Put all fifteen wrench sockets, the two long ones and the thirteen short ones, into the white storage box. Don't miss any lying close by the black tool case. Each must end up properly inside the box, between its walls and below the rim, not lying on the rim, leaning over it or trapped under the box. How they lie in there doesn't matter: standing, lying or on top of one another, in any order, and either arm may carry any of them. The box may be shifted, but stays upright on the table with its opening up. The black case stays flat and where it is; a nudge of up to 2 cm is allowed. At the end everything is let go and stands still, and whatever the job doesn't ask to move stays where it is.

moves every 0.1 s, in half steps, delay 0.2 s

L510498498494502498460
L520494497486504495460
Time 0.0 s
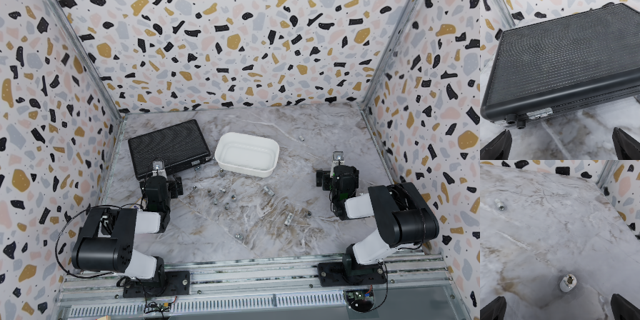C556 R587720385519545587597480489093 L425717374476545586597511521094

L530492497476508491471
L536486502469512489491
L538498496461514486500
L543516484451516488500
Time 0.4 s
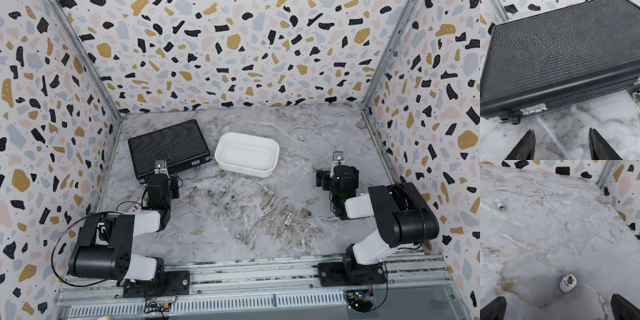C556 R587720385519545587597480489093 L428716374480551584598511517049

L545528474445516487500
L547526472444516489500
L545526472444516489500
L545532470442516491500
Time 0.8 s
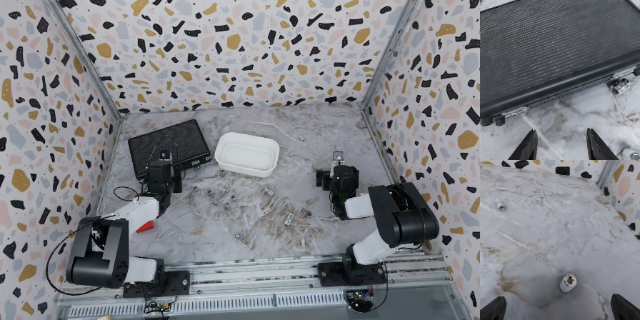C556 R587720385519545587597480489093 L434715375489567574599508508047

L544534466442514493500
L544530466442514493500
L548528466448512496500
L548524468456510496500
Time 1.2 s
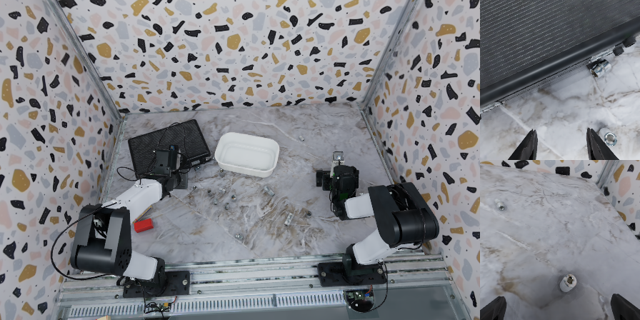C556 R587720385519545587597480489093 L441717374497583556600505498047

L544524466462508498500
L535518470470506499500
L523512479478502499500
L519508483482500499500
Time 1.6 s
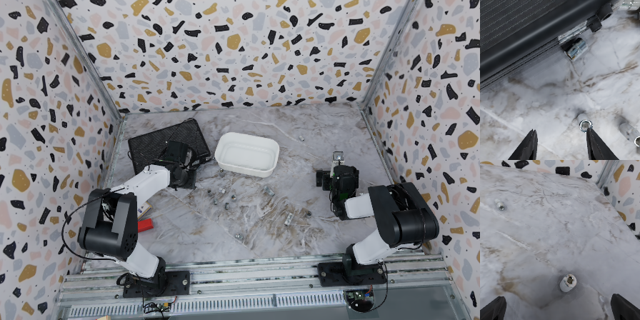C556 R587720385519545587597480489093 L448720371502592539600502491047

L517508489484500499500
L516508491484502501500
L516510491484502501500
L517510489484502501500
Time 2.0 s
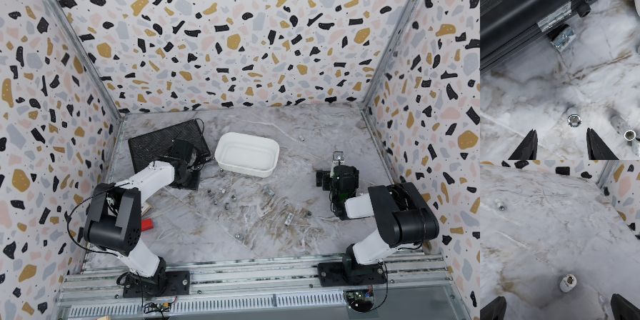C556 R587720385519545587597480489093 L451721370502595532599501489047

L517508489484502499500
L510506490486500499500
L506502492490500500500
L502500492492498500500
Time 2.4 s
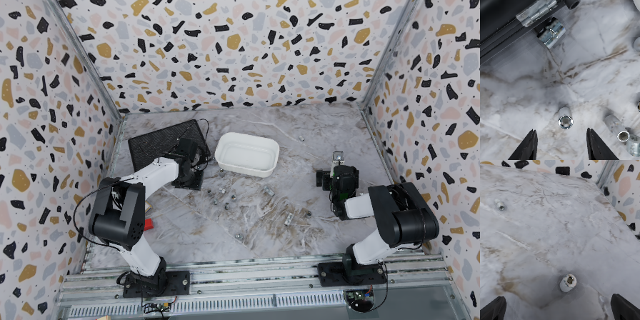C556 R587720385519545587597480489093 L454723369503596527599501487047

L502500492494498500500
L502500494
L502500496
L502500496
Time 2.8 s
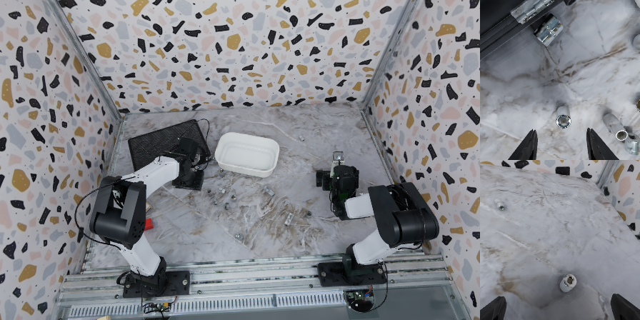C556 R587720385519545587597480489093 L454723369503597525599500487047

hold
hold
hold
hold
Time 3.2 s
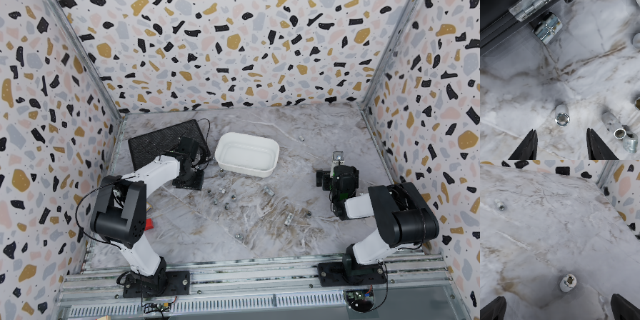C556 R587720385519545587597480489093 L454723368503597524599500488047

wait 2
L500510500
L500520500
L500530500
L500534498
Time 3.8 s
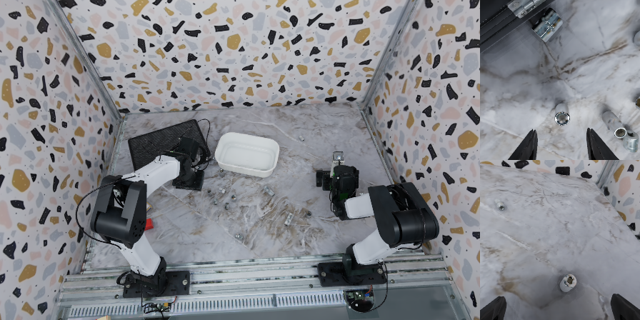C556 R587720385519545587597480489093 L454723368503597523599500488047

L498536494
L500530494
L500526498
L500526500
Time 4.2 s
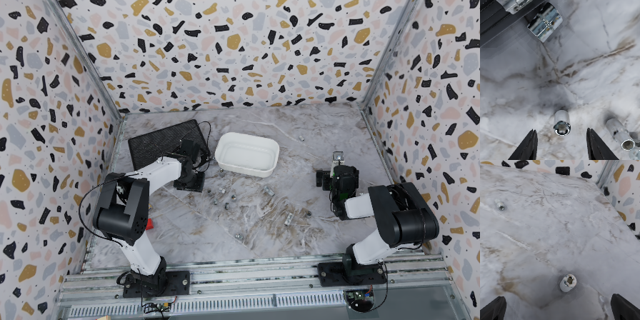C556 R587720385519545587597480489093 L454727368503597523599500488047

L500528500
L498528498
L498522496
L498516496
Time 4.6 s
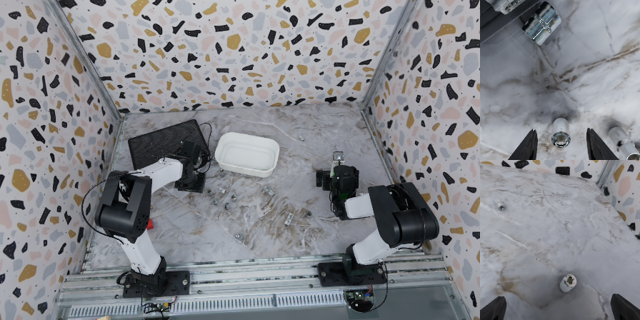C556 R587720385519545587597480489093 L455729369503597523599500488047

L498512494
L496512492
L496512492
L496512490
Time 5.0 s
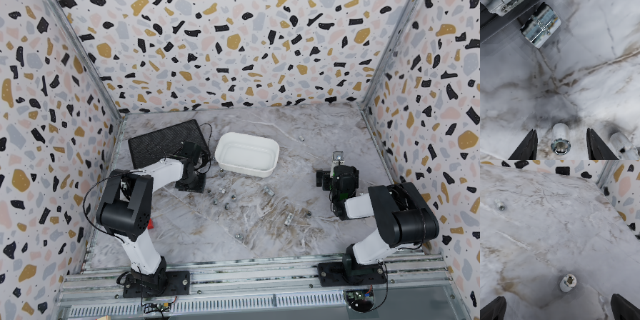C556 R587720385519545587597480489093 L455730370503597524599500488047

L496510492
L498506496
hold
hold
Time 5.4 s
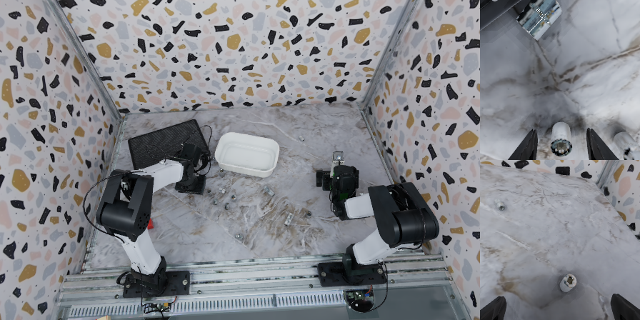C556 R587720385519545587597480489093 L455732368503597523599500488047

hold
hold
hold
L498500500500502502462
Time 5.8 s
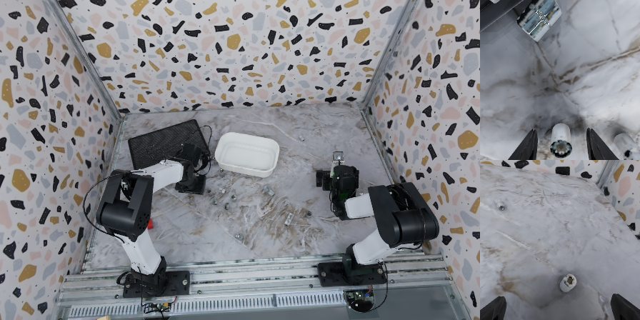C556 R587720385519545587597480489093 L455732369503597523599500488047

L498500500500502502462
L500500500500502502482
L500500500500500500493
L500500500500500500493
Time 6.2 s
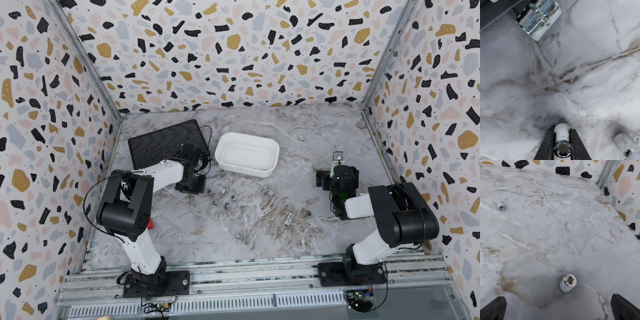C556 R587720385519545587597480489093 L455732369503597523599500488016

L500500500500500500493
L508472506500502500490
L515446513502504500490
L529412527504506500490
L538384542506508498490
L546378548506508498490
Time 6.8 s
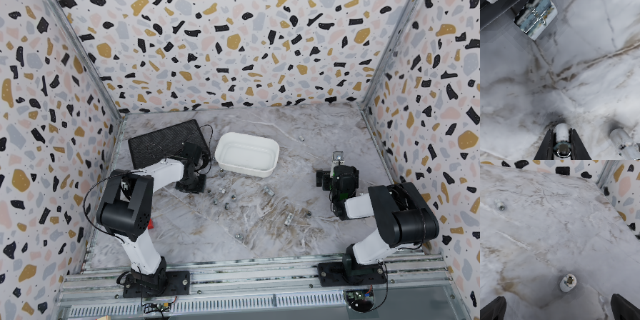C556 R587720385519545587597480489093 L456729369503597522599500486016

L548386544504508500490
L546416536498508502490
L543446530494508504490
L541470530494508504490
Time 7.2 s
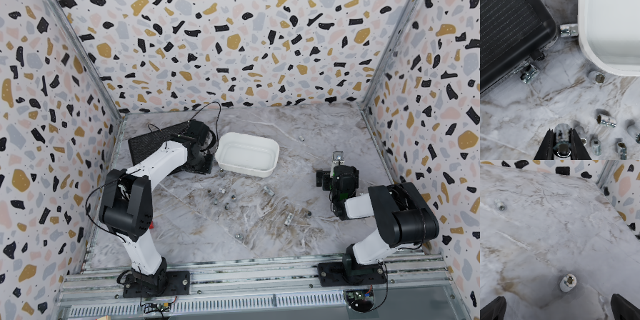C556 R587720385519545587597480489093 L465710380507595530598499481016

L544476536496506504490
L550486544500508502490
L554494551502508502490
L552510550504508502490
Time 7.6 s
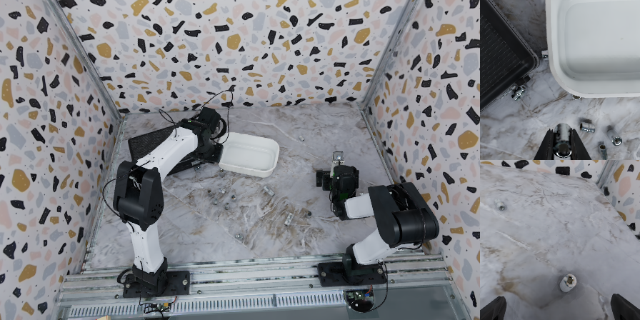C556 R587720385519545587597480489093 L473705386508596528597499476016

L550520550504508502490
L546530548506508500490
L544534552508508500490
L542540552510508498490
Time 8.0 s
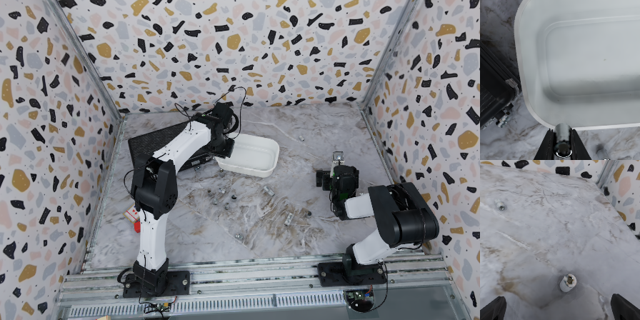C556 R587720385519545587597480489093 L482709394509596527596499471016

L544540554512508497490
L532522544512506497490
L530516541512506497490
L528510539512506497490
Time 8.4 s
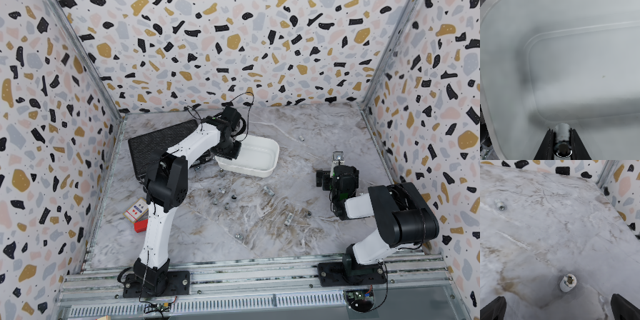C556 R587720385519545587597480489093 L487719398509596526594500467016

L528512539512506495490
L524516533510506496490
L519508527510504496490
L519504525510504496490
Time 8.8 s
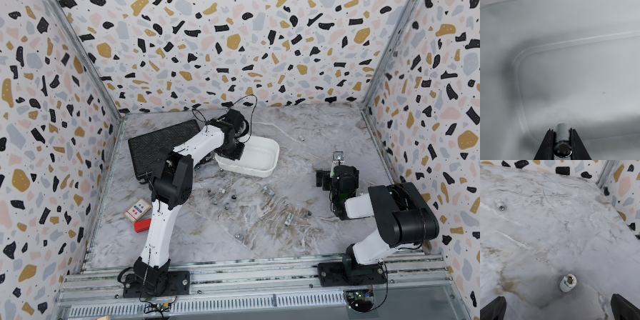C556 R587720385519545587597480489093 L490724402510595528594500465016

L517500525510504496490
L517506523508504496490
L515512519506504496490
L515512519506502496490
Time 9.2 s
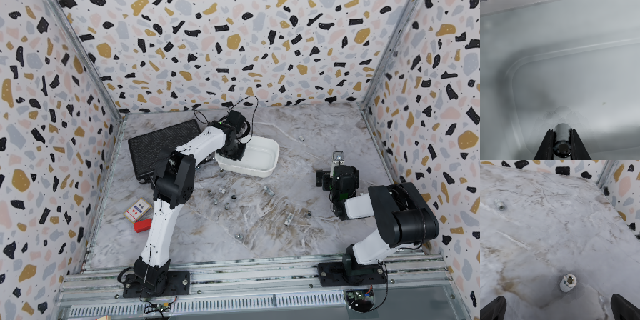C556 R587720385519545587597480489093 L491726404511595530593500463016

L515510519506502498490
L513504515
L511502513
L509494512
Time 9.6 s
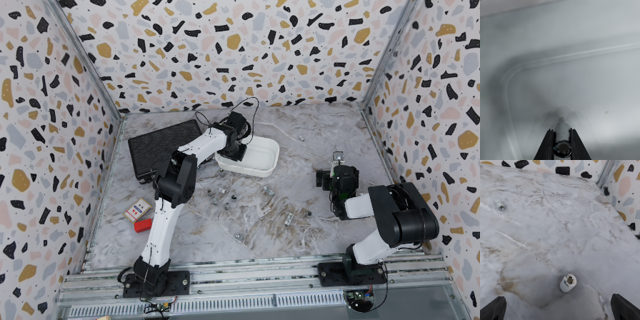C556 R587720385519545587597480489093 L492729405512595530593500463016

L509490514506502496490
L507490514506502496490
L507492514
L505492512
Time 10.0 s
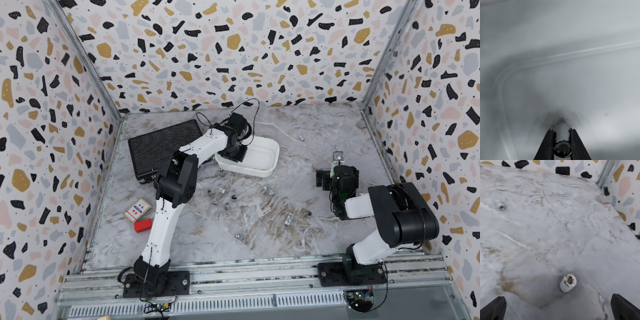C556 R587720385519545587597480489093 L493729405512595530593501462016

L504494510
L504494506
L502496504
hold
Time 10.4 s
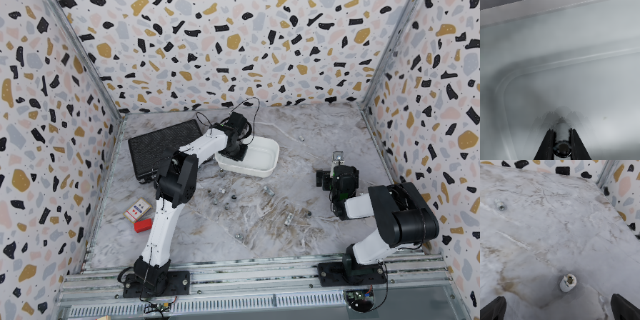C556 R587720385519545587597480489093 L493729406513594532592501462016

hold
hold
L500500500498500500514
L500498500498500500512
L498470496498500500509
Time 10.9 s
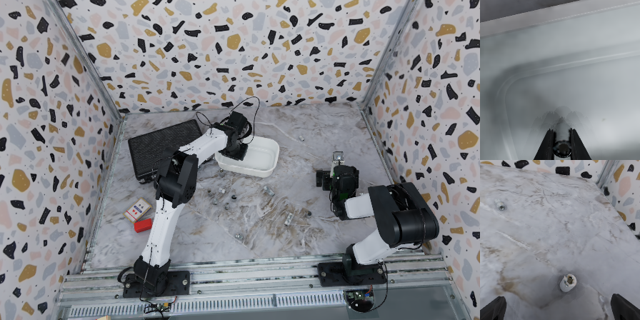C556 R587720385519545587597480489093 L493728407513594533592501462017

L496444490496502502500
L495410476494504504521
L496384464494506504521
L493390434492508504511
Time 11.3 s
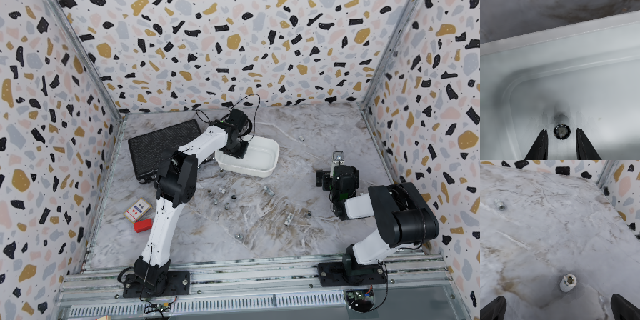C556 R587720385519545587597480489093 L494724408513593533592500461032

L490394407490508504500
L489412393492508504500
L489434389494508502500
L489470391492508502500
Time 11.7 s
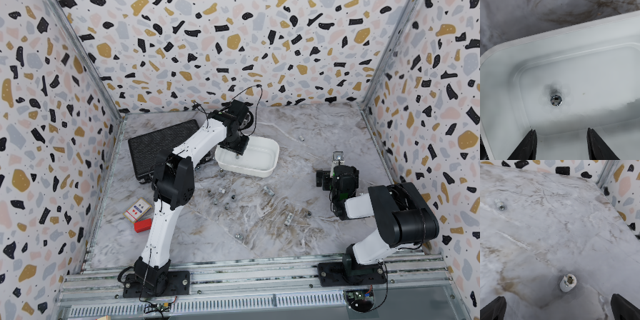C556 R587720385519545587597480489093 L494711401513594530591501458048

L489492397494506502500
L490504407496506502500
L494506414
L494504422502504496500
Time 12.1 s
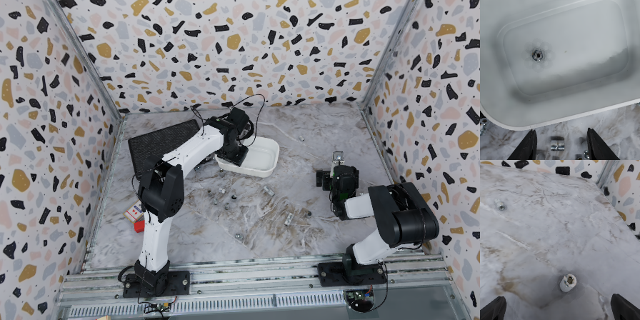C556 R587720385519545587597480489093 L493709385512596524588501453048

L493506426504502496500
L491510432504502496500
L493516432504502496500
L493524434504502496500
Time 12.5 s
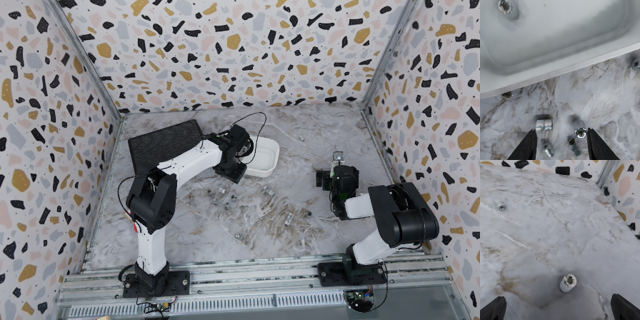C556 R587720385519545587597480489093 L491714371511597520586501449048

L493528436504502496500
L496514458504500496500
L499516476504500494500
L502518490506498494500
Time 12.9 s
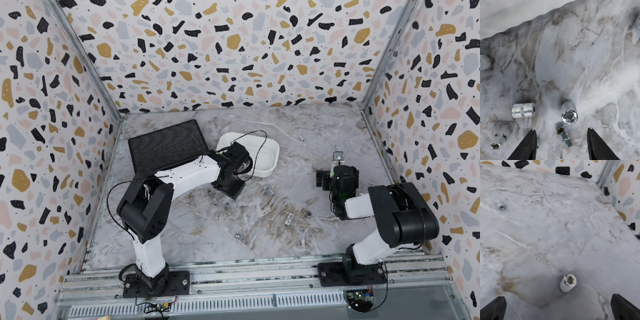C556 R587720385519545587597480489093 L490721359510598517584501446048

L501526486504498496500
L502524490
L504522496
L502522500
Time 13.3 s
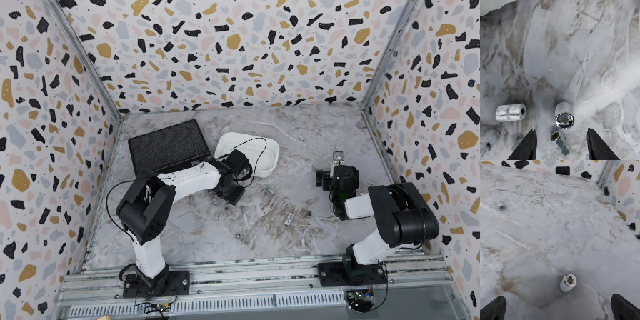C556 R587720385519545587597480489093 L490726357511598518584501445048

L498528496
L494526492
L494524492
L494522492
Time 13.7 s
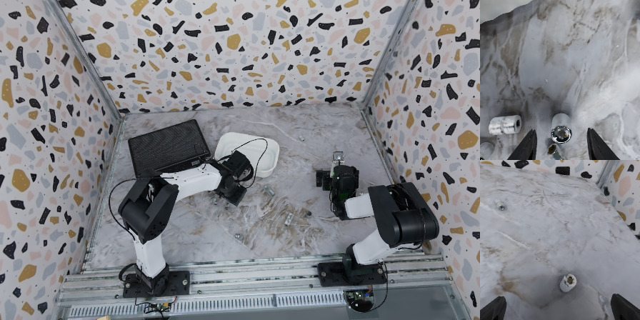C556 R587720385519545587597480489093 L492728359513597520584500445048

L494526494
L494524492
L492518490
L493512488
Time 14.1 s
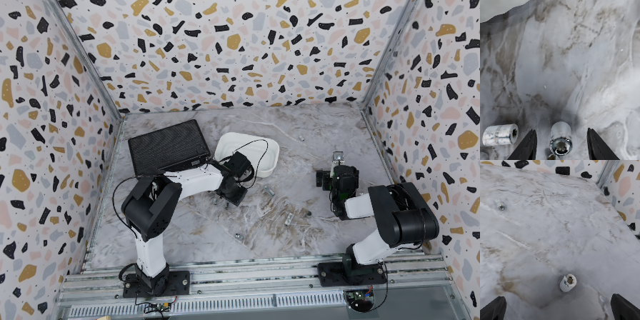C556 R587720385519545587597480489093 L492730360513597521584500445048

L491510488
L491510488
L491510488
L491508488
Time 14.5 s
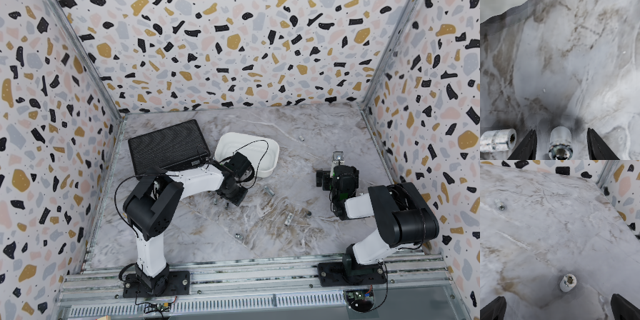C556 R587720385519545587597480489093 L493731360513597521584500445048

L494504492
L496502494
hold
hold
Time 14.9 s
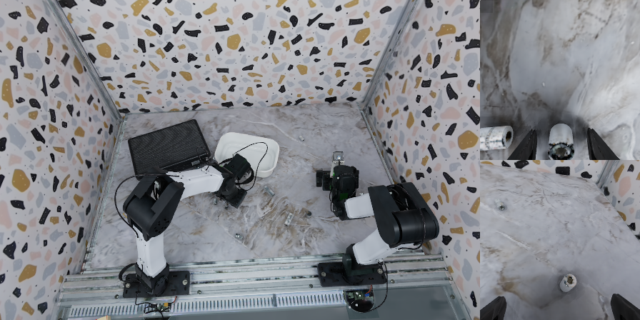C556 R587720385519545587597480489093 L492732359512597519584500446048

hold
L500496500
L500496500502500498462
L500496500502500500462
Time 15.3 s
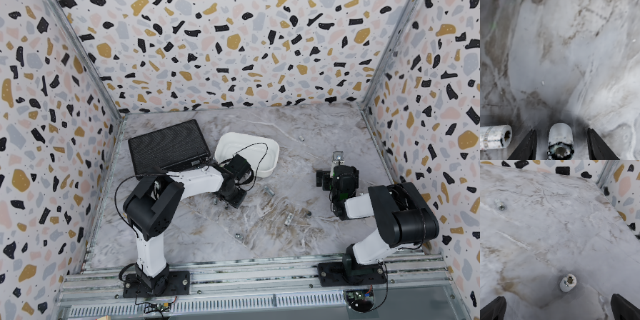C556 R587720385519545587597480489093 L491732358512597519584500446048

L500496502502500500480
L500496500500500500491
L500496500500500500491
L500496500500500500491
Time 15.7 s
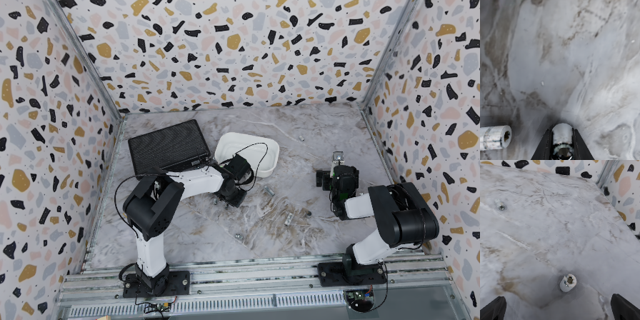C556 R587720385519545587597480489093 L492732358512597519584500446020

L500474504
L502450508502496498490
L509414526506492496490
L518384549510488492490
L523376571514486493490
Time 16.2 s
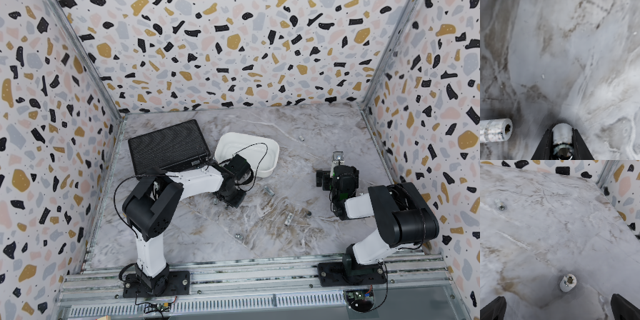C556 R587720385519545587597480489093 L491731357511598518585500447020

L518384577512486495490
L509414572508484498490
L501444572504482502490
L499478570500482506490
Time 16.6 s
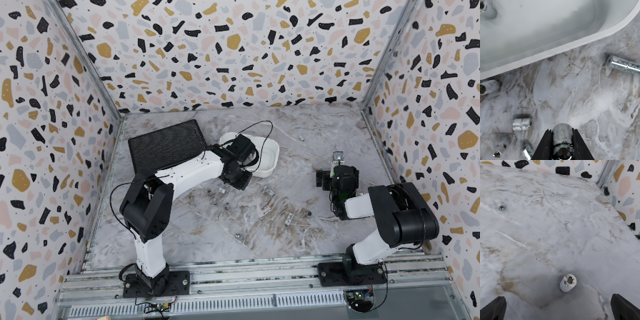C556 R587720385519545587597480489093 L498711368517595527587498450020

L501494572500482506490
L504500578502482504490
L508502586506482502490
L508516588508482500490
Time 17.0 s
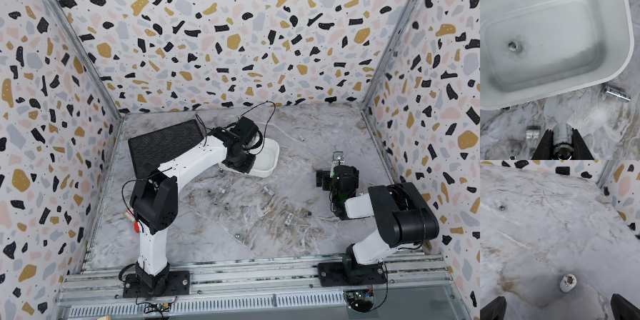C556 R587720385519545587597480489093 L500704378516594530590498457020

L508530586508482500490
L506548582508482500490
L508556582510482498490
L508564578514482499490
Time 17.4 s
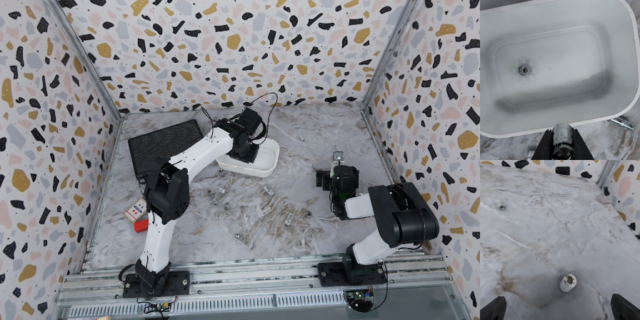C556 R587720385519545587597480489093 L503706389514593533593499463020

L508562576516482497490
L507542564516484497490
L505542558514486497490
L502542552514486497490
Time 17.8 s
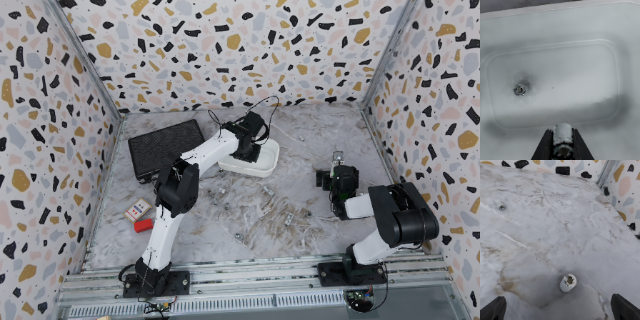C556 R587720385519545587597480489093 L505716396512593535595500469020

L500546548512488499490
L496550542510488500490
L492546536506490500490
L493542532506490502490
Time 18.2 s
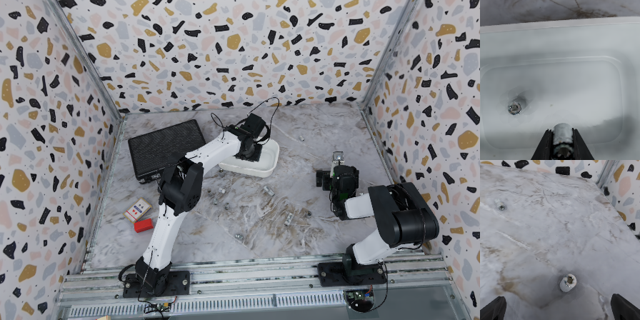C556 R587720385519545587597480489093 L507719400512591540596499473020

L491538530506492502490
L491540528506492502490
L491542526506492502490
L491544526506492502490
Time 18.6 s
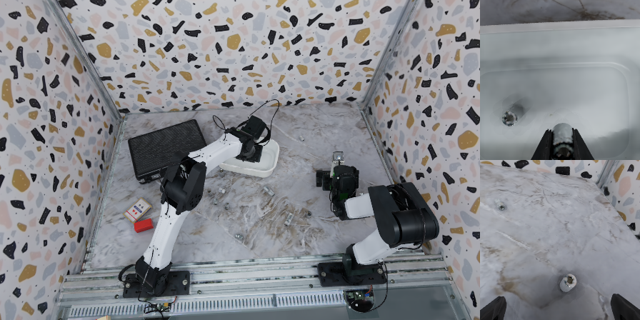C556 R587720385519545587597480489093 L507723402512590542597499475020

L491542526506492502490
L491536524504492502490
L491530522504494502490
L491524522504494502490
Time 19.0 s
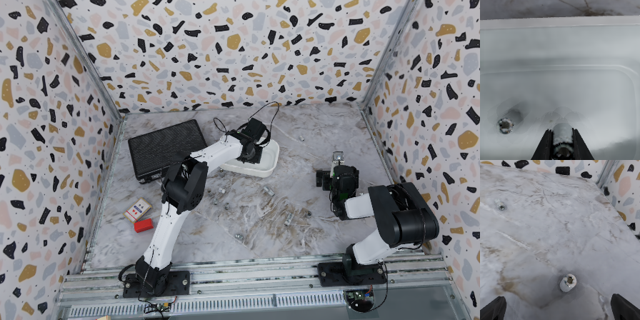C556 R587720385519545587597480489093 L507726403511590543597499476019

L491522520504494502490
L489524520504494502490
L491524520504496502490
L489522516
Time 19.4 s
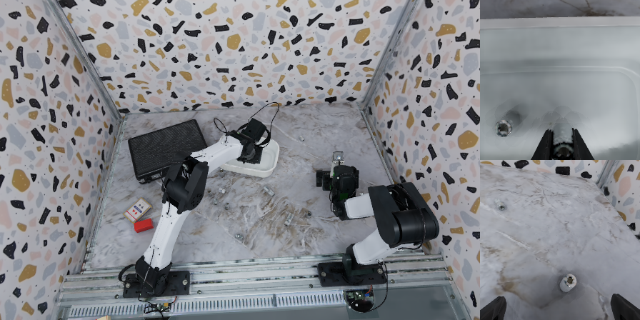C556 R587720385519545587597480489093 L507726403511589543597499477019

L492514510
L496504506
hold
hold
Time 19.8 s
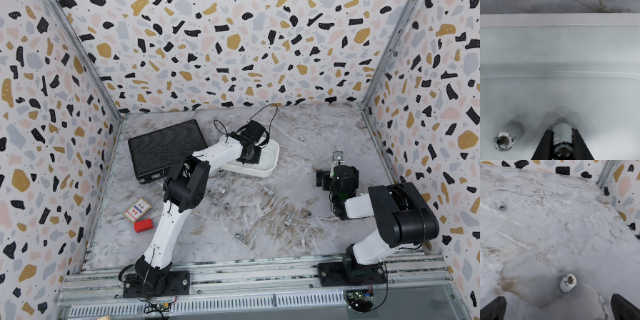C556 R587720385519545587597480489093 L506729405509589544598500479019

hold
hold
L500498498500500500514
L500496498500500500512
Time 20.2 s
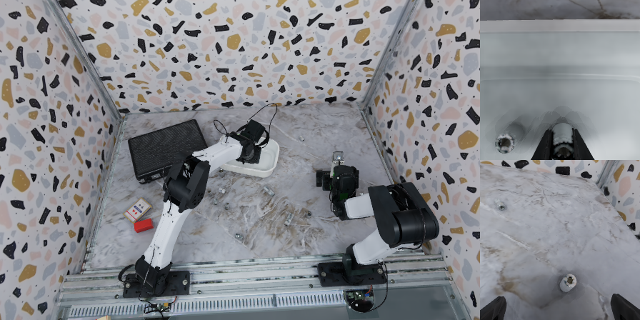C556 R587720385519545587597480489093 L506729405509589545598500479019

L500470496498500500509
L498444496
L493408486494502502516
L489378475494502500516
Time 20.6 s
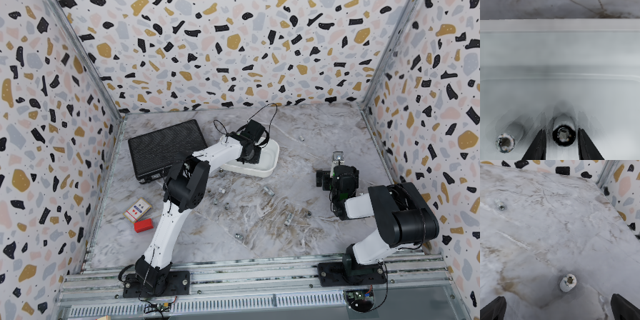C556 R587720385519545587597480489093 L506729405509589544598500479031

L474374455492502500508
L465378434492502500500
L458392424492504500500
L456416418490504500500
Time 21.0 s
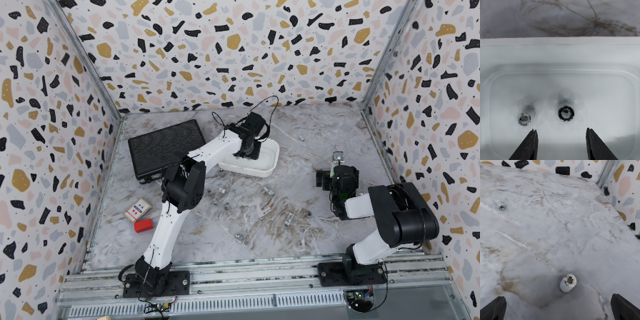C556 R587720385519545587597480489093 L504718403507591542598502479046

L454450414488504499500
L454472412488504499500
L454484414488504497500
L458482420492504496500
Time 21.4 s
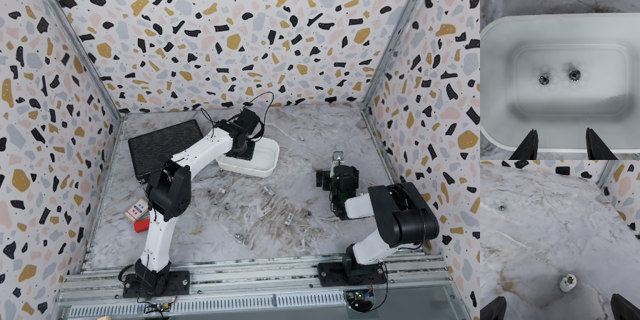C556 R587720385519545587597480489093 L497709392506592539598503479046

L463482428494504494500
L467484432496504492500
L469490434496504492500
L469496434496504492500
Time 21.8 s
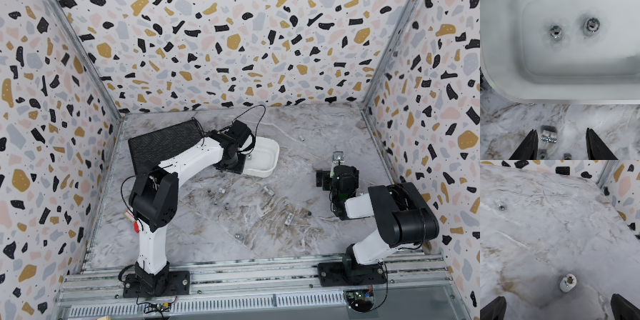C556 R587720385519545587597480489093 L489711379503595531597504478046

L469500434496504492500
L471502437498504492500
L471506439498504492500
L473508441498504494500
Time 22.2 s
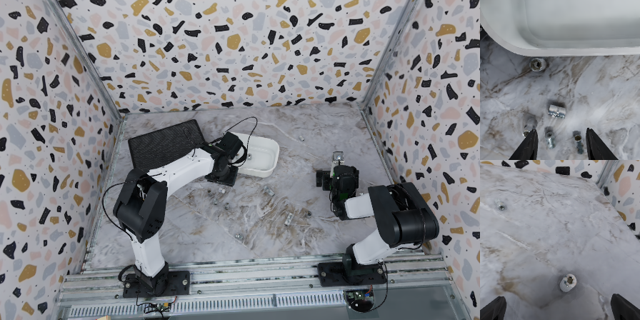C556 R587720385519545587597480489093 L482715368503596527597503477046

L473514443496504494500
L475518443496504494500
L486506461498504492500
L493512474500504492500
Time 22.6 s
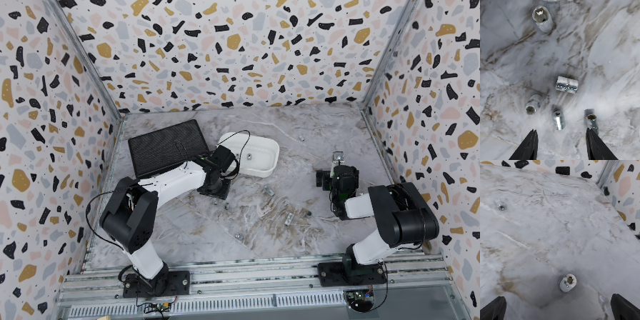C556 R587720385519545587597480489093 L476720358502597524597504476046

L501514488500504490500
L501522486500504492500
L504518494500504492500
L510516500500502492500
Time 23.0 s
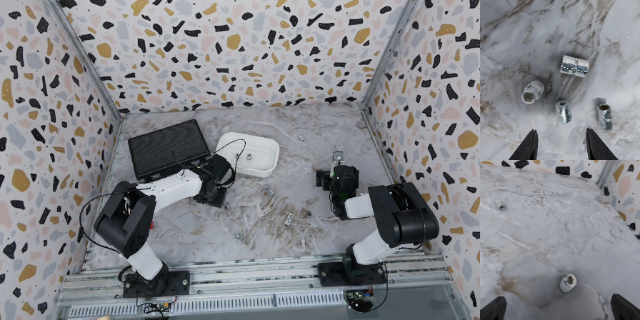C556 R587720385519545587597480489093 L473725354503597522597503476046

L514514505500502494500
L512518503
L506514496
L506512496
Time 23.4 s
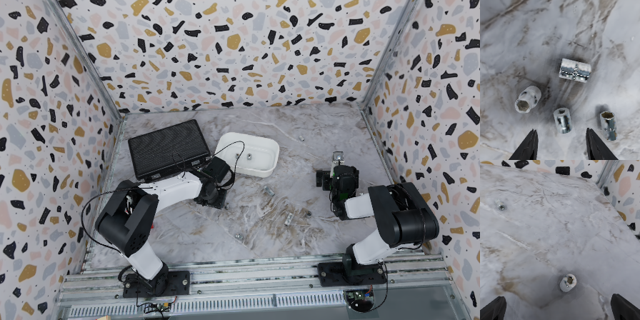C556 R587720385519545587597480489093 L474728355504597524597502475046

L506512496
L506516496
L506516496
L504510494
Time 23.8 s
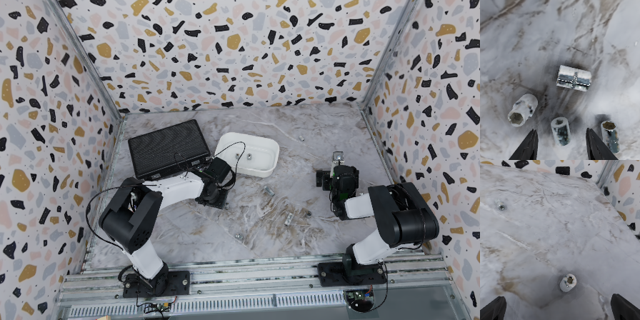C556 R587720385519545587597480489093 L475730356504597524597502475046

L502504492
L502502490
L503502488
L501502488
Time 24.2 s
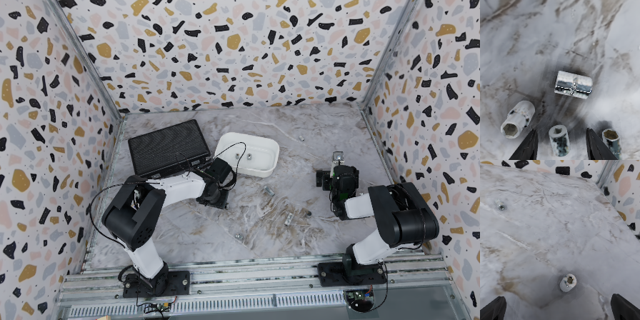C556 R587720385519545587597480489093 L475732356505597524597502475046

L501502488
L501500488
L500498492
L500498494
L498498494
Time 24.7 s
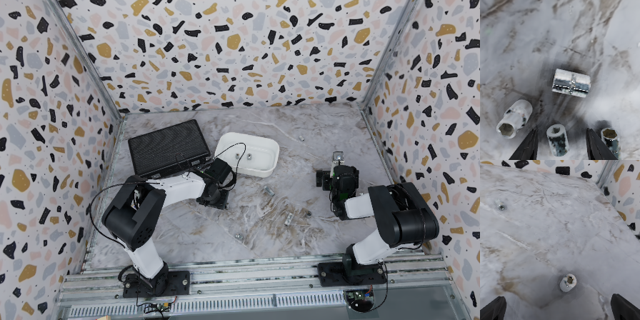C556 R587720385519545587597480489093 L475732356505597523597501475046

L498498496
hold
hold
L500496502
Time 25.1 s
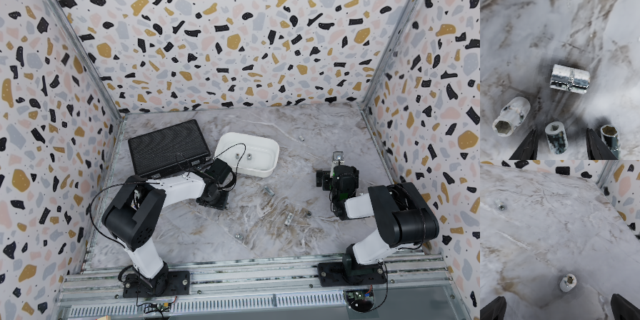C556 R587720385519545587597480489093 L475732355506597522597500475046

L500496502
L500496502
L500496502
L500496502
L500496502
L500496502502500498462
L500498502502500500462
L500500502500500500482
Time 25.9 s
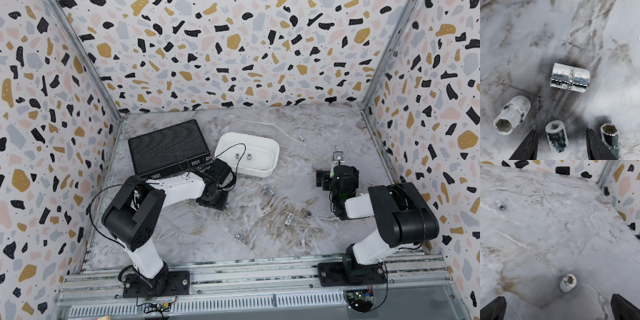C556 R587720385519545587597480489093 L475732355506597522597500474036

L502500502500500500494
L502500502500500500494
L502500502500500500494
L508474510502502498490
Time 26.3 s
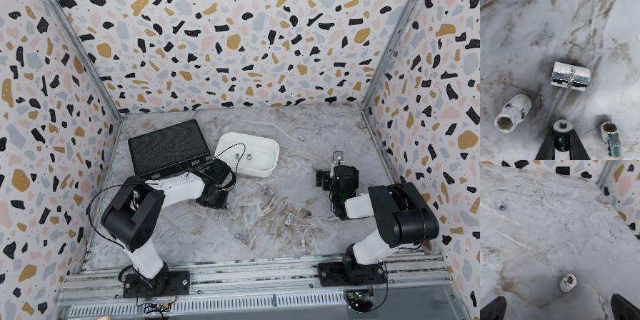C556 R587720385519545587597480489093 L475732355506597522597500474015

L511450517504504498490
L522414535508506496490
L534386548512508495490
L539386558514510495490
L539398556510510498490
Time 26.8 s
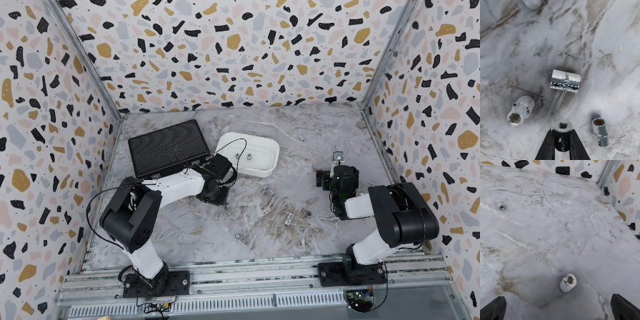C556 R587720385519545587597480489093 L477725358507597524596500473015

L540428550506512500490
L540454550504512502490
L542488552502512504490
L543502556502512504490
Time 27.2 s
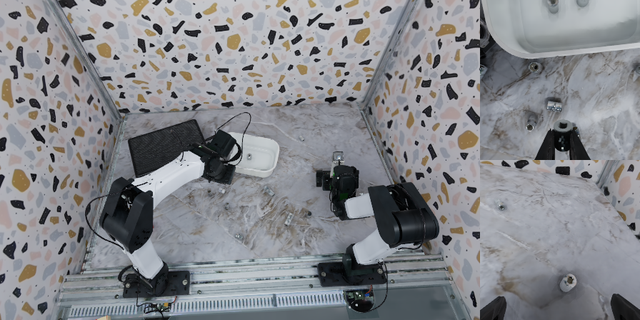C556 R587720385519545587597480489093 L484706369513593534595498469015

L551508564506512502490
L555510571508512498490
L557520573510512496490
L561528575512514495490
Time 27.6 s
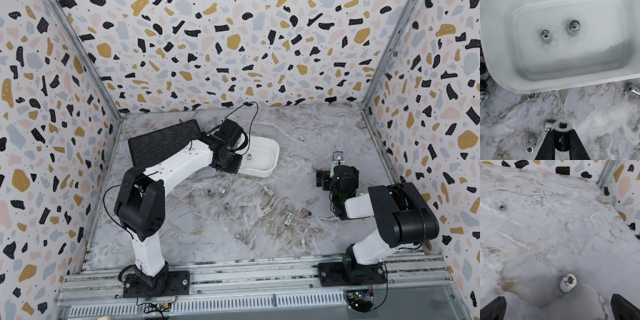C556 R587720385519545587597480489093 L490705379514593535594499465015

L562534577514514495490
L564538579514514493490
L564540579516512491490
L564544579516512491490
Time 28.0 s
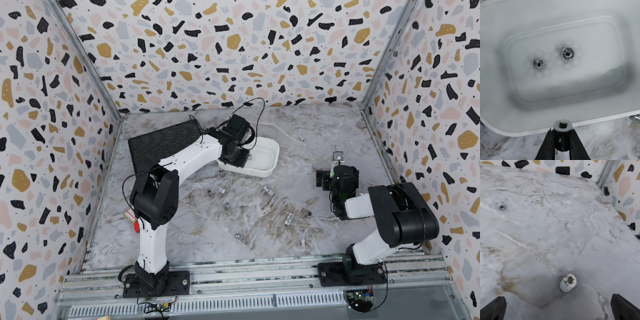C556 R587720385519545587597480489093 L496709388516591538592501460015

L565548575517514489490
L563548573517514489490
L552534554514512491490
L548528548512510491490
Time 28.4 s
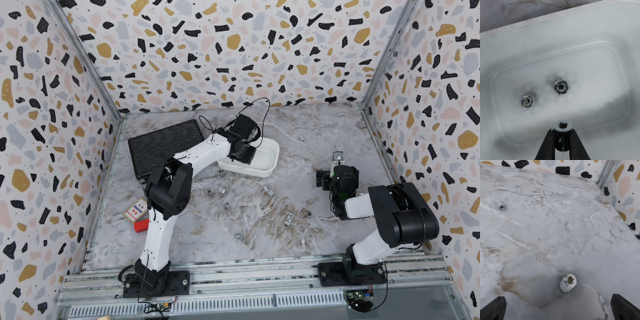C556 R587720385519545587597480489093 L503717398520589541589501455015

L544524546512508491490
L544526546512508491490
L538530540510508492490
L533526530508506492490
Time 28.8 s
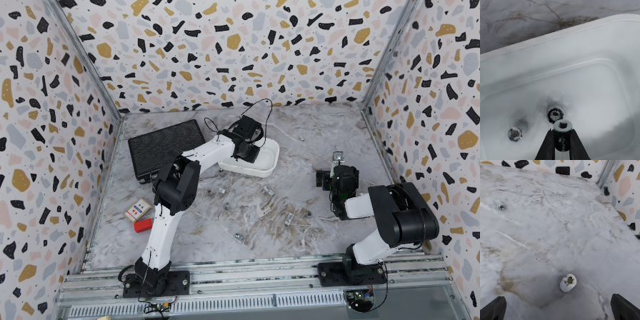C556 R587720385519545587597480489093 L507722404524587544588501452015

L529520527508506492490
L529516527508506492490
L529520527508504492490
L527524527508504494490
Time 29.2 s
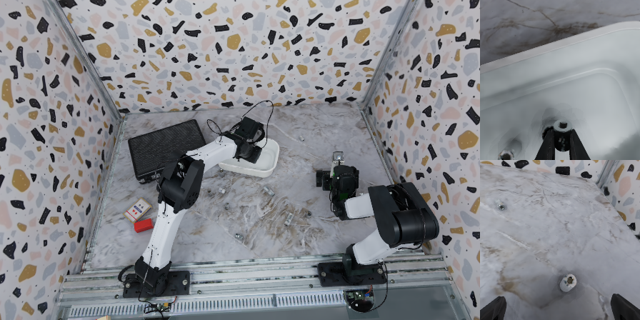C556 R587720385519545587597480489093 L509725406526586545586501450015

L525526525506504494490
L525522525506504494490
L523518521506504494490
L519516517504504496490
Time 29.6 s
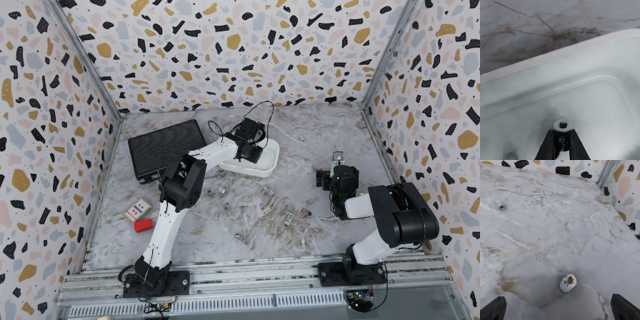C556 R587720385519545587597480489093 L511727408527584546586501449015

L517514515504502496490
L517512515504502496490
L515514515
L515514515
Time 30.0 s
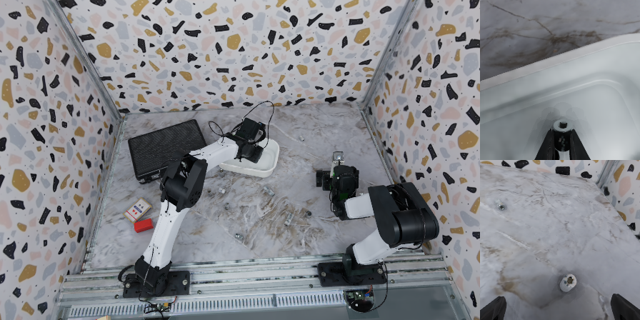C556 R587720385519545587597480489093 L511727409528584547585501448015

L514512511
L510506506
L506500502
L504500500
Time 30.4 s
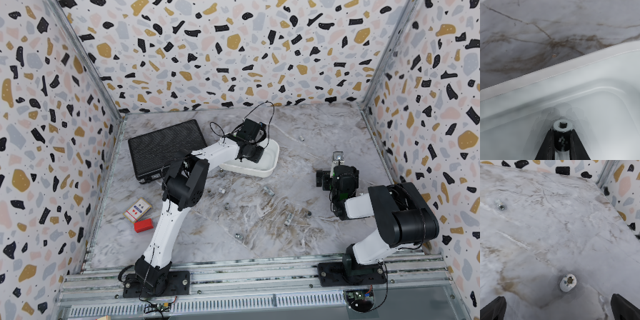C556 R587720385519545587597480489093 L513729410529583548585500448015

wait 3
L500498500500500500514
L500496500500500500512
L492470492498500500509
L485446483496498502500
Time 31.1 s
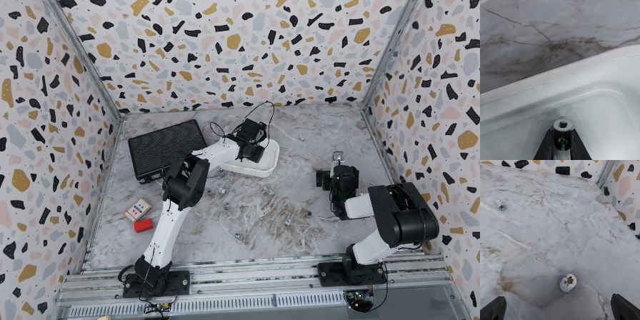C556 R587720385519545587597480489093 L513729411529583548585500448022

L470414465492496504522
L456378452492496506522
L443358441492494504511
L435358437494492504500
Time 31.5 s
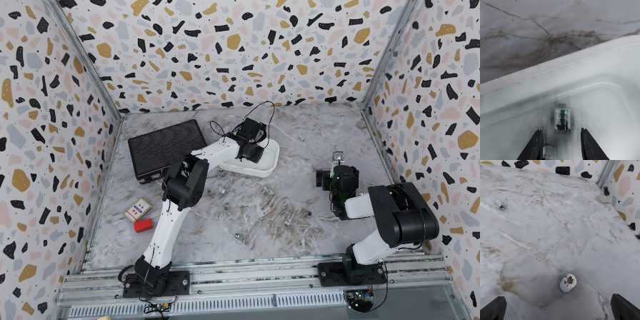C556 R587720385519545587597480489093 L512727408528585545585500447042

L427390433490490506500
L420432422484488509500
L414468414479488513500
L412484410477488513500
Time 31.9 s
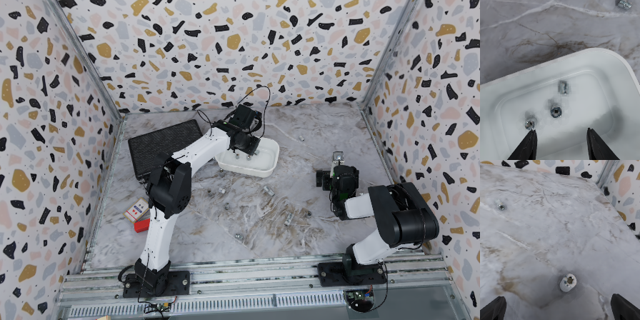C556 R587720385519545587597480489093 L506706402528584546586500448048

L412486412481488511500
L414482416484488509500
L414486418486488507500
L418494418488488507500
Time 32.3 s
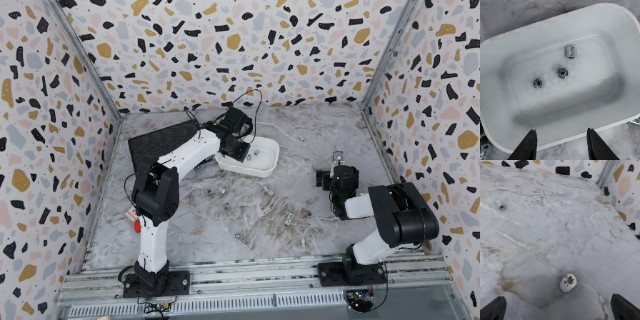C556 R587720385519545587597480489093 L496705391522590538587499451048

L420506418488490507500
L424514418486490507500
L426520420486490507500
L428524423488490507500
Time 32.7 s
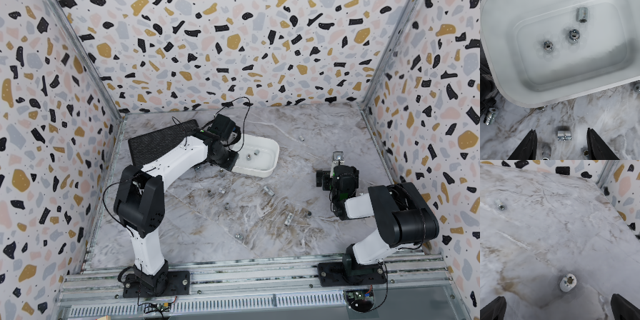C556 R587720385519545587597480489093 L485705381518592534589499454048

L432532423488490507500
L435534427490490506500
L443542435492490506500
L449546442492490504500
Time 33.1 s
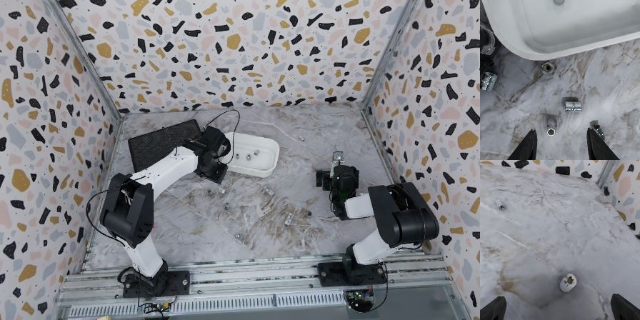C556 R587720385519545587597480489093 L475711370513595527590500457048

L464530460496492502500
L475530479498492502500
L484530491500492500500
L486538491498492502500
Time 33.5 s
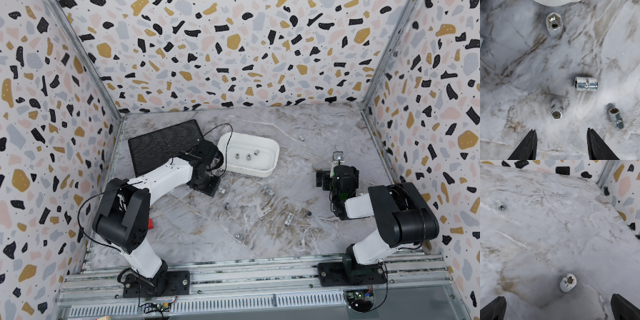C556 R587720385519545587597480489093 L469719362510597522592500460048

L485534485496494502500
L485536487494494504500
L486532489494494504500
L486534491494494504500
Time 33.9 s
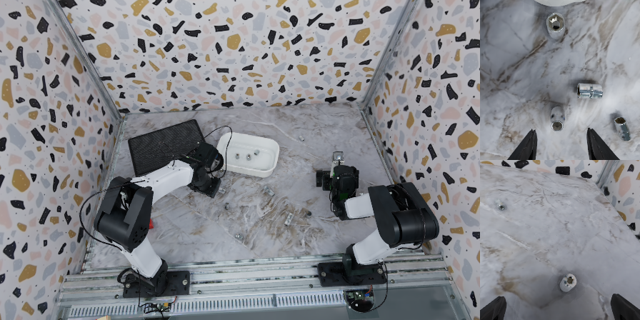C556 R587720385519545587597480489093 L470723364511597524592500460048

L486532489494494504500
L485524485494494504500
L485524485494494504500
L485526485494494504500
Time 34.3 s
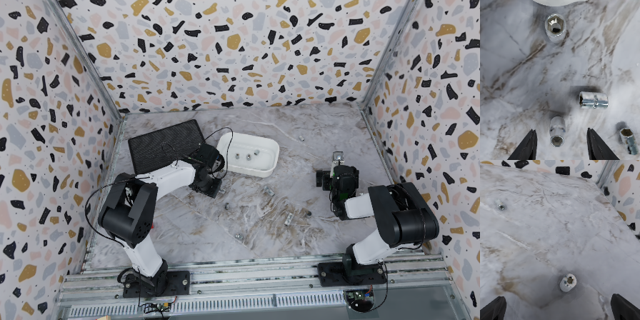C556 R587720385519545587597480489093 L470726365511596524592500460048

L485530485494494504500
L485528483492494504500
L483522481492494504500
L483516481492494504500
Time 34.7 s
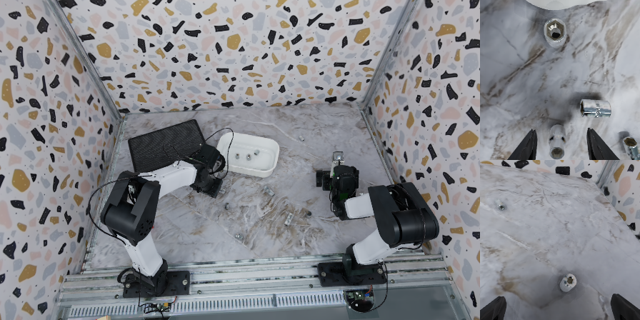C556 R587720385519545587597480489093 L471728366511596525592500460048

L483512481494494504500
L483512479494494504500
L483512479494494504500
L483510481494496504500
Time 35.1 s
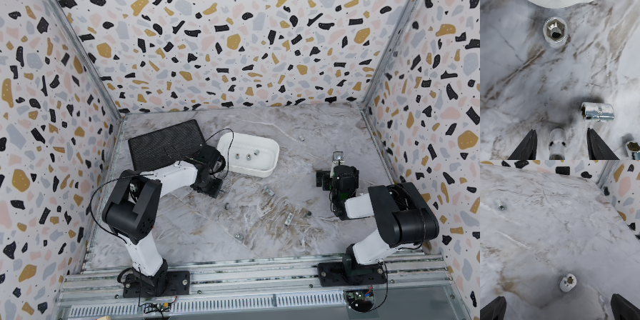C556 R587720385519545587597480489093 L471729366511596524592500461048

L489504487
L494500492
L496498492
L498498494
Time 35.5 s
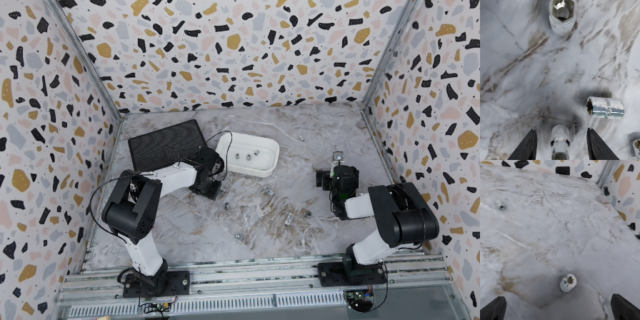C556 R587720385519545587597480489093 L469731365510597522593499462048

L498496496
L500494500
L500494502
L502494502
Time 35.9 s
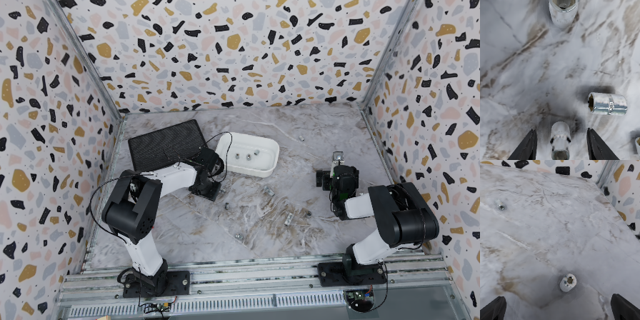C556 R587720385519545587597480489093 L469731363509597521593499463048

L502494502
L502496502
hold
hold
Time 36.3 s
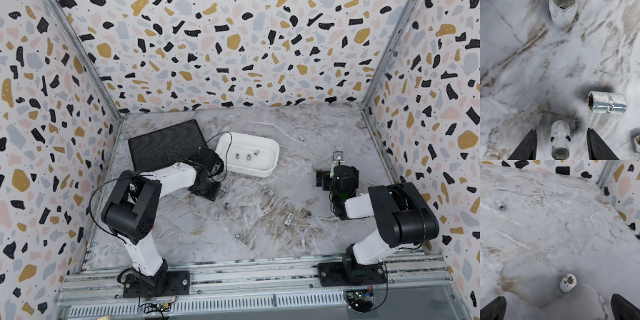C556 R587720385519545587597480489093 L469731363509597521593499463048

hold
L500500502500500500461
L500500502500500500461
L500500502500500500481
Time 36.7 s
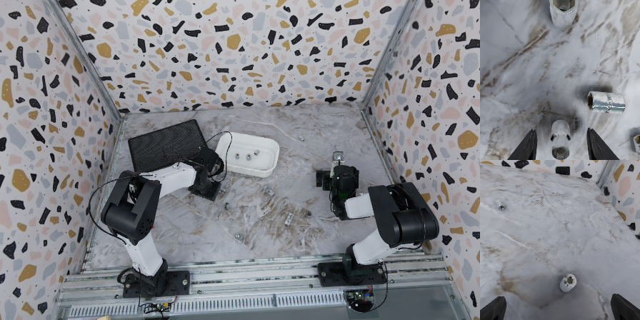C556 R587720385519545587597480489093 L469730364509597521593499463038

L500500500500500500493
L500500500500500500493
L500500500500500500493
L506474508502500500490
L511446517504498498490
L520410535508496496490
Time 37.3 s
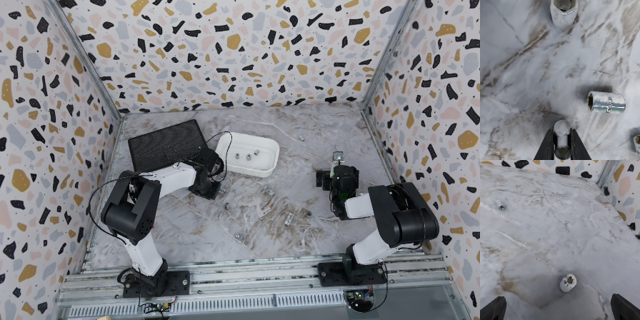C556 R587720385519545587597480489093 L469730364509597521593500463016

L530382551514494495490
L537378560514494495490
L539392558512494497490
L537422556508492496490
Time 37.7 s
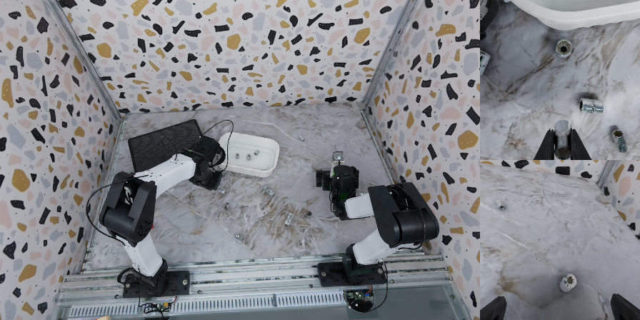C556 R587720385519545587597480489093 L472718370511596526593500464016

L536454554504492498490
L537490556500492500490
L541506562502492502490
L545516568506492500490
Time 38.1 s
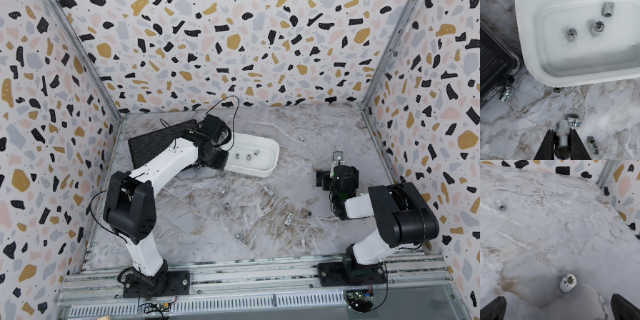C556 R587720385519545587597480489093 L478702381514592536594499467016

L547522574508492498490
L546532576512492497490
L548538582514492495490
L550544582516492495490
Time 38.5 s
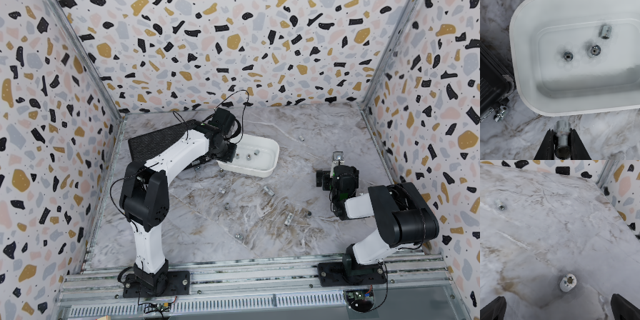C556 R587720385519545587597480489093 L485704389512592537595500469016

L552546585518492493490
L550550582520492493490
L546550578520492493490
L537534564518494495490
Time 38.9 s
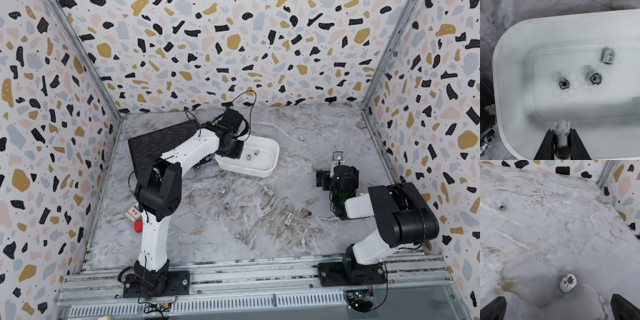C556 R587720385519545587597480489093 L490712399512590542596500472016

L533530558518494495490
L532524554516494495490
L530526553516494495490
L528530547514496495490
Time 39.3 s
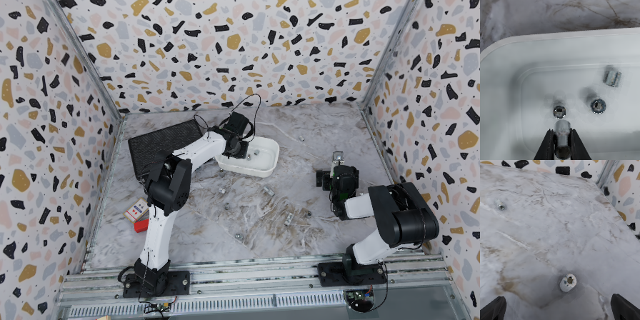C556 R587720385519545587597480489093 L494719405512588546597501474016

L522524537512496495490
L520520533510496496490
L521520531510496496490
L521524529508498496490
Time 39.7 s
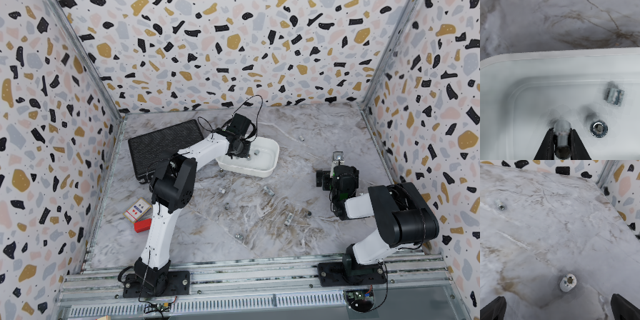C556 R587720385519545587597480489093 L496722409512586550597500476016

L519526529508498496490
L519524531508498496490
L519520529510496496490
L517516527508498496490
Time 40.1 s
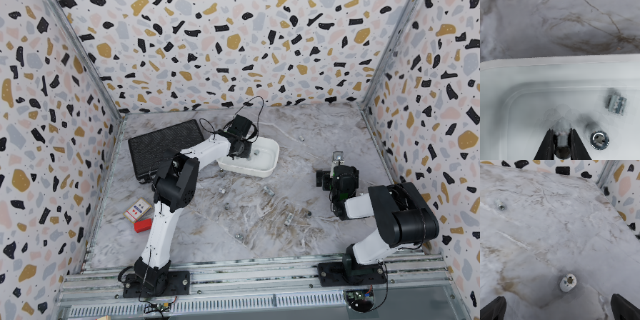C556 R587720385519545587597480489093 L497724411512585551597500477016

L515510523508498496490
L513510521506498498490
L513510519506498498490
L513512519
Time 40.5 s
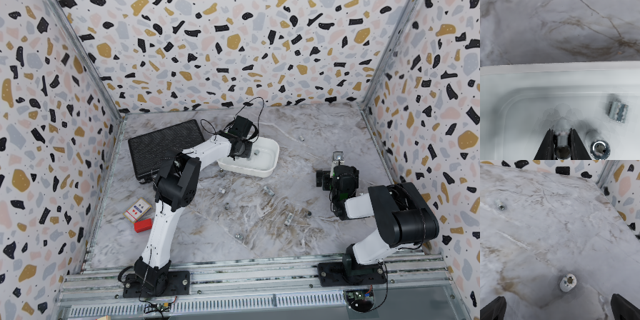C556 R587720385519545587597480489093 L498725412512584553597500477016

L511510515
L508506508
L504498506
L502494504
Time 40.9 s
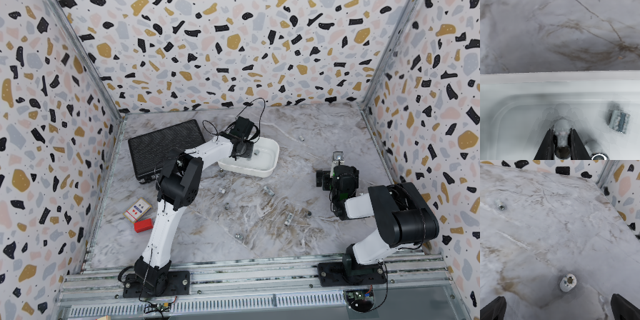C556 R587720385519545587597480489093 L499727414512583554597500478016

L500496502
hold
hold
hold
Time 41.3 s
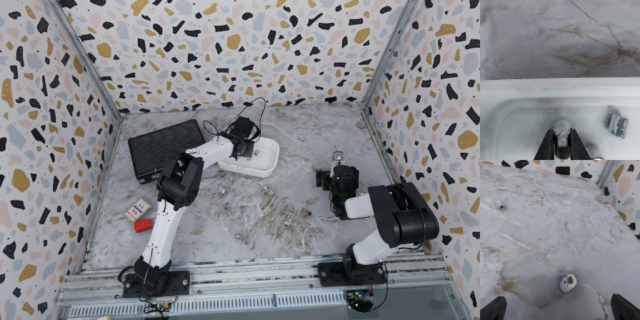C556 R587720385519545587597480489093 L500727414512582555598500478016

L498498498498500500514
L498496498498500500512
L497470486498500500509
L491446472494498502500
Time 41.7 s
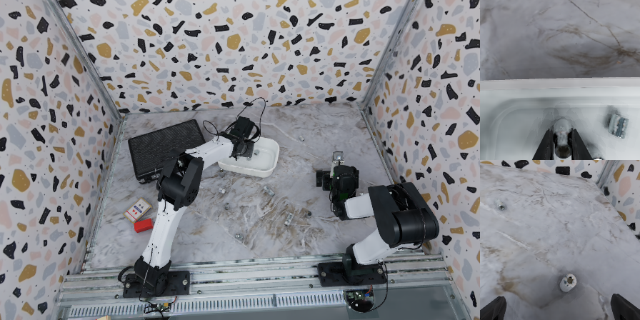C556 R587720385519545587597480489093 L500727415512582555598500478023

L486416447492498502517
L481380427490496502517
L480368419492496500509
L474384413490494502500
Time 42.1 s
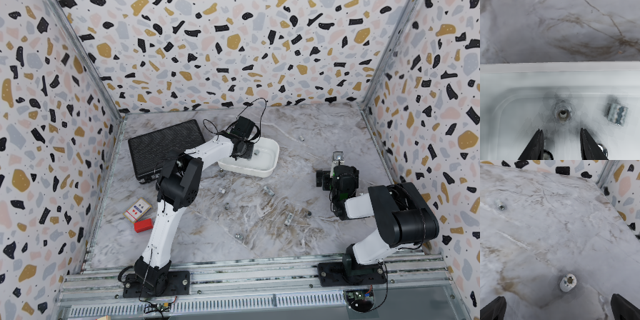C556 R587720385519545587597480489093 L499724411511585552598501479039

L468426404486494505500
L463464396480492509500
L459486390476492509500
L459486390478492507500
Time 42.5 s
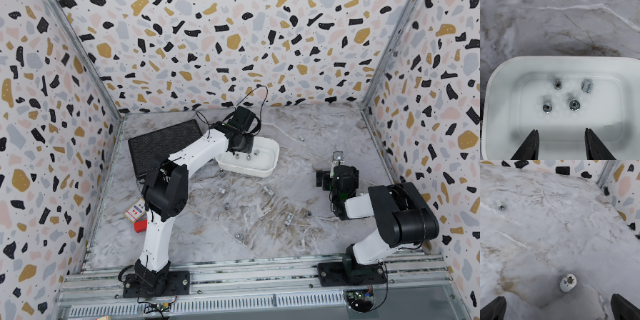C556 R587720385519545587597480489093 L499705402512584552598498481044

L459484390480492505500
L461484392484492505500
L463494394484494505500
L463504394484494505500
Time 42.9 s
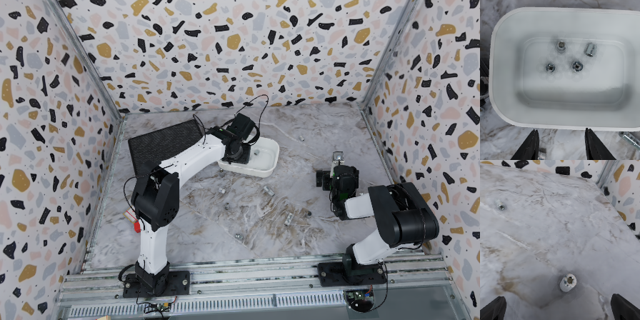C556 R587720385519545587597480489093 L495704387508589544599499484044

L461516396484492505500
L461520398484492503500
L463526402484492503500
L462530406484492503500
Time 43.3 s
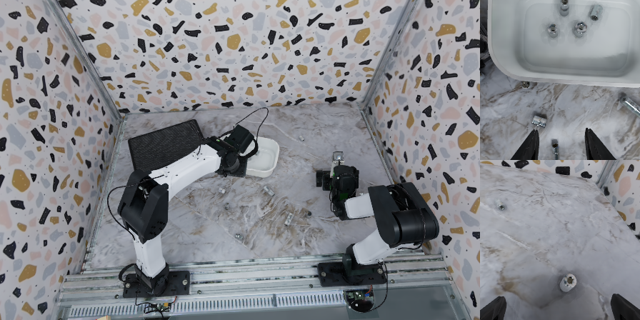C556 R587720385519545587597480489093 L491705373506592538599500486044

L464538410484492503500
L466542414484492501500
L470550422486492499500
L475554431486492497500
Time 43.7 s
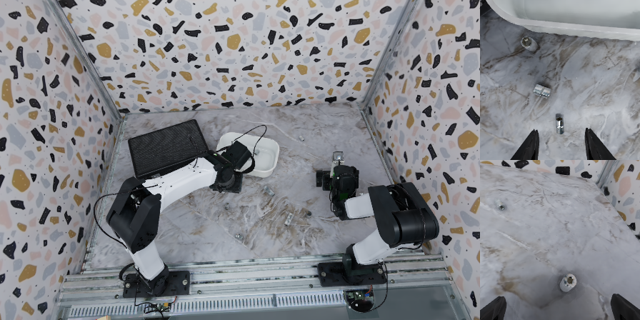C556 R587720385519545587597480489093 L487711360502595531599502489044

L484536451490494496500
L492538468492496496500
L499536480494496496500
L497544480492498498500
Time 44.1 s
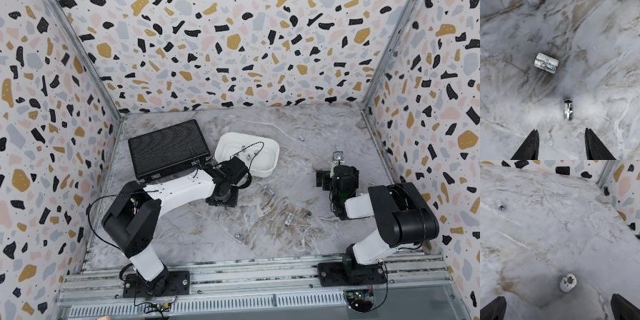C556 R587720385519545587597480489093 L483720351500597526600503492044

L495536480492498500500
L495538482490500502500
L495538484490500502500
L497538486490500502500
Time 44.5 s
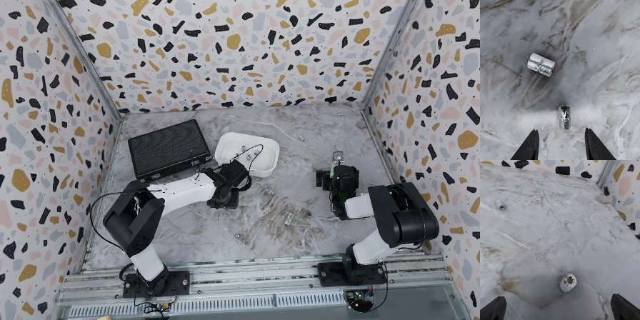C556 R587720385519545587597480489093 L484723352501596527600500494044

L493538484490500502500
L491530482492500502500
L491528482492500504500
L491530482490502504500
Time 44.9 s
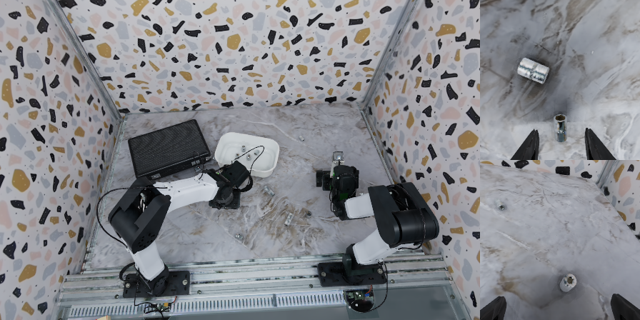C556 R587720385519545587597480489093 L486727353502596527600500494044

L491532484490502504500
L491530484490502504500
L489524481490502504500
L487520479490502504500
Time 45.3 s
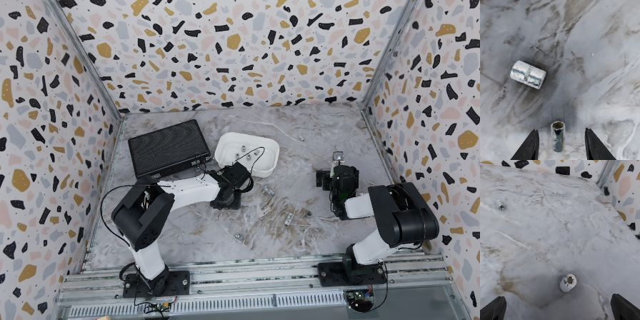C556 R587720385519545587597480489093 L486729354502596527600499494044

L487516477490502504500
L487516475490502504500
L485516475490502504500
L485516475490502504500
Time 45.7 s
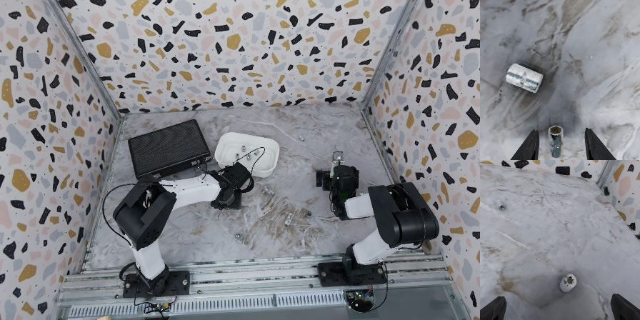C556 R587720385519545587597480489093 L487730354503596527600499494044

L487514479492502504500
L491508484494502504500
L492504490
L494502494
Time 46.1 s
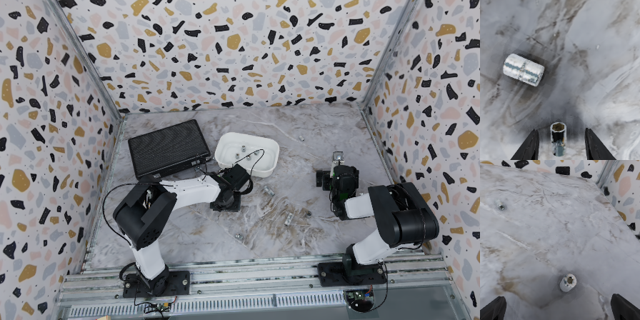C556 R587720385519545587597480489093 L486731352502597525600499494044

L496500496
hold
hold
hold
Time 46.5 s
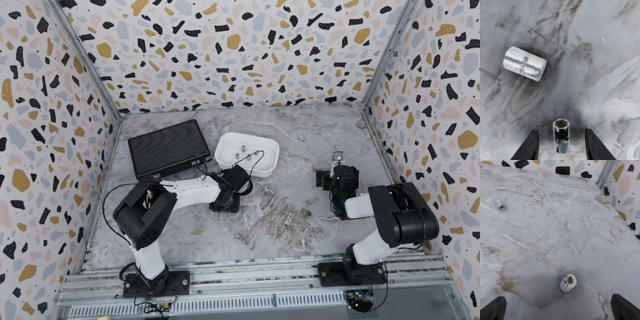C556 R587720385519545587597480489093 L485732351501597523600500493044

hold
L500498502500498500463
L500498502500498500463
L500498502502498500483
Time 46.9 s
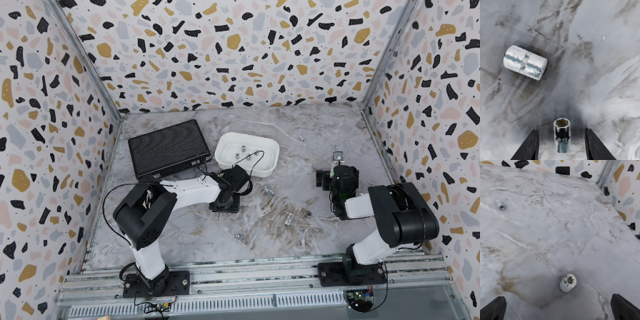C556 R587720385519545587597480489093 L485732351501597523600501493034

L502498502502500498495
L502498504502500498495
L500498502500498500495
L502474506502498500490
L501450512
L504418534506496498490
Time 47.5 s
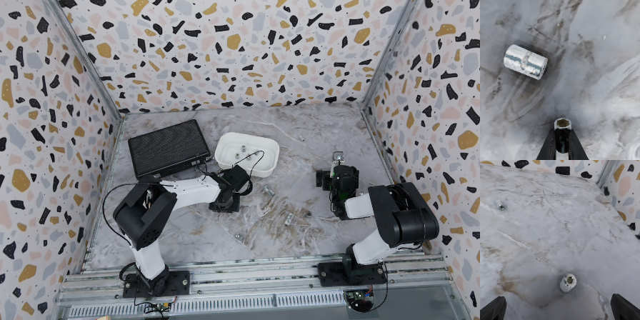C556 R587720385519545587597480489093 L485732351501597523600501493013

L507392556512496497490
L503388574514494497490
L494398578512494499490
L489420574510496502490
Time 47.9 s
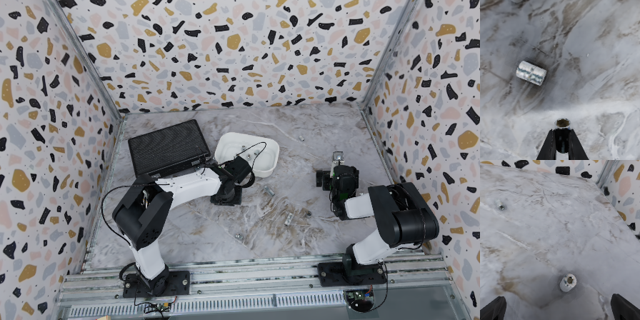C556 R587720385519545587597480489093 L487722355502597524600500494013

L489442570508498506490
L491466570504498508490
L491476572504498510490
L492480578506496508490
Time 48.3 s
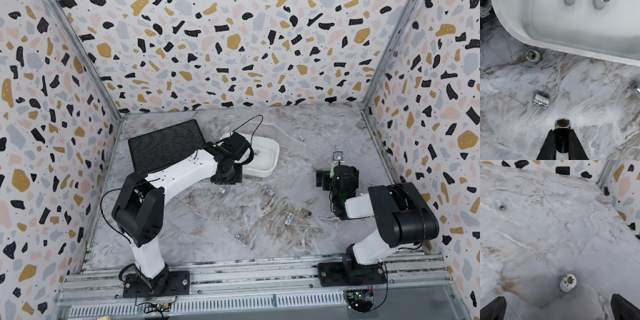C556 R587720385519545587597480489093 L488708368504595531600497498013

L492480582508496506490
L494486586510496504490
L494494588510496504490
L494506588510496504490
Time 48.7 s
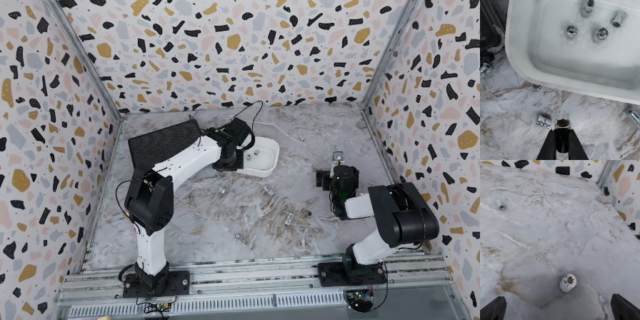C556 R587720385519545587597480489093 L489705380502594533600498500013

L496514588510496504490
L496526586510496504490
L498532586512496505490
L498542584514496503490
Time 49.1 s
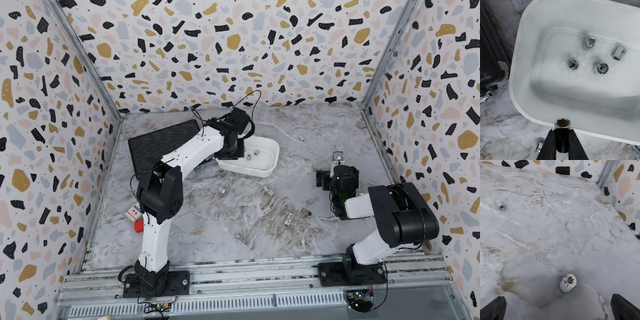C556 R587720385519545587597480489093 L489707392500593536600499502013

L500544580516496503490
L499528564514498501490
L501524558516498501490
L501520554516498499490
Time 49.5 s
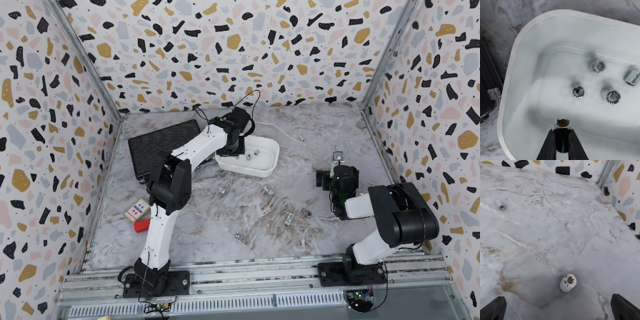C556 R587720385519545587597480489093 L488715401498593537600501504013

L501522554516496499490
L500526548514496501490
L498520540512496501490
L498514536512496501490
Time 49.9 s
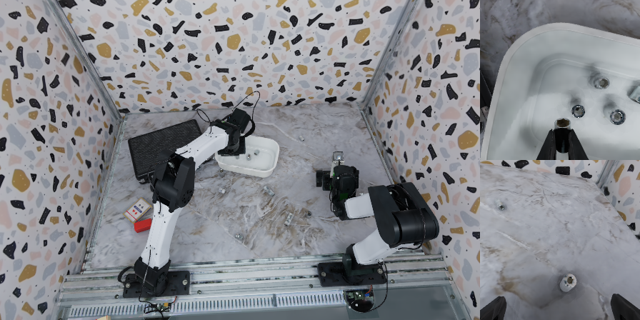C556 R587720385519545587597480489093 L489720405498592540600500504013

L496512534512496501490
L497516532510496500490
L495524530508496502490
L493526528508496502490
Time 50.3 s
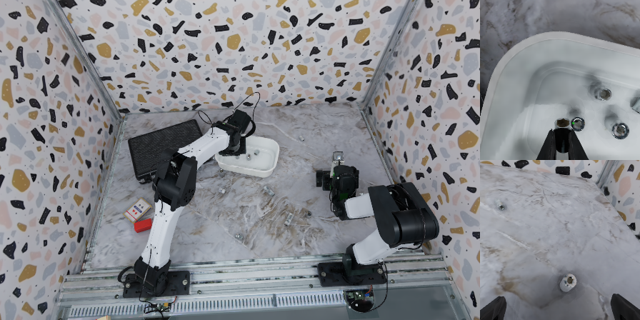C556 R587720385519545587597480489093 L490722408498591542600500505013

L493524526508496502490
L493516524508496500490
L491514520506498502490
L489514518
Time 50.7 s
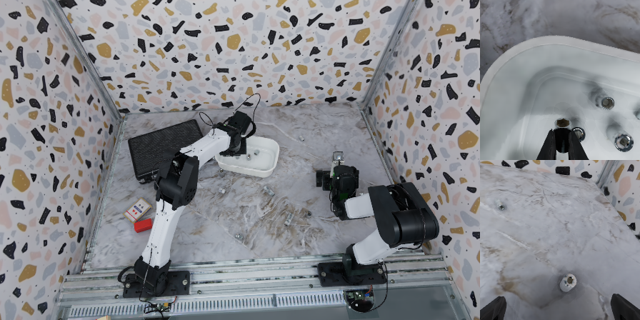C556 R587720385519545587597480489093 L490724409498590544600500505013

L489516516
L491514516
L491514514
L491512512
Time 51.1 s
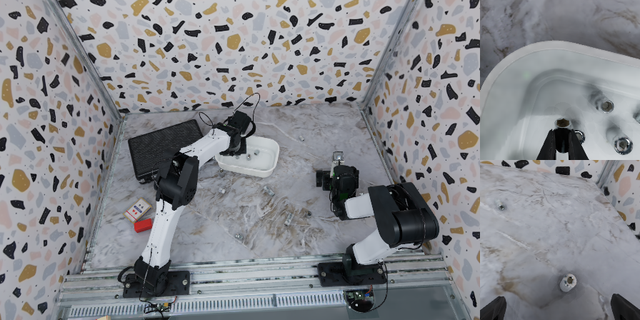C556 R587720385519545587597480489093 L490724410498590544600500505013

L496504510
L498500506
hold
hold
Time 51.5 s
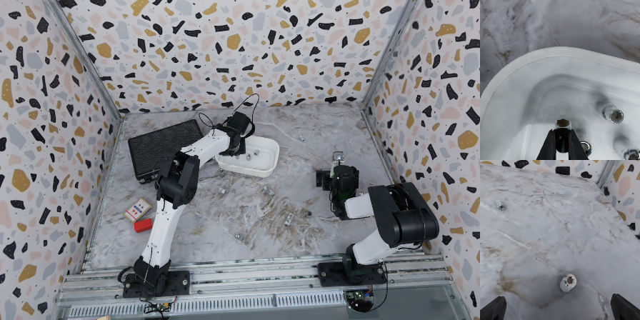C556 R587720385519545587597480489093 L489726412497589545600501506013

hold
hold
L500500498500500500514
L500498498500500500512
L500474492498492498510
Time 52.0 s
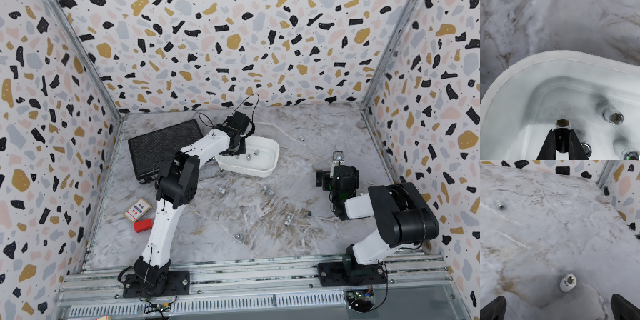C556 R587720385519545587597480489093 L489726412496589546600501506014

L499448484496486498500
L496414468494474498532
L494384456492466498532
L487382435490458498516
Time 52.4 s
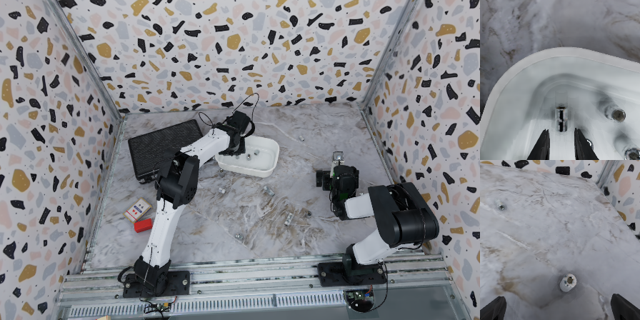C556 R587720385519545587597480489093 L488724411495589544600501510032

L486386415488456497500
L481414397486454497500
L477424393488452495500
L475440395492452496500
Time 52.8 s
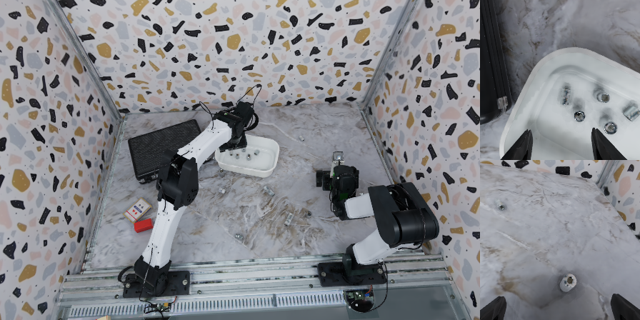C556 R587720385519545587597480489093 L487712406488591539596501527056

L473458395494450494500
L473482399492450494500
L475494403494450494500
L478502411496450492500
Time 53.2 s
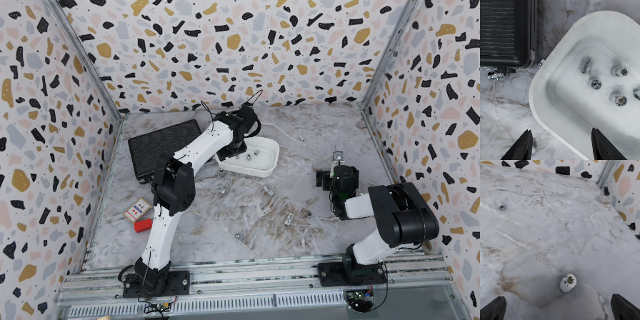C556 R587720385519545587597480489093 L485708392481593530588502547056

L480506415496450492500
L486508423501450488500
L491512428501450486500
L493518430501452484500
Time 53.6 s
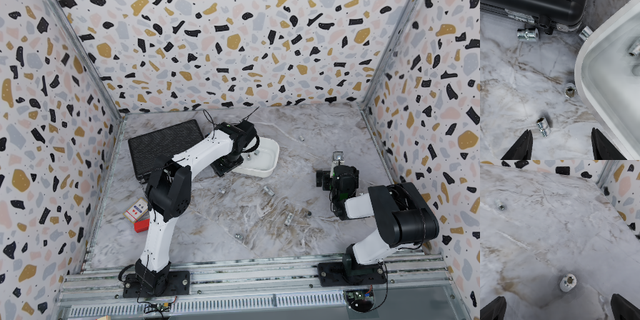C556 R587720385519545587597480489093 L481714379475595520575506566056

L499522434501452484500
L504506452503464484500
L510510466503470486500
L513510479503476486500
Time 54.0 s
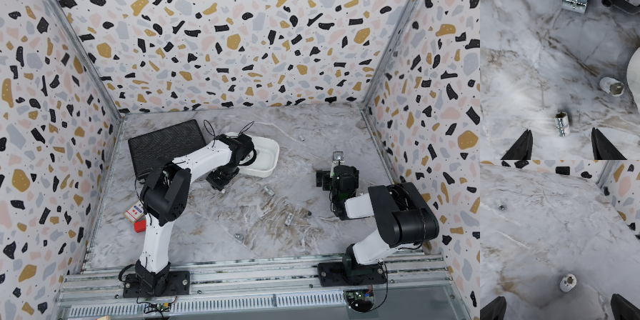C556 R587720385519545587597480489093 L478722370473596513559506580056

L511514478503478488500
L511516482500484490500
L513514489498490492500
L512510493498494494500
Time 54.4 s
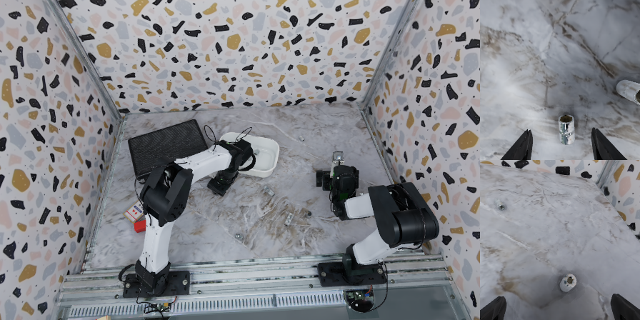C556 R587720385519545587597480489093 L478726368475596512550502587056

L510514490496496496500
L507514486494498498500
L505516484492498500500
L503516484492498500500
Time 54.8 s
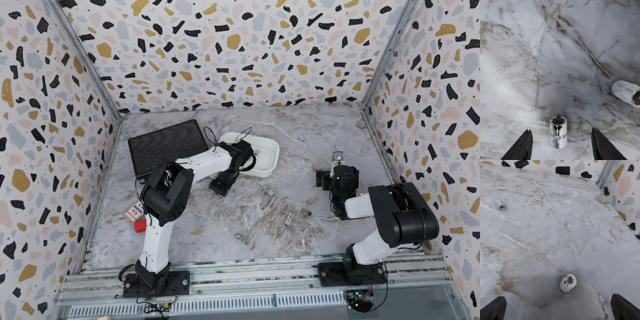C556 R587720385519545587597480489093 L480728370478597514548498588056

L503518484492498500500
L503516484492498500500
L503510482490498500500
L501506480490498502500
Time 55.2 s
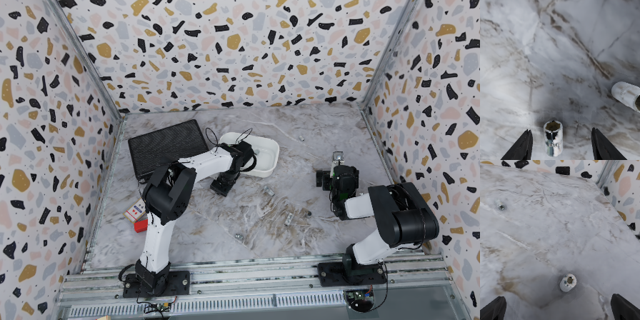C556 R587720385519545587597480489093 L480730371478597515548498588056

L501502478490498502500
L501498480492498500500
L501496480492498500500
L501496482492498500500
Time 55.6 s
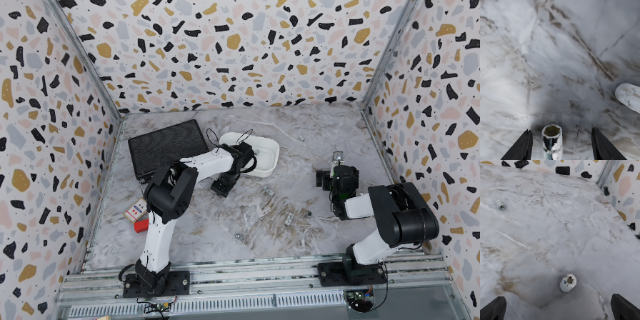C556 R587720385519545587597480489093 L480732371478597514548498588056

L501496486
L500496490
L502496496
L502496500
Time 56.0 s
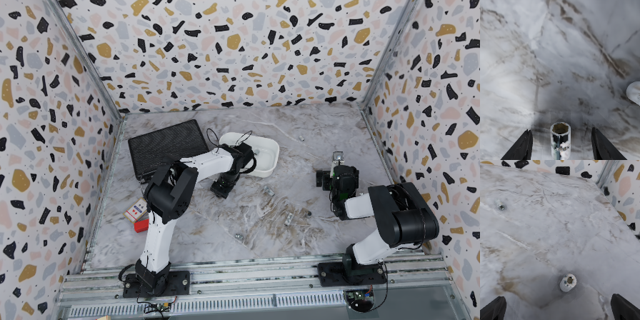C556 R587720385519545587597480489093 L480732368478597510547501588056

L502496502
L502496504
L502496504
L502496504
hold
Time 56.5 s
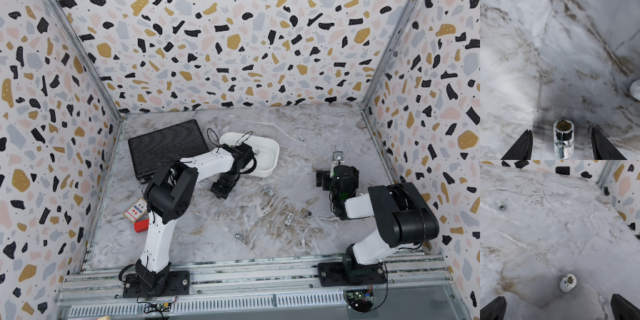C556 R587720385519545587597480489093 L480732368478597509547502588056

hold
hold
L500500500502500500460
L500500500502500500460
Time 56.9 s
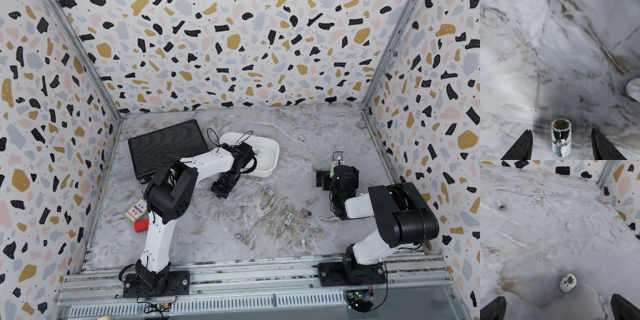C556 R587720385519545587597480489093 L480731368478597510547502588056

L500500500502500500472
L498500500502500500492
L498500500502500500493
L498500500502500500493
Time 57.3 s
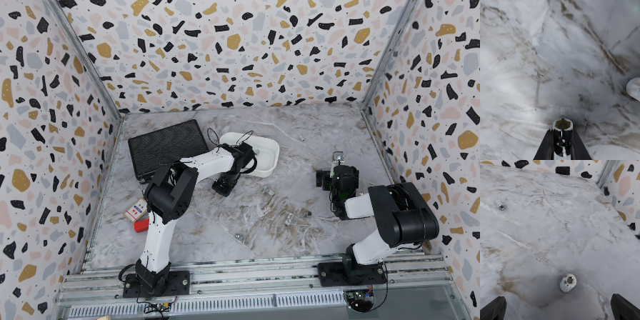C556 R587720385519545587597480489093 L481731368478597510547502588017

L502480504502508502490
L506460508502516502490
L513430515504530504490
L519400525506542506490
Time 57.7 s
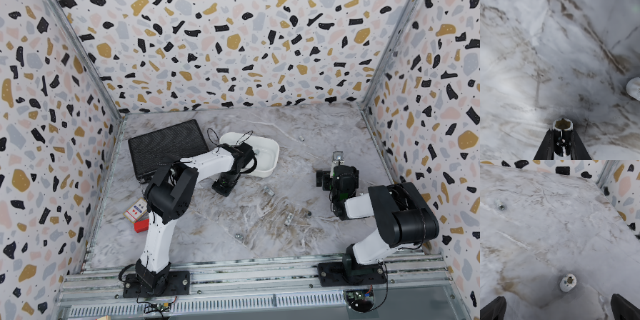C556 R587720385519545587597480489093 L481731368478597510547502588017

L522382533508550506490
L520376535508556508490
L522388535507556512490
L524400537505558514490
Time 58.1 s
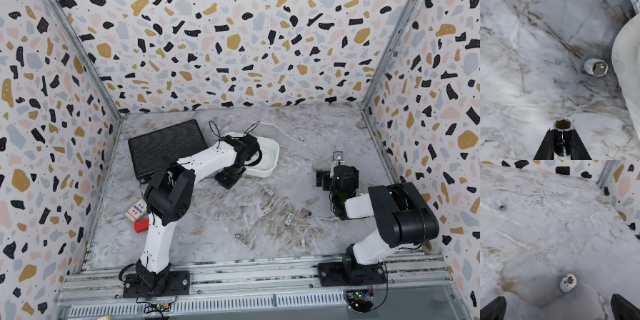C556 R587720385519545587597480489093 L486720372481597516562499578017

L530424539505558514490
L530452541503558516490
L532494544501558518490
L538516548501558518490
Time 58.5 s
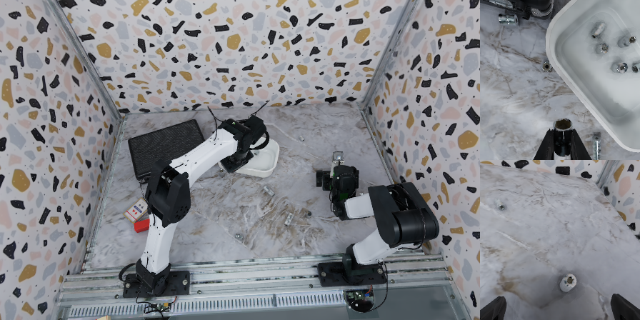C556 R587720385519545587597480489093 L492702379486595528581494559017

L542528552503558516490
L549530558508558510490
L553534561512558507490
L555538563512558503490
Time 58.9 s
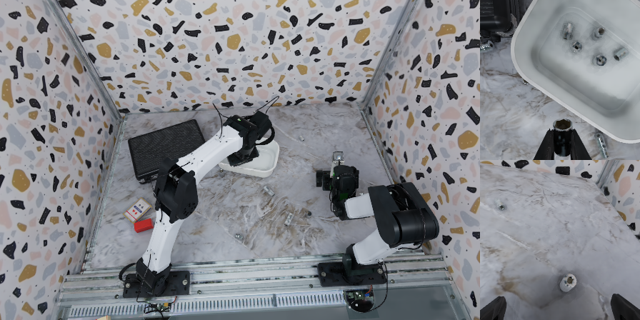C556 R587720385519545587597480489093 L497703384488594531593500535017

L559546563514560501490
L559556561512560499490
L555564557510560498490
L555568557510560496490
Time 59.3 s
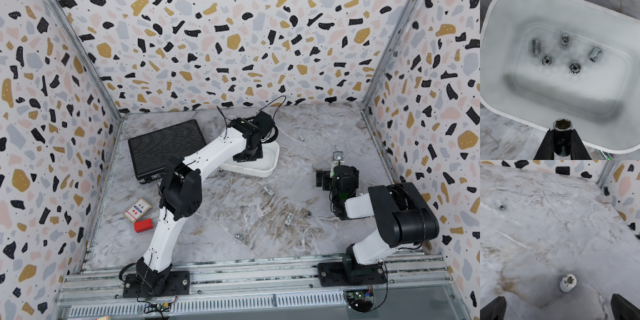C556 R587720385519545587597480489093 L503707390495593538600502509017

L544550544510544496490
L536546546510538494490
L534542546510532494490
L532544546508530494490
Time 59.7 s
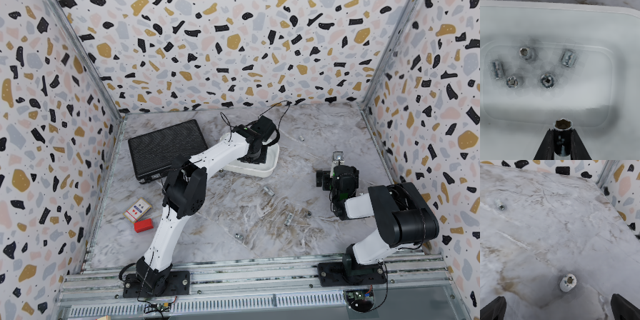C556 R587720385519545587597480489093 L509716394504592540599502484017

L528546539506528494490
L523538531504522494490
L519528531506518494490
L517526529506516494490
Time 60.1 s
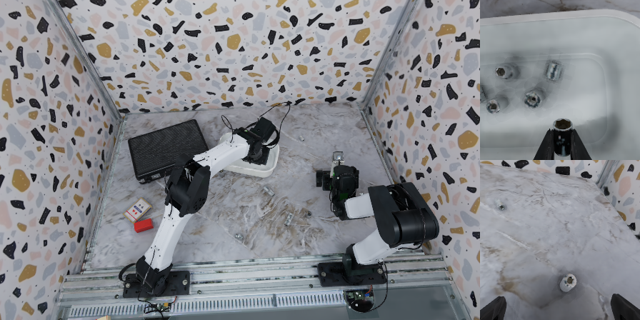C556 R587720385519545587597480489093 L513720397510591540596502471017

L517530529506516494490
L515536527504516496490
L515538527504516496490
L513536525504516496490
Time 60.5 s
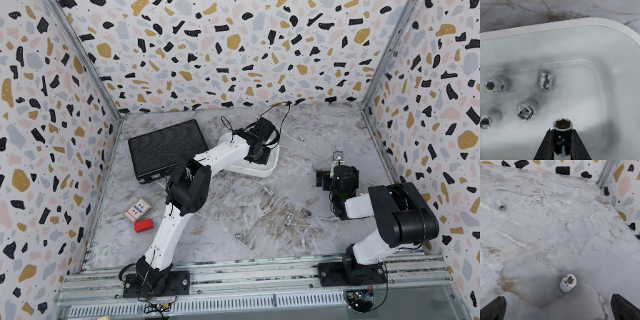C556 R587720385519545587597480489093 L515721399514590541594501465017

L511528525504512494490
L509520522504508494490
L507518520502506494490
L507518518502504496490
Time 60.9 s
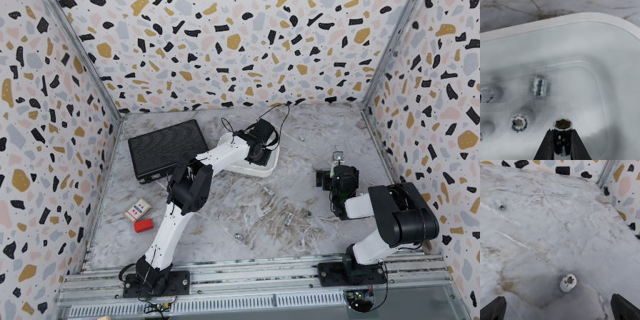C556 R587720385519545587597480489093 L515724400517590541591501460017

L505518518
L505518518
L505514516
L505504514
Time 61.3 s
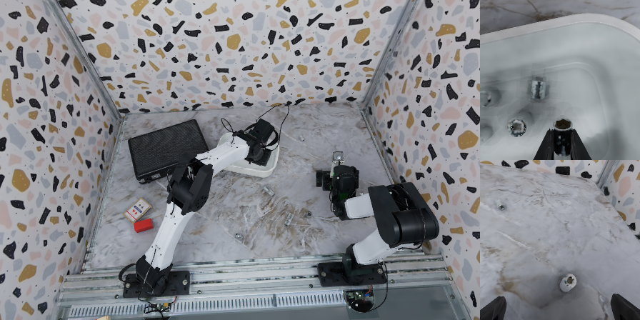C556 R587720385519545587597480489093 L516725400518590540591501458017

L506494510
L506490506
L504490504
L502492502
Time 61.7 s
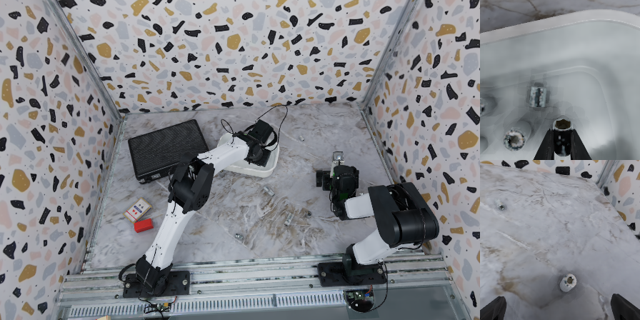C556 R587720385519545587597480489093 L516728402519590540591500458017

L502492502
L502494502
L500496500
hold
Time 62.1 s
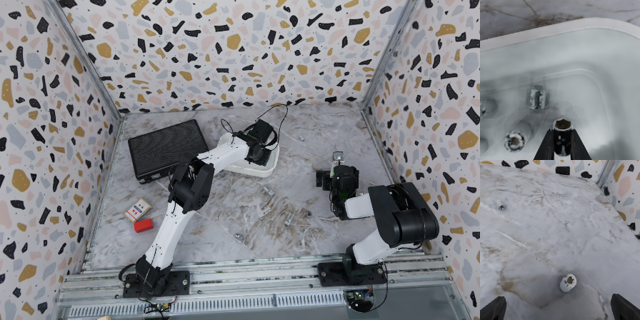C556 R587720385519545587597480489093 L516727402519589541591500458017

L498502496
L498502496
L498502496
L498502496
L498502496
L498502496
L498502498
L498500498500500500514
L498498498500500500512
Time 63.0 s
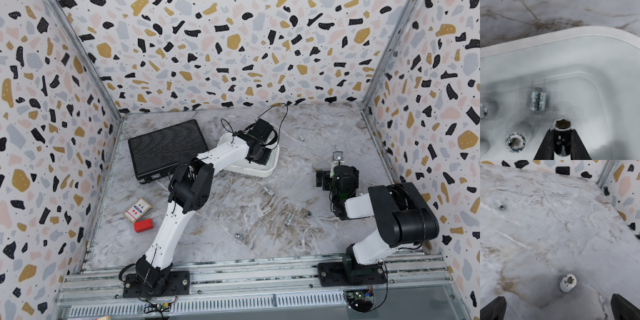C556 R587720385519545587597480489093 L517726403520589542591500458016

L482474493500494500509
L469450489502490500500
L441418481506480498516
L421382482512472497516
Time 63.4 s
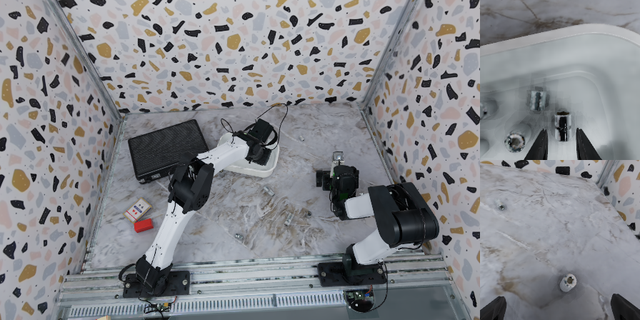C556 R587720385519545587597480489093 L516727402519589541591500458028

L412372488516464493509
L416384492518462493500
L416418488516462497500
L415444482514462499500
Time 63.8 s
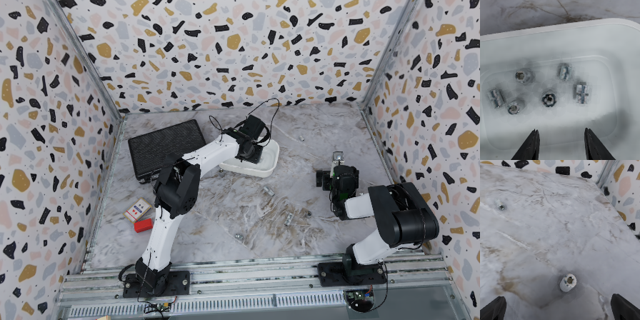C556 R587720385519545587597480489093 L506714398515588545595500468043

L411456482514462499500
L408450488516460497500
L408450492520460497500
L406456492522460497500
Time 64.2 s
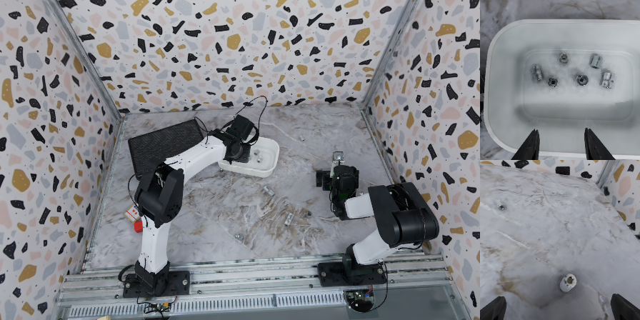C556 R587720385519545587597480489093 L493709394507587549599501484043

L406476488522460499500
L408490490522460499500
L414504492522460499500
L420514496524460499500
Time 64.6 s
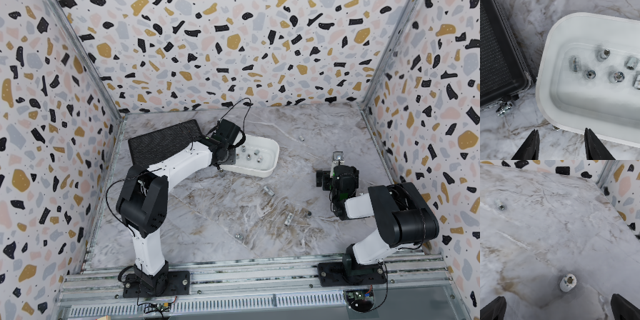C556 R587720385519545587597480489093 L479707390497584554600502502043

L428522499524460499500
L436524503526462499500
L453508510524470499500
L463504512524474499500
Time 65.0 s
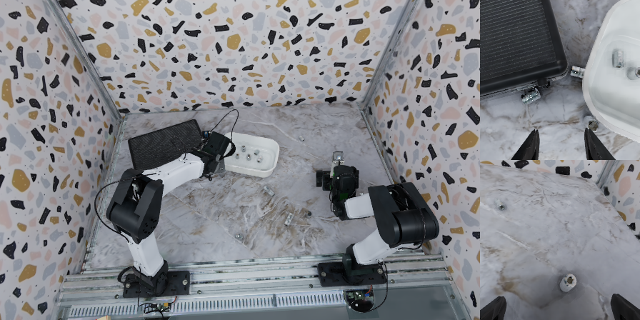C556 R587720385519545587597480489093 L468715386486582556598504519043

L469500515522476499500
L470508509520476501500
L470512507516478501500
L476510507512482503500
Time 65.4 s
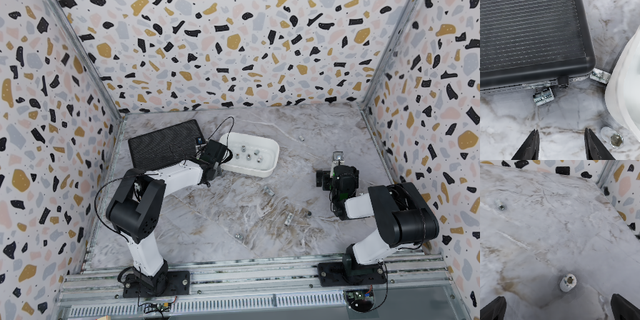C556 R587720385519545587597480489093 L463719386480578559595502530043

L478512507510484502500
L478516505508484504500
L478522501506486504500
L478524499506486504500
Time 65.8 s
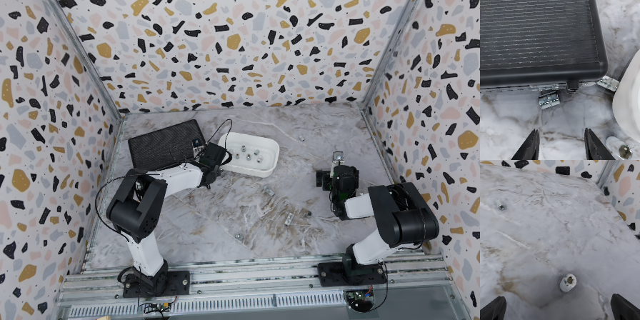C556 R587720385519545587597480489093 L461720387477575562593500536043

L478522499506486504500
L478520499506486504500
L482514501504488504500
L484510501504490504500
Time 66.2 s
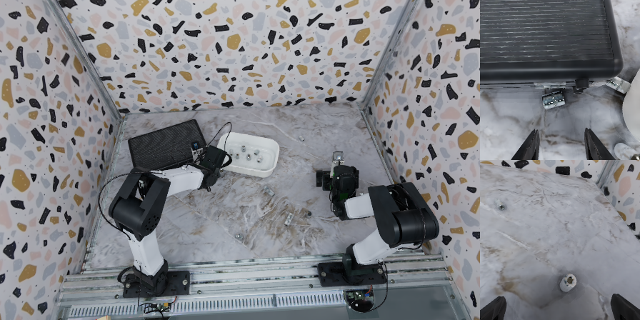C556 R587720385519545587597480489093 L460723386474574562592500539043

L486506501504492504500
L486504501504494506500
L486504499502494506500
L486506499502494506500
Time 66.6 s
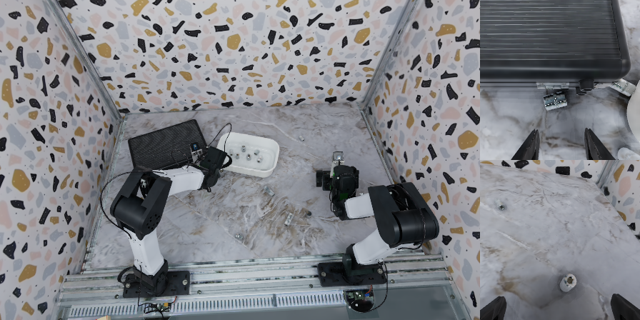C556 R587720385519545587597480489093 L460724386473574562591499541043

L488506497500496504500
L492504498
L494502498
hold
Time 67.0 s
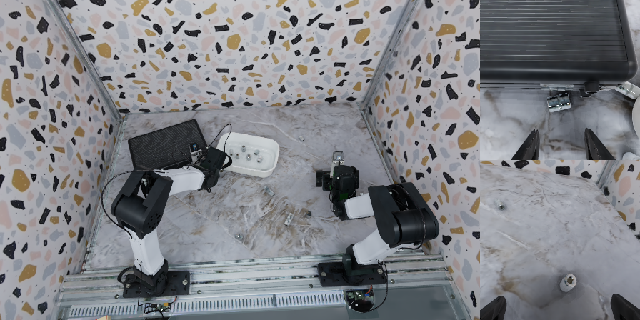C556 R587720385519545587597480489093 L458725386470573562590501543043

hold
hold
hold
hold
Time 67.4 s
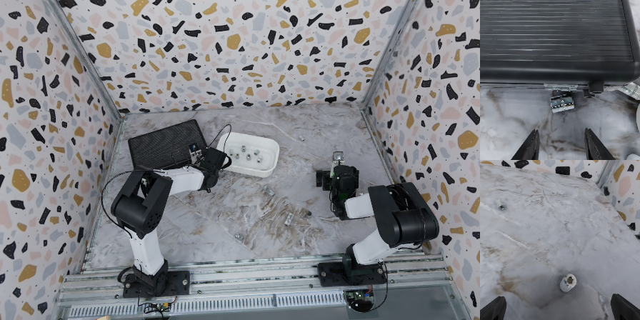C556 R587720385519545587597480489093 L458725386469573561590501544043

L498512510
L493522518
L493522518
L497520518
L503512520
L505512520
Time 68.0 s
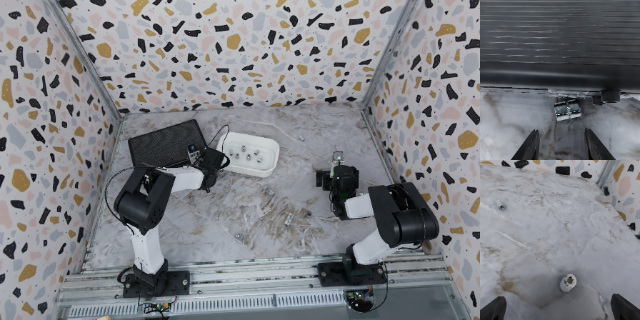C556 R587720385519545587597480489093 L455728388468573560589502546043

L505512520
L505508520
L507504524502506496500
L507502526502506496500
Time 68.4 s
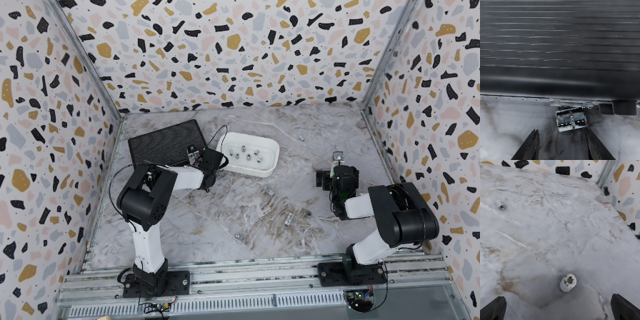C556 R587720385519545587597480489093 L454731389467573560589502546043

L511500523502506496500
L513496519502506496500
L515494517500506496500
L515494515500506496500
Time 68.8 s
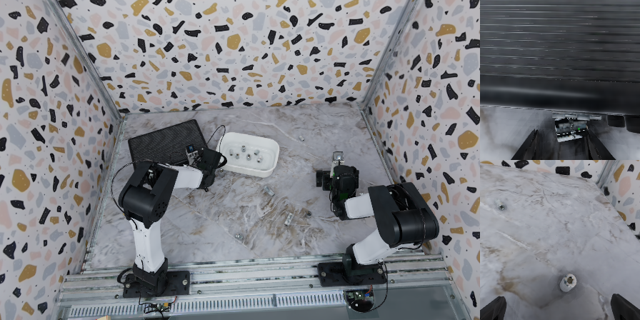C556 R587720385519545587597480489093 L453732391466572560588502547043

L515494515500506496500
L515494513500506496500
L514496511500506496500
L508498504
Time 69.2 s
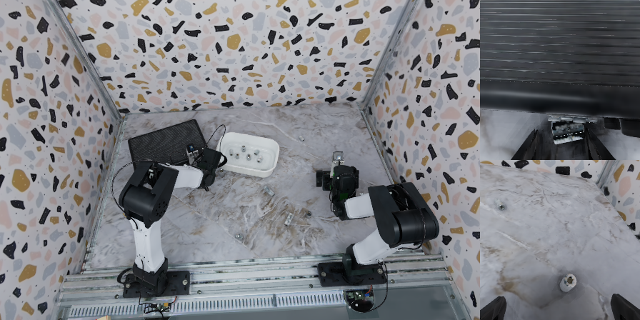C556 R587720385519545587597480489093 L453732392467572561589502546043

L504500500
L502500500
hold
hold
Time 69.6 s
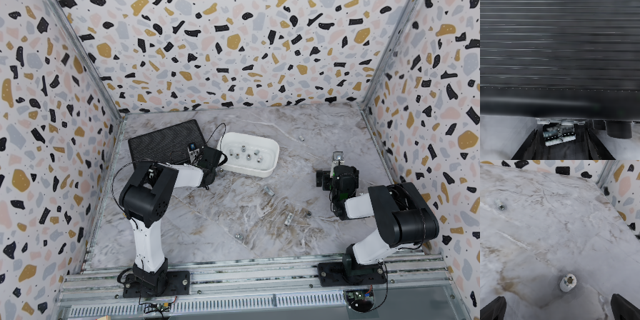C556 R587720385519545587597480489093 L455732393469573562590501544043

hold
L496500502
L492498504
L494498504
L496500502
L500500500500500500472
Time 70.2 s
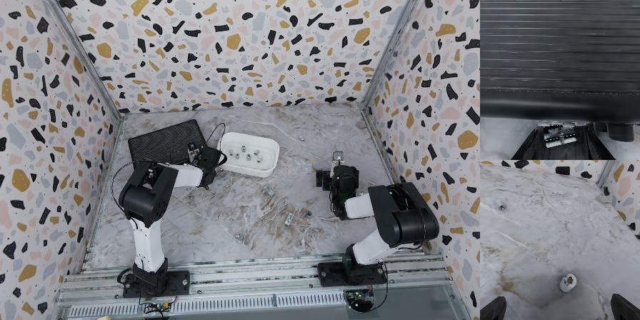C556 R587720385519545587597480489093 L454732393469573561590501544043

L502500500500500500472
L502500500500500500485
L502500500500500500489
L500500500500500500489
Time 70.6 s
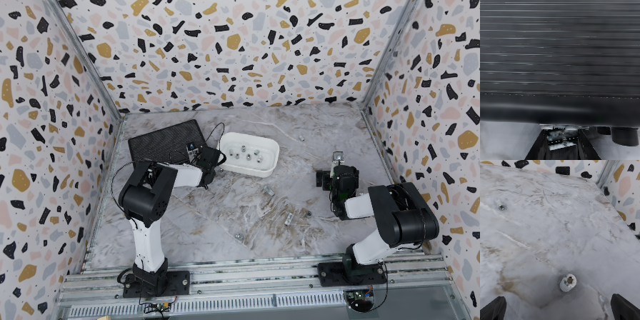C556 R587720385519545587597480489093 L454732393469573561590501544027

L502500500500500500489
L502468492498504500490
L505438482496508498490
L515400477492516498490
L523364475490524494490
L545352488490528494490
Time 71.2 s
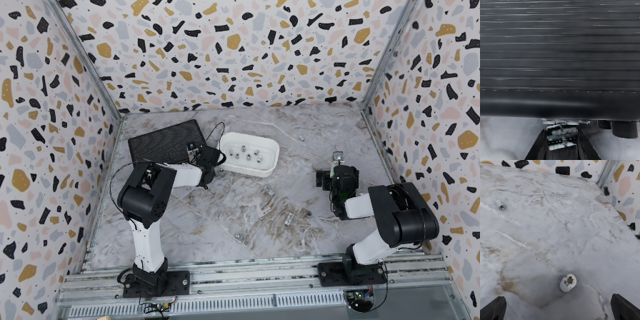C556 R587720385519545587597480489093 L454730391470575560591502542027

L559366489484530495490
L567410489478530497490
L573446485472532501490
L573480489470532503490
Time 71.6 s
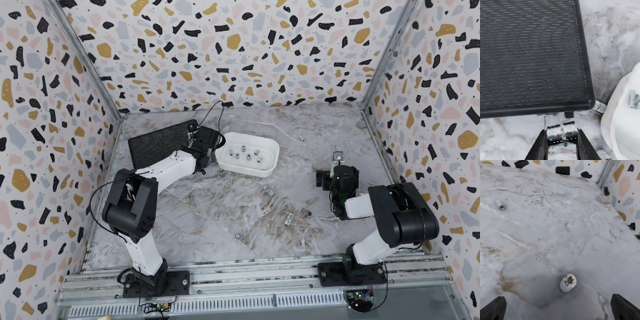C556 R587720385519545587597480489093 L461706394481576563595497532027

L574502499470532503490
L576524502470532503490
L578530504472532503490
L576540506474532503490
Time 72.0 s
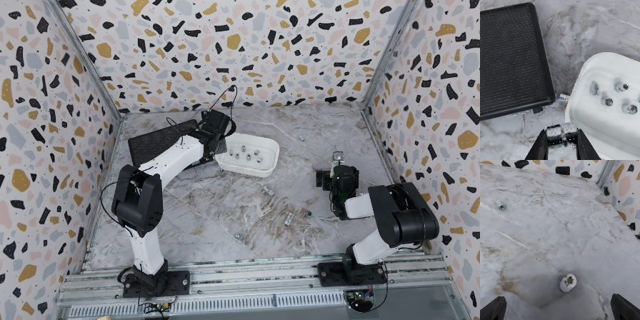C556 R587720385519545587597480489093 L473700397491581558598498518027

L574548505476532503490
L564562503478532503490
L554566499478532501490
L536548494484524501490
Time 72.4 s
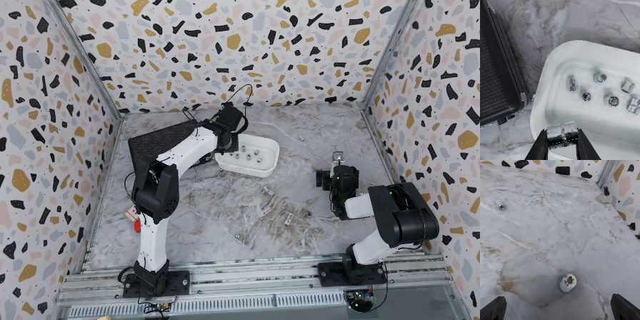C556 R587720385519545587597480489093 L484706401498587549600500503027

L532538494488522499490
L528530495490520500490
L530530497492518500490
L528532497492516500490
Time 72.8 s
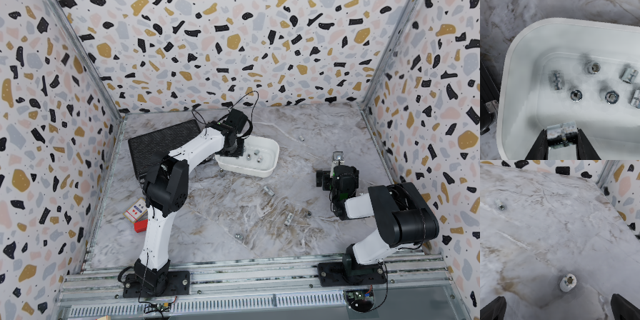C556 R587720385519545587597480489093 L489715401502591541600501492027

L522524495494514500490
L520516497496512500490
L520510499496510498490
L520510501496510498490
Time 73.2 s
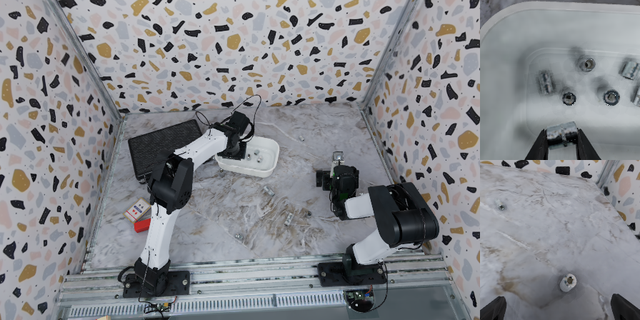C556 R587720385519545587597480489093 L491720401504593537599501486027

L518514497496510500490
L516518495494510500490
L514518495494510500490
L514512495496508500490
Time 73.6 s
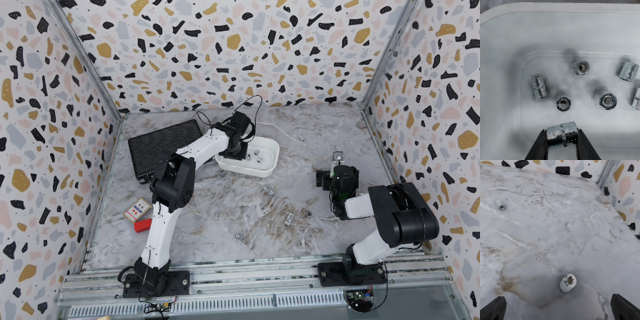C556 R587720385519545587597480489093 L492722402506593536598501482027

L512506493498506500490
L510500494
L510500494
L508500494
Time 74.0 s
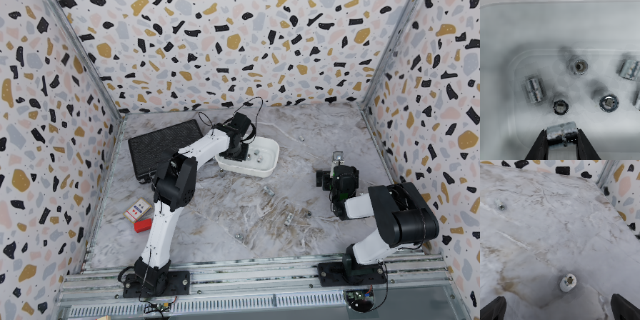C556 R587720385519545587597480489093 L493724402506594534598501480027

L510500494
L508500494
L506500496
hold
hold
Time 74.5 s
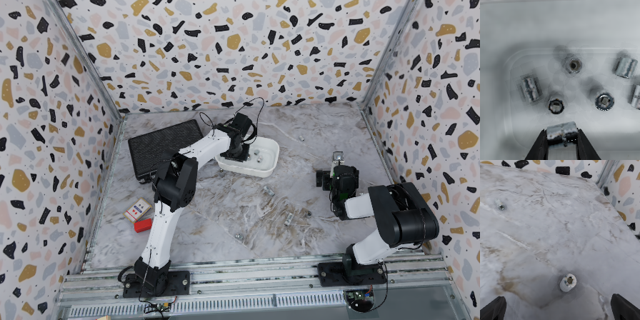C556 R587720385519545587597480489093 L494724402507594534598500479027

hold
hold
R502498502492500502460 L498498500500500500514
R502496502486502505460 L498496500500500500512
R502492506471502511473 L496470500498500500509
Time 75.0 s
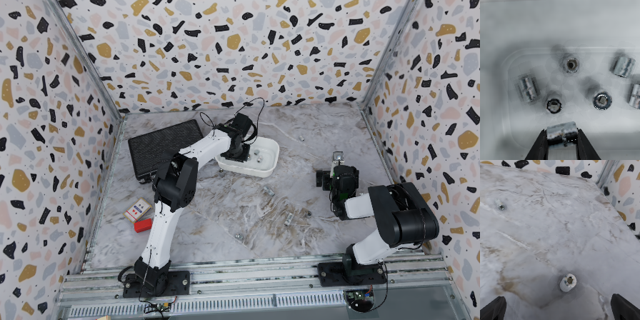C556 R587720385519545587597480489084 L495724401507594534598500478028

R504492506461504516493 L492446500
R506504498453504518500 L478424499
R503524484449504518500 L462418494
R501536474449502516500 L455424486
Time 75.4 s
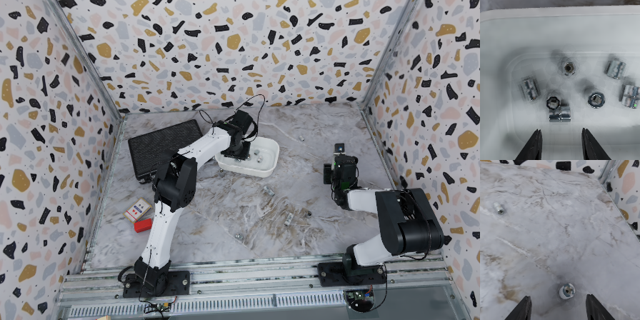C556 R588716388518553583598483489048 L495720402508593535597500478038

R499536474447502516500 L436416489
R501532480443504517500 L424406492
R501530482441504519500 L418408494
R501530478439506521500 L414416494
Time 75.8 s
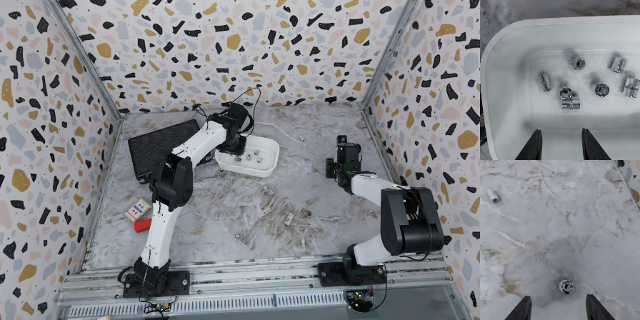C556 R589716389516570570599487491048 L490714402507595531597500477038

R509540480437506521500 L414432492
R517548487435506521500 L414448488500502500500
R517552487439504521500 L413464484
R511548480443502519500 L413474484
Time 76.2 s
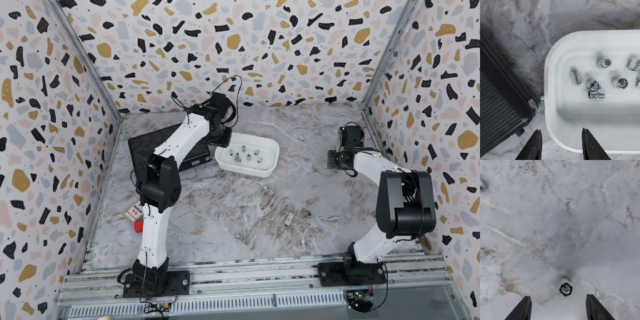C556 R591717392512585551599493490048 L477704404507594534598500479038

R497534470457500514500 L411478482
R492520468471498511500 L413476484
R490514467482498507500 L415476486500504498500
R493508476488498505500 L416476488
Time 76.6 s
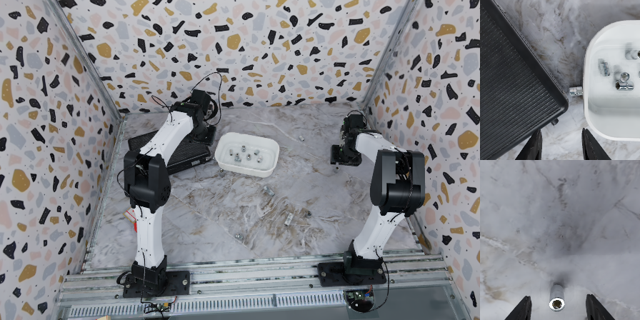C556 R593723394506595532599497488048 L463703404506595531598501480038

R495506482490498504500 L418482488
R495506484490498504500 L419488486
R497504488492498504500 L420490488
R498502494 L426490491504506498500
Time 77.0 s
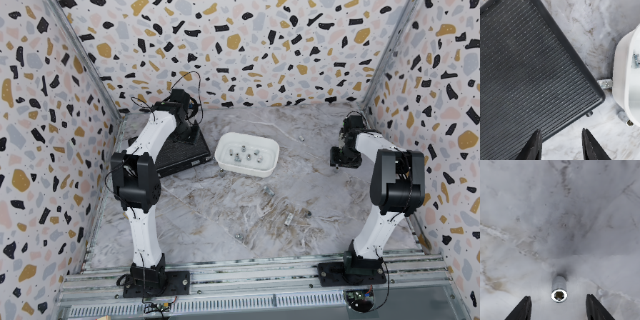C556 R593723391505596527599498488048 L449703403506595530598500480038

L450484494506506498500
L458486494506504498500
L464490494506504498500
L464492492504504498500
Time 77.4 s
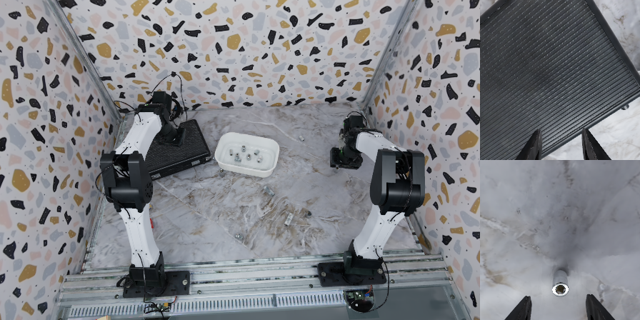C556 R592724390503597525599500489048 L437705403506596529598500480038

L462490494
L472488495
L480492495
L486496493
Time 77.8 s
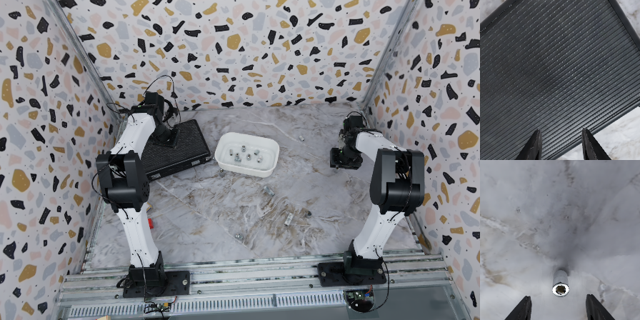C556 R592724390503597524599500489048 L431706403506596529598500478038

L484498493
L482500491
L480500493
L482502493
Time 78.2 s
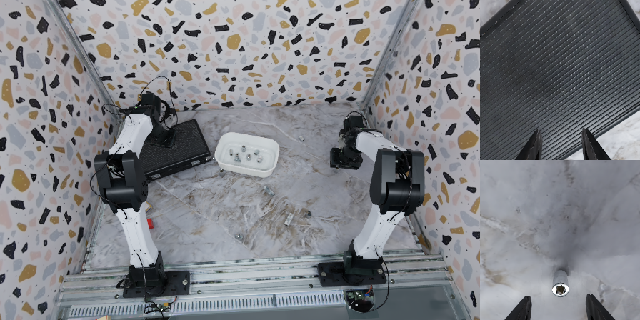C556 R592724390503597524599500489048 L429707403507595529597500477038

L488498493
L494496494
L498494494
L498494494
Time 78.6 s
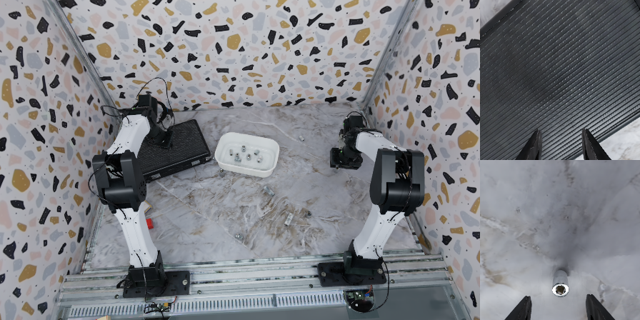C556 R592724390503597524599500489048 L427708403507595530597500477038

L498494492
L498494492
L496492494
L496486498
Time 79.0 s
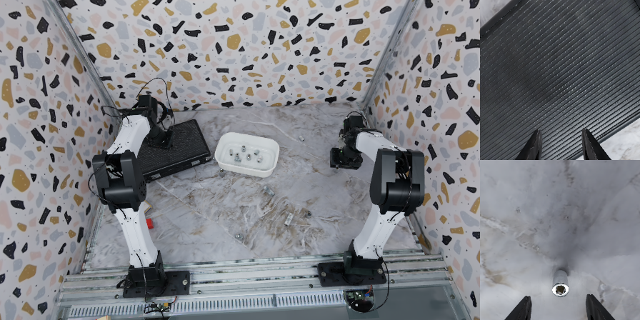C556 R592724390503597524599500489048 L427709403507595529597500477038

L498482500
L500486500
L502492500
hold
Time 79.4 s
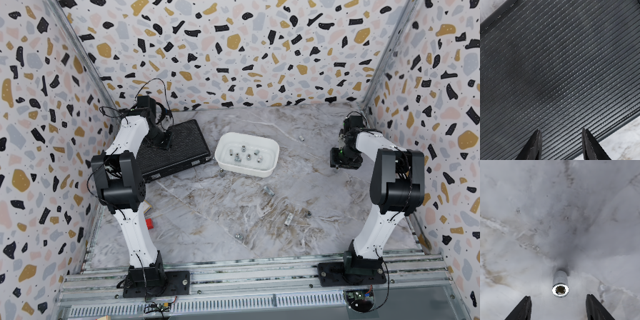C556 R592724390503597525599500489048 L427708402508595530597499478038

L500506498
L500504498
L500504500
hold
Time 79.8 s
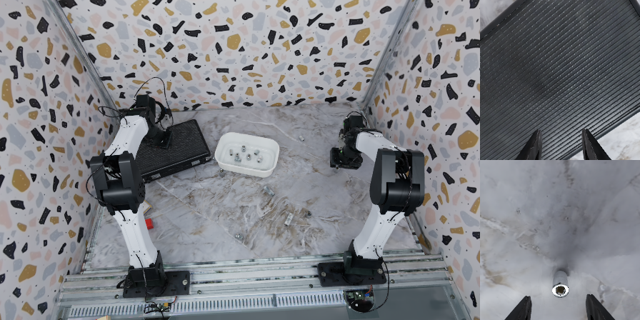C556 R592724390503597525599500489048 L427707402508595531597499478038

hold
R500510496
R500520492500502498500
R500528492
R501536486
R501536486
R499530488
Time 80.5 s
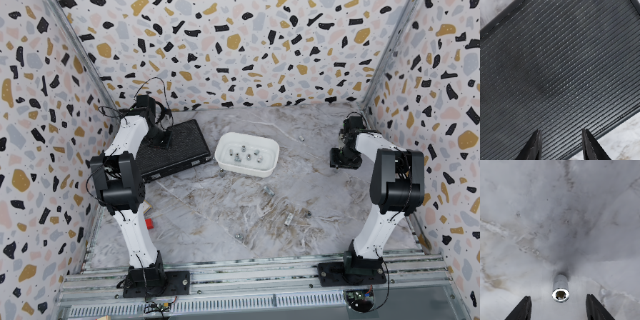C556 R592725390503596526599500489048 L427707402508595531597499478038

R500528490
R500528492
R500532492
R500528490
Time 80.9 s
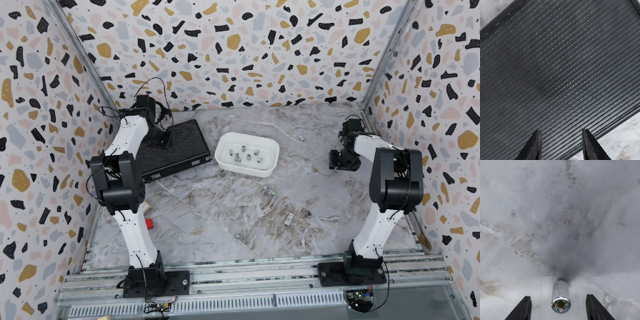C556 R592728391503596527599500489048 L427707402508595531597499478038

R501522488
R501516486
R499514486
R499516484
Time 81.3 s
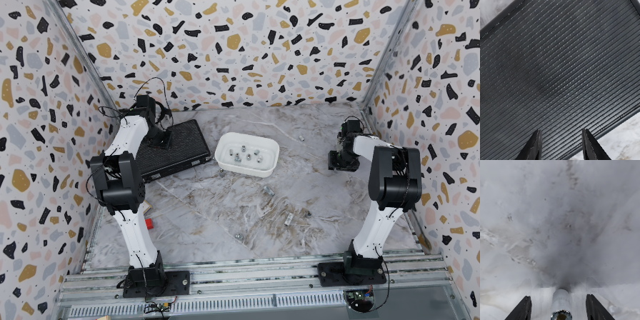C556 R592730392503596527599500489048 L427707402508595531597499478038

R501512486
R500508490
R500504496
hold
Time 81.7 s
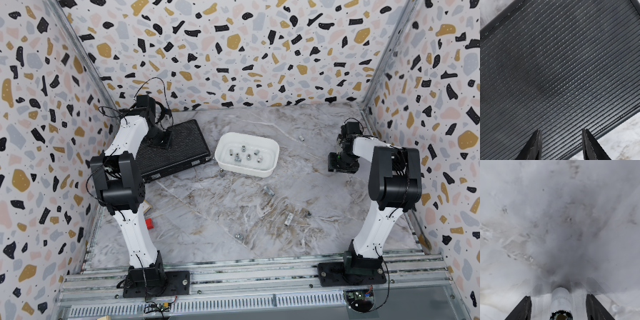C556 R592731390503597525599499489048 L427707402508595531597499478038

hold
hold
hold
R500500500500498500460
R500500500500498500460
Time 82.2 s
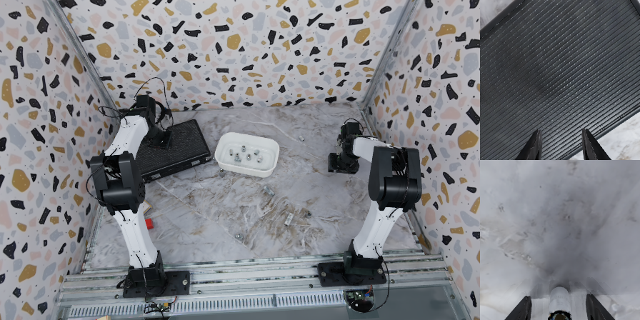C556 R593732390504597525599499488048 L427707402508595531597499478038

R500500500500498500481
R498500500500498500492
R498500500500500500492
R498500500500500500492
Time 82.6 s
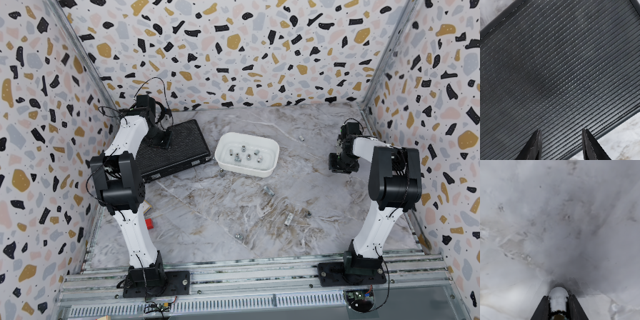C556 R593732390504597525599499488016 L427707402508595531597499478038

R494476500502494500490
R488452501502488500490
R464422504502476500490
R440392507504468500490
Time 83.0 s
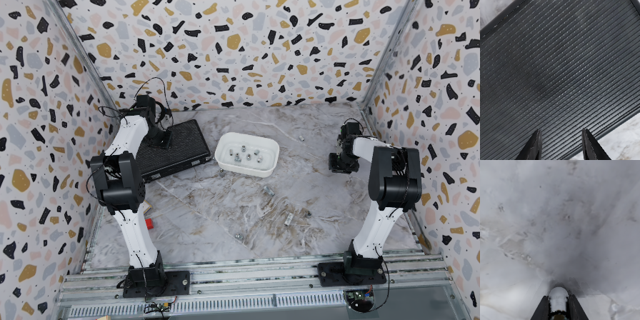C556 R593732389504597525599499489016 L427707402508595531597499478038

R423380516510460500490
R417388514512458503490
R420410504508458504490
R422424500504458504490
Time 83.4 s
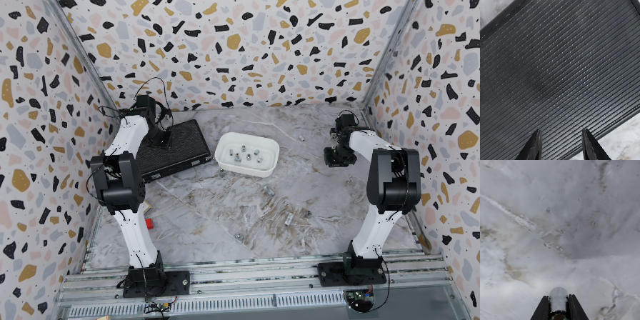C556 R585721391501597525600498503016 L427707402508595531597499478038

R418428502504458504490
R416428506508458504490
R412436506508458504490
R412444504506458504490
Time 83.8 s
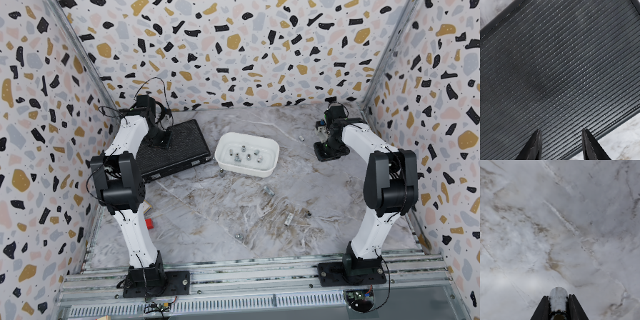C556 R573713392495596526597498523016 L427707402508595531597499478038

R410452506504458504490
R410460508504458504490
R410474506502458504490
R408480502502458506490
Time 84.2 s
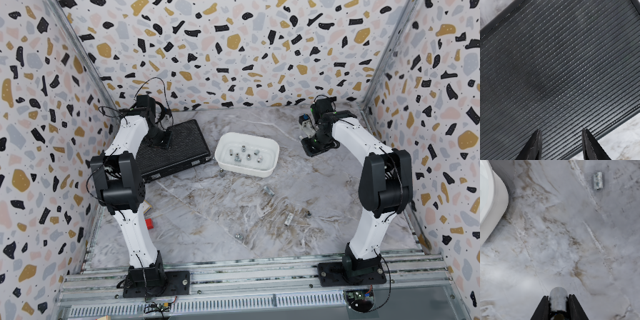C556 R560707394489595528591498542016 L427707402508595531597499477038

R408484504502458506490
R406486506502456506490
R406494508502456506490
R406498506504456506490
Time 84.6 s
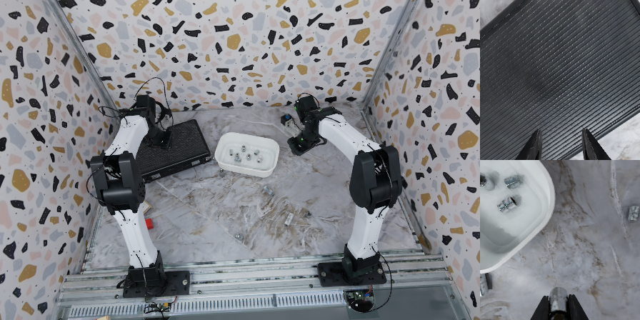C556 R547706395483595525580498560016 L427707402508595531597499477038

R410508504504456508490
R410512504504456508490
R411518510504456510490
R411522512506456510490
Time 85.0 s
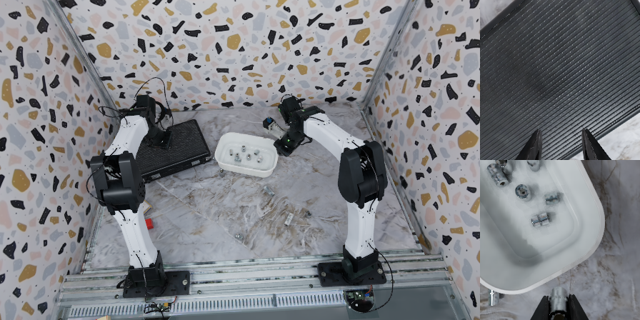C556 R534710396478595520566499575016 L427707402508595531597499477038

R415528512506456510490
R421530510508458510490
R440514509507468512490
R447512510507470512490
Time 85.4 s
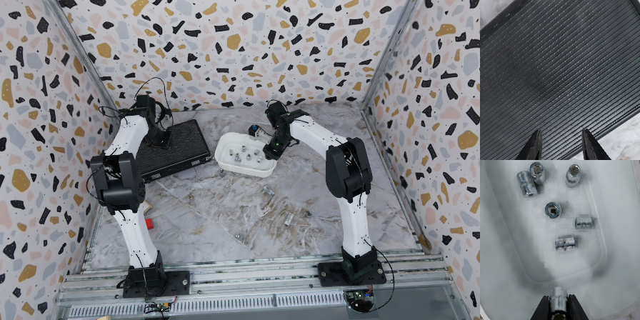C556 R524718397473595515550501586016 L427707402508595531597499477038

R453508510507474512490
R453512510506474510490
R454512506504476510490
R460502506504480510490
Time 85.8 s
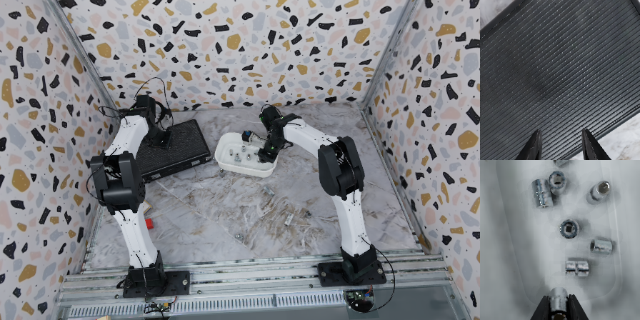C556 R519723397470595512539501592016 L427707402508595531597499477038

R466496504504482510490
R468492504504484510490
R468494506504484510490
R468498504504484510490
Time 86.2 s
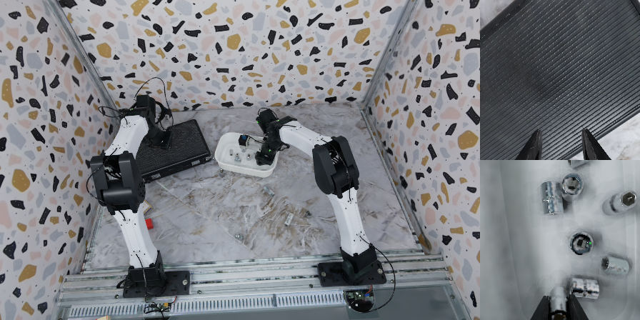C556 R516727398469594510532501595016 L427707402508595531597499477038

R468500503504484510490
R468502501502486508490
R472502499500488506490
R476502497498490506490
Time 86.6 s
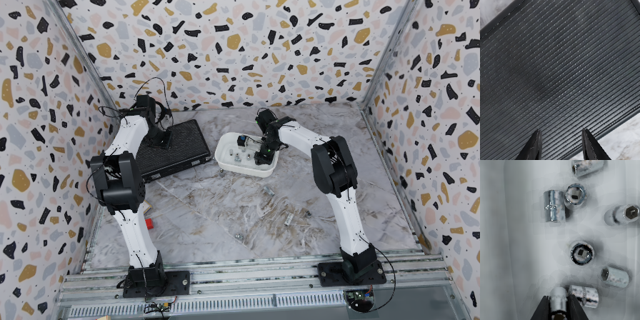C556 R514728399466594510528500596016 L427707402508595531597499477038

R482504493498492504490
R486504491496494504490
R486504491496496504490
R486504491496496504490
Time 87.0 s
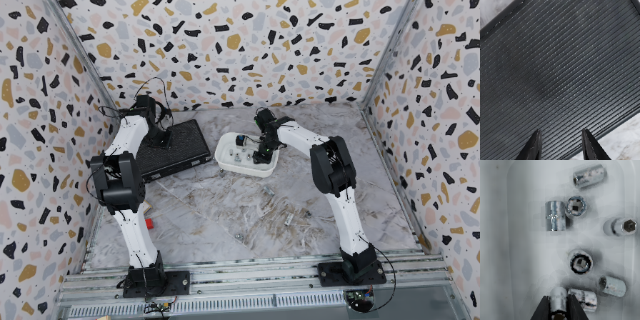C556 R513728400465593510525499597016 L427707402508595530597499477038

R488504491496496502490
R492504492
R498502492
R502498496
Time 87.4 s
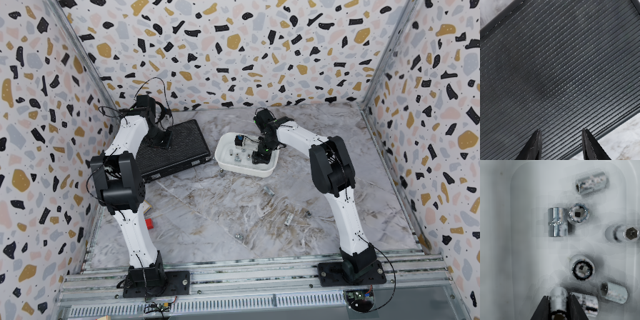C556 R511728399464593509524500597016 L427707402508595530597499477038

R500486502
R498484506
R498484506
R498484506
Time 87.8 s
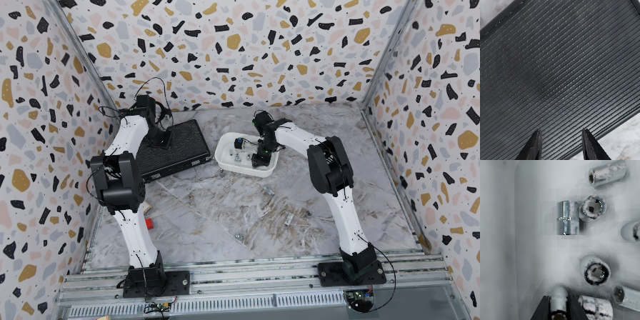C556 R512731398465593506523502597016 L427707402508595530597499477038

R498482506504500504514
R498480506504500502512
R498450510504502502509
R497420512
R498390506504502500520
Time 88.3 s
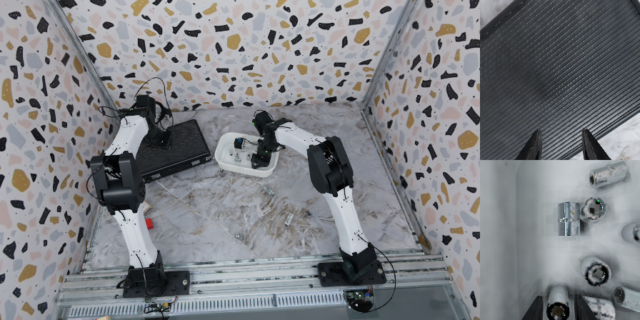C556 R511730398464593506523503597027 L427707402508595530597499477038

R500378490500504498520
R502380460496504494510
R501382436494506492500
R500408416494506490500
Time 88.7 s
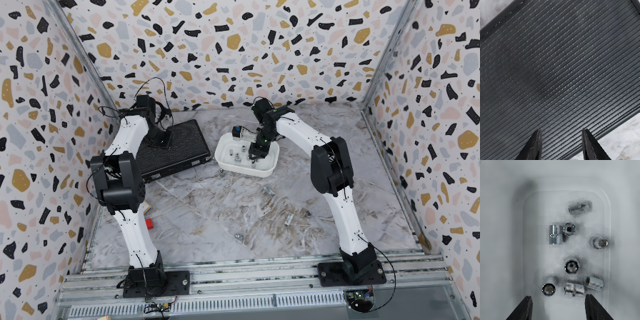C556 R509715401462592510523499597046 L427707402508595530597499477038

R500430412494508490500
R502460412494510490500
R504486414495512488500
R504504416495512488500
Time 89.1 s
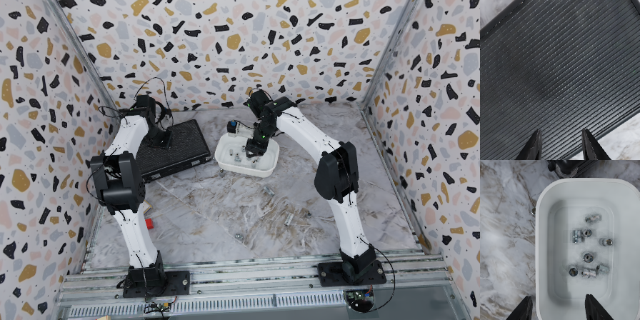C556 R506699390463592509522500597046 L427707402508595530597499477038

R500508422498512490500
R495510428502512494500
R493510434506512496500
R491514436506512496500
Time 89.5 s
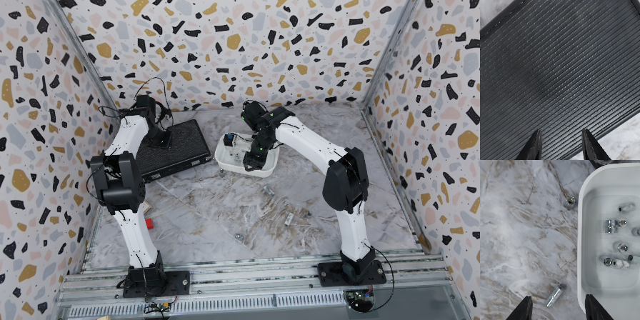C556 R505699374468595504524504597046 L427707402508595530597499477038

R489518439506514496500
R491524440506514496500
R491528440506514496500
R493530442506514496500
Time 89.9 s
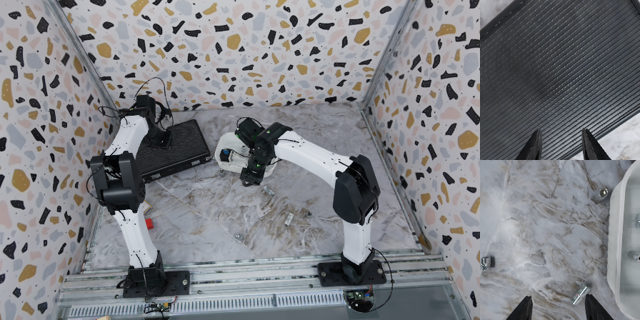C556 R503701361470595504525503597046 L427707402508595530597499477038

R491530444508514498500
R493532446508514498500
R493534444508514498500
R495536446508514498500
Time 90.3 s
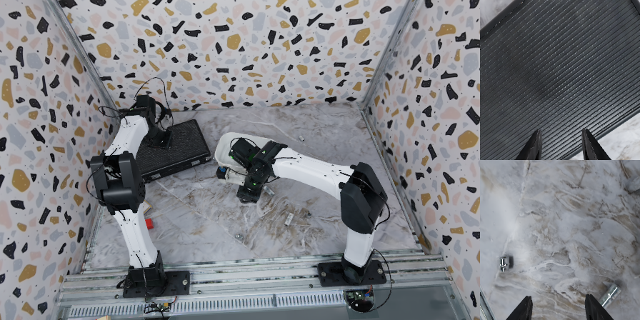C556 R502707348472596504526503596046 L427707402508595530597499477038

R499538446508514498500
R500540448506516498500
R502540450506516500500
R500544452508516500500
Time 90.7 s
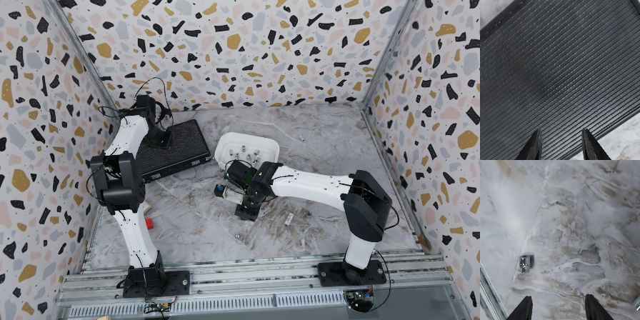C556 R501713336475597505528503596046 L427707402508595530597499477038

R502546452508514500500
R499530472508512500500
R495532488508512502500
R492534498508512502500
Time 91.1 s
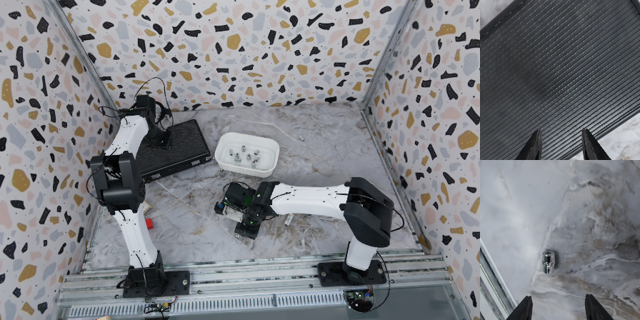C556 R502720325477597504530503595046 L427707402508595530597499477038

R496544494508512500500
R496548498506508498500
R496548506506508498500
R497546512506508496500
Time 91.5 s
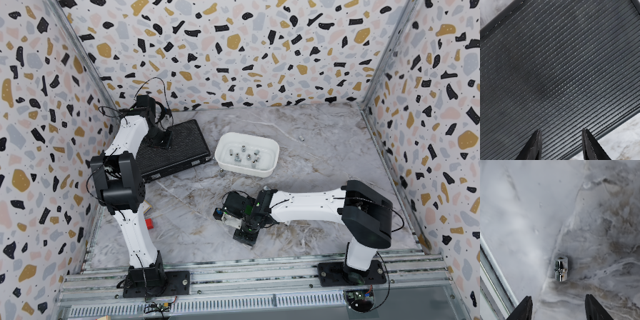C556 R500723322475597506532503595046 L427707402508595530597499477038

R501544512506506496500
R504536510506506494500
R506536510504506494500
R506536510504506494500
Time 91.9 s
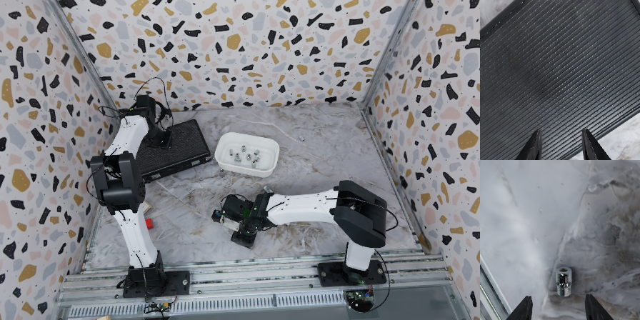C556 R498727322474596507533502594046 L427707402508595530597499477038

R504538510504506494500
R504536508504506494500
R508530508504504494500
R510526508506504494500
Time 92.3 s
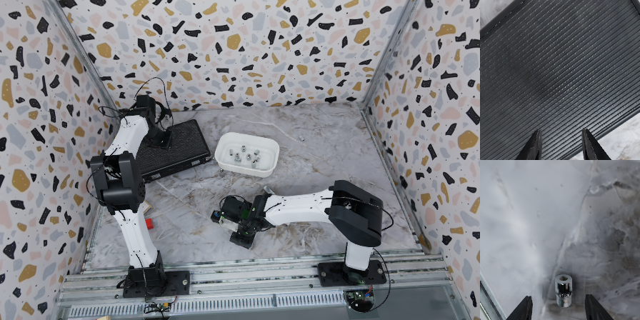C556 R497729322474596507533502594046 L427707402508595530597499477038

R510522508506504494500
R512522507504504494500
R512522507504504494500
R512522505504504494500
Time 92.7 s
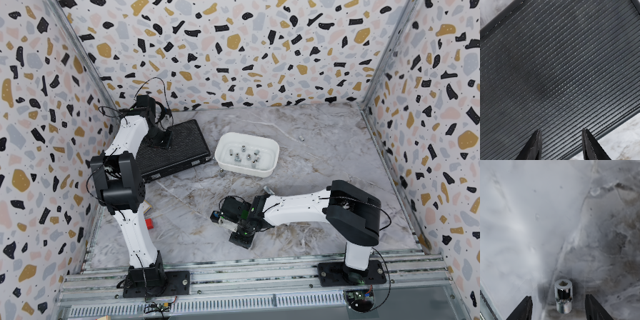C556 R496730323474596507533502594046 L427707402508595530597499477038

R510516502502504496500
R504506502
hold
hold
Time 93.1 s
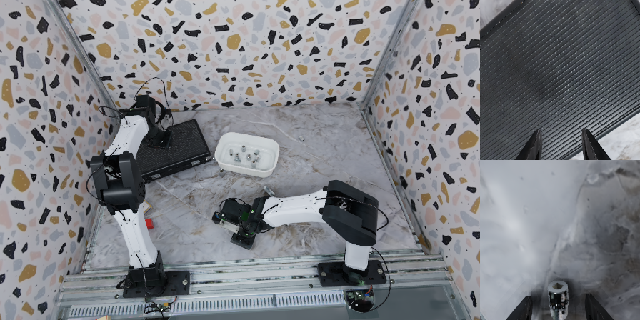C556 R498733323476597509535500594046 L427707402508595530597499477038

hold
hold
R500500500500500500461
R500500498500500500461
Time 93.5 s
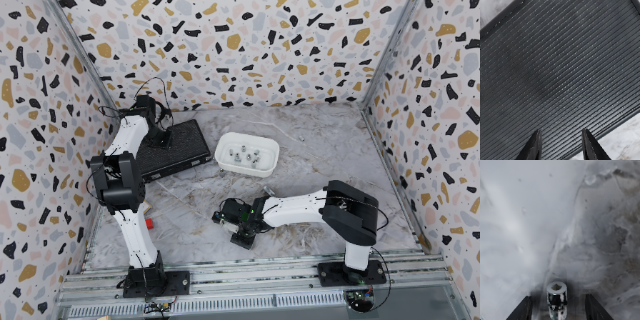C556 R498733323476597509535500594046 L427707402508595530597499477038

R500500498500500500481
R500500498500500500493
R500500498500498500493
R500500498500498500493
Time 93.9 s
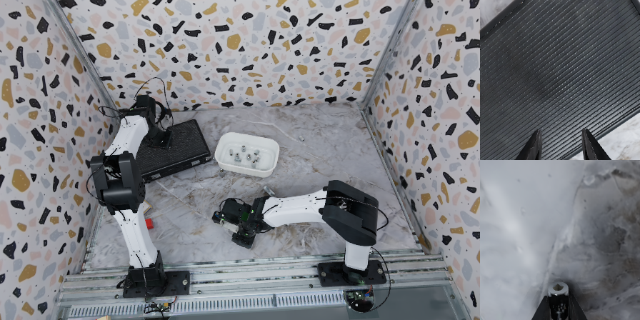C556 R498733324476597510536499593015 L427707402508595530597499477038

R502476504
R502452510
R503420532500496502490
R499390556502496508490
R496380576505494512490
R500388580505492512490
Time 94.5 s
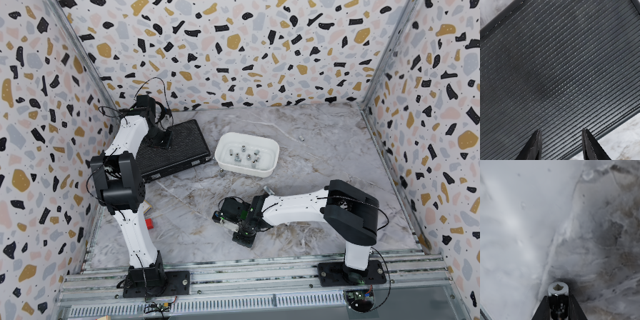C556 R499730325479597509535499594015 L427707402508595530597499477038

R505412570504488508490
R507426564502488506490
R507432566500486508490
R505438568500486508490
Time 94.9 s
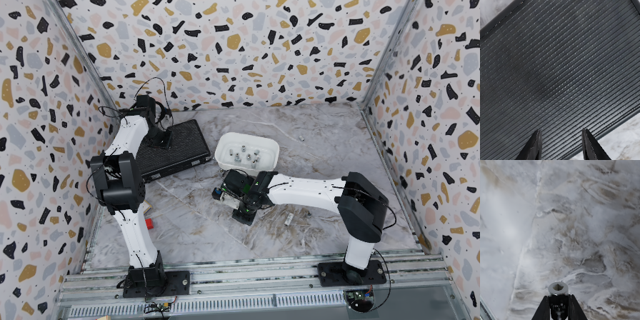C556 R498716338474596512535498594015 L427707402508595530597499477038

R505448572500486508490
R503458572500486506490
R503466572500486506490
R503464574500488508490
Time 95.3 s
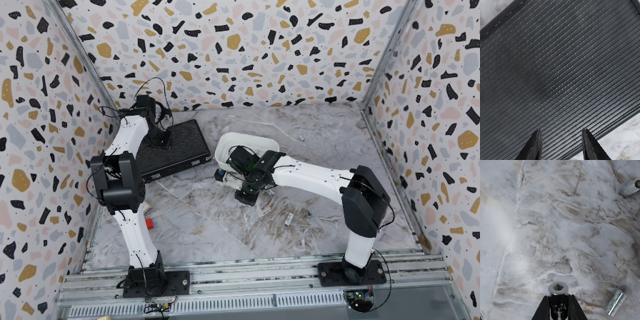C556 R499708350469594512533499594015 L427707402508595530597499477038

R503466574500488508490
R500470576500488510490
R500476578500486510490
R502482578500486508490
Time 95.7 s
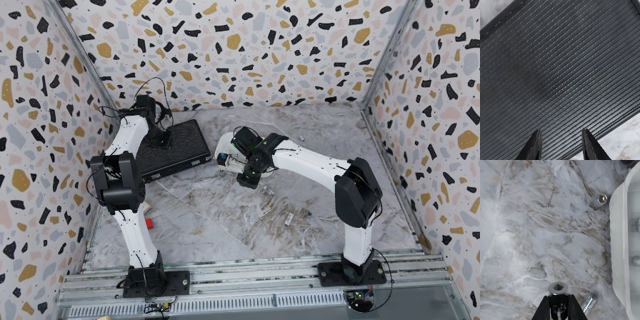C556 R500705363467594512531499595015 L427707402508595530597499477038

R502488578500486508490
R502492576500486510490
R503502574500488510490
R503510572500488510490
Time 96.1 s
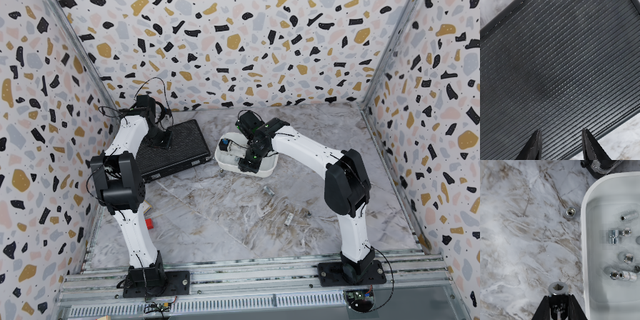C556 R500704377464593511528499596015 L427707402508595530597499477038

R501520568501488512490
R501528566501488512490
R499538560501488512490
R493540558503488514490
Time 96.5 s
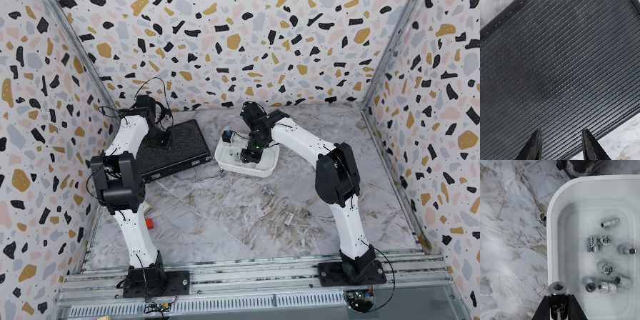C556 R502709388462592509525501597015 L427707402508595530597499477038

R490524542505490514490
R489520531505490514490
R487516525507492514490
R491524522505492512490
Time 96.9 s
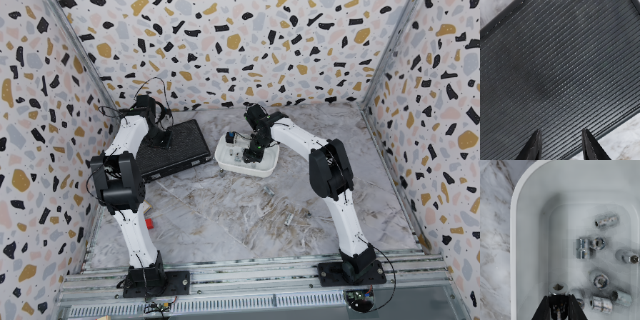C556 R503718394460591507522502597015 L427707402508595530597499477038

R497534518502494510490
R499526516500496508490
R499520514502496508490
R497514512502496508490
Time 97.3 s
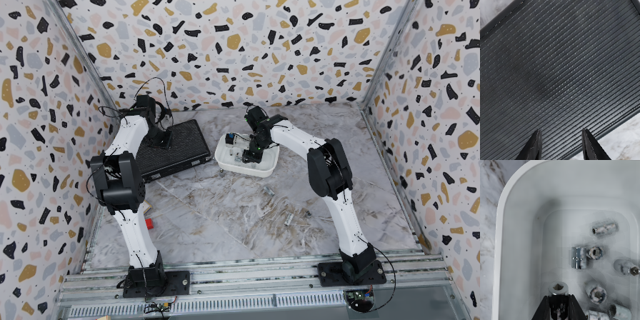C556 R501722396457590508520501598015 L427707402508595530597499477038

R498516510502496508490
R498514510500496508490
R500518508500496508490
R500518508500496508490
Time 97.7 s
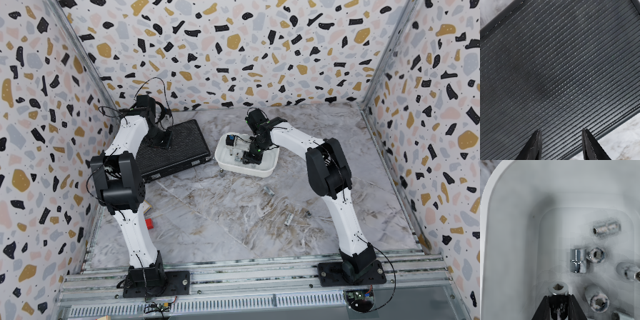C556 R501724397456589509520500598015 L427707402508595530597499477038

R502514508500496508490
R500506508500496508490
R500500508500496506490
R500500506500498506490
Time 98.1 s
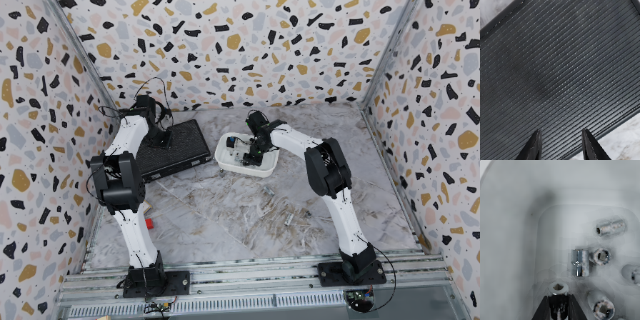C556 R501727397455589509519500598015 L427707402508595530597499477038

R500500506498498506490
R500502506498498506490
R502502504
R500498506
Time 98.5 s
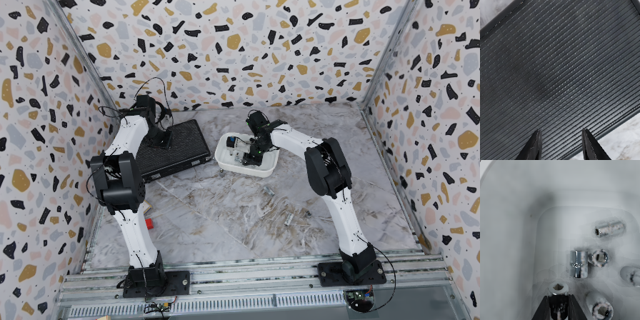C556 R501727397454588508518500598015 L427707402508595530597499477038

R498494504
R496494502
R496494504
R498494504
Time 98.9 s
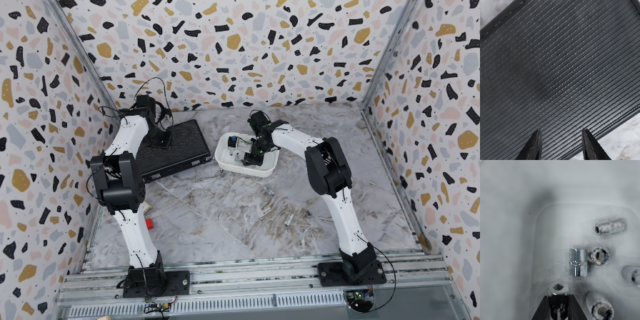C556 R502728397453588507518502598015 L427707402508595530597499477038

R498494504
R498496502
hold
hold
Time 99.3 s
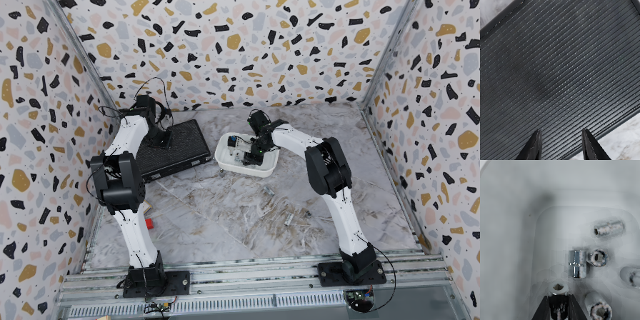C556 R501727398452588507518502598015 L427707402508595530597499477038

hold
R500498500500500500514
R500496500500500498512
R506468504500504498509
R514442507498510496500
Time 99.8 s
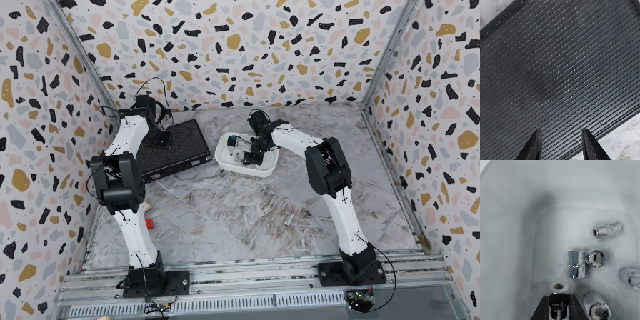C556 R501727398452587508518501598021 L427707402508595530597499477038

R530414491496520492520
R549396478495528488520
R564400455495534484511
R569398443499538486500
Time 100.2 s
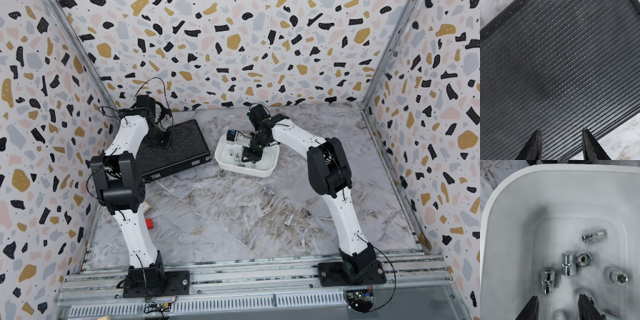C556 R501720399453588509521501598040 L427707402508595530597499477038

R569426429497540486500
R570458421495540484500
R564490421493540484500
R558506419495540484500
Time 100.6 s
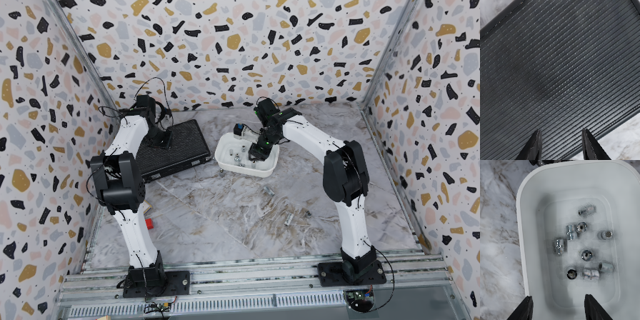C556 R510707392459590515536501593045 L427707402508595530597499477038

R552512424497540486500
R549514432501540488500
R545522442502540490500
R545532446504540490500
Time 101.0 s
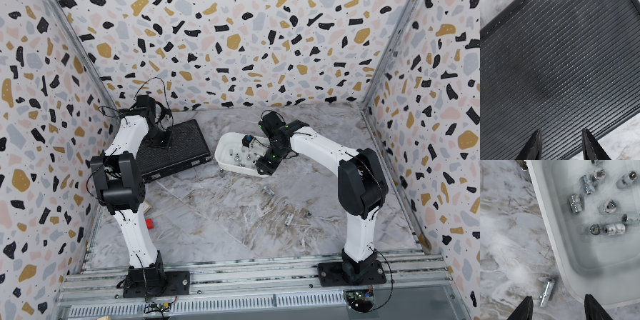C556 R519710377470594514551504586045 L427707402508595530597499477038

R538544456502540490500
R532550463504540492500
R521532483506532494500
R514530497508526496500
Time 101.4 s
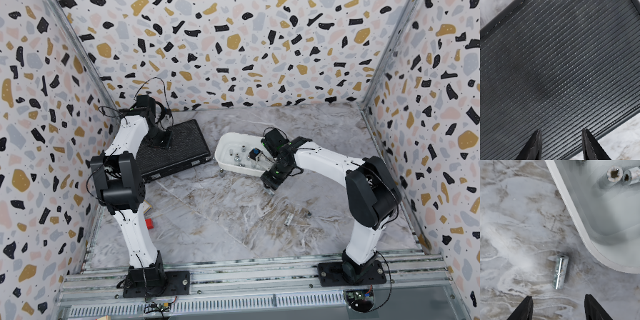C556 R525718367478597514565503576045 L427707402508595530597499477038

R506524508510522498500
R508534504506520496500
R508530500504514496500
R506532500502510494500
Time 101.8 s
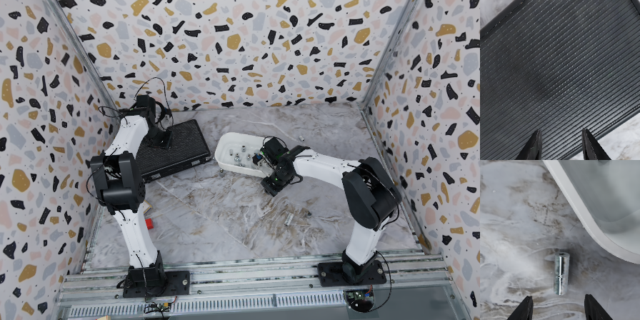C556 R526723365481597517573502569045 L427707402508595530597499477038

R506534502502506494500
R506534502502506494500
R508532500502504494500
R510524496502504494500
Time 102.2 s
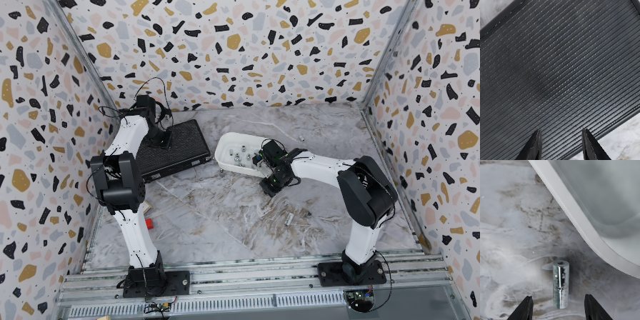C556 R525727366481596518575502566045 L427707402508595530597499477038

R510522496502504494500
R510524498502504494500
R508528498502504492500
R510528496500504492500
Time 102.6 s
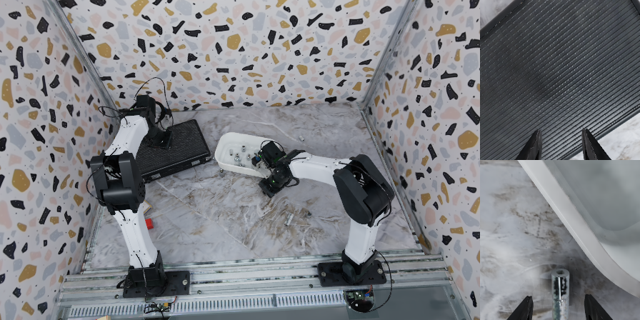C556 R524729367481596519575502566045 L427707402508595530597499477038

R512522495500504492500
R512514495500502494500
R512510495502502494500
R512510495502502494500
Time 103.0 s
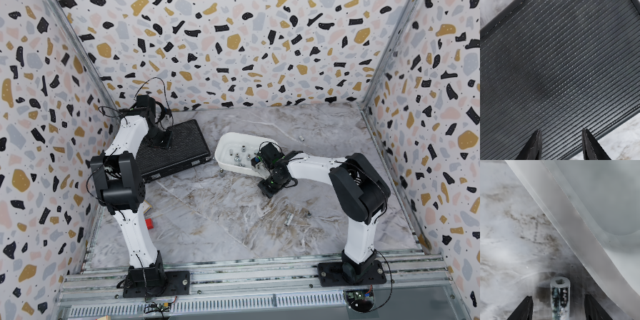C556 R524731368481596518575502566045 L427707402508595530597499477038

R512508493502502494500
R508504494
hold
hold
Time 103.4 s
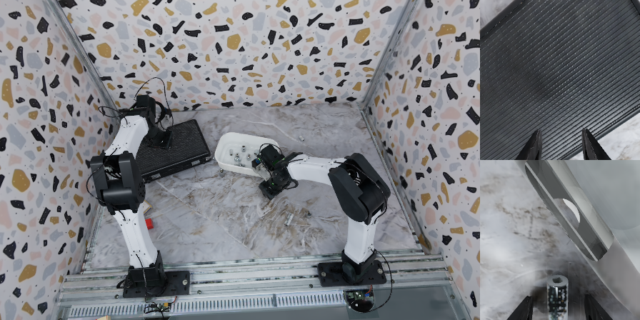C556 R525733367484597519576500565045 L427707402508595530597499477038

hold
hold
hold
hold
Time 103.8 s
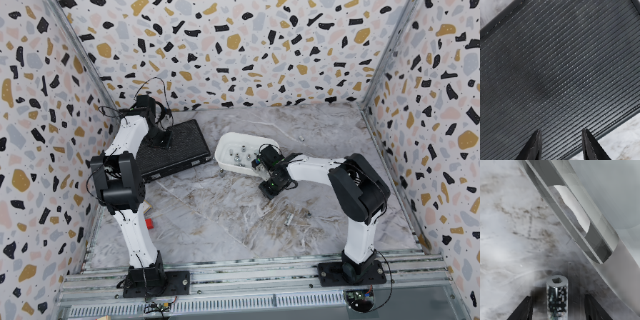C556 R525733367484597520576499565045 L427707402508595530597499477038

hold
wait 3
R502498498498500500463
R502498498498500500463
R500498500500500500481
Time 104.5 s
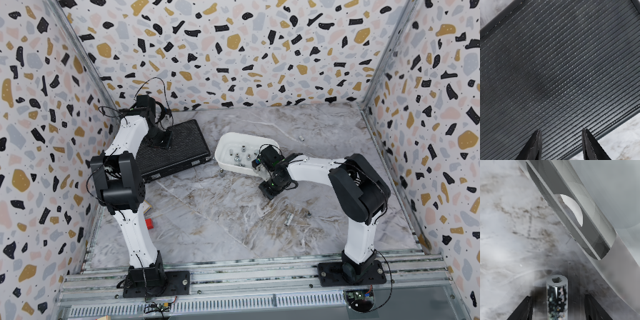C556 R525733367484597520576499565036 L427707402508595530597499477038

R500498500500500500493
R500498500500500500493
R500498500500500500493
R500466502
R498436502
R494398510504500504490
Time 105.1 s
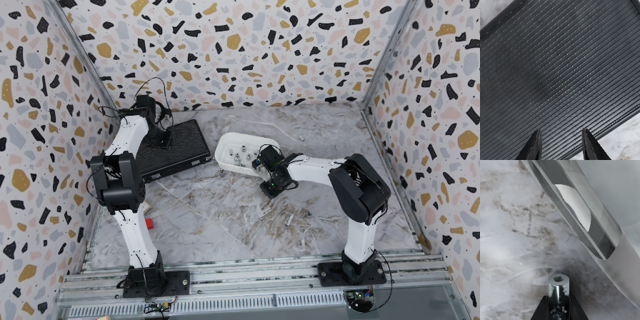C556 R526733367485597519576499565016 L427707402508595530597499477038

R485368521510500508490
R485358529510500508490
R489364530506500506490
R486390541
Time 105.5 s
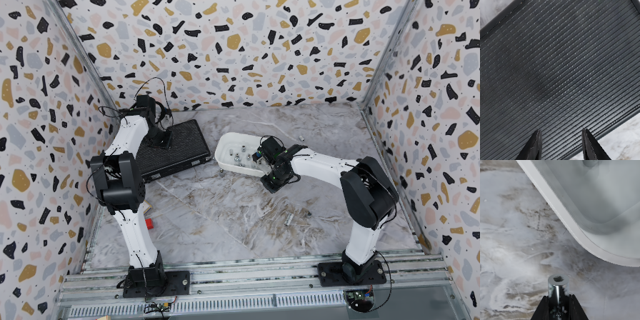C556 R525719367484597520576499565016 L427707402508595530597499477038

R488412549500500502490
R483462563
R481510569496498498490
R481550567496496498490
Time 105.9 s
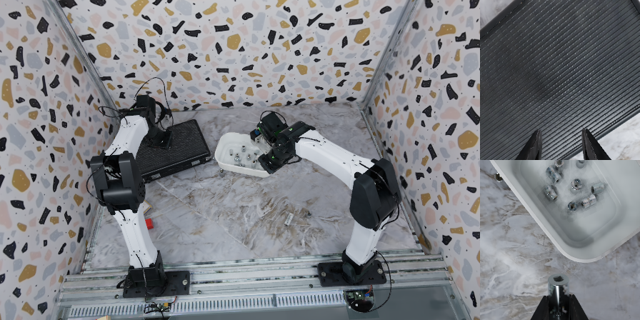C556 R522699375480594526577499564016 L427707402508595530597499477038

R477560567500496502490
R473558571506496506490
R462552578510496510490
R458552582511496513490
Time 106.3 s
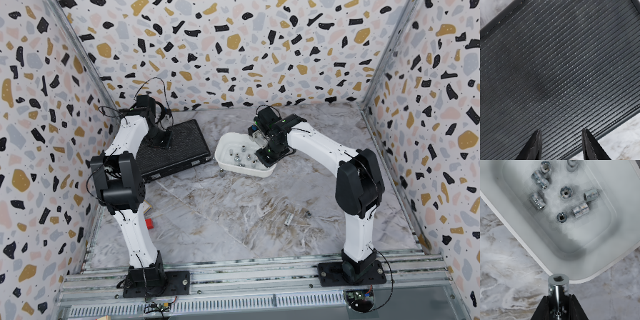C556 R521706383484596522578498563016 L427707402508595530597499477038

R460554580513496513490
R467538565511496513490
R469534559511496513490
R469530555511496513490
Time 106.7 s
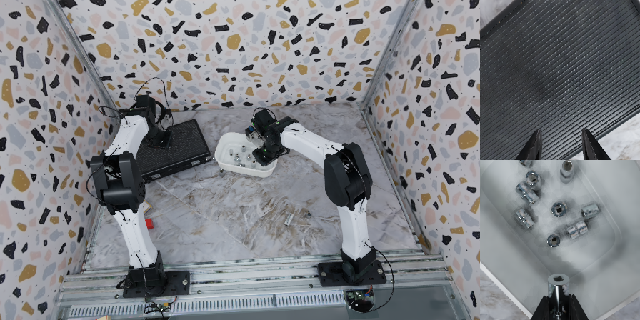C556 R519715390484596523578498563016 L427707402508595530597499477038

R469532555510498510490
R472532551508498510490
R476522543508498510490
R478516539508498510490
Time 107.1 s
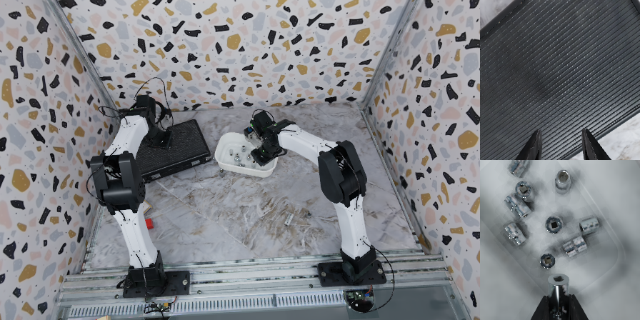C556 R517721394482595525578498563016 L427707402508595530597499477038

R478514539510496510490
R478518537508496508490
R478522537506496508490
R480524535506498508490
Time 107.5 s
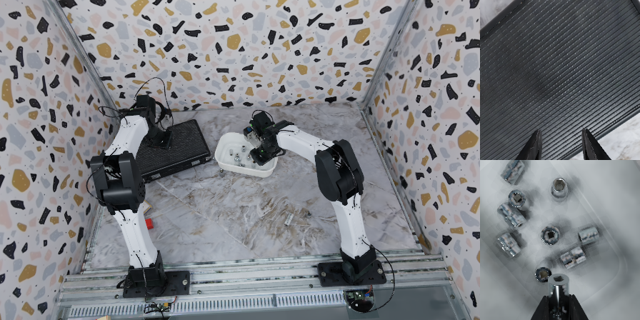C556 R516723397481595526578498563016 L427707402508595530597499477038

R480520535508498508490
R480512533508498508490
R483510529506498508490
R485510525506496506490
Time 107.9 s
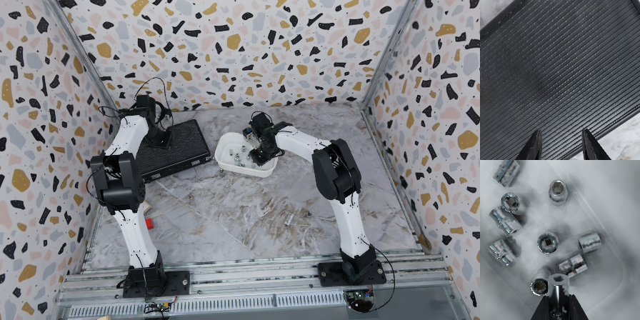C556 R516725398481594526578498563016 L427707402508595530597499477038

R485510525504498506490
R485508525504498506490
R485508525504498506490
R487506519504498506490
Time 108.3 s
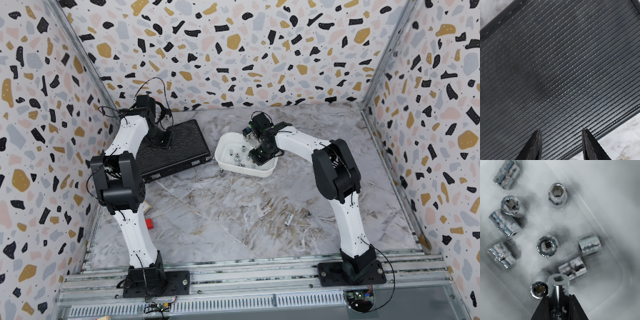C556 R515726399480594527578498563016 L427707402508595530597499477038

R491502512504498504490
R494498508
R496498504
hold
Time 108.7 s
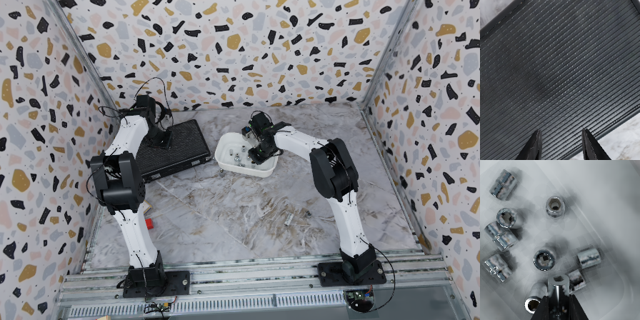C556 R514727401478593528577499563016 L427707402508595530597499477038

hold
hold
hold
R500498500500500500514
R500496500500500500512
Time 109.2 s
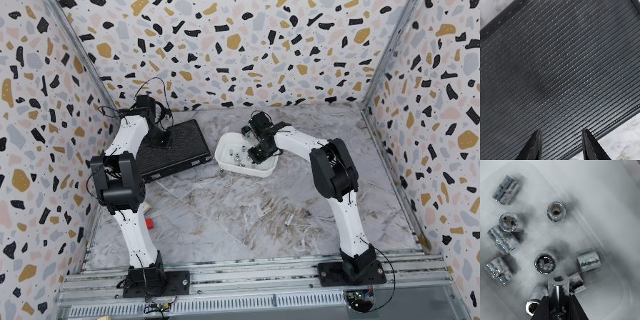C556 R513727402477593529577499564016 L427707402508595530597499477038

R502468500500500500509
R504440500500500502500
R520408505502500502526
R536386508502500502527
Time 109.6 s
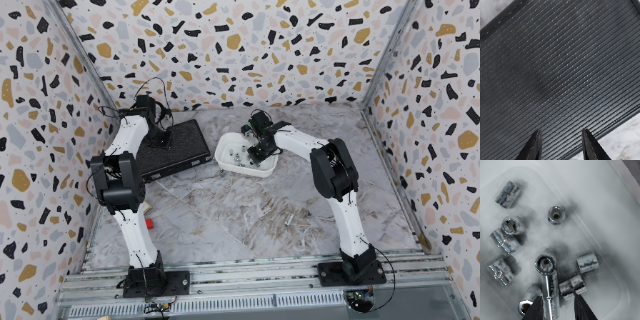C556 R513725403477593529577499564027 L427707402508595530597499477038

R559390513504500502514
R571392517506500504500
R579418518506500504500
R577442520504498504500
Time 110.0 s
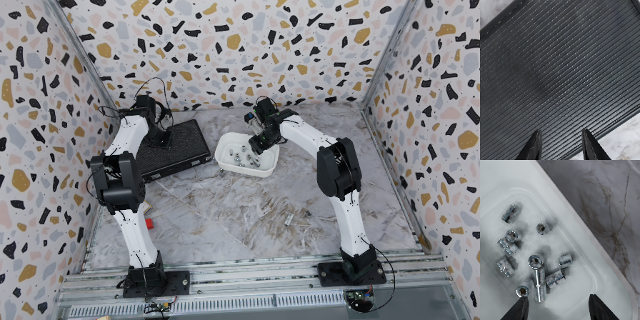C556 R517713408475591532578499563053 L427707402508595530597499477038

R573466521504496504500
R571476523506494504500
R567484525508494506500
R565492529510494506500
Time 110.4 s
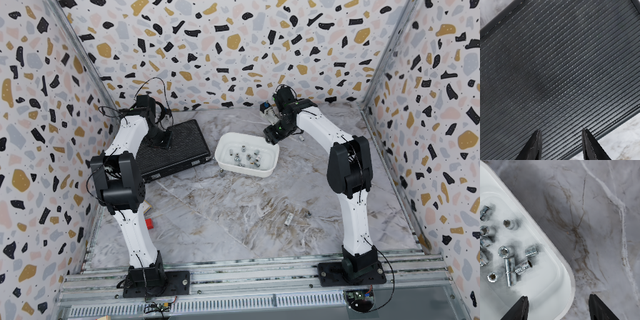C556 R530708414474590534579500562053 L427707402508595530597499477038

R563504527510494506500
R561514527508494506500
R559524527508494506500
R559532527508494508500
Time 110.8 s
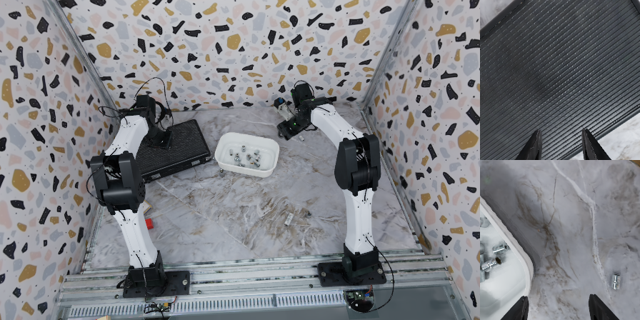C556 R542708420471588537579500561053 L427707402508595530597499477038

R557548525506494506500
R555560523504494506500
R551570522504494506500
R545572520504494506500
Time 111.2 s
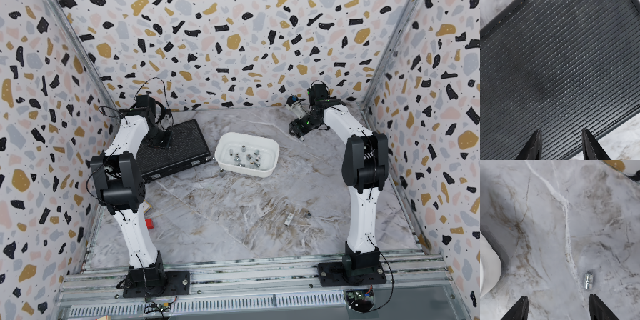C556 R554711426468585542579499561053 L427707402508595530597499477038

R528554511502494506500
R516550509502494506500
R506548504502496504500
R506554500
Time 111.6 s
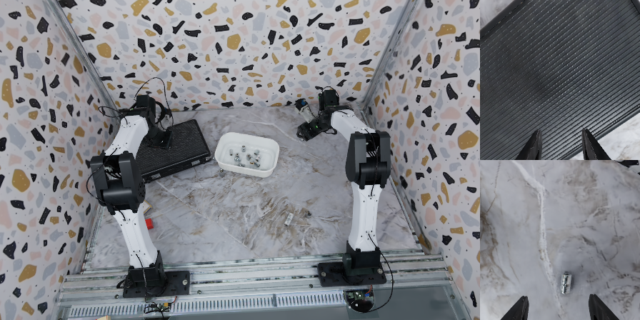C556 R562720431467583544579499561053 L427707402508595530597499477038

R502550494
R502546494
R500540492
R498540492
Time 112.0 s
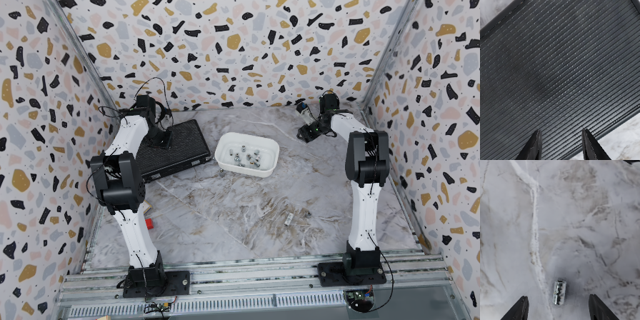C556 R563724432465582545578498562053 L427707402508595530597499477038

R497542488494498504500
R497538486494498504500
R499536486494498504500
R499536486494498502500
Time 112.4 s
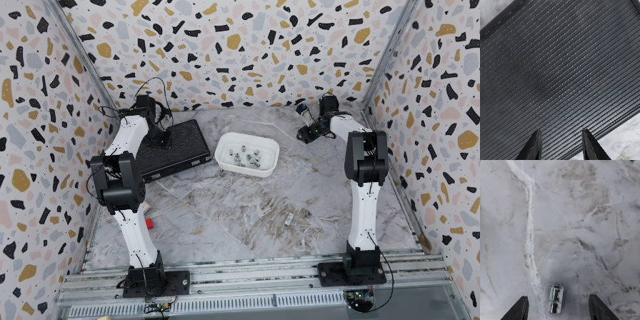C556 R563727433465582546578498562053 L427707402508595530597499477038

R499540488494498502500
R499538486494500502500
R499532484492500502500
R499526484492500502500
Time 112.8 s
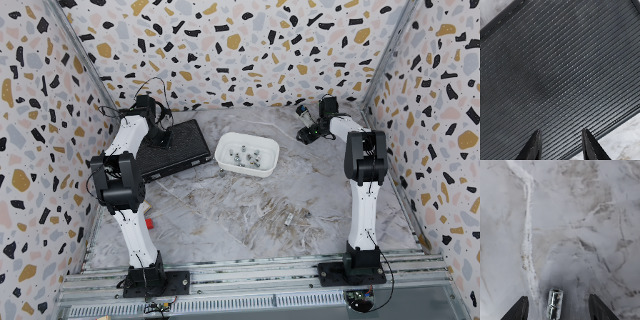C556 R563729434465581546578498563053 L427707402508595530597499477038

R499522484494500502500
R499522484494500502500
R499522484494500502500
R499518486494500502500
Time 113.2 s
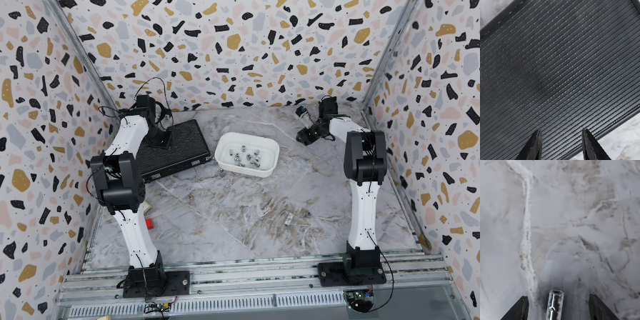C556 R563730434465581546578498563053 L427707402508595530597499477038

R498510492
R498506496
R500506496
R500506496
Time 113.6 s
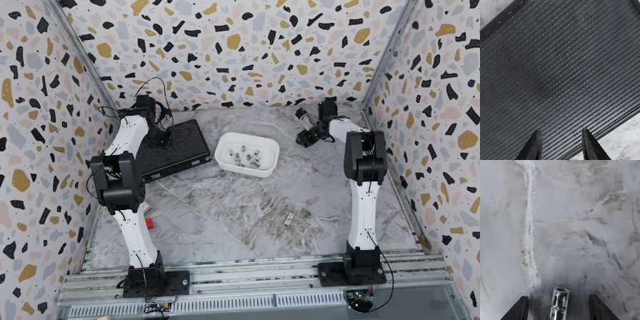C556 R563732432464582545578500563053 L427707402508595530597499477038

R500504498
hold
hold
R500502498498500500460
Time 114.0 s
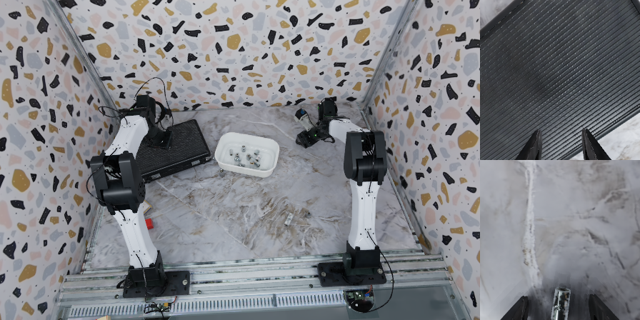C556 R563733432464582544578500563053 L427707402508595530597499477038

R500502498498500500460
R500502498498500500472
R500502498498500500492
R502502498498500500494
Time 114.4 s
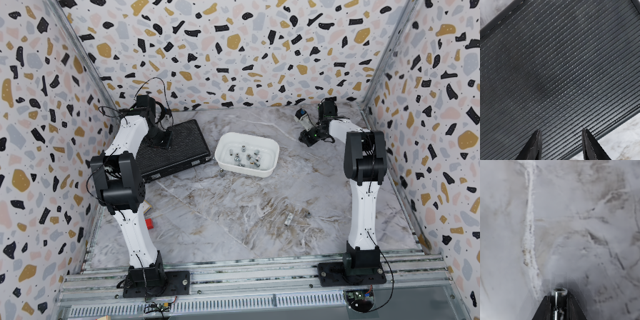C556 R563733432464582544577500563013 L427707402508595530597499477038

R502500498498500500495
R502502498498500500495
R498472498498506498490
R496442496498512498490
R486406491498524498490
R478368491502532496490
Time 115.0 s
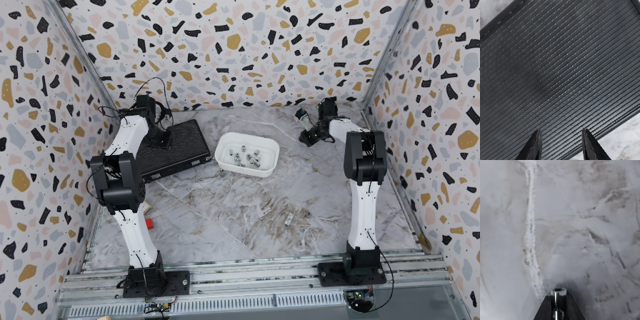C556 R563733431464583543578502563012 L427707402508595530597499477038

R457342486506538494490
R460354498514528497490
R456358494516530497490
R461386486512536497490
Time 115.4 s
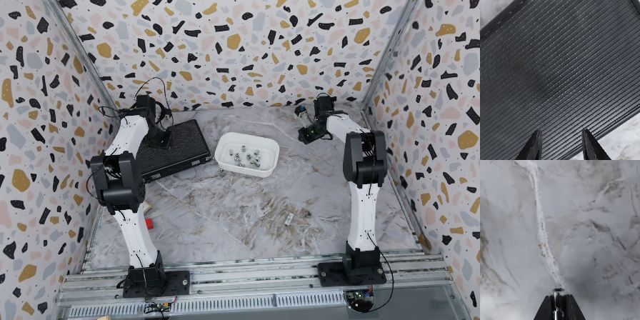C556 R559724427471586541585504552012 L427707402508595530597499477038

R453398478508542496490
R441402475510544496490
R433404473512546497490
R437414473514548499490
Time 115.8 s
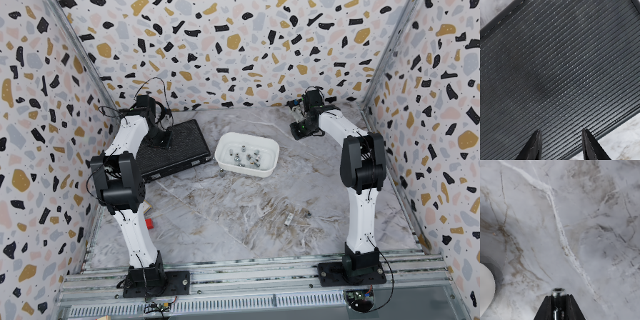C556 R551715423480588543592502539012 L427707402508595530597499477038

R441422473516550499490
R445436475516552499490
R445446475516552501490
R447460479518552501490
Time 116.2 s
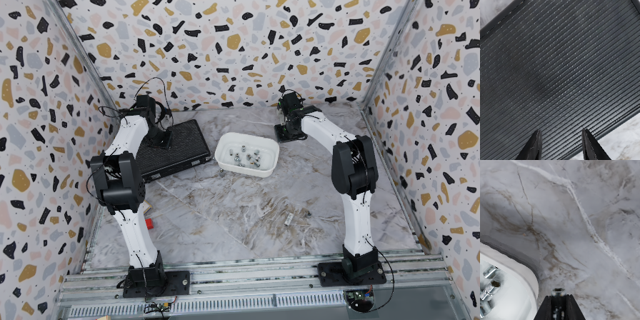C556 R539713416491590543598500522012 L427707402508595530597499477038

R451478482516552501490
R457502486514552501490
R464522490512550499490
R480518497510540498490
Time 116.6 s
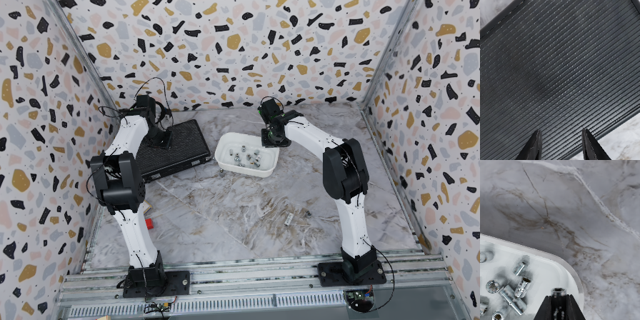C556 R528713410501589545600498502012 L427707402508595530597499477038

R490516502512534499490
R494504510514530501490
R491502512516528501490
R487504511514524499490
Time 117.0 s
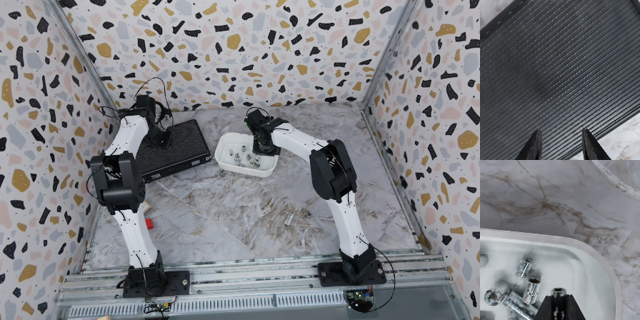C556 R524721406510590542599496484012 L427707402508595530597499477038

R487496511514518499490
R491488514514514499490
R495484514514514499490
R495486516514514499490
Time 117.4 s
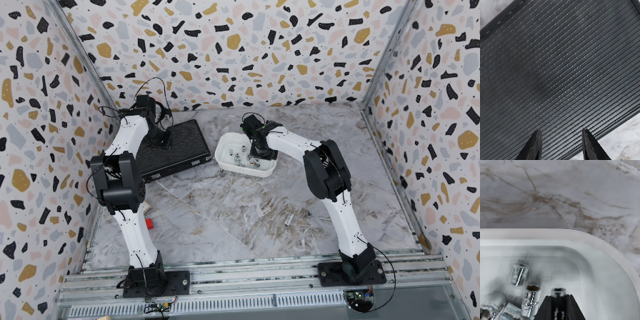C556 R523726405514590541597496475012 L427707402508595530597499477038

R495490514512512499490
R495494512512512499490
R493492512512510499490
R493484514512508497490
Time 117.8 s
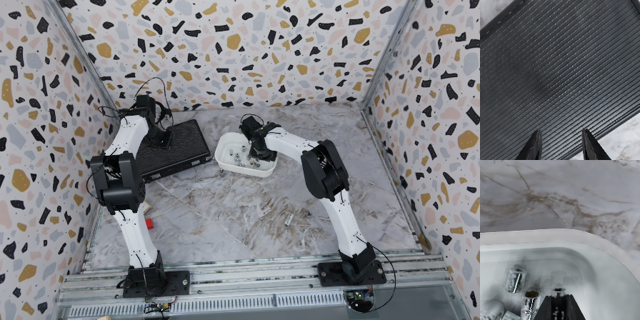C556 R523728406516590540595497469012 L427707402508595530597499477038

R493480514514506497490
R493474514514504497490
R495472514514502497490
R495472514512502497490
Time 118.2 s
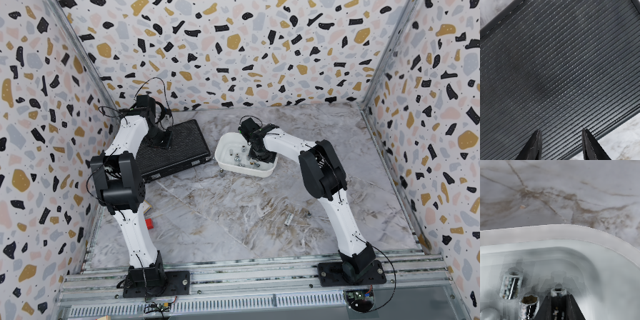C556 R523730405518590539594496466012 L427707402508595530597499477038

R495474514512502497490
R495474512512502499490
R498482508508500498490
R500486506
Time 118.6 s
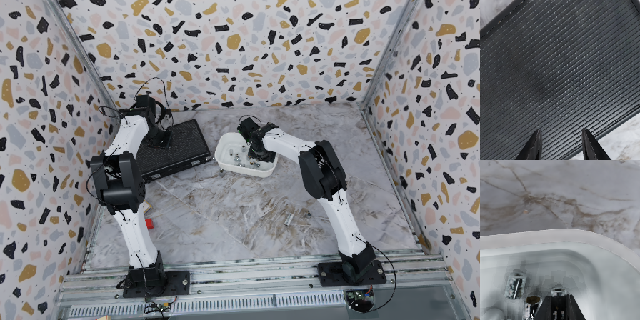C556 R523729406519589542594496466012 L427707402508595530597499477038

R500488506
R500490504
R498490502
R500490502
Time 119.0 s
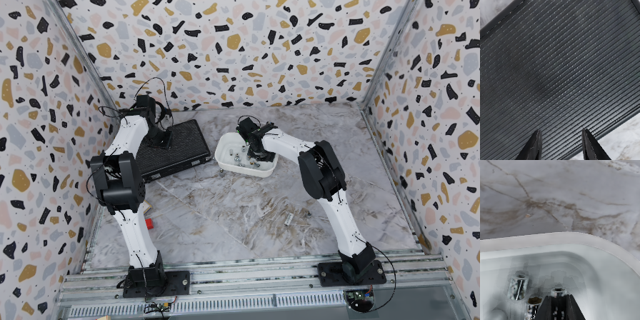C556 R523728407520588543594496465012 L427707402508595530597499477038

R500492500
R500492500
R500492500
R500492500
R500494498
R500496498
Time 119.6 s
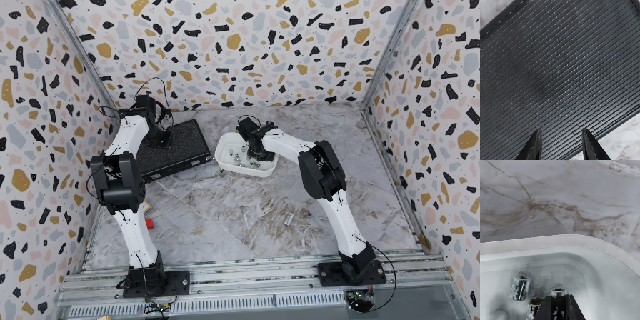C556 R522728407520588544594496465012 L427707402508595530597499477038

hold
R502504498
R502504498
R502504498
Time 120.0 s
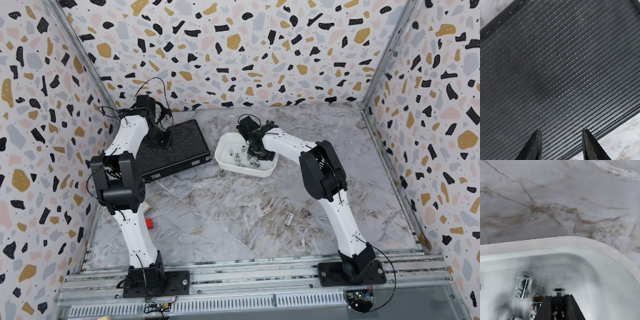C556 R522726407519587545594497465012 L427707402508595530597499477038

R502504498
R500504498
R500504498
R500504498
R500502498498500500514
R500500498498500500512
R494470496498502502510
R490440496
R489406481498504504531
R490388461496504504531
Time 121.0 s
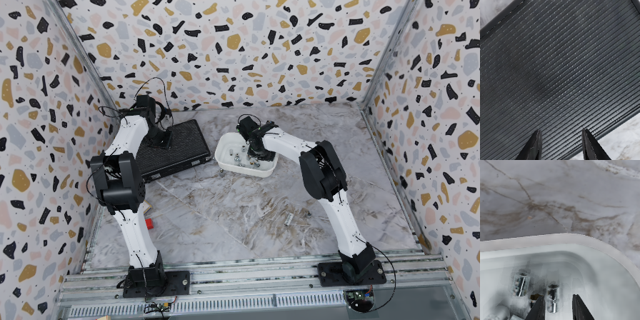C556 R522725407520588544594496465023 L427707402508595530597499477038

R499404432492506504515
R506424418490506504500
R516452409490508504500
R524480405488510501500
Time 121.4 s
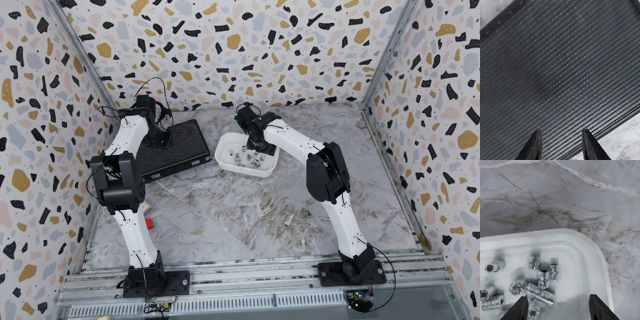C556 R521710403518588543594498465053 L427707402508595530597499477038

R524500405488510501500
R520504409490510504500
R520506413492510506500
R518506415494510506500
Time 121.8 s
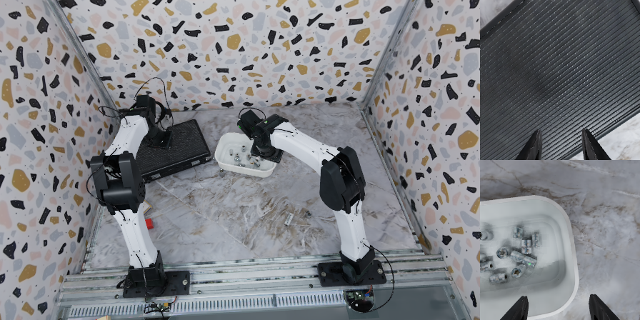C556 R525705388519590538593496463053 L427707402508595530597499477038

R518510419496510508500
R516516421496510508500
R516522423496510508500
R516524425496510508500
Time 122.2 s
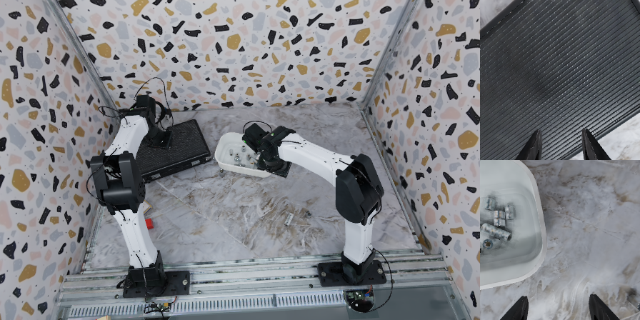C556 R530705373520592533592495460053 L427707402508595530597499477038

R516528425496510508500
R518530425494510508500
R517532427494510508500
R519534427494510508500
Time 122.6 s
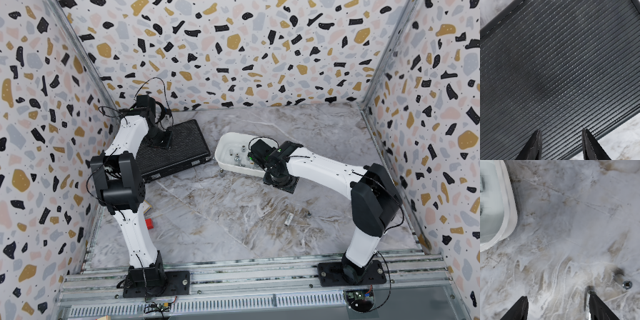C556 R535709360519593530591495458053 L427707402508595530597499477038

R521536427496510508500
R521540429496510508500
R519544431494512508500
R517548437494512506500
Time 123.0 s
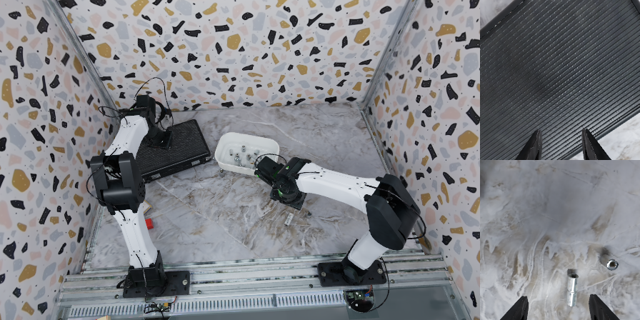C556 R540714347518595527590496456053 L427707402508595530597499477038

R510536458496510506500
R503542474496508504500
R495544486498508506500
R495550486498506504500
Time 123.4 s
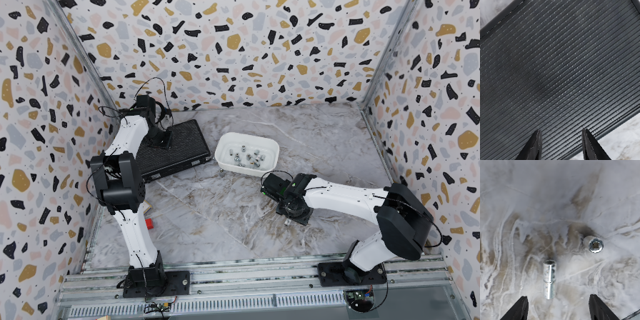C556 R544720338517596523588496454053 L427707402508595530597499477038

R492548492
R490542500
R488538503
R490536504
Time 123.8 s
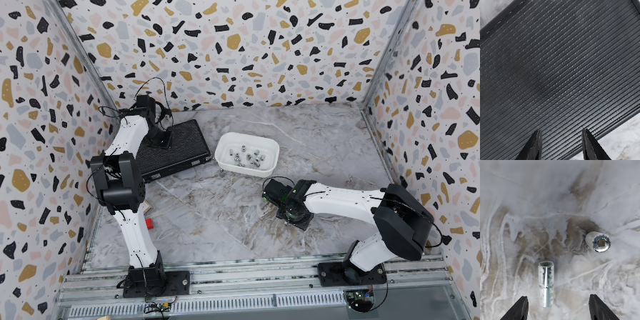C556 R543725337514596523588499452053 L427707402508595530597499477038

R496528500
R498528498496504496500
R498528498496504496500
R500532498494504494500
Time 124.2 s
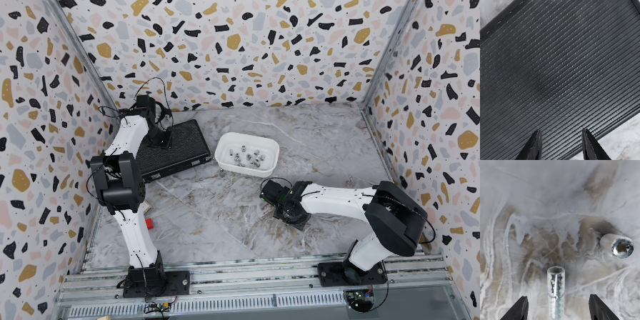C556 R541728338513596524588501452053 L427707402508595530597499477038

R500530498494502494500
R502524498496502496500
R502520496496502496500
R504518494496502496500
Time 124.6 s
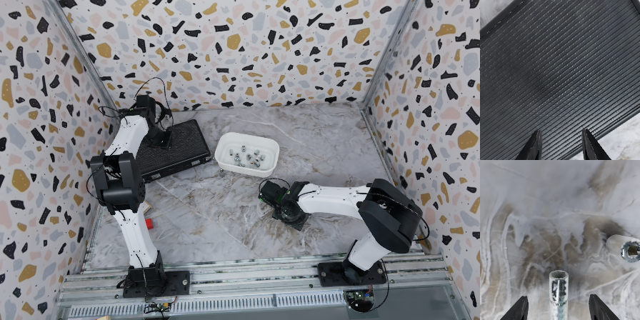C556 R541730339513596524588500452053 L427707402508595530597499477038

R506516494494502494500
R508518492494502494500
R508518492494502494500
R506514494496502496500
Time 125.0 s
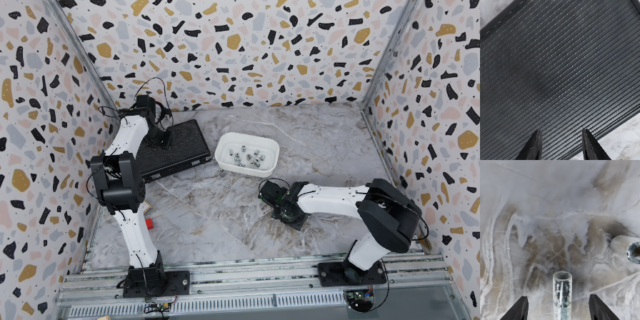C556 R540730339513596524588500452053 L427707402508595530597499477038

R504508496
R502504498
hold
hold
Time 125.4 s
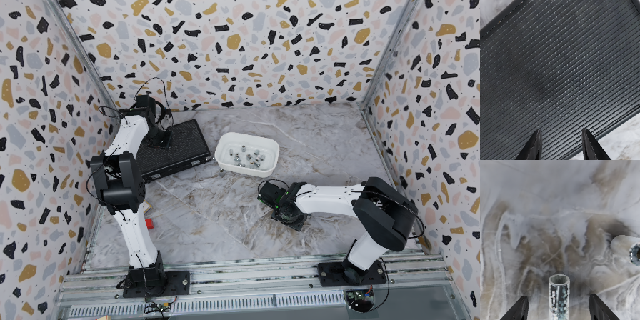C556 R541732338515596523587498451053 L427707402508595530597499477038

hold
hold
R500500500500500500460
R500500500500500500460
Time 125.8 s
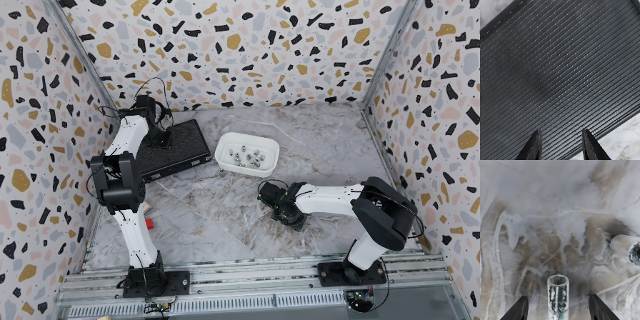C556 R541732338515596522587498451053 L427707402508595530597499477038

R500500500500500500474
R500500500500500500492
R500500500500500500492
R500500500500500500492
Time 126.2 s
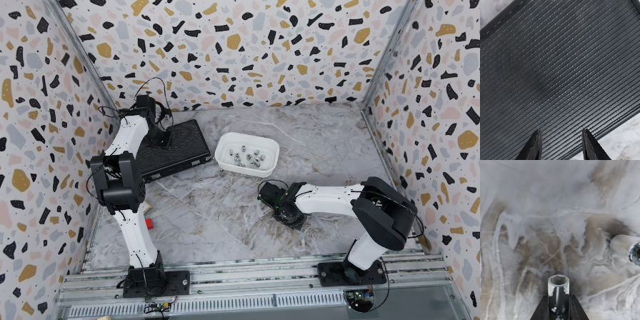C556 R541732338515596522587498451016 L427707402508595530597499477038

R495476514500498500490
R491452528500496498490
R479422553502490498490
R470402575504486498490
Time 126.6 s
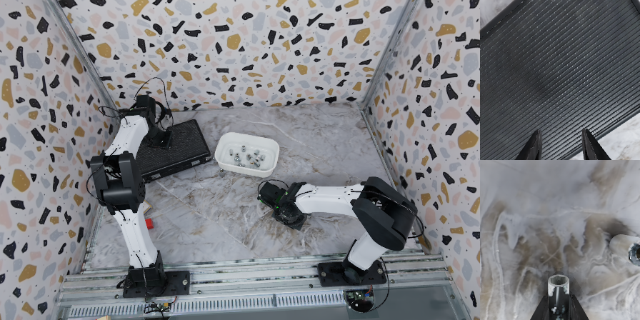C556 R541732339515596522587498451016 L427707402508595530597499477038

R476410577504482496490
R485426569502480492490
R489442564500478490490
R487448567500478490490
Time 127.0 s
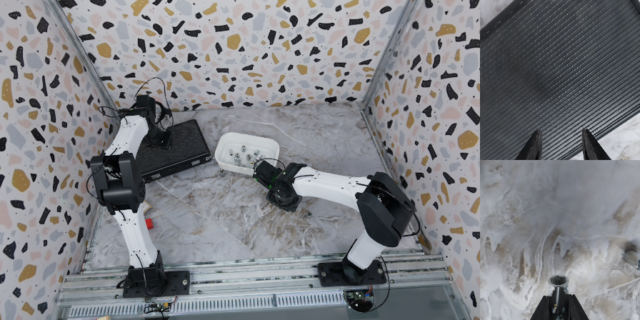C556 R535719350511596525589502454016 L427707402508595530597499477038

R482450575504476492490
R480452579504476492490
R478456581506476492490
R478462585506478492490
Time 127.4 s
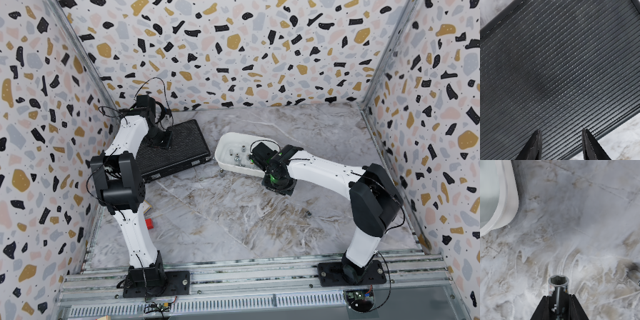C556 R531712361511596526592500461016 L427707402508595530597499477038

R478468587508478494490
R478472589508478494490
R478480591508478494490
R474486591508478494490
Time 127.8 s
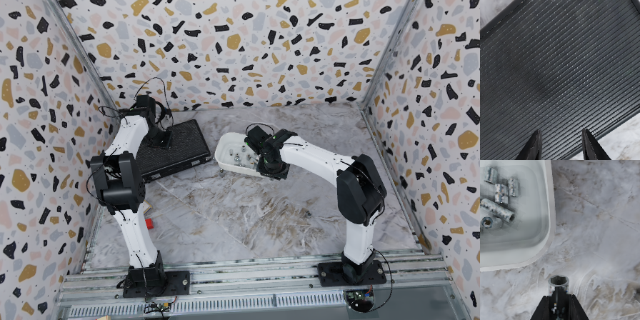C556 R527709373510596528595499470016 L427707402508595530597499477038

R474500589508480496490
R476508587508480496490
R478522581508480496490
R476528577510480498490
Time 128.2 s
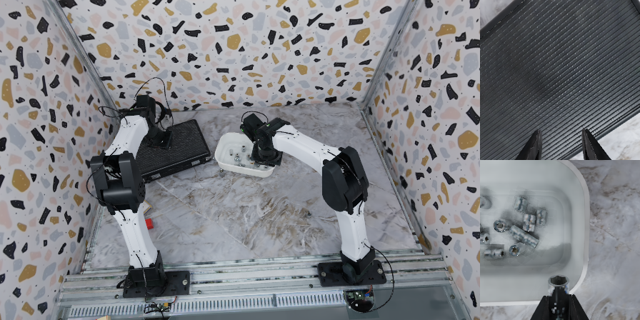C556 R522710386509595530597498478016 L427707402508595530597499477038

R481516559510484500490
R482514549512484503490
R482510543512486505490
R482514543514488505490
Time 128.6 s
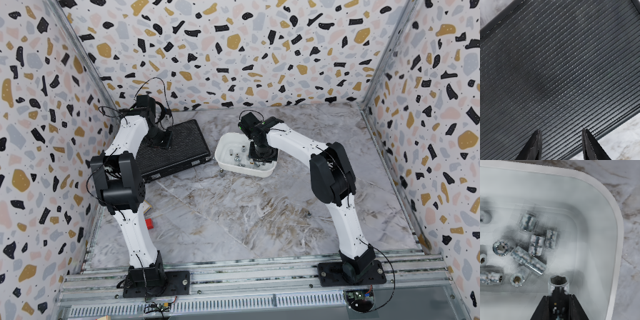C556 R520718394510595530599495485016 L427707402508595530597499477038

R486520537510490504490
R491518530508492502490
R493516524506492502490
R493514520506492502490
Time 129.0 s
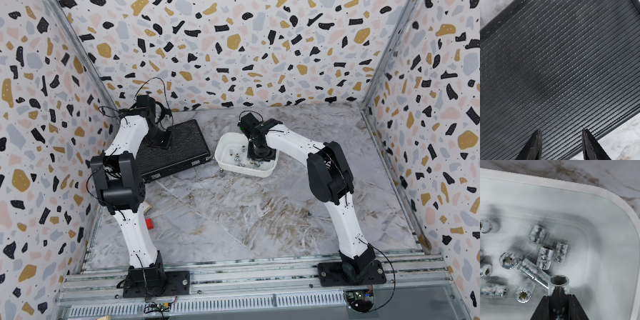C556 R519721398507594533599496489016 L427707402508595530597499477038

R495514518506492502490
R495516516506494502490
R495516518506494502490
R495514518506494504490
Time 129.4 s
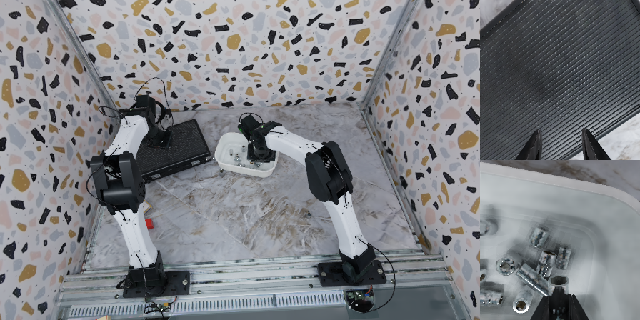C556 R518724398506594534600496492016 L427707402508595530597499477038

R495508518506494504490
R495504518506496504490
R493496518506496502490
R493496516506498502490
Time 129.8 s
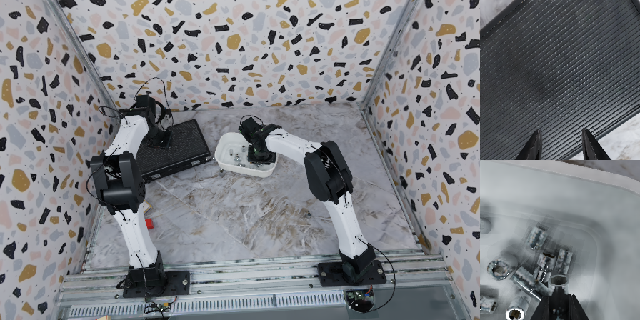C556 R519726398506594534600496493016 L427707402508595530597499477038

R495496514506498502490
R495496514506498502490
R495496512
R498498510
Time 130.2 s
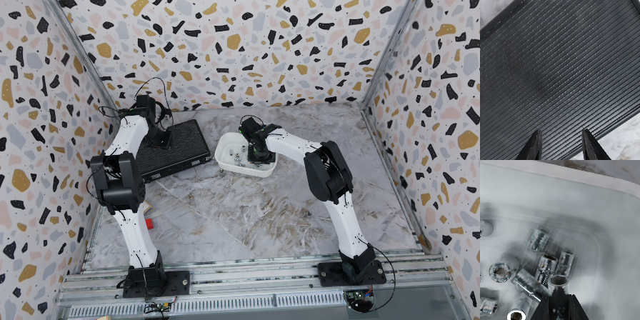C556 R518726399505593535600497494016 L427707402508595530597499477038

R500498506
R502498504
R502498504
R500496502
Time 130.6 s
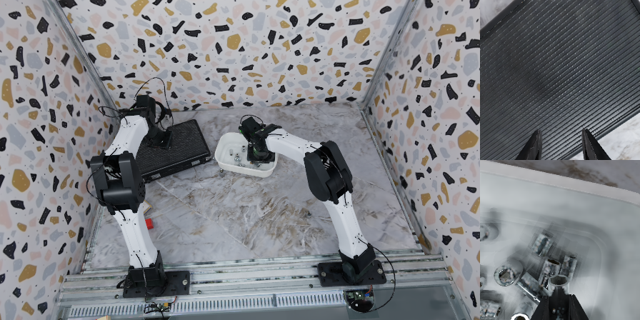C556 R518726400504593536600498494016 L427707402508595530597499477038

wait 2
R500496500500500500514
R500494500500500500512
R506486506498502494509
R510480510495506486500
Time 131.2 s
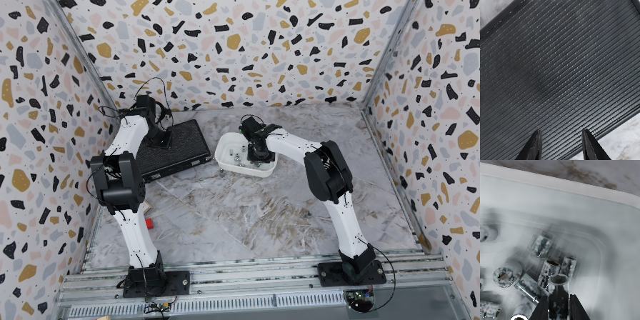C556 R518726400504593537600498494023 L427707402508595530597499477038

R523482517491510476520
R541496514486514467520
R558510501482514465511
R568516493482514467500
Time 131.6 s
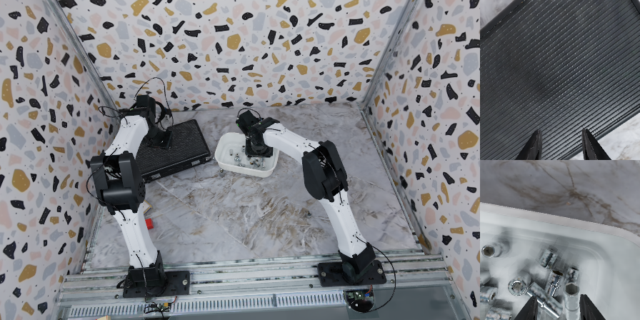C556 R517722405508592538600494493041 L427707402508595530597499477038

R573512485483512475500
R567504487489508483500
R565500489492506490500
R565498489494502494500
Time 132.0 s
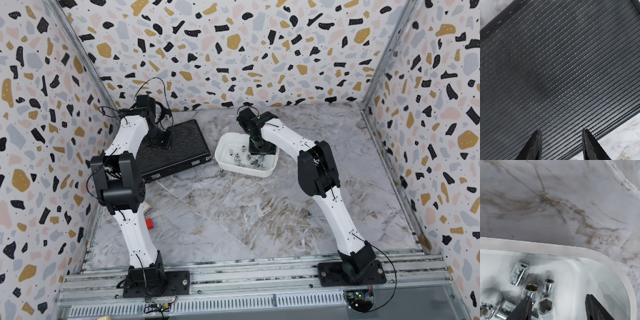C556 R524724407522592532598481488047 L427707402508595530597499477038

R568486491
R576470498
R582470500
R582474500
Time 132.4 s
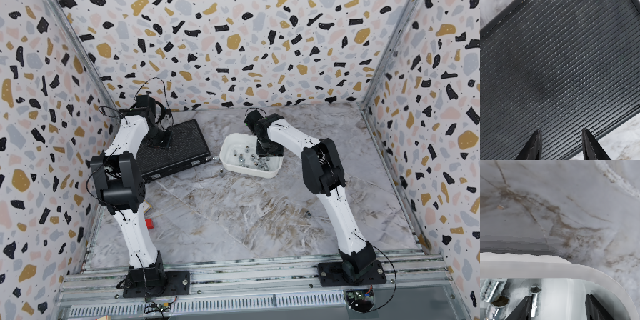C556 R533727407525593528597478487047 L427707402508595530597499477038

R576476502
R568476501
R550474500
R540474498
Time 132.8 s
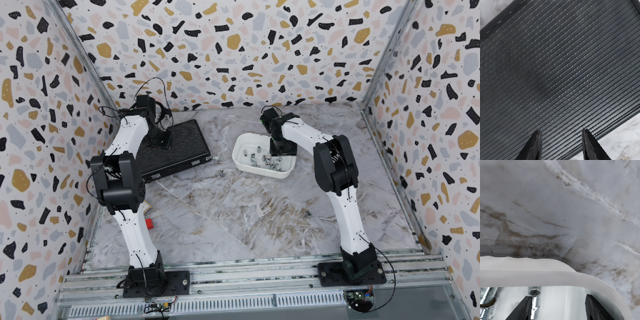C556 R546727407526593527596477486047 L427707402508595530597499477038

R534474498
R534476496
R534476496
R532478494
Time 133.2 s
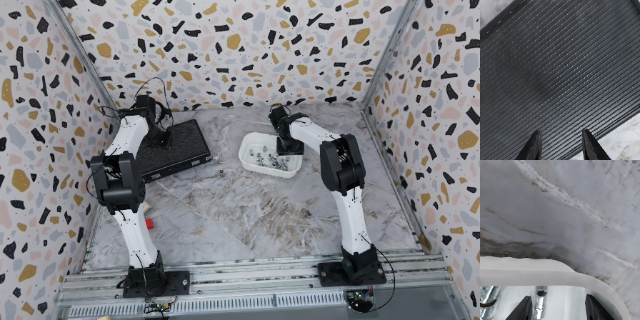C556 R551726408525593528597477487047 L427707402508595530597499477038

R530478493
R528476493
R528476493
R526478491
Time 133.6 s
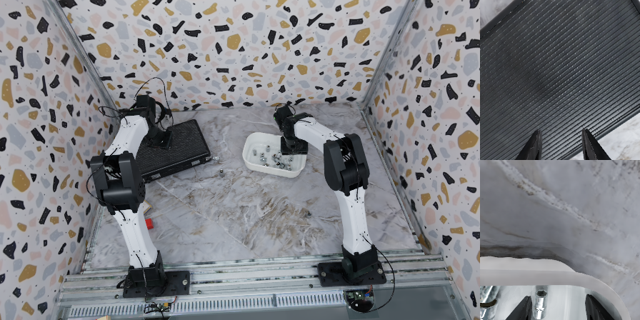C556 R555726408525593528597478488047 L427707402508595530597499477038

R520478491
R514478491
R512478491
R510478490
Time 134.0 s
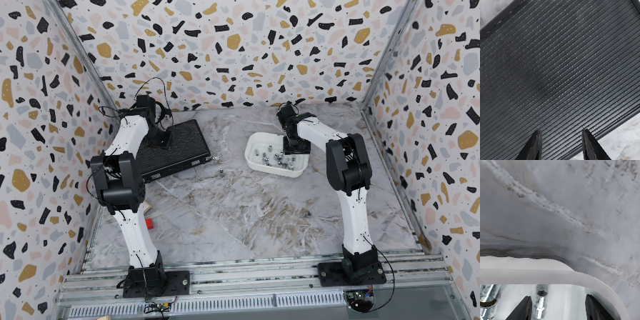C556 R557726408525593528597478488047 L427707402508595530597499477038

R510478490
R510480492
R508486494
R504496494
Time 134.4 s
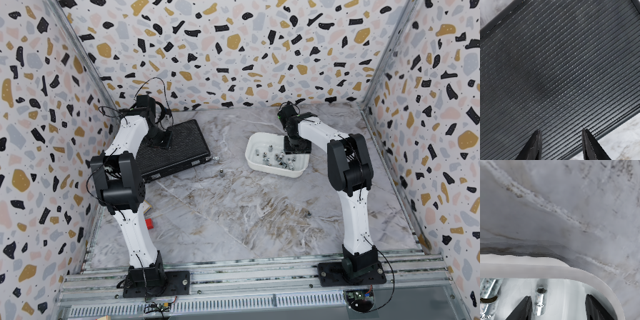C556 R557724408524593529597478488047 L427707402508595530597499477038

R504502494
R502504494
R502502496
hold
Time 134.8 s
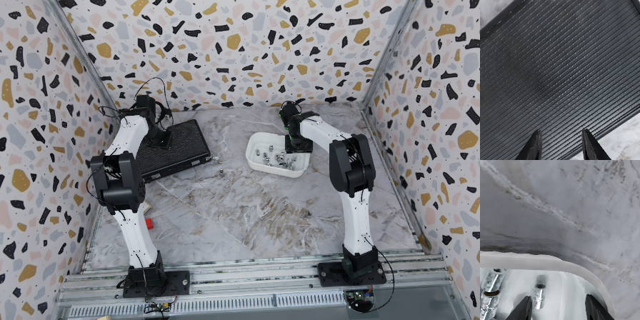C556 R558723408524593529597479487047 L427707402508595530597499477038

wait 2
R498476496500498500500
R494452494500496500500
R491428474500490504500
R486410457502486506500
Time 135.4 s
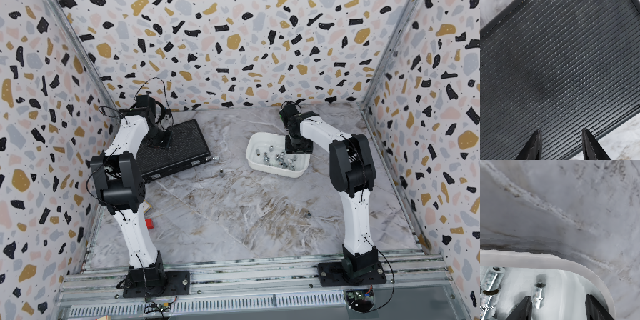C556 R558723407524593528597478488047 L427707402508595530597499477038

R483420439504482508500
R481446425500480510500
R476480419495476512500
R470498420495474514500
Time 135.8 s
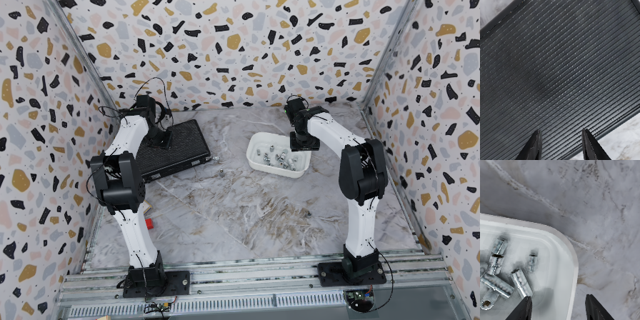C556 R560709400523593530597479491047 L427707402508595530597499477038

R467506424497474516500
R465504430501476516500
R465504438503476518500
R465508438503476518500
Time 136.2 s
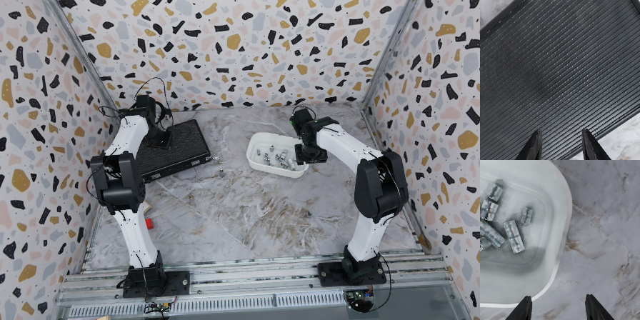C556 R562708384519594527598480501047 L427707402508595530597499477038

R467514438503476518500
R467516436501476518500
R467518438501476518500
R469520438501476518500
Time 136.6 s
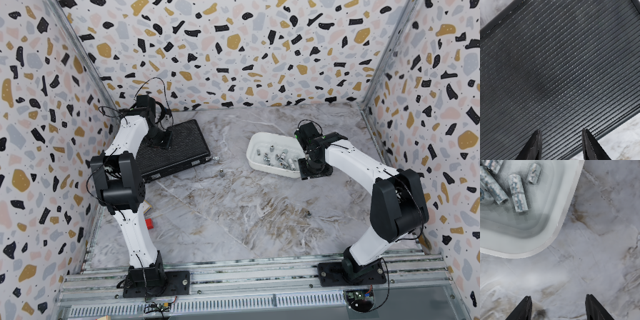C556 R562710370513595527598484510047 L427707402508595530597499477038

R471522437501476518500
R471524437501474518500
R473524439501474518500
R473526439499474518500
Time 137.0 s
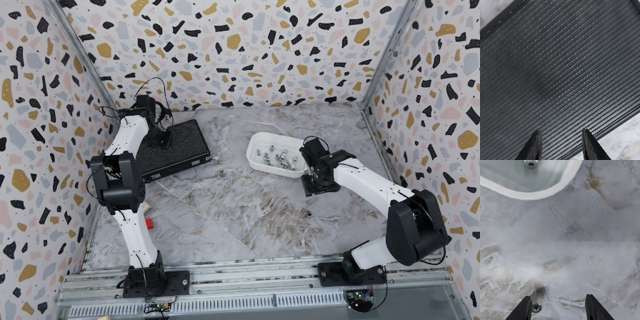C556 R563713357507596526598488518047 L427707402508595530597499477038

R473532439497476518500
R473534439497476518500
R472524463499480516500
R469530483499484514500
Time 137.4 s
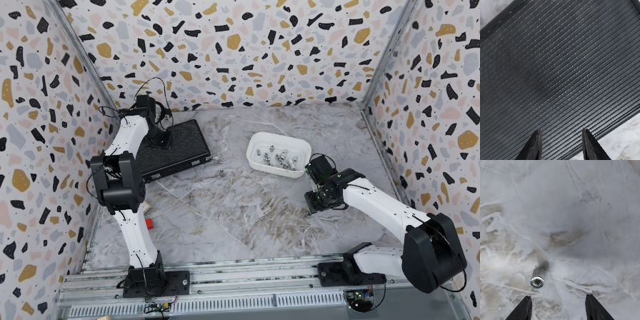C556 R564718344501597525596492528047 L427707402508595530597499477038

R468536497501486514500
R468544499499486512500
R466538506499488512500
R461528518503490512500
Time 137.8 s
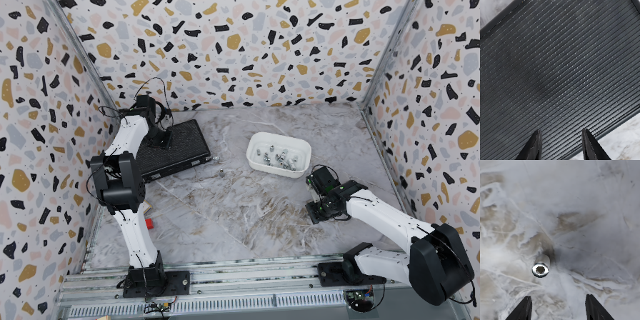C556 R564723339498597524594494532047 L427707402508595530597499477038

R461526520503490512500
R465524518503492512500
R467516514502492510500
R467514514502492510500
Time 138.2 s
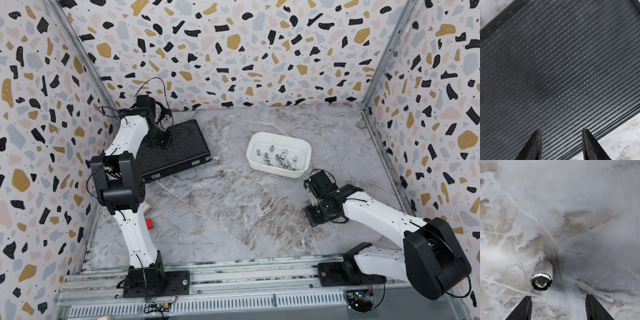C556 R563728339497597524594495534047 L427707402508595530597499477038

R469516515502492510500
R469520515500492510500
R469518513500494510500
R471512511500494510500
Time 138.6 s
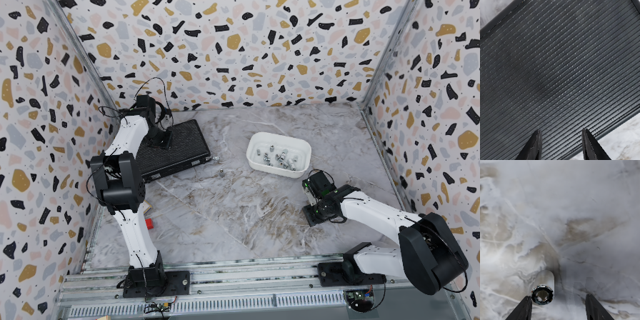C556 R563730341496597524594495534047 L427707402508595530597499477038

R474508509502494510500
R474508507500494508500
R476508505500494508500
R476506505500494508500
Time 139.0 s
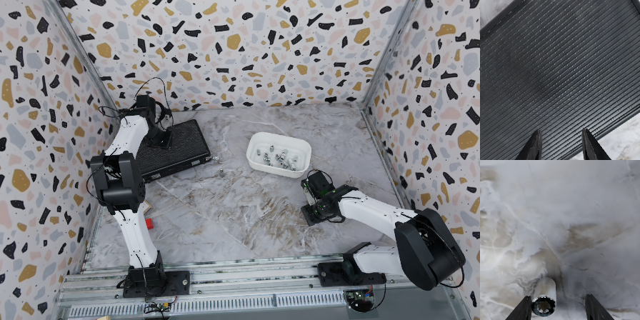C556 R562731342496597525594495535047 L427707402508595530597499477038

R478502503500496508500
R484502501500496506500
R492500502
R496500502
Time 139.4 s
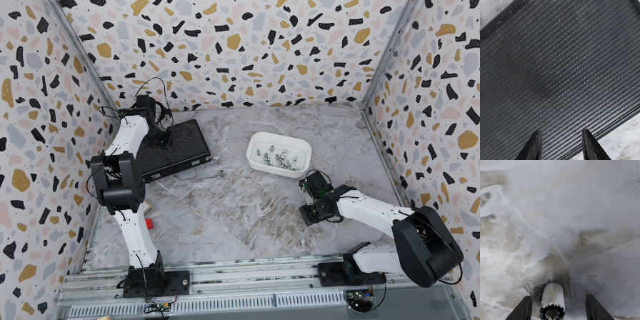C556 R560732342493597524593498536047 L427707402508595530597499477038

hold
hold
hold
hold
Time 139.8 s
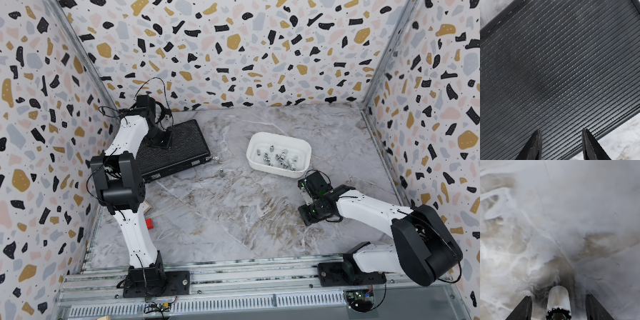C556 R559732342491597524593499537047 L427707402508595530597499477038

R502498500500500500461
R502498500500500500461
R502500500500500500480
R502500500500500500492
R502500500500502500492
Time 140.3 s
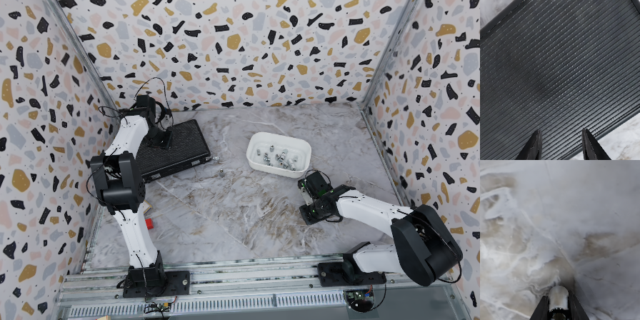C556 R559732342491597524593499537017 L427707402508595530597499477038

R500500500500502500492
R499474514500500500490
R497448526
R492420550500496500490
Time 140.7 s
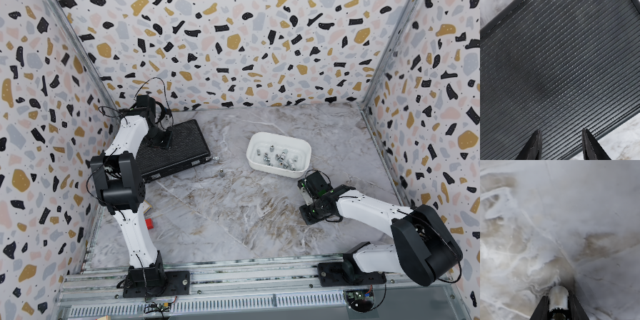C556 R559732342491597524593499538017 L427707402508595530597499477038

R491406562500492500490
R495416562496490498490
R497428556492488496490
R496446552492488496490
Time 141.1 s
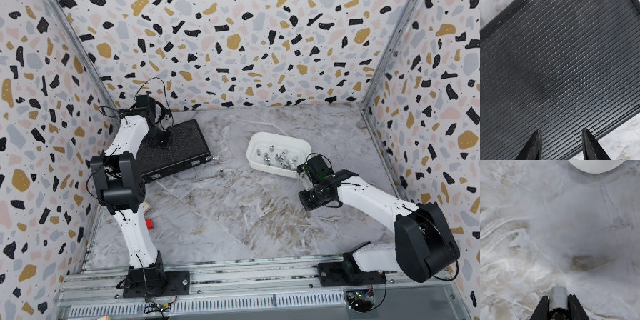C556 R556719352489596527592499538017 L427707402508595530597499477038

R496456552492488496490
R493468554494488498490
R493472560494488498490
R493480566496488500490
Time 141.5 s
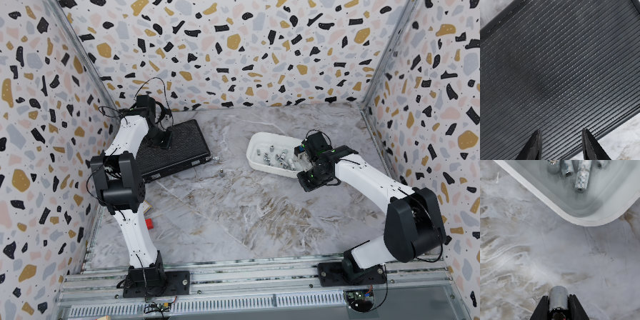C556 R555710363489596525590499543017 L427707402508595530597499477038

R491486570496488500490
R491496572496488500490
R489502574498488500490
R489512572498488500490
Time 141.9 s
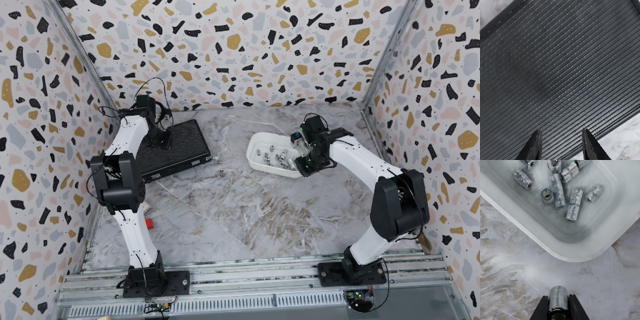C556 R554707375489597523588499547017 L427707402508595530597499477038

R489518572498488502490
R489526572498488502490
R489532570498490502490
R489538566500490502490
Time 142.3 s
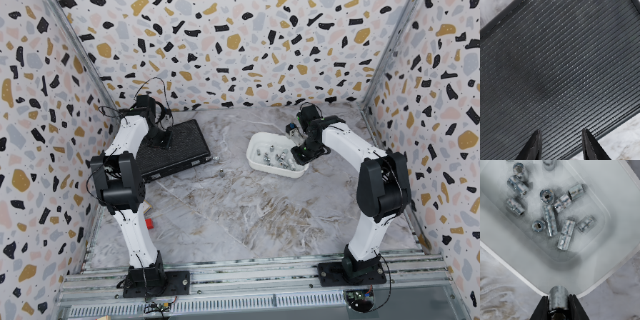C556 R552709387488597522586499552017 L427707402508595530597499477038

R489540564502490502490
R490528548502492502490
R490526546504492502490
R492522542504494504490
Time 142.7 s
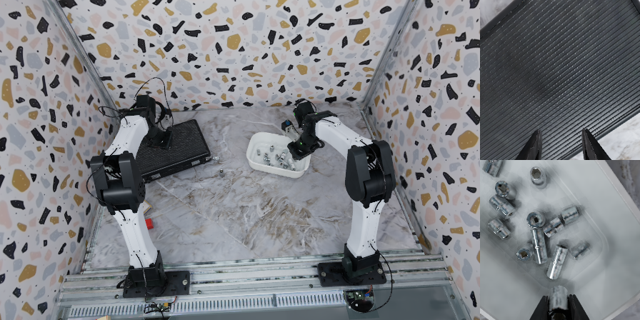C556 R551716396488597519583500555017 L427707402508595530597499477038

R492524542504494504490
R494526538502496504490
R495518528
R493514524
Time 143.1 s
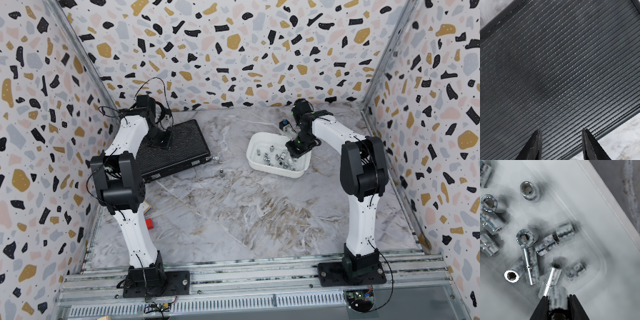C556 R550721401487597519582500558017 L427707402508595530597499477038

R495512522504496502490
R495514524
R495516524
R497518524
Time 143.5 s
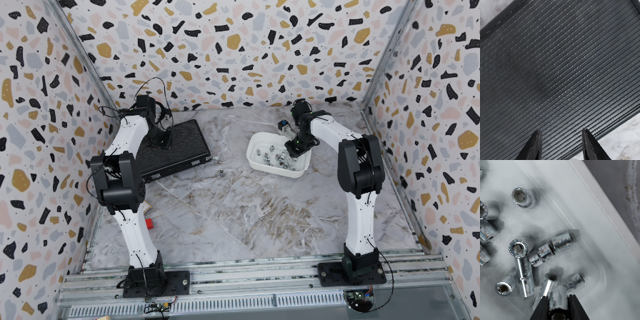C556 R550723403486597519581500559017 L427707402508595530597499477038

R497516522
R497510518
R497504516
R497502514
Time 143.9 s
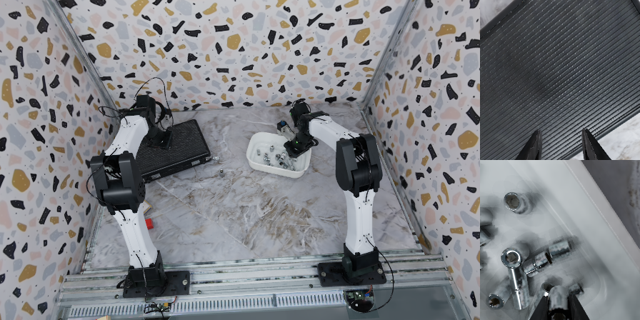C556 R549726405486597519580499560017 L427707402508595530597499477038

R497502514
R497502512
R498504510
R500502508
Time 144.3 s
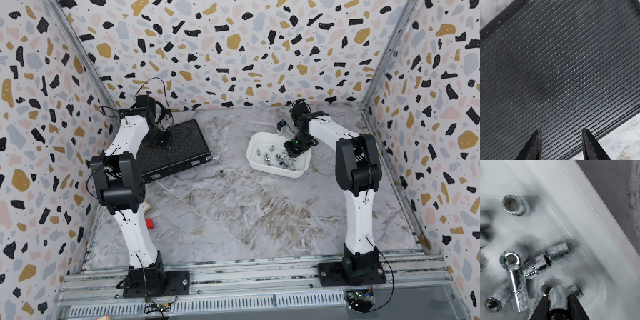C556 R549726405486597520580499560017 L427707402508595530597499477038

R500502504
hold
hold
hold
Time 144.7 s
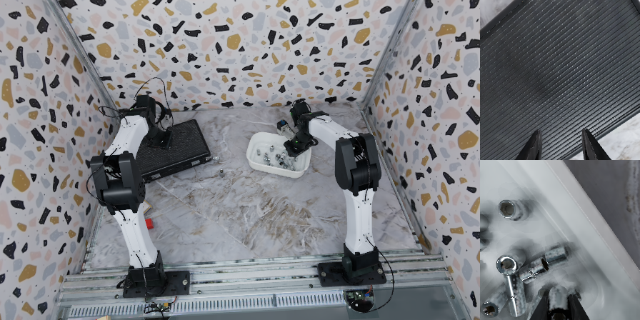C556 R549726406486597520580500560017 L427707402508595530597499477038

hold
hold
R498498500500498500514
R500496500500498500512
R486472495500498500509
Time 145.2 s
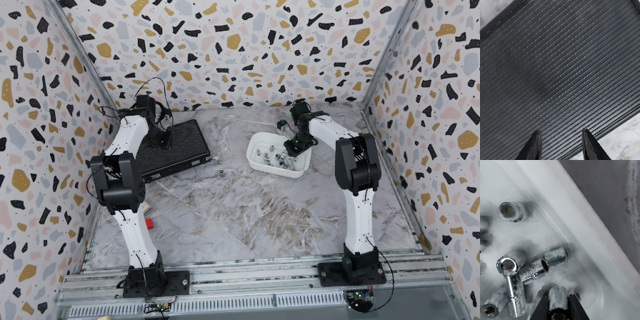C556 R549726407485597520580500560018 L427707402508595530597499477038

R474452489
R451426480500498502525
R433412469500496502525
R424414458500496502513
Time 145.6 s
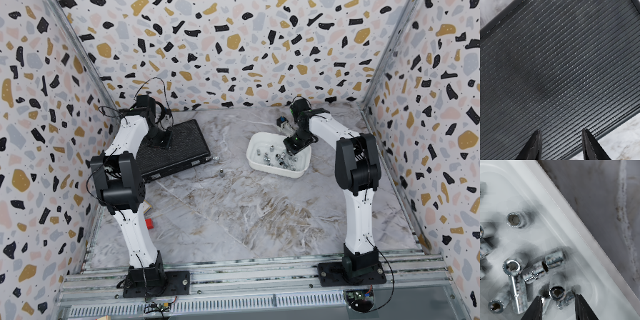C556 R548722408484596522580499560034 L427707402508595530597499477038

R428418457500498502500
R434428457500500502500
R438432461502502502500
R434440463504502502500
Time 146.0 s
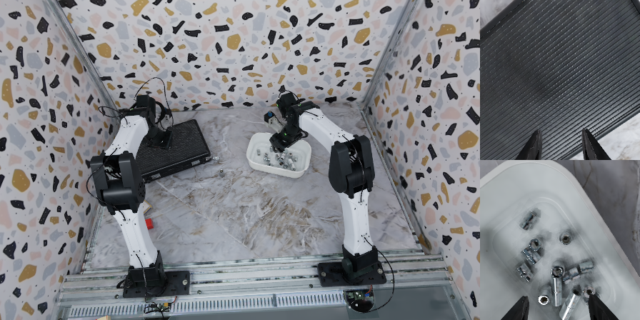C556 R535713405481596522576500565052 L427707402508595530597499477038

R432448463504502502500
R430458463504502500500
R430468465504502500500
R429482467504502500500
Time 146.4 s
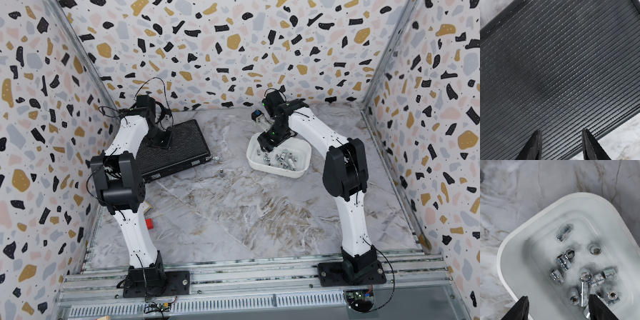C556 R522706401478595523574501567052 L427707402508595530597499477038

R431498469502502500500
R431512471502502498500
R429520477502502498500
R427524479504502500500
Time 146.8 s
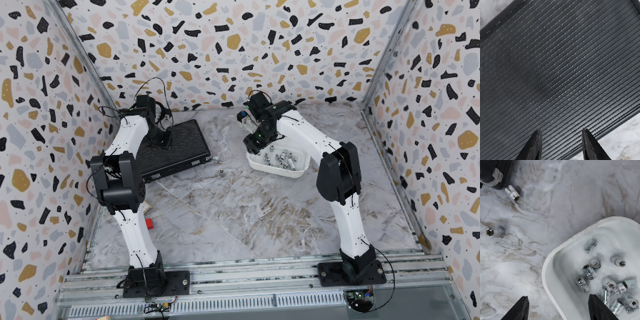C556 R509702396475594525572501569052 L427707402508595530597499477038

R425524480506502500500
R427526481506504502500
R427528483508504502500
R429536485508502502500
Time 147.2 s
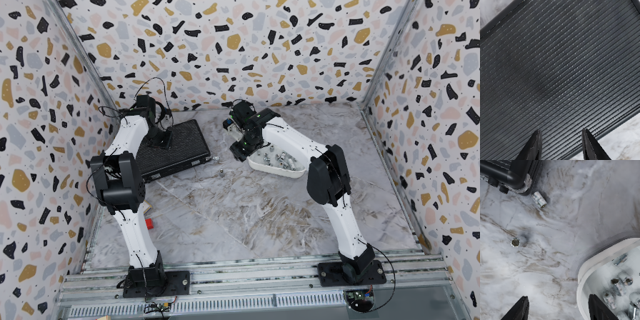C556 R497707391474594524570501571052 L427707402508595530597499477038

R431542487508502504500
R438550489510502504500
R444556489510502504500
R466544494508504502500
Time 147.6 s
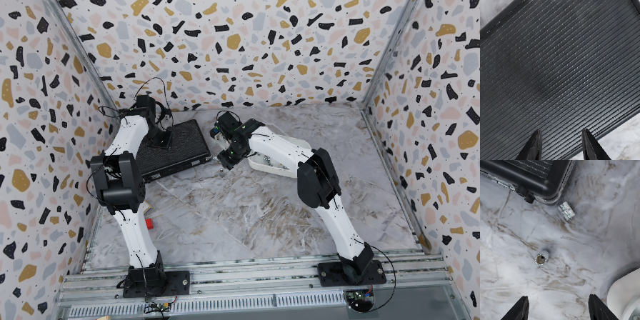C556 R486713388472593524568501573052 L427707402508595530597499477038

R480554499506504500500
R492556502504504500500
R498558502
R498546502
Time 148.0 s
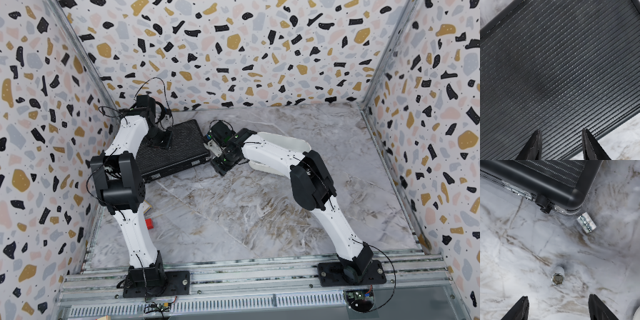C556 R480719386469591527567501574052 L427707402508595530597499477038

R498540502
R498536502
R500536500
R502538498
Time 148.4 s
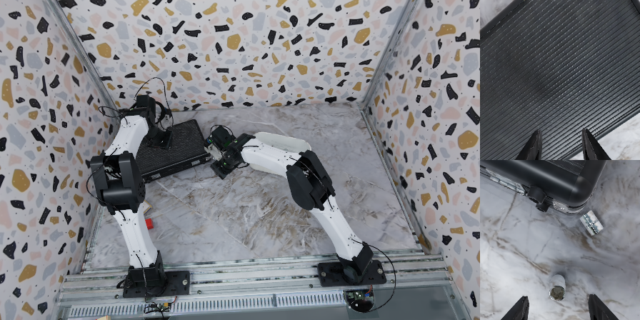C556 R479724387468591527567501574052 L427707402508595530597499477038

R504534496500504496500
R504532496500504496500
R504532496500504496500
R504536496500504496500
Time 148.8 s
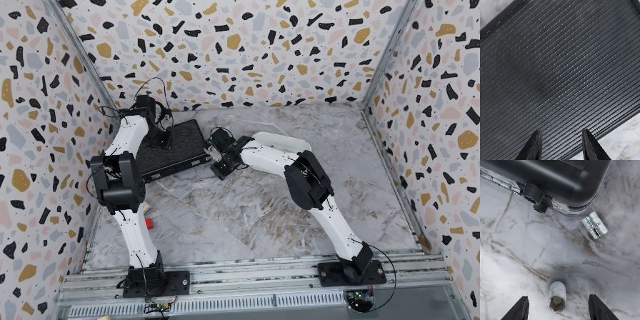C556 R479727388468591528567501574052 L427707402508595530597499477038

R506534496500504494500
R506528494500504494500
R506522494500504496500
R506516494500504496500
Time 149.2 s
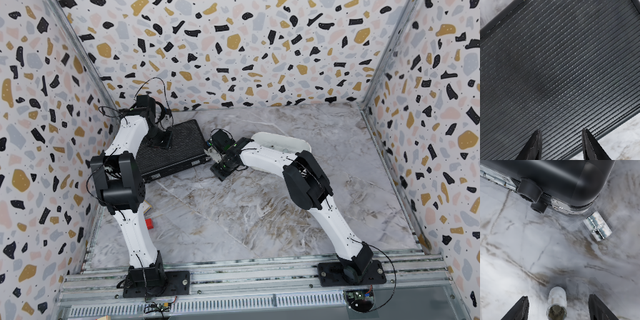C556 R478729388468591528567501574052 L427707402508595530597499477038

R506516494500504496500
R506516494500504496500
R506514494
R502508494
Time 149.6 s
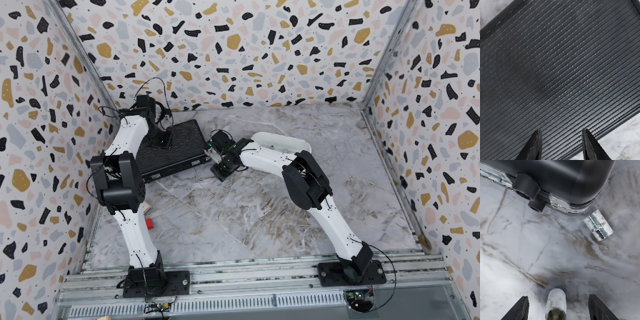C556 R479730388468591528567501574052 L427707402508595530597499477038

hold
hold
hold
hold
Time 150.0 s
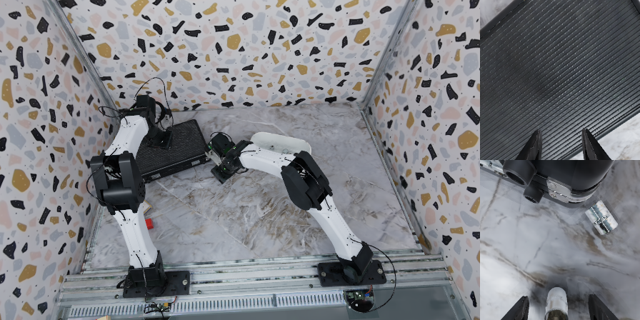C556 R479732387470591528568500573052 L427707402508595530597499477038

hold
R500498500500500500460
R500498500500500500460
R502498502500500500474
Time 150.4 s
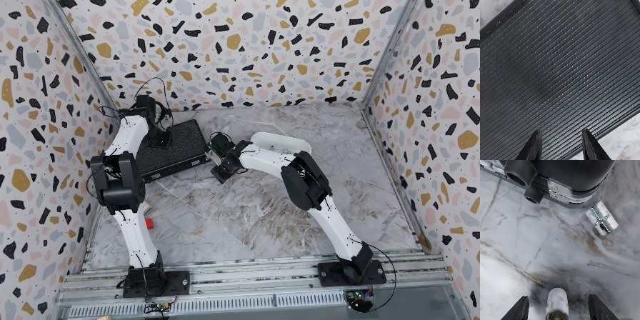C556 R479732387470591529568499573043 L427707402508595530597499477038

R500498500500500500491
R500498500500500500492
R500498500500500500492
R508476504
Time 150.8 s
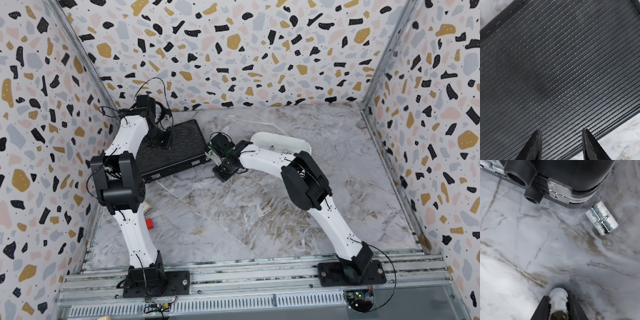C556 R479732387470591529568499573016 L427707402508595530597499477038

R514452507500498500490
R527416513498494498490
R537378516500492500490
R551350530502490502490
R563340531502490504490
R569354529502488504490
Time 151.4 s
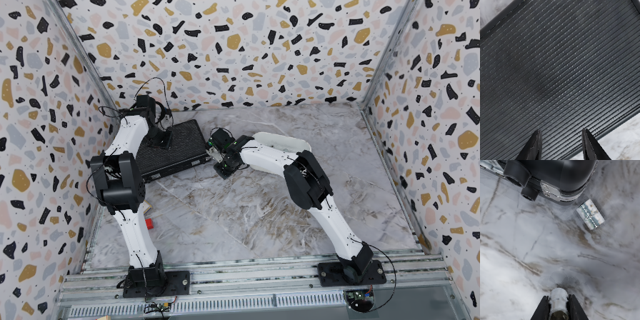C556 R482727388473593526567499574016 L427707402508595530597499477038

R575376522500486502490
R577410516498484502490
R577430516498482502490
R577448518500482502490
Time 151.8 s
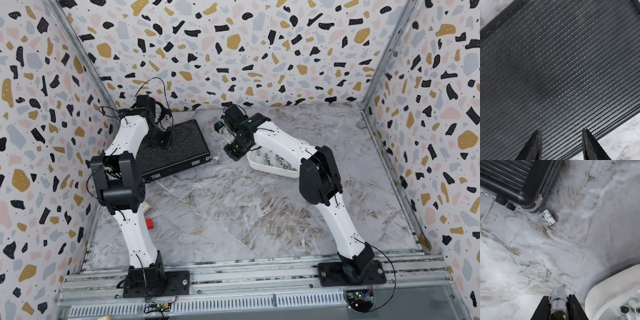C556 R493710395472592527566499575016 L427707402508595530597499477038

R575458520502482504490
R573474519502482504490
R569488519502482504490
R563500521502482506490
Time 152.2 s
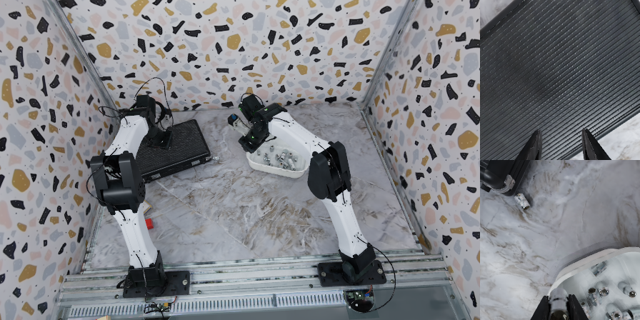C556 R506707400472593523563499578016 L427707402508595530597499477038

R557504523506482508490
R551506524508482508490
R547506528510482508490
R543506530510482510490
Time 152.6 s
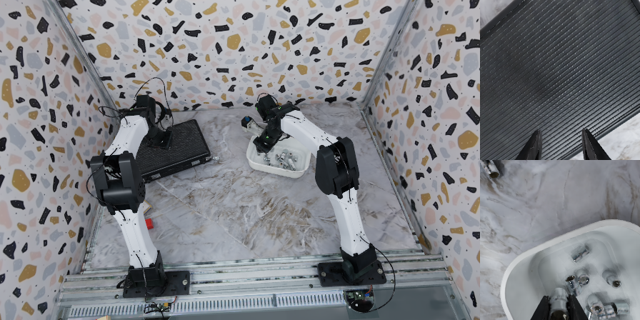C556 R518715403473595518559502580016 L427707402508595530597499477038

R539510530510482510490
R525504521508484508490
R519508517508486508490
R513514513506486508490
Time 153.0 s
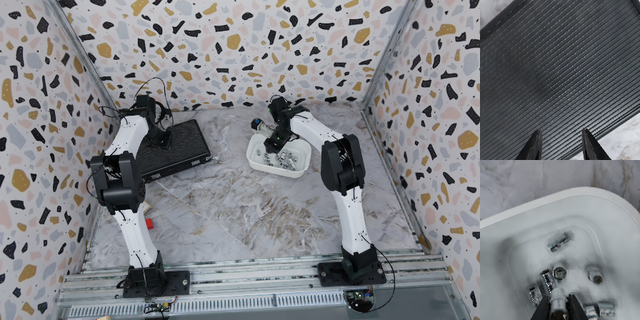C556 R527720407472594518556501583016 L427707402508595530597499477038

R516522511502488506490
R514518511502490506490
R512514511502492506490
R510520506498492506490
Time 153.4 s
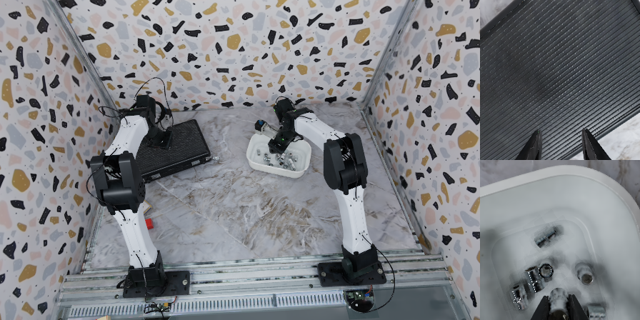C556 R530723409470594519552499585016 L427707402508595530597499477038

R508522502496492504490
R508524502496492504490
R508520502498494504490
R508516504498494506490
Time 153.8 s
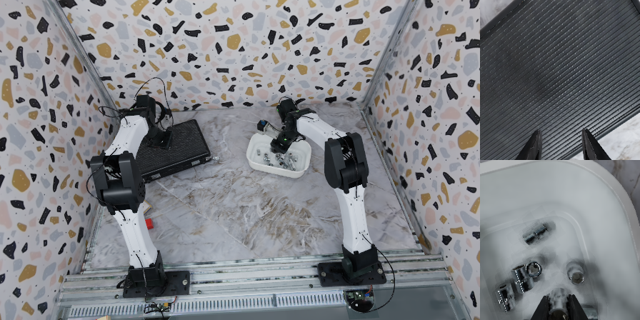C556 R532725411470593519551499586016 L427707402508595530597499477038

R508516502498494506490
R504514500498494506490
R502512498498494506490
R498510496496494506490
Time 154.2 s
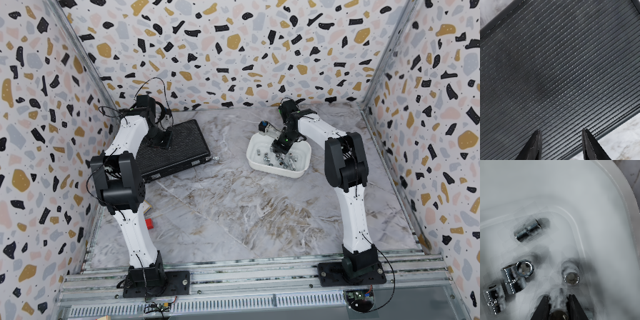C556 R534727412470593519550499587016 L427707402508595530597499477038

R498508496496496506490
R498508496496496504490
R498508496496496504490
R500506496
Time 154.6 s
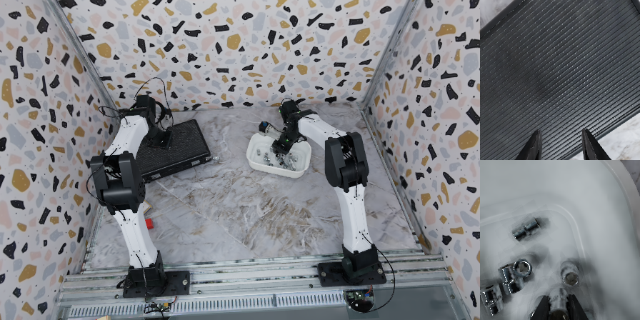C556 R534727412469593519549499587016 L427707402508595530597499477038

hold
hold
hold
hold
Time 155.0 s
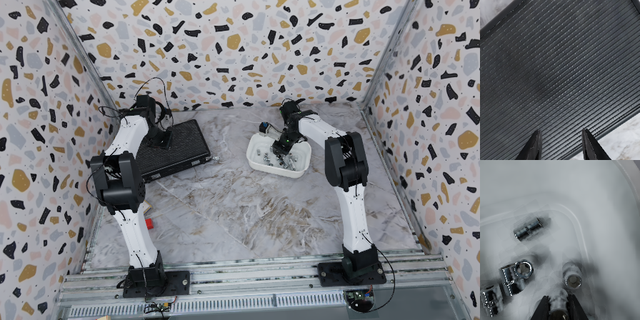C556 R534728411467593517548501588016 L427707402508595530597499477038

hold
R500498498500500500514
R500496500500500500512
R490470500500500502509
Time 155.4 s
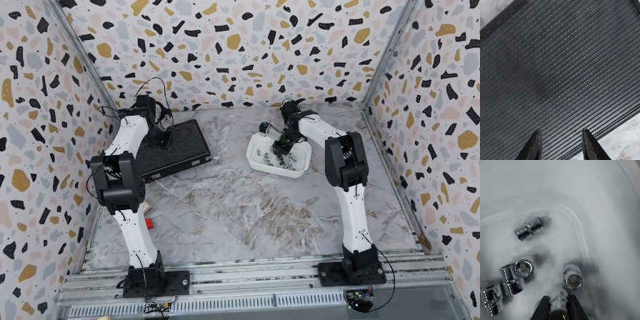C556 R534728411467593517548501588017 L427707402508595530597499477038

R478444499502498504500
R460412498506494506518
R446394495508492510518
R427388487505490512510
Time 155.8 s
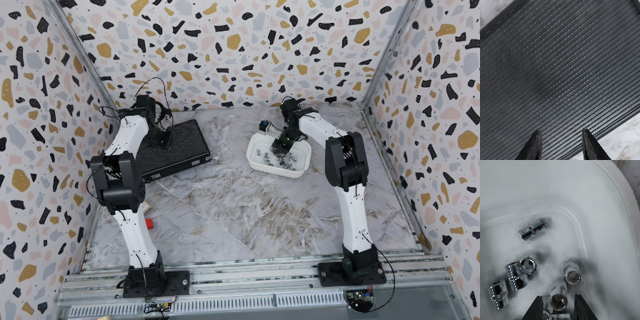C556 R533725412466593517547501588031 L427707402508595530597499477038

R413390480505490514500
R411410476503490514500
R417438474501492512500
R419468474499492512500
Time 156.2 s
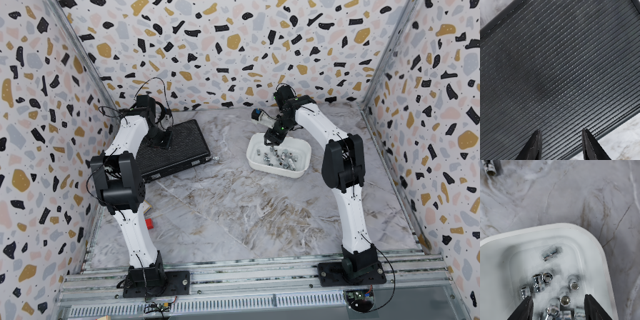C556 R523708413460590520542499591045 L427707402508595530597499477038

R417488480497492512500
R413502484499492512500
R408508488501492514500
R410514488505492514500
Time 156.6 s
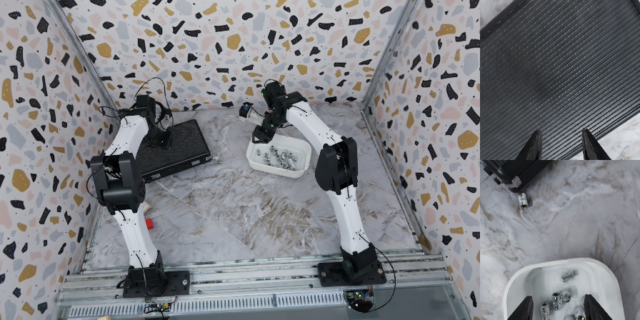C556 R511703409454587518536500593045 L427707402508595530597499477038

R410516496507494518500
R412524500509494518500
R416540500507494518500
R420554498507492518500
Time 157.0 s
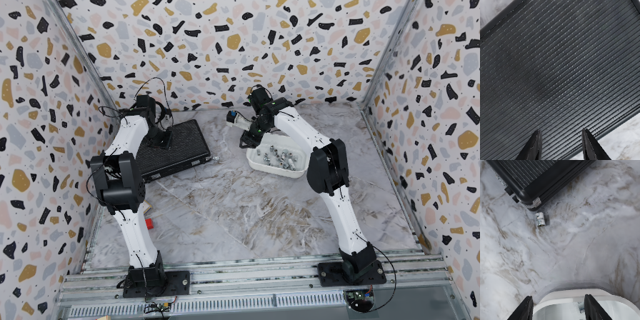C556 R498706406449585515531501595045 L427707402508595530597499477038

R424556498507492518500
R442534503507494516500
R448524508509496516500
R452518506509496514500
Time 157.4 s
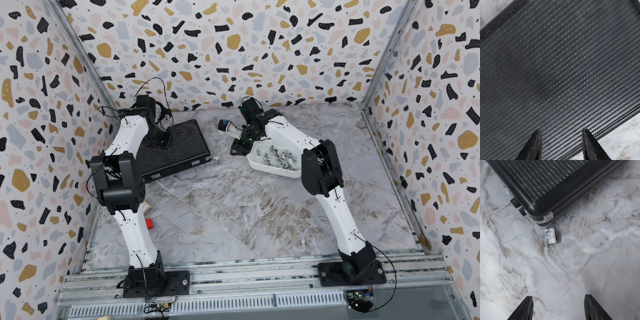C556 R489716405444582513527503596045 L427707402508595530597499477038

R454522502507496514500
R456526498505496512500
R464520496504498510500
R470516499504498508500
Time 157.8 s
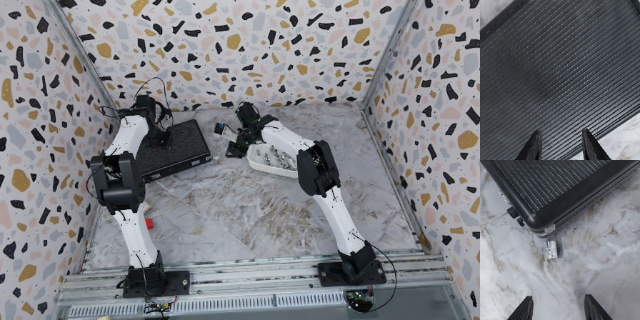C556 R484720406440579514524501597045 L427707402508595530597499477038

R472512501504498508500
R472512499504498508500
R472514497504498508500
R472516495502498508500
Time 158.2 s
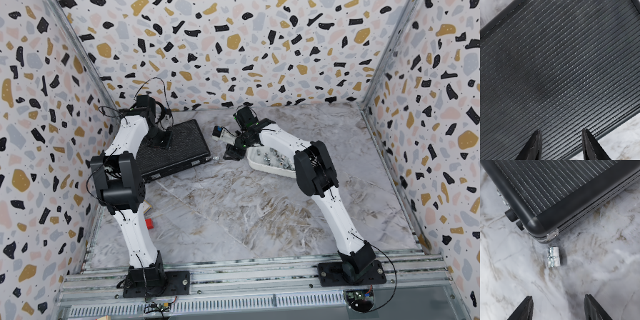C556 R482723406438577514523501597045 L427707402508595530597499477038

R472514495502498508500
R476512497502498506500
R480506495502498506500
R482502495
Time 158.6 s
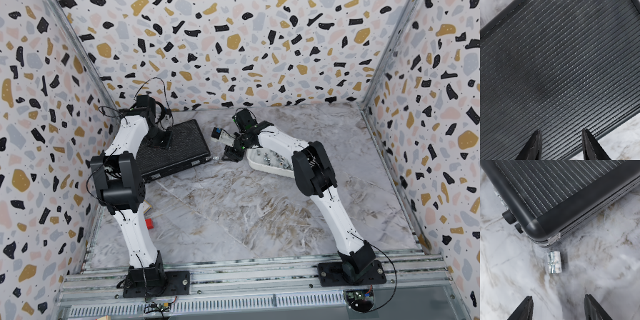C556 R481725405437576514522501597045 L427707402508595530597499477038

R482498495502500506500
R484498495
R484498495
R486496497
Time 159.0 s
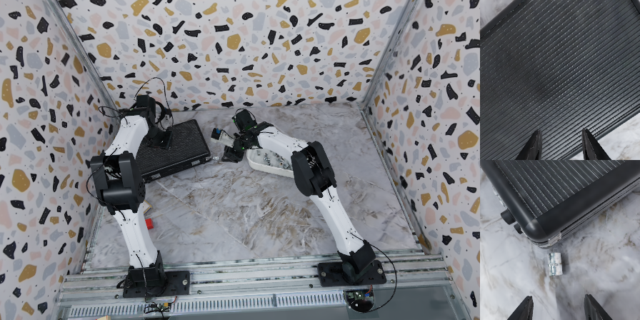C556 R480726405436576513522501598045 L427707402508595530597499477038

R490494500
R496496502
hold
hold
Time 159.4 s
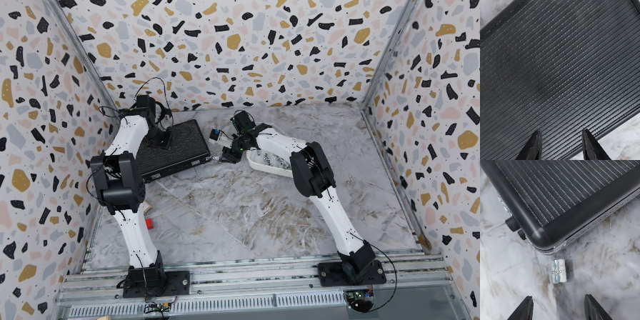C556 R478726405435575513522501598045 L427707402508595530597499477038

hold
R492510502502496500500
R486520503
R484522503502494500500
R480522505502494500500
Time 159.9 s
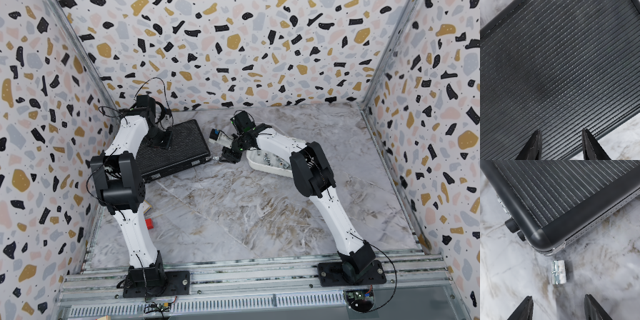C556 R478727405435575513522501598045 L427707402508595530597499477038

R478512507502494500500
R478502507504494500500
R482502505504494500500
R484508499
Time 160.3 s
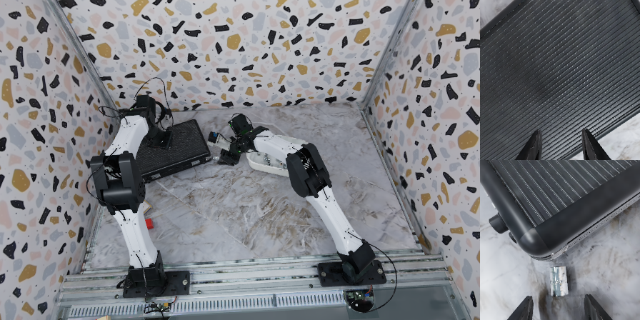C556 R476731406435575512521502598045 L427707402508595530597499477038

R484512501
R484512501
R488508501
R494502500
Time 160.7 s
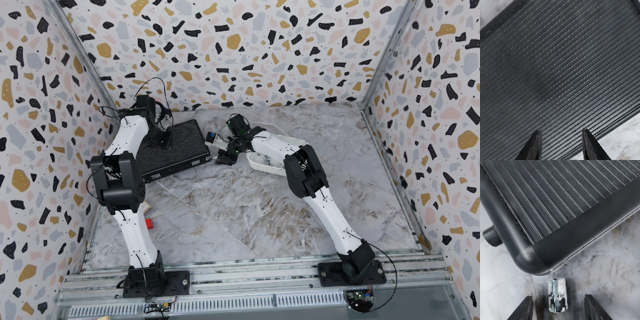C556 R473732406434574512520501598045 L427707402508595530597499477038

hold
hold
hold
R498500500500498498462
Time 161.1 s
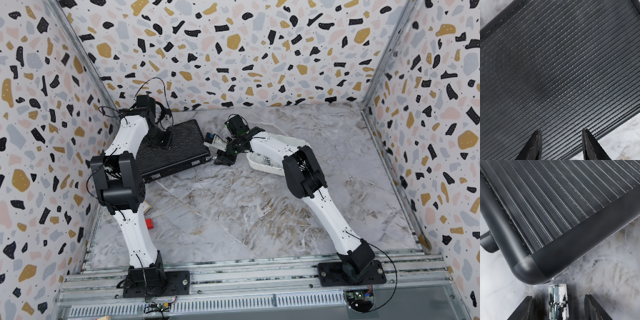C556 R472733406434574512519501598045 L427707402508595530597499477038

R498500500500498498462
R500502498500498498482
R500504498500500498493
R500502498500500498493
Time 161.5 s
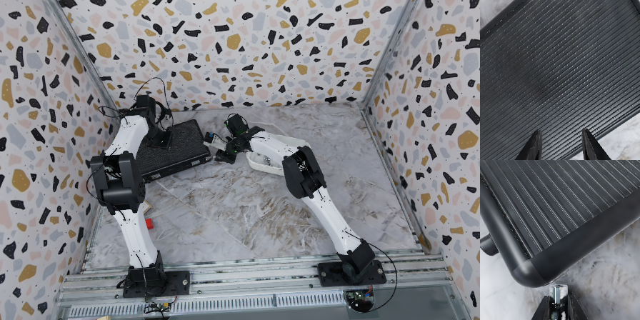C556 R472732406434574512519501598015 L427707402508595530597499477038

R502502498500500498493
R504476498
R508450500
R520412501500502494490
R532380503502502494490
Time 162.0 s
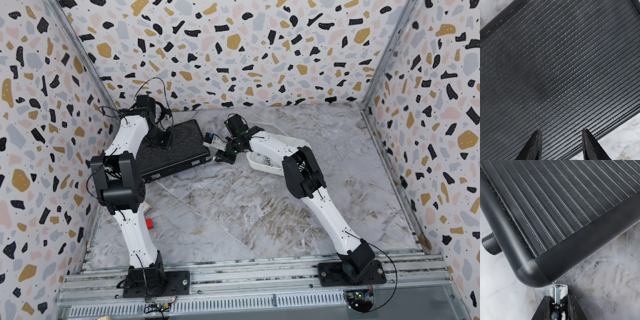C556 R472732406435575511518502598015 L427707402508595530597499477038

R554366503502504494490
R574366497500504492490
R590372496500504492490
R596370504506504494490
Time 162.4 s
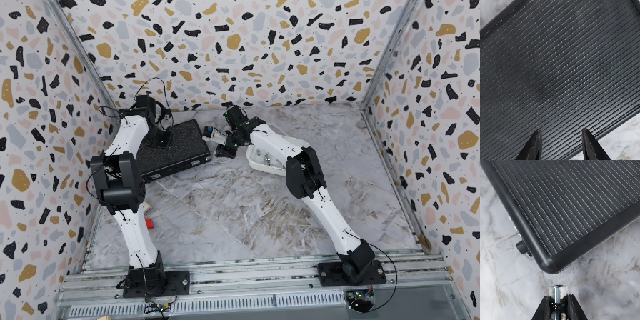C556 R474722404437578508517503599015 L427707402508595530597499477038

R596384504506504494490
R594404498506504494490
R595434490502502492490
R599456489502502490490
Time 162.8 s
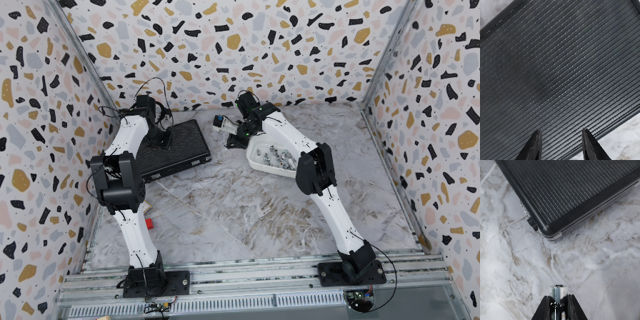C556 R487708405440580509519503598015 L427707402508595530597499477038

R596474492502502492490
R594486496504502494490
R580502500508502494490
R568512505510502496490
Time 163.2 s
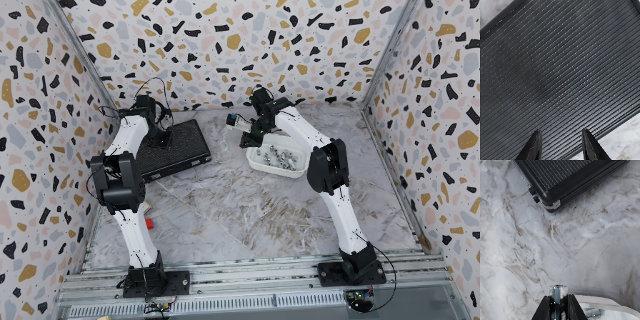C556 R501707403445584506519506598015 L427707402508595530597499477038

R550522508514500497490
R537526512514500499490
R525506515516502501490
R519498519516502501490
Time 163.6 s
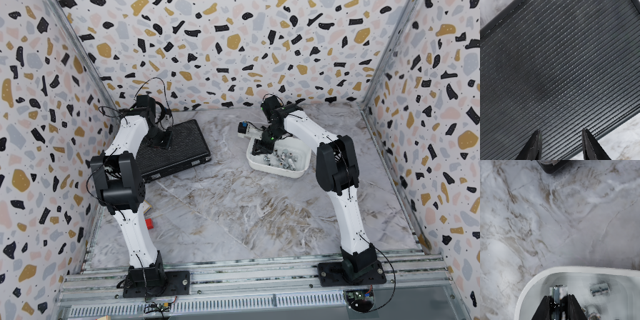C556 R511716400450586503520508598015 L427707402508595530597499477038

R515494523516504501490
R517496519514504501490
R517500515512504501490
R517494513510504500490
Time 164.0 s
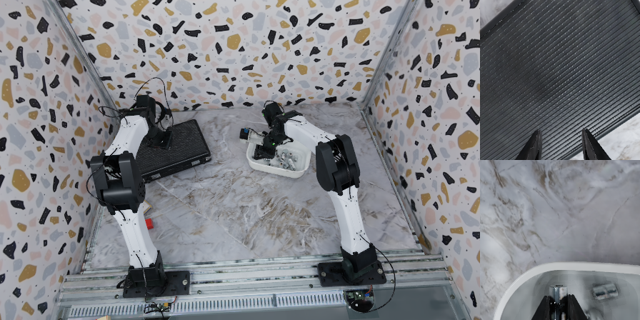C556 R512722401451587504519506598015 L427707402508595530597499477038

R515492515510504500490
R513490515510504500490
R515496513508504500490
R516498511506504500490
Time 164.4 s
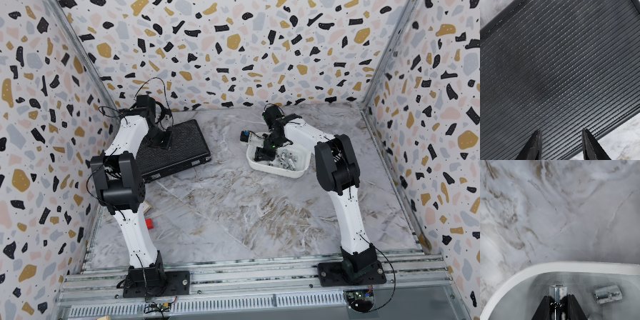C556 R513725401452587506519504598015 L427707402508595530597499477038

R516500511506504498490
R516502509506504498490
R516502507
R514500507
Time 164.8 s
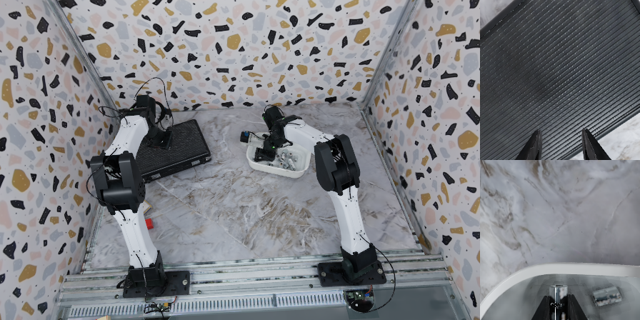C556 R513727401452587507519503598015 L427707402508595530597499477038

R514494509
R512492509
R512492507
R512494507
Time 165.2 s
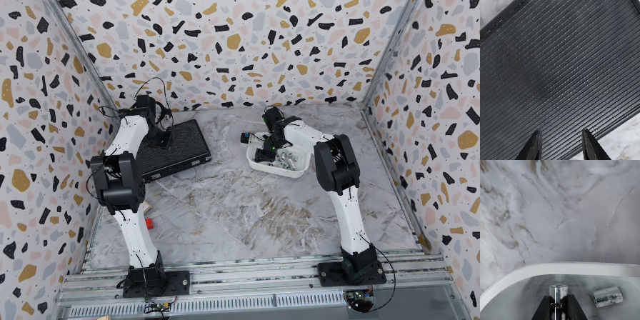C556 R513728402452588507520502598015 L427707402508595530597499477038

R512494505
R510490504
R506486504
R500482504
R498482502
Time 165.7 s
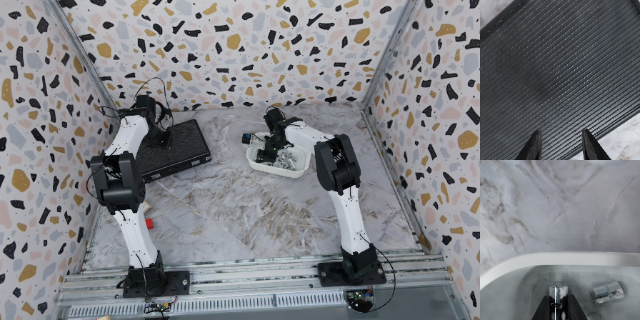C556 R515729402453588508521502598015 L427707402508595530597499477038

R498484502
R498490500
hold
hold
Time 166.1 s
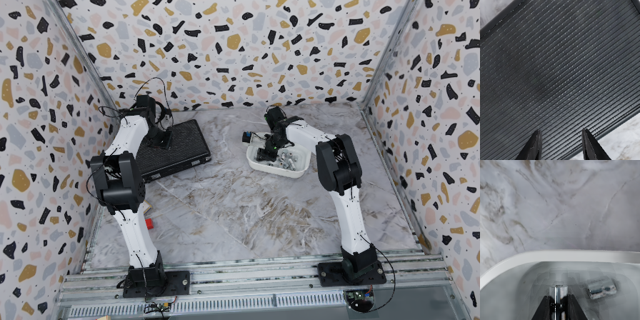C556 R515727402453588509521501598015 L427707402508595530597499477038

hold
hold
R500500498498500500514
R498498498498500500512
R498472500498500500509
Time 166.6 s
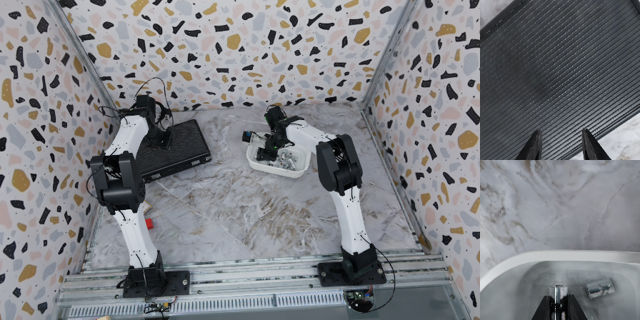C556 R515727402453588510521501598016 L427707402508595530597499477038

R498446500
R508402494
R519370489
R548362468500500500540
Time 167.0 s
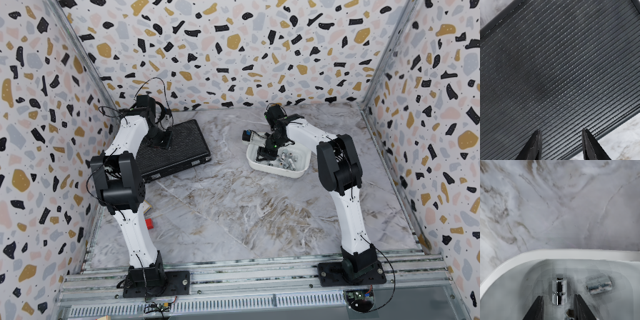C556 R515723402453588509521501598026 L427707402508595530597499477038

R572370453498500500540
R577416448494498498535
R564462451490498498515
R542500456486494497507
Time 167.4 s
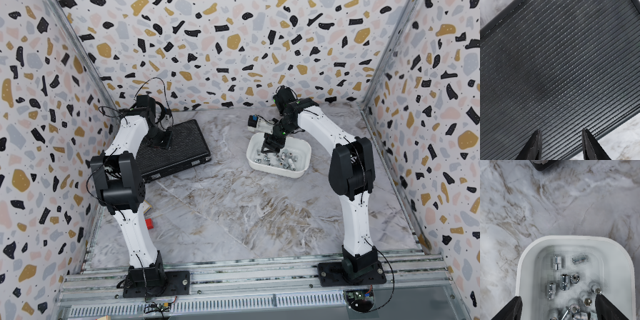C556 R522701401452586515523496597068 L427707402508595530597499477038

R528516461486494499500
R519508469488494501500
R517496475492496502500
R515488481496496504500
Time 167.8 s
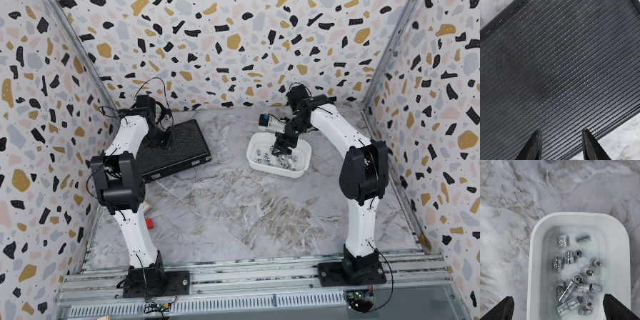C556 R529698396453588512522499597079 L427707402508595530597499477038

R513490481
R513494481494496502500
R513496481494498502500
R507500482494498502500
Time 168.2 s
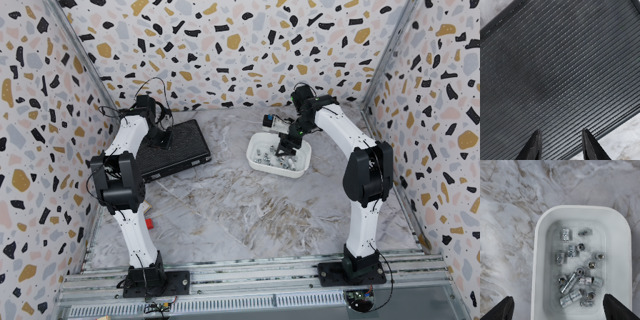C556 R532696394453588512522499598079 L427707402508595530597499477038

R505500486494498502500
R500500490496498504500
R498502490496498504500
R498502492496498504500
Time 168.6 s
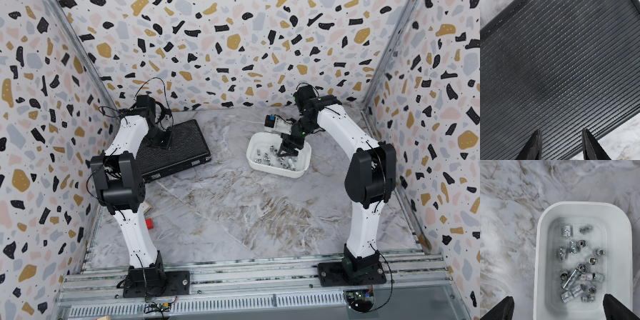C556 R534696393453588511522499598079 L427707402508595530597499477038

R498500494
R498500496
R498502496
R498502496
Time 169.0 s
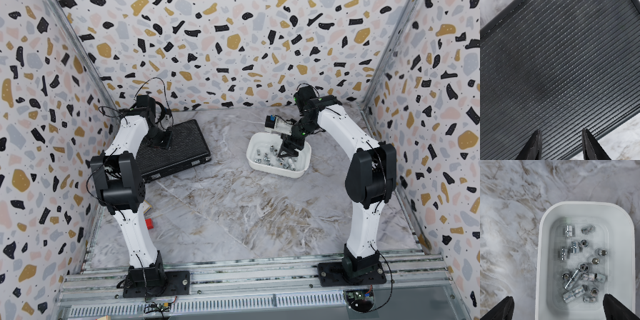C556 R534696392453587510522500598079 L427707402508595530597499477038

R500502496
hold
hold
hold
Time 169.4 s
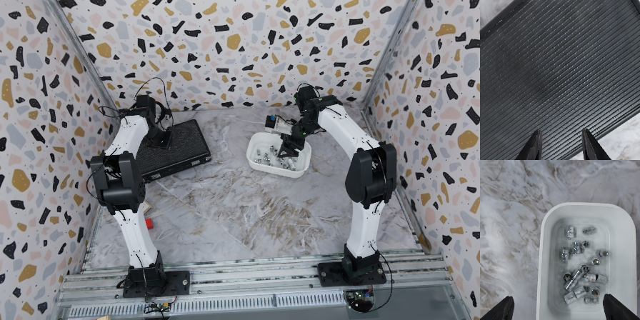C556 R533696392452587510521501598079 L427707402508595530597499477038

hold
hold
hold
hold
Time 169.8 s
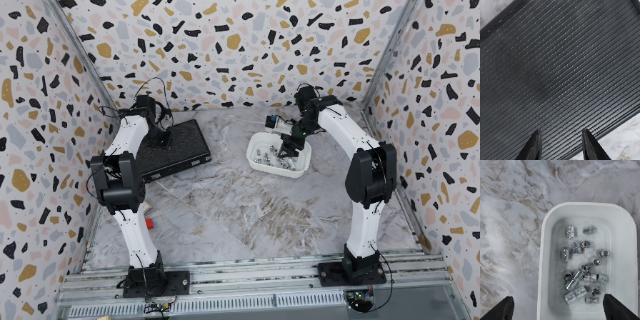C556 R534696392452587509521501598079 L427707402508595530597499477038

hold
hold
hold
hold
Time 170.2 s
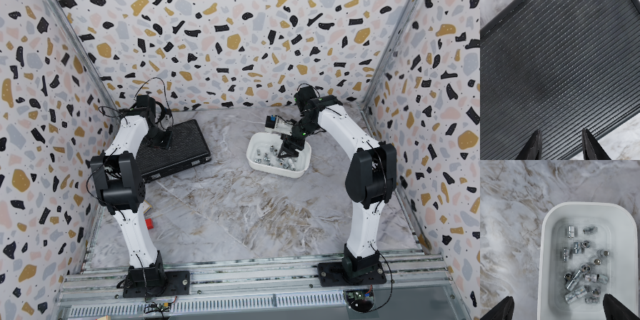C556 R534696392452587509521501598079 L427707402508595530597499477038

hold
hold
hold
hold
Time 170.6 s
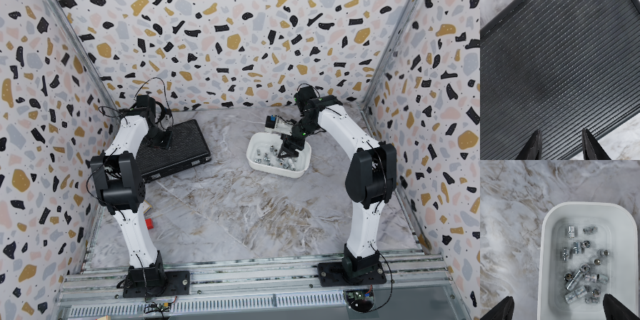C556 R534696392452587509521501598079 L427707402508595530597499477038

done
